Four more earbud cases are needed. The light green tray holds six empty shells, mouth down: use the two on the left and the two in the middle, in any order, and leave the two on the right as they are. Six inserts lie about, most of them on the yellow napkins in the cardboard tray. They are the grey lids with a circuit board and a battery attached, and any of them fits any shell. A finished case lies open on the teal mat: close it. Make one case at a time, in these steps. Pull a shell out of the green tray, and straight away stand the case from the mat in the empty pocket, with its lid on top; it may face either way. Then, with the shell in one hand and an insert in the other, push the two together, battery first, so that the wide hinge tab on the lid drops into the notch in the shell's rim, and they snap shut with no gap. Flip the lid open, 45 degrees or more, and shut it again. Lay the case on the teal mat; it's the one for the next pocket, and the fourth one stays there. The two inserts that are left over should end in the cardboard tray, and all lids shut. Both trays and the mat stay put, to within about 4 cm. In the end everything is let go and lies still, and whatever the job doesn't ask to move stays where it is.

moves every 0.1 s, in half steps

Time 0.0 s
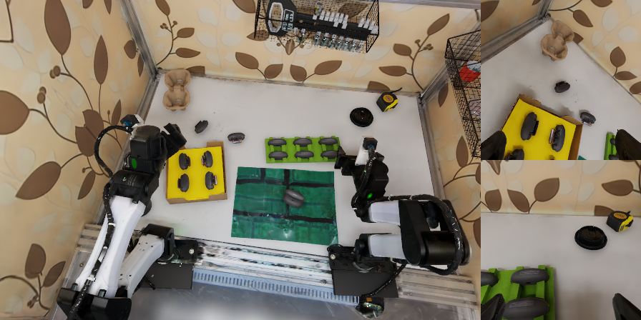C561 R594707377506527596600501493092 L444672368496554584580452535092

R484530479481492494460
R470562457461484490460
R436570424446466479460
R411574396435452472460
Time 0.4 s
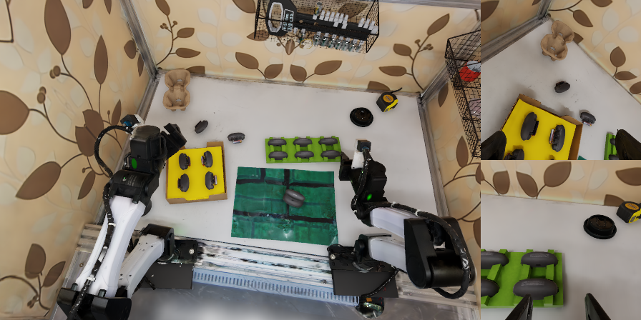C561 R588710372499538593600496503033 L444672368496554584580452535092

R396560384428440465467
R398552381424434461487
R409536390421436458500
R421526393421438456500
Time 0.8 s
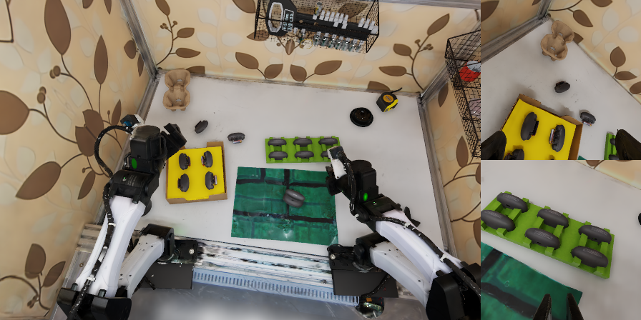C561 R569709359478562575591486539010 L444672368496554584580452535092

R434522398419440452500
R444520403416444448500
R453514406418446446500
R459506408420446444500
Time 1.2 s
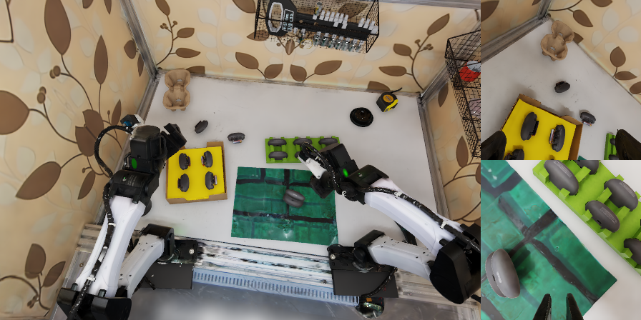C561 R555710349479590539571487569010 L444672368496554584580452535092

R459500416426448447500
R457494428431450449500
R462510443446460457500
R468524457459470468500
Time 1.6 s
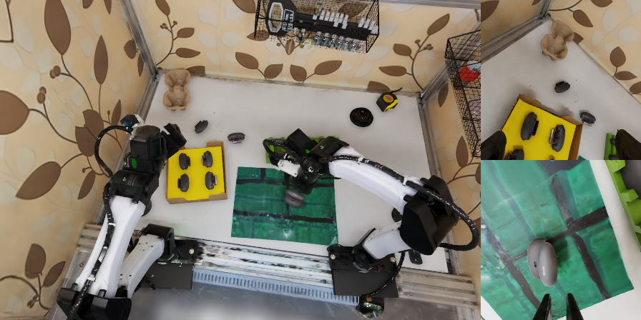C561 R544711345494599509550495587010 L444672368496554584580452535092

R492530465472482479500
R505528473481490486500
R510512479489496493500
R508504481491496495500
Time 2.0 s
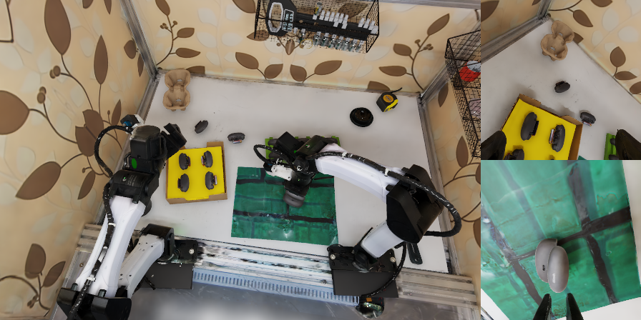C561 R542714343499600503546498589010 L444672368496554584580452535092

R508504481491496495500
R508504481491496495500
R508504481491496495500
R508504481491496495500
R510504483491498495500
R511504485493498495500
R509504489494500497500
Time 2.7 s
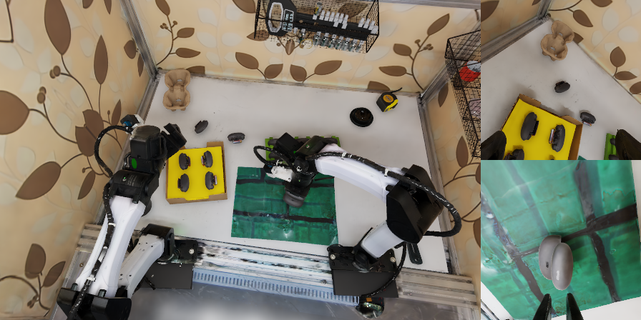C561 R543714341500600501545500589010 L444672368496554584580452535092

R505504493
R504502496
hold
hold
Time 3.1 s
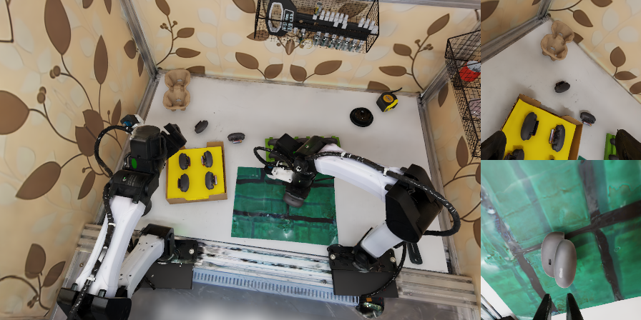C561 R543715340501600499544501590010 L444672368496554584580452535092

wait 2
R497508506504502502500
R491516509504504504500
R489532511506504503500
R485540514506506503500
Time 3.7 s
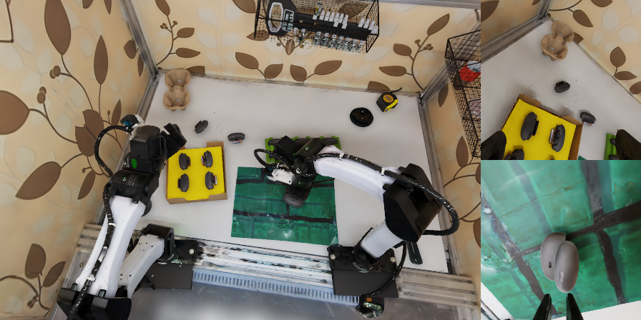C561 R544718340501600498545501589010 L444672368496554584580452535092

R489542513506504503500
R492534517506502503500
R494524521507502505500
R496524524506502503500
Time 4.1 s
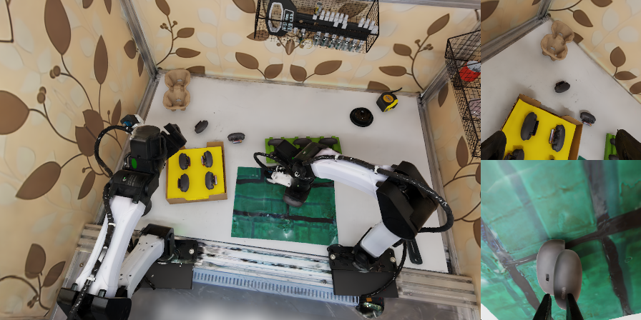C561 R544722341501600499545500589010 L444672368496554584580452535092

R498530520
R498534516
R497534508
R496528502
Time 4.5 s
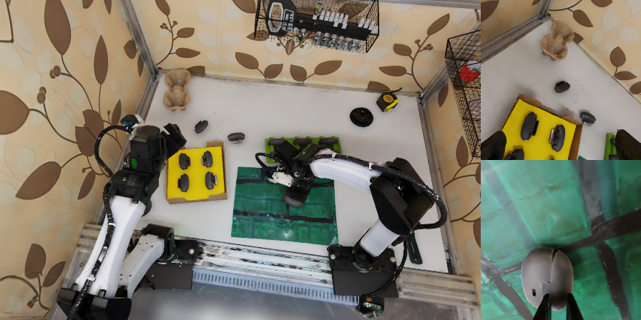C561 R545727342502600499546500589010 L444672368496554584580452535092

R494516505500500502500
R498514500
R502500496498502498500
R503488494
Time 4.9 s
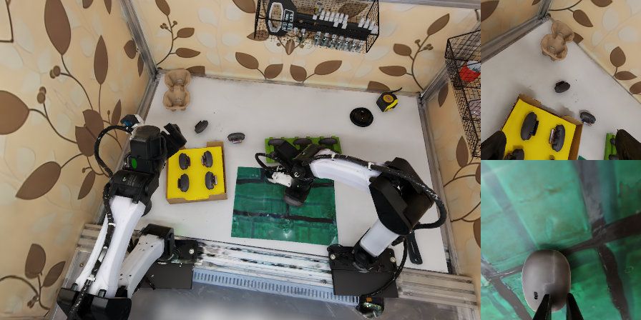C561 R545727342502600499546500589010 L444672368496554584580452535092

R499478488496504498540
R496468480498504498540
R486460481500502502540
R475452490507500505523
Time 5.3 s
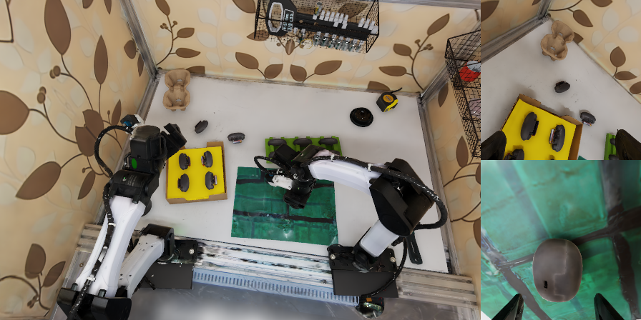C561 R545726339505600496546502589065 L444672368496554584580452535092

R476456502509502509513
R481464508509504507500
R489474509507504505500
R489478509507504505500
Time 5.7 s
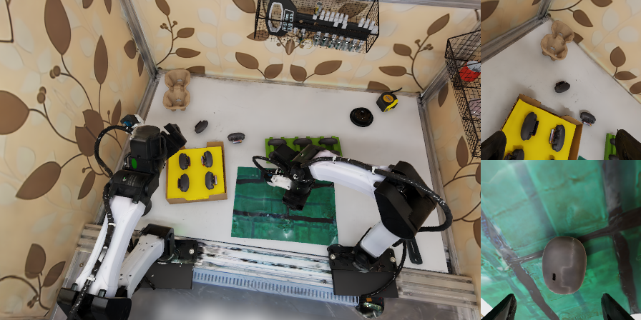C561 R544723338504600496545501589072 L444672368496554584580452535092

R487478511507502505500
R487478511507502507500
R487480509507502505500
R493486507504502504500
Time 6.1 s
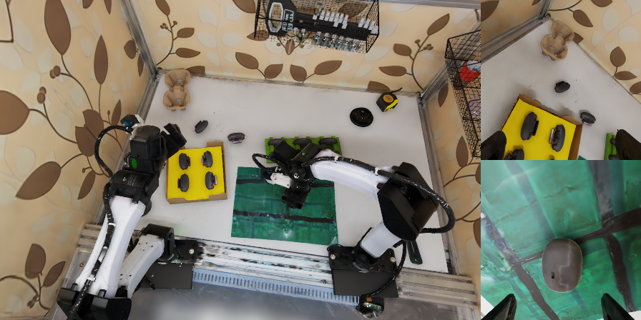C561 R543721339502600499546500589072 L444672368496554584580452535092

R496494502
hold
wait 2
R497514506502498502500
R493524513504498504500
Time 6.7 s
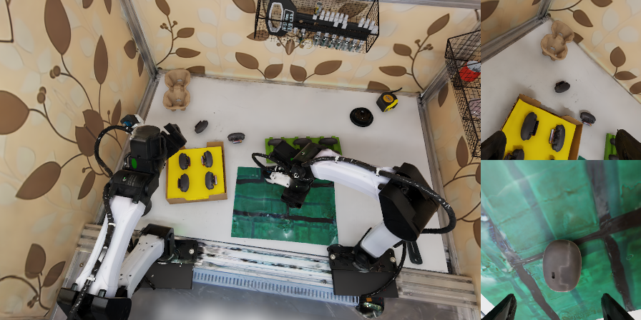C561 R542720339501600500547500588072 L444672368496554584580452535092

R493540515504498504500
R497554510
R503562506
R504564502
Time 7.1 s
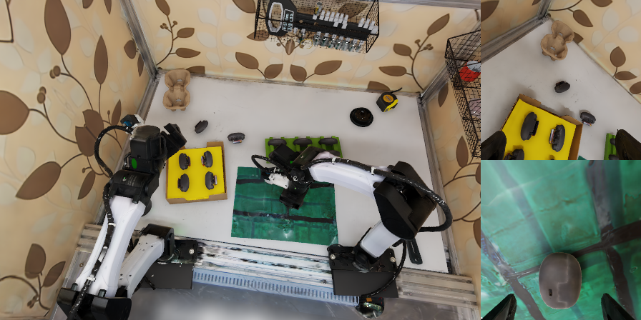C561 R541725340499600501547499588072 L444672368496554584580452535092

R506556499498498498500
R506548499
R506536499498498496464
R508530497496498496464
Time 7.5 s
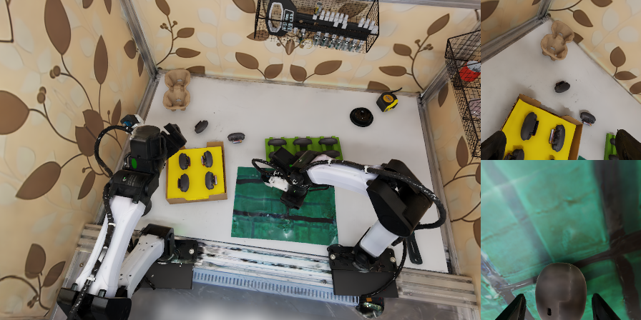C561 R542730340499600501547499588048 L444672368496554584580452535092

R508524497496498496481
R508524497496498496495
R508524495496498496495
R510524495495498494495 L502502500
R509518493495494494505 L507506493498502496500
R509512491493490495500 L511510489495504494500
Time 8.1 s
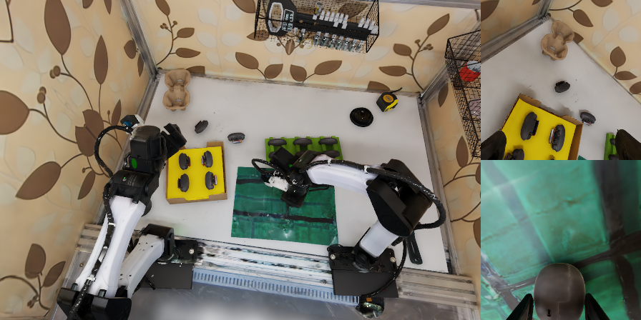C561 R542730340500600501546499589042 L444673367496555584580452535092

R498506482495470494500 L524518480491510491500
R485500473495450494500 L535528472485514487500
R463500455495422494500 L543532466483518486500
R446502441496402496500 L544530461482518484500
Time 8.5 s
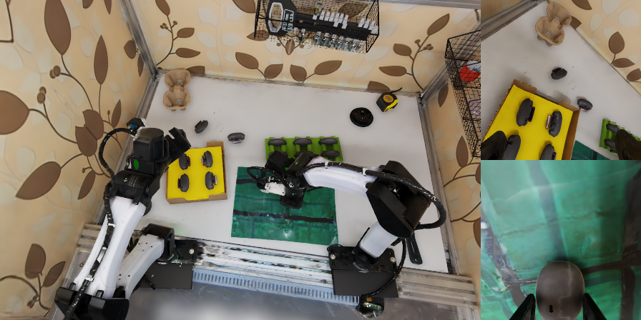C561 R538728337501600502523498597038 L449676364505560580580450533092

R437508434494394499500 L544530459482518484500
R437514432494392497500 L544530459480518484500
R448520445494412497500 L544532457479518486500
R458524458496430496500 L544530457477518486500
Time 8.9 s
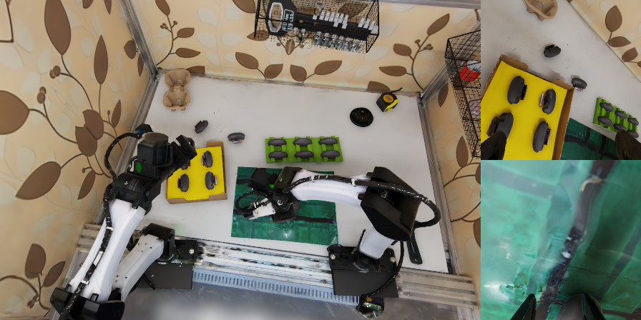C561 R527728326500600501474499597037 L456680359517566574579447530092

R476524476496460496500 L544530457475518486500
R487524489498480496500 L542528458475518488500
R494520497498490498500 L542526458475518488500
R496516500498494498500 L542522458475516488500
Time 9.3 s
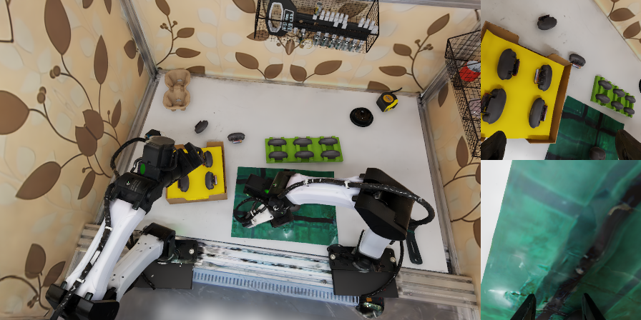C561 R526729324501600501464500593037 L462684353527572564579445528092

R498514500498494498533 L542522458471516489500
R500516498498496498533 L542520458469516491500
R504508496496496496533 L540516460467516493500
R510502495495498494517 L542508460469514493500
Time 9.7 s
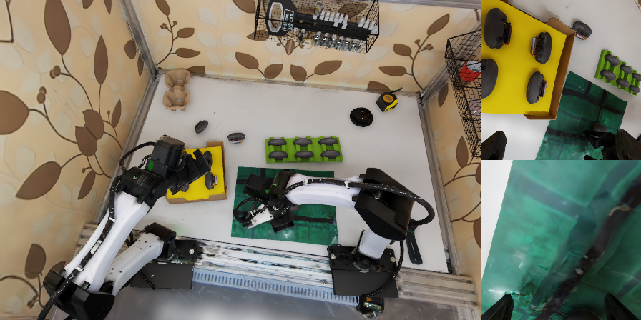C561 R526729324501600501463500593081 L468689348534580549580448530092

R512480497495504492509 L542508460467514493500
R514460503495512490500 L540508458465514495500
R513448529495536492500 L538510458464512498500
R515442551497560492500 L538510458464512498500
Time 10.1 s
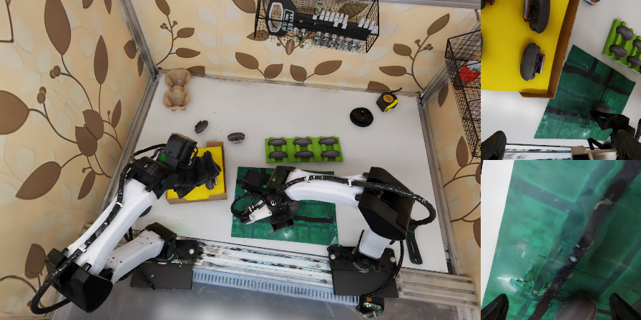C561 R525723326503600500471501596086 L475693343537588531582454533092

R520454582499584494500 L540510456462510500500
R522470598499598494500 L538508456460510502500
R525492608497604494500 L538506456460510504500
R527508610497606492500 L536508456458508504500
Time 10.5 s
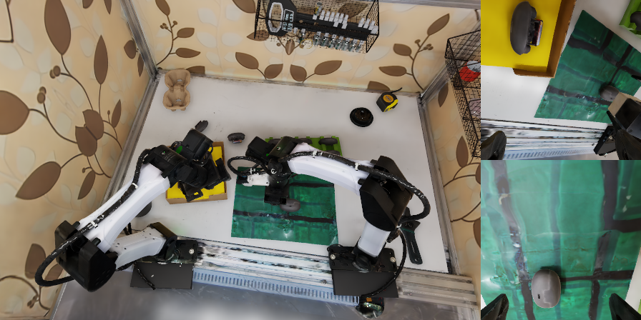C561 R526715344500600501520499598086 L481697338537593510586462535092

R527512612497606492500 L536510454456508506500
R525510612499606494500 L536510454457506508500
R525508612499606494500 L535510452457506510500
R527508612499608494500 L533508450455504512500
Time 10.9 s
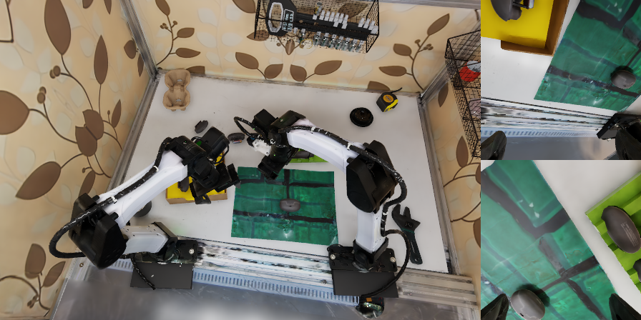C561 R528714364500600502567499574086 L488700333532594490589474538092

R525512614499608494500 L533508452455504514500
R526516616500608496500 L531508453455502516500
R524526620504602500500 L536510454458500518500
R522536624506598503500 L538508456460500518500
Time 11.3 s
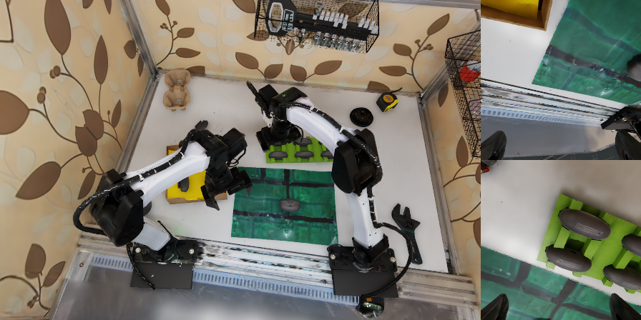C561 R529713385498600506595500531086 L495704328525592471592488538092

R519554607506578503500 L563518468467498515500
R517568589506558501500 L582528478473494513500
R515572551502534498500 L613542487483494508500
R511564529502516496500 L637552499490494503500
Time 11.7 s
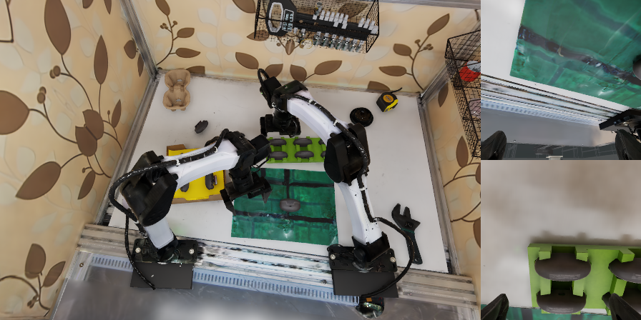C561 R532719396498600508600502502086 L509711325518590461593498538092

R506546518502506496500 L629558503494496501500
R509538509 L611560503
R511536507499502494500 L560548498494496503500
R511536505497502494500 L525536493492498505500
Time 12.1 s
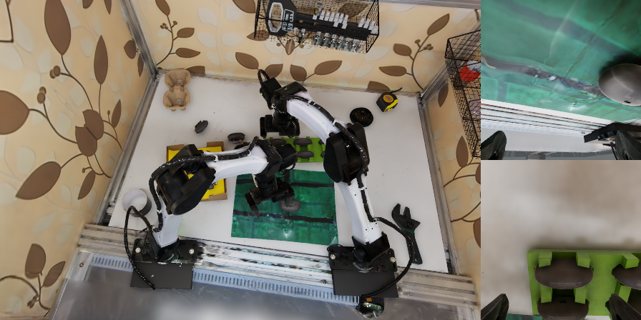C561 R532720397498600509600502501086 L524721326518590460593498537092

R509532507499502494500 L505516491494498505500
R509530507499502494500 L501506492494498505500
R509530507499502494500 L499502490494498505500
R509530507499502494500 L495502488493498507500
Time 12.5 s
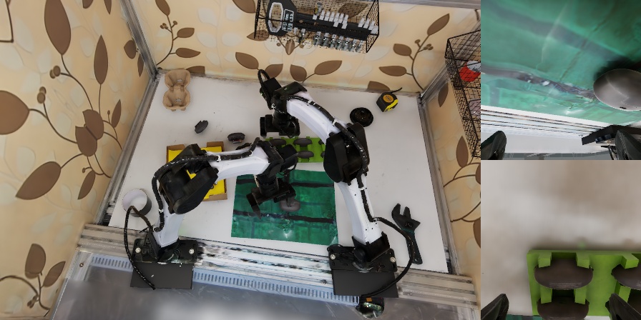C561 R532721397498600509600502501086 L525722326519590461593496537092

R509530505 L495502488493498507500
R508526503 L493502487493500507500
R506516499 L493502489493500507500
R502506500 L493500491495500507500
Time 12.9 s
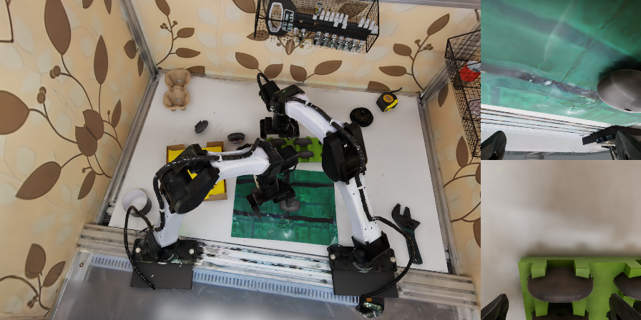C561 R533724397500600508600500501086 L525723326518589459593499538092

L495498494
L498496496
hold
hold
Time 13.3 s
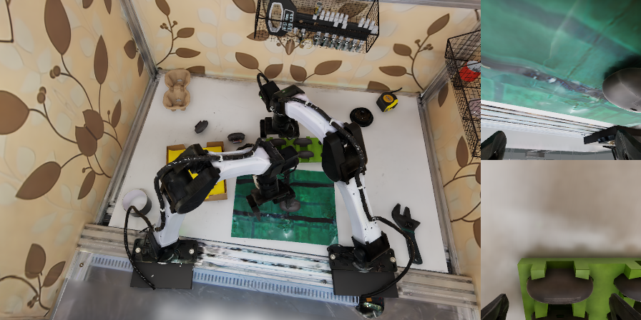C561 R533725398501600509600499501086 L525723325517589458593501538092

hold
hold
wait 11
R498502502502498502500
R496506504
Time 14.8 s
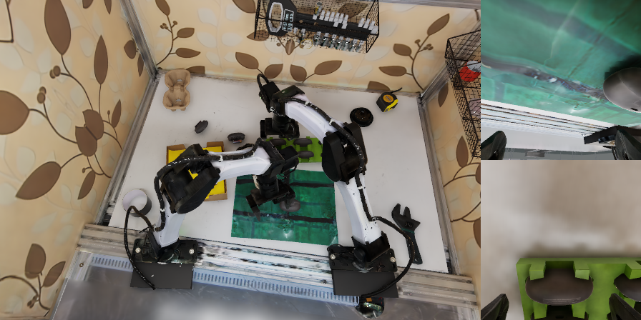C561 R533726397501600508600499501086 L525723325517589458593501538092

R496512502
R494512505504498504500
R496514502
R494508505504498504500
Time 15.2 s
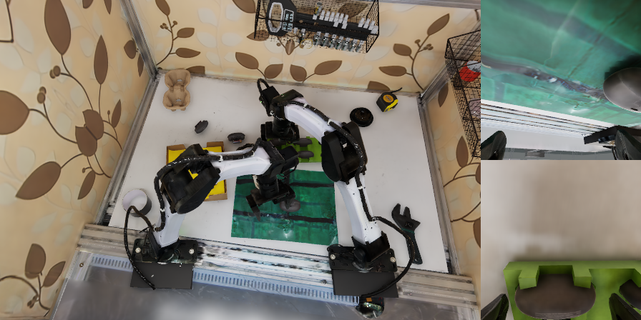C561 R534730396502600506600498501086 L525723325517589458593501538092

R493502509506498503500
R493498509506498503500
R497498506
R498496504
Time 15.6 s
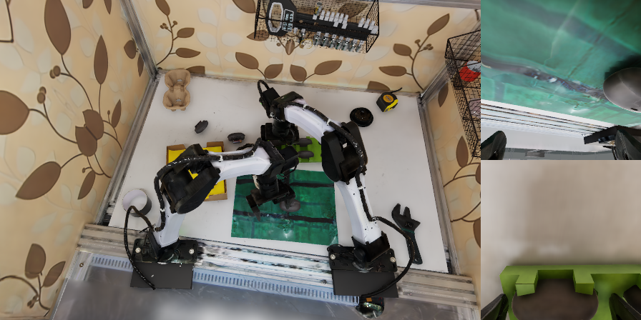C561 R534731396501600507600499501086 L525723325517589458593501538092

R498496504
R496496504
R496496504
R496496504
R498496504
R498496504
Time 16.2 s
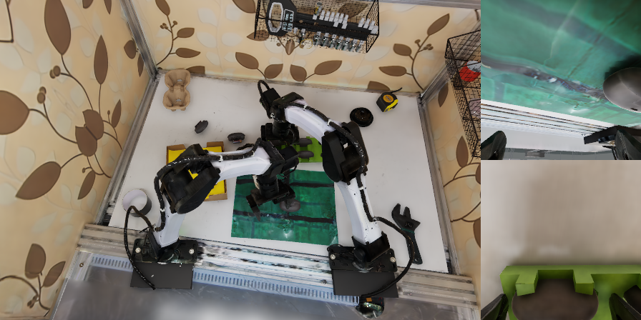C561 R534731396501600508600499500086 L525723325517589458593501538092

R498496504
R496496504
R498496502
R498496502
R500496502
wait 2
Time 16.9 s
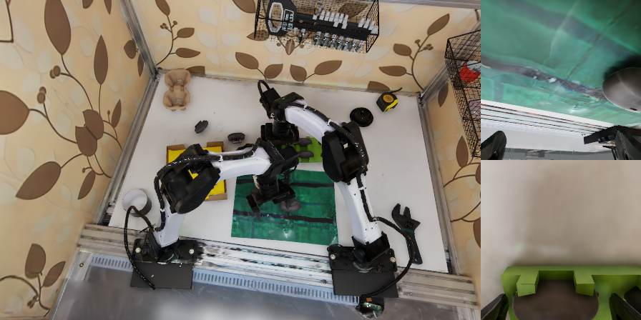C561 R533731396500600509600500501086 L525723325517589458593501538092

hold
hold
hold
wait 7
R500498498498500500464
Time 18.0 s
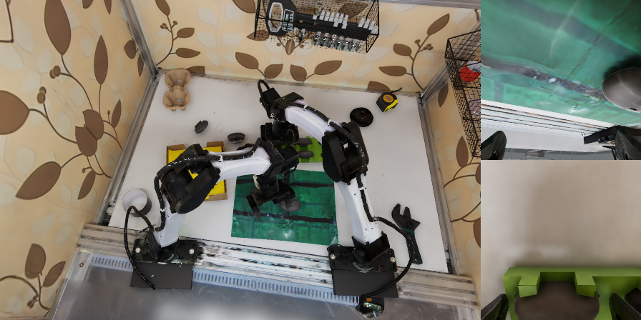C561 R533731396500600509600500501077 L525723325517589458593501538092

R500498498498500500464
R498498500498500500481
R498498500498500500482
R498498500500500500482
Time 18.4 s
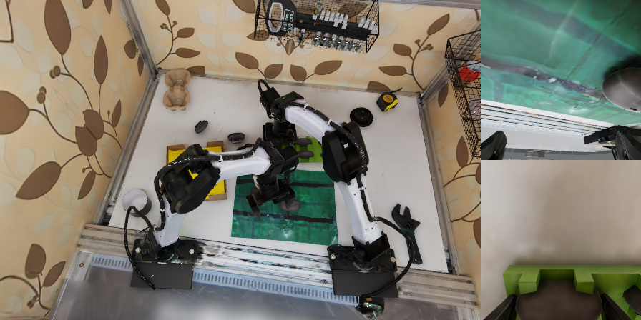C561 R533730396500600508600499501069 L525723325517589458593501538092

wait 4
R500502500
R500500500498500500490
R502498498
R502488496
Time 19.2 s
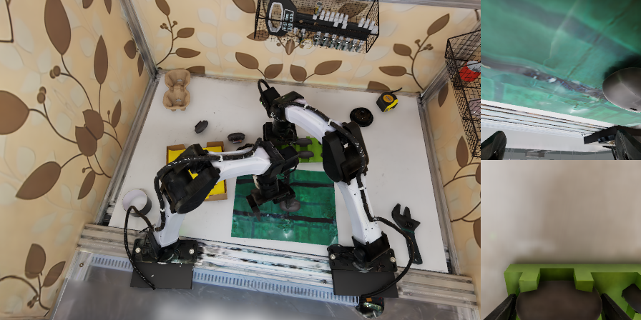C561 R533730396501600508600499501069 L525723325517589458593501538092

R503478492496500498490
R501466494
R501458494
R500464498500500500490
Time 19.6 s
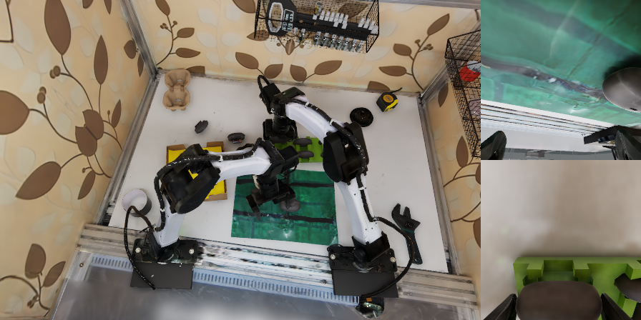C561 R533725397500600508600499501069 L525723325517589458593501538092

R500474498
R502484498
R500486500
R500494498
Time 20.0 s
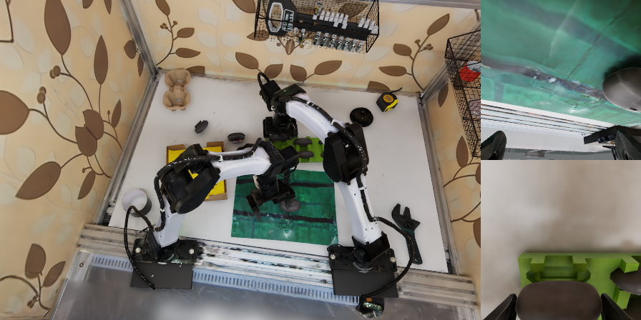C561 R533723397501600508600499501069 L525723325517589458593501538092

R502496498
hold
hold
hold
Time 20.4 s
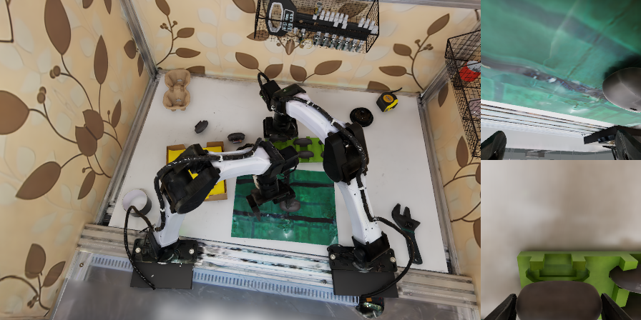C561 R533723396501600508600499501069 L525723325517589458593501538092

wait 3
R500498498
R501494494
R505484491498500498490
R507474487496500498490
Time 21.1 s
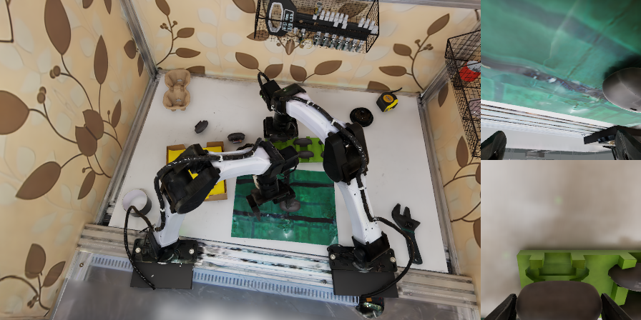C561 R533722396501600507600499501069 L525723325517589458593501538092

R503454492498498500490
R498440498500496502490
R501434494505484512490
R509438485508472517490
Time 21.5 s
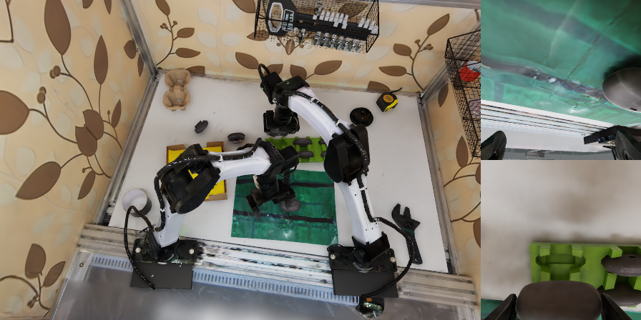C561 R533713396498600510600501505069 L525723325517589458593501538092

R533452450515456527490
R554456436525446534490
R576456418542442538490
R577450422561440544490
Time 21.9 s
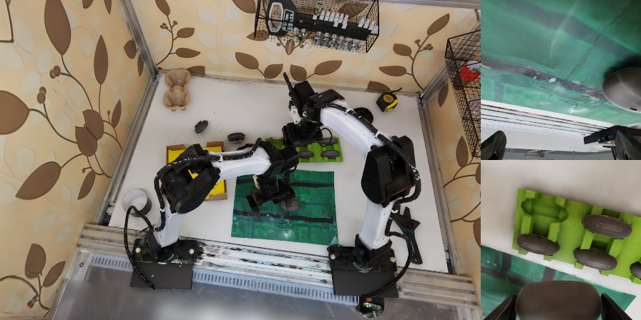C561 R548706379484598514596513526069 L525723325517589458593501538092

R574454418578444540490
R572456418590448535490
R565466425593458525490
R560470434594468515490
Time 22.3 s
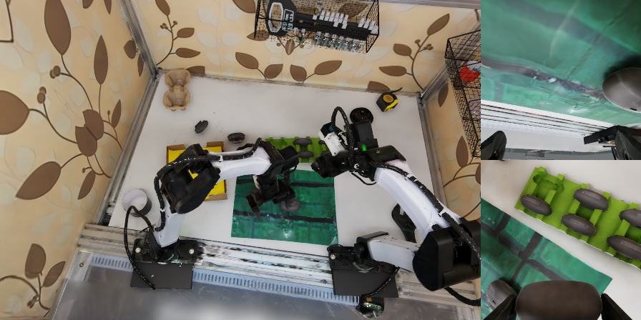C561 R565702359464582544587512547069 L525723325517589458593501538092

R540484456573480509490
R525496471551490505490
R506498495528492503490
R494506505512492503490
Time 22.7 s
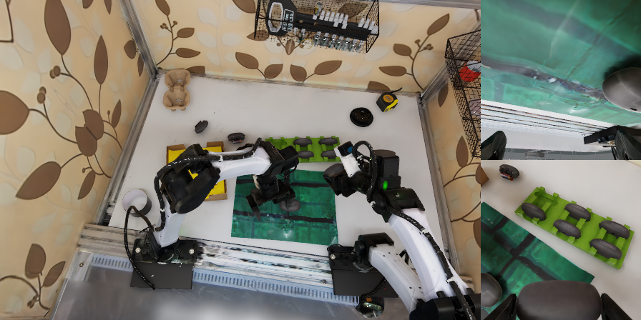C561 R571699352461567563586501552069 L525723325517589458593501538092

R491506511506492503490
R491506511506494503490
R493506509504496504490
R493508509504496504490
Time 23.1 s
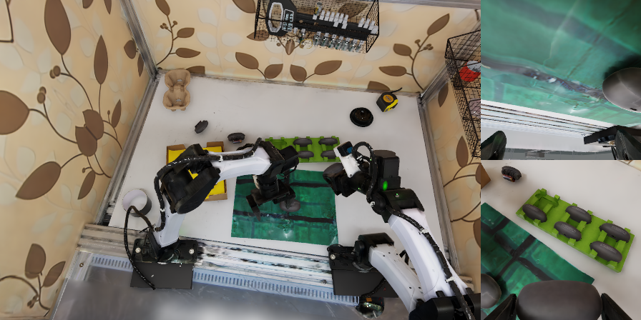C561 R570700352460566564585500553069 L525723325517589458593501538092

R493506507
R495502507
R498498504
hold
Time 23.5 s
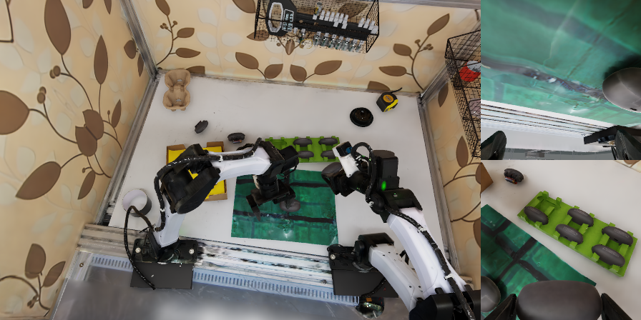C561 R569700353458565564584500554069 L525723325517589458593501538092

hold
hold
hold
R501496494496500498490 L490488499496510504494
R501492490492500499490 L480474496495522511494
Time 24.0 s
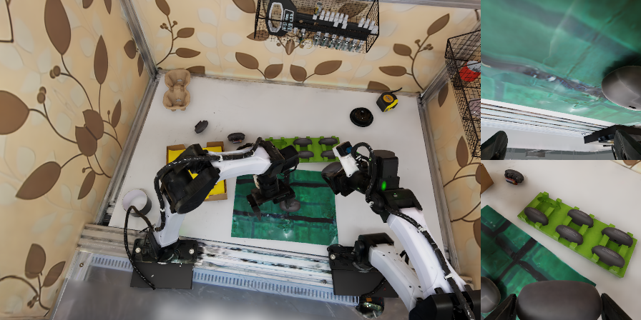C561 R569700353458565564584501554069 L525721325516589458593500536088

R501468494494500499490 L495464513495546511500
R500444500500500500490 L509468527493566513500
R499452510506500499490 L535492547497574508500
R499480510508502499490 L545508552498576502500
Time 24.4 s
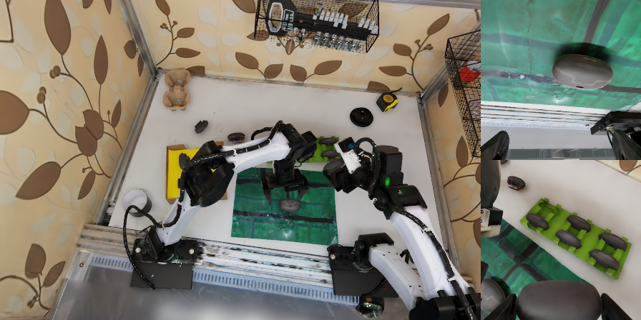C561 R569695354458564564584500554069 L535715334508591458599496510086

R500518502 L536528537500560500500
R502538500500502500490 L526542522500542498500
R504536498 L496544498496524504500
R502518500498502500490 L487542489495510509500
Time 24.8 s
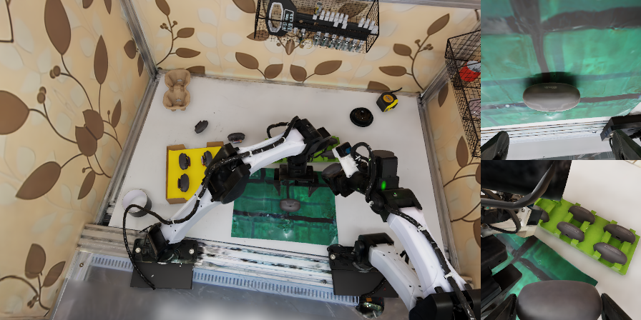C561 R569701353458566563584501554069 L542719339503591459599492490086

R500498504 L485532487495504509500
R500494504 L487528491495502509500
R500494502 L491520495496502504500
R500496502 L494518497
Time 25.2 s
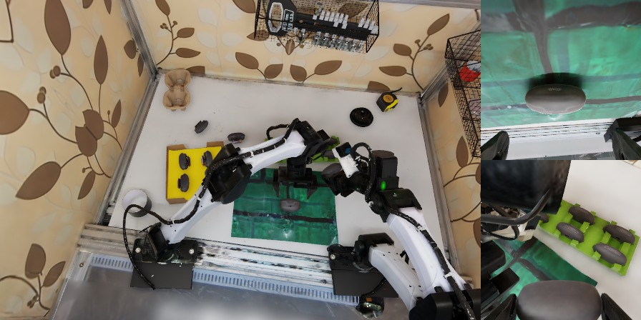C561 R569701353458565563584501554069 L541720338502591459599493489086

R500496502 L494518497
R500496502 L492518497496502504500
R500496502 L492518497496502504500
L494514497
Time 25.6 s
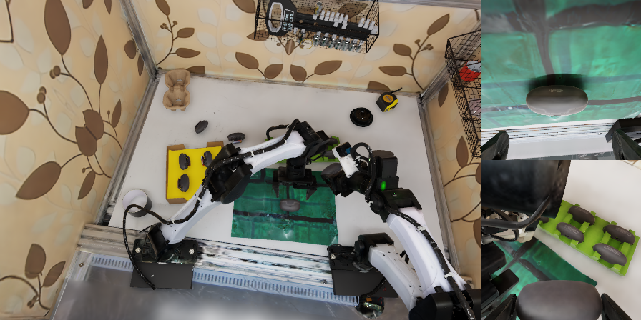C561 R569701353458565563584501554069 L541721338501591458599494488086

L496512498
L498508500
R500496502 L498504500
hold
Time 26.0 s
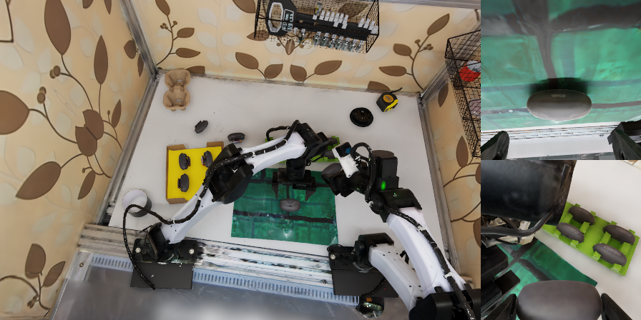C561 R569701353458565563584501554069 L540723337500590457599495488086

R500496502
hold
R500496502
R502496502
R502496502
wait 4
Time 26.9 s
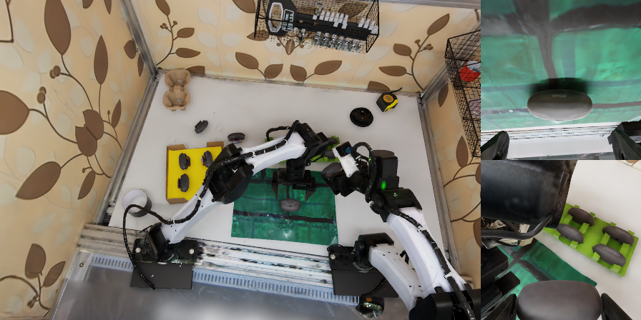C561 R569700353458565564584501554069 L540723337500590457599495488086

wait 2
L506504499500498498500
L512512499499496494500
L512524497497494492500
L509530493495492492500
L509524493497494492500
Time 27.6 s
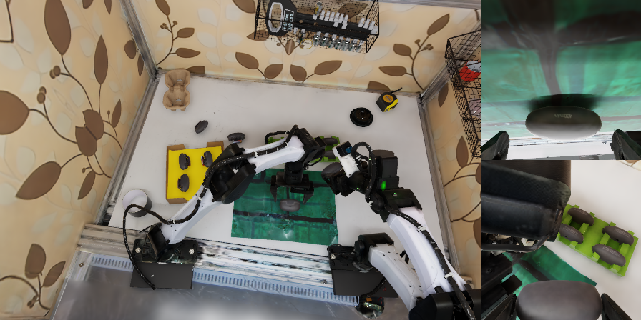C561 R569700353459565564584501554069 L539729336499589455599496489086

L514516495499494492500
L514508497501496492500
L512504497501496494500
L510500495501496494500
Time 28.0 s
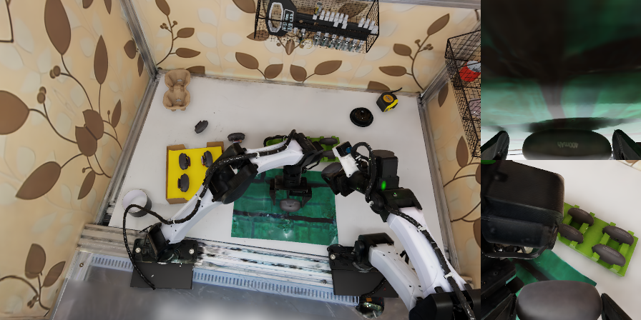C561 R569700353459565564584501554069 L539733336500589455599495490086

L510496495500496496500
L509492493
L507492493
L507492493
L507492493
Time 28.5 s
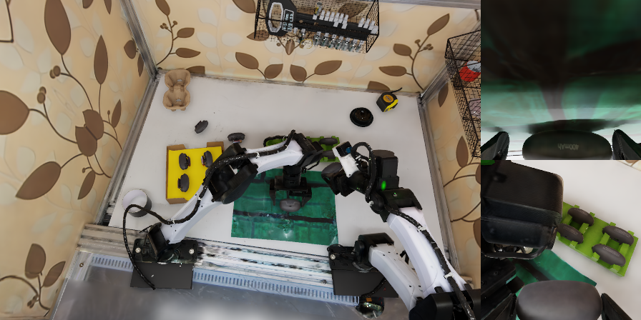C561 R569700353459565564584501554069 L539734336500589455599495491086

L507492493500498496469
L507492493500498496469
L514490495499498494484
L514490497499498494487
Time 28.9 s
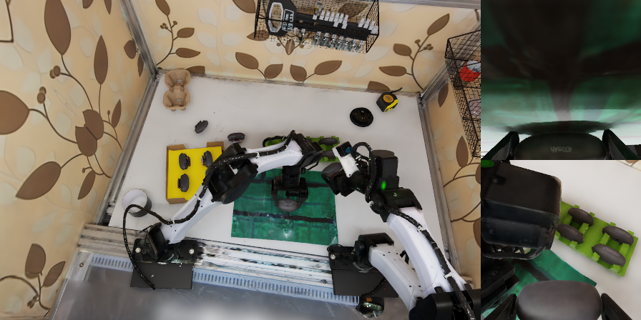C561 R569700353459565564584501554069 L538734335499589455600496491069

L514490497499498494487
L514490497499500494487
L514492497499500494490
L510492497
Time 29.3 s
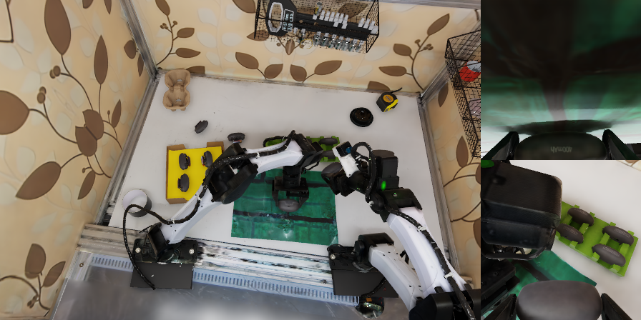C561 R569700353459565564584501554069 L539734335501589454600495492069

L506492497
L502492498
L496480498500500502490
L490470499
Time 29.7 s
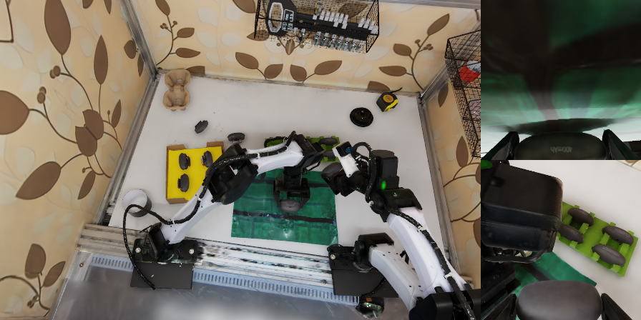C561 R569700353459565564584501554069 L540734334502589454599493491069

L491450511508502503490
L492430525516504500490
L500420558544508494490
L501422586569512487490
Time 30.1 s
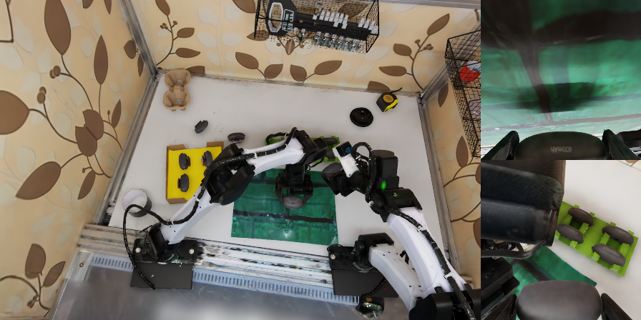C561 R570700353459565564584501554069 L542727337505592462599490489069

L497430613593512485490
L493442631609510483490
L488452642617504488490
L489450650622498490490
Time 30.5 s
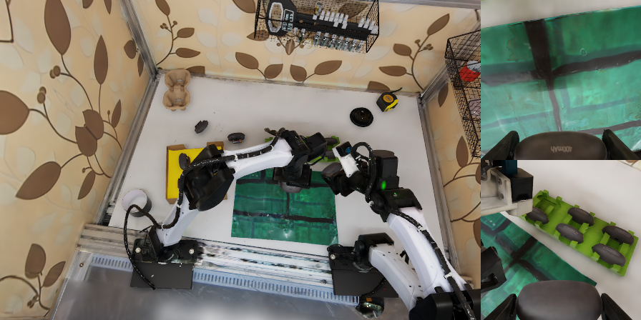C561 R570700353459565564584501554069 L540718349513599505597489479069

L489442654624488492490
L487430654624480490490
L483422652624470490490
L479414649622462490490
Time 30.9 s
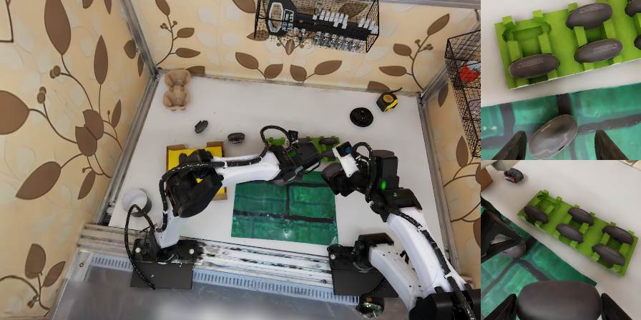C561 R570700353459565564584501554069 L537715365514583553598496479056

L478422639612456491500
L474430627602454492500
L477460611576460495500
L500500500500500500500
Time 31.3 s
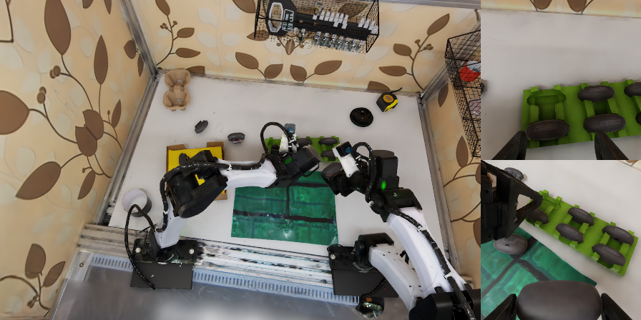C561 R570700353459565564584501554069 L538708379510556582599495491056

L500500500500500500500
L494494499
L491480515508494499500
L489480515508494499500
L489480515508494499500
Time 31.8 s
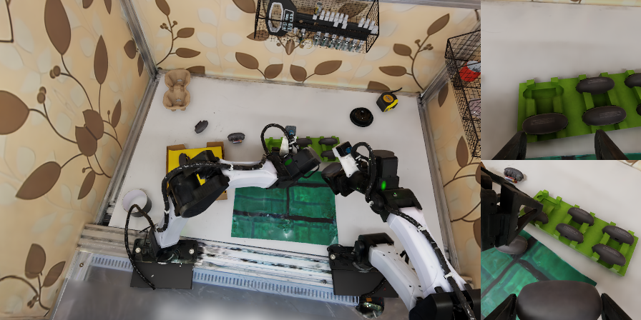C561 R570700353459565564584501554069 L538711377511559580599496489056

L478498500490490501530
L466514483470486505530
L460520466442478504516
L461514456422472500500
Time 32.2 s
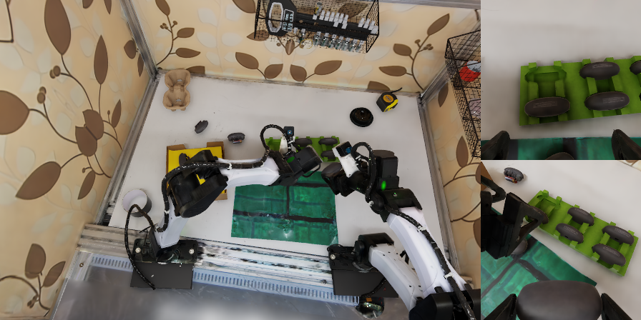C561 R570700353459565564584501554069 L537711373510572569600493493085

L459512456409468497500
L451530451400466502500
L448550443392468509500
L451554434388472509500
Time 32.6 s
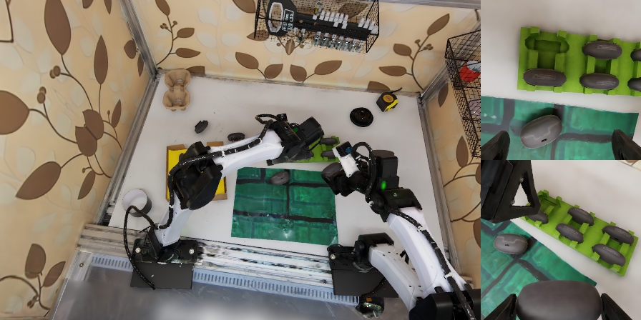C561 R570700353459565564584501554069 L537708370511593534598484512086

L455546436390472507500
L458532438392472505500
L467530453404474501500
L474534464414478501500
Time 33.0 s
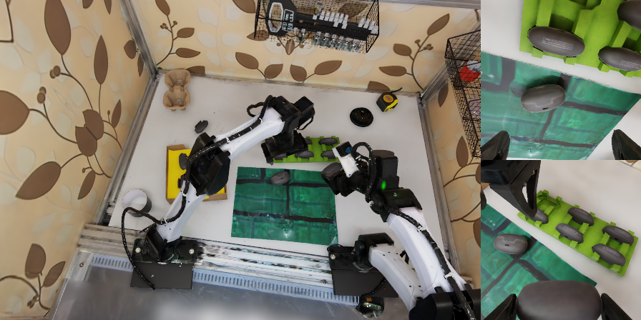C561 R570700353459565564584501554069 L535710368515599492595488530086

L477550474436484502500
L483560486454488505500
L478556484471492509500
L479550488483496512500
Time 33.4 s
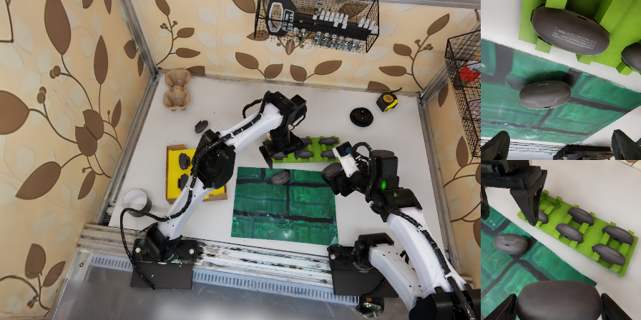C561 R570700353459565564584501554069 L535716366518595474593493537086

L477540492487496511500
L480534496491498511500
L482526500493498509500
L482526500493498509500
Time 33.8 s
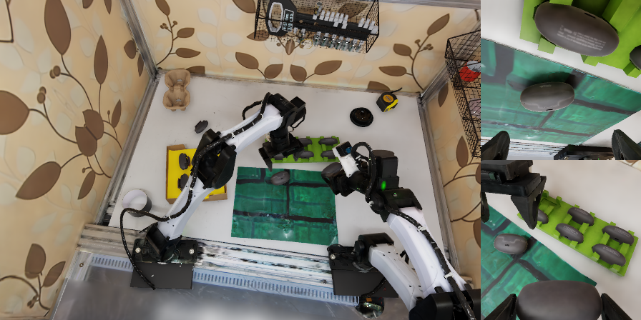C561 R570700353459565564584501554069 L535717366517595473593494537086

L480526500493498511500
L480526498493498511500
L480526498493498511500
L482522498493498511500
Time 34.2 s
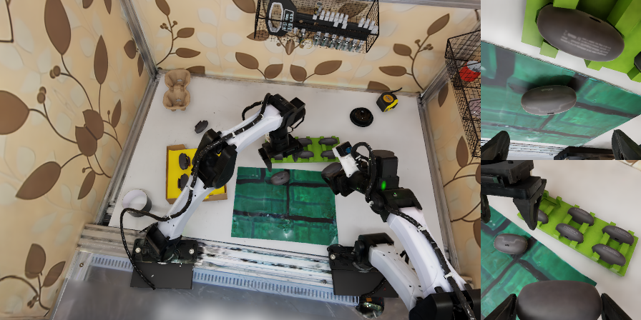C561 R570700353459565564584501554069 L534719366516594471593496538086

L484516498495498509500
L490506497
L496496500
L498494500
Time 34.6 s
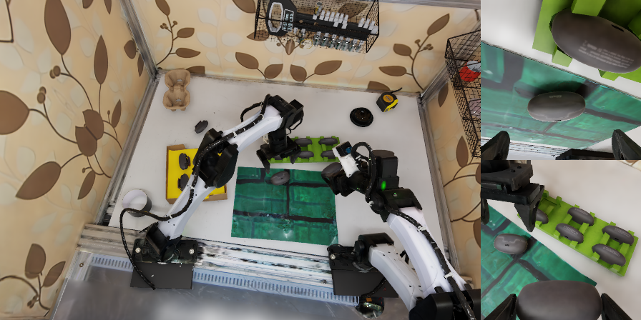C561 R570700353459565564584501554069 L532721365514594469592499538086

L500494500
L502494502
L502494502
L502494502
L502496502
L502496502
L502496502
L502494502
L502496502
L502496502
L502496502
L502496502
L502496502
L508500503504496496500
L517506504506492495500
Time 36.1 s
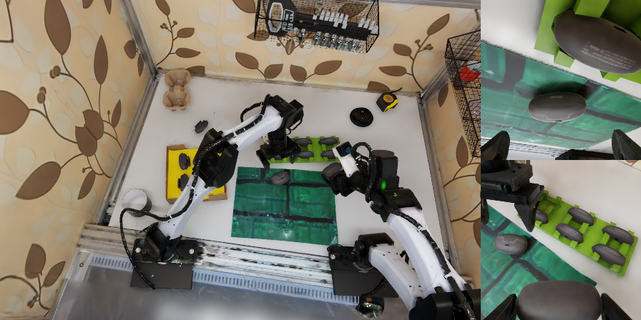C561 R570700353459565564584501554069 L532722365513594469592500539086

L518516496508490495500
L519520488508486495500
L516520482508490495500
L520516482508492495500
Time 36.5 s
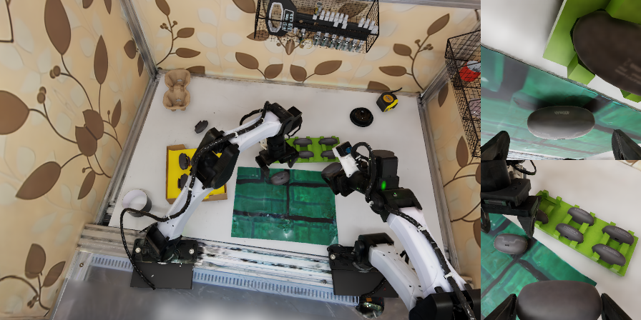C561 R570700353459565564584501554069 L532727363514594470589501545086

L521506490507496493500
L516506494506498495500
L510506499506500495500
L506506497
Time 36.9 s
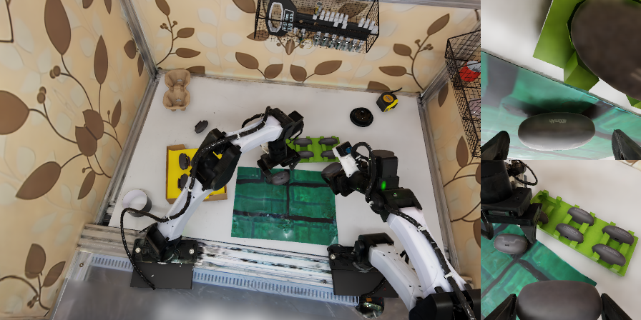C561 R570700353459565564584501554069 L533730362515595472589500546086

L505508493
L507506493
L508502495
L507498493502502498500
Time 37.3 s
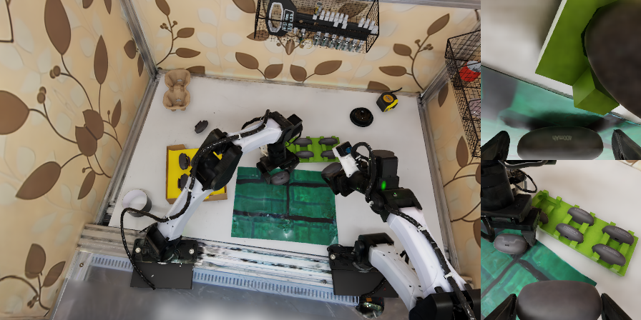C561 R570700353459565564584501554069 L533733361514595471589501546086

L505496493
L505494493
L506494495
L505494493
L505494493
L505494493
L505494493
L506494495
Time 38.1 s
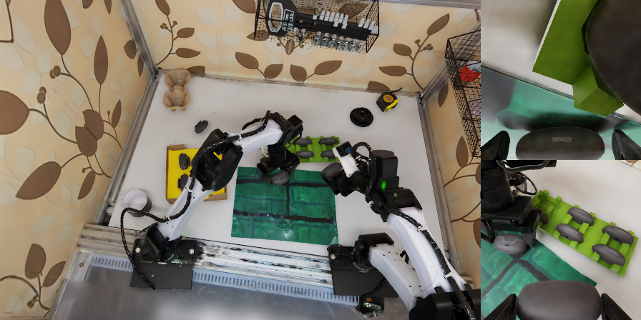C561 R570700353459565564584501554069 L533733360514595472589501546086

L504492498
L502494500
L500496502
hold
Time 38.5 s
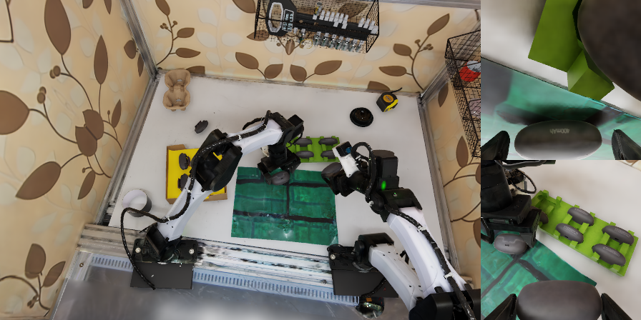C561 R570700353459565564584501554069 L534732360515595472589499546086

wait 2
L500504498
L501506494
L501506494
L501504494
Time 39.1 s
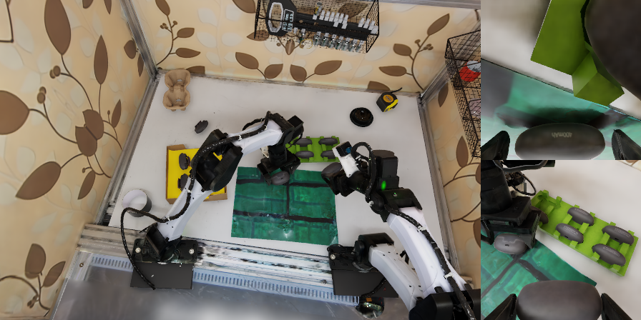C561 R570700353459565564584501554069 L533733360515595472589500546086

L502500496500500500470
L502500498500500500470
L502498498500500500485
L502498498500502500488
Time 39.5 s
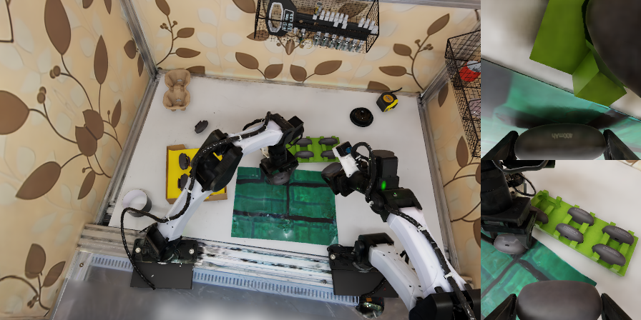C561 R570700353459565564584501554069 L534733360515595472589500546069

L502498498500502500488
L500498498500500500488
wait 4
L494494497498500502490
L491488493
L489468495498502504490
L488450497
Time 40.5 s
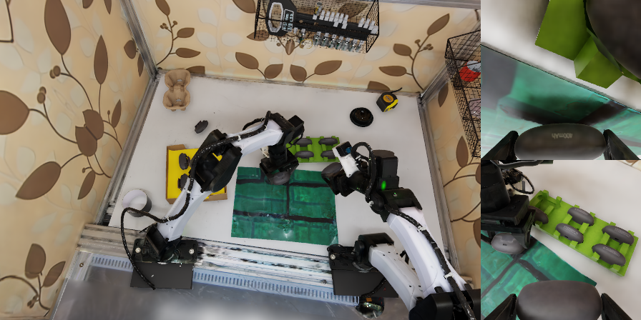C561 R570700353459565564584501554069 L533731359514595472589500546069

L496438519518510502490
L506430540536516498490
L512432561566528497490
L518440577586536496490
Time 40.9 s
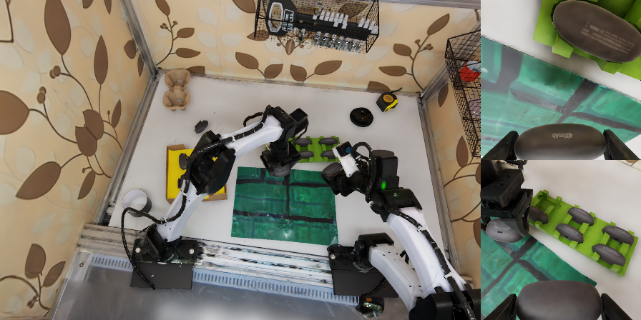C561 R570700353459565564584501554069 L534721364513598489592492538069

L516450581601540502490
L514458585607538505490
L513458591612532513490
L512452597616526515490
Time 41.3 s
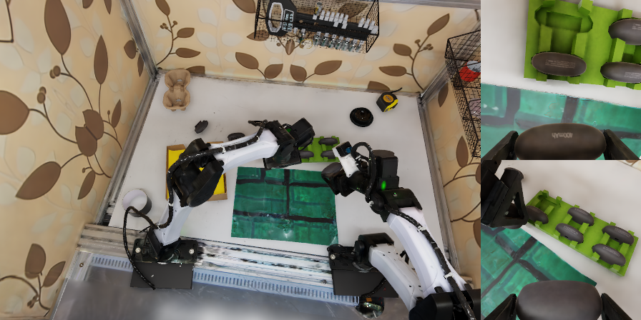C561 R570700353459565564584501554069 L533715369511594532598485512069

L512440599618514516490
L509430596618506516490
L511432589612496517490
L508438582604490516490
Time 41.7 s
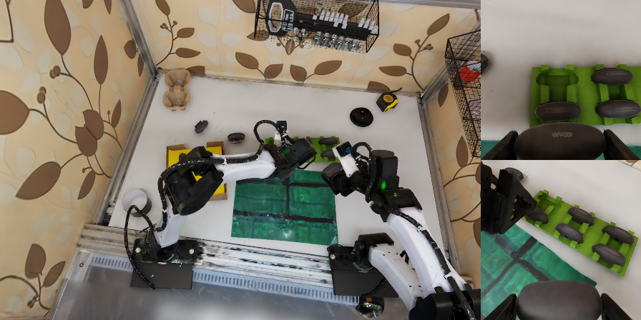C561 R570700353459565564584501554069 L533711378506568573600494497069

L507466576580488512490
L505502570557488508490
L502534556531490509490
L494558541513492511490
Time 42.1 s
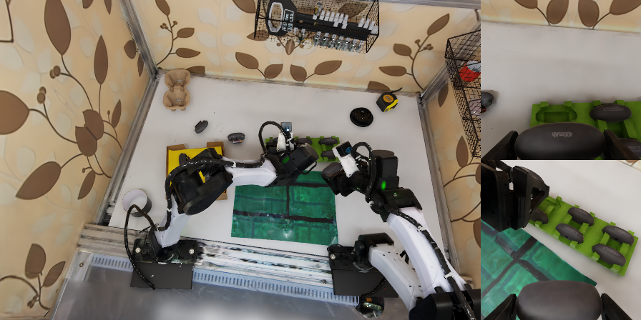C561 R570700353459565564584501554069 L534710385503548588600498498069

L493546529505494510490
L490530525505494506490
L494520521506496503490
L496520519506496503490
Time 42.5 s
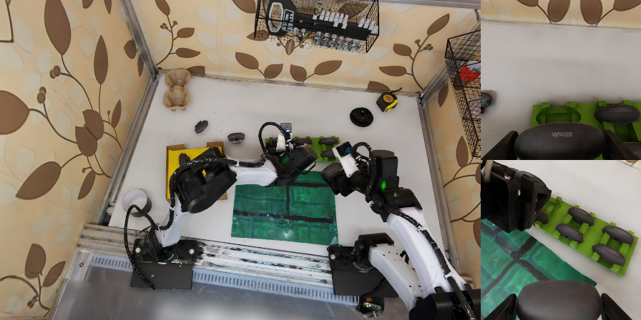C561 R570700353459565564584501554069 L534712386502548588600499498069

L496522519504496504490
L494524517504496504490
L493522515502496504490
L495514509
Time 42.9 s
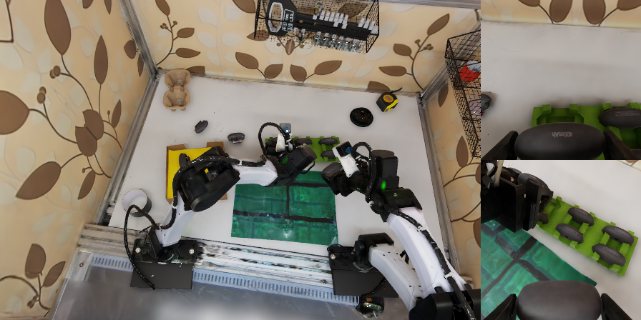C561 R570700353459565564584501554069 L533714388500547588600501500069

L498504504
hold
hold
hold
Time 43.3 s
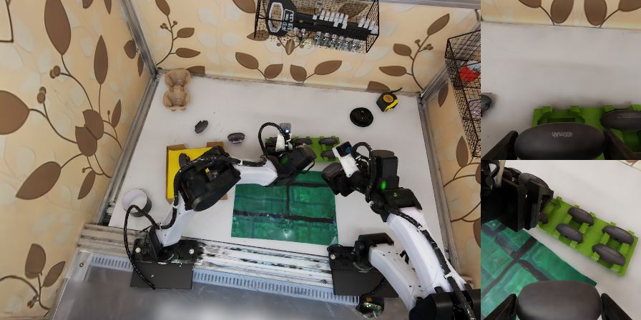C561 R570700353459565564584501554069 L533714388500546589600501500069

hold
L503502508502500500490
L506504518506500499490
L507512533508498499490
L507520546510498497490
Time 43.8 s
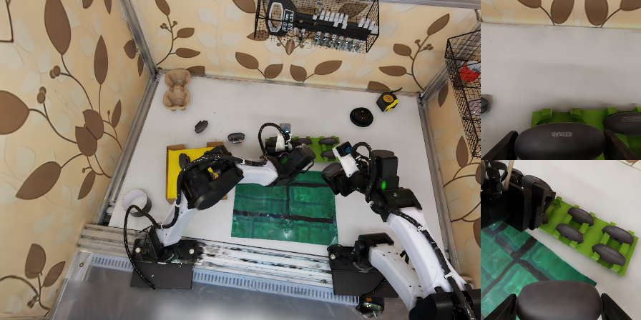C561 R570700353459565564584501554069 L533717391498545589600502501069

L507522548508498497490
L509520545507498493490
L513514535507500491490
L517514526505502491490
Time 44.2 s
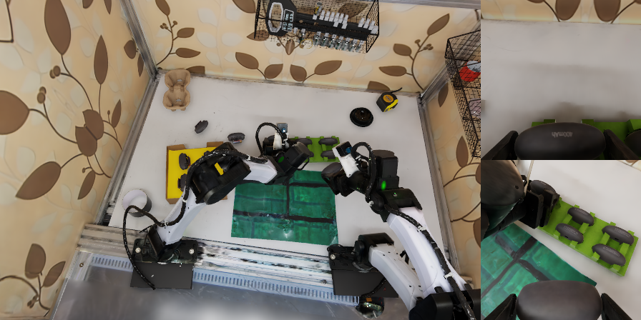C561 R570700353459565564584501554069 L531724396496543590600503503069

L516516517503502494490
L517518510501502494490
L515516507501502494490
L513514505
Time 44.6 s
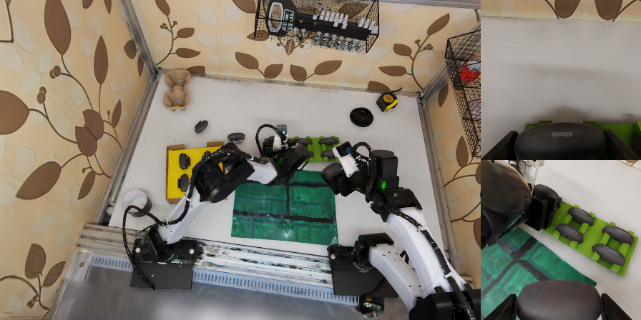C561 R570700353459565564584501554069 L532727398496542591600502503069

L510508503500504496490
L510506501
L510500501498504498518
L508502501498504498518
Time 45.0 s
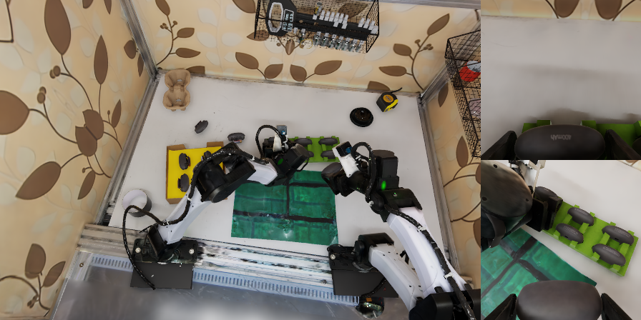C561 R570700353459565564584501554069 L532728398496541591600502503079

L508502501498502498513
L508502501
L508502501
L508500501
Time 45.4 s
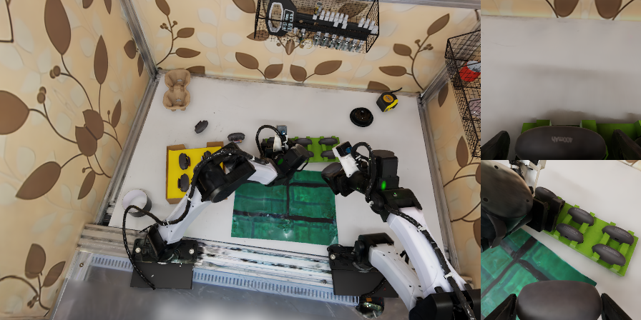C561 R570700353459565564584501554069 L532728398496541591600502503085

L508500499
L504500500
L500498496
L497496492496500502500
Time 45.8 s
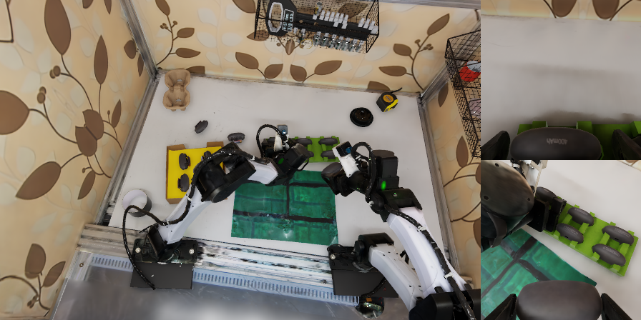C561 R570700353459565564584501554069 L533728398497542591600502502085

L494482484
L494468479496498504500
L491446469
L484424463496496500500
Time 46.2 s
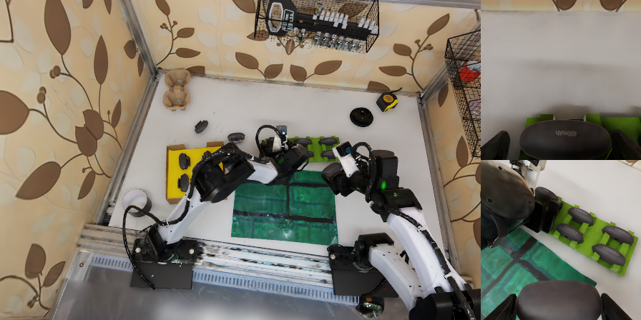C561 R570700353459565564584501554069 L531728396495545589600505503086

L462410464494486497494
L437408468489476493494
L392428489481460490500
L360446506477448488500
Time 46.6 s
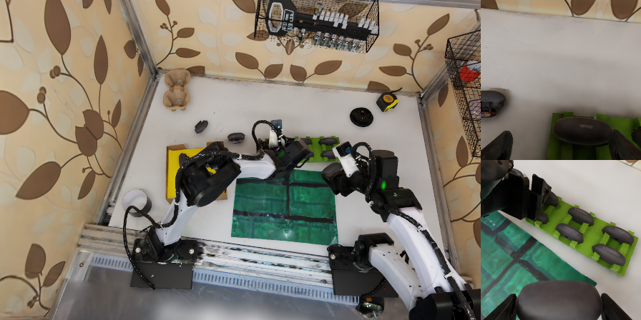C561 R570700353459565564584501554069 L524718393488552585599502513080

L336464524473438487500
L328472529470436485500
L334478525468438485500
L341478518468440483500
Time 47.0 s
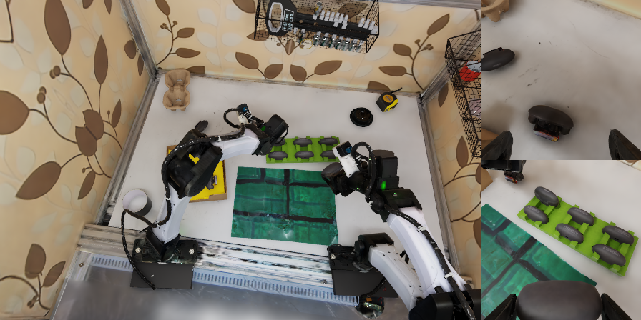C561 R570700353459565564584501554069 L497716402465565568589500546080

L347478519470442483500
L351482519472444483500
L366500523476450484500
L378520524479456486500
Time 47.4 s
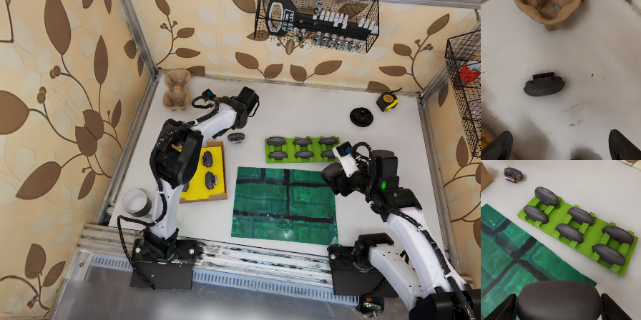C561 R570700353459565564584501554069 L473713411455575548570496571080

L411546517481470494500
L439558510486480497500
L470550497488492501500
L487532493492498501500
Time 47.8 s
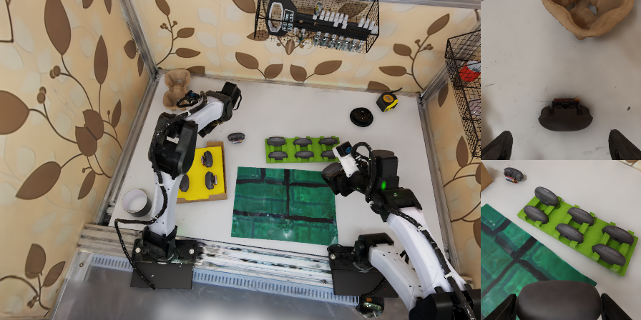C561 R570700353459565564584501554069 L462721414451579537561500579080

L497514492
L499506492
L499506490
L499506490
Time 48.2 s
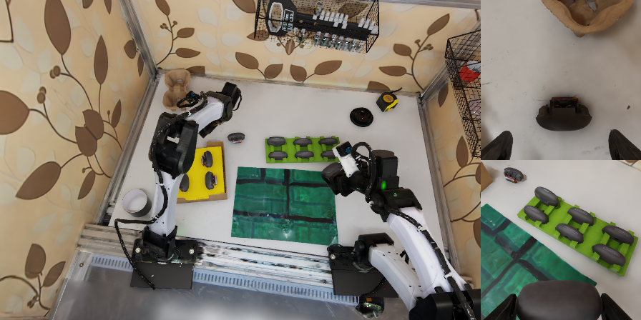C561 R570700353459565564584501554069 L462722414452579537561500579080

L499506490
L499506488
L497506490
L495504490
L497502494
L498500496
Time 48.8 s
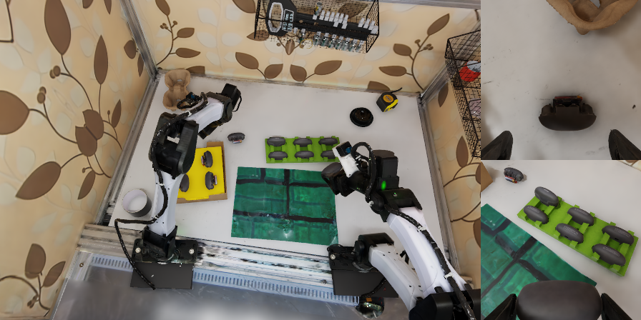C561 R570700353459565564584501554069 L462723413451580536561501579080

L498498496
L498498498
hold
L498496500
L498496502
L498496502
L500496502
L500496502
L498496502
L498496502
L500496502
L500496502
L500496502
L498496502
hold
L501500506504498502500
L501502512508498503500
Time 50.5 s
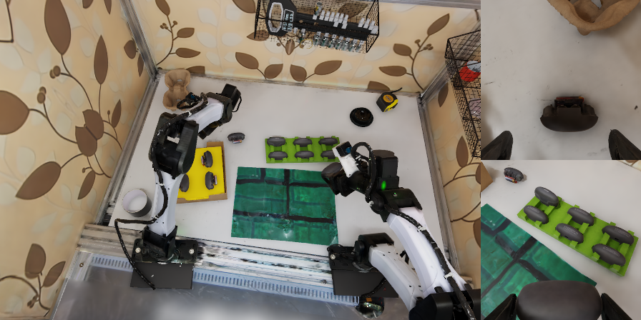C561 R570700353459565564584501554069 L461723413450579536561502579080

L500514516513498507500
L498526518513496509500
L499530514509498507500
L501540508507498505500
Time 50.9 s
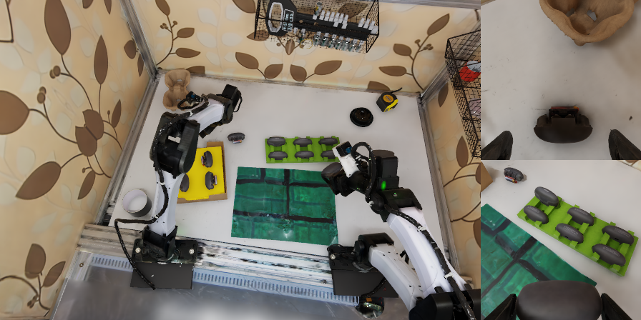C561 R570700353459565564584501554069 L460723415447575540560499580080

L502540504505498506500
L502540504505498506500
L504534502
L502534500
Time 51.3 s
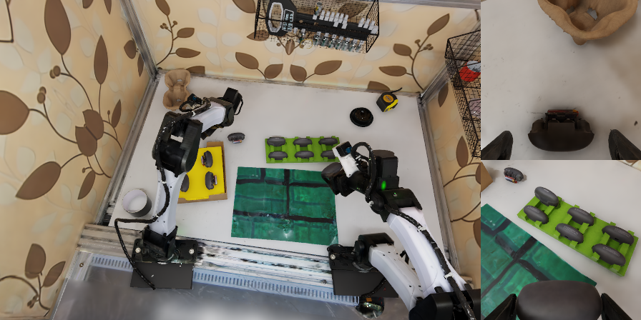C561 R570700353459565564584501554069 L460726416445573541559499580080

L502534498500498504500
L502534498
L502536496
L503534494498500504500
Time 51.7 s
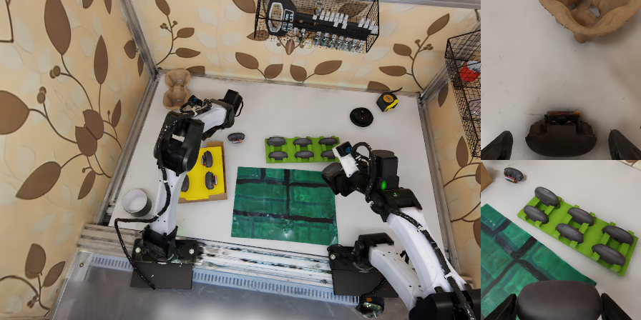C561 R570700353459565564584501554069 L460729417444572541559499581080

L503526494
L503524494
L503524494
L503524494
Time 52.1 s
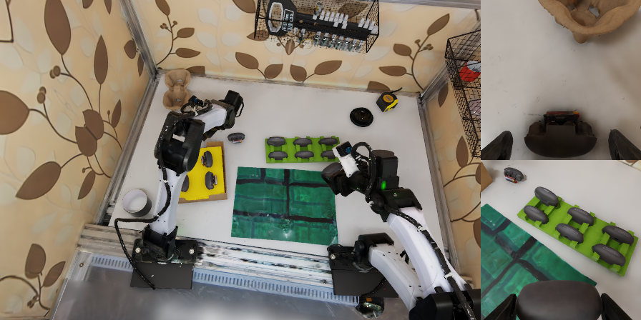C561 R570700353459565564584501554069 L460729417444571542559500581080

L503524494
L503524494
L503520494
L502512496
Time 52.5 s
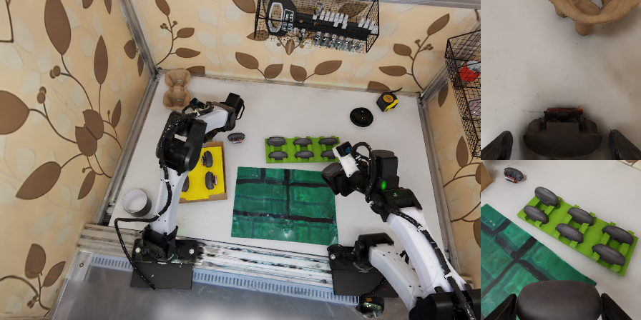C561 R570700353459565564584501554069 L460732416443571541559501581080

hold
hold
hold
hold
hold
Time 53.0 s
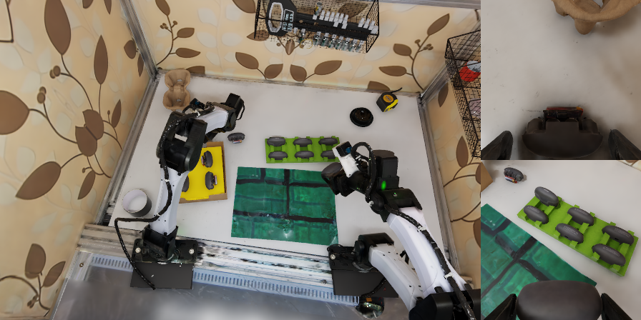C561 R570700353459565564584501554069 L460732416443571541559501581080

L500500500500500500478
L500500500500500500478
L498500500500500500489
L498500498500500500491
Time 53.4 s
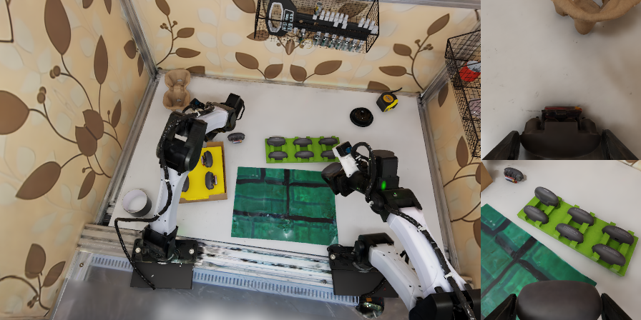C561 R570700353459565564584501554069 L460732416443571541559501581067

L498498500500500500491
L500498500500500500491
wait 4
R498500500
R498498502 L498498498
R492492505503502508490 L498492496496500500490
R487486507504504516490 L495484494496500502490
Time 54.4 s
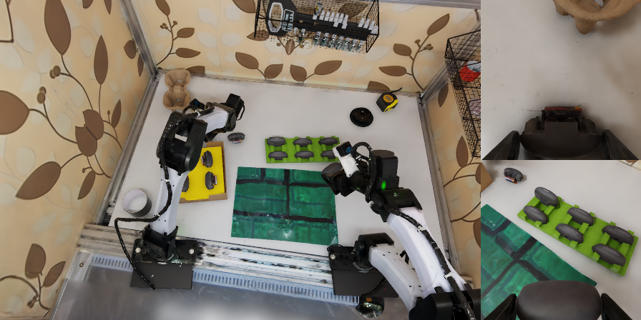C561 R569700354458565564585502553069 L460732416443571541559501581067

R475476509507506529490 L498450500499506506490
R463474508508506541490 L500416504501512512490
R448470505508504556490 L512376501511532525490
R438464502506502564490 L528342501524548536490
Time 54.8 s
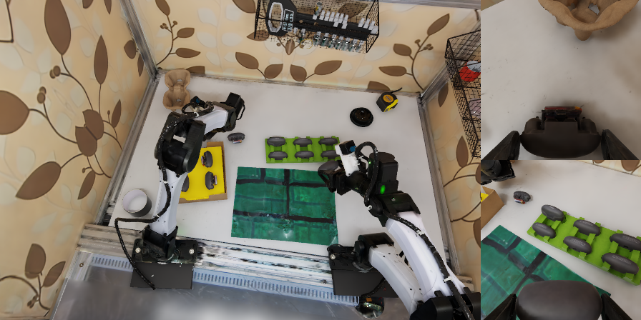C561 R565698354451555567585516550069 L460726414441568544565507576067

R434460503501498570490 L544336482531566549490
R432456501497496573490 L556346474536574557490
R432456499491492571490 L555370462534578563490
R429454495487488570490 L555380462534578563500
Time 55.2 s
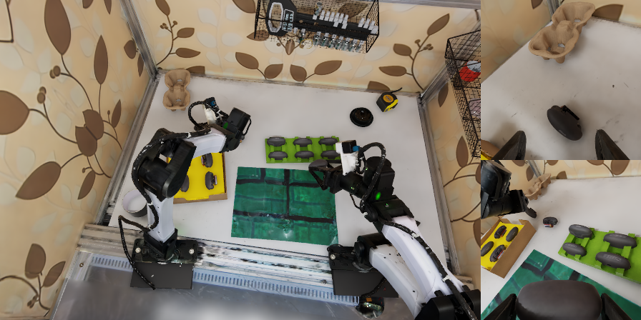C561 R556694354435538566575544549069 L467710403449548572586524545057

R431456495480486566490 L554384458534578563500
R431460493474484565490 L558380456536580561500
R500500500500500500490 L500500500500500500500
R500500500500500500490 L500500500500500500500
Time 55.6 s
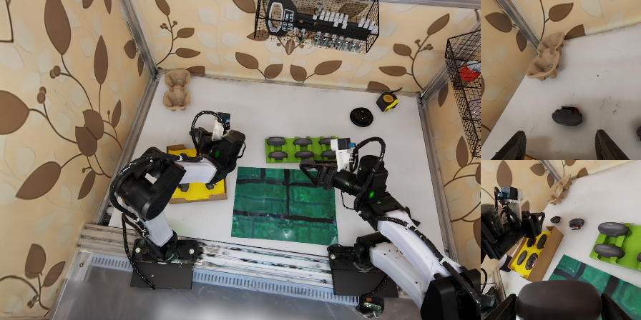C561 R550692354425531559563563546069 L471705396462535586588542522057

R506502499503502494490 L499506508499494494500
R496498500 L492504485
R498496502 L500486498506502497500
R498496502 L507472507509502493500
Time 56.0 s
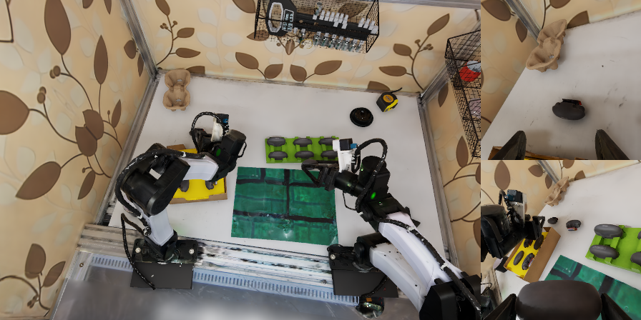C561 R550692354426530560564561547069 L469710395459538583586546522057

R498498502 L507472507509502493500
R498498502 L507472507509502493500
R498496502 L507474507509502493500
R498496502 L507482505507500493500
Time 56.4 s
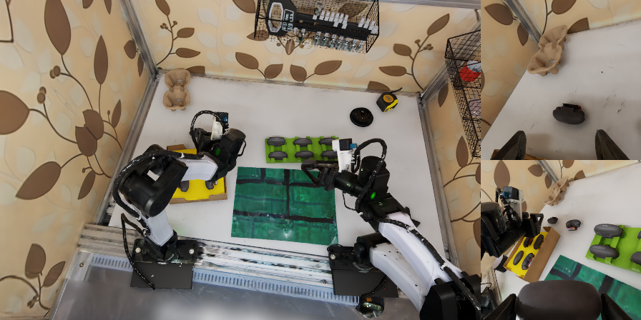C561 R550692354426531560564561547069 L470707395461536585587543523057

R498496502 L504492504
R500496502
R500496502
R500494502
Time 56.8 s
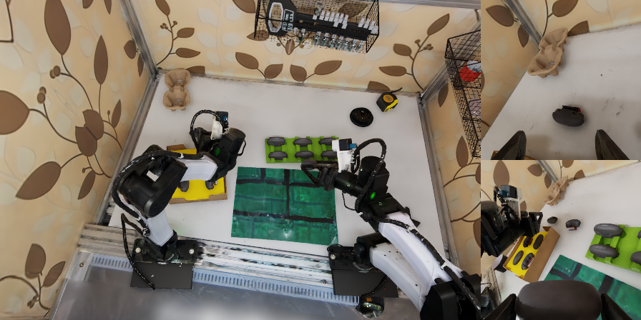C561 R550692354426531560564561547069 L470706396461535585588542523057

R500494502 L504500496496502500525
R500496502 L503500492492502501525
R500496502 L507504487479510494513
R500496500 L511508485467518487500
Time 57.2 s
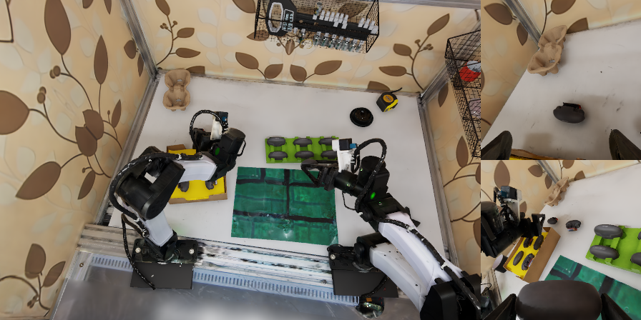C561 R550692354426530560564561547069 L470706394463539584588542520081

L506522495449528469500
L498540502431534457500
L477558510420534448500
L475568511416538442500
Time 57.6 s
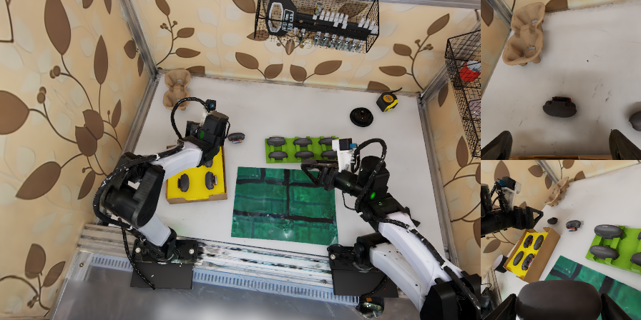C561 R550692354426530561564561547069 L465706399481564575597525502081

L475568515424536445500
L478566520433532450500
L490578519450524465500
L497580514464518477500
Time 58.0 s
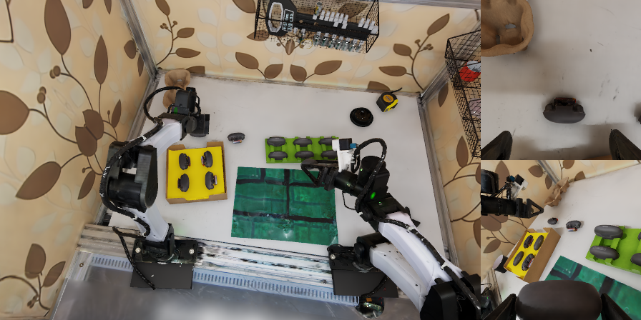C561 R550692354426530561564561547069 L456712406501582557600503493081

L506570501477512488500
L510554499483508494500
L510532499489506495500
L508520501493506495500
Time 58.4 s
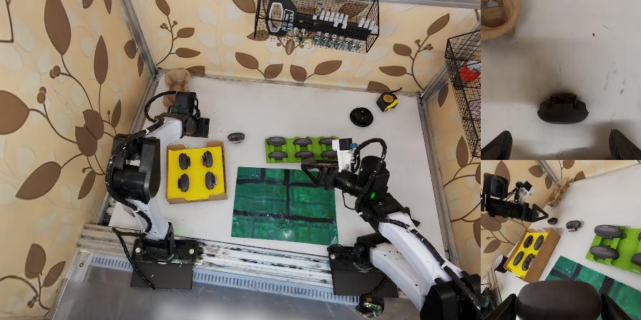C561 R550692354426530561564561547069 L457719406504586552600501490081

L508516501493506495500
L508516501494506497500
L506516501496504496500
L506516501496504496500
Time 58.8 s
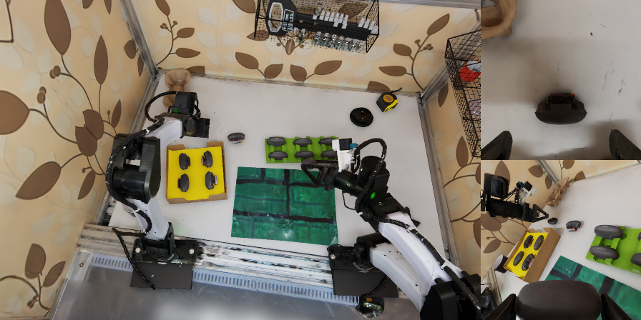C561 R550692354426530561564561547069 L457719406505586551599500489081

L504514502496504496500
L502508502
hold
hold
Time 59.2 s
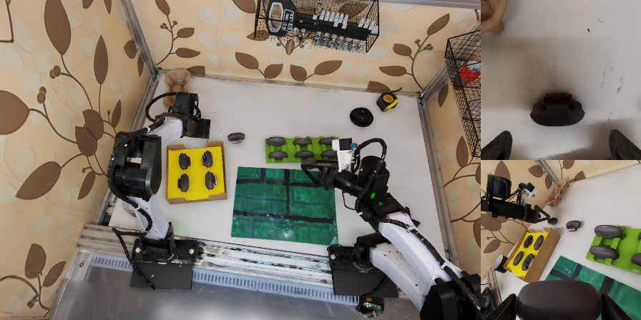C561 R550692354426530561564561547069 L458721406508587550599498488081

hold
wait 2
L498504504
L499508510502498500500
L499522512
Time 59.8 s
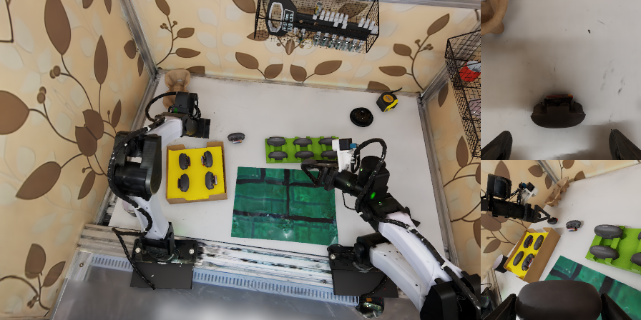C561 R550692354426530561564561547069 L458721407508586550599498488081

L499534514
L499528510
L499528506500496502500
L498526504
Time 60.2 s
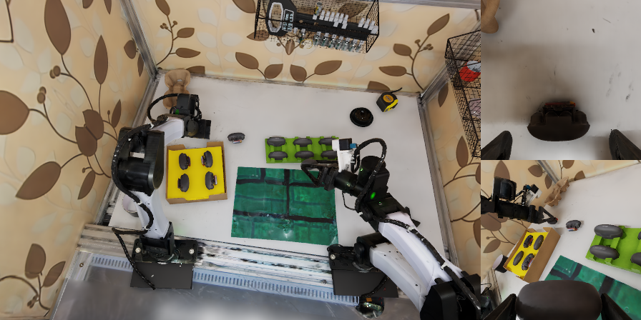C561 R550692354426531560564561547069 L458725408507586550599498488081

L498528502
L498526498
L498524496498498502500
L497526492
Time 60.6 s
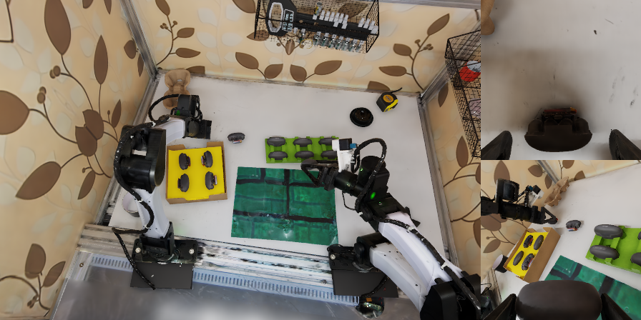C561 R550692354426531560564561547069 L458727410508586550599498488081

L495530490494498503500
L495532488494496503500
L495530486492496503500
L495522488494496503500
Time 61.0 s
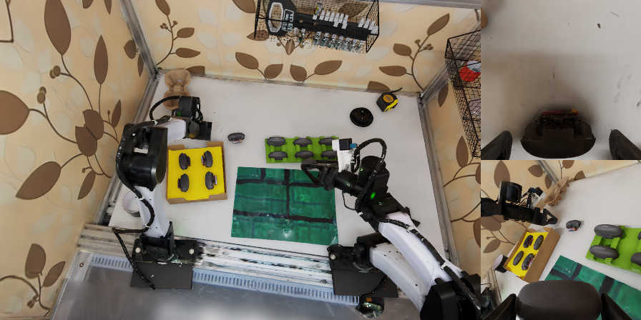C561 R550692354426531560564561547069 L458730409507587549599498488081

L495516490
L495514490
L495512490
L497512490
L497512490
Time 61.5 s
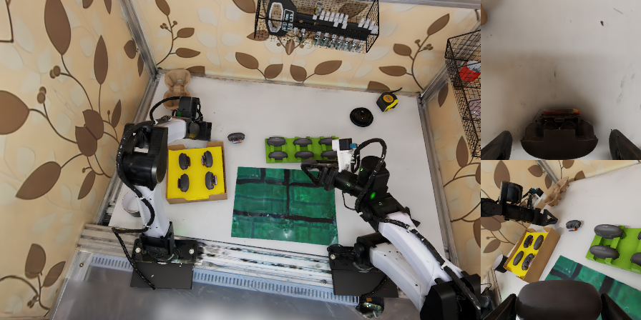C561 R550692354426531560564561547069 L458731409506587548599499489081

L497510492
L499508492
L502504496
hold
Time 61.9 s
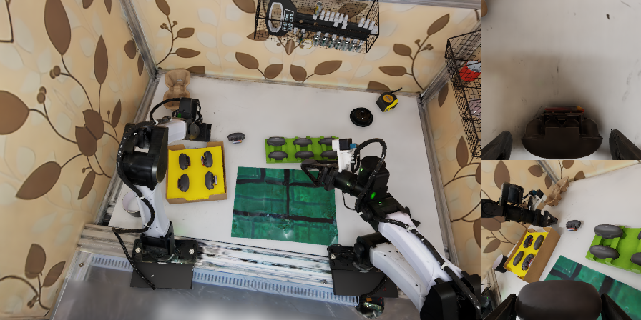C561 R550692354426531560564561547069 L457732408505588548600499490081

hold
L500502496
L502504496
L501504494
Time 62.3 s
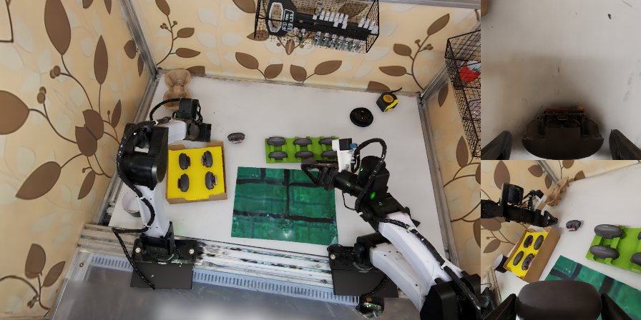C561 R550692354426531560564561547069 L457732408505588548600499491081

L501502494
L501502494500502500476
L501500494498502500477
L502500496498502500488
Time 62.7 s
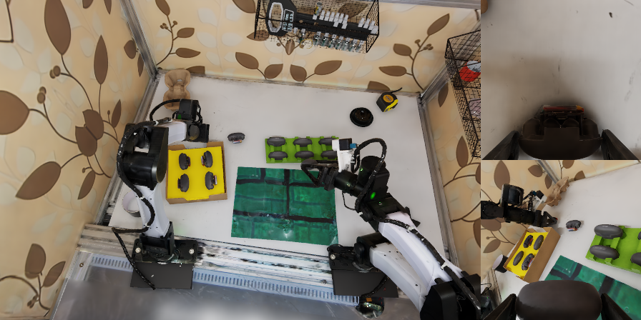C561 R550692354426531560564561547069 L457733408505587548600499491067

L500498496498502500492
L500498496498502500492
L500498496498502500491
L502498496
L502498496
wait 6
L500500498500502500514
L500498498500502500509
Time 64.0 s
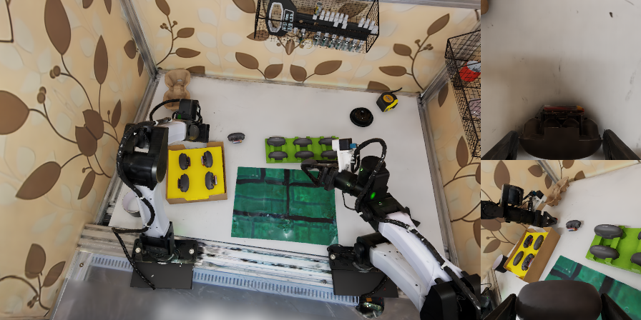C561 R550692354426531560564561547069 L456733408505587548600500491074

L500496498500502500505
L504494496
L502494498
L502494500
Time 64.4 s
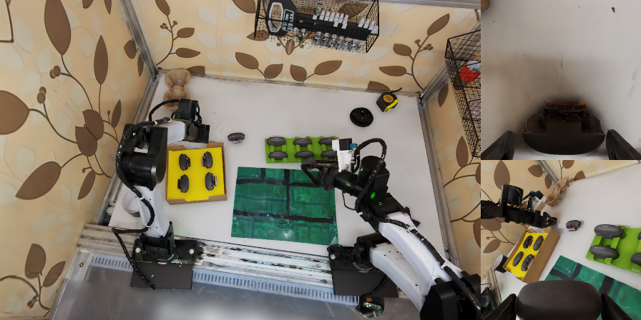C561 R550692354426531560564561547069 L456733407505588547599500490076

L502494502502498498482
L502494504502498498482
L500494504502498500491
L501492506504498500492
L501492506504498500492
L501494506
L501494506
L501494506
L501494506
L501494506
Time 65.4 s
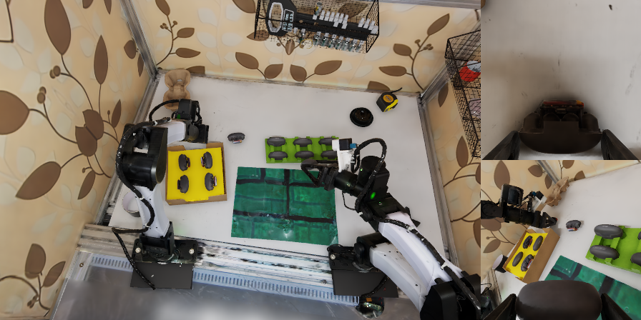C561 R550692354426531560564561547069 L457733407506588547599499489067

L500494504
L500494504
L500496504
L500498504
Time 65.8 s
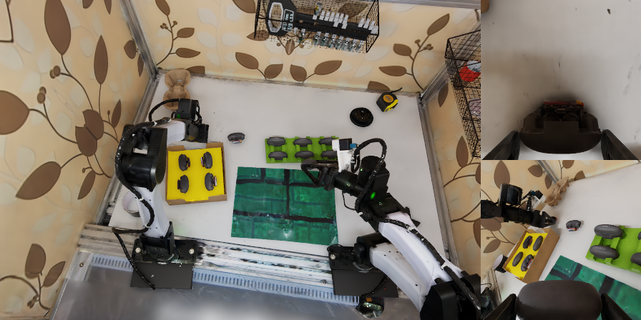C561 R550692354426531560564561547069 L457732407505588547599500489067

L500502504
L500502504
L500502504
L500502504
L500502504
L500500504
hold
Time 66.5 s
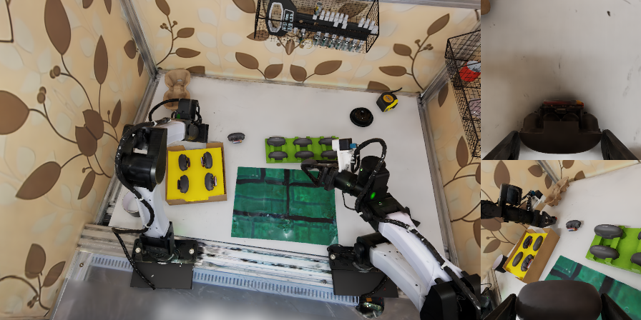C561 R550692354426531560564561547069 L457732407506588548599499490067

hold
hold
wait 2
R494494501499498506490 L499498494496500500490
R490488501497496512490 L497496488492500503490
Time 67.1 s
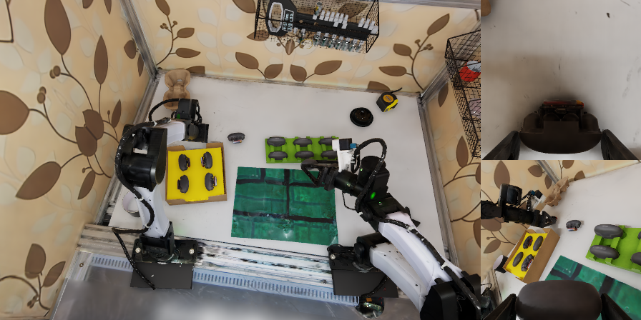C561 R550692354426530560563562546069 L457732408506588548599499490067

R480480500492494521490 L499462486497506506490
R472472499491490529490 L499428488501512512490
R459466496485486536490 L512384483520530524490
R453462495482482542490 L526356479538546534490
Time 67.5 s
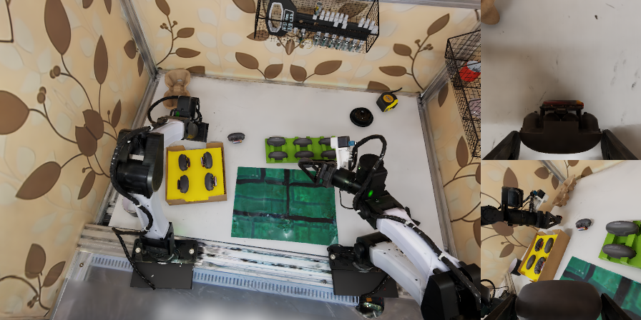C561 R546690354421526556554573542069 L458722405504586551598505483067

R447460491476480545490 L542362458551562545490
R445458491472478547490 L546388437554570555490
R445456489472476545490 L547418427552572559490
R445454489472474545490 L547424429554572561490
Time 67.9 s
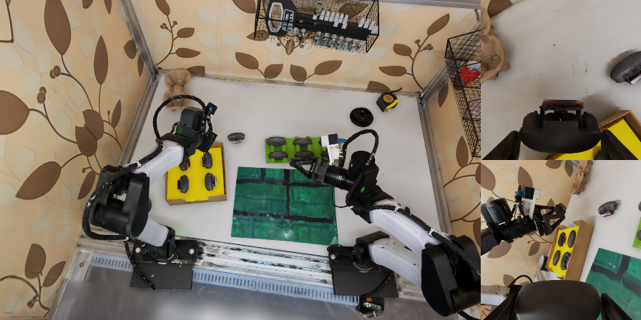C561 R538690354412519544535589530069 L467706392509572569582534454067

R445452489470472543490 L549424431556574561490
R445450489470470541490 L551420431558574561490
R444450487470468539490 L551422431558574559490
R446450487470466537490 L553426428558574559490
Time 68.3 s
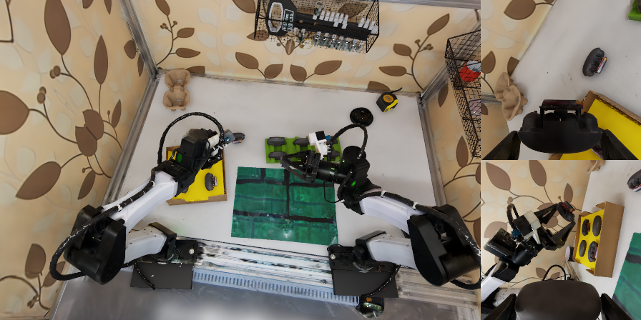C561 R530687354405510530515598514069 L476696377522555580547566441067

R446454483469464533490 L553432424556574559490
R446456483469462531490 L555434422556574561490
R448460483473462527490 L556438420558574559490
R452466485474464525490 L556444418556572559490
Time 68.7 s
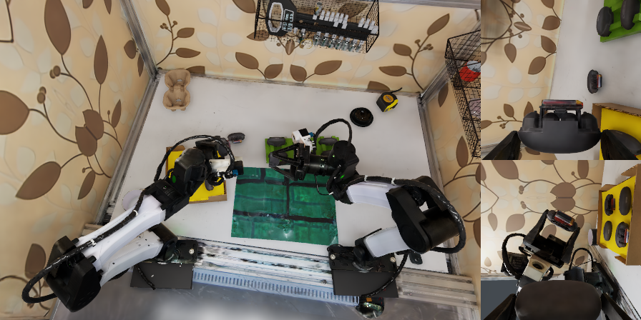C561 R521683354401501513500600497069 L485685364543539582506589455067

R460472486478470518490 L556456420554568555490
R465478487483474516490 L555466424549562549490
R475484488489480511490 L557482444538548536490
R481492492493484507490 L558492460525534526490
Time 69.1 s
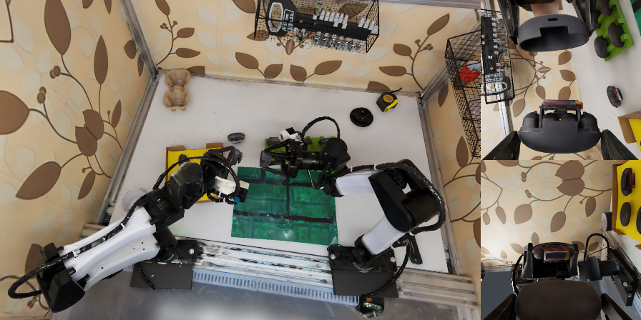C561 R515681353400494501494599486069 L494678352560530574477595480067

R491496493496490504490 L550502479512520515490
R495498494 L541502492505510508490
R497500494 L522492504
R498502496 L511480507506500497490
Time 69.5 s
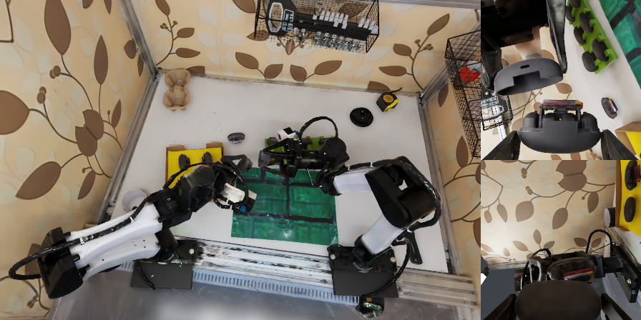C561 R515681353400493499493599484069 L500684349562536569467593481067

R498502496 L505468508507500493490
R498502496 L505468508507500493490
R498504496 L505468506507500493490
L507470505507500491490
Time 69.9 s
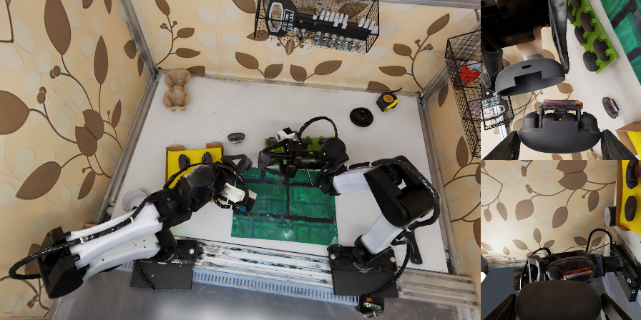C561 R514681352400493498493599485069 L500683350563535570468593482067

L505470506507500493490
L505474506505500493490
L502482504
L502492500
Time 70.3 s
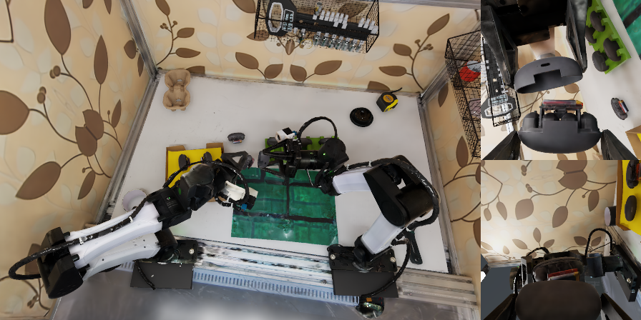C561 R514681352400493497493599485069 L501680350564531570471594485067

hold
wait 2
L504502502498502498490
L510500503498504496490
L515500507496504496490
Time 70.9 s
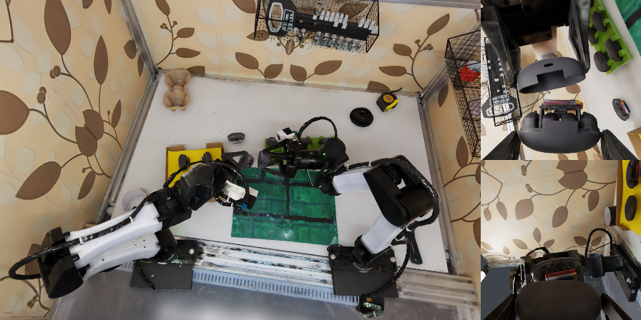C561 R514681352400493497493599485069 L501679350564530570471595485067

L517502510496504496490
L515502511496504496490
L515502509
L517500506496500496490
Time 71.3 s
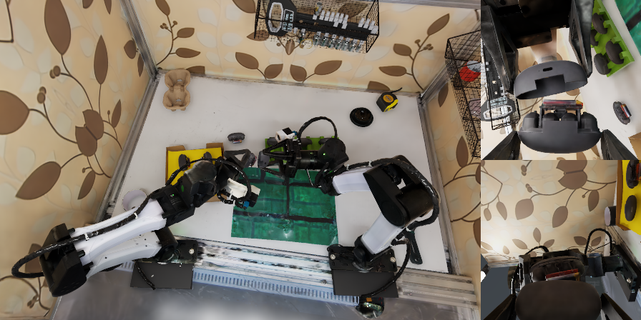C561 R514681352400493497493599485069 L503680352565531569471594485067

L518502502
L516502500496500498490
L510504499
L506502499
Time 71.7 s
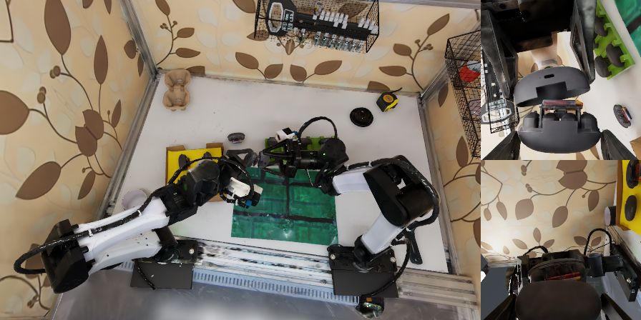C561 R514681352400493497493599485069 L505680352565532569471594484067

L504502500
L504502500
L504504500
L504502502
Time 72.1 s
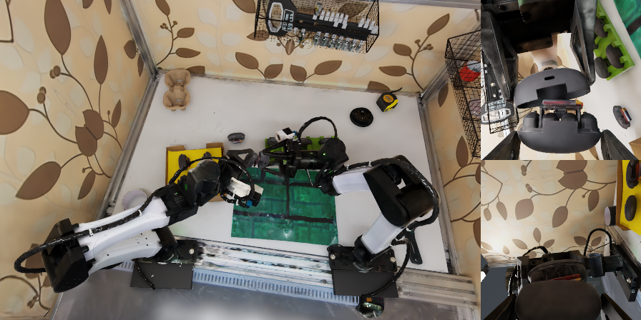C561 R514681352400493497493599485069 L505680352565532569471594483067

hold
hold
hold
hold
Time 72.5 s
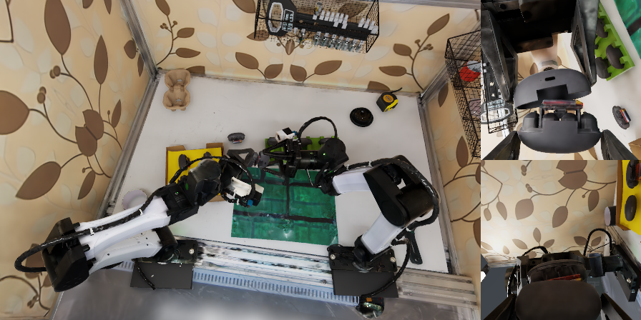C561 R514681352400493497493599485069 L505680352565532569472594483067

hold
L502500500
L504500500502500500490
L510498499502500498490
L516498498
L520492500503498492490
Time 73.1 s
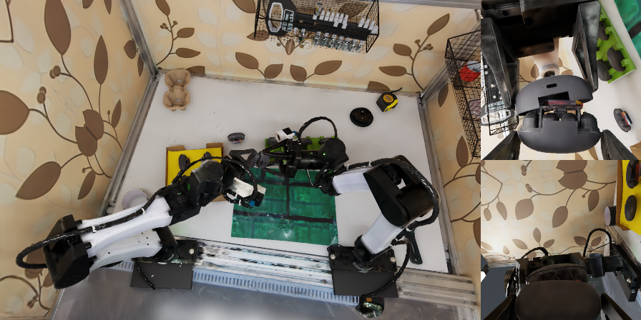C561 R514681352400493497493599485069 L507681352565531569472595483067

L520484502503498488490
L517476504506496475490
L514472503507496467490
L510480501506498463490
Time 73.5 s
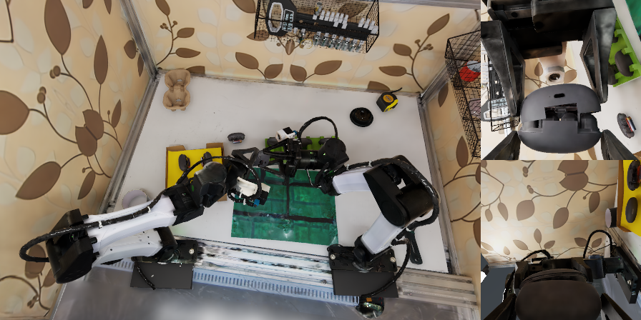C561 R514681353400492499492599486069 L509680353565526571480596483067

L508482499508498459490
R502502498 L506488497507500469490
L506492495504500478490
L503498494503502486490
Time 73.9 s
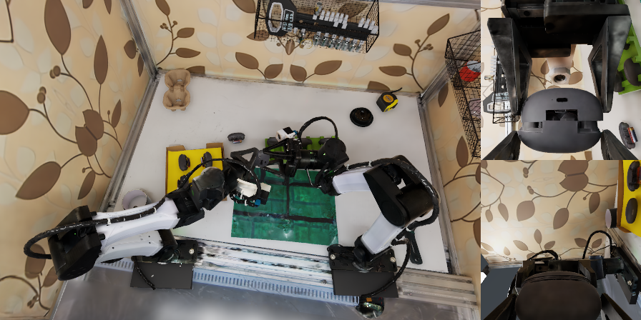C561 R514681353400492499492599486069 L510680353567518572491598484067

L501504494501502490490
L501506494501502494490
L501504494501502494490
L499504494
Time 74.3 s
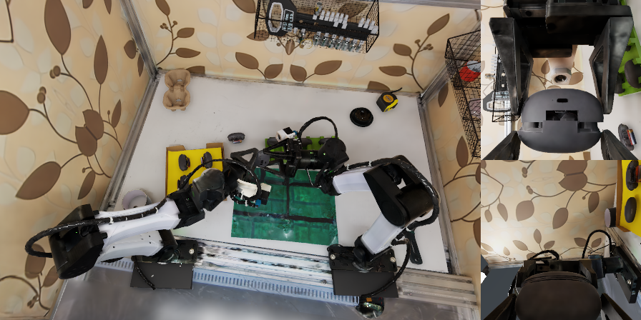C561 R514681353400493498493599485069 L510681353567517573492598484067

L499502494502504496490
L499502494
L499502494
L500500496
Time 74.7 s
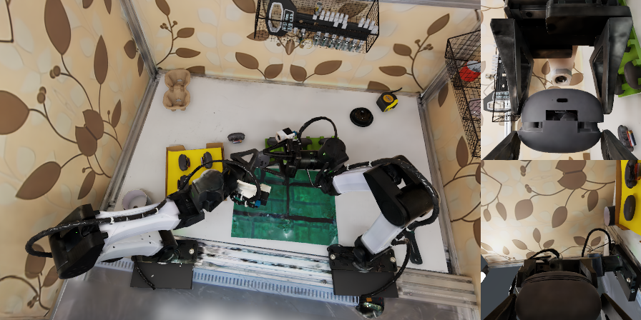C561 R514681352400493497494599484069 L510681353567516572493599484067

hold
hold
hold
hold
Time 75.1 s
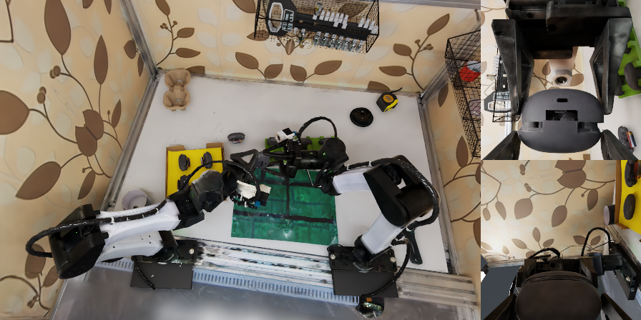C561 R514681352400493497494599485069 L510681352568515572494599485067

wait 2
L502500496
hold
R496498496502500500490 L521498486500510498490
R491496491502498500490 L540496474499518494490
R486496485502494500490 L547494465497524494490
R482498482502492500490 L554496454498532496490
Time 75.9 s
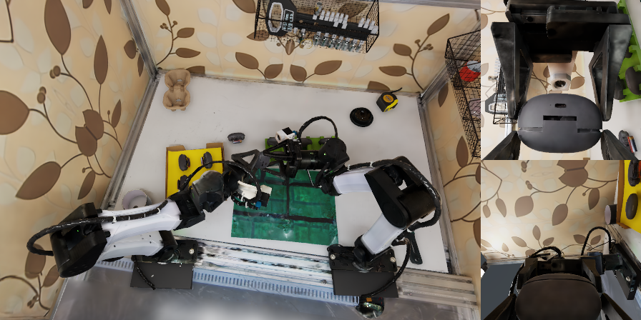C561 R514680351400493496493599487069 L511681352569514571495599485067

R478500478500490500490 L557492448498536496490
R476498476500488500490 L563490442498542496490
R476498476500490500490 L559490446498538496490
R476498478500490500490 L555492450498534496490
R480500482500492500490 L546494459498528498490
R483500486498494500490 L541494466498522498490
R483500490 L535496472498520500490
R485500491498496500490 L532496477500516500490
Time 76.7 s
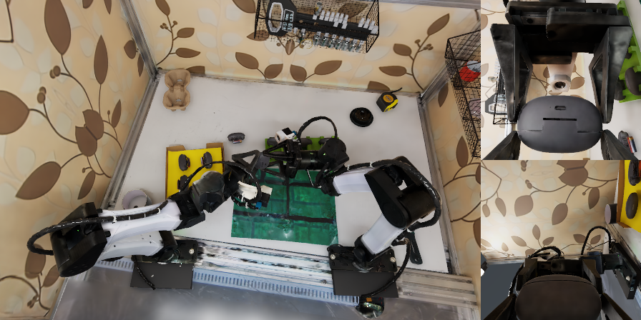C561 R514680351400493496493599487069 L512681352569514571495599485067

R485500491 L532498477500516500490
R487502493 L526498481500512500490
R492502497498498498490 L523500486500510500490
R494502501498500498490 L517500488500508500490
R494504503 L515500490500506502490
R494502501 L515500490500506500490
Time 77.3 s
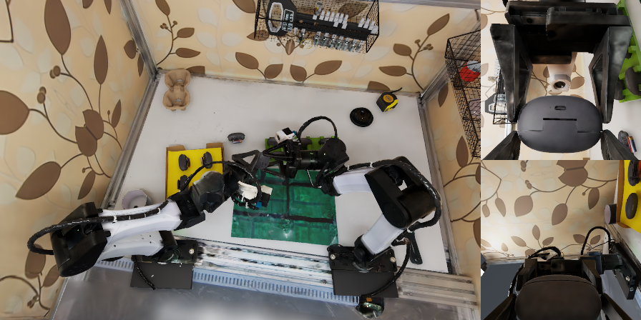C561 R514680351400493496494599487069 L512681352569514571495599485067

R494502501 L515500490500506500490
R494502501 L515500490500506500490
R494502501 L515500490500506500490
R494504501 L515500490500506502490
R494502501 L515500490500506500490
R496500500 L515498490500506500490
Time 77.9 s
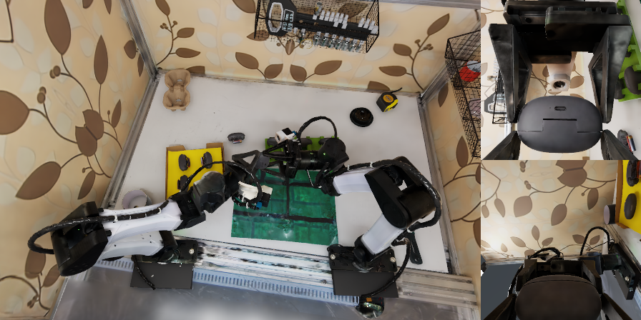C561 R514681351400493496494599487069 L512681352568515571495599484067

R496500500 L515496490500508500490
R496500500 L515496490500508500490
R496500500 L515496490500508500490
R496500502498502500490 L515500488498510500514
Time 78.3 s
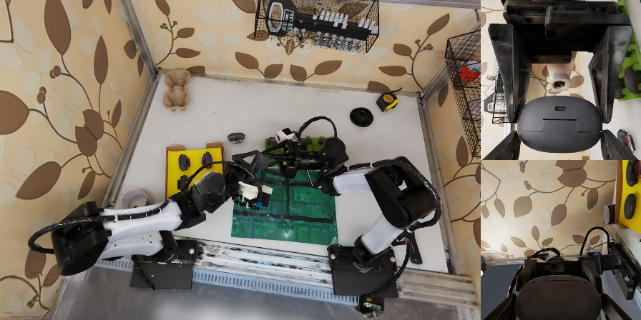C561 R514681351400494496494599486069 L512681352568515572495599484068

R498500504 L517504486494512501512
R501500506 L518510480479516494508
R505496508500504502490 L505524489465512493500
R505494508 L493526495440512484500
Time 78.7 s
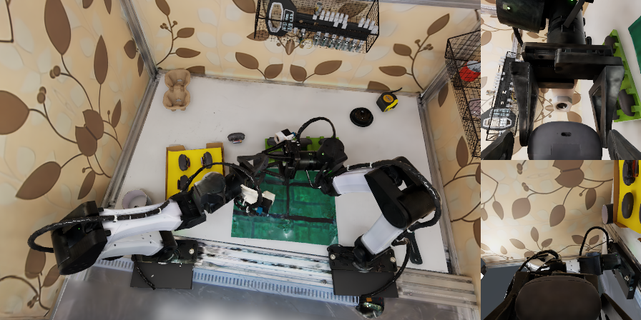C561 R514682351400494497495599484069 L516680346579515560499597477078

R505494508 L483526496419516478500
R505494506 L480518502407516473500
R505494506 L484516500401520470500
R505494506 L487520495397522470500
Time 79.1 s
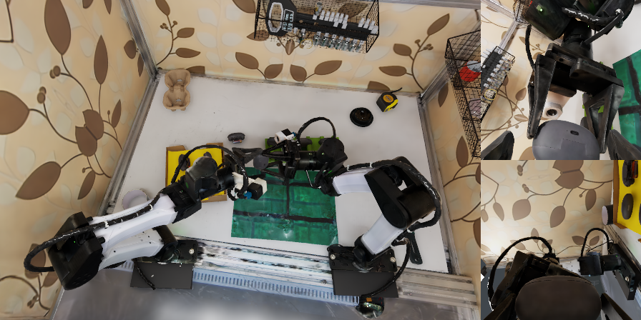C561 R514682352400494497495599484069 L515677347588518544512581443078

R504494504 L487520495397524470500
R504494504 L488518497397524470500
R502494502 L486514501396524468500
R502496500 L486506503400522468500
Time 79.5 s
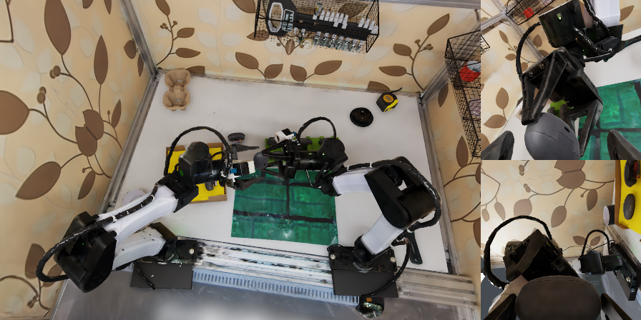C561 R514681352400494497494599484069 L513678347596517523514544411078

L487496509404522465500
L487494513412518468476
L488500519421514472476
L490512521438504482488
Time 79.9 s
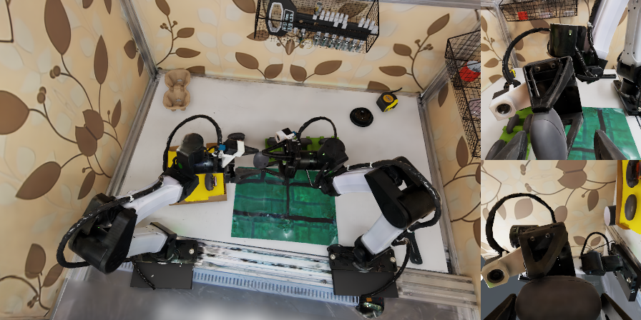C561 R514681352400493497494599485069 L513677349600507506506504400055

L490528525453496493500
L490528521470492501500
L488530521478490504500
L486530521482488506500
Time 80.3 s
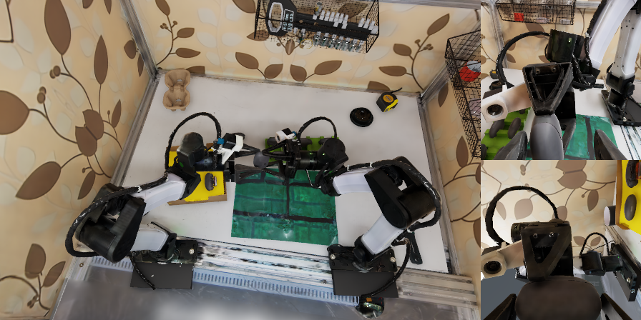C561 R514681352400493498494599485069 L513676348600503502502494400055

L486532523485486508500
L486534525485484508500
L486536525485484510500
L488534521485486510500
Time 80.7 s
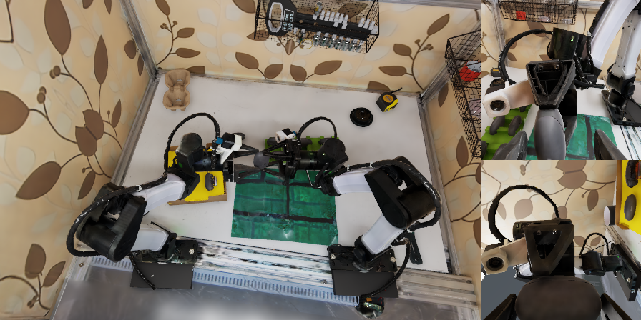C561 R514681352400493498494599485069 L512677349600504504504491400055

L494526517489490507500
L497518510492492505500
L499512506494496503500
L498504502
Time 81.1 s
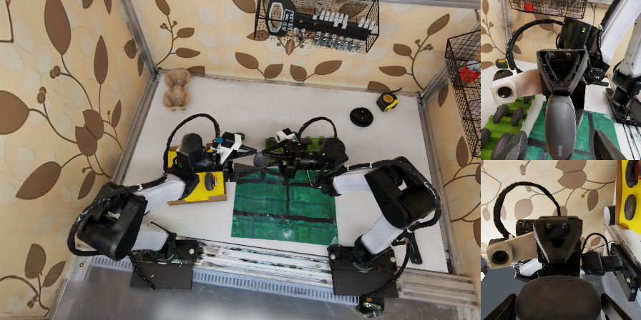C561 R514681352400493498494599485069 L512680351600507507508487401055

hold
hold
hold
hold
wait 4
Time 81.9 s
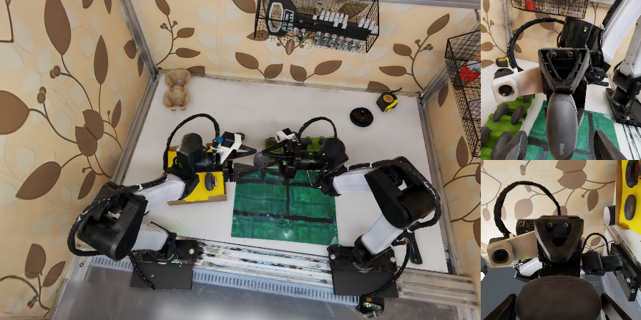C561 R514681352400493498494599485069 L511681351599507507508486401055

L500498500502500500460
L500498500502500500460
L500498500502500500476
L500498500502500500487
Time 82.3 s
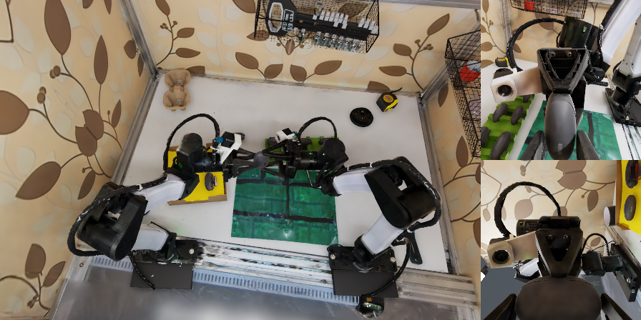C561 R514681352400493498494599485069 L511681351600507507508486401024

L500498500502500500487
L500498500502500500487
L500498502
hold
R498502500 L502498504502498500490
R494502503 L503500508500496502490
R497506508498514498490 L501502510500484504490
R498510516498528496490 L499506514499472506490
R504508518495540494490 L495504513501460508490
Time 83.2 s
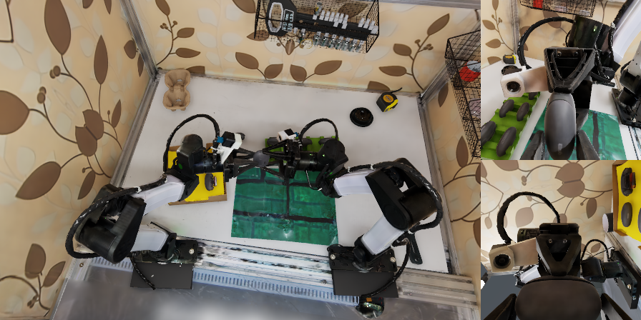C561 R514682353400494506493598484069 L511682352599509515516485402024

R506506516497546492490 L493502509503454508490
R510504515497552490490 L491500507503450506490
R512508519495556490490 L489502507503448506490
R512512517495554490490 L490504505501450506490
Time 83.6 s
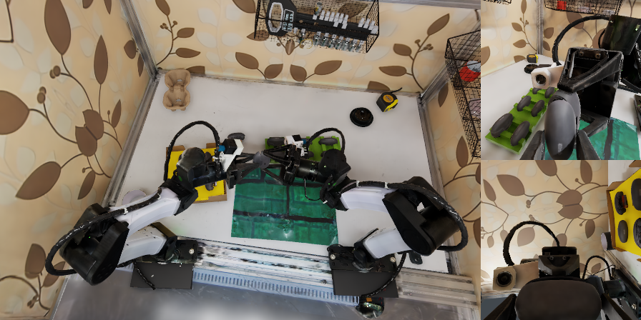C561 R515681352404498527493599485069 L511681351593511535536489407024

R512510517495552490490 L490502503501452506490
R507508513495540494490 L494500501500464504490
R505506510498528496490 L498498498500478502490
R503506508498518496490 L502500496498488500490
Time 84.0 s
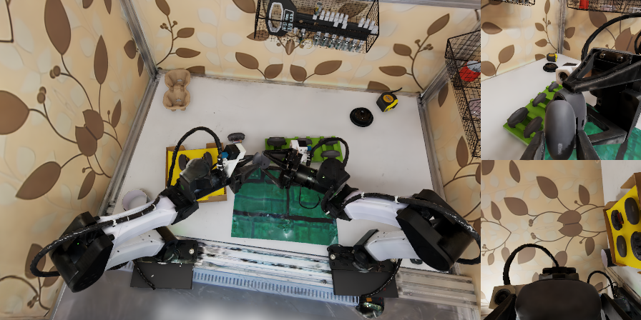C561 R515681352409500542493599485069 L511681351586513550551492414024

R502504502500512496490 L505498489
R500498496502508498490 L508492483500498496490
R499496494 L508490481
R498498496 L506492483
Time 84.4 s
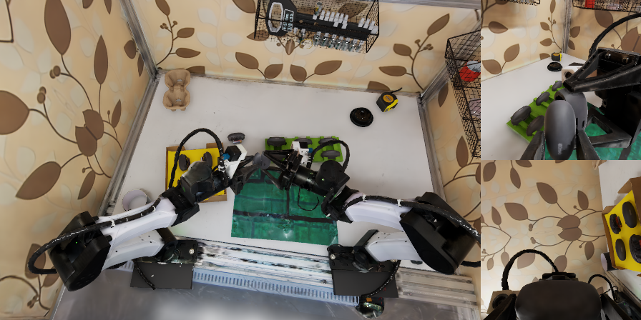C561 R516681352411501545493599485069 L511681350584513553554493416024

R498500496 L506494483500506496490
R498500496 L506494483500506496490
R498500496 L506494483500506496490
L508494483500506496490
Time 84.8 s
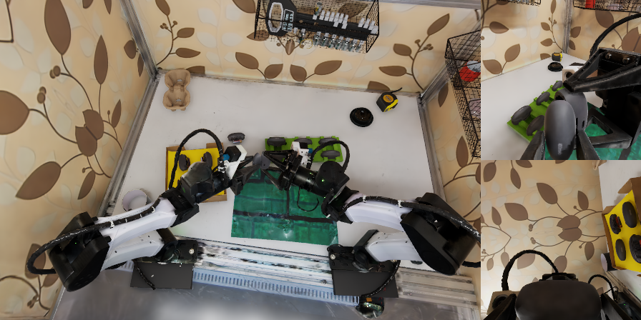C561 R515681352411501546493599485069 L511681350583513554555493417024

L509494485500506496490
L509494487500508496490
L507494489500508496490
L507494489500508498490
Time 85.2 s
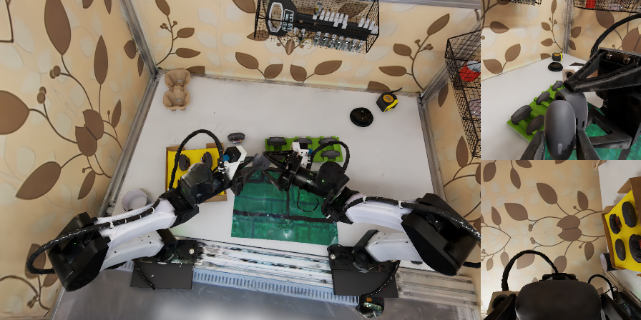C561 R515681351411501546493599485069 L511681350583513554555493417024

L507494489500508498490
L507494489500508498490
L507494491500506498490
L507496491500506498490
R493496491502482502490 L514492479500524496490
R488490479505466506490 L519488468501542492490
R487488475507452507490 L519486468501554490490
R487488475509444507490 L515486470503558490490
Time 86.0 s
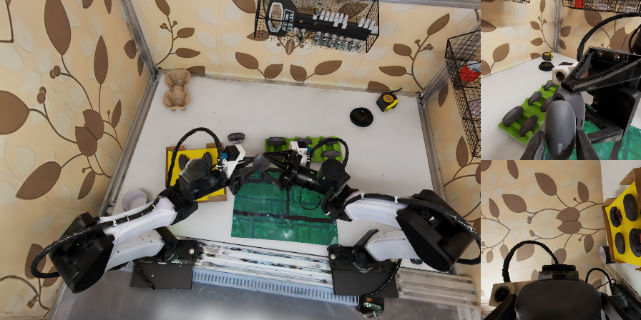C561 R515682351407500537494599485069 L511682349589513544545490411024

R487484475509440507490 L514480475503560490490
R489478475509438509490 L512476477505562487490
R490476479509440511490 L513474485507558489490
R492476483509444511490 L509476493507552489490
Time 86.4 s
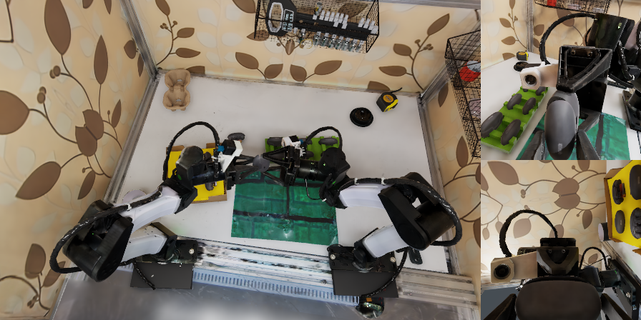C561 R514683351401497513495599484069 L511682349597510522523486404024

R493480495507458509490 L507480505505538491490
R492486505505468508490 L506484518505526493490
R495488507505480506490 L504486518506514495490
R494488505502488504490 L504486516506506497490
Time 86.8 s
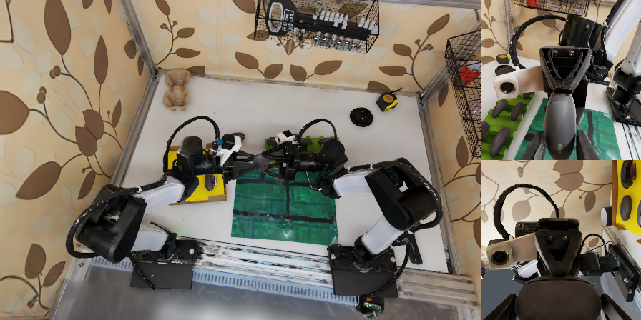C561 R514682351400495498495599485069 L511682350599508508509484402024

R496488500502494504490 L503486512506502497490
R496488504 L504486516
R497490508 L504488518
R497492510 L502490520504496500490
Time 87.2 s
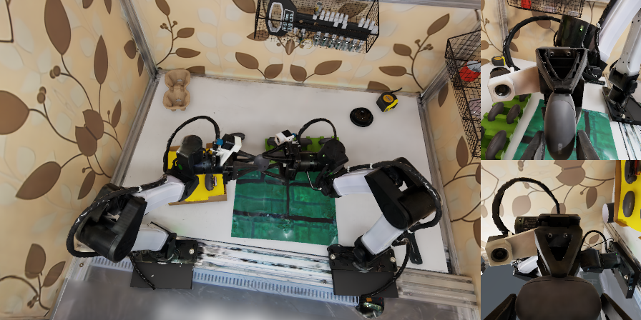C561 R514681350400494496494599486069 L511681349600507505506485401024

R497494510 L502492520504494500490
R495494509 L502494518504494500490
R497496508 L502494518504494500490
R497496508 L502494518504494500490
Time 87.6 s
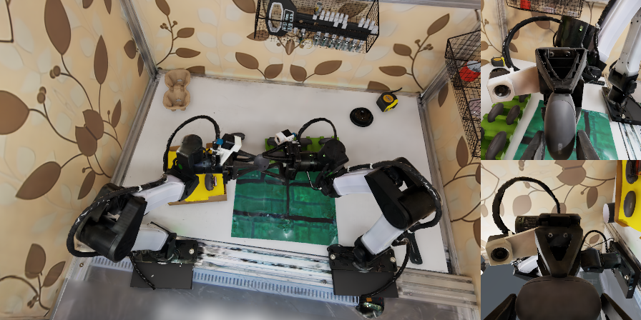C561 R514681350400494496494599486069 L511681349600507505506485401024

R497496508 L502496516502494500521
R497496508 L502496516502496502521
R501496508 L491500511500498502540
R506496501500498500490 L477510510496496504540
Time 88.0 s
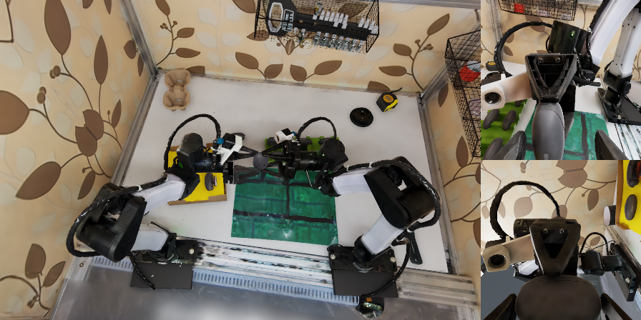C561 R514681351400493497494599487069 L512679348600505501501487401066

R516502502502500500490 L446518505491494507531
R527504507504504500490 L416520504485492508512
R532520517518524496490 L412524505475484509500
R534536523529540491490 L424538504463480512500
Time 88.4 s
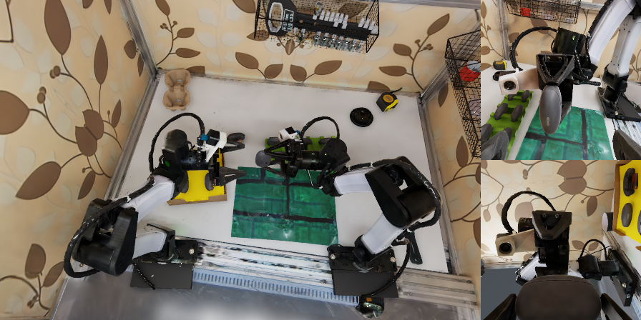C561 R516683354400494503494599491069 L501676349600505504505485401087

R532556519544558480490 L454550503449480515500
R532564523557570470490 L473556509443476516500
R528570519566568457490 L485556508439476518500
R526578518567564447490 L487552511439472518500
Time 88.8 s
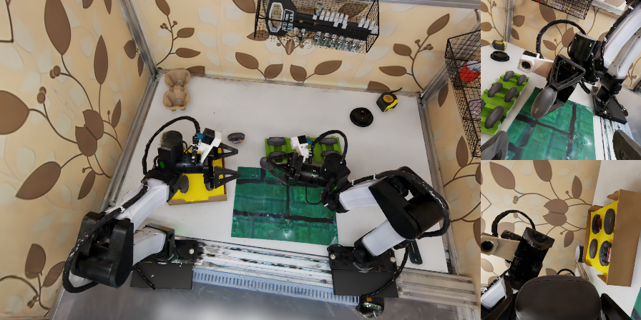C561 R519693355405504532510598515069 L498680349599511507510464407087

R530576517568558437490 L487548513442470520500
R532574517568552431490 L489544515444470520500
R534568515567544425490 L489542515446472521500
R534566515564538419490 L489542513446472521500
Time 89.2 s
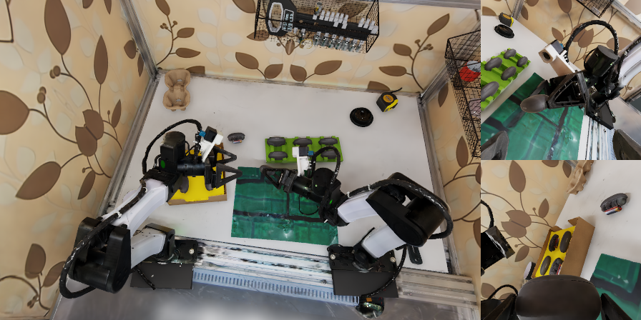C561 R520705355419520555546580539069 L498683349598519510519444420087

R535564513562532415490 L487542511446472523500
R537566510558528412490 L487542509446472523500
R535566509553522410490 L485542510446470525500
R535568507547520409490 L485544508446470525500
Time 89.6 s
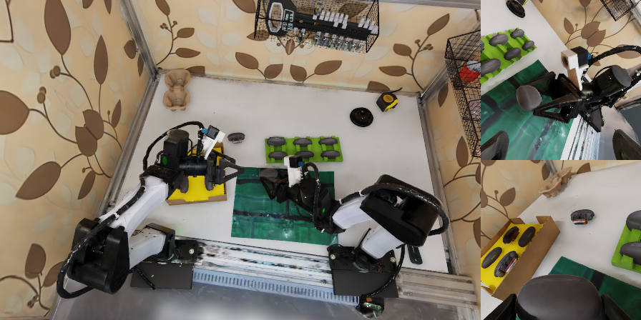C561 R522713355435531570576540552069 L498686349595528511529428436087

R525556506542514421490 L482544506446472527500
R515542509540512434490 L482546506447472529500
R505536510528508457490 L482546504447472531500
R499530508520504480490 L482552502445472534500
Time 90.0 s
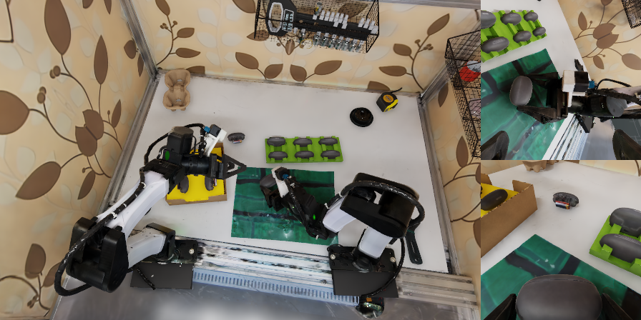C561 R523724354450540577584502554069 L499687349592538511539419456087

R499526506512502495490 L480554500445472536500
R498524504506500503490 L478554500445472536500
R496512502503500508490 L476552498445472538500
R496504500503500510490 L476552496446474540500
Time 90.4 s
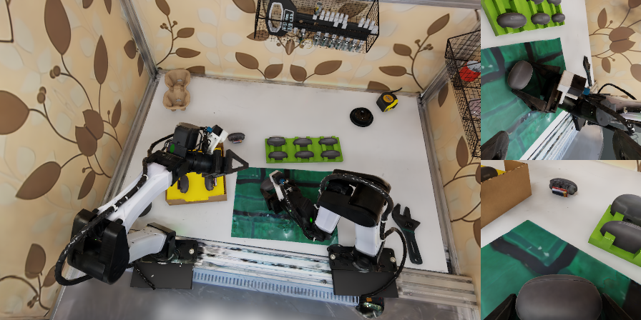C561 R524730355452540578584497554069 L499690349586550508551416479087

R498502498501500506490 L473552495446474542500
R498502498 L473552493448474541500
R500502496496498502518 L471552489448474543500
R500504496496498502518 L469552489448474545500
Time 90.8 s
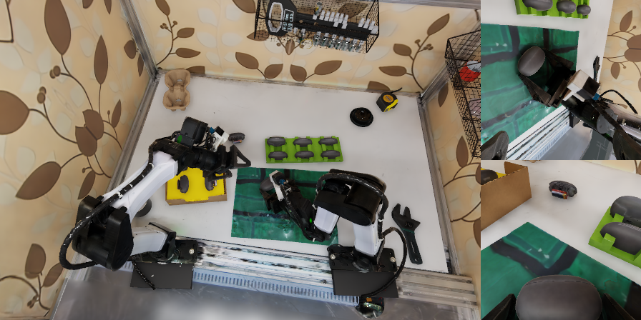C561 R523730355452539579585497553078 L499693350579562501562421501087

R502506496496498502515 L469550489448476547500
R502506496 L467548487449476549500
R507508491494500499500 L464548483449478551500
R513506487492500497500 L462546480451478553500
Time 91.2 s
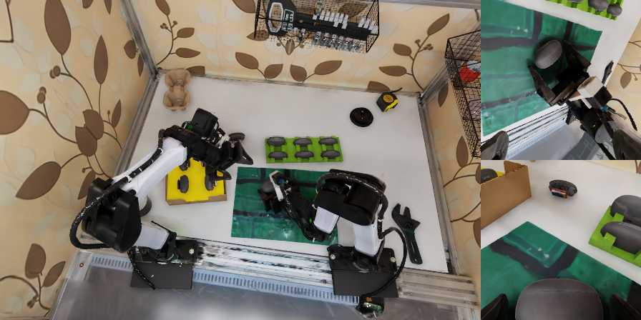C561 R524730355452540578585497553086 L500695350569572493572434522087

R524502474489500491500 L460546478451478555500
R532494461487500487500 L459546476451478557500
R548494459474502484500 L457544474452480559500
R561504462462504478500 L455542474454480561500
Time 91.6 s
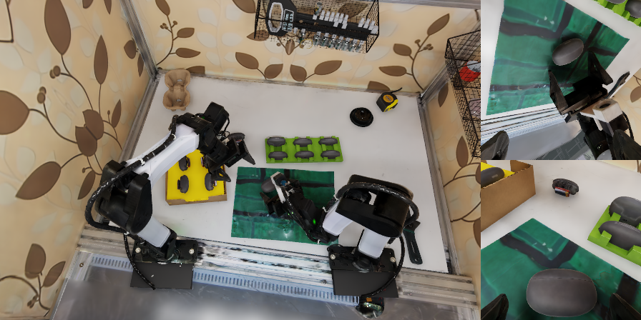C561 R526725351453544576584496555086 L500698351556581482579453538087

R579518488441514474500 L451540473454482563500
R589536507422520467500 L451538473456484563500
R596538537406530467500 L455538474458484562500
R600534540396532466500 L462536478460484560500
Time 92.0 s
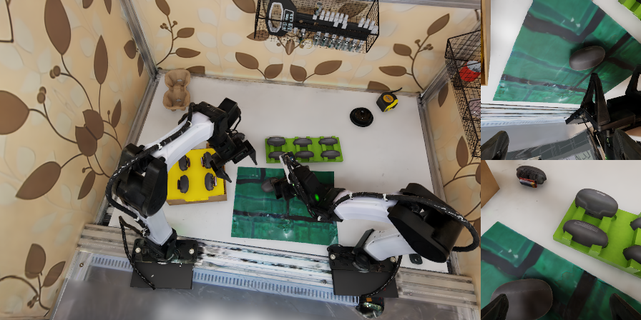C561 R536720362468566568591501542086 L501702351542586472583475550087

R607526544388536467500 L492544485467486554500
R606522540384540467500 L521552494474488545500
R600516540387540471500 L558568500481492536500
R594506539393540474500 L583578506487494527500
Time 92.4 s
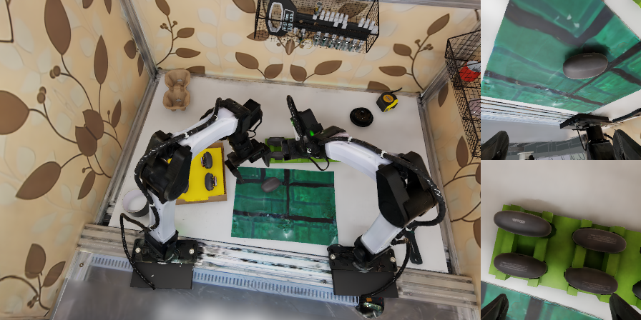C561 R548716384491592538598502518086 L513708353533587465584489553087

R576506539414534480500 L575584511492496523500
R560508538430530487500 L559586510496498520500
R538524514453520493500 L516570502496496520500
R520534502472514499500 L488556499496496520500
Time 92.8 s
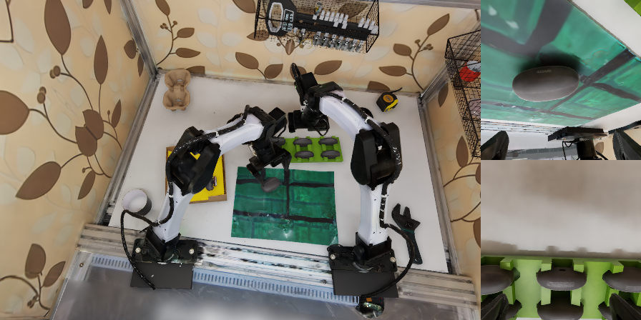C561 R556716400500598518600499504086 L528719354532588464585491552087

R510546479480508502500 L467536495494496521500
R504548481486506503500 L459530492492498523500
R502554482488506503500 L457530488492498523500
R504562480488506503500 L457530488492498523500
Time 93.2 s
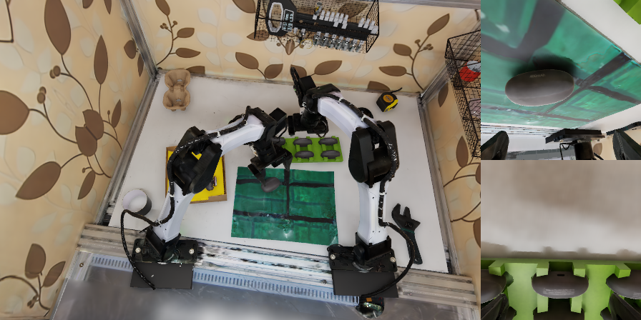C561 R556721400501599515600498504086 L529719355533588465584490553087

R506562477486506503500 L457528488492498523500
R506556477486506503500 L455526488492498523500
R504544478488506503500 L455526488492500523500
R503538474486506501500 L456526486492500523500
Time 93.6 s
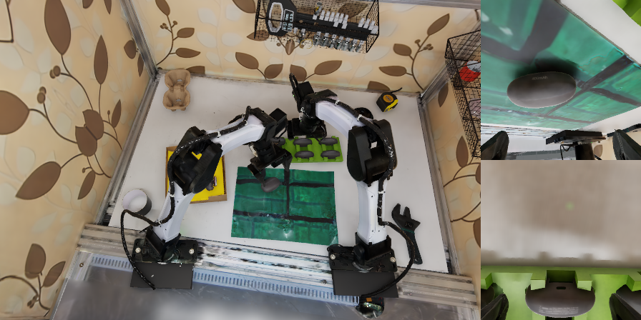C561 R556727399501599514600498504086 L528721355531588464584492553087

R506530475486506501500 L462522486492500521500
R506524475488506501500 L471514487493500515500
R506522477488506501500 L483506494497500508500
R506520477488506501500 L492500497
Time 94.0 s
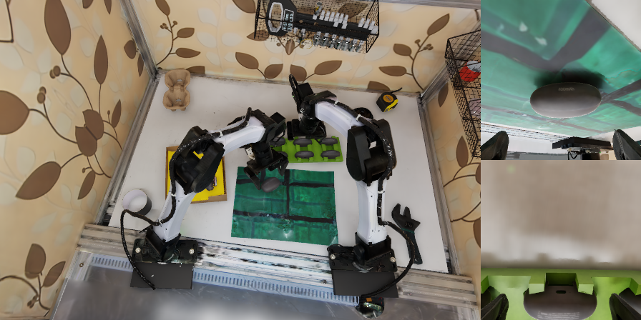C561 R556728399501599513600498504086 L524723353523589461585500553087

R508518477488506501500
R508518477488506501500
R506518477488504501500 L502498502
R504514481490504501500 L502498502
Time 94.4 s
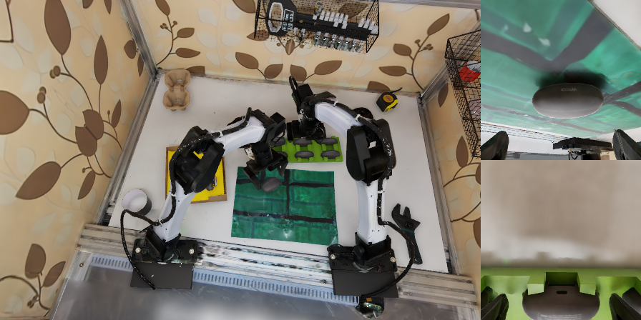C561 R556729398501599511600499503086 L523723353523589461585501553087

R505508485492502501500 L502498502
R503502492
R504500496
L502498502
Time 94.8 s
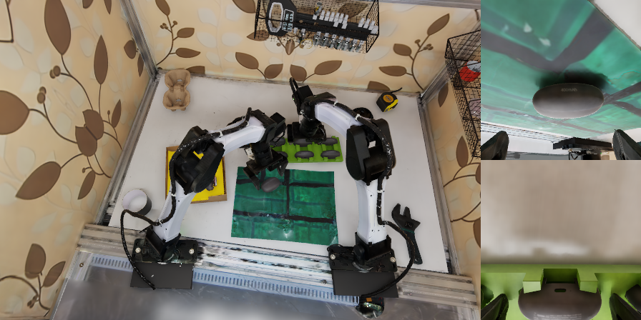C561 R557730396500600508600499502086 L523723353523589461585501553087

L502498502
L502498502
L502496502
L502498502
L502498502
L502498502
L502496502
L502496502
hold
L502496502
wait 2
L502498500
hold
R500500502502500502500
R502502502
hold
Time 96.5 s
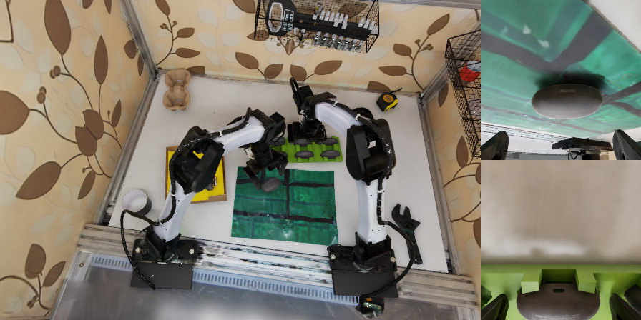C561 R557730396500600508600499501086 L523723353523589462585501553087

hold
hold
hold
hold
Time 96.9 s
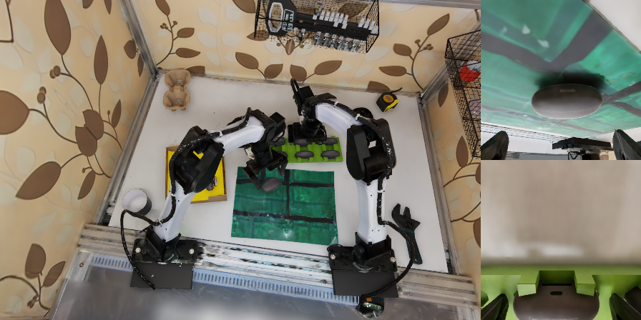C561 R557731396500600508600500501086 L523723353523589462585501553087

hold
R498496500
hold
hold
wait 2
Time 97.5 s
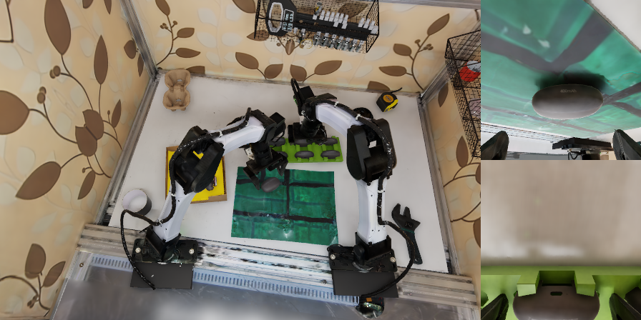C561 R557731396500600508600500501086 L523723353523589461585501553087

hold
hold
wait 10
R500498502500502500464 L502502502
R500498502500502500464 L504504504
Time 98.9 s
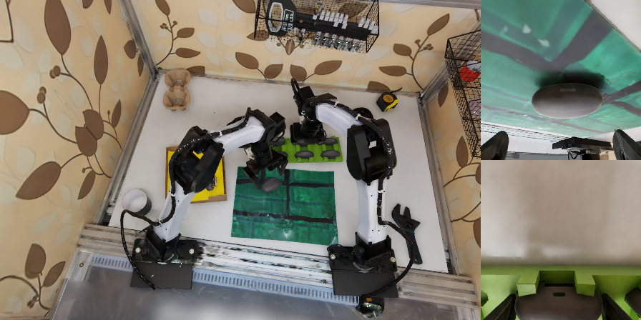C561 R557731396500600508600500501069 L523723353524589462585500553087

R500498502500502500481 L507512505502498498500
R500498502502502498482 L509518505
R500498500500502498482 L511528505502496498500
R502498500500502498482 L511532505
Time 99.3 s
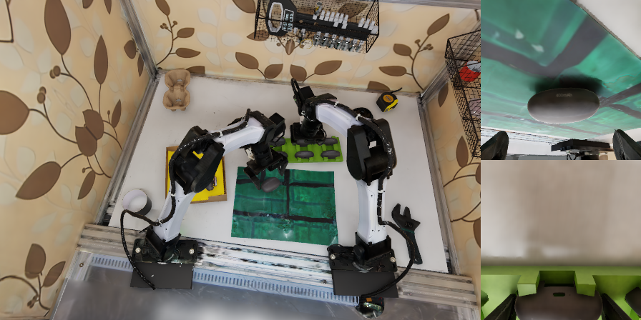C561 R557731396500600508600500501069 L524725353525589463585498553087

R504496500 L510538503498494500500
R504492498 L510542503498494500500
R504482496498500498490 L506544499496494502500
R505472493 L504548498494496505500
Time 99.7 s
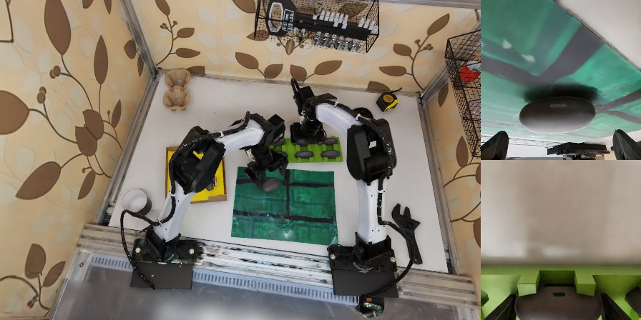C561 R557731396500600508600500501069 L525727354527589465583496555087

R503464494 L504542496494496505500
R504462496 L502540496495498507500
R502464496 L497540494493498507500
R502470498 L495540494493498509500
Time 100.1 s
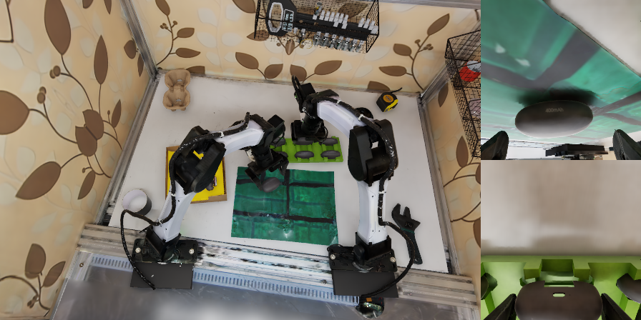C561 R557727396500600507600500501069 L525728354528589465583495556087

R500474502 L495538492493498509500
R499474506502500500490 L495538492493498509500
R499476508 L495538492493498509500
R499484506 L495538492493498507500
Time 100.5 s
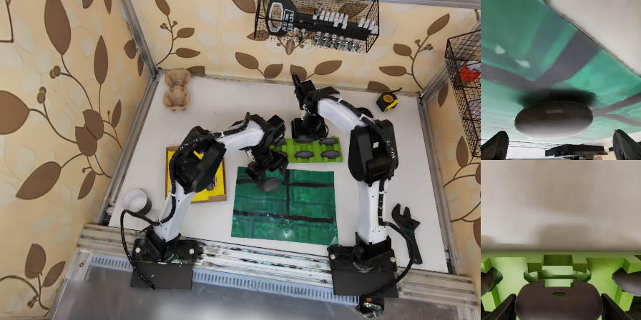C561 R557724396500600507600500501069 L525728354528589465583496556087

R500486504 L495538492493498509500
R500488504 L495532494493498507500
R498490504 L498518496
R499490506
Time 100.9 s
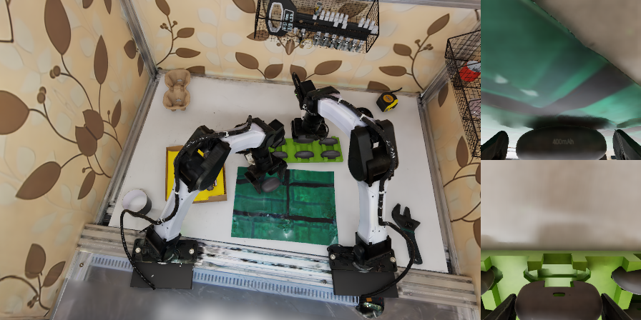C561 R557724396500600507600500501069 L524733353525589462582501557087

R499490506 L502496502
R501490506 L502494502
R500494502 L502494502
L502494502
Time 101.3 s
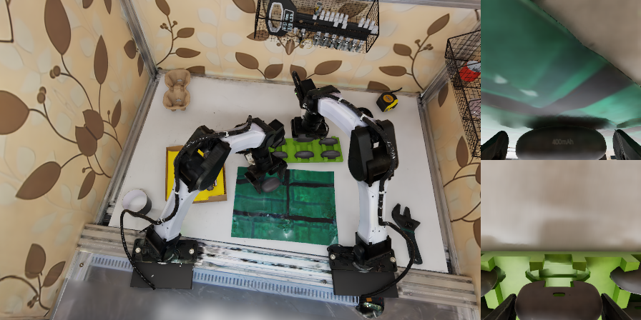C561 R557723396500600508600500501069 L525733353525589462582501557087

L502496502
L502496500
L502496502
L502496502
L500496502
L500496502
L500496502
L502496500
L502496500
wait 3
R500488498 L500498500502502500470
R499476494498496502490 L500498500502502500470
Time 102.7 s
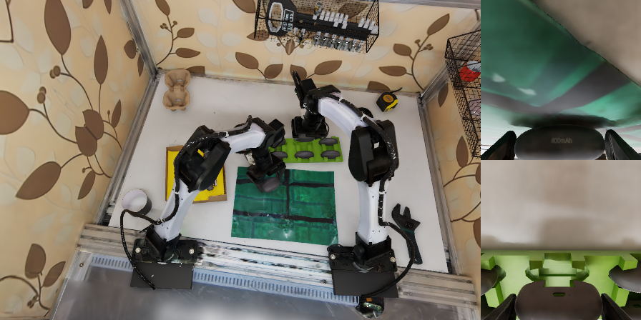C561 R557722396500600508600500501069 L525733354526589462582501557071

R508450483503488510490 L500498500500500500485
R515432472510480517490 L498498498500500500490
R542424440519472528490 L496492496500500502490
R564432417525466534490 L493486495498502504490
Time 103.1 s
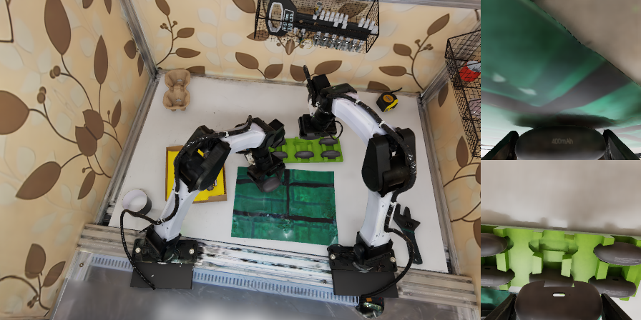C561 R563711389492599514599507508069 L525733353525589462582501557069

R581442402537466532490 L492468497500502504490
R579444404551466531490 L492448501504504504490
R575446406567470524490 L500438518524512504490
R573444408578474514490 L510432535543520504490
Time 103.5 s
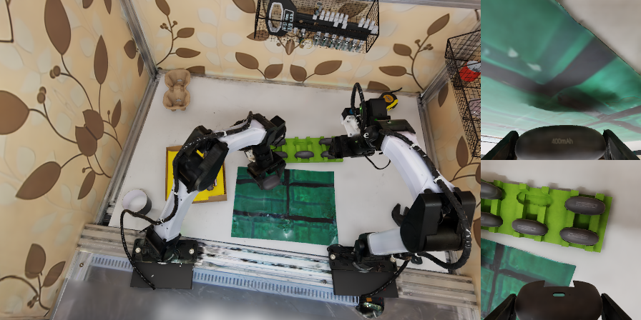C561 R581700368479591536597515518069 L525727355523591465583500555069

R568450419583482502490 L527438554569532503490
R563454425584490492490 L539450567585540506490
R543472451565494490490 L546460574596542511490
R529486471545496489490 L553462585602540512490
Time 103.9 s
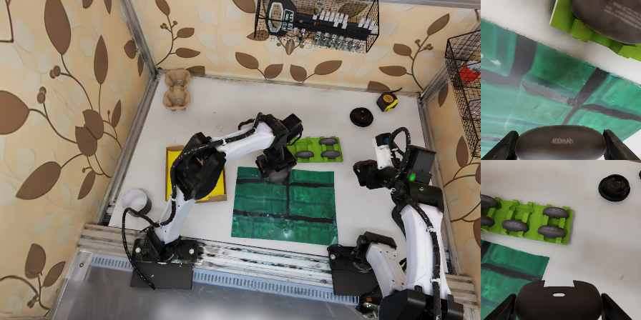C561 R594692352485570570598502518069 L531721359516598494593487535069

R508496497524494496490 L558454595606536514490
R497510506508492501490 L560442601610532515490
R493508513504492504490 L565432606614526517490
R495508513504492504490 L567424606616520519490
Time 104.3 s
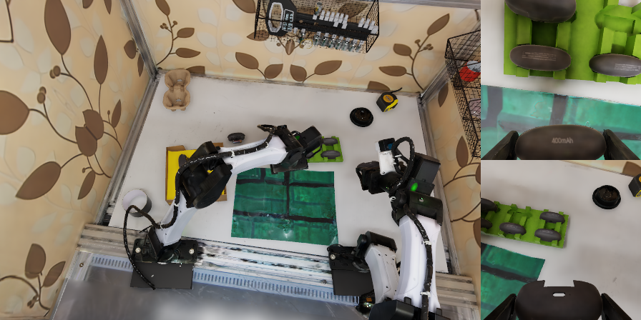C561 R595692351486566574598499519069 L540717368511593536599486508069

R495508513504494504490 L569424604615510521490
R493508513502494502490 L570430600613502525490
R493508513502494502490 L568456594603492524490
R493508513502494504490 L563474584595486523490
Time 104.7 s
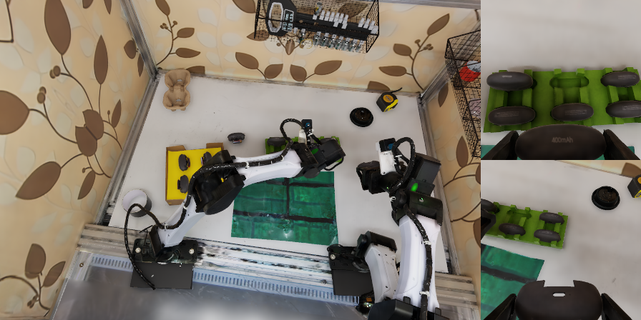C561 R595692351486565574598499519069 L552710378507567574600495496069

R495508513502494504490 L546498576572486515490
R495506509 L535512569553488509490
R496500504 L515514555532490503490
L506514544520492500490
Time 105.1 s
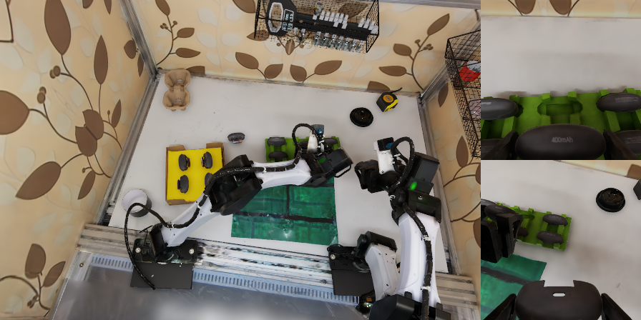C561 R594693352483565574598501522069 L558714384502552585600503496069

L499504532516492498490
L497498530514492497490
L497498526514492497490
L498500522512492497490
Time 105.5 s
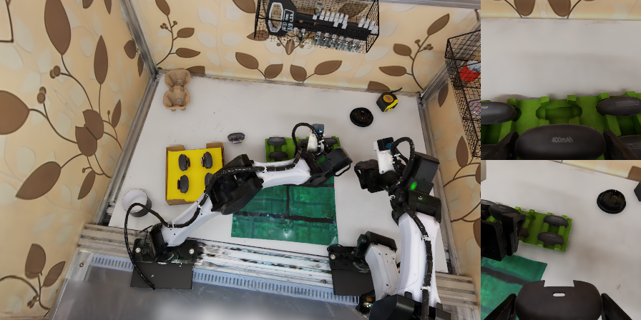C561 R594692353483564575598501522069 L558715385502551586600502496069

L496500522512492499490
L496502520512492499490
L496502519510492499490
L495502513508494499490
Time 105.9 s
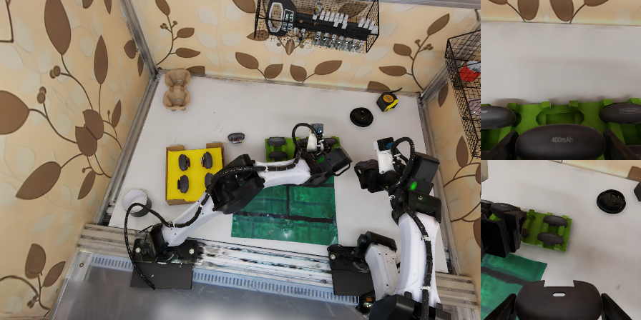C561 R594692353483564575598500522069 L558715388500548588600502499069

L499496506
L500494502
hold
hold
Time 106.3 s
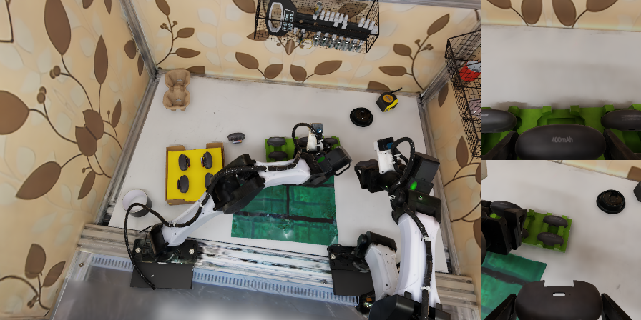C561 R594692353483564575598500522069 L557715388499546589600501500069

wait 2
L503504506
L505508514498502500490
L505518530
L502530544
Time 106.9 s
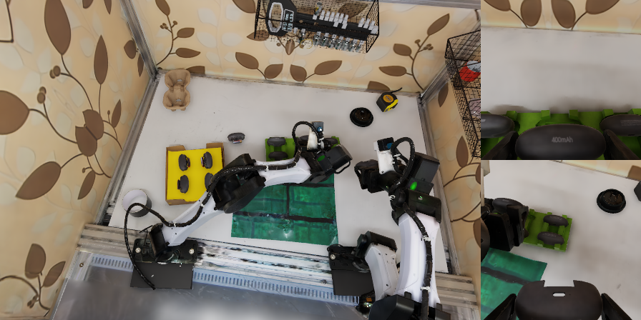C561 R594693352483564575598501522069 L558715391499545589600502501069

L501542546498502498490
L504548542
L509546527496504496490
L514544515495506494490
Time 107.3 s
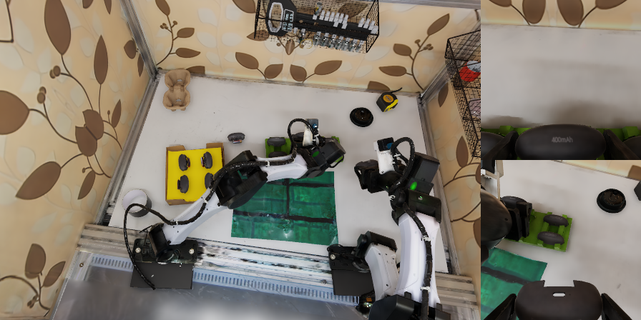C561 R594693352483564575598501522069 L556721398496545589600503503069

L517540504495506494490
L514540501495506494490
L510538499496504496490
L508534497496504498490
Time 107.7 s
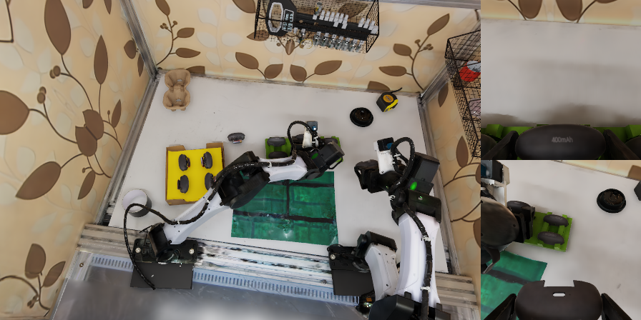C561 R594693352483564575598501522069 L557725398497544590600502502069

L506526497494504499490
L506520497494504499490
L506516497496504498518
L506516497496504498518
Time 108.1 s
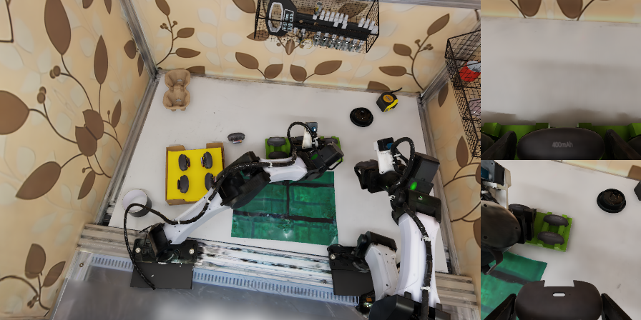C561 R594693352483564575598501522069 L557726398497544590600502502079

L506516497496504498513
L504516496494504501500
L504518496494504501500
L502516496
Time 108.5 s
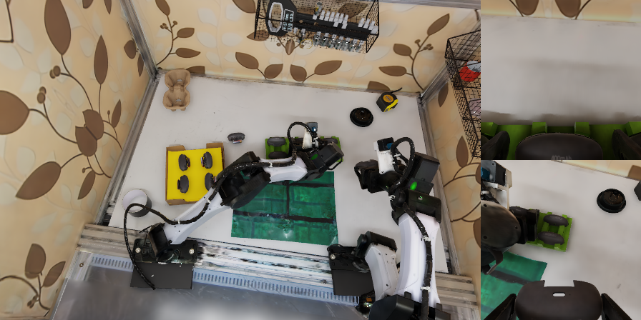C561 R594693352483564575598501522069 L557727398498545589600501501086

L500514498
L498508498
L496500496
L493494493498498504500
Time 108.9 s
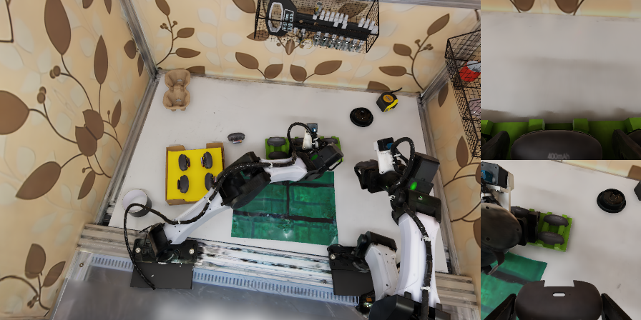C561 R594693352483564575598501522069 L558728398499546589600501500086

L491480487
L490464479
L497440470496504504500
L502416464496508502500
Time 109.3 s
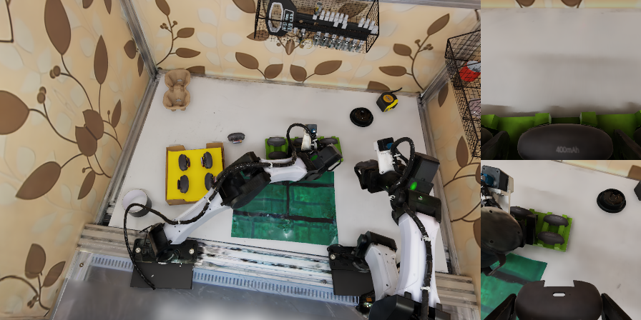C561 R594693352483564575598501522069 L556729396497549587600506500086

L492402465487528507500
L485398467479546512500
L451420477466566525500
L431440489459580532500
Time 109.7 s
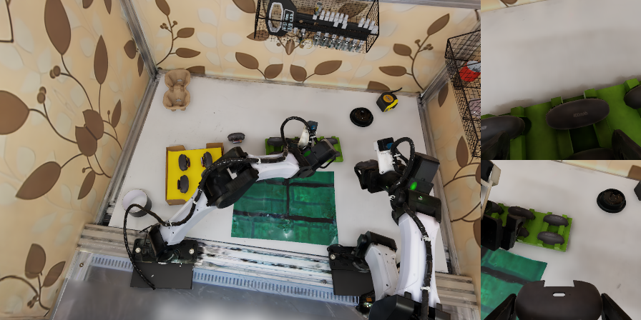C561 R594693352483564575598501522069 L550722391509562578596515477086

L398462502452584539500
L384476501448586541500
L380482488444588544500
L380486470442592544500
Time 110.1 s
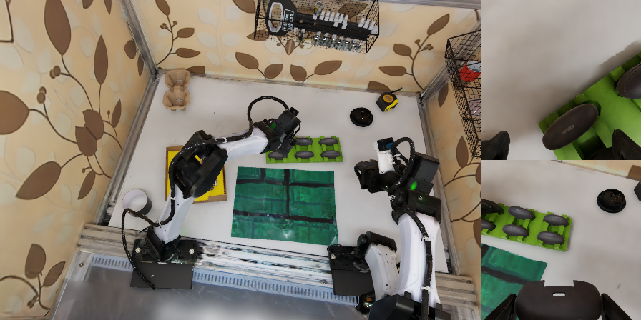C561 R594693352483564575598501522069 L529721396516583553578522441086

L380484462440592544500
L378474464440592542500
L381458476441590538500
L379468478441588538500
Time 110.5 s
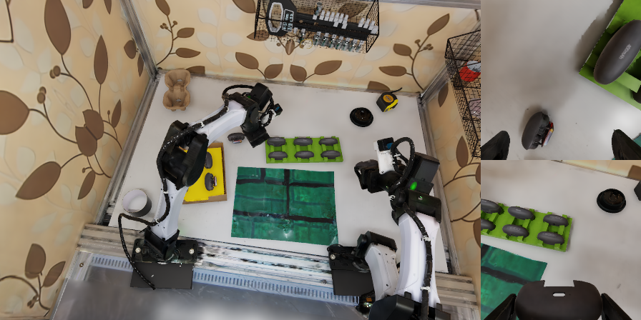C561 R594693352483564575598501522069 L509716399513596525546517413086

L390498483443578538500
L398518484447570537500
L432534487462550526500
L459540492477532514500
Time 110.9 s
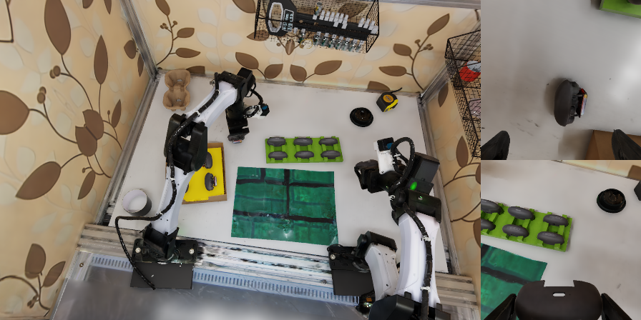C561 R594693352483564575598501522069 L495720405502600505518505402086

L480534482484516506500
L492526481490508503500
L498514482492504501500
L498508484494502501500
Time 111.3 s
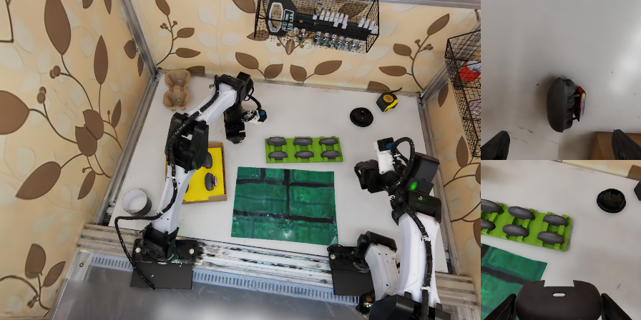C561 R594693352483564575598501522069 L493724403500600501514501401086

L501502488
L501500488
L501500486
L501500486
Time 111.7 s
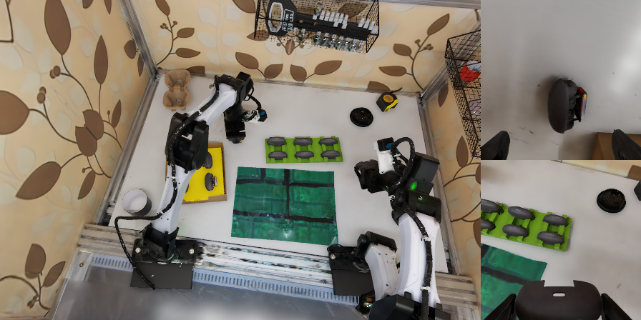C561 R594693352483564575598501522069 L493725404500600502514502401086

L499500486
L501498488
L501498490
L501494492
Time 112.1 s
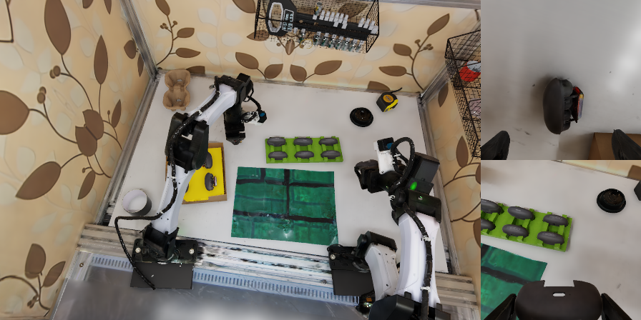C561 R594693352483564575598501522069 L493725403499600500513500401086

L501494494
L500494496
L500494500
L500492502
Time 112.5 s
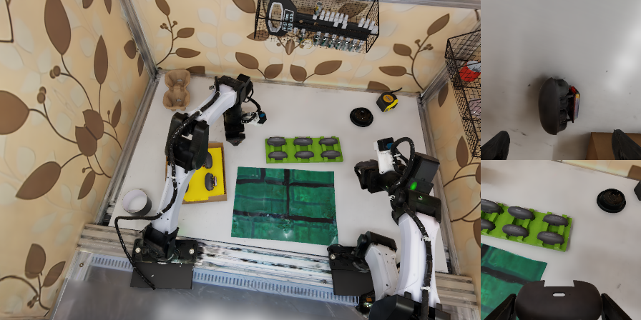C561 R594693352483564575598501522069 L493726402499600498513499401086

L502492502
L502492502
L500492504
L500492504
L502492504
L502492502
L502494504
L500494504
L500494504
L502494504
L502494502
L520496516508504479470
L535500529514508458470
L533516525515510448485
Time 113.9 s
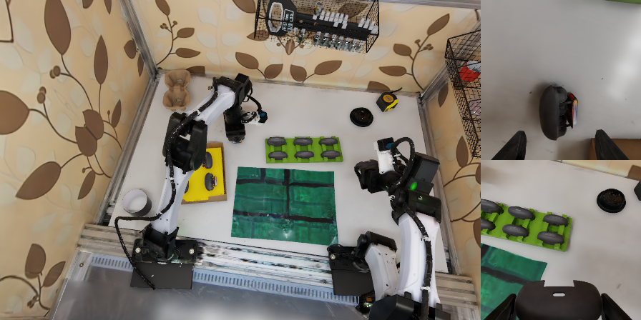C561 R594693352483564575598501522069 L495725402509600500511499401057

L520530524513508446500
L506544518509504465500
L501550514504502480500
L505540508503502490500
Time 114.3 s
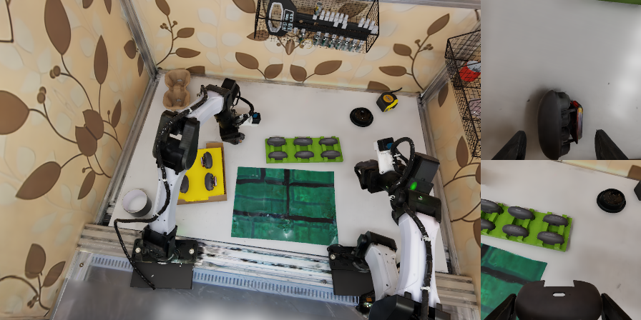C561 R594693352483564575598501522069 L494730402524597502511499401057

L504534504
L504530498500502498500
L502524498
L502520500498500498475
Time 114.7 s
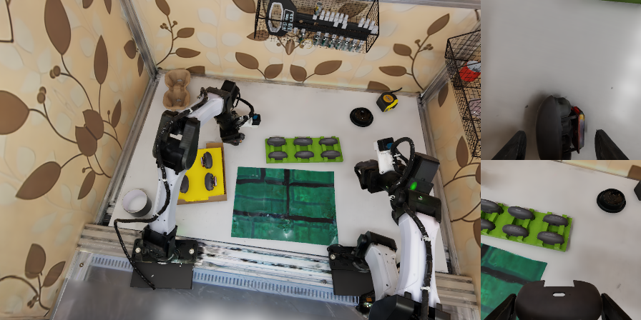C561 R594693352483564575598501522069 L494732402525597502510500400050

L502520498498500498475
L502520498498500498488
L499520494
L499518494
L499518494
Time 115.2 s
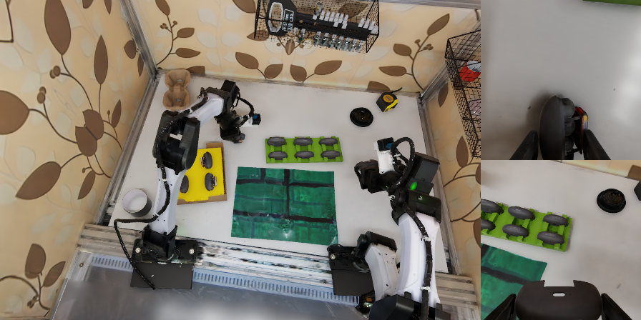C561 R594693352483564575598501522069 L495732403526597503510501401036

L499518494496500500506
L499518492
L499512494496496502500
L498506496494490503500
L498498504496470502500
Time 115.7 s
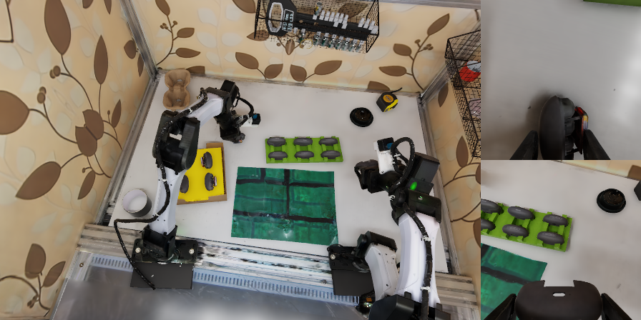C561 R594693352483564575598501522069 L495732403526597503512500401036

L497490512496448500500
L496488519498422500500
L491488527500402502500
L489486529502392504500
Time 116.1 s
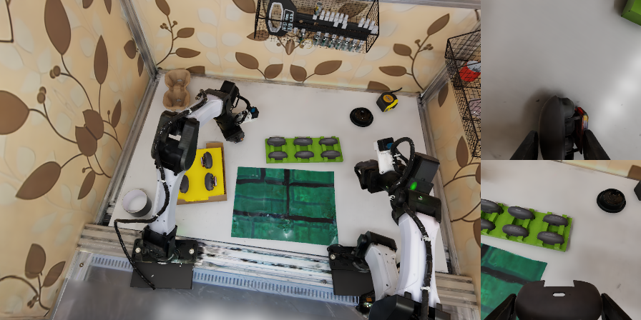C561 R594693352483564575598501522069 L495732404525596507544495410036

L487486529505386506500
L487486529505386508500
L485486528507386507500
L487488529507394507500
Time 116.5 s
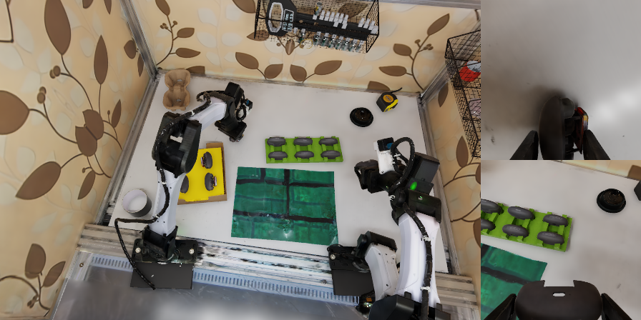C561 R594693352483564575598501522069 L494732405517597516582495443036

L487488529509400507500
L491494527509426505500
L495500529511446505500
L497504526511470505500
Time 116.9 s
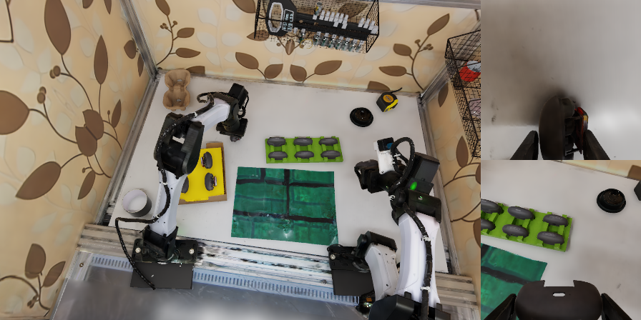C561 R594693352483564575598501522069 L494732406510597520596496473036

L498508524509484507500
L498508520507492507500
L498510516507494507500
L498508516507496507521
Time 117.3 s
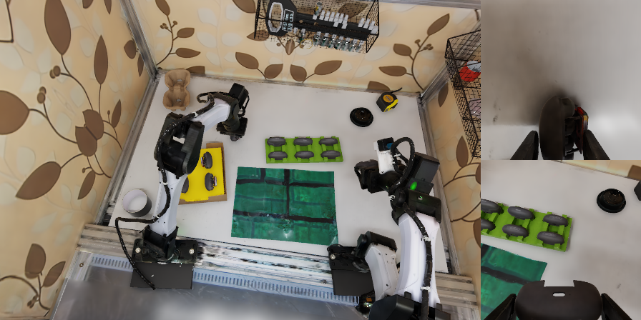C561 R594693352483564575598501522069 L494732407509597521597496476040

L498508516507496507521
L497508514505496508512
L497510514505496508500
L497508512505496508500
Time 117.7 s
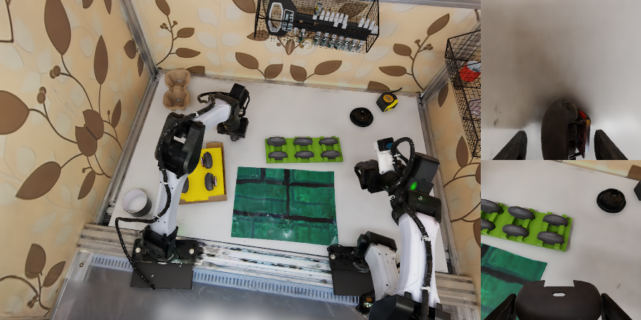C561 R594693352483564575598501522069 L494733408507597522597498477055

L499504510505498506500
L499496508
L501494506
L498492500498500500526
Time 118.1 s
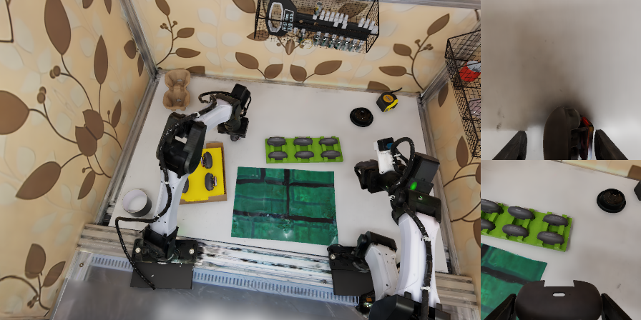C561 R594693352483564575598501522069 L494733409505597524597500477062

L497490494496500500526
L501472494496506498514
L503458492498510496500
L510444497505532487500
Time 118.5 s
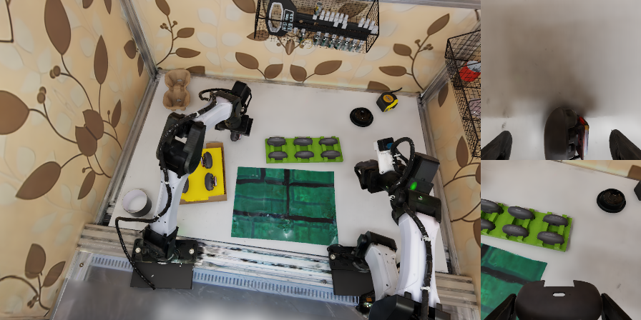C561 R594693352483564575598501522069 L494730410506597525597500476082

L516432502514552477500
L514428503523576466500
L508426503530590457500
L498438498531598453500
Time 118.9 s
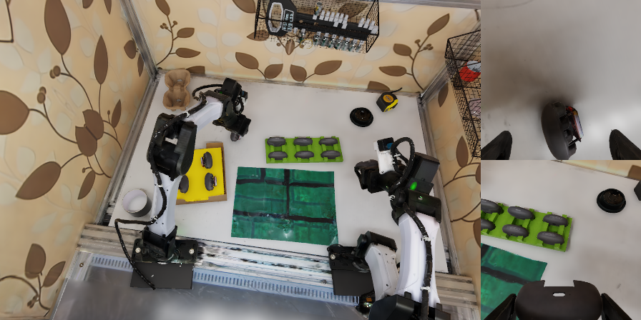C561 R594693352483564575598501522069 L494725410526593526584491447082

L497450490531602451500
L500458478531604449500
L503456470531606449500
L502454464531604445500
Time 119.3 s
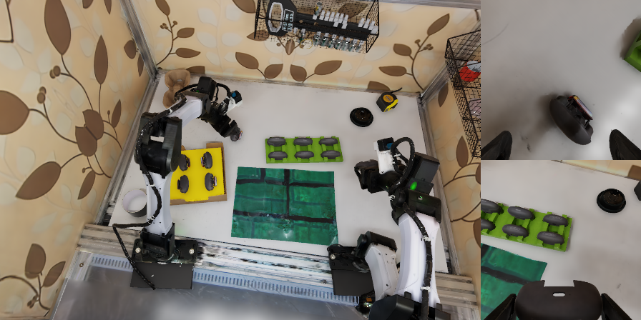C561 R594693352483564575598501522069 L490722410554582518551485415082

L500460456525604445500
L498468456521600444500
L493474452515596444500
L494478456513584448500
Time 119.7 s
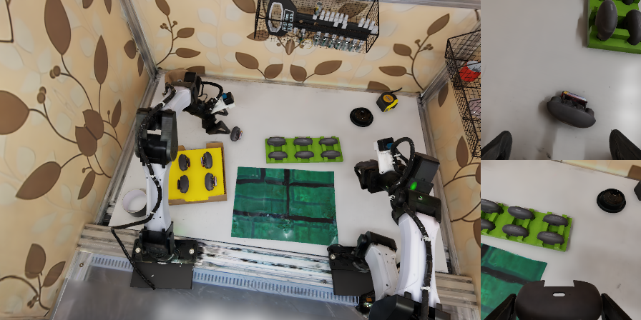C561 R594693352483564575598501522069 L487720411572569499505492400082

L497478466511574453500
L507492473508552461500
L514504481503532470500
L517508472494516477500
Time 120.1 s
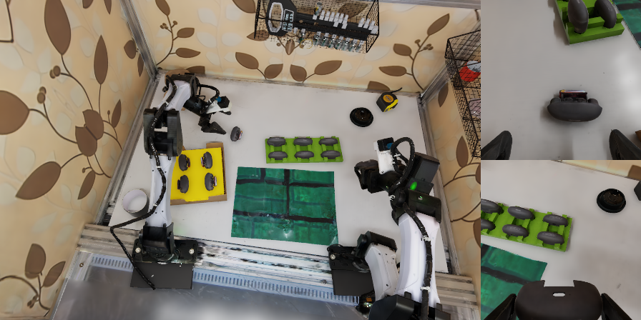C561 R594693352483564575598501522069 L487723412577562485479502402082

L518504476490506483500
L514492479488502483500
L510486483488500485500
L510486483488498485500
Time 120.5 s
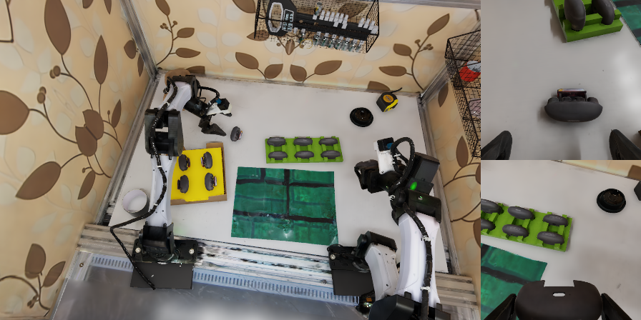C561 R594693352483564575598501522069 L487725412578561484477503403082

L510488483488498485500
L510486481488498485500
L510486481488498485500
L508488483489500487500
L505488487493500491500
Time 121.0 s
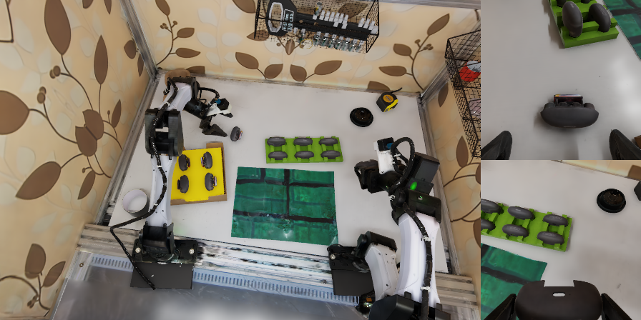C561 R594693352483564575598501522069 L488724410580557482478500403082

L503490492495500492500
L502496496
hold
hold
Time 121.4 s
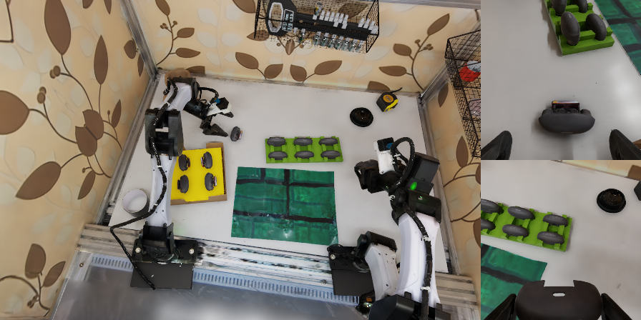C561 R594693352483564575598501522069 L489723410582554481478500403082

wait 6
L502506502
L504510504504500502500
L510522501504502500500
L514530501
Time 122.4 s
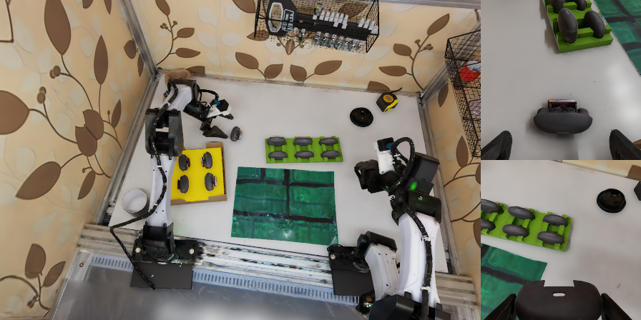C561 R594693352483564575598501522069 L489725409582554480477499403082

L515522505508502499500
L518524502506502499500
L519520504506504499500
L517518504
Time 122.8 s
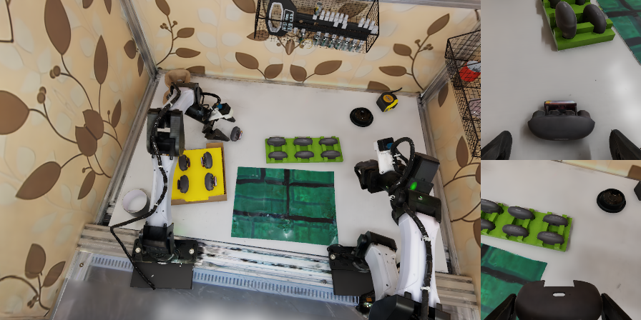C561 R594693352483564575598501522069 L491728408582554480476500403082

L515516505
L512518503
L512520501
L512520499500502500500
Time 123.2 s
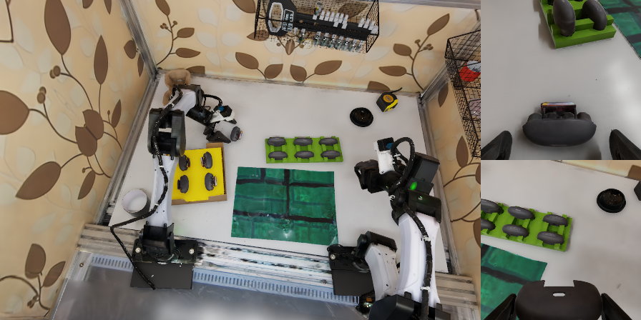C561 R594693352483564575598501522069 L492730407581554479475500403082

L512514503
L510512503
L509508505
L509504505
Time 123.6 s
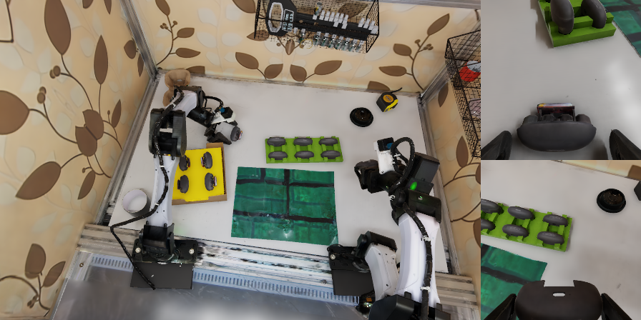C561 R594693352483564575598501522069 L492732407581554478475499403082

L507504505
L507504505
L507502505
L507504505
L506502503
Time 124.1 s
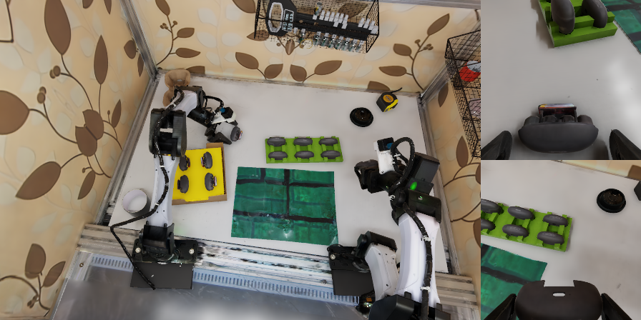C561 R594693352483564575598501522069 L493732407581554478474500403082

L504502504
hold
hold
hold
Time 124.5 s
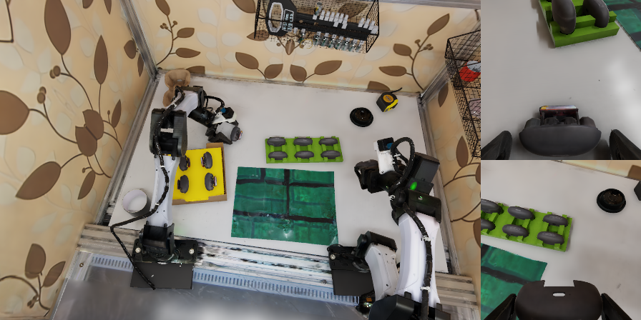C561 R594693352483564575598501522069 L493732407581554479474500403082

hold
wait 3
L500498502
L502498502500500500476
L500498502500500500476
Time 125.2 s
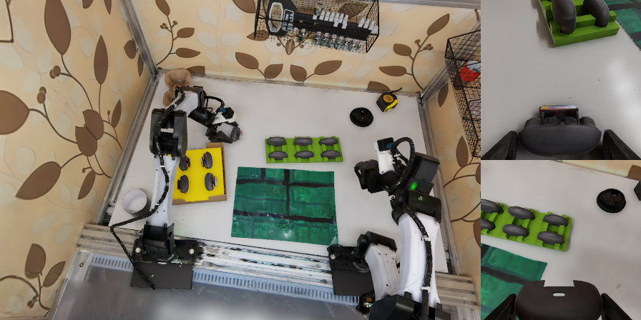C561 R594693352483564575598501522069 L493732407581554479474500403069

L500498502500500500488
L500500498498500500491
R500498502 L500498498498500500491
R500496504502500498490 L500498496498500500491
R493486507515492492490 L499490494496500500490
R485478510527486487490 L499482490492498501490
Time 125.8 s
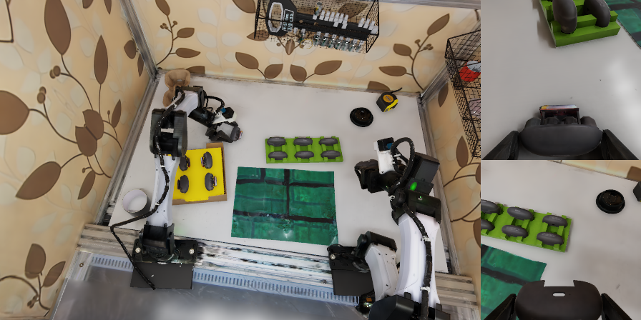C561 R594693353483563576598499522069 L493732407581554478475500403067

R466468505548474479490 L501452488484494504490
R446458501566462473490 L501420486480490504490
R429450497579454468490 L505390469462476506490
R423444494585450463490 L509368453449464509490
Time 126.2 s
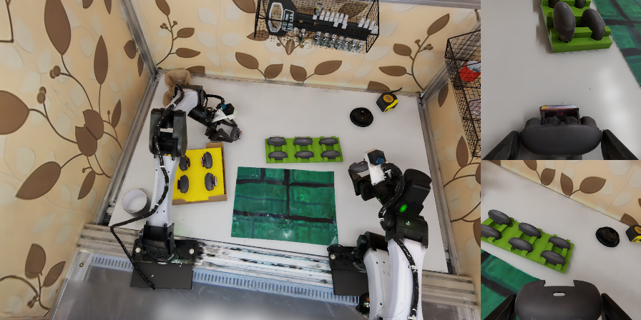C561 R587690351477540589592478534069 L493727404581554476482484403067

R417440490587446461490 L513356426431454511490
R414436484589446461490 L517360412421448512490
R407426477589442461490 L518374396411444513490
R403418469591438461490 L517386390407442513490
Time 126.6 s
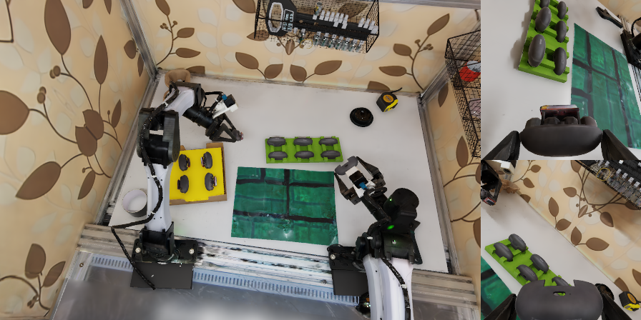C561 R573684348455509589574447543069 L495709389583550474507445417067

R394412462587434461490 L517384386409442513490
R387412455585430463490 L517378384411442513490
R378424450577424466490 L516374378415444510490
R381440452571422469490 L517374372414446508490
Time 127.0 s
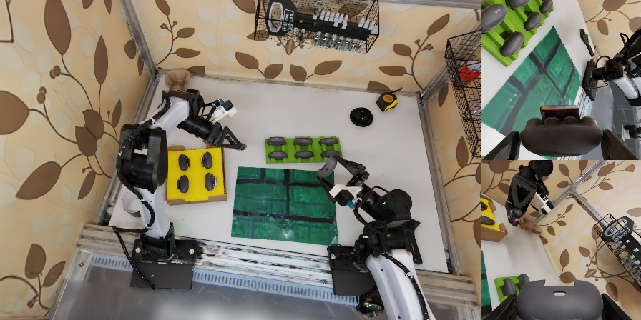C561 R555676343425493565546423545069 L497692368586545475531416456067

R382446449572422473490 L517376368418452506490
R384442447576422478490 L517380368422456502490
R388426447585426490490 L520386375434464499490
R392416448590428497490 L521392383441470496490
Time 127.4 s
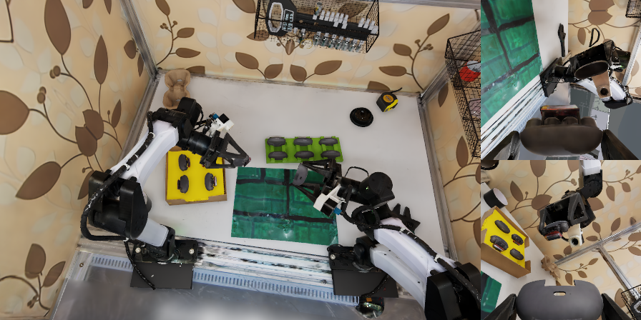C561 R536675337404493526518410540069 L500673345589539476539408496067

R403424455587436505490 L532416414461480492490
R410436461581442510490 L538442440477488492490
R433452472559458510490 L537476468489494493490
R450468485539472508490 L531494487502498496490
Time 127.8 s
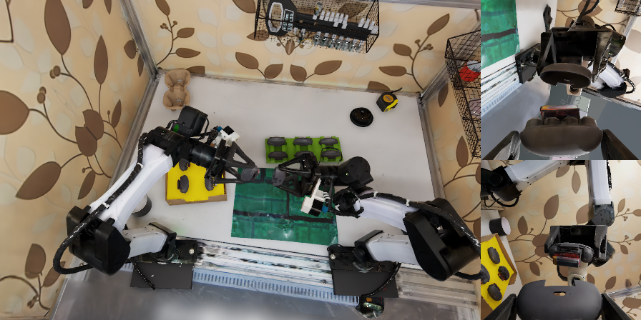C561 R522670334401488494511402517069 L505665333590533473537408512067

R475478490525486506490 L516500500508498495490
R487486495514492503490 L507496507514498497490
R494490497508496501490 L503496510516496496490
R494492499 L501496508516496496490
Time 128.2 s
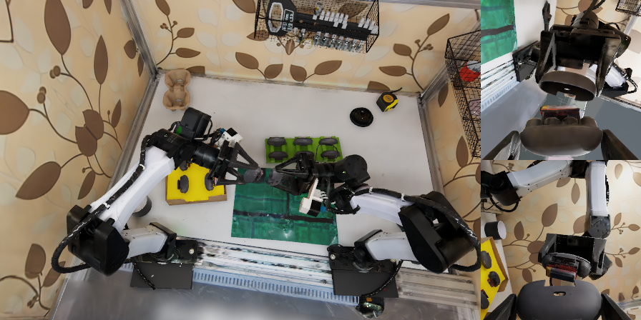C561 R520669333401488489511401511069 L507665333590532472537408514067

R494492501 L501496508516496496490
R494492501 L501498506516496496490
R494494501 L499498506514498497490
L498498504510498499490
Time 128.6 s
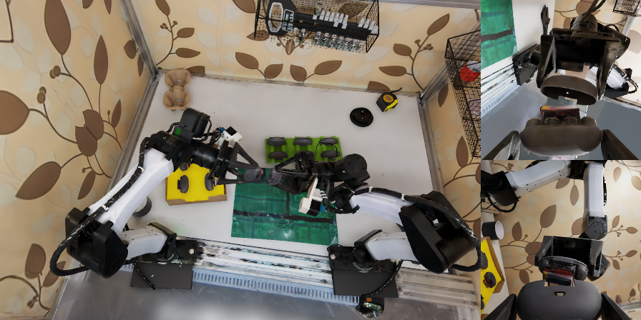C561 R520667333402487488512401508069 L507665333591532474536407511067

L500498504508498499490
R500504504
R500504504
hold
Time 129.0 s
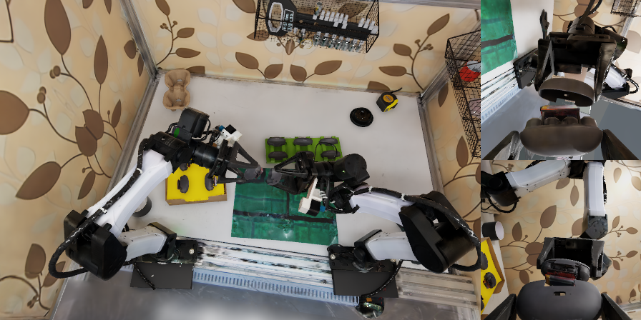C561 R520668333402487488512401509069 L507665334592533476535407508067

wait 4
L504500502
L510500503500500496490
L516502500
L520504498501498494490
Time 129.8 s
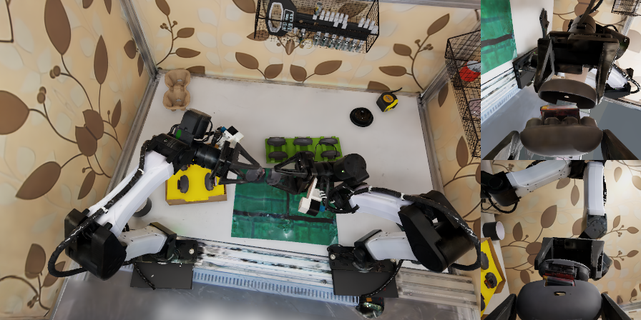C561 R520668333402487488512401509069 L508666333592532475535407508067

L520502496501498494490
L518498498503498494490
L514494503503498494490
L514496503
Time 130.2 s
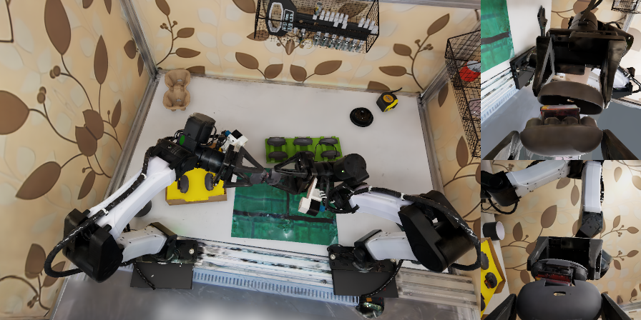C561 R520668333402487488512401509069 L511668332592530475533406508067

L514498503502498498490
L512498501
L510496501500500500490
L506498501
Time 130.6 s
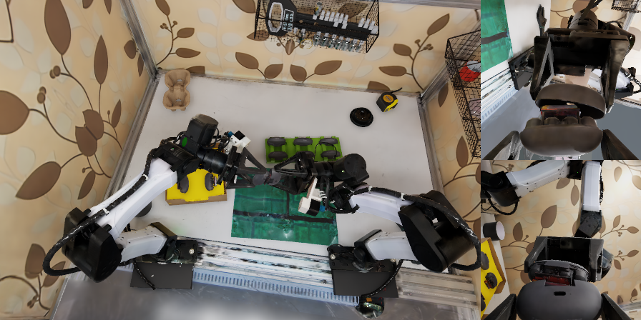C561 R520668333402487488512401509069 L512668331592530474533406508067

L504498504
L502498504
L503498506
L503498506
L503498506
L503498506
L502498504
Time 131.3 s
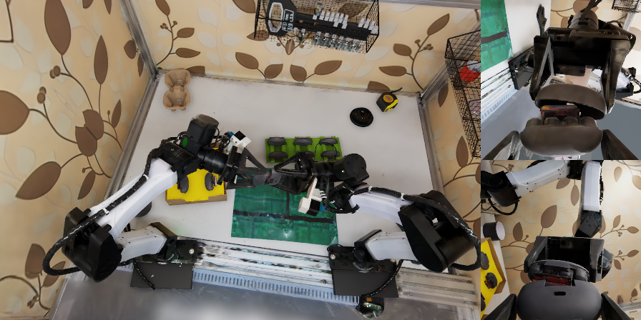C561 R520668333402487488512401509069 L512668331592530474533406508067

L502498504
L502496502
L500496502
L500496502
L500496500
L500496500
L500496500
L500496500
L500496500
L500496500
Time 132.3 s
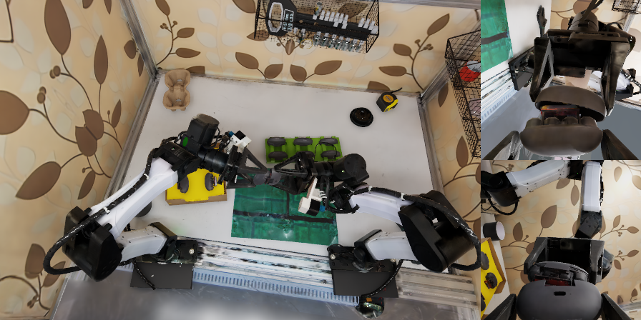C561 R520668333402487488512401509069 L513668332592530475533406509067

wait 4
L504498502
L506498503502498498490
L513498505
L519498506502498496490
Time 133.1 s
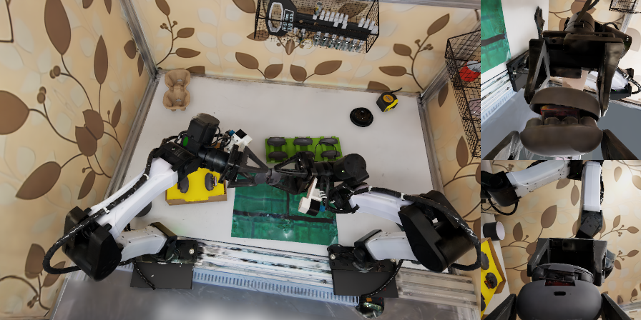C561 R520668333402487488512401509069 L514667332592529475532405507067

L523492506503500490490
L523488508503502486490
L523486506504502476490
R496504496 L520482504507504467490
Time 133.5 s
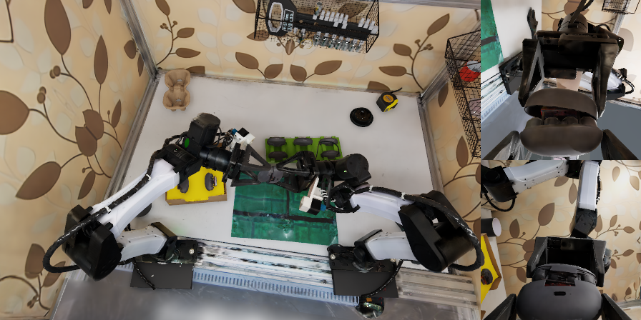C561 R521667334402486489513401506069 L516665332594524475526404508067

R493506493494498499490 L516488500508502463490
R491506495494498499490 L514490499508500463490
R492506497494500499490 L512494501507498473490
R494506499494500499490 L508496499504500483490
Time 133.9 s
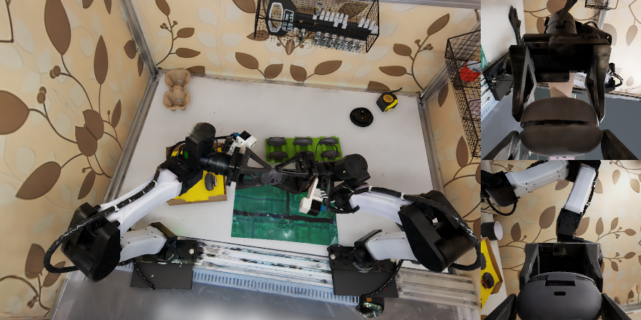C561 R520667333402486487513401507069 L517666332596511475514401507067

R496506504 L504498502503500490490
R498506502 L502508498501500494490
R498508500 L500514496
R498508498 L500514496
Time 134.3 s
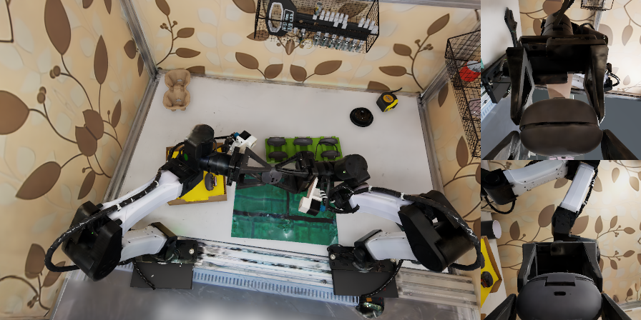C561 R520667333402486488513401508069 L517667332597509475511401507067

R498506500 L500512496
L500510498
L500508496
L500508498
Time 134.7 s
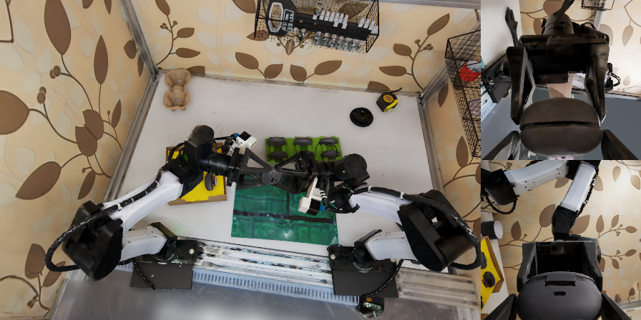C561 R520667333402486488513401509069 L517667332597509475511401507067

L500506498
L502506498
L500504498
hold
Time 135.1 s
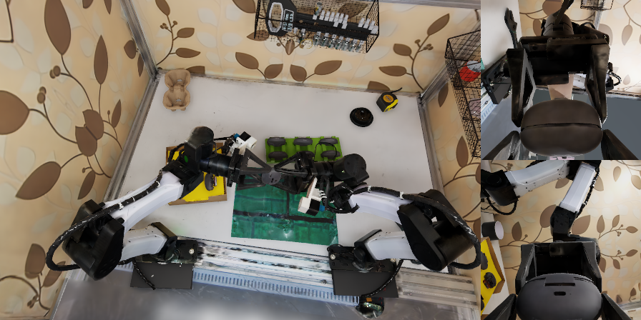C561 R520668333402487488512401509069 L517668332597508476510401506067

hold
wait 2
R500498500 L508504501498498502490
R496498500 L515506507498494502490
L515506507498494502490
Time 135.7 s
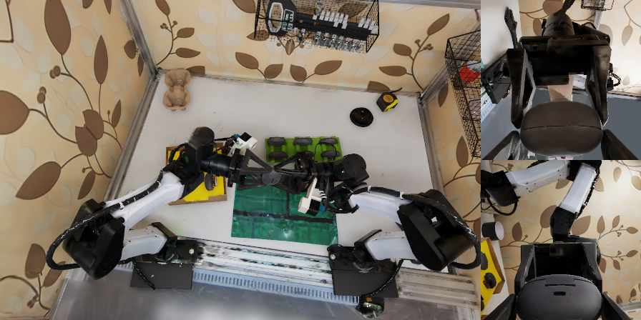C561 R519668333402487488512401509069 L518668332597508475510401508067

R494496501 L513508509500492502490
R492492501500502502490 L513508509500492504490
R490492499 L515510511500492504490
R488490499500500502490 L517510512500490504490
R488490499 L517510510500492504490
R490490497 L517510508500492504490
R492490497 L513508505500496504490
R496492498 L510504501500498502490
R498492500 L508502501
R500494500 L506500501
R500494500 L506500501
R500496500 L506502501
R500496500 L506502501
R500496500 L506502501
R500496500 L506502501
R500496500 L506502501
R500496500 L506502501
R500496500 L506502501
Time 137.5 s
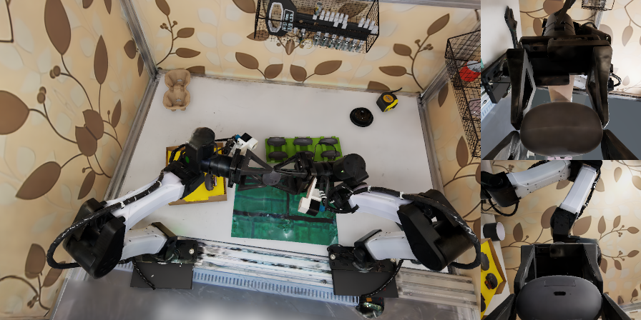C561 R519668333402487487512401510069 L518668332597508475510401508067

R500496500 L506502501502498502514
R502496500 L506504501504498502512
R502496502502502502490 L502508502518498500508
R504494502 L497512510532494501500
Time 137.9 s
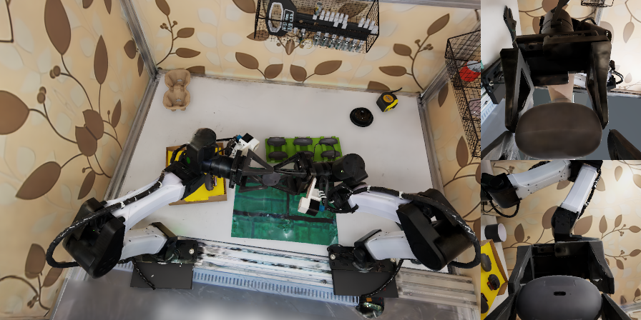C561 R519669333402488487511401511069 L519669331596508475510401503079

R504494502 L493510513556494498500
R504494502 L489508511574492497500
R504494502 L489498511592492493500
R504494502 L489488511602492490500
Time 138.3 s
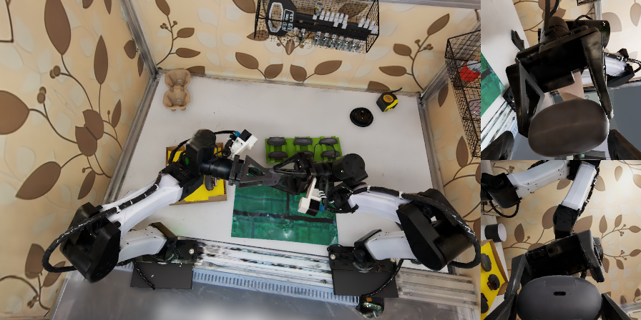C561 R519669333402488487511401511069 L518670332597513480506405470079

R504494502 L493488511603492490500
R504494500 L495490511606492492500
R502496500 L495492511604492492500
L493494511604492494500
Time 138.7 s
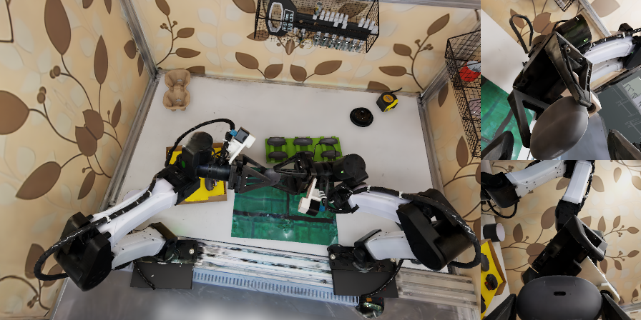C561 R519668333402487487512401510069 L517667332599513489501432427079

L493498511602492494500
L493504509600492494500
L497508506588492495475
L498504504580492494475
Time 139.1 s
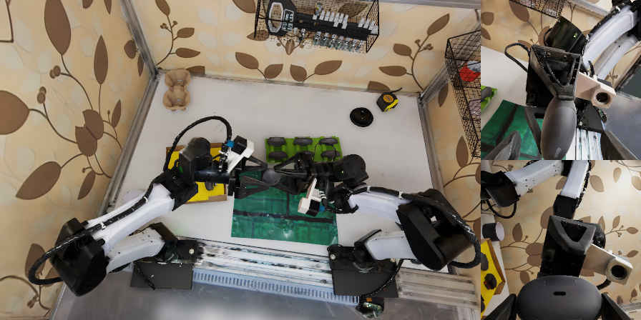C561 R519668333402487487512401509069 L517667332599512496500471404060

L500502502556494496488
L500504502536494496500
L498504504520494498500
L496504504510494501500
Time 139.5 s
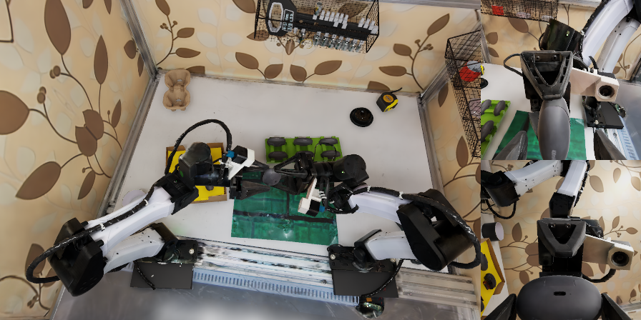C561 R519668332402487487512401509069 L518667331599511498499489401054

L495502507506496501500
L494500505
L494500505
L494500505
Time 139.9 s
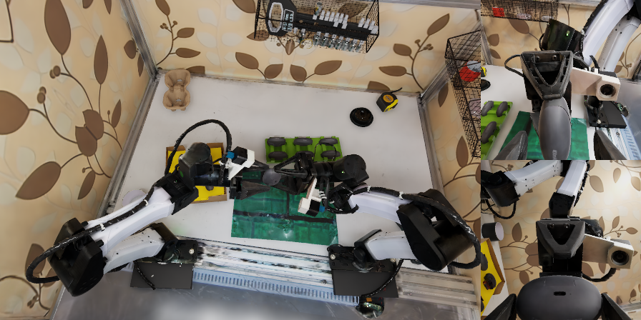C561 R519668332402487487512401509069 L518667331599511499499492400054

L494502505
L496504502
L498506502
L500508502
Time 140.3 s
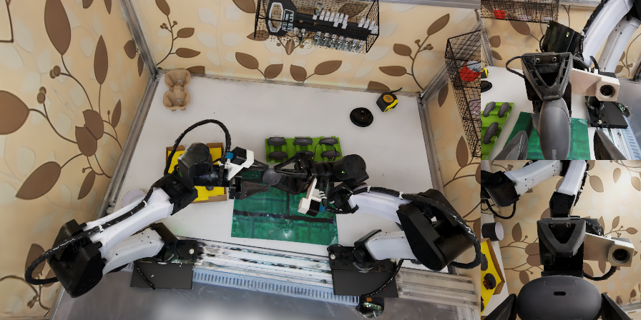C561 R519668332402487487512401509069 L517667331599511499500492400054

L500506500
hold
hold
hold
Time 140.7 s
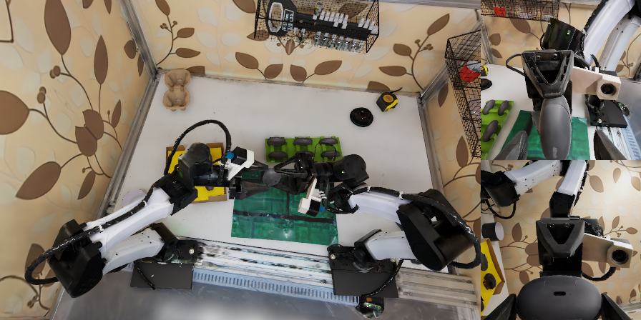C561 R519668332402487487512401509069 L517667331599511500500492400054

hold
L500502502500500500490
L498502502500500498490
L499506506500500500494
L497508508
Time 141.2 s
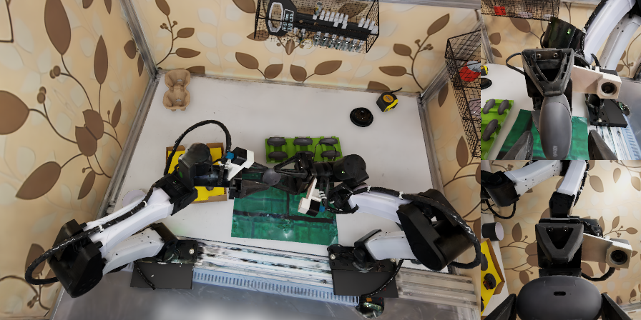C561 R519668332402487487512401509069 L517668331599512500501491400045

L499506508
L499504506
L500504502
hold
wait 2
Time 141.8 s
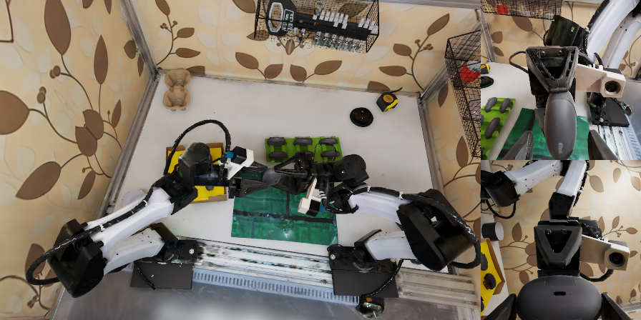C561 R519668332402487487512401509069 L517669332599512501502491400044

hold
hold
L500496498
hold
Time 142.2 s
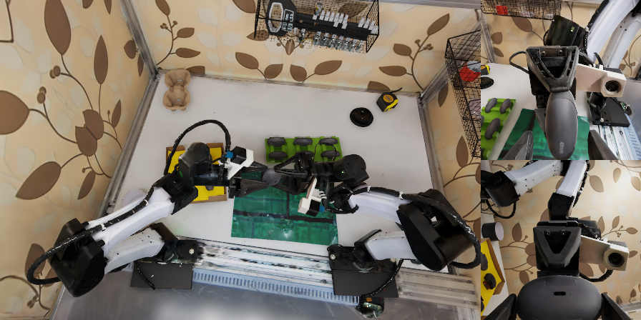C561 R519668332402487487512401509069 L517669332599512500501492400044

hold
hold
hold
L500500502498500500467
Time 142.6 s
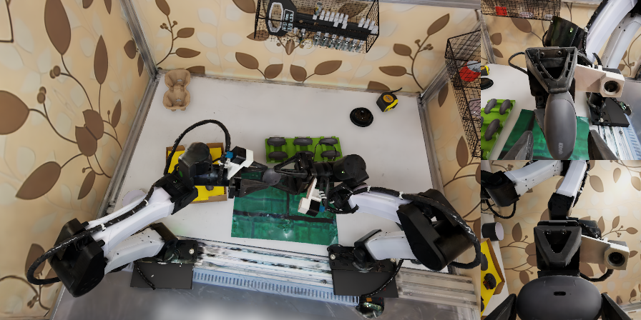C561 R519668332402487487512401509069 L517668332599511500501492400036

L500500500498500500467
L500500500500500500483
L500500500500498500487
L500500500500500500487
L500500502500498500487
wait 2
R498502504498502498490 L500502504498496500490
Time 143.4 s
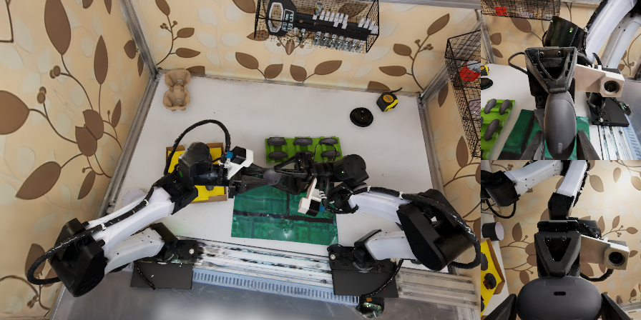C561 R519668333402487488512401509069 L517668332599511500501492400025

R495506509496504498490 L501506508498494502490
R496512517491518495490 L499508514498482504490
R498516522489530493490 L498508518499470506490
R502518524487542491490 L494508517501458506490
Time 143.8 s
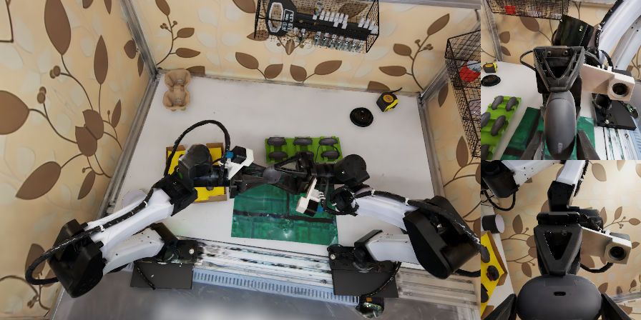C561 R520668334401488497512401510069 L517669334599512508509492401025

R502520522487548489490 L489508513503450508490
R504524524487554489490 L487508511503446508490
R509526527487558487490 L485508514503444508490
R509526527487558489490 L489508511503448508490
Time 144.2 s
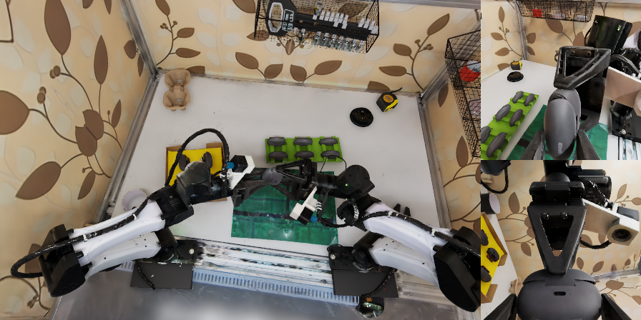C561 R521668333402490518512401509069 L517668332595513529530495405025

R509524527489556489490 L489506509503452506490
R506520523491542491490 L492506505503466506490
R504516518491528493490 L496504500500478504490
R501512512494518497490 L499504494500488504490
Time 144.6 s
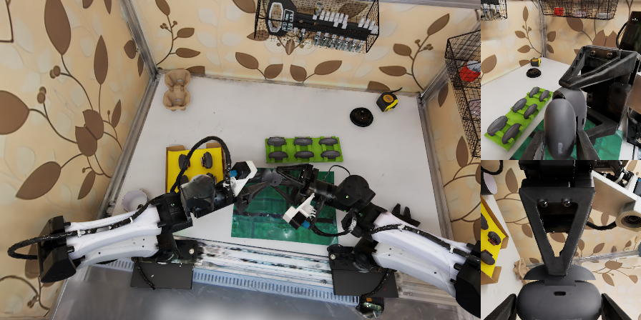C561 R521669333406493533511401509069 L516669332589514544545498411025

R499506506498512498490 L503500490
R498500502500510500490 L506496483500500500490
R498498498500508500490 L508496481
L508496481
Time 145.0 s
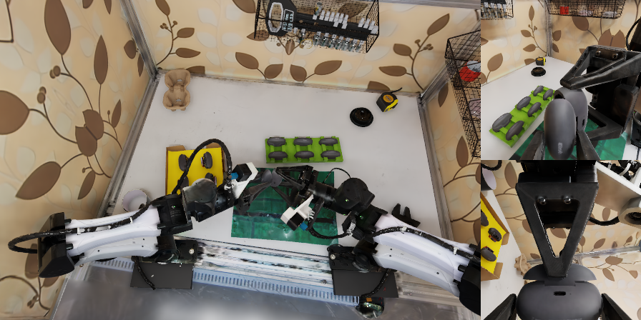C561 R521669332407493537511401510069 L516669331587514548548499412025

L508496483500506500490
L508496483500508500490
L509496485500508500490
L508496483500508500490
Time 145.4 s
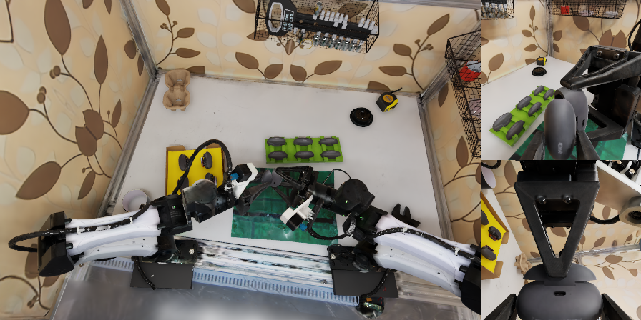C561 R521669332408493538511401510069 L516669331586514548549499413025

R498496500 L508496483500508500490
R500494500 L509496485500508500490
R500494500 L509496485498510500490
R500494500 L509496485498510500490
R495486486507480505490 L513496473498528498490
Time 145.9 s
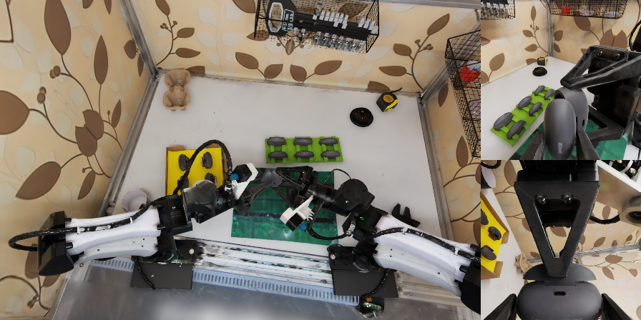C561 R521669332408493538511401509069 L516669331586514548549499413025

R491476471511462509490 L518496458496548496490
R493470467515450511490 L518494458496560496490
R492468463517442512490 L514494456495566494490
R494468462517436512490 L512492459497570494490
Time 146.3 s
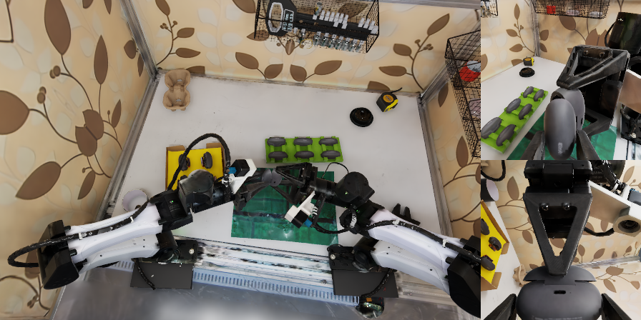C561 R521669333404491525512401510069 L516669332593515535536496407025

R496466462519434512490 L510488461497570492490
R496462464521436510490 L509484465499568490490
R496460462521438510490 L507476467501564488490
R496468478517452508490 L506478481501548490490
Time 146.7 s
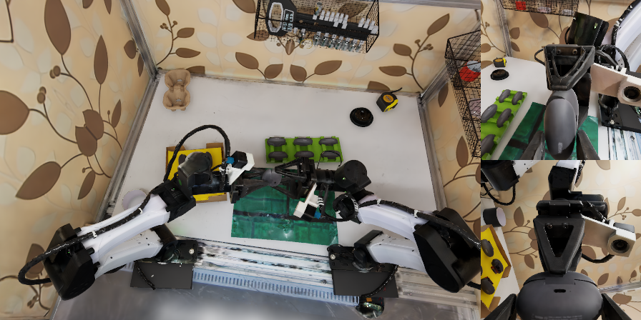C561 R520670333401488500511401511069 L517670332598514511512491401025

R494482497509464505490 L504488502499532494490
R494484499506478503490 L502490504502518496490
R496482498504486502490 L502488502502510496490
R496482496504492502490 L500488500502506496490
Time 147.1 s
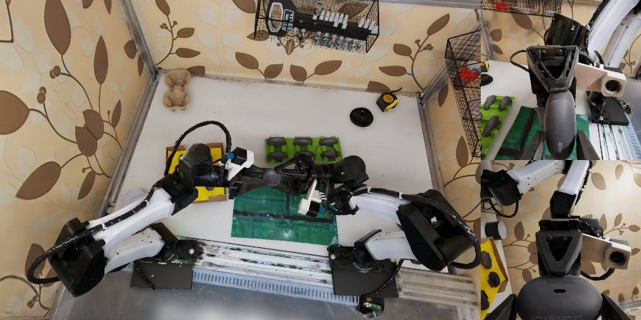C561 R520669332402487488511401510069 L517670332599513500501491400025

R496486500 L500490504
R496488504 L499494508
R497488506 L499494510
R497490508 L499494510
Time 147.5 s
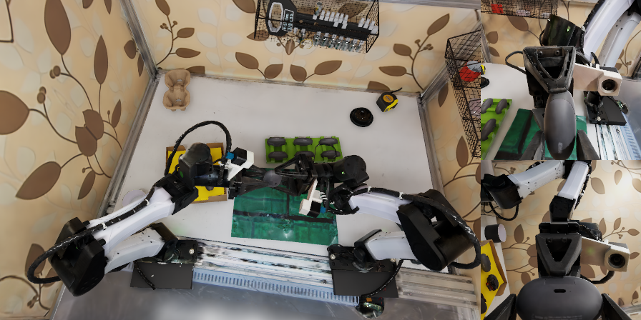C561 R520669332402487486511401509069 L517669331599512498499491400025

R497492508 L499496510
R497492508 L499496510
R497492508 L499498510500496500521
R497490506 L499500508500496502521
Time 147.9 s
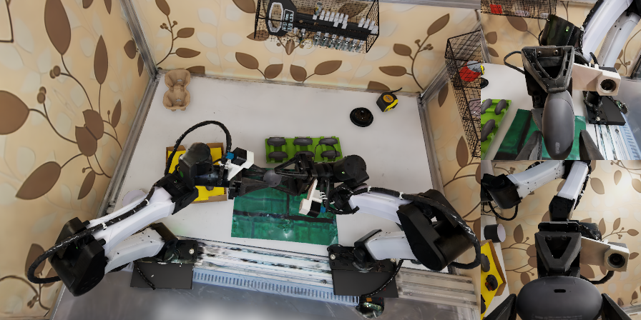C561 R520668332402487487512401508069 L517669331599512497498491400037

R502492504 L488504501498500502540
R510502495496496500490 L476508498496500504540
R518508498492498499490 L444506500493498507531
R526510501488500499490 L416506502489496507512
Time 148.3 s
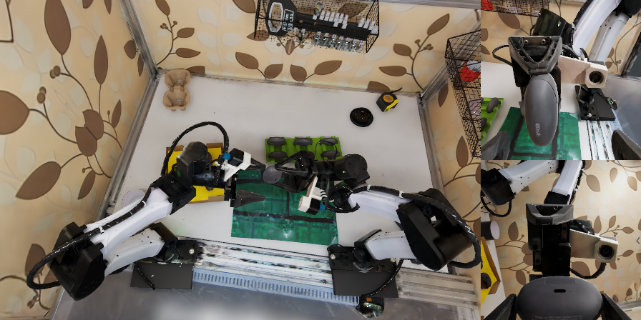C561 R520666334402485489515401508069 L513668329599512493494488401086

R527526507466508497490 L413510511483488508500
R523542510443516498490 L425520509473484511500
R513562509416524500490 L453534509461480514500
R507568513402532502490 L471542511455476516500
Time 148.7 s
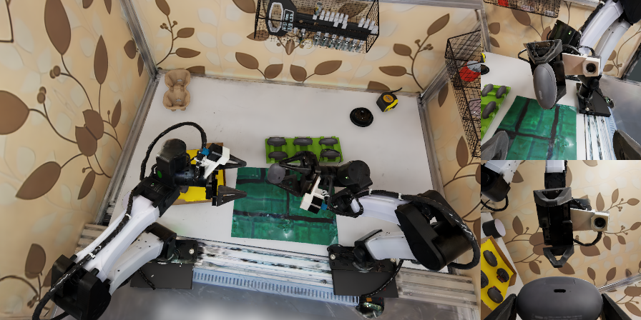C561 R523671336401484503516407533069 L503668330599513497500479402088

R501576510392536503490 L481544510452476519500
R501582510390540505490 L483546512452474519500
R503588514390544505490 L483546514452472521500
R506594518388546505490 L483542516454470521500
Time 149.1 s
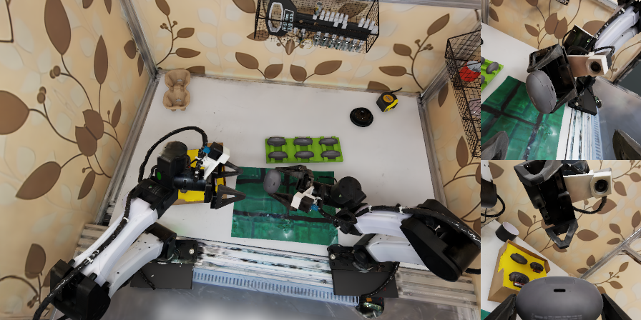C561 R520682335404490526526434571069 L501672329598520499508457410088

R506592520392552509490 L483540516454470523500
R508594517394556508490 L481538516456470522500
R515606513400562508490 L481536514458470522500
R525614514404570505490 L481538512458470522500
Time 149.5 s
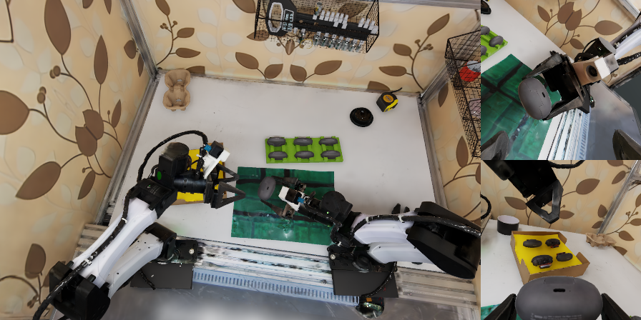C561 R518694334413508549546475585069 L500677329596528501519440423088

R533624509416578502490 L483538512456470524500
R537630506426586499490 L481538512456470524500
R524618502445586497490 L481538512456470526500
R508594501466582501490 L479542510456470526500
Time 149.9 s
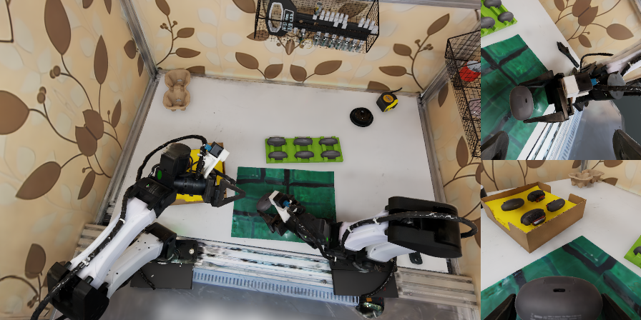C561 R518714331435534568572497569069 L499679329593536503530427438088

R494574501482562506490 L481542508457470528500
R492566499493542507490 L479544508457470530500
R502556502497522506490 L479544508457470532500
R502544500497508506490 L477542508457468532500
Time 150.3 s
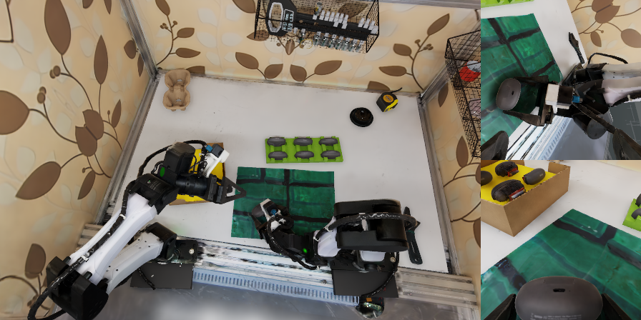C561 R516727330452539578584496554069 L498683328589546501543420459088

R502526500497502508490 L475544507457468534500
R500516498499500506490 L475544507457468534500
R502508498 L472544505457468536500
R504506498 L472542505460470538500
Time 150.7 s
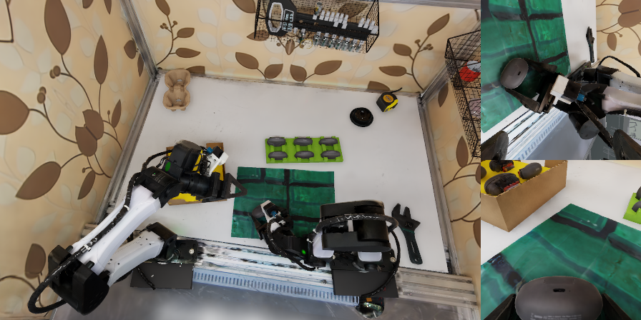C561 R516730330452538579585497553069 L497688328582557497556419482088

R504506498496498502518 L472542503460470540500
R504506498496496500518 L470544501460470540500
R506508497496498500515 L468544499458470542500
R506510497496498498500 L466544499458470544500
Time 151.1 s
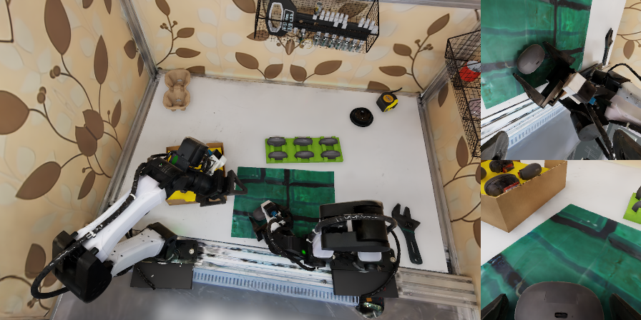C561 R516730330452538579585497553086 L496691328573567491568427505088

R514510495495498494500 L468544499461470548500
R519508492497500490500 L465544495461472548500
R532502483494498484500 L463542494461472550500
R541494472494498482500 L459542494461472552500
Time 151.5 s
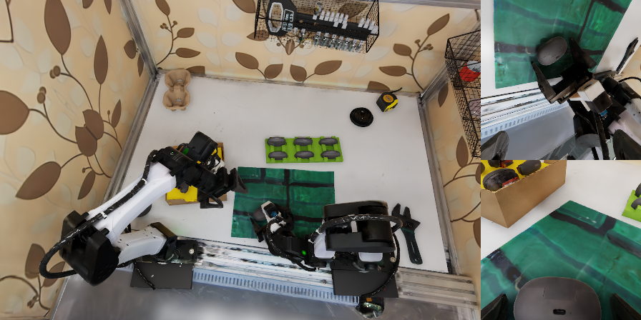C561 R517729329453540578585496553086 L495695327562577483578443525088

R552490475482498476500 L459542492463472556500
R561500484471500469500 L457540490464474558500
R568512521444508461500 L457540490464474560500
R567524550422516460500 L455538490464474560500
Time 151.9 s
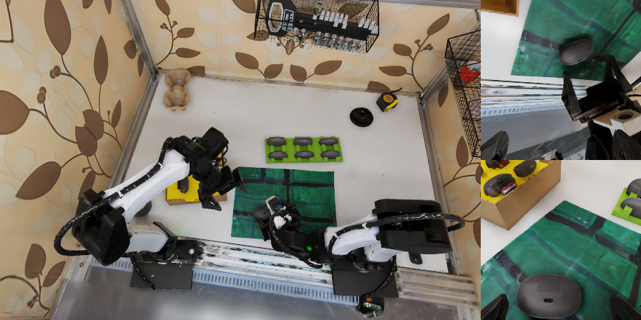C561 R521722331458552574587500550086 L494699327548584473584465542088

R570528581405526457500 L461538492468476559500
R572532581395526458500 L467538493469476557500
R572530577392526460500 L502546502479478548500
R571528571388528461500 L533554509484480540500
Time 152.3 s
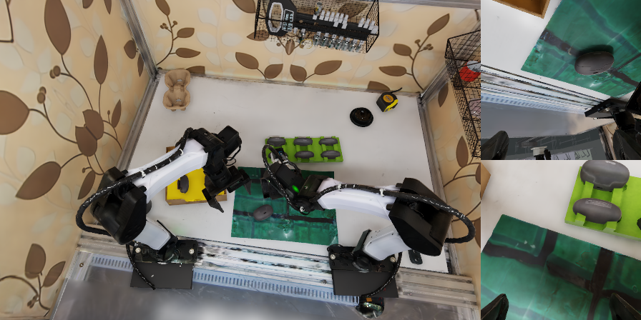C561 R528718357483582554597505524086 L497704327535587464585488552088

R563522568392526466500 L574564513493486529500
R555510569399526472500 L604572520500490518500
R540512558420520480500 L594576519503494514500
R527516550438516486500 L576578519505496514500
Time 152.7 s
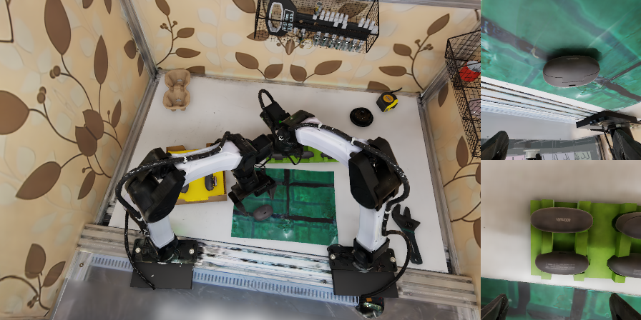C561 R533717382498597524600502503086 L515715328530587460585495552088

R516532517459506494500 L532564515503494514500
R506542497474500499500 L501552510504496516500
R506550477480496500500 L481532508504496516500
R502552482486496501500 L470524503502496518500
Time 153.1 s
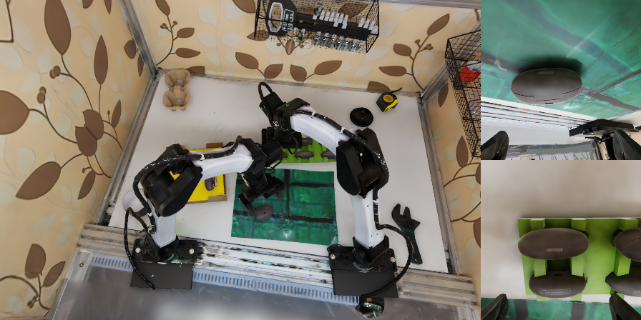C561 R533721386500599516600500500086 L520720329530587461585494552088

R502558480486496501500 L468522501500496518500
R504564478486496499500 L466522499500496518500
R504562476486496499500 L466522499500496518500
R506558475486496499500 L466522499500498518500
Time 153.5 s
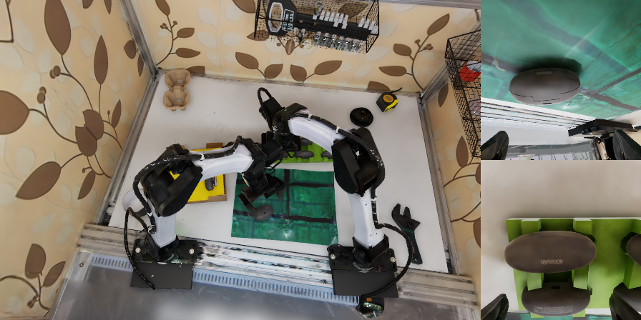C561 R533727385501599514600499500086 L521720329531587461585493552088

R506546475486496499500 L466522499500498520500
R508540475486498499500 L464522500500498520500
R508532475486496499500 L466520499500498518500
R507528473486498499500 L470514497499498514500
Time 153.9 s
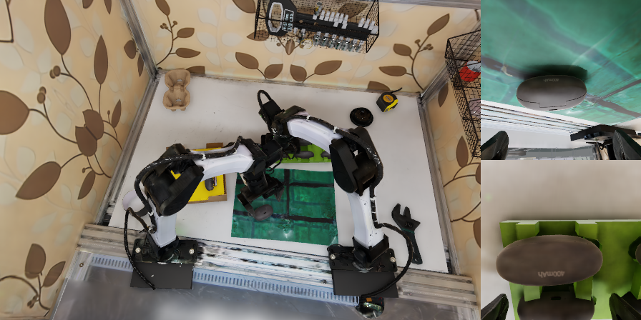C561 R533729386501599514600499500086 L519722329527588461585497552088

R507526473486496499500 L478510496499498510500
R507526473486496499500 L485506495499498506500
R507526473486498499500 L494500499
R507526473486498499500
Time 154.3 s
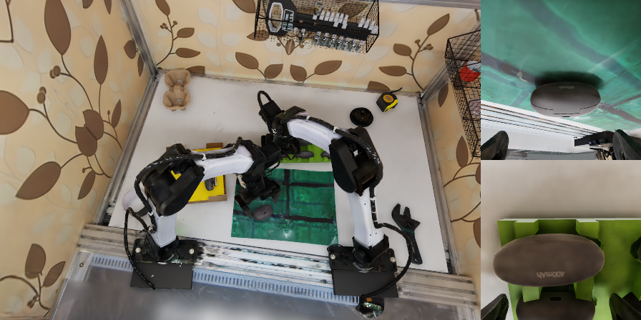C561 R533730385501599513600499500086 L516723328523589461585501553088

R506522477488498499500
R504514483492498501500
R505510485492498499500
R505510485492498499500
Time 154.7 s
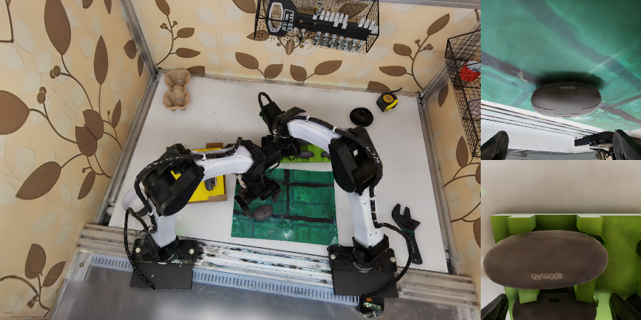C561 R533731384500599512600500500086 L516723328523589461585501553088

R507510485494498499500 L502498502
R507510485494498497500
R507510487494498497500 L502498502
R507510487494498497500 L502498502
R507510487494498497500 L504498502
R507510487494498497500 L504498502
R507510487494498497500 L504498502
R507510487494498497500 L504498502
R507510487494498497500 L504498502
R507510487494498497500 L504498502
R507510487494498497500 L504498502
R507510487494498499500 L502498500
R507510487494498499500 L502498500
R507510487494498497500
R507508485494498497500
R508504483492498497500
R507500485494498497500
R504494483494498497500
R501492486494498497500
R497492488494496497500
R497494488494496497500
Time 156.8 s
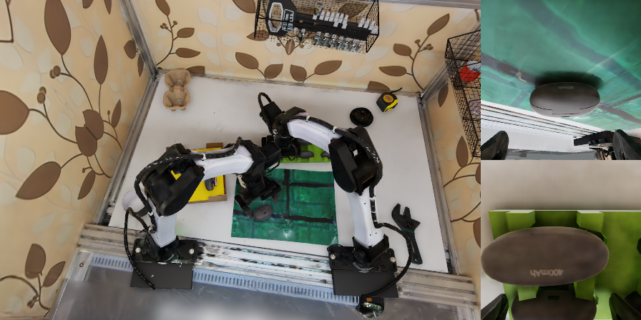C561 R534731384500599510600500501086 L516723328524589461585500553088

R493498493
R493498495
R493500493
R493500493
R493500493
R493500493
R493500493
R493500495
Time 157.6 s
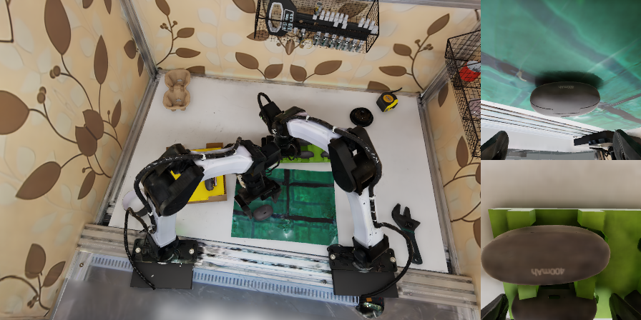C561 R533731383500600509600499501086 L516723328524589461585500553088

R495500494
R498500496
hold
hold
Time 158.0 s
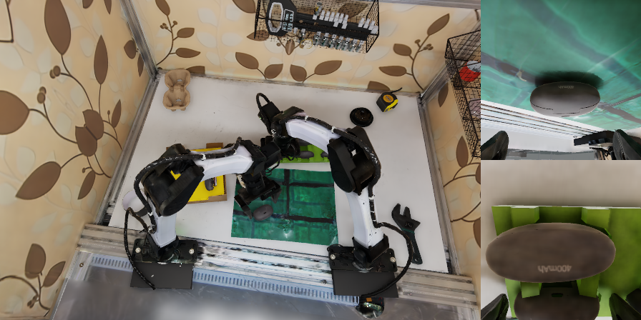C561 R533731383501600509600499502086 L516723328524589461585500553088

R500502498500500500464 L502502502
R500502498500500500464 L504506504
R504500500500502500481 L506512503502500500500
R504500502500502500482 L509520505
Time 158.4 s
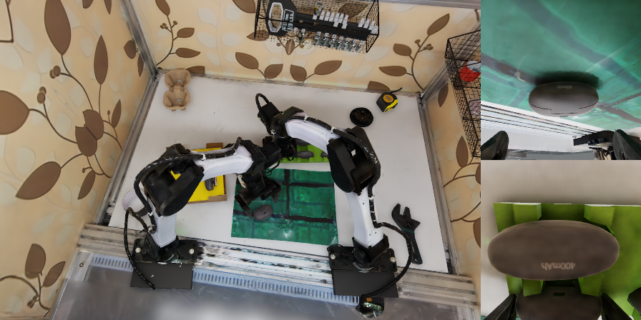C561 R532731383501600509600499502069 L517723328525589462585499553088

R502502500500502500482 L508530503502498500500
R504502500 L508538501
R504498498 L506544499
R506496497498502500490 L506548499
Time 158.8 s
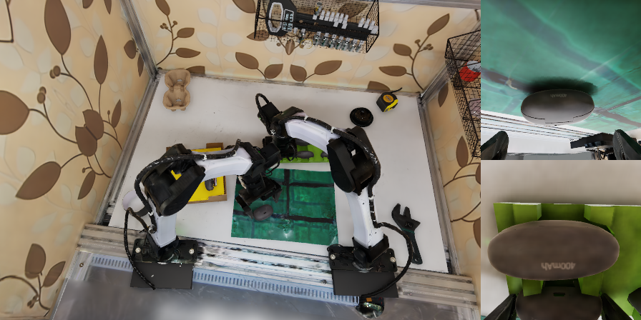C561 R532731383501600509600499502069 L518725329527589463584497554088

R508486495 L504550498
R507476493496502498490 L500548496497500506500
R507468493 L500540498496500504500
R506462497 L500532498
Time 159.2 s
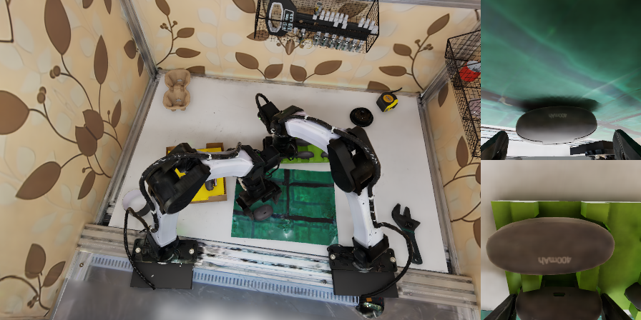C561 R533730382502600506600498502069 L518729329527589463584497555088

R504462502 L500528496
R502464504 L499526492497502506500
R501464508504502502490 L497524492497502506500
R499462510506502503490 L495524492497502506500
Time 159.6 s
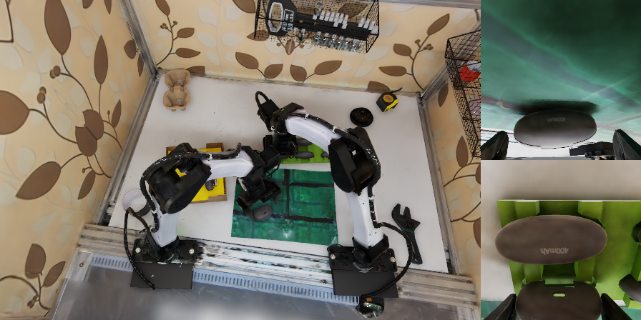C561 R533728381502600505600498502069 L518730329527589463584497555088

R497464512508502503490 L495522494497500506500
R497468512509502505490 L495522494497500506500
R497468512509502505490 L495520494497500506500
R497468512509502505490 L498512496
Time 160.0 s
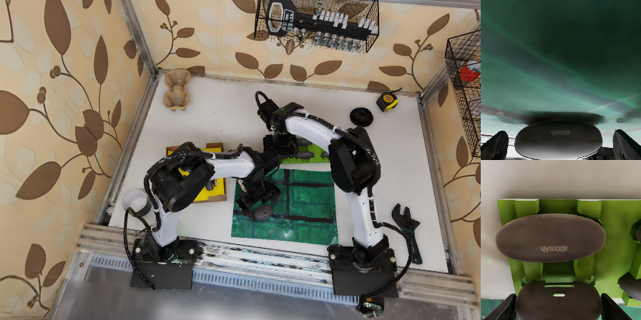C561 R533727381502600505600497502069 L517732329525589462583500555088

R497468512509502505490 L500504498
R497468512509502505490
R497468512509502505490
R497470512509502505490
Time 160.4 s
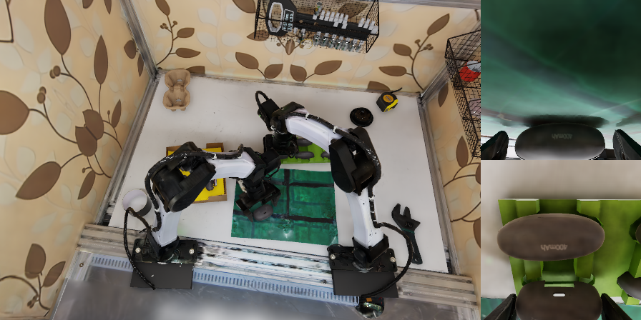C561 R533726381502600505600498502069 L517733328525589462584500555088

R497474512508502503490
R497484510506502503490
R501496506
R502504504
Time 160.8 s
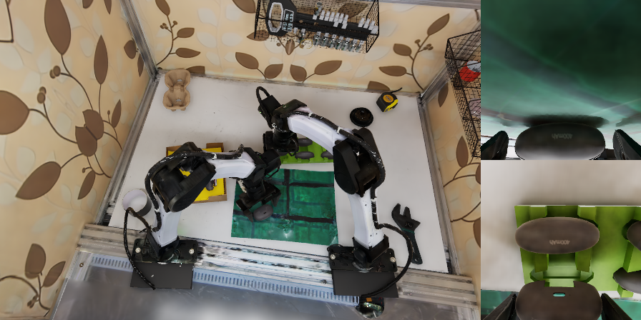C561 R532723382500600509600500502069 L517733328525589462584500555088

R502506502
R502506502
R500506502
R500506502
R500506500
R502506500
R502504500
R504506498
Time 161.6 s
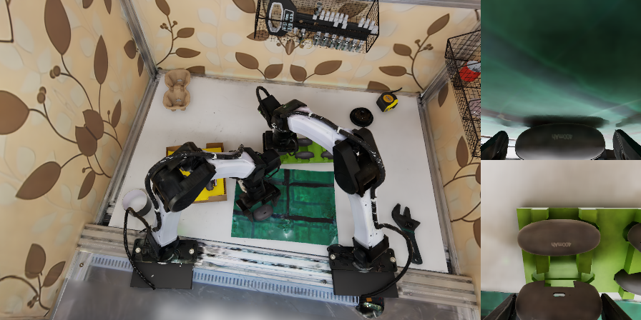C561 R532723383500600509600500502069 L517733329525589462584500555088

R504506498
R504504498
R502504498
R502504498
R502504498
R502504498
R502490500500498498490 L498500498500500500470
R502478502502496498490 L500500498500500500470
R511448507518488502490 L498500498500500500485
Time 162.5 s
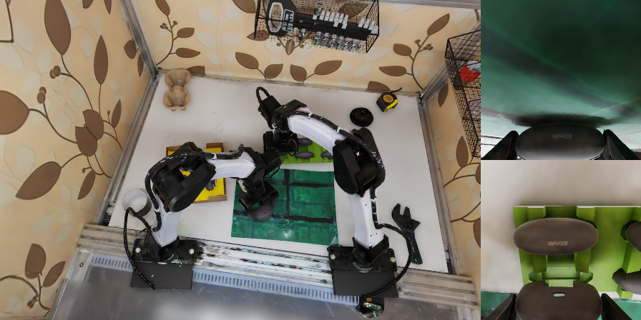C561 R533723382501600509600499502069 L517733329524589462584500555069

R517420514535482509490 L498500498498500500490
R550392497558468514490 L494496497498500502490
R571376487576460519490 L491490495496500504490
R597380464584452520490 L490470499500502504490
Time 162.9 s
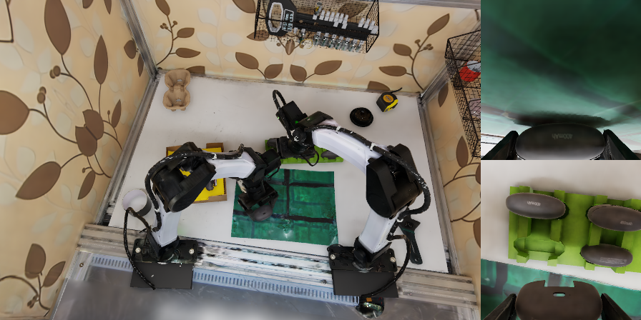C561 R544712374493596529599502515069 L517732328523589461584503555069

R600386458586448520490 L492452505504504504490
R594398458584450520490 L503438526526510499490
R586406455580452518490 L510428543544518494490
R563426470564464514490 L521428566571528491490
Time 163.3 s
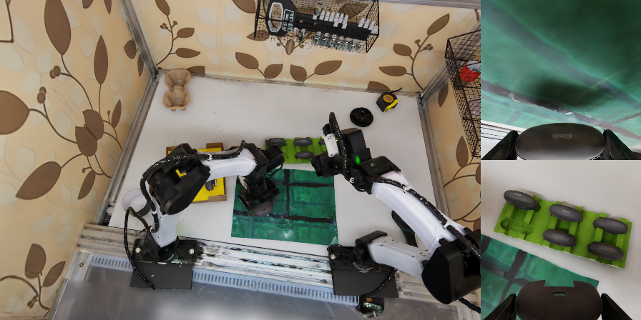C561 R566699362479577560595502531069 L517726331520593470586498551069

R544442480547474509490 L528438584590536491490
R512464499527480505490 L532446595600538496490
R497478506515486505490 L537448605604536498490
R487488511508488503490 L537444611607532503490
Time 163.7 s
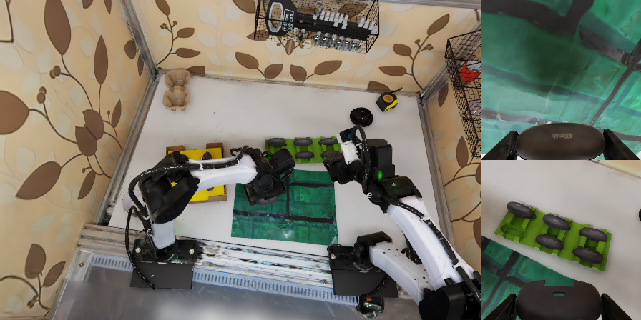C561 R572695360475569568594500535069 L521721340516598507594483528069

R487488511508492503490 L539436615611528505490
R487486511508492503490 L537428613612522513490
R487482511511494505490 L535424613612516517490
R487482513511494505490 L531426611611508523490
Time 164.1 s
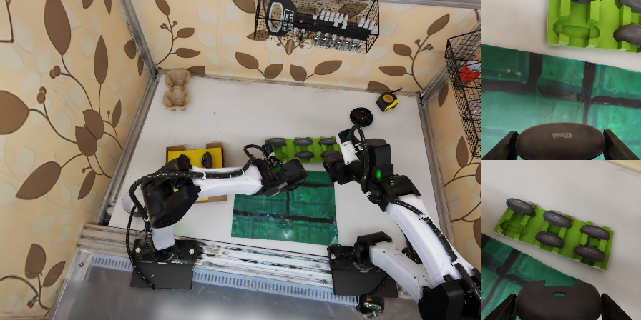C561 R572696360474569567593500536069 L526715352513586550598482505069

R487482511511494505490 L531430609609500527490
R489482511508494503490 L534446603599494528490
R493488507506494501490 L540448597591490525490
R496492504 L537464587570490513490
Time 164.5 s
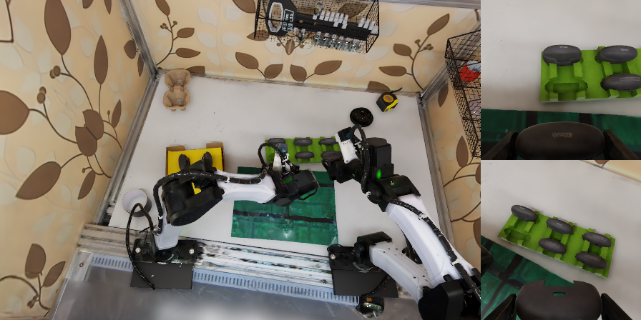C561 R570694361472567569593500538069 L531714364502560580600499498069

R498494502 L532480577551490505490
L516490559532492501490
L507496546520494498490
L500486538516494494490
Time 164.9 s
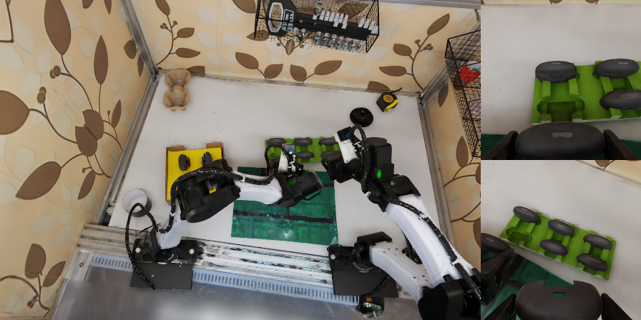C561 R570694361471566569592500539069 L534717370499550586600504498069

L499480530513494493490
L498480522512494495490
L498484518510494497490
L498484518510494497490
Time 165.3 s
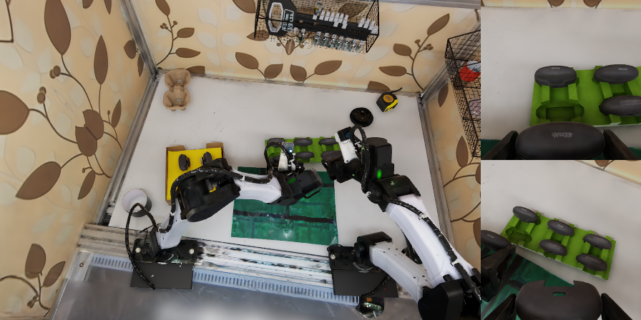C561 R570694361471566569592500539069 L534717371500549587600503499069

L498484518510494497490
L500484516510496495490
L501486512508496495490
L501490506
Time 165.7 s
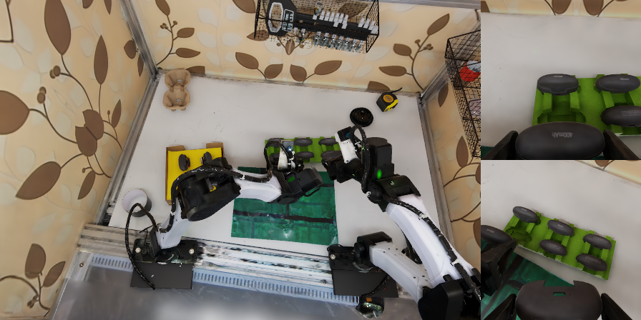C561 R570694361471566569592500539069 L534715373498546589600502501069

L500496502
hold
hold
hold
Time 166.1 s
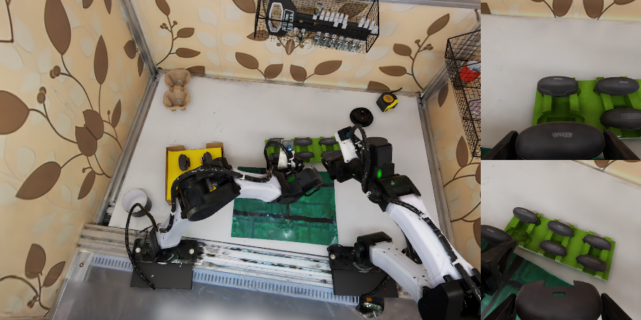C561 R570694361471566569592500539069 L534714373498545589600501501069

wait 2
L505504508
L508508515500502498490
L509518531
L508528543502502496490
L508538543
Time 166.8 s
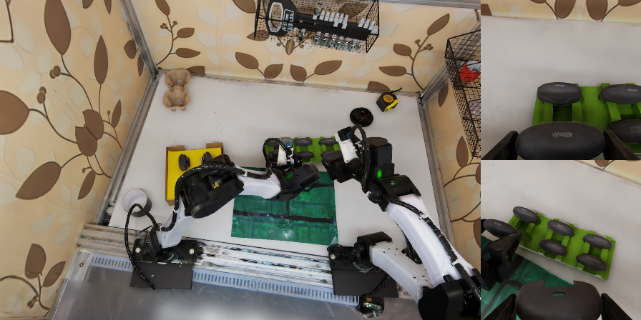C561 R570694361471566569592500539069 L533717378496544590600502503069

L510542539500502496490
L513542525498504496490
L516540517497506494490
L515538507497506494490
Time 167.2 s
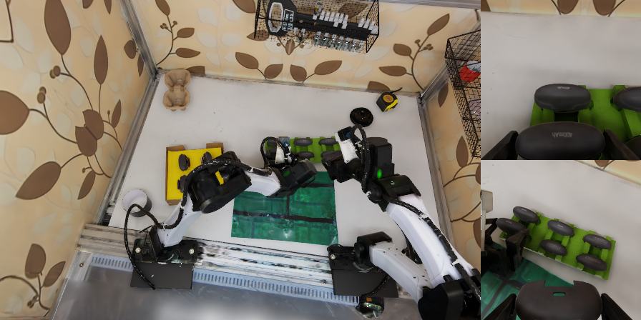C561 R570694361471566569592500539069 L532724383495543590600503505069

L514538503497506494490
L510534499496504496490
L508532495494504499490
L505530493492506501490
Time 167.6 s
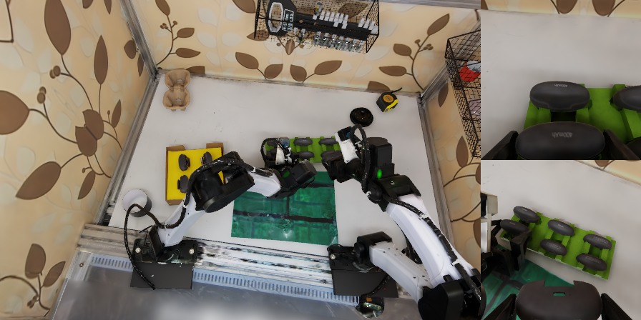C561 R570694361471566569592500539069 L533725384495542591600501505069

L505530493492506501490
L505530493492506501518
L505530493492506501518
L503530494492506501513
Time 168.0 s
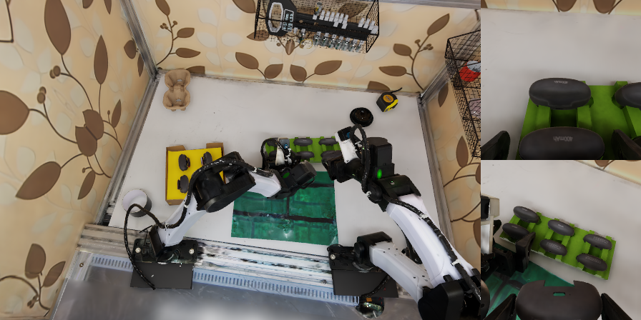C561 R570694361471566569592500539069 L533727384495542590600502505085

L505522493494506499500
L504514496494504499500
L500512496
L496510496
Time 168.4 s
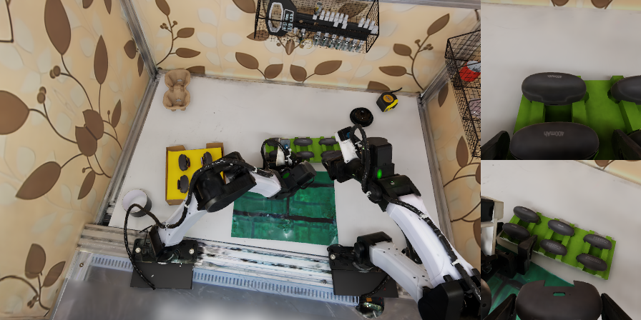C561 R570694361471566569592500539069 L534728383498544590600500502086

L494508497
L489502493498498504500
L489496491499498506500
L488480483499498506500
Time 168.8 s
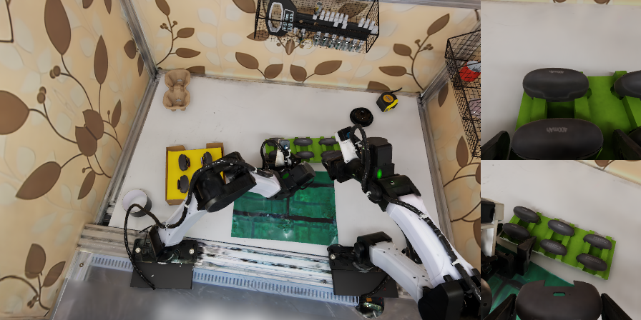C561 R570694361471566569592500539069 L533730383497546589600502502086

L490464477499498506500
L493440467497502508500
L492420459493508513500
L489416451482524524494
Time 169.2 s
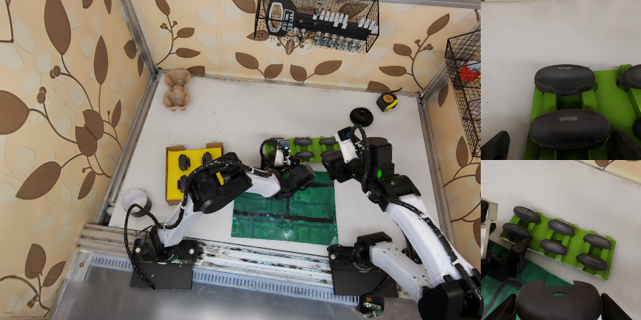C561 R570694361471566569592500539069 L531726379496549587600508500085

L483422447473540533494
L459446448460558546500
L443470447451572557500
L429482449447582557500
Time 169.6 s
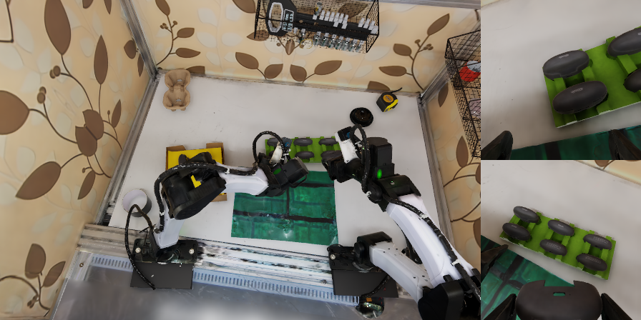C561 R570694361471566569592500539069 L525719372505565576593525472080

L423484451447588555500
L418482444448596545500
L421480435447602537500
L416478428450610525500
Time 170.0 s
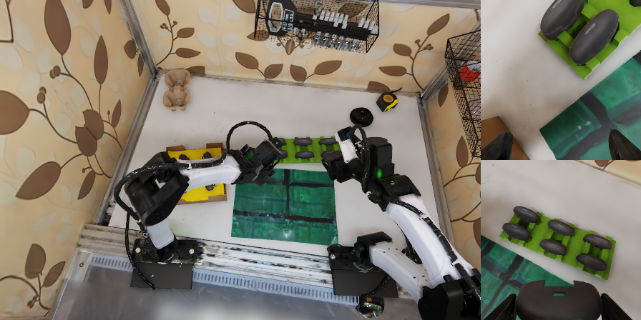C561 R570694361471566569592500539069 L510717368515584552566530431080

L416476424451614515500
L409472417455618494500
L409466413460620478500
L403460413471610453500
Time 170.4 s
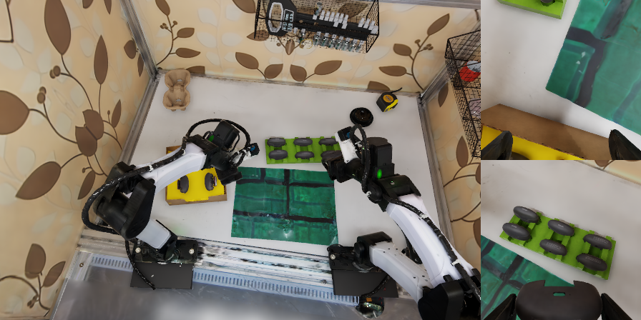C561 R570694361471566569592500539069 L490715362532592521528512405080

L403450415483598433500
L407456429496568422500
L414458446508540417500
L448482461509520433500
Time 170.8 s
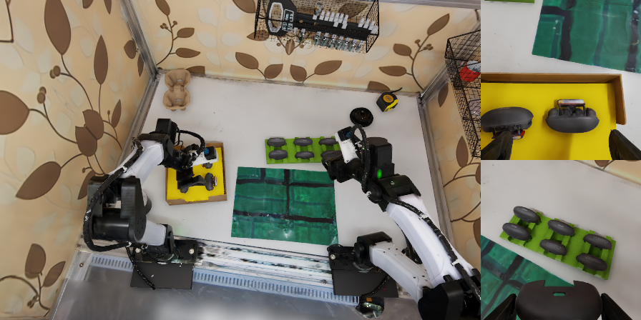C561 R570694361471566569592500539069 L468713357561579508511501401080

L478500476509506451500
L512510477503508470500
L522510482498504480500
L519496492501502486500
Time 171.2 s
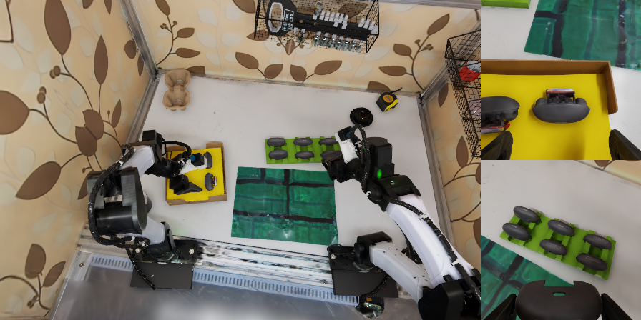C561 R570694361471566569592500539069 L466717354570571506509499400080

L516490496503502488500
L516484496501502490500
L516484494501502490500
L516484494499502490500
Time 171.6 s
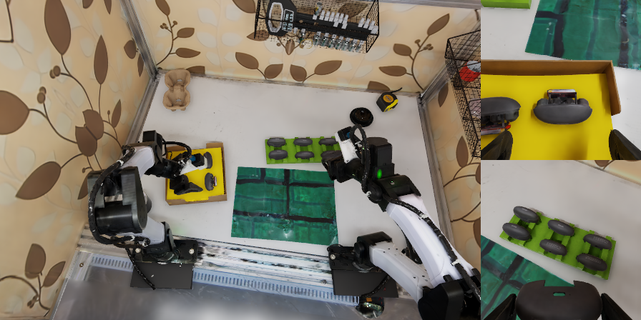C561 R570694361471566569592500539069 L466717354571570507509500400080

L514484495499502490500
L511486493499502492500
L507488493
L506492495
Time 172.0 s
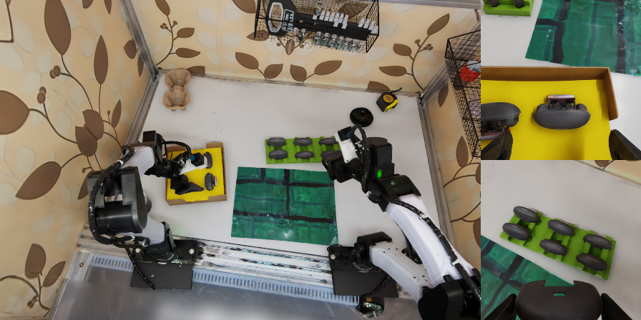C561 R570694361471566569592500539069 L467716354573568506509499400080

L504494496
L502494498
L500496500
hold
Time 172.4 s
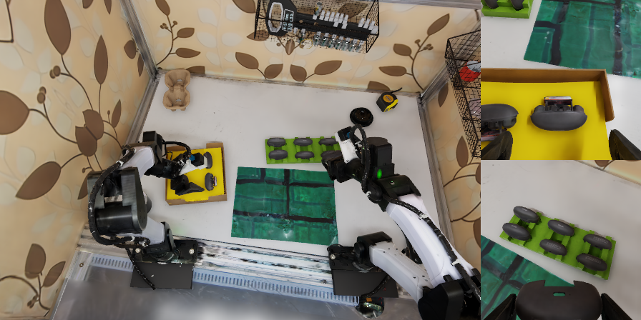C561 R570694361471566569592500539069 L467716353574567506509498400080

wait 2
L501504508504498502500
L503508514506498501500
L508522517506498501500
L512534515
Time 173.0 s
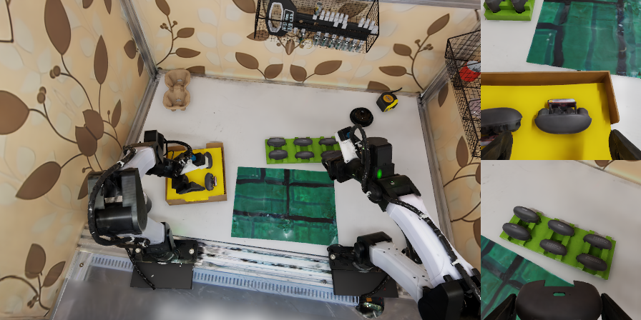C561 R570694361471566569592500539069 L469716354573567507508502400080

L509532511
L507536509
L505534508
L506536503
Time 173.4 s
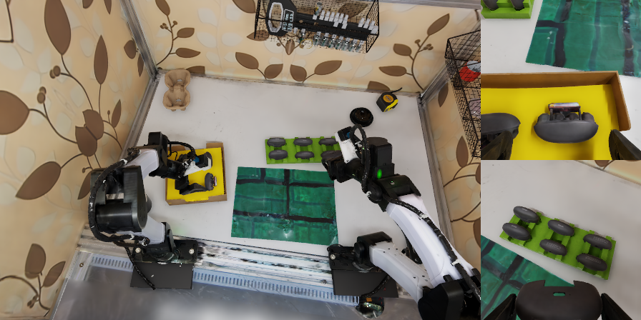C561 R570694361471566569592500539069 L470719355574567508508503400080

L504530504
L504528504496498500500
L504528502
L504528500
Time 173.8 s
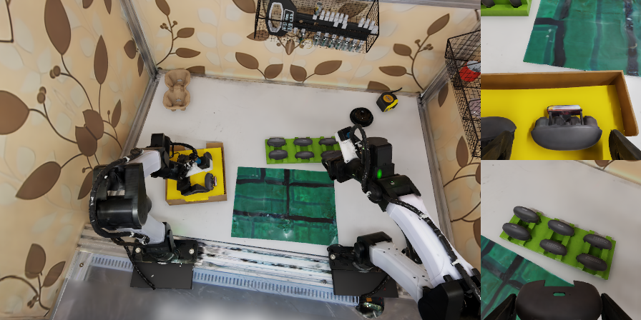C561 R570694361471566569592500539069 L471722355574567507507503400080

L504526496494498501500
L503524494494498501500
L501522494494498501500
L500520496494498501500
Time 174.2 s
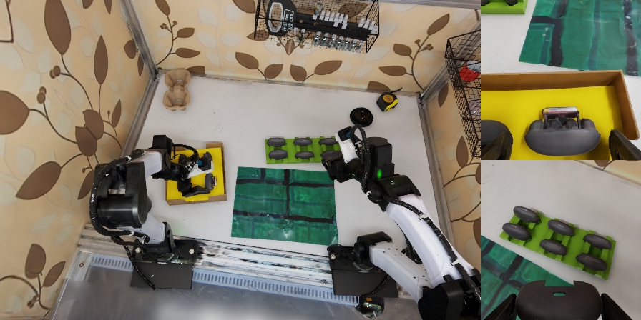C561 R570694361471566569592500539069 L472723354574567507507502400080

L498518498494498501500
L498516498494498501500
L498514500
L498512500
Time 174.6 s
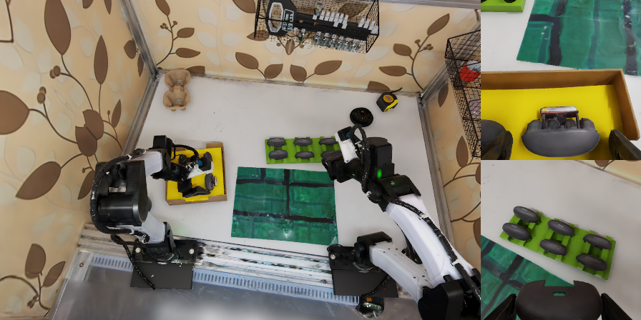C561 R570694361471566569592500539069 L472724354574567505507501400080

L498510500
L498506502
L498506500
L498504500
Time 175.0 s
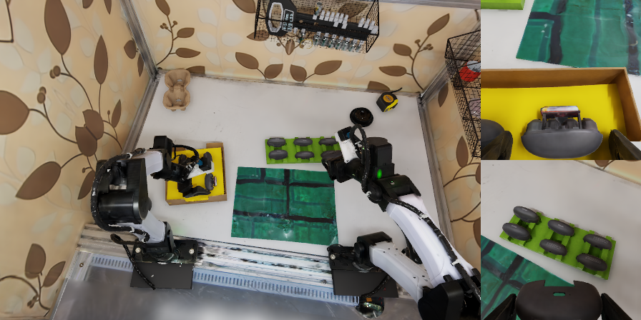C561 R570694361471566569592500539069 L472725354574567505507500400080

hold
hold
hold
L500502498500500500478
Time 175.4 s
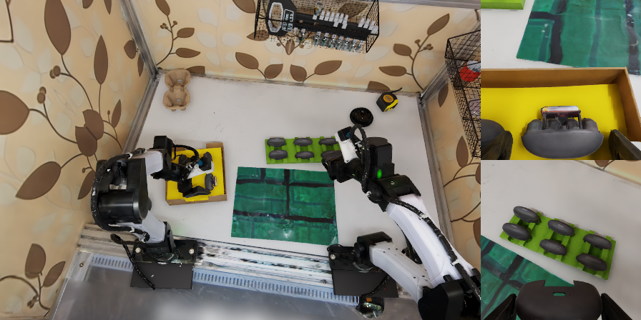C561 R570694361471566569592500539069 L472725354574567505507500400075

L500502498500500500478
L500500498500500500488
L500500500500500500491
L500500500500500500491
L500500500500500500491
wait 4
R498498502 L500500498
R496496504502498502490 L500500496
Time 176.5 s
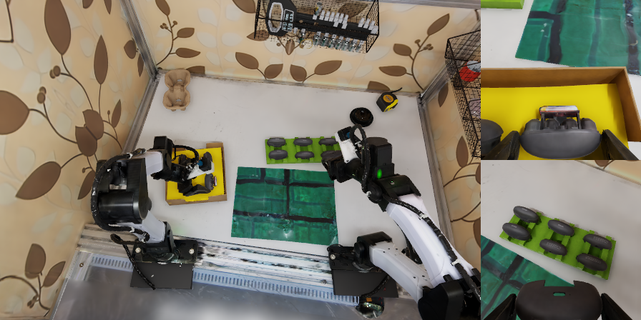C561 R570694361471566569592500539069 L472725354574567505507500400067

R484484504514488501490 L501494490494498501490
R474472503528480501490 L500488482488498501490
R453458493550462501490 L501458474478494500490
R438454480564448500490 L503428466470492501490
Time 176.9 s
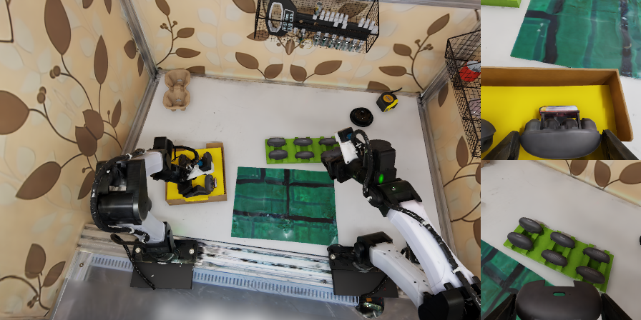C561 R568690361465556575589494546069 L472724352574567502509493401067

R422454467574436495490 L513392465454482499490
R414448462582430492490 L525370465440474500490
R411446459585428490490 L539370452419466498490
R411442453589428487490 L548374441403462496490
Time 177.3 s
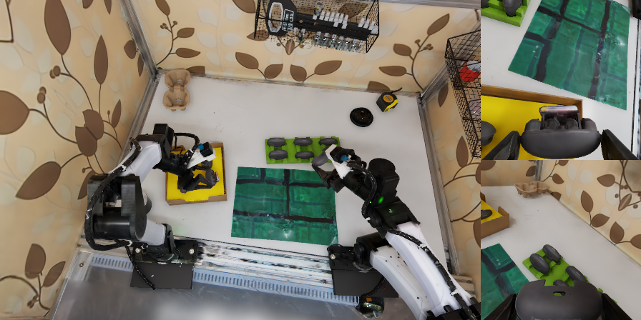C561 R557684355442528577571471564069 L476706349574567494520470407067

R410442449589430485490 L552378435397458494490
R412442442591430485490 L554374436395456492490
R412442438591430485490 L556372440395456492490
R413448436591432483490 L557368444397456492490
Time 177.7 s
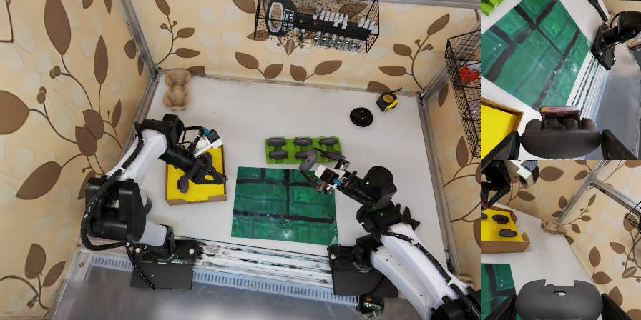C561 R545677349420506560545440566069 L484690342578559478534430437067

R415454432591432485490 L559366448399456492490
R421456429591434487490 L560366452399456490490
R425460429592436491490 L560372458408460489490
R429460429592438495490 L559380466419464490490
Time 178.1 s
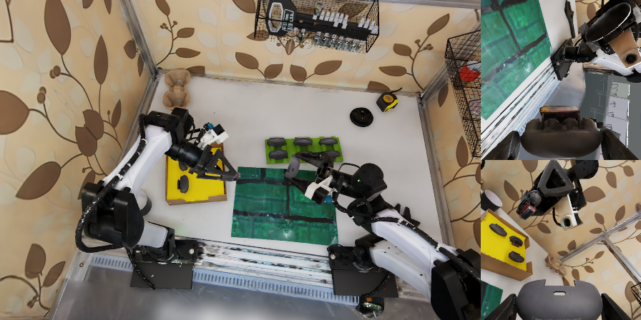C561 R532674342405495531520416550069 L493675336584545469541411482067

R431454432595440501490 L560404476445474489490
R433448436595442507490 L559426486467482489490
R440452442590446511490 L548450493487492491490
R445462447582452512490 L536472496499498492490
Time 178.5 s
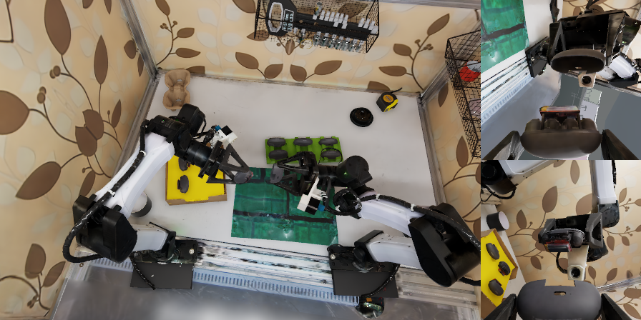C561 R521670335401489499511402518069 L501666332587538468540409502067

R460478462557464510490 L520484498501500494490
R469490473537476506490 L510488495503500494490
R484498481518486502490 L504484496505500493490
R492502485510492501490 L502484496507502493490
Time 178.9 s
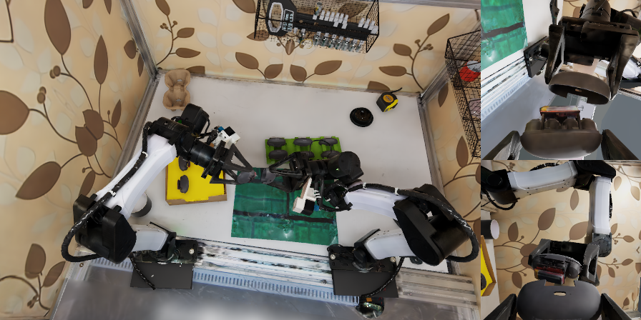C561 R516667333402486484514401500069 L503667332587537467541409505067

R497504490504494500490 L501482494509502493490
R497506492 L501482494509502493490
R495508494 L501482494509502493490
R495508494 L502484496507502493490
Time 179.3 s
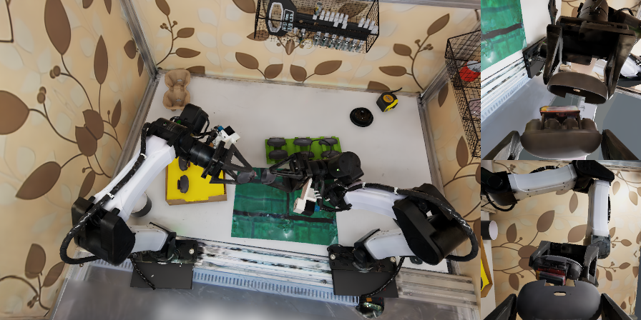C561 R516667332402486483514401498069 L503666332587537468540408503067

R496508496 L502488498504502496490
R498506498 L502494500
R498506500 L502496502
L502496502
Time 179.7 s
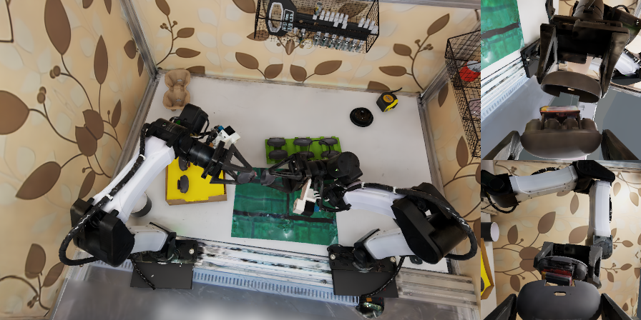C561 R516667331403487482514401499069 L503665332588536468538408502067

L500496502
hold
hold
hold
hold
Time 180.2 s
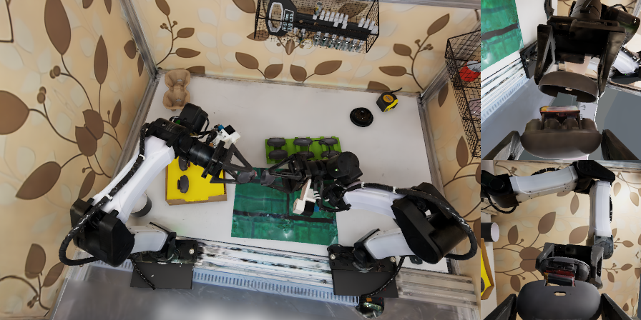C561 R516667331403487482514401499069 L503665332588536468538407501067

hold
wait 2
L504502504498498498490
L509502505
L517506504
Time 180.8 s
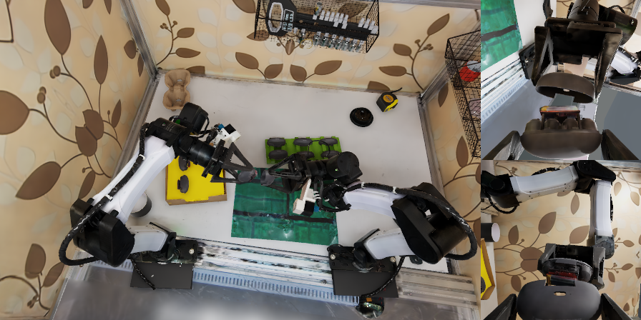C561 R516668332403487482513401499069 L503664332588535468537407501067

L520510502498498496490
L516512500
L512514499
L512510497
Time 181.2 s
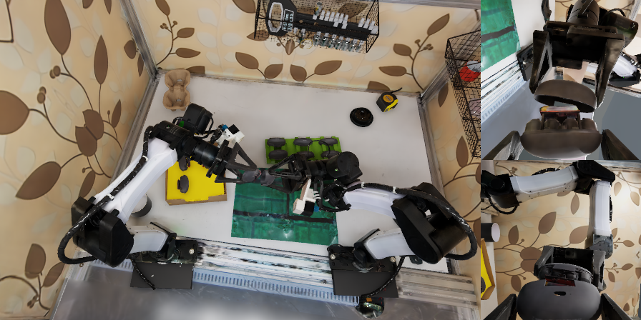C561 R516668332403487482513401499069 L506665333589534468536407502067

L510508495
L512508495500500498490
L512508497
L509510493
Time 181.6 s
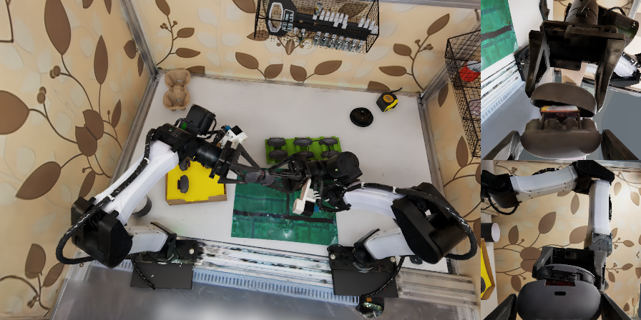C561 R516668332403487482513401499069 L508666332589533467535406502067

L507512491498500502490
L503510494
L502508496
L500508498
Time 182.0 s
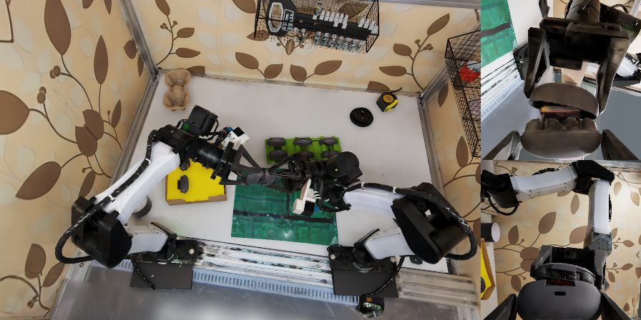C561 R516668332403487482513401499069 L508666331588533466536407503067

L500508498
L500508498
L500508498
L498508498
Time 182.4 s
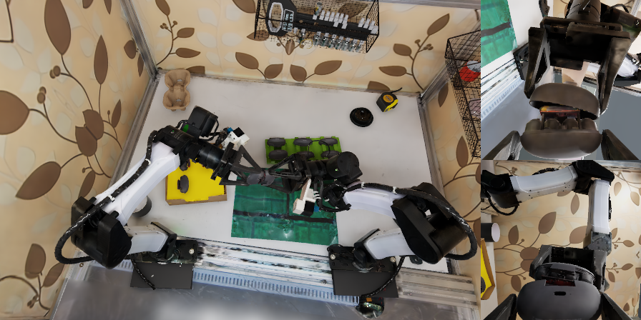C561 R516668332403487482513401499069 L509666331588532466536407503067

L498506500
L500506502
L500506502
L500504502
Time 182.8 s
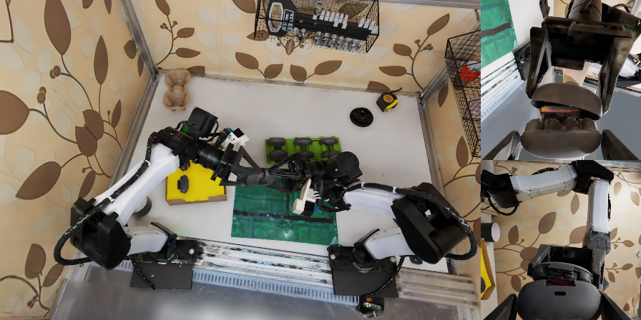C561 R516668332403487482513401499069 L509667331588533467536407503067

hold
hold
hold
hold
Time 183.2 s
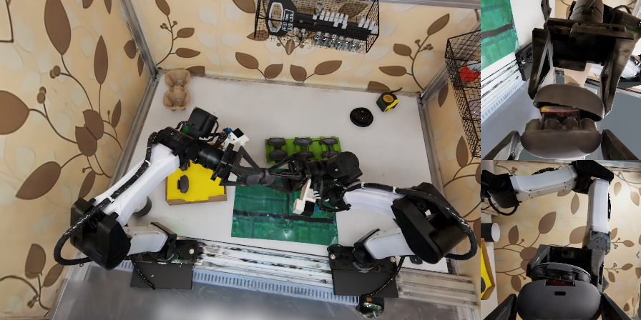C561 R516668332403487482513401499069 L509667331588533467536407503067

hold
L504500502
L507500505502498498490
L513500505
L517500504502500496490
L520494504501502490490
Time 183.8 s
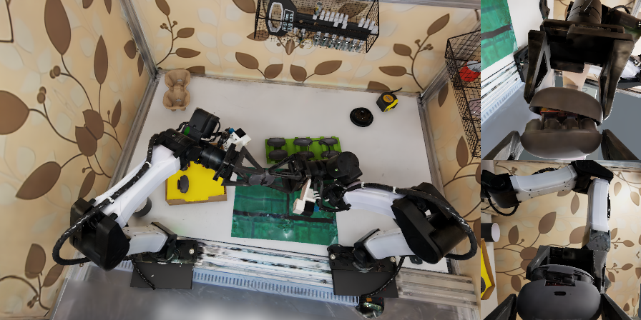C561 R516668332403487482513401499069 L510667331589533467535406502067

L523490508502504484490
L521484510504506476490
L519478508503508468490
L513478505504506463490
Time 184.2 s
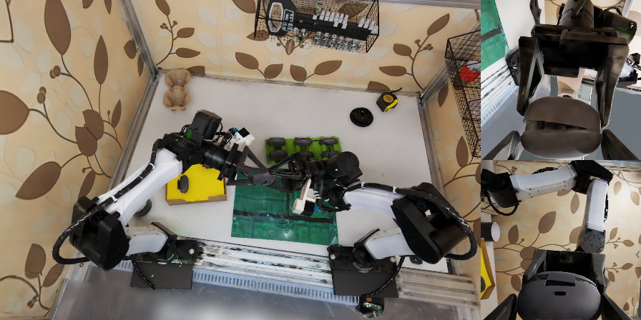C561 R516668332402487482513401499069 L513667332591525466528404502067

L508480503506506461490
L504482504505504469490
L502488502502504480490
L500492500501504488490
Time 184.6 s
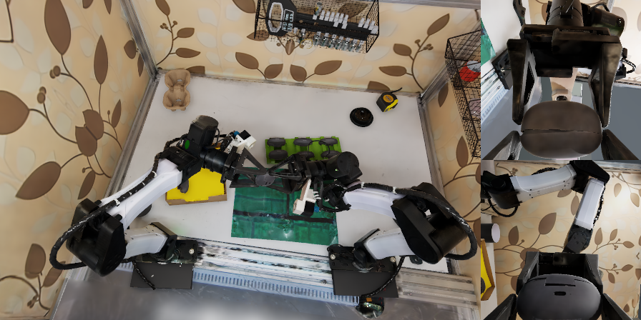C561 R516668331403487481513401499069 L514668331593515465517402503067

L498498500503502490490
L498500498503502492490
L498500498503502494490
hold
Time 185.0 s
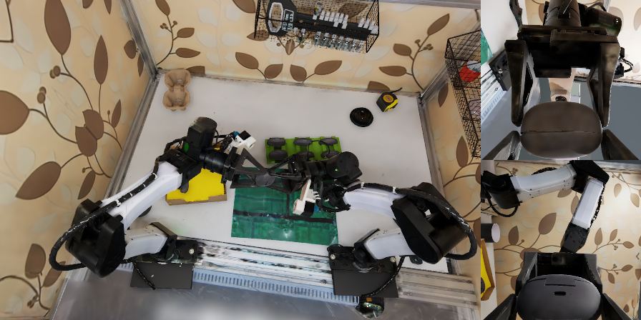C561 R516668331403487481513401499069 L514668331593513466515401502067

hold
hold
hold
hold
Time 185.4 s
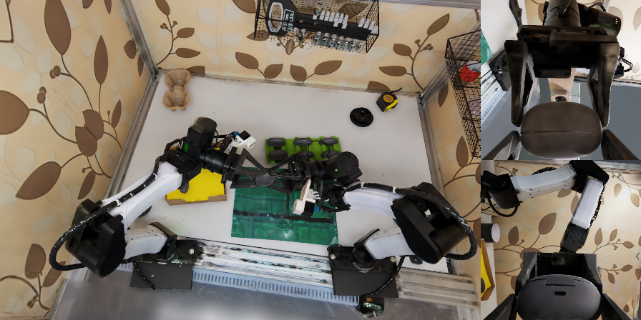C561 R516668331403487481513401499069 L514668331593513466515401502067

R498498500 L507502507504498498490
R494496501 L517506514508492499490
R496496500 L517506514506492501490
R494496501 L516510521508490503490
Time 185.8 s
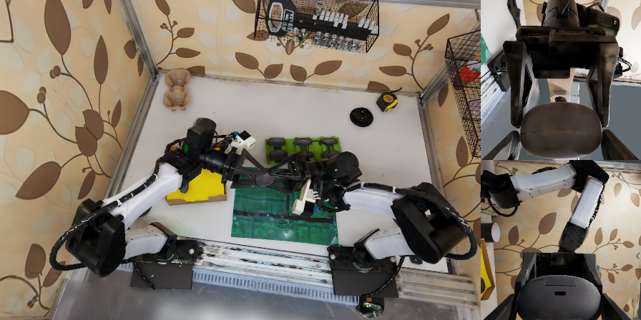C561 R515668331403487481513401499069 L514668331593512466513401502067

R490494499 L518512522509488505490
R488492497 L521514526509486505490
R486490497498500502490 L523516528511484507490
R487490495 L523516526509486505490
R487490495 L522514522509488505490
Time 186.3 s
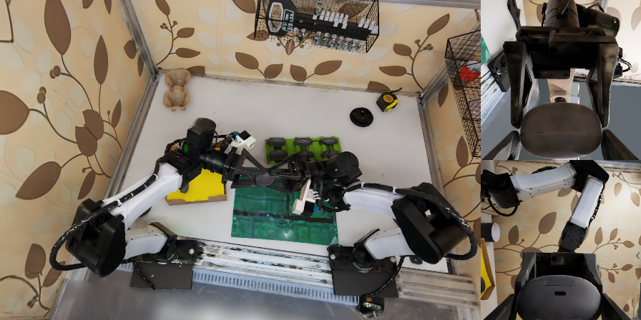C561 R515668331403487482513401499069 L514668331593512466513401502067

R489492495 L518512518507492505490
R492494497 L515510513506494503490
R494494497 L513508509504496504490
R496496498 L511506507
R498498500498500500490 L509504505504498502490
L509504507
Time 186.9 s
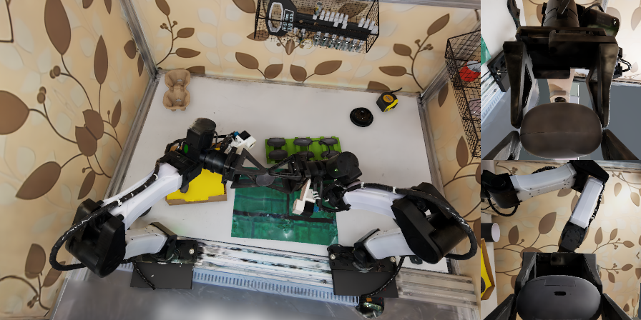C561 R515668331403487482513401499069 L514668331593512466513401502067

L509504507
L509504507
L509504507
L509504507
L509504507
L509504507
L509504507
R500498500 L509506507506498501514
L509508507508498503511
L507512507520496502508
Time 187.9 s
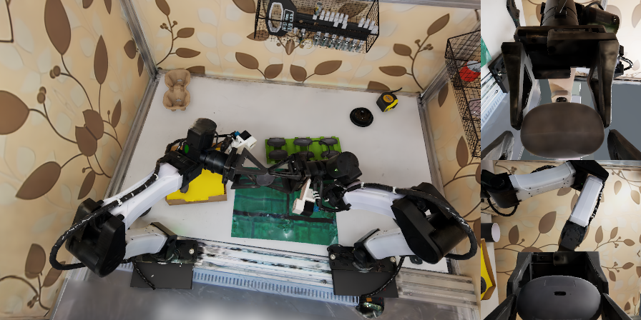C561 R515668332402487482513401501069 L514668331593512466512401499078

R502500498 L501512510530494501500
L497508512554490497500
L493504515574488495500
R502498496 L493500515588486493500
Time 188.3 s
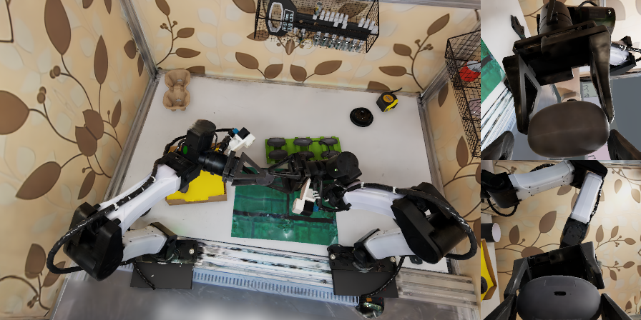C561 R515668332402487483513401501069 L514669332595517472509404472078

R502498498 L495498515598486492500
R502500498 L497498514600486492500
L497504514600486492500
L497504514598486490500
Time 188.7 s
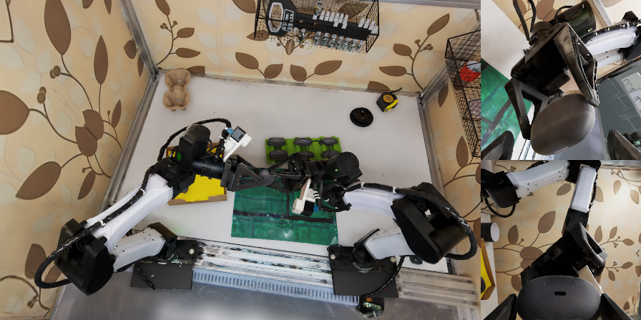C561 R515667332402486482514401500069 L513668331597521485504428431078

L498500516602486490500
L498492518601484488500
L498486518603484486500
L500488516593484487476
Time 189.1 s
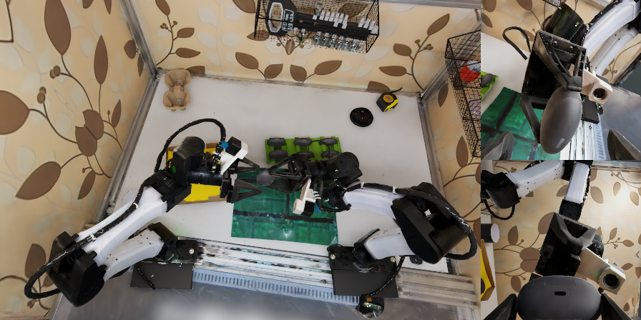C561 R516667331403487482514401500069 L512668330598518497503468405073

L502490516583486488476
L503496512558490492487
L505500508538492494500
L503498508520492498500
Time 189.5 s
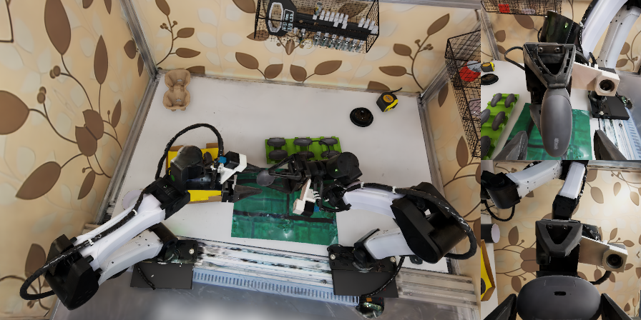C561 R516668331403487482514401500069 L513669330599514503504496400054

L503496508510492497500
L501494512506492497500
L499496510502494498500
L499498510500494500500
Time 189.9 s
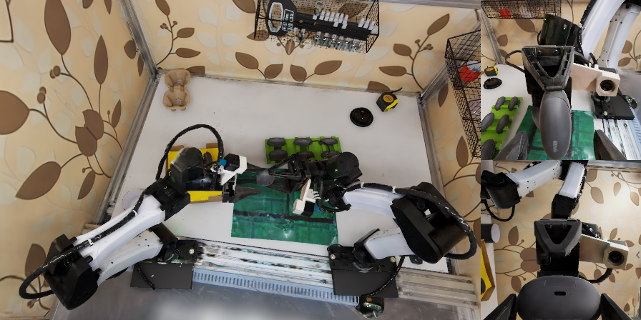C561 R516668331403487482514401500069 L513668330599513504504500400054

L499500508
L499500508
L501500506
hold
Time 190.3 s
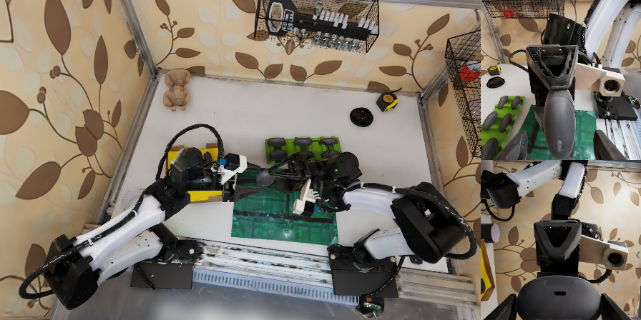C561 R516668331403487482514401500069 L513668331599514506506500400054

hold
hold
hold
hold
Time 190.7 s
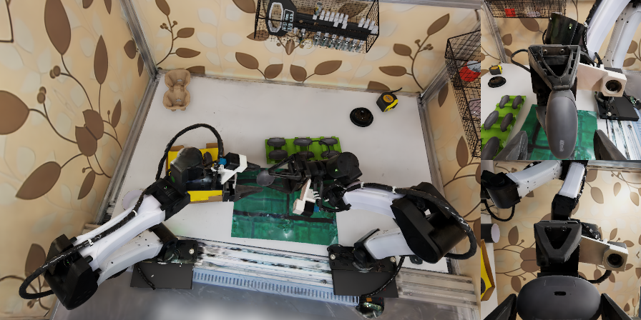C561 R516668331403487482514401500069 L513668331599514507507500400054

L500498498500500500460
L500498498500500500460
L500498500500500500477
L500498500500500500487
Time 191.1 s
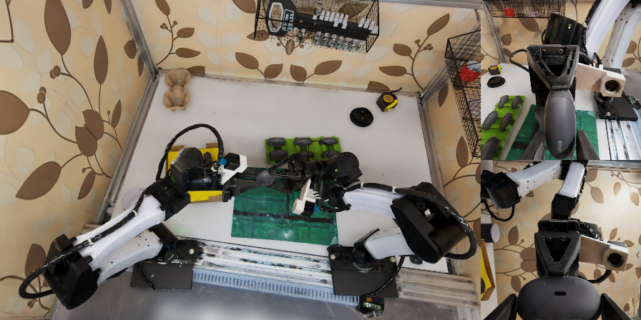C561 R516668331403487482514401500069 L513668331599514506507499400024

L500498500500500500487
L500498500500500500487
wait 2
R498502504500504500490 L501502506500498500490
R495502509498506498490 L501504510498494502490
R496506517496520498490 L498506516500480502490
R496510522492532497490 L494506521500468504490
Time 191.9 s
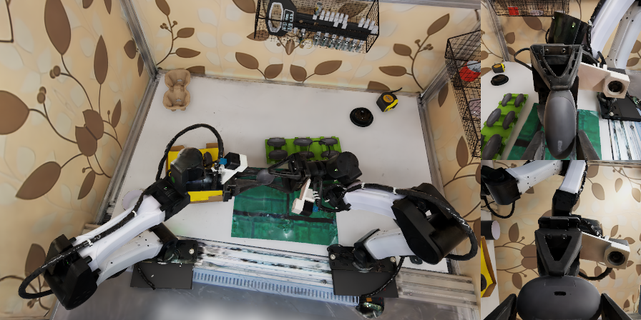C561 R516668332402487486513401500069 L513669332598515511511500401024

R500510522489544495490 L492506517502458502490
R502514524489550495490 L488506517504452502490
R505516526487556493490 L488504517504448502490
R507518529487560493490 L486504517504444502490
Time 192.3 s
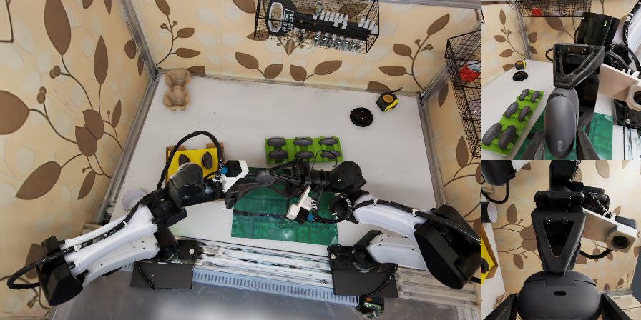C561 R516668332401487506513401499069 L512668331594514530530503405024

R509516529487560493490 L489502513504448500490
R509518527489558495490 L491502509504452500490
R507518525489544495490 L495506507502466500490
R504516522491532495490 L498504504502478500490
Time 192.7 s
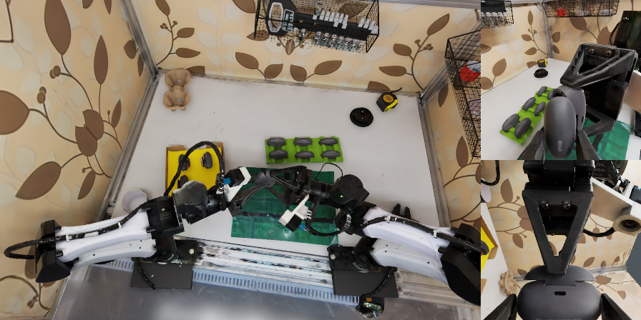C561 R516667331404487525514401499069 L512668330587514548547507412024

R504512518493522495490 L502504500500488498490
R503508512498516496490 L507502491500496498490
R503504506498512498490 L511500485
R502502502500510500490 L512498483
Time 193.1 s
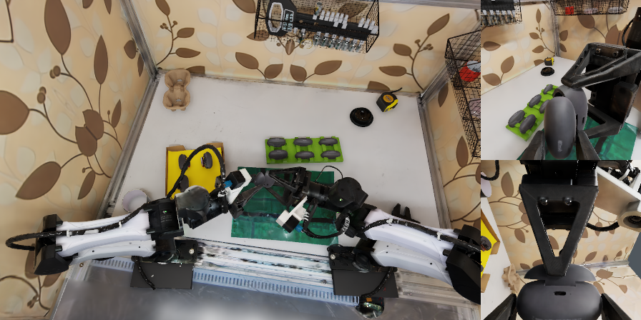C561 R516668331405488529513401500069 L511668330584514553552507415024

R504502504500510500490 L512498483500506496490
R503502506500508498490 L513496485500508496490
R503502508500508498490 L513496487500508496490
R503502508500506498490 L511496489500508496490
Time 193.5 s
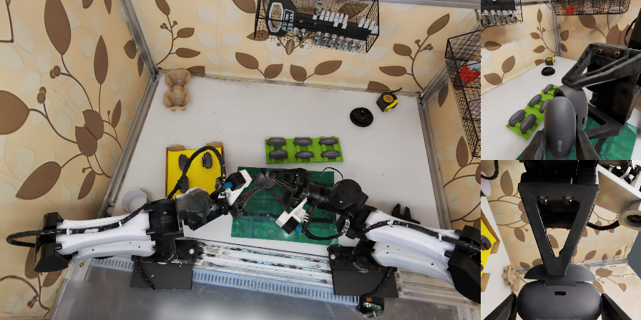C561 R516668330406488530513401500069 L511668329583514553553507415024

R503502508500506498490 L511496487500508496490
R503502508500506498490 L513496487500510496490
R503502506 L511496487500508496490
R501502506 L511496489500508496490
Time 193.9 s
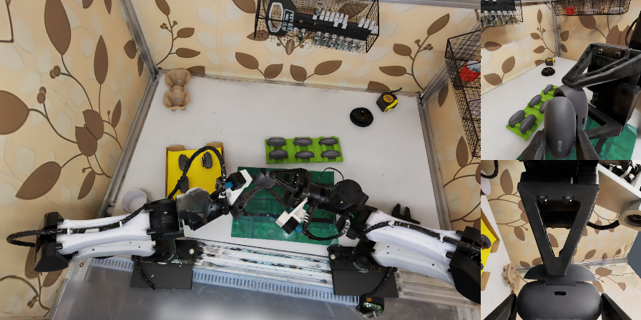C561 R516668330406488531513401500069 L511668329583513553553507415024

R501502506 L509496489500508496490
R501504506 L509498489500508498490
R501502506 L509498487500508498490
R501502506 L509498487500508498490
R497496492502484502490 L515500472498528498490
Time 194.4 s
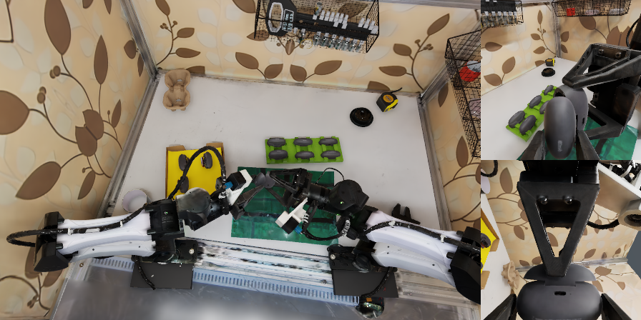C561 R516668330406488532513401499069 L512668329584513553553507415024

R494490477506466503490 L520500458496548498490
R493484471510452503490 L520498456494562499490
R493478467515442505490 L518500454494568499490
R492476465517436504490 L514498454496572498490
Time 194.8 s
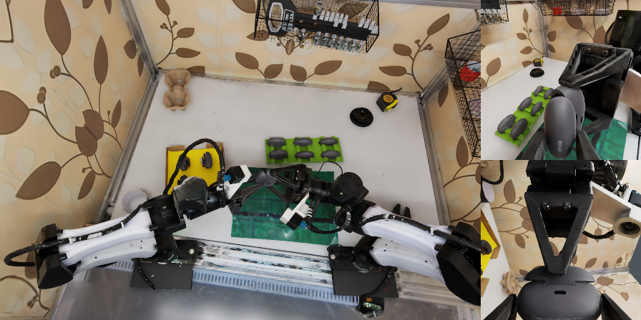C561 R517669332403488520513401500069 L512669331590514541541504409024

R494474462517432506490 L512494455496574496490
R496474460517434504490 L512490457496572496490
R496476460517436504490 L510480459497568492490
R496476476513450505490 L508474479499552492490
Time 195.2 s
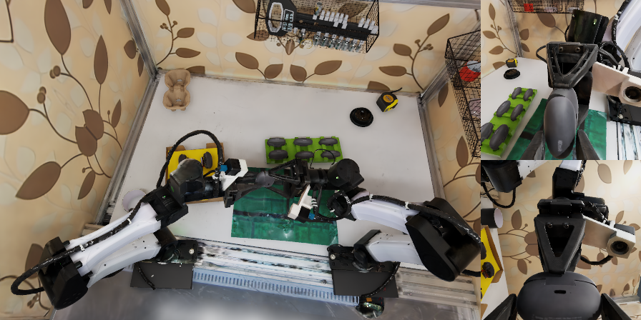C561 R516670332401488495512401501069 L512671331597515518519499402024

R493478495510462503490 L504478498502536496490
R495478494508476503490 L504476496504524496490
R497480490506482503490 L503476492504516496490
R497482486504488504490 L503484488502510498490
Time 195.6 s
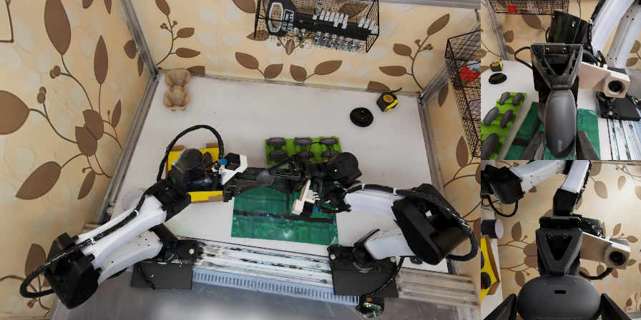C561 R516670332402488485512401501069 L513670332599514508508498400024

R495482490504492504490 L501486494502506500490
R495482494504494504490 L502486496
R496482496502494504490 L502486498
R496486496 L500490500
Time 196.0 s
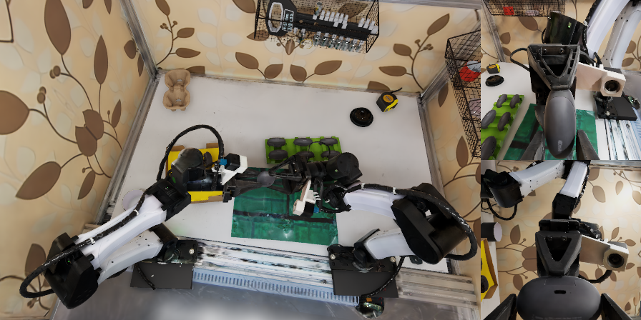C561 R516669331402487482513401500069 L513670331599514506506498400024

R494488499 L500492502
R494490501 L500494502
R494490501 L500494502
R496490500 L500496500500500502521
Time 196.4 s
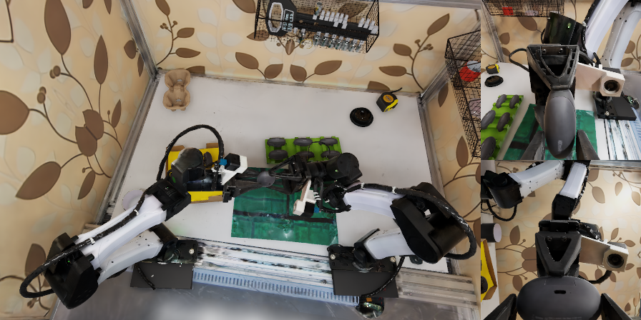C561 R516669331402487482513401500069 L513669331599514505506498400027

R496488498 L500498500500502502521
R500488498502496502490 L489502493496504504540
R508490497 L475510494495504509540
R518496500498498500490 L443510498491498509532
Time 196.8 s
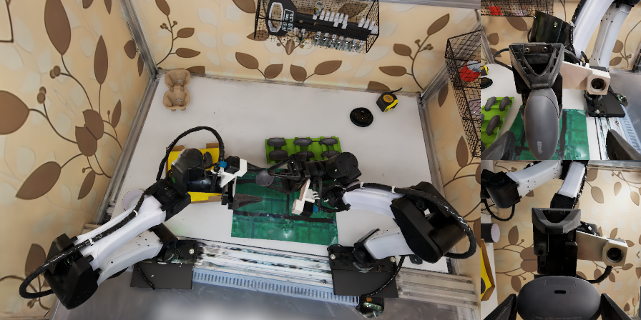C561 R515668331403487482514401500069 L512669327599514499499497400081

R526498503494500501490 L416508500487494511512
R529510513476508500490 L413510515479480514500
R526528520456514498490 L426520519470472517500
R517552528429522495490 L452534525458466522500
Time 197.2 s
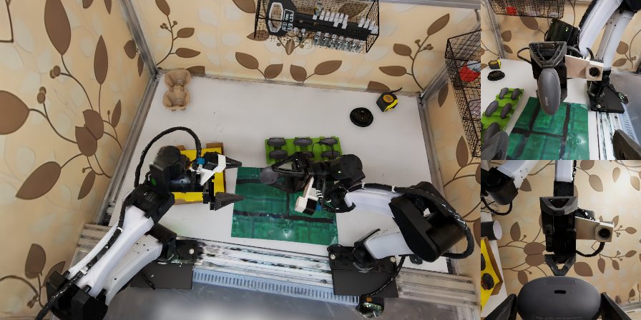C561 R518670334402485489513402512069 L500666329599515506508493401087

R512564537411532495490 L469544531452460525500
R508572541403538496490 L479550532446456525500
R508578543399540496490 L479550536446452527500
R506582542399542498490 L479548532446452527500
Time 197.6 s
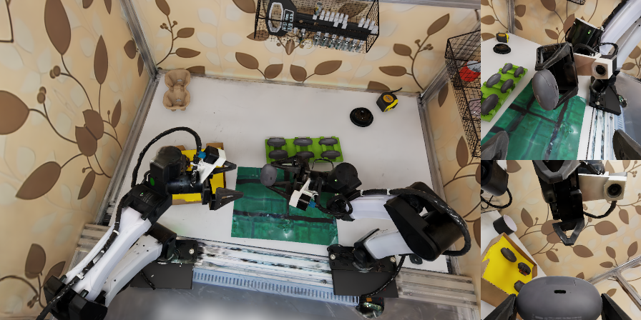C561 R519680340401490514516416552069 L499671331596525515522473406087

R508588543398546500490 L477546534448452527500
R510596543398550502490 L475550535449452529500
R514598545400554504490 L475552533449452529500
R517600547406558505490 L475550531449454529500
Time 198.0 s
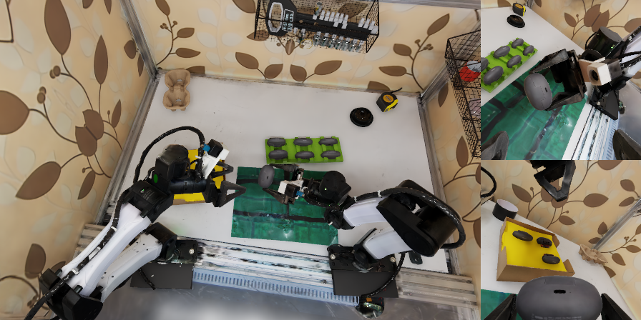C561 R518695345408506538530449581069 L498675334590538521538456419087

R519600546410562507490 L473548529451454529500
R521600546414568508490 L471548529451454529500
R520598544421572510490 L470548525451454529500
R512584543435568514490 L470548523451454531500
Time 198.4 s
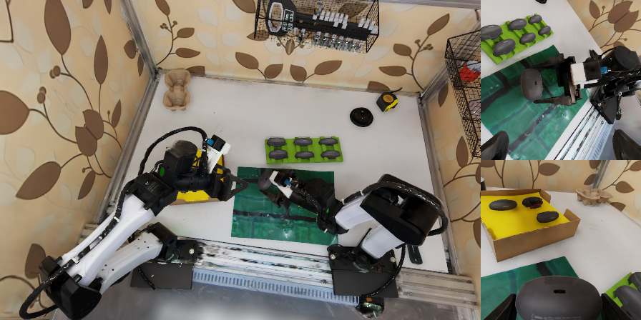C561 R519713350424530558556483581069 L498679336582552523554443438087

R502572544449564517490 L470546521453456531500
R495556533468546517490 L468544519453456531500
R488542523484530518490 L466544517453456531500
R489528513495514515490 L465542515455458531500
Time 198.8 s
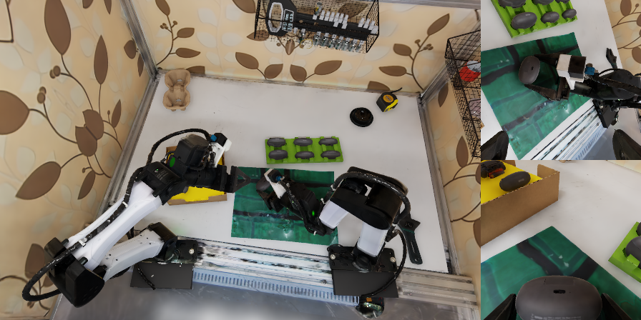C561 R519728354440543567573496568069 L498684339573566521568437462087

R487516507502504516490 L467542515455458531500
R488498505504500516490 L465544513453458533500
R492506501501498510490 L465544512453460533500
R494508497498496504490 L463542510453460533500
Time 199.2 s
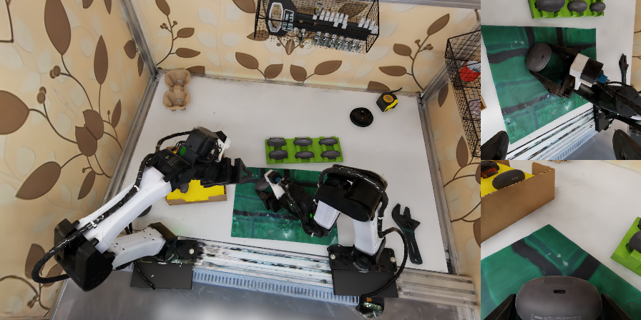C561 R519730355440539569575498566069 L498688341563576514577438487087

R496508496 L463540508453460533500
R497508494496496502518 L460540506453460535500
R497508494496496500518 L458540506453460535500
R497510494496496500515 L456540506453462535500
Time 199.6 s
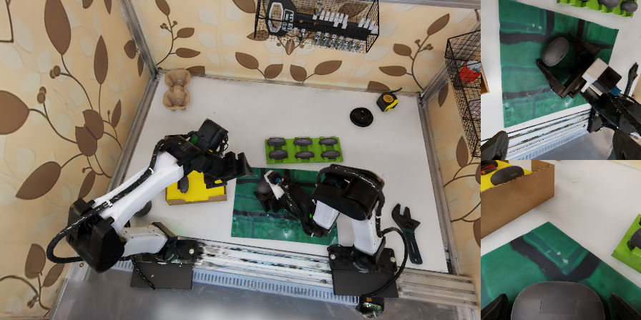C561 R519731355440541569575497566085 L498692343555584504583445510087

R497504494 L454540507451460535500
R499500492496496502500 L454538505451462535500
R503496490494498501500 L456536500449462535500
R518492476491498495500 L457534496449464535500
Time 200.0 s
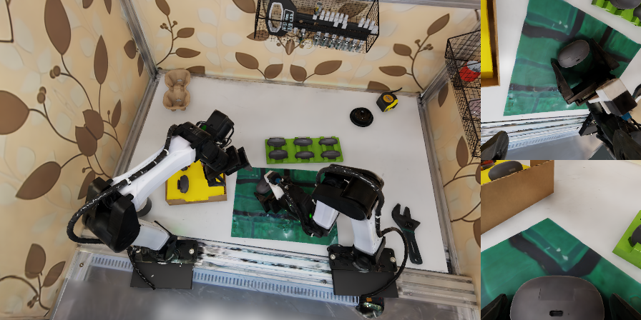C561 R519732354441542568575498566086 L497697346546589494585459533087

R529488465487498489500 L457532492447464535500
R548488459476502484500 L457530492447464533500
R561494462466506479500 L457530490445462534500
R578508478449518473500 L463530494447462533500
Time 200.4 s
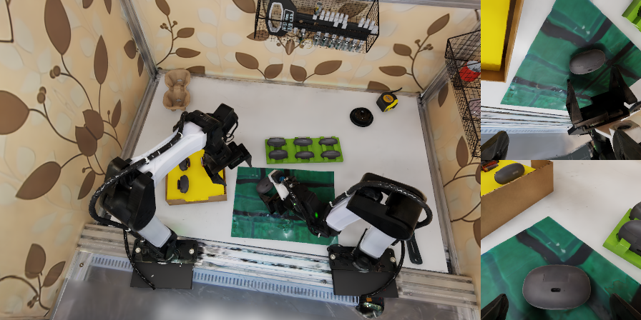C561 R524725351444549566576499565086 L497701349540590482581475553087

R594526491432526467500 L467530495449464531500
R602528512420536464500 L498538504456468526500
R604520516412540463500 L525546510464472524500
R606510516406544463500 L565558512476480520500
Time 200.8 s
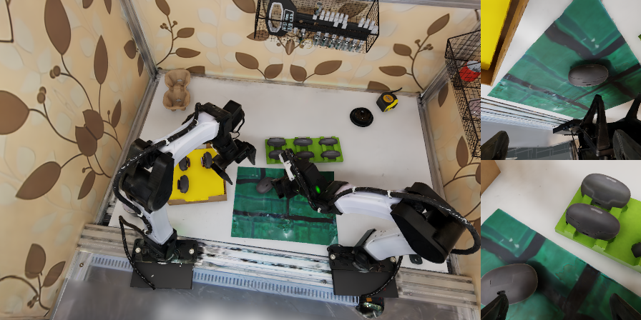C561 R536721360466574558589505546086 L502707353537589472574490566087

R608502513402546463500 L598566512483488516500
R606500518400548464500 L593570509489494515500
R604498518400548466500 L571572509491496515500
R587500526415544472500 L522562504492494517500
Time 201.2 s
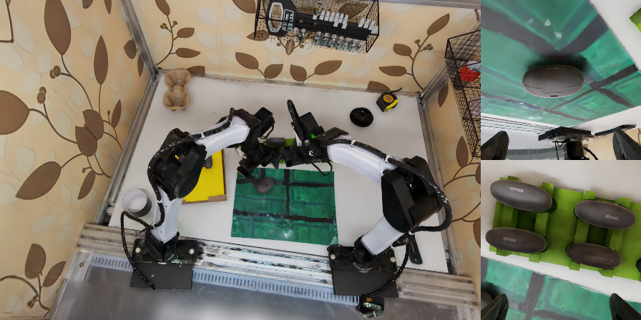C561 R550716376492595531598503517086 L521718354536588469576492565087

R571498531430538481500 L492550499492494517500
R542514520453526491500 L471530495492494517500
R521526514474516499500 L463522492490496519500
R509540493484508502500 L459520488490496521500
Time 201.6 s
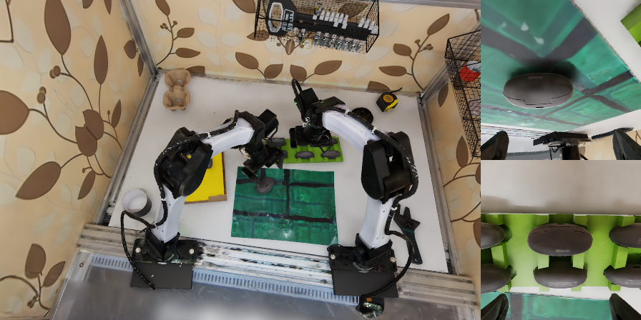C561 R557718385502599514600498503086 L524720356537588470575490565087

R499544492490502505500 L458520486488496521500
R497546492495502507500 L458520486488496521500
R497552490494502505500 L456520486488496521500
R497552488492502505500 L457520488488496521500
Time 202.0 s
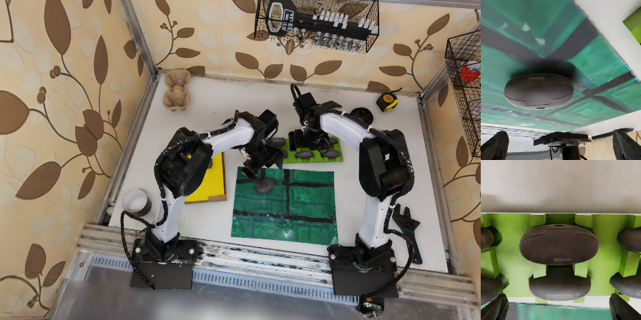C561 R557724384502599512600498502086 L523721355537588469575492566087

R497548488492502505500 L460518486490496519500
R501540486492502505500 L465514487492496517500
R500532484492502505500 L471508491493498513500
R500522484492502505500 L477506492495498511500
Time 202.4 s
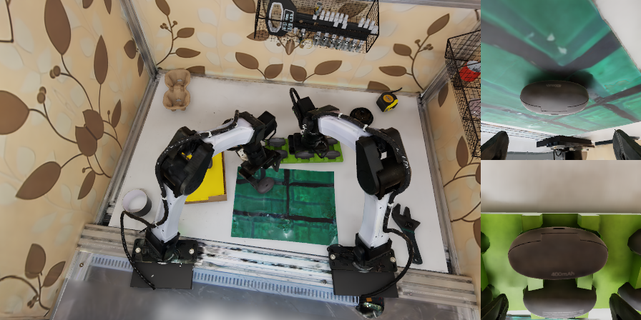C561 R557728384502599512600498502086 L520722354532589467575498567087

R499518486492500505500 L485506493497500506500
R501516486492500505500 L493504495
R501516486492502505500 L500504496
R500516484490500505500
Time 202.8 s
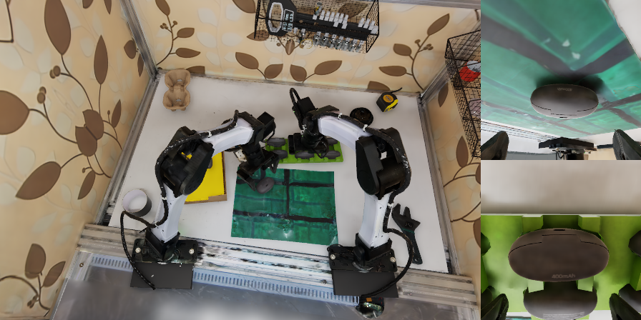C561 R557728384502599512600498502086 L518723353530589466575501567087

R498516484490500505500
R499514486492500503500
R501508488
R503504492
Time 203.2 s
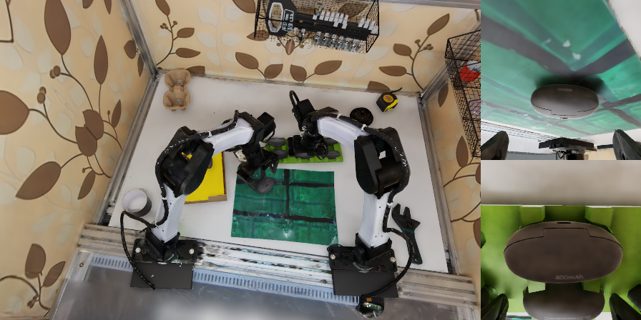C561 R556730382500600509600500502086 L518723353529589466575501567087

R502500498
hold
hold
hold
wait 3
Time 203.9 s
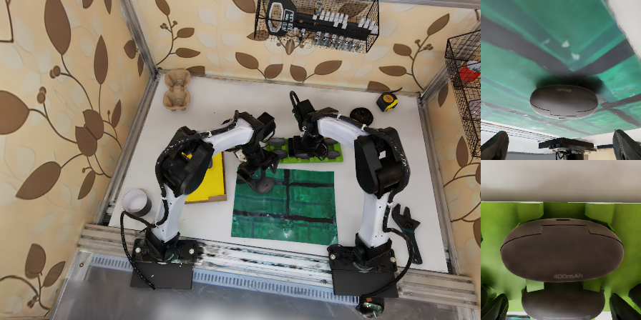C561 R556730382500600508600500502086 L519723353530589466575501567087

R502500504
R504502504
R506504503
R506506501
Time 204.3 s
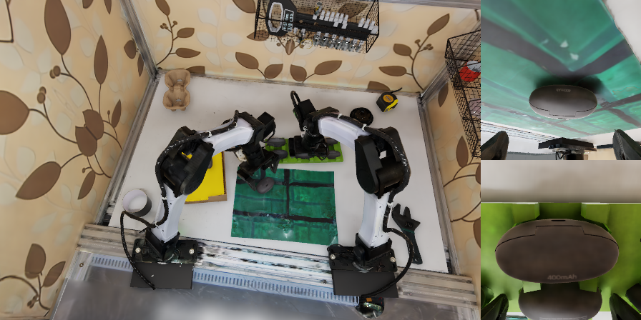C561 R557730382500600508600500501086 L519723354530589466575500567087

R504506500
R502506498
R500506500
R500504502
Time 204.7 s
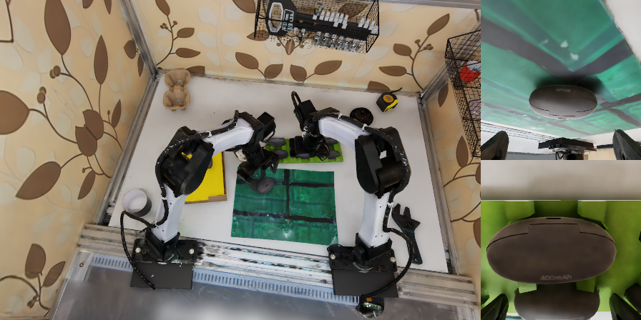C561 R557731382500600507600499501086 L519723354530589466575500567087

R498504502
R498504502
hold
hold
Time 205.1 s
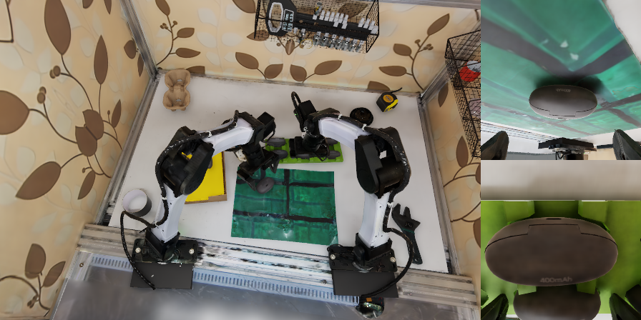C561 R557731382500600508600500502086 L519723354530589466575500567087

hold
R500500500500498500464 L500502500
R500500500500500500464 L502504502
R502500498500500498481 L504512502502502498500
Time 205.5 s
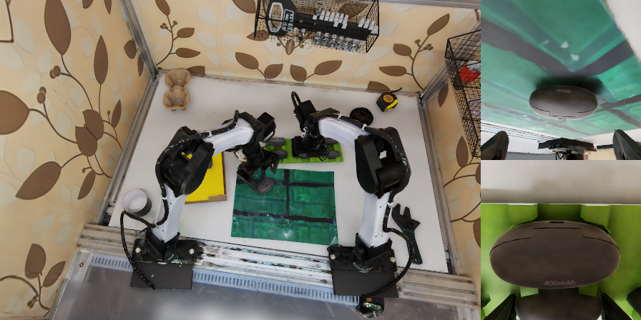C561 R557731382500600509600500502069 L519723354530589466575501567087

R502500498500500498482 L506518501502504498500
R502500498500500498482 L508522501502506498500
R504500498 L508526501502508498500
R504496496 L508528501502510498500
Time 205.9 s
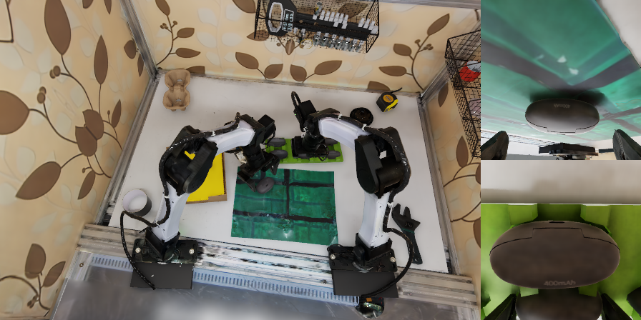C561 R557731382500600509600500502069 L519727354529589465576501565087

R505494493498500498490 L508528499502510498500
R505484491 L510526497502510498500
R507474489496500498490 L510522497502508498500
R505466489 L508514495502506498500
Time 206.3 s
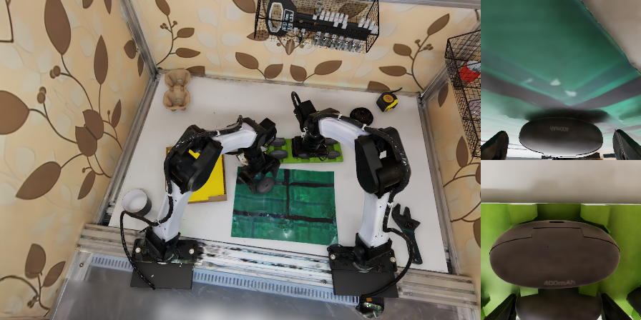C561 R557731382500600508600500502069 L519732354528589464578501563087

R505460491 L506508497
R504456496 L506504497
R502454496 L506504497
R502452500 L504502498
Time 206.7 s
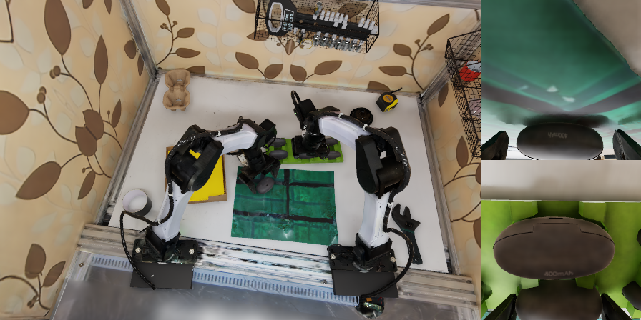C561 R557729382501600506600499502069 L520733354528589464578500563087

R500452502504500502490 L504502496
R498454504 L504502496500504500500
R498458504 L504500496
R498462504 L504500496
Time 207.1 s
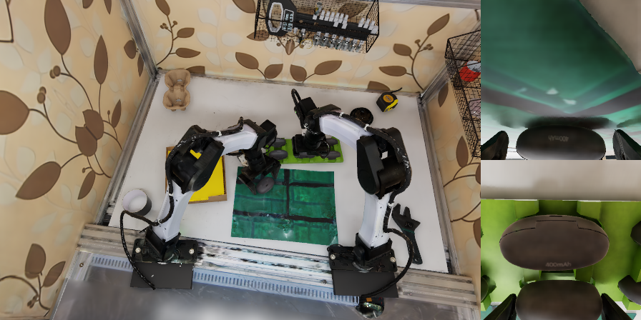C561 R558728382501600506600499502069 L520733353528589464579501562087

R498464504
R498464504
R498464504 L500496502
R498468504
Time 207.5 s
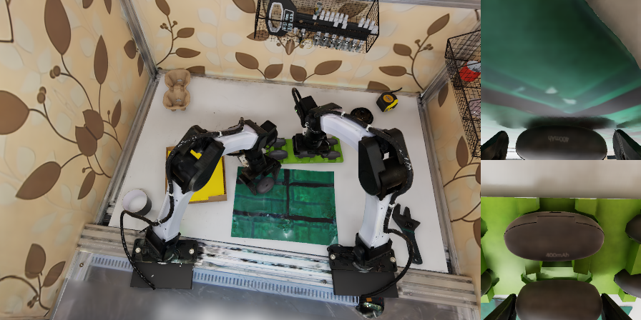C561 R558725381501600507600499502069 L520733353528589464579500561087

R497480508
R499494506
R498502504
R498504502
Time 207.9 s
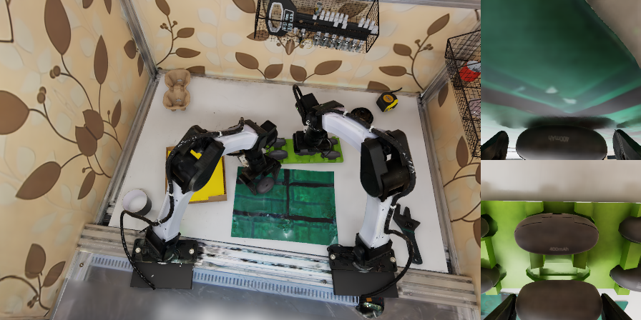C561 R557723382500600508600500502069 L520733353528589464579500561087

R498504502
R500504502
R500504502
R500504502
R498504502
R500504502
R500504502
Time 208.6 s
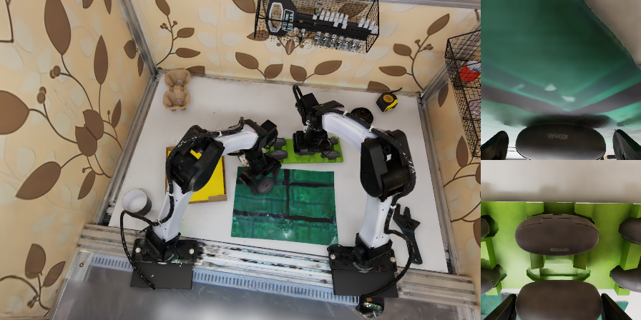C561 R557723382500600509600500502069 L520733353528589464579501561087

R500504502
hold
R500504500
R500504498
R500504498
R500504498
R500504498
R500504498
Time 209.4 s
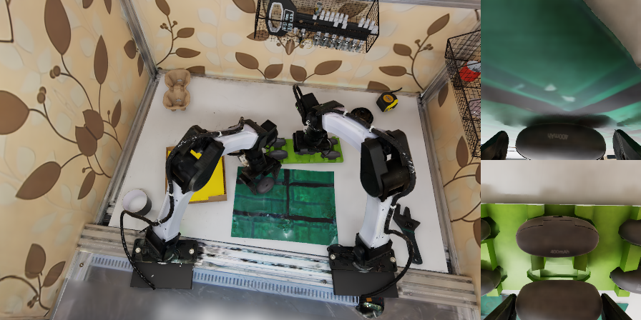C561 R557723382500600509600500502069 L520733353528589464579501561087

R502492498 L500500500500500500470
R502480500500498498490 L500500500500500500470
R515452505516492500490 L500500500500500500485
R527424509532486503490 L500500500500500502490
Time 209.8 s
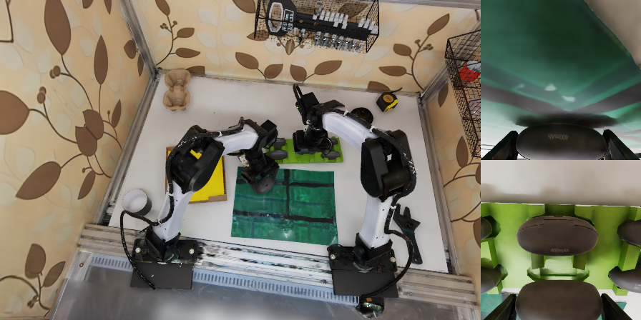C561 R558721382500599510600500504069 L520733353528589464579501561069

R562400498557478508490 L496496496498500502490
R587382489575472511490 L493490495496500504490
R606384475586468512490 L489472495499500506490
R604388472588462513490 L488456499503500508490
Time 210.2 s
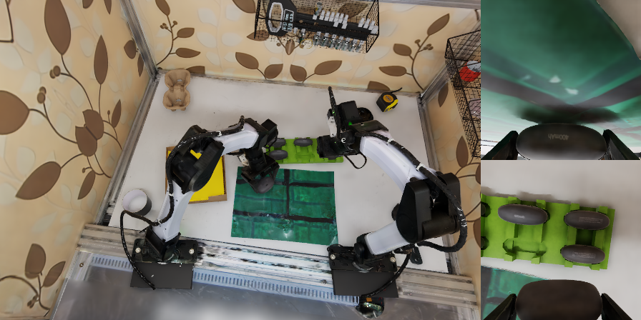C561 R576707375493591540599502513069 L520731353526589463579502561069

R596402470584464512490 L497444514521504514490
R589410469579466510490 L507434527540508518490
R566432479561474506490 L530430541567516524490
R547452485545482506490 L545432550583520528490
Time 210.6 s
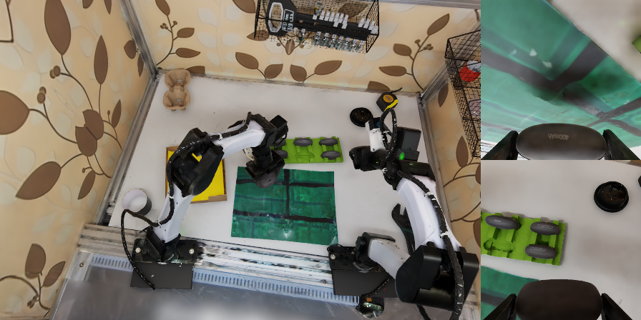C561 R595696367488573568599501516069 L524725356516596478583498555069

R512472499526486503490 L554438555594522531490
R496486502514490503490 L554444559598522533490
R488488505510492501490 L553448565602522532490
R488486505510494501490 L557452569604522534490
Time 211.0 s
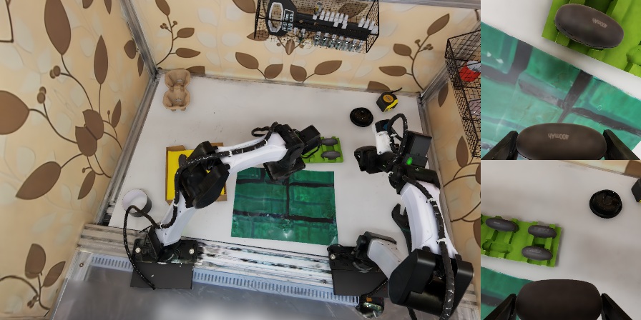C561 R598695367486570571598501518069 L535716359504598520592489537069

R488486505510494501490 L561460568604522534490
R488486505510494503490 L569462568604524534490
R489486507510494503490 L573454565604524532490
R489488507510494501490 L581442564605524528490
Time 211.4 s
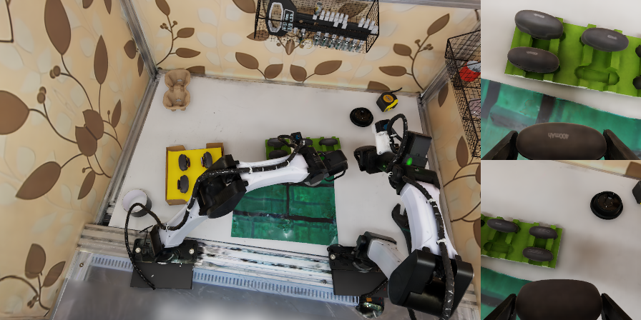C561 R597695367485568571598501519069 L547714364496580560598493516069

R492488505508496501490 L580446560599522522490
R494490505506496501490 L576452555590520517490
R496494502 L555476553569514511490
L537500551551508507490
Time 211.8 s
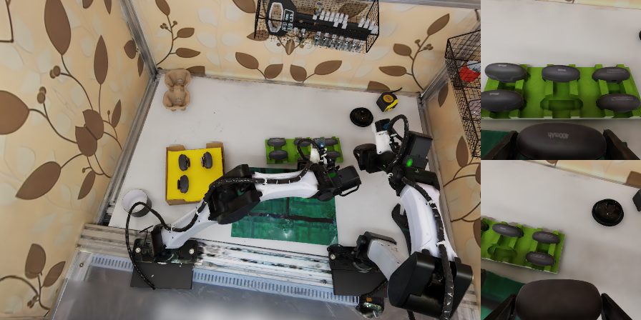C561 R596693367483566573598501521069 L558712369500555584600499501069

L510518543531500507490
L497526532519496506490
L490516525514494503490
L488504521512494501490
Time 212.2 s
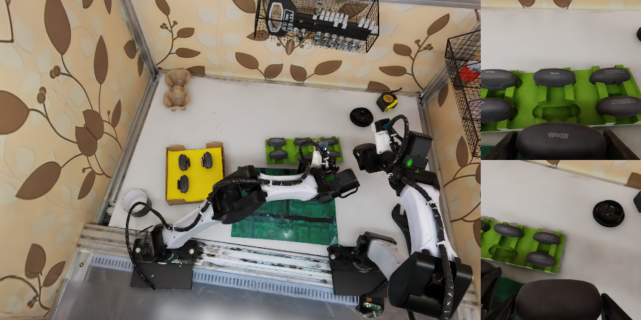C561 R596693367483566574598501522069 L559716371500551586600502498069

L490496519512494499490
L492494517512494499490
L491496515512494499490
L489496515512494499490
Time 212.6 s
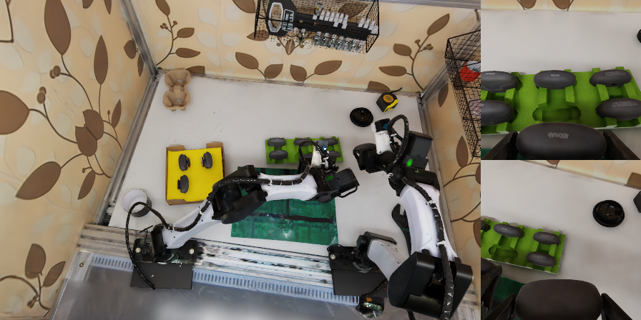C561 R596693367483566574598501522069 L559716372500549587600502498069

L491496513510494499490
L495494511508496499490
L499494506506498497490
hold
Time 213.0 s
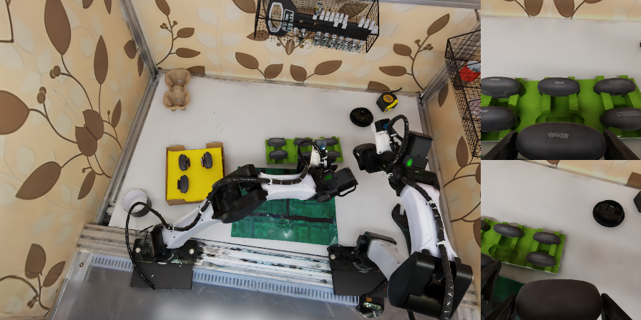C561 R596693367483566574598501522069 L558715374499545589600502501069

hold
hold
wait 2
L505502506
L508504515500502498490
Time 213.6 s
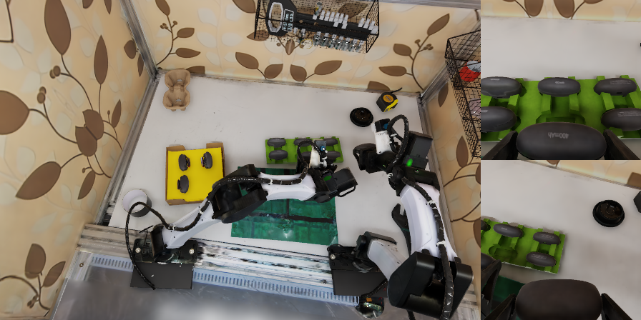C561 R596693367483566574598501522069 L558716374499545589600502501069

L507512531
L505524546502502496490
L501538548
L502548542498502498490
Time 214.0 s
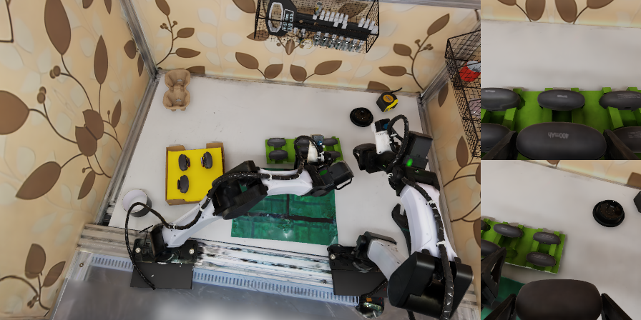C561 R596693367483566574598501522069 L557718381498543590600501502069

L507552527
L512552515
L513548505496504496490
L510546499496504496490
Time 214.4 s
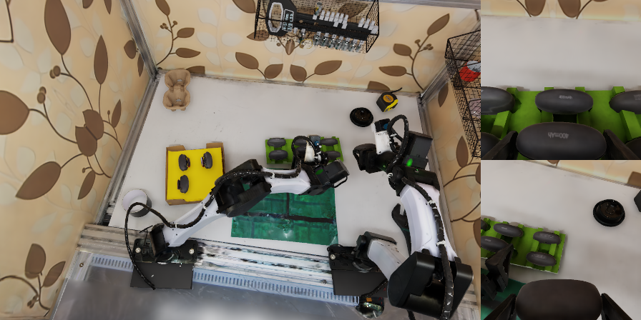C561 R596693367483566573598501522069 L556724384497542591600502503069

L508542497494504499490
L506536497494504499490
L506530497494504499490
L506530497494504499490
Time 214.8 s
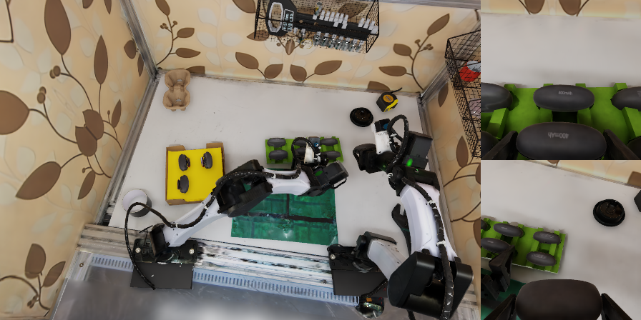C561 R596694367483566573598501522069 L556725384497542591600502503069

L506530497494504499518
L506530497494504499518
L506530497494504499513
L504522498494504501500
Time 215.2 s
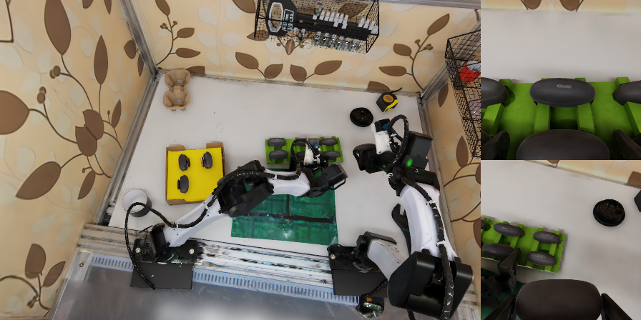C561 R596694367483566573598501522069 L557729384497543590600502502085

L504510498
hold
L502496500
L500496500
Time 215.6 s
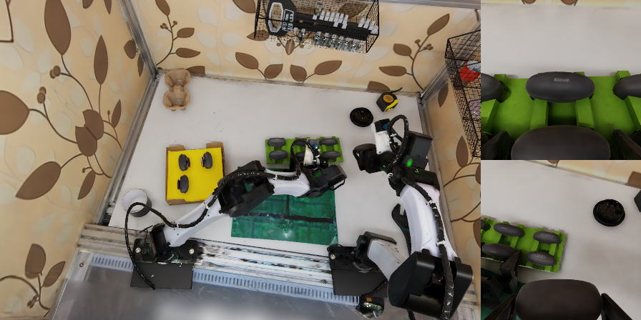C561 R596694367483566573598501522069 L557730384499545589600502501086

L498490496500498502500
L495486494
L493472487
L492460481498498504500
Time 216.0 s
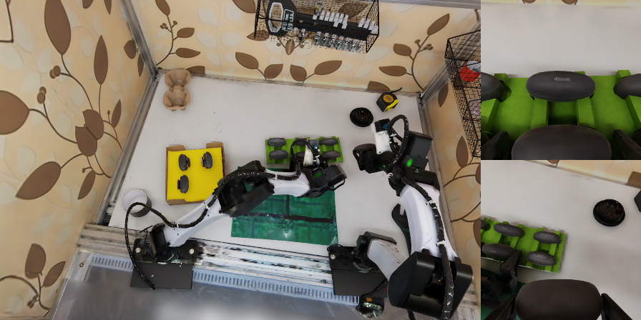C561 R596694367483566573598501522069 L557730383498545589600502501086

L491440469497500508500
L490420461495504513500
L480410458486516523494
L472404457481526532494
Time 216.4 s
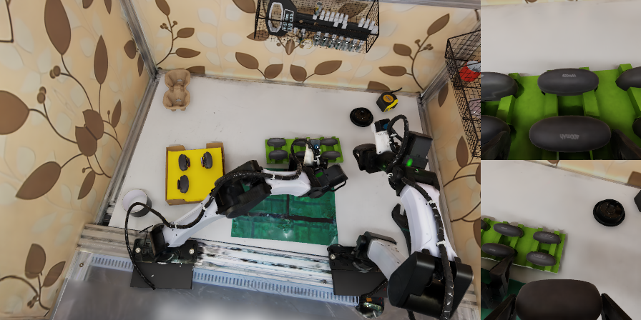C561 R596694367483566573598501522069 L554726380497550587599510498082

L440420464469538549500
L419444470460550562500
L395466474450558567500
L380476482447562570500
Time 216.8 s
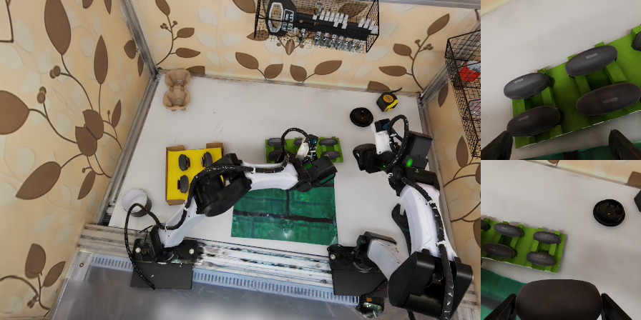C561 R596694367483566573598501522069 L541719376498566575589535472081

L373476480444568562500
L373474472441574556500
L368472465438580546500
L366470463437584536500
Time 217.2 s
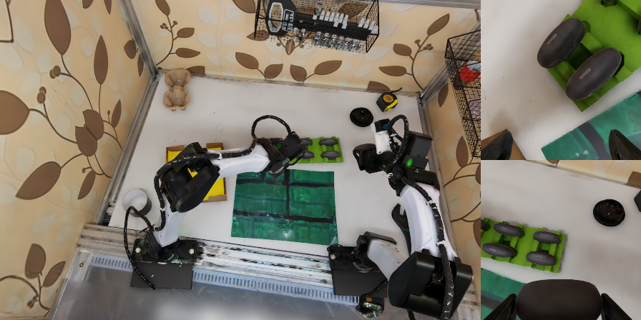C561 R596694367483566573598501522069 L518718375497585553564543436081

L360472464438584524500
L358472462439584514500
L359472460446580499500
L363472457448578487500
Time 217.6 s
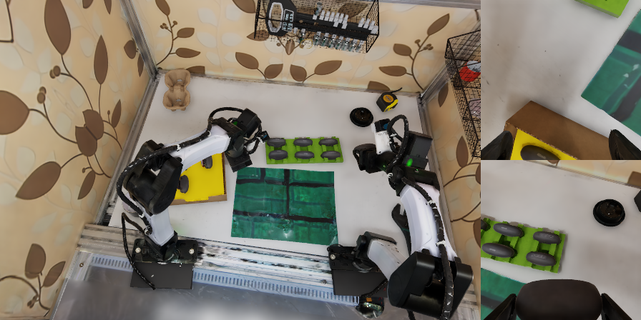C561 R596694367483566573598501522069 L492715375503596527537524410081

L367470457457570472500
L373468460466566461500
L376468464479554450500
L380464468488546443500
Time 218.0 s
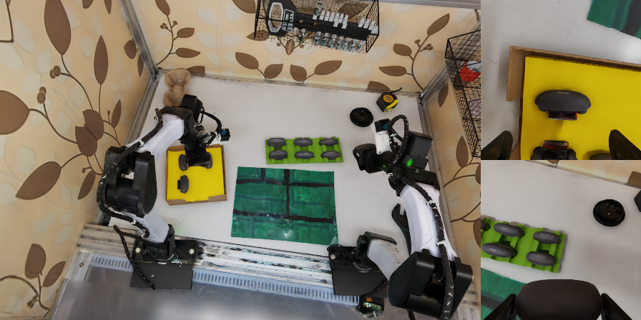C561 R596694367483566573598501522069 L464713375522597509522504402081

L389470477500532442500
L400476484509522445500
L442498488510514457500
L477520490505508469500
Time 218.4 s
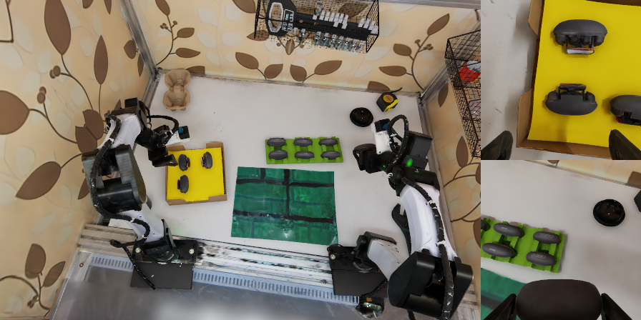C561 R596694367483566573598501522069 L442713375541591511521502402081

L513524487498508478500
L525520487496504484500
L523504492499502488500
L521496492499502490500
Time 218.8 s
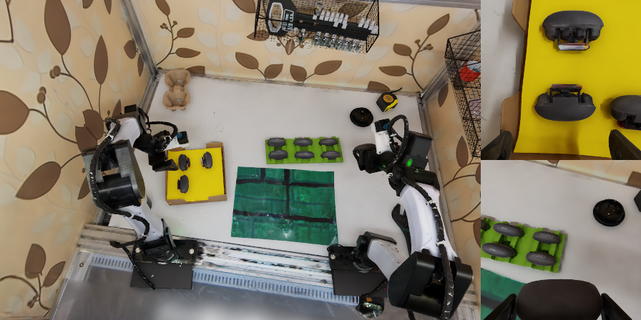C561 R596694367483566573598501522069 L443718373544589509519500402081

L520490494499502490500
L520488494499502490500
L520488494499502490500
L520488494499502490500
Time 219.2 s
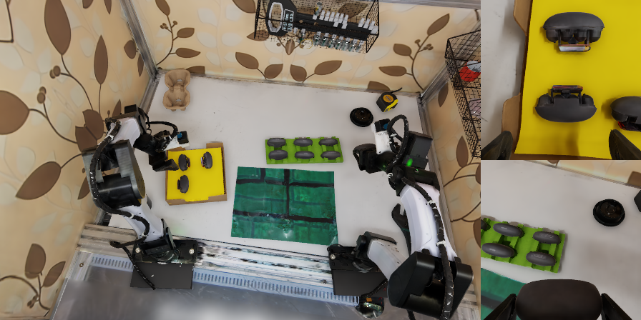C561 R596694367483566573598501522069 L443718374545589509519501402081

L515490492497500492500
L511492493497500494500
L507494493
L506494495
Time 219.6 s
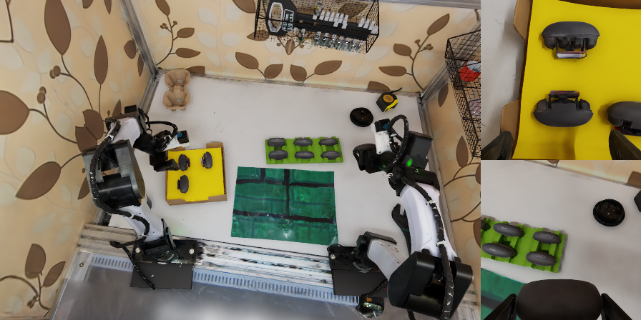C561 R596694367483566573598501522069 L445717373548587509519499402081

L504496496
L502496498
hold
hold
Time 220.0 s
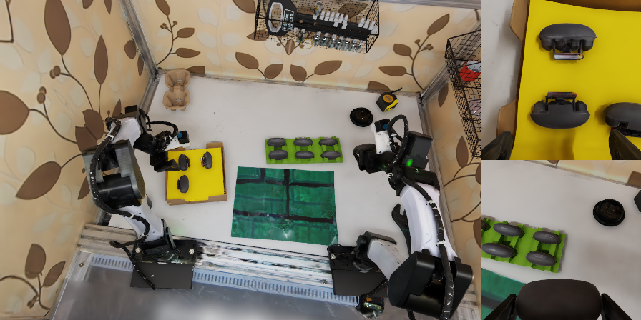C561 R596694367483566573598501522069 L445717372549587508519499402081

hold
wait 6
L498506504
L499510508504500502500
L503522510
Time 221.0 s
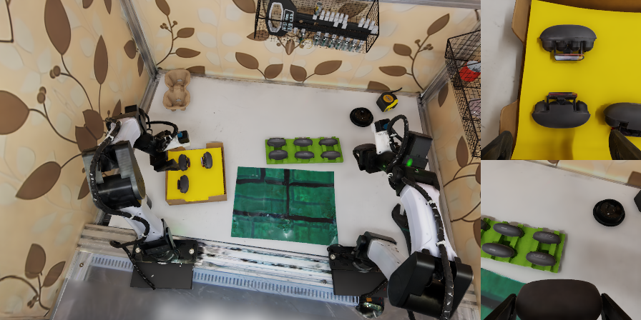C561 R596694367483566573598501522069 L445717373548587509519500402081

L505532512
L503528512
L501530512
L501532510502500500500
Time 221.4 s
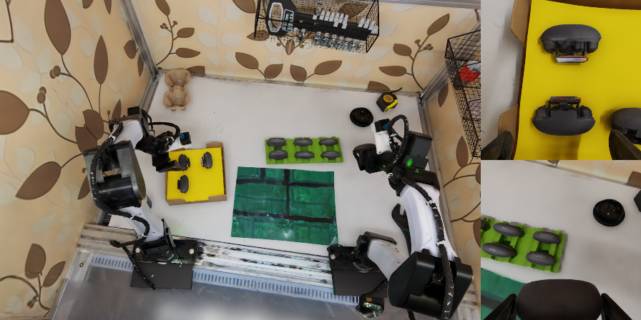C561 R596694367483566573598501522069 L446719373548587511518502402081

L503536506
L502532504
L502532504496502498500
L504534502
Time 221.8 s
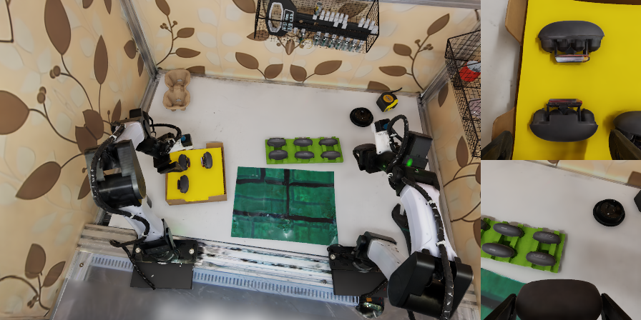C561 R596694367483566573598501522069 L447721373548587511518502402081

L504532502
L504528500
L502526500
L502524500
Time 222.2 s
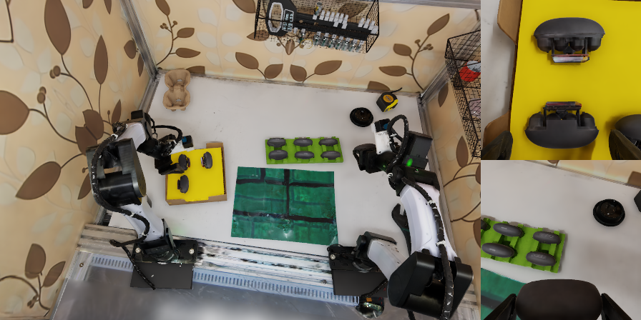C561 R596694367483566573598501522069 L447723373548587510517502402081

L502522500
L500518502
L500518502
L500518500
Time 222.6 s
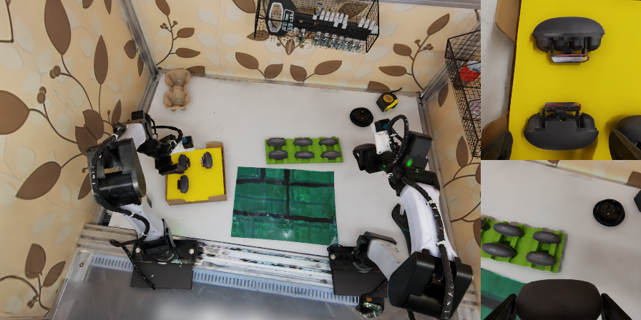C561 R596694367483566573598501522069 L447723373548587510517502401081

L500518500
L500514500
L500510500
hold
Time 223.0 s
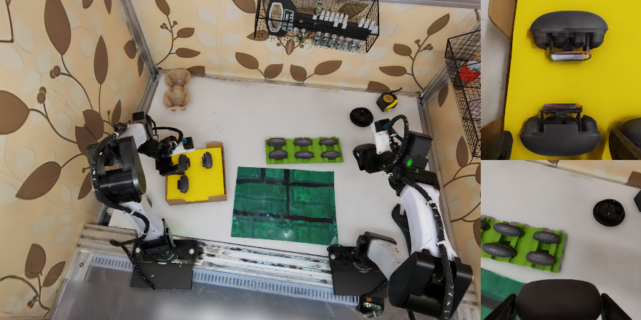C561 R596694367483566573598501522069 L447725373548587509517501401081

hold
hold
hold
L500500500498500498477
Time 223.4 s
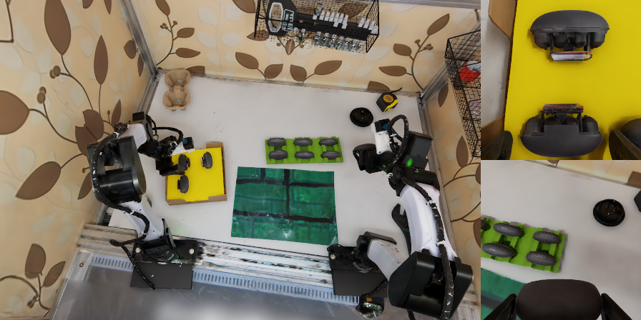C561 R596694367483566573598501522069 L447725373548587509517501401075

L500500500498500498477
L500498500498500500489
L500498500498500500491
L500498500498500500491
L500498500498500500491
hold
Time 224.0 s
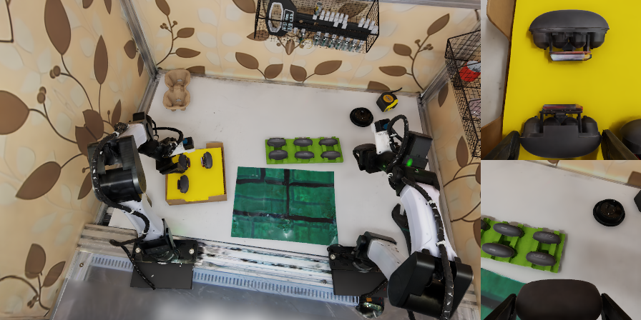C561 R596694367483566573598501522069 L447726373549587508517500401067

hold
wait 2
R498498502502502502490
R499494506 L500498498
R483482508512504515490 L501492494498500500490
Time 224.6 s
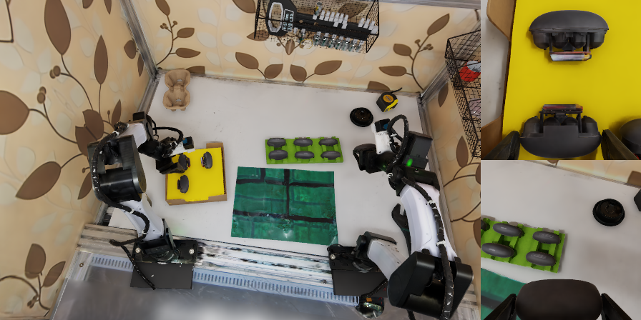C561 R596694367483566573598502521069 L447726373549587508517499401067

R469470511521506528490 L501484490496500498490
R432456503535502553490 L505456491500502500490
R401440498545496572490 L506430499508502501490
R378434488543486588490 L523400506535508507490
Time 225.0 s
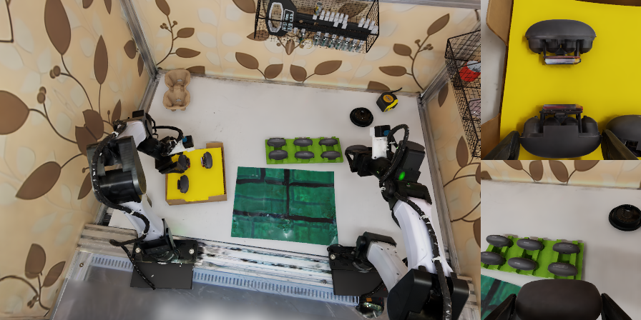C561 R587692365472551581596521520069 L448721372549587506516498401067

R370426483538478597490 L541382506559514510490
R369428479522470598490 L565382492580520512490
R369428475510462598490 L578398478590522515490
R373428472495454593490 L582412472594522517490
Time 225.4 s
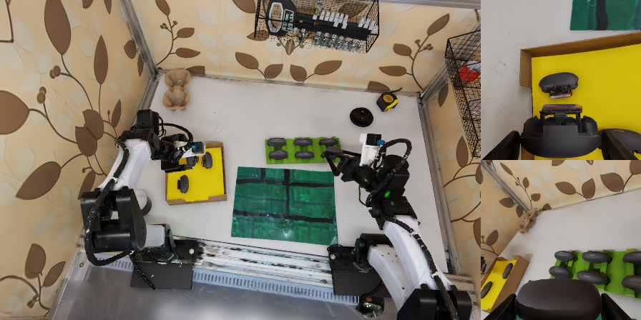C561 R567688361443526578573559534069 L460704366548582531502534406067

R376432468485450588490 L576412480598520520490
R380440466472446581490 L571404491604516520490
R384440463465442576490 L568396497608512519490
R388440461459440568490 L570390497610510515490
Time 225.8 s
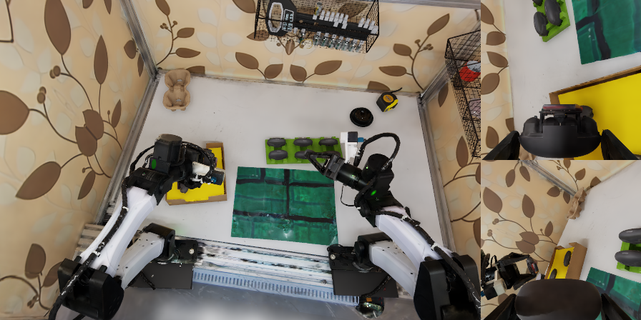C561 R548685357418512556535588532069 L476692355551566555479572434067

R389438459456436563490 L572380497611510509490
R389434457453432555490 L576380495605508504490
R387422459459430550490 L577382490600508498490
R392422462462432542490 L572402497578504492490
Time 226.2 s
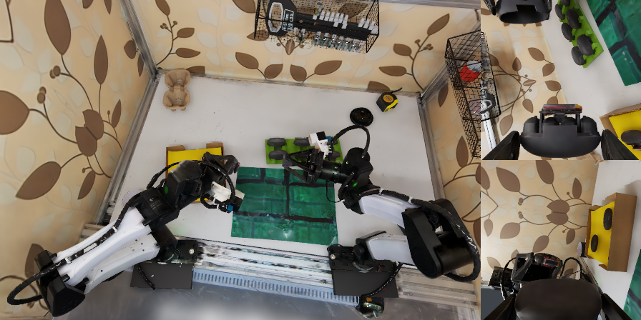C561 R529684353403503524505600506069 L494682346563541566465591476067

R396434462465434534490 L563426506557500488490
R421450474476450522490 L542446518535492487490
R440466484485464516490 L528464519521490488490
R469472491497480510490 L510464517517490484490
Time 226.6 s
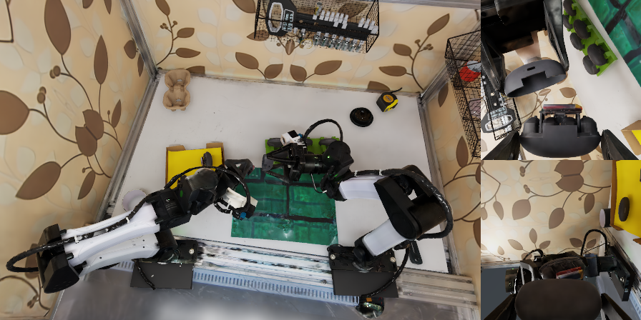C561 R516681350400495500495599488069 L502682345564538567460591487067

R485476493503490508490 L502456518516490482490
R494478497507494505490 L498450518516490480490
R496480496507496505490 L496454517516490480490
R496480498507496505490 L495456515514490483490
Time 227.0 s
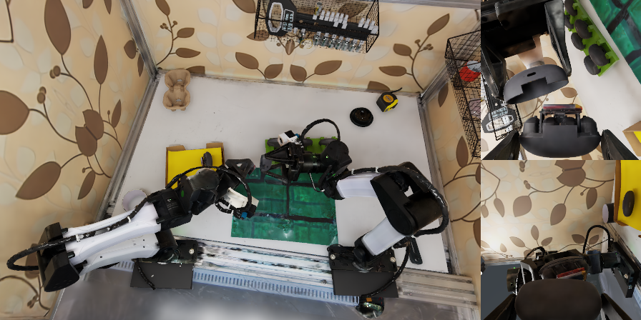C561 R516680349400494497494599487069 L502682346564537567460591488067

R496482498507498505490 L495456515514490483490
R496486500506498503490 L497460512513492485490
R496492500 L499466508511494485490
L503476506507498489490
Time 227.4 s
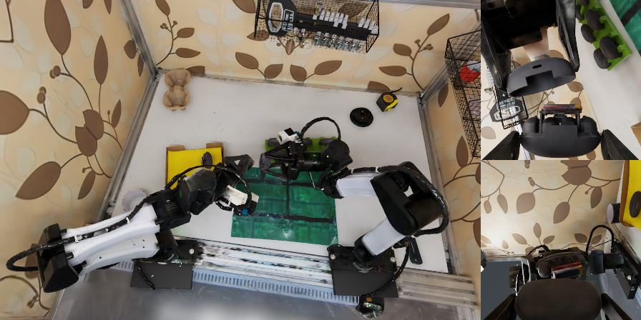C561 R515678349400492496493599490069 L502678347563530571465593491067

L502484504505500491490
L502490502
hold
hold
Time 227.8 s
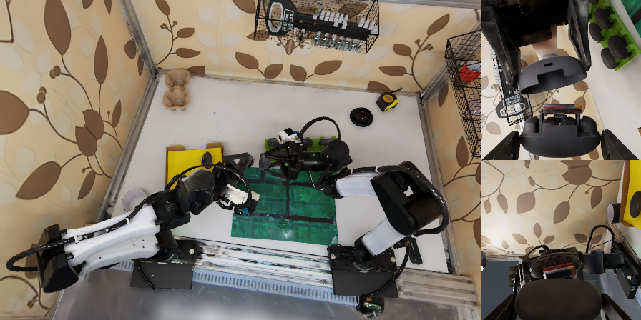C561 R515678349400492496493599490069 L502676348564527572468595493067

hold
L502504498
L502504498
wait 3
L504500502498500498490
L508498503498498496490
L517502504495498494490
L519502506495498492490
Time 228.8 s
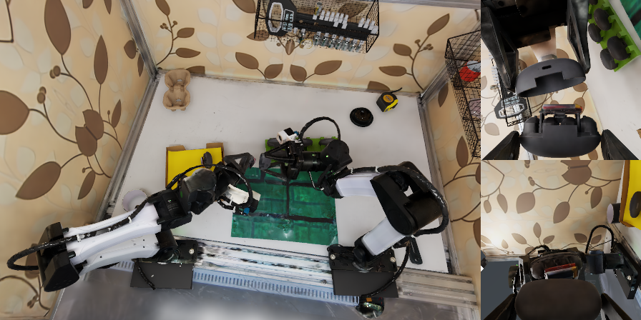C561 R515678349400492496493599490069 L503677348564528572468594492067

L517500506495498492490
L517496504497498492490
L518496502
L516496500
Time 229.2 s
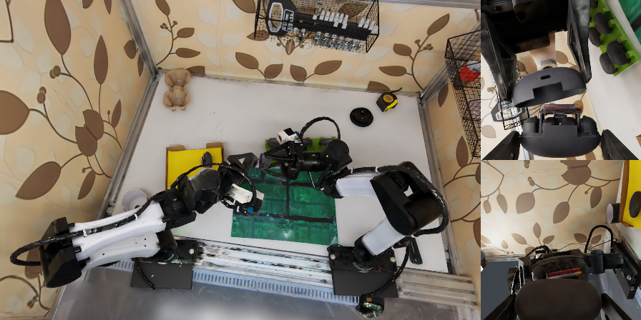C561 R515678349400492496493599490069 L505678348564528571469595491067

L514496501500498496490
L512496501500498498490
L508496503
L504494504
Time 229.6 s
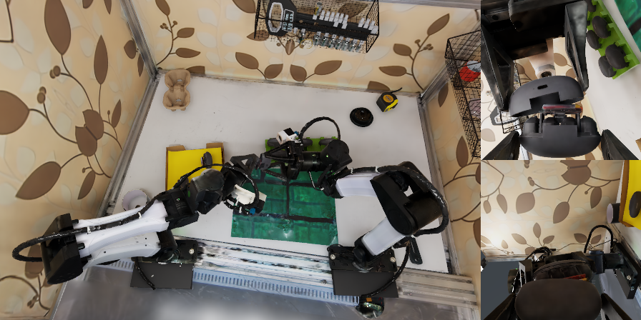C561 R515678349400492496493599490069 L507679348565529571468594491067

L502490504
L502488504
L502488504
L502488504
L502488502
L504488502
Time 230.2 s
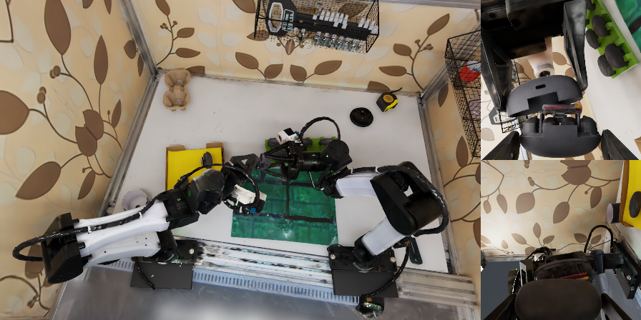C561 R515678349400492496493599490069 L507679348564529571468594490067

L502488502
L502488502
L500492500
hold
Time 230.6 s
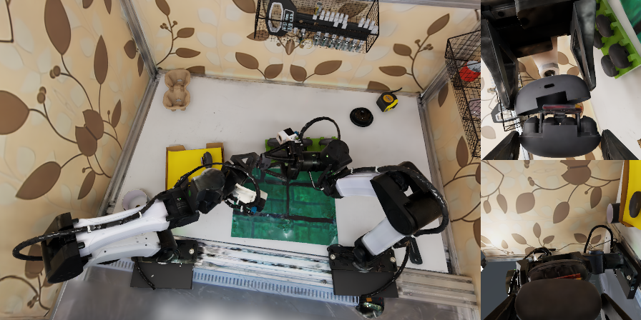C561 R515678349400492496493599490069 L507678349564528572470595490067

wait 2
L502500500
L506498499500498498490
L512498499
L518498500500500496490
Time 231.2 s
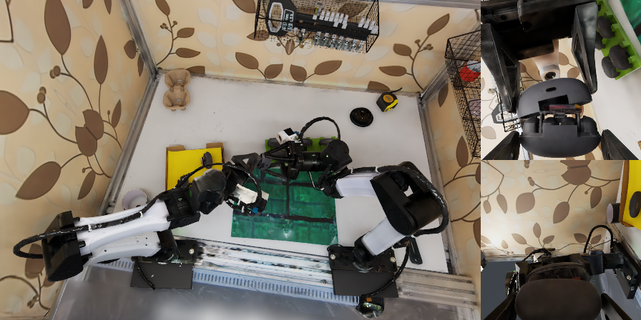C561 R515678349400492496493599490069 L508678348564528572470595490067

L519492504501500492490
L519486504503500488490
L519478504504500478490
L516476502505500469490
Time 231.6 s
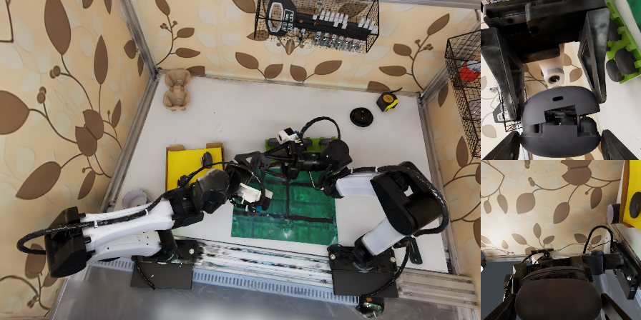C561 R515678349400492497492599490069 L510677349564524573475596490067

L512482501505500465490
R502504496 L510486497506502461490
R502506496 L508492497505502469490
R502506496 L508498495504502480490
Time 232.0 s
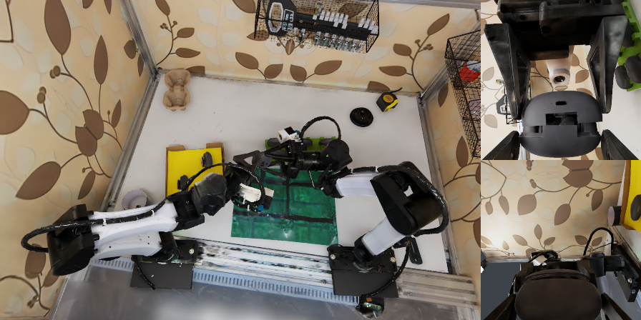C561 R515678350400492497492599490069 L511677350565515574487599491067

R502506496 L506502495501504488490
R500506496 L503508494501504492490
R499506494 L503508494501504494490
R500506496 L503508494
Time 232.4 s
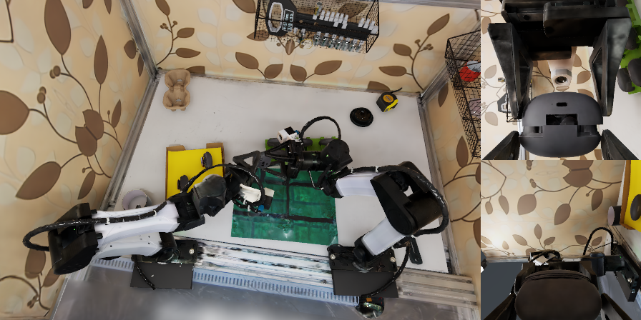C561 R515678350400492497492599490069 L511677350566513574490599491067

R500504496 L504508496
R500504496 L502508496
R500504496 L501508494
R500504496 L501508494
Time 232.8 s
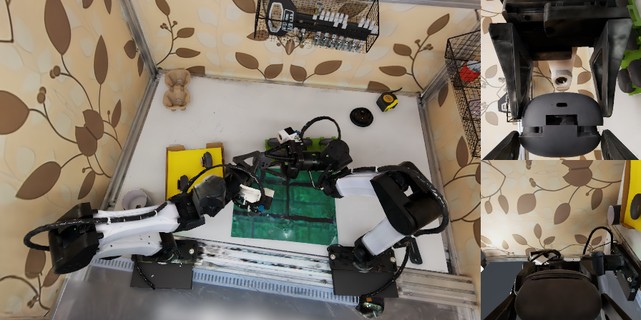C561 R515678349400492497492599490069 L512677349566512574491599492067

R500504498 L502506496
L502504498
hold
hold
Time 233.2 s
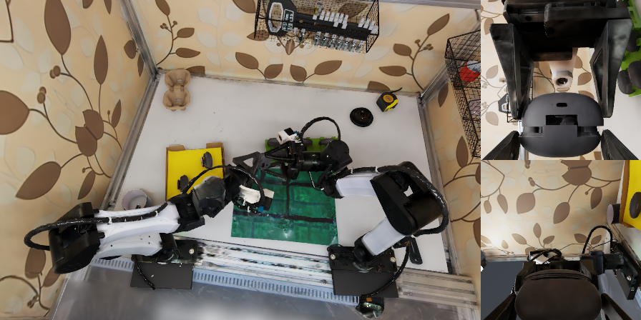C561 R515678349400492496493599490069 L512678349567512574491599492067

hold
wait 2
R496500496500498500490 L521500486498512500490
R491498491500496500490 L539498472498522498490
R488496485500494500490 L547498463498528498490
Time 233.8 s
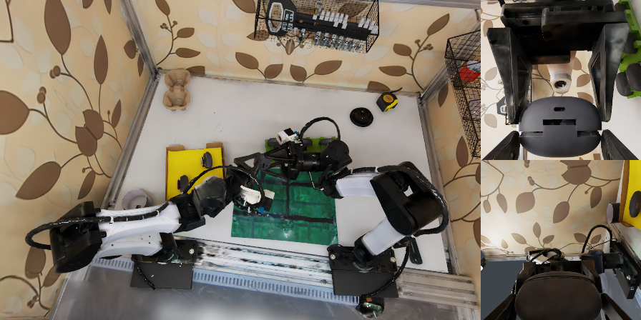C561 R515678349400492496493599490069 L512679349568512573491599491067

R484496483502492500490 L554494452498534498490
R482492478500488500490 L557492444500540498490
R477492474500486502490 L564490435500546498490
R477492474500488502490 L560490440500542500490
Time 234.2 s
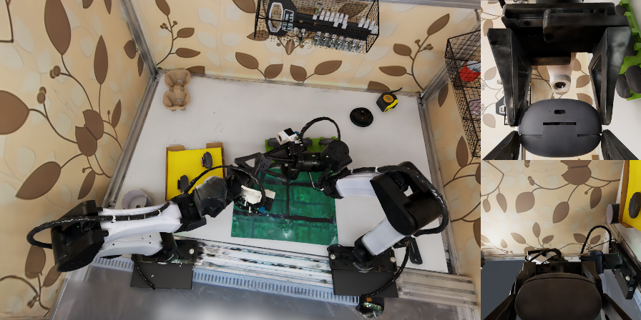C561 R515678349400492496493599491069 L513679349568512573492599491067

R478490476500488502490 L557492444500538500490
R482492480500490500490 L548492453500532500490
R484492483500492500490 L542492462500526500490
R484492485498492500490 L537492466500524502490
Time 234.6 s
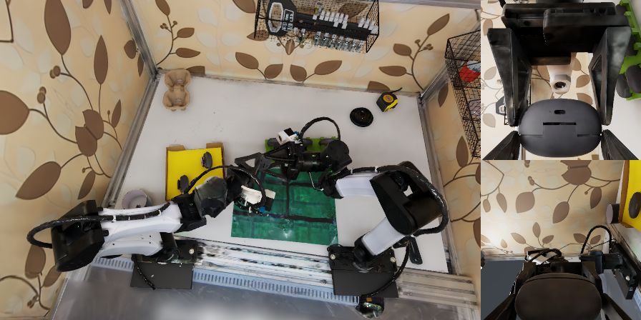C561 R515679349400492496493599491069 L513679349567512573492599491067

R487494487498494500490 L533494471500520502490
R487492487500494500490 L531494471500520502490
R489494489 L528494475502516502490
R491494493498496500490 L522494480502514502490
R494494497 L519494484502510502490
R496496496498498500490 L517494486502510502490
R496496496 L517494486502510502490
R496494496 L517494486502510502490
R494496497 L517494486502510502490
R494496497 L517494486502510502490
R496496496 L517494486502510502490
R496496496 L517494486502510502490
R496494496 L517494486502510502490
R496496496 L517494486502510502490
R496496498 L519498484498512502514
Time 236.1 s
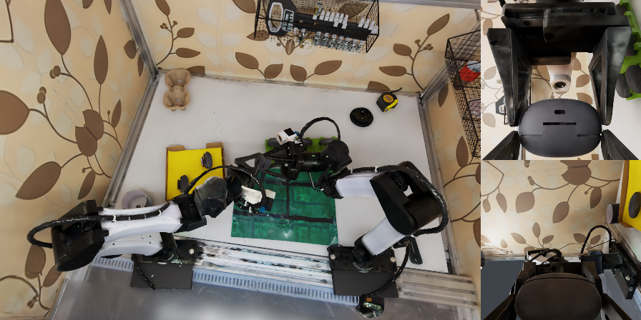C561 R515679349400492496493599491069 L513679349568512573492599491068

R498496500498500500490 L520502482496512502512
R500496504 L520510476482518498508
R505492510500504502490 L514518479467520493500
R505490510 L511516473440528480500
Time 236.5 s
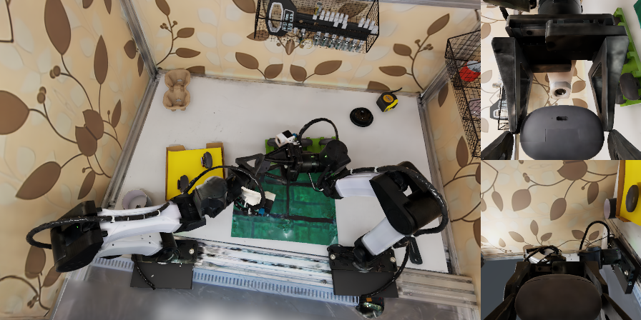C561 R515680348400494493495599488069 L514680347572515567495599484079

R503486512502506504490 L511512469419534470500
R503486512504506504490 L502502476406532463500
R503486512504506504490 L500502478400530462500
R503486512504506504490 L500504478398532462500
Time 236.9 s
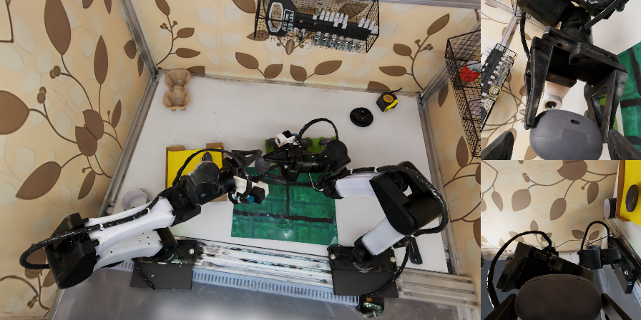C561 R515680348400494493495599488069 L514677346585520549511584447079

R503486512504506504490 L500500478398534462500
R503486512504506504490 L498494482400534462500
R503488508504504504490 L500490482402534461500
R503488506504502504490 L498488484404534459500
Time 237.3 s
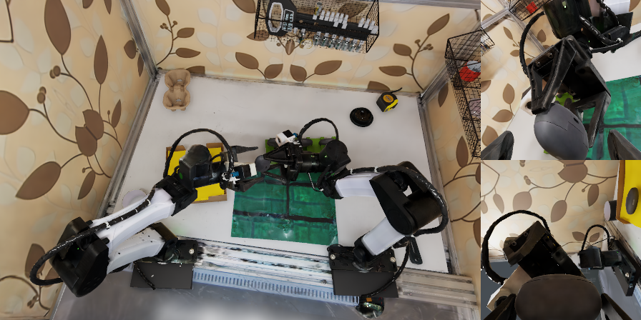C561 R515680348400494495494599488069 L513677347594519529517547414079

R502488502 L497478488407532457500
R500490502 L498478496416528460475
R500494502 L498486498420524466475
R500494502 L500506502440516478488
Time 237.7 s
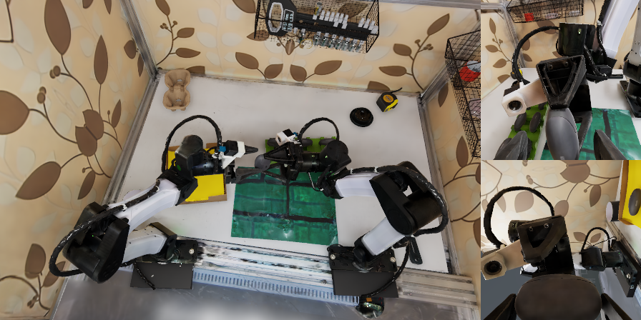C561 R515679348400493495493599489069 L512675348599508512511506401054

R500496502 L499522506455508488500
L496522504472502497500
L496514504482500500500
L496510504490498503500
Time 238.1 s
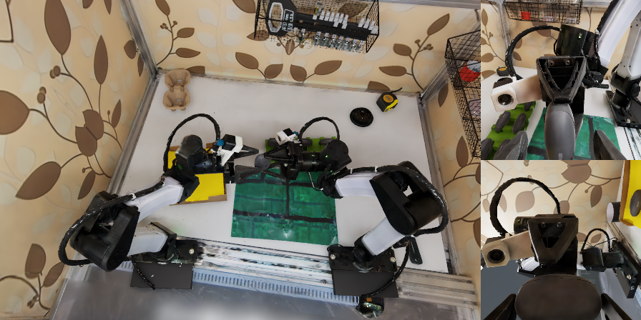C561 R515678349400492495493599490069 L513676348600504507507493401054

L496514504492496503500
L495516507492496505500
L495516507492496505500
L497518506492496505500
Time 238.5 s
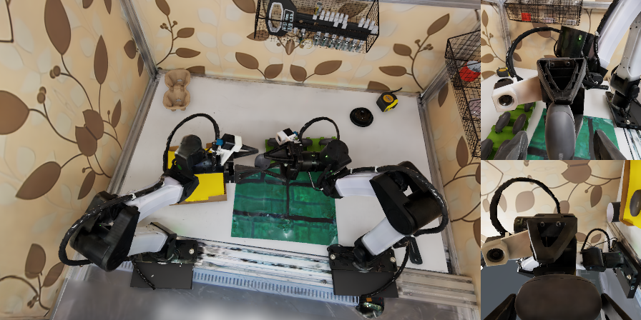C561 R515678349400492495493599490069 L512676348600504507508493401054

L498518504492496505500
L498516502494498505500
L498512504494498505500
L500506504
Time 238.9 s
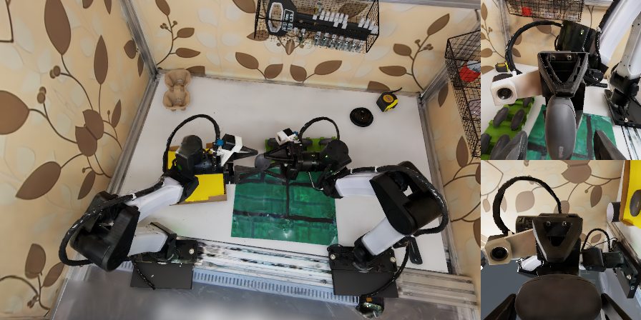C561 R515678349400492495493599490069 L512678348600506507508489401054

L500502504
L500498504
L500496502
L500494502
L500494502
L500494502
L500494502
L500494502
L500494502
L500494502
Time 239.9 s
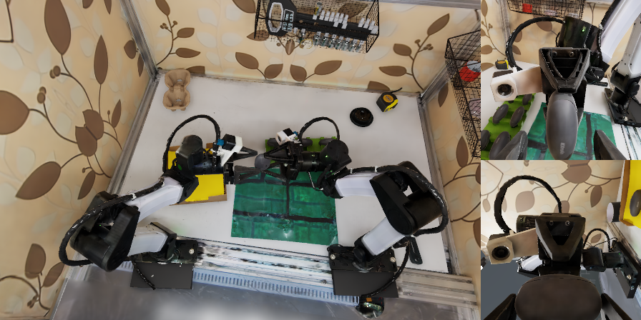C561 R515678349400492495493599490069 L512678348599507508509489401054

L502494502
L502494500
L502496500
hold
hold
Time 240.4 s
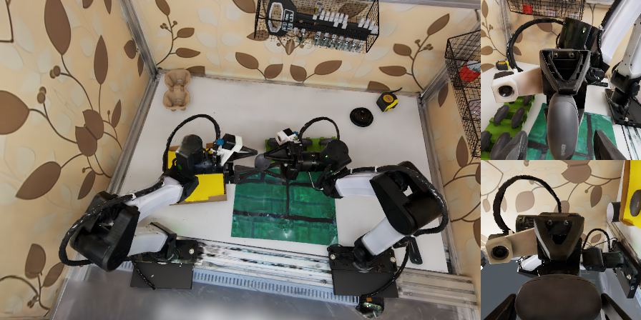C561 R515678349400492495493599490069 L512678349599507508509489401054

L500498500502500500460
L502498500502500500460
L500498500502500500476
L500500500500500500487
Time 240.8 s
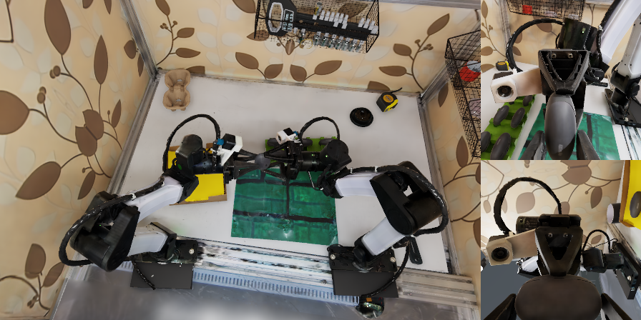C561 R515678349400492496493599490069 L512678349599507508508489401025

L500500500500500500487
R502502496 L500500500500500500487
R502502496
R502502496
R498504498498500500490 L500500504500496500490
R496504500 L503502508
R497508506496516498490 L499504512498482502490
R499510514496528496490 L496506519498468504490
R504512516493542495490 L492508517498456504490
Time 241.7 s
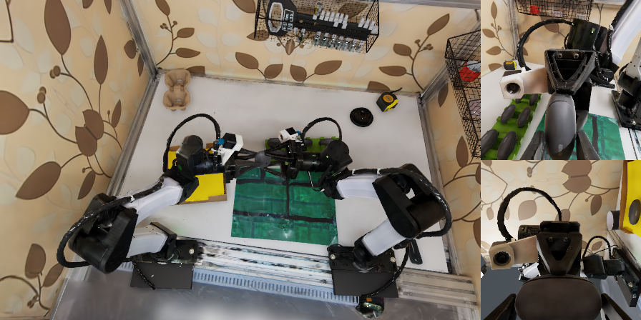C561 R515677351400492504492599490069 L512677350599507515516490402025

R505516512493546493490 L487512509499452506490
R505524512491552491490 L484518506497448506490
R507526513489554491490 L485520508497446506490
R509528513489554491490 L486520503496448504490
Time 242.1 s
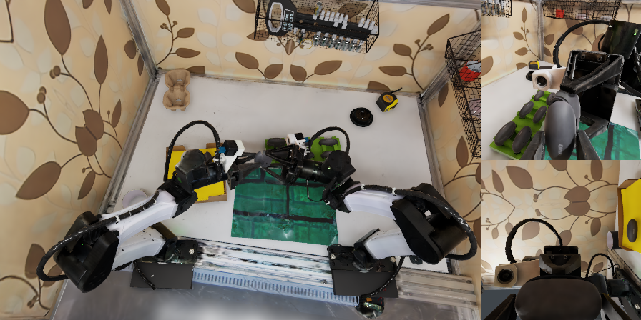C561 R516676350404494526491599492069 L512676349593508537537494407025

R509526511489552491490 L488518499496452504490
R505524506491538491490 L490518497496466502490
R502524504493526493490 L493516495496478502490
R500524500493516495490 L497518490496490502490
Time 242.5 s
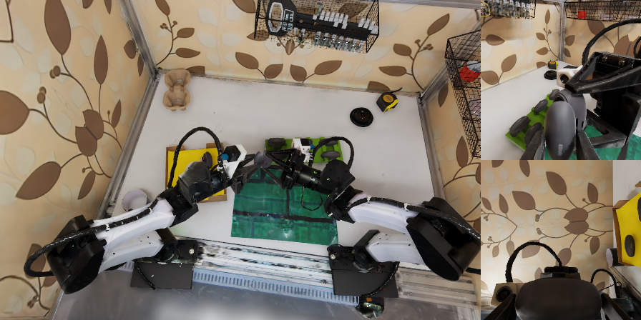C561 R516676350409496541491599492069 L512676349585509552552495415024

R499522494495510494490 L501518486494496501490
R499516488496506496490 L504512478
R497514486 L506510477
R497516488 L504512480496506498490
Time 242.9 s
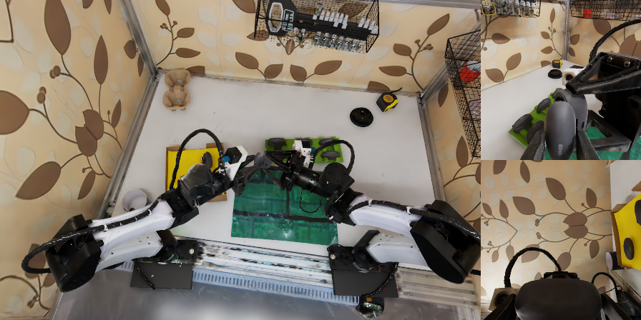C561 R516677349411496545491599491069 L512676348583509555555496417024

R497518490 L504514481496506498490
R497516492 L504514481496508498490
R497516490 L504514481496508498490
R497516490 L504514481496508498490
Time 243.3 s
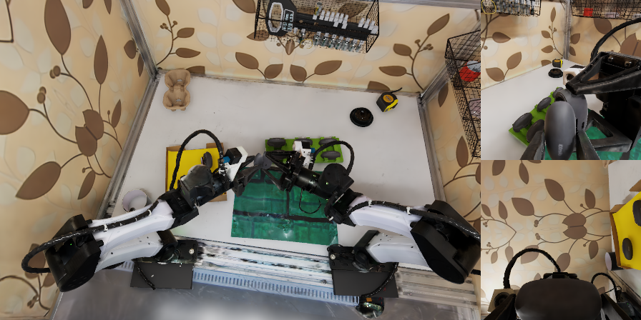C561 R516678349411497545492599490069 L512677348583510555556495417024

R497512492 L506510483498508498490
R498506496 L507502485498508498490
L505498489500506498490
L505498489500506498490
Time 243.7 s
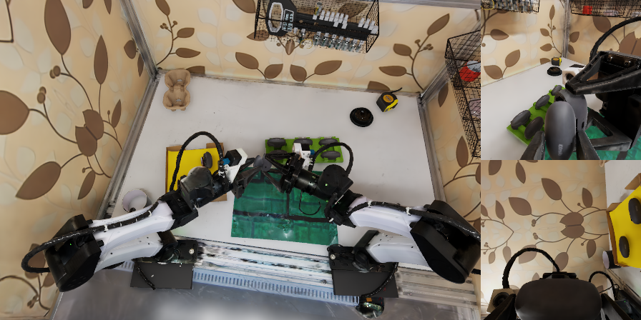C561 R516679348411498545493599489069 L511678347583510554555495417024

L505498489500506498490
L507496491500506498490
L507496491
L505496493
R495494488504482504490 L512494481500524498490
R490488477509464505490 L519490468502542496490
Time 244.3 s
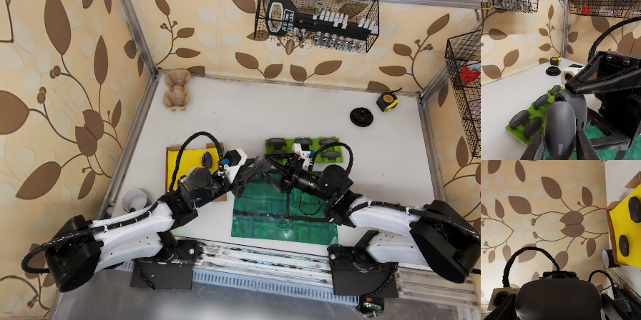C561 R516679348410498543493599489069 L511678347585510552553494415024

R489488475509452505490 L517488468501554494490
R489486471511444505490 L515486470501558494490
R489482473511440505490 L514482475503560492490
R489478475511438507490 L510478479505560491490
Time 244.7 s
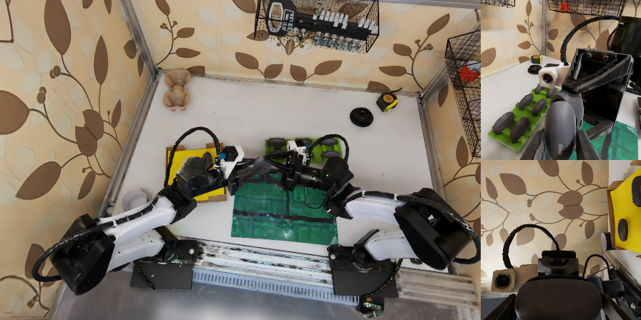C561 R515680348403497525494599488069 L511680347593510535536490407024

R492476479511440509490 L511476485505558491490
R494476479511442509490 L509474489507556493490
R495478486511452507490 L508478497507544493490
R494482499509464505490 L507480509506530495490
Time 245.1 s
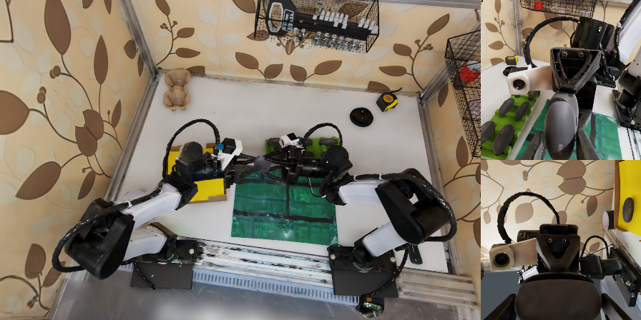C561 R515680348400494502494599488069 L512680348599508514515487402024

R494482501506478503490 L505482512508518497490
R494484501504486504490 L503484512506508497490
R494486501504492504490 L503484512506502497490
R494488505 L502488518506496499490
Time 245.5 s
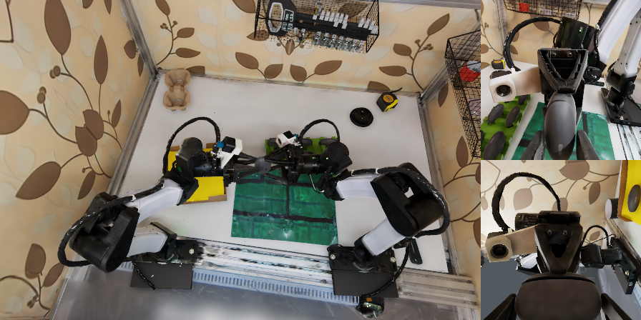C561 R515679346400493493494599489069 L512679346600507506507487401024

R495492511 L502490522506494499490
R493492513 L502490524506492499490
R493492515 L501490526504492500490
R493492513 L500490524504492502490
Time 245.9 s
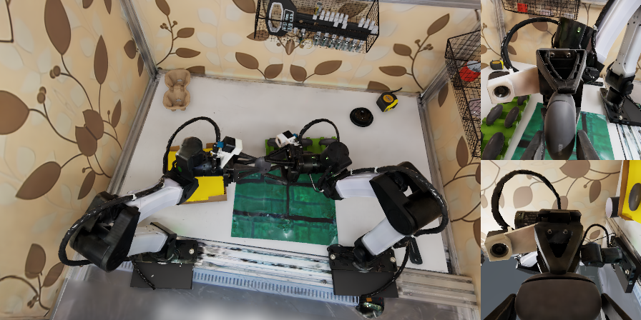C561 R515679346401493492494599490069 L512679346600506505506488401024

R495492513 L502490524504492502490
R495494511 L502492522504490502490
R495494511 L502494522504490500490
R495494511 L500494522502490500490
R495494507500498500490 L502494520504496500490
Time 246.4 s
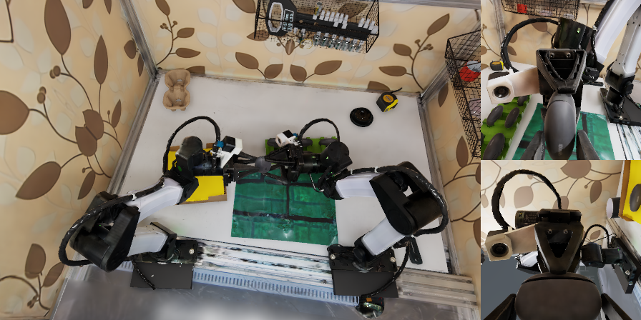C561 R515679347401492492493599490069 L512678346600506505505488401024

R494492503500492502490 L502492518504502500490
R494492505500490502490 L502492520
R493494509500490502490 L502494524504502500490
R495494509 L503494526504496500490
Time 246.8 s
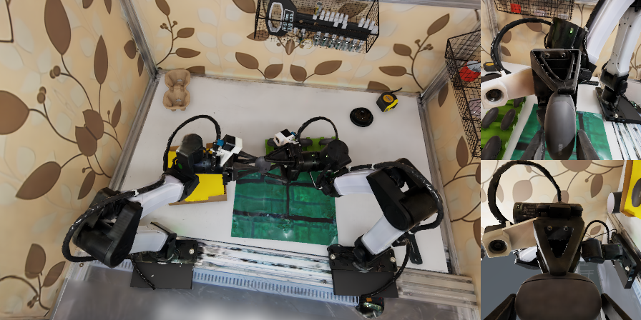C561 R515679347401492487493599490069 L512678346600506500500488401024

R495496511498500500490 L503496526504494500490
R495496509 L502494524502492502521
R495494509 L502496522502492502521
R499494510498502502490 L489500515500494502540
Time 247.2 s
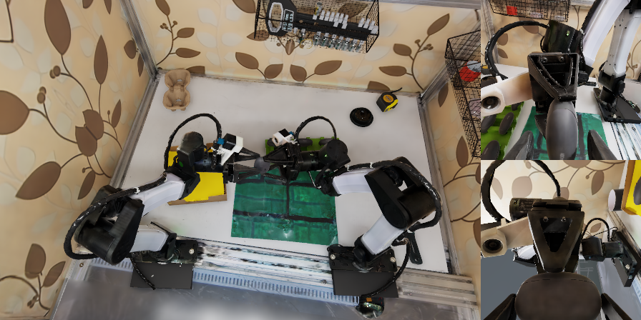C561 R514678346401492485493599491069 L513677346600505497498489401050

R507496511 L477510508496498504540
R518500518500508502490 L436514500495500507531
R526504524504514502490 L399518496493502507512
R530524535512534499490 L373518493492496503500
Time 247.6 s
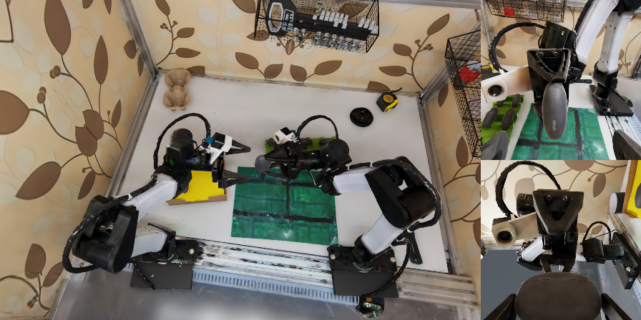C561 R515678348401491488492599493069 L503675346600505495496491401087

R528544541520554496490 L370524485488496501500
R524570538535574485490 L396528484486494501500
R522580540548588475490 L420520484488492501500
R519588532558586460490 L443506490494492501500
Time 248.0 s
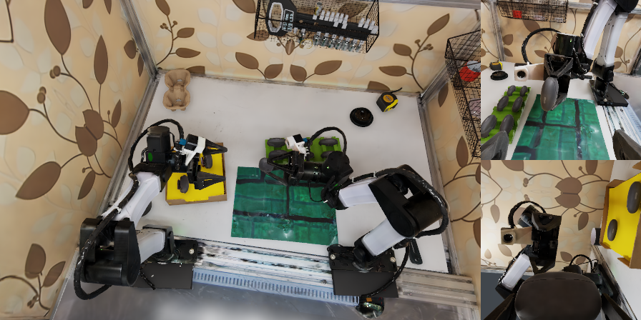C561 R518688350402497518499600508069 L488676346600504498498491400087

R521594530563580448490 L453502495494490503500
R525592532566570435490 L464504502492492505500
R527588529567562427490 L474504503492494505500
R529582525567552421490 L482506498492496505500
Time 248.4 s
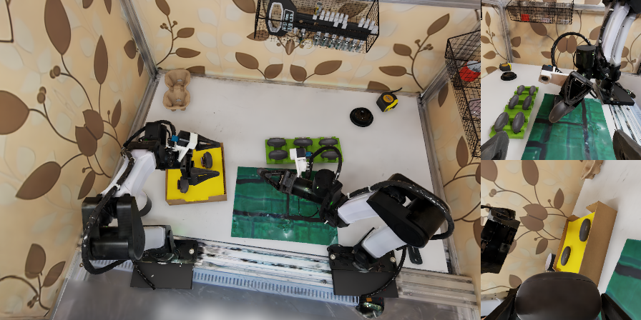C561 R517701350412514546532588534069 L484675350600504501501494400087

R532580521566546415490 L487504491492496505500
R534576521564540411490 L489502487490496503500
R536576519559536408490 L489502491490496503500
R534576519555530406490 L489504495488496503500
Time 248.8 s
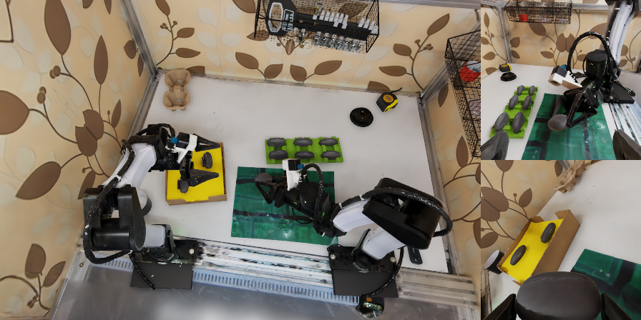C561 R517711349428529563567554551069 L484675349600504501501495400087

R530572517553526406490 L490504497488496503500
R520554518550522419490 L490504499488494503500
R512544515545518429490 L492502497488496503500
R510542515531512453490 L495502494488498503500
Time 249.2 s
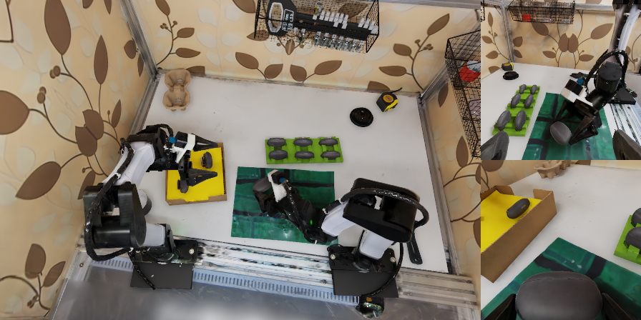C561 R517721348444538574582512556069 L483675349600504503503493400087

R505540514521510472490 L497502494490500503500
R507540511513508487490 L500504496494500503500
R505534508508504497490 L500504498
R505520508504504502490 L500506500
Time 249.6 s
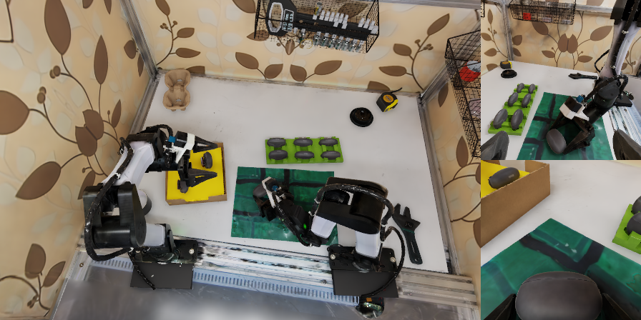C561 R517730348450541576583499555069 L483675349600504503503490401087

R505510508502504504490 L500506500
R505502508 L500506500
R507504505 L500504500
R507504505500504500518
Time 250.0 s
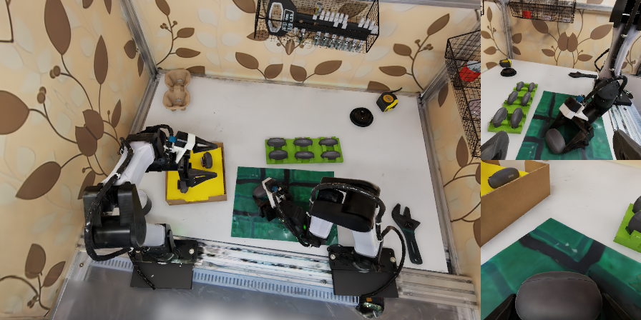C561 R517730349450540577583499555070 L483675349600505503503490401087

R509504505500504498518
R509504505500504498515
R511504505
R510506503
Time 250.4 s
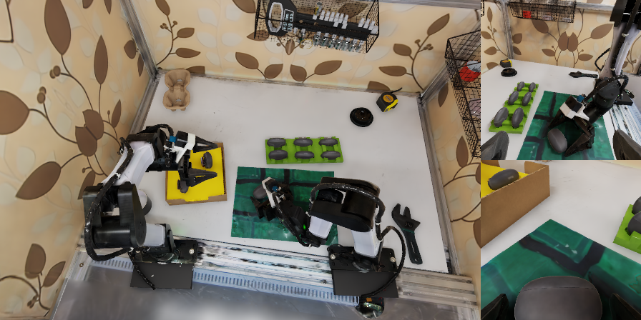C561 R517730349450539577584499555086 L483675349600505503503491400087

R508506503
R508506501
R508508499
R510506495498502496500
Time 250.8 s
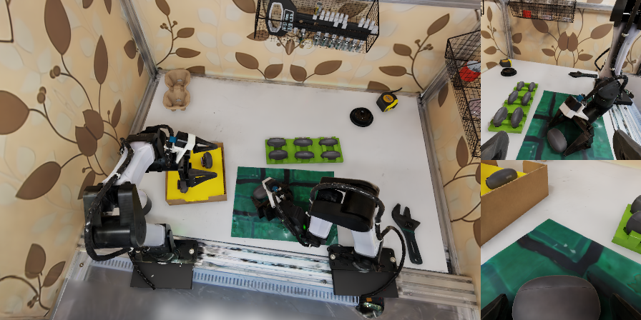C561 R517730349450539577584499554086 L483676349600505503503490401087

R513504493497502494500
R523498486495502490500
R530490479493502489500
R535468468493502487500
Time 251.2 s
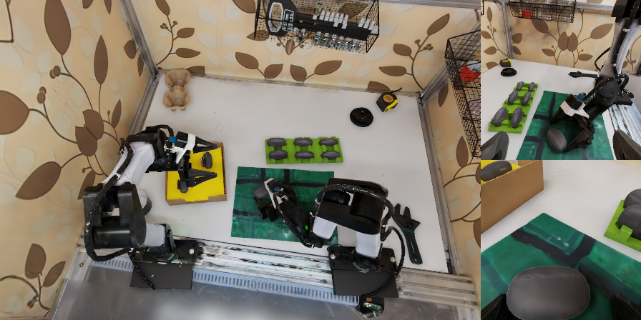C561 R520729348453542577584496553086 L483676349600505503503490401087

R540460460492502485500
R540442456495502488500
R540434458495502488500
R527434467498502496500
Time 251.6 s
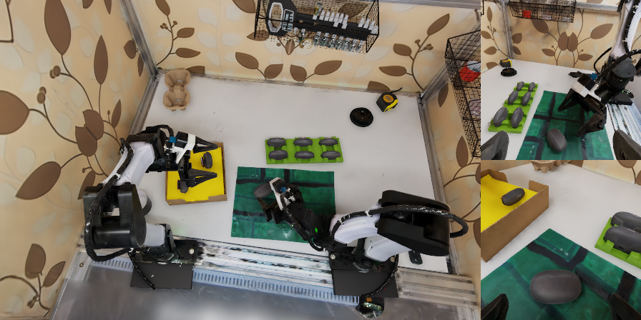C561 R523714342451540578584497554086 L483676349600505503503490401087

R514438477500500504500
R505470487
R501488494
R500496498
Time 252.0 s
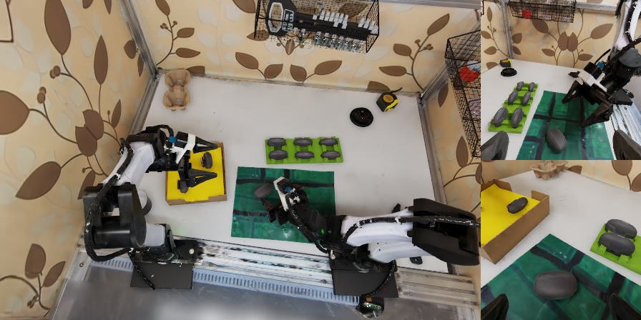C561 R524710340451540578584497554086 L483676349600505503503490401087

R498492498
R494488499
R494486499
R494486501
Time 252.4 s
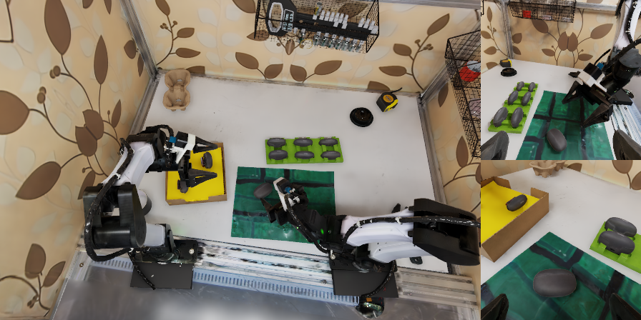C561 R524710340451540578584497554086 L483676349600505503503490401087

R496488500
R498494500
hold
hold
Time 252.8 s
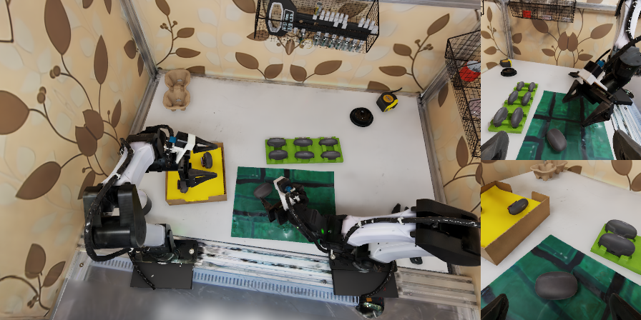C561 R524709340451540578584498554086 L483676349600505503503490401087

hold
hold
hold
hold
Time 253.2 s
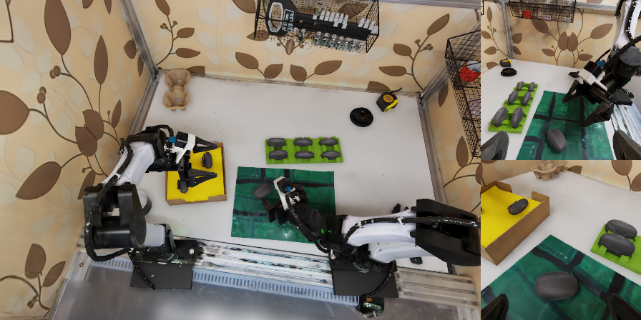C561 R524709340451540578584498554086 L483676349600505503503490401087

hold
hold
hold
hold
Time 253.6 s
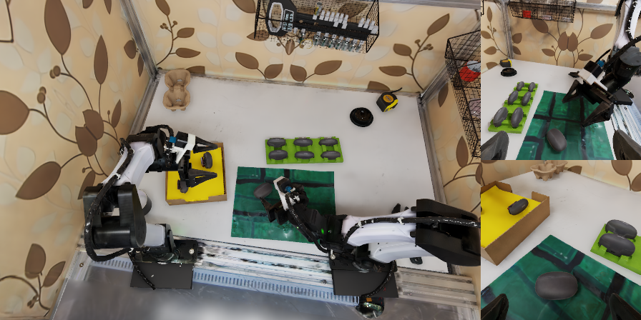C561 R524709340451540578584498554086 L483676349600505503503490401087

hold
hold
hold
hold
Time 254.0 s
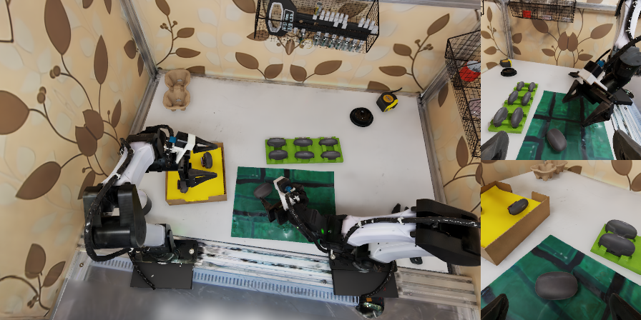C561 R524709340451540578584498554086 L483676349600505503503490401087

done
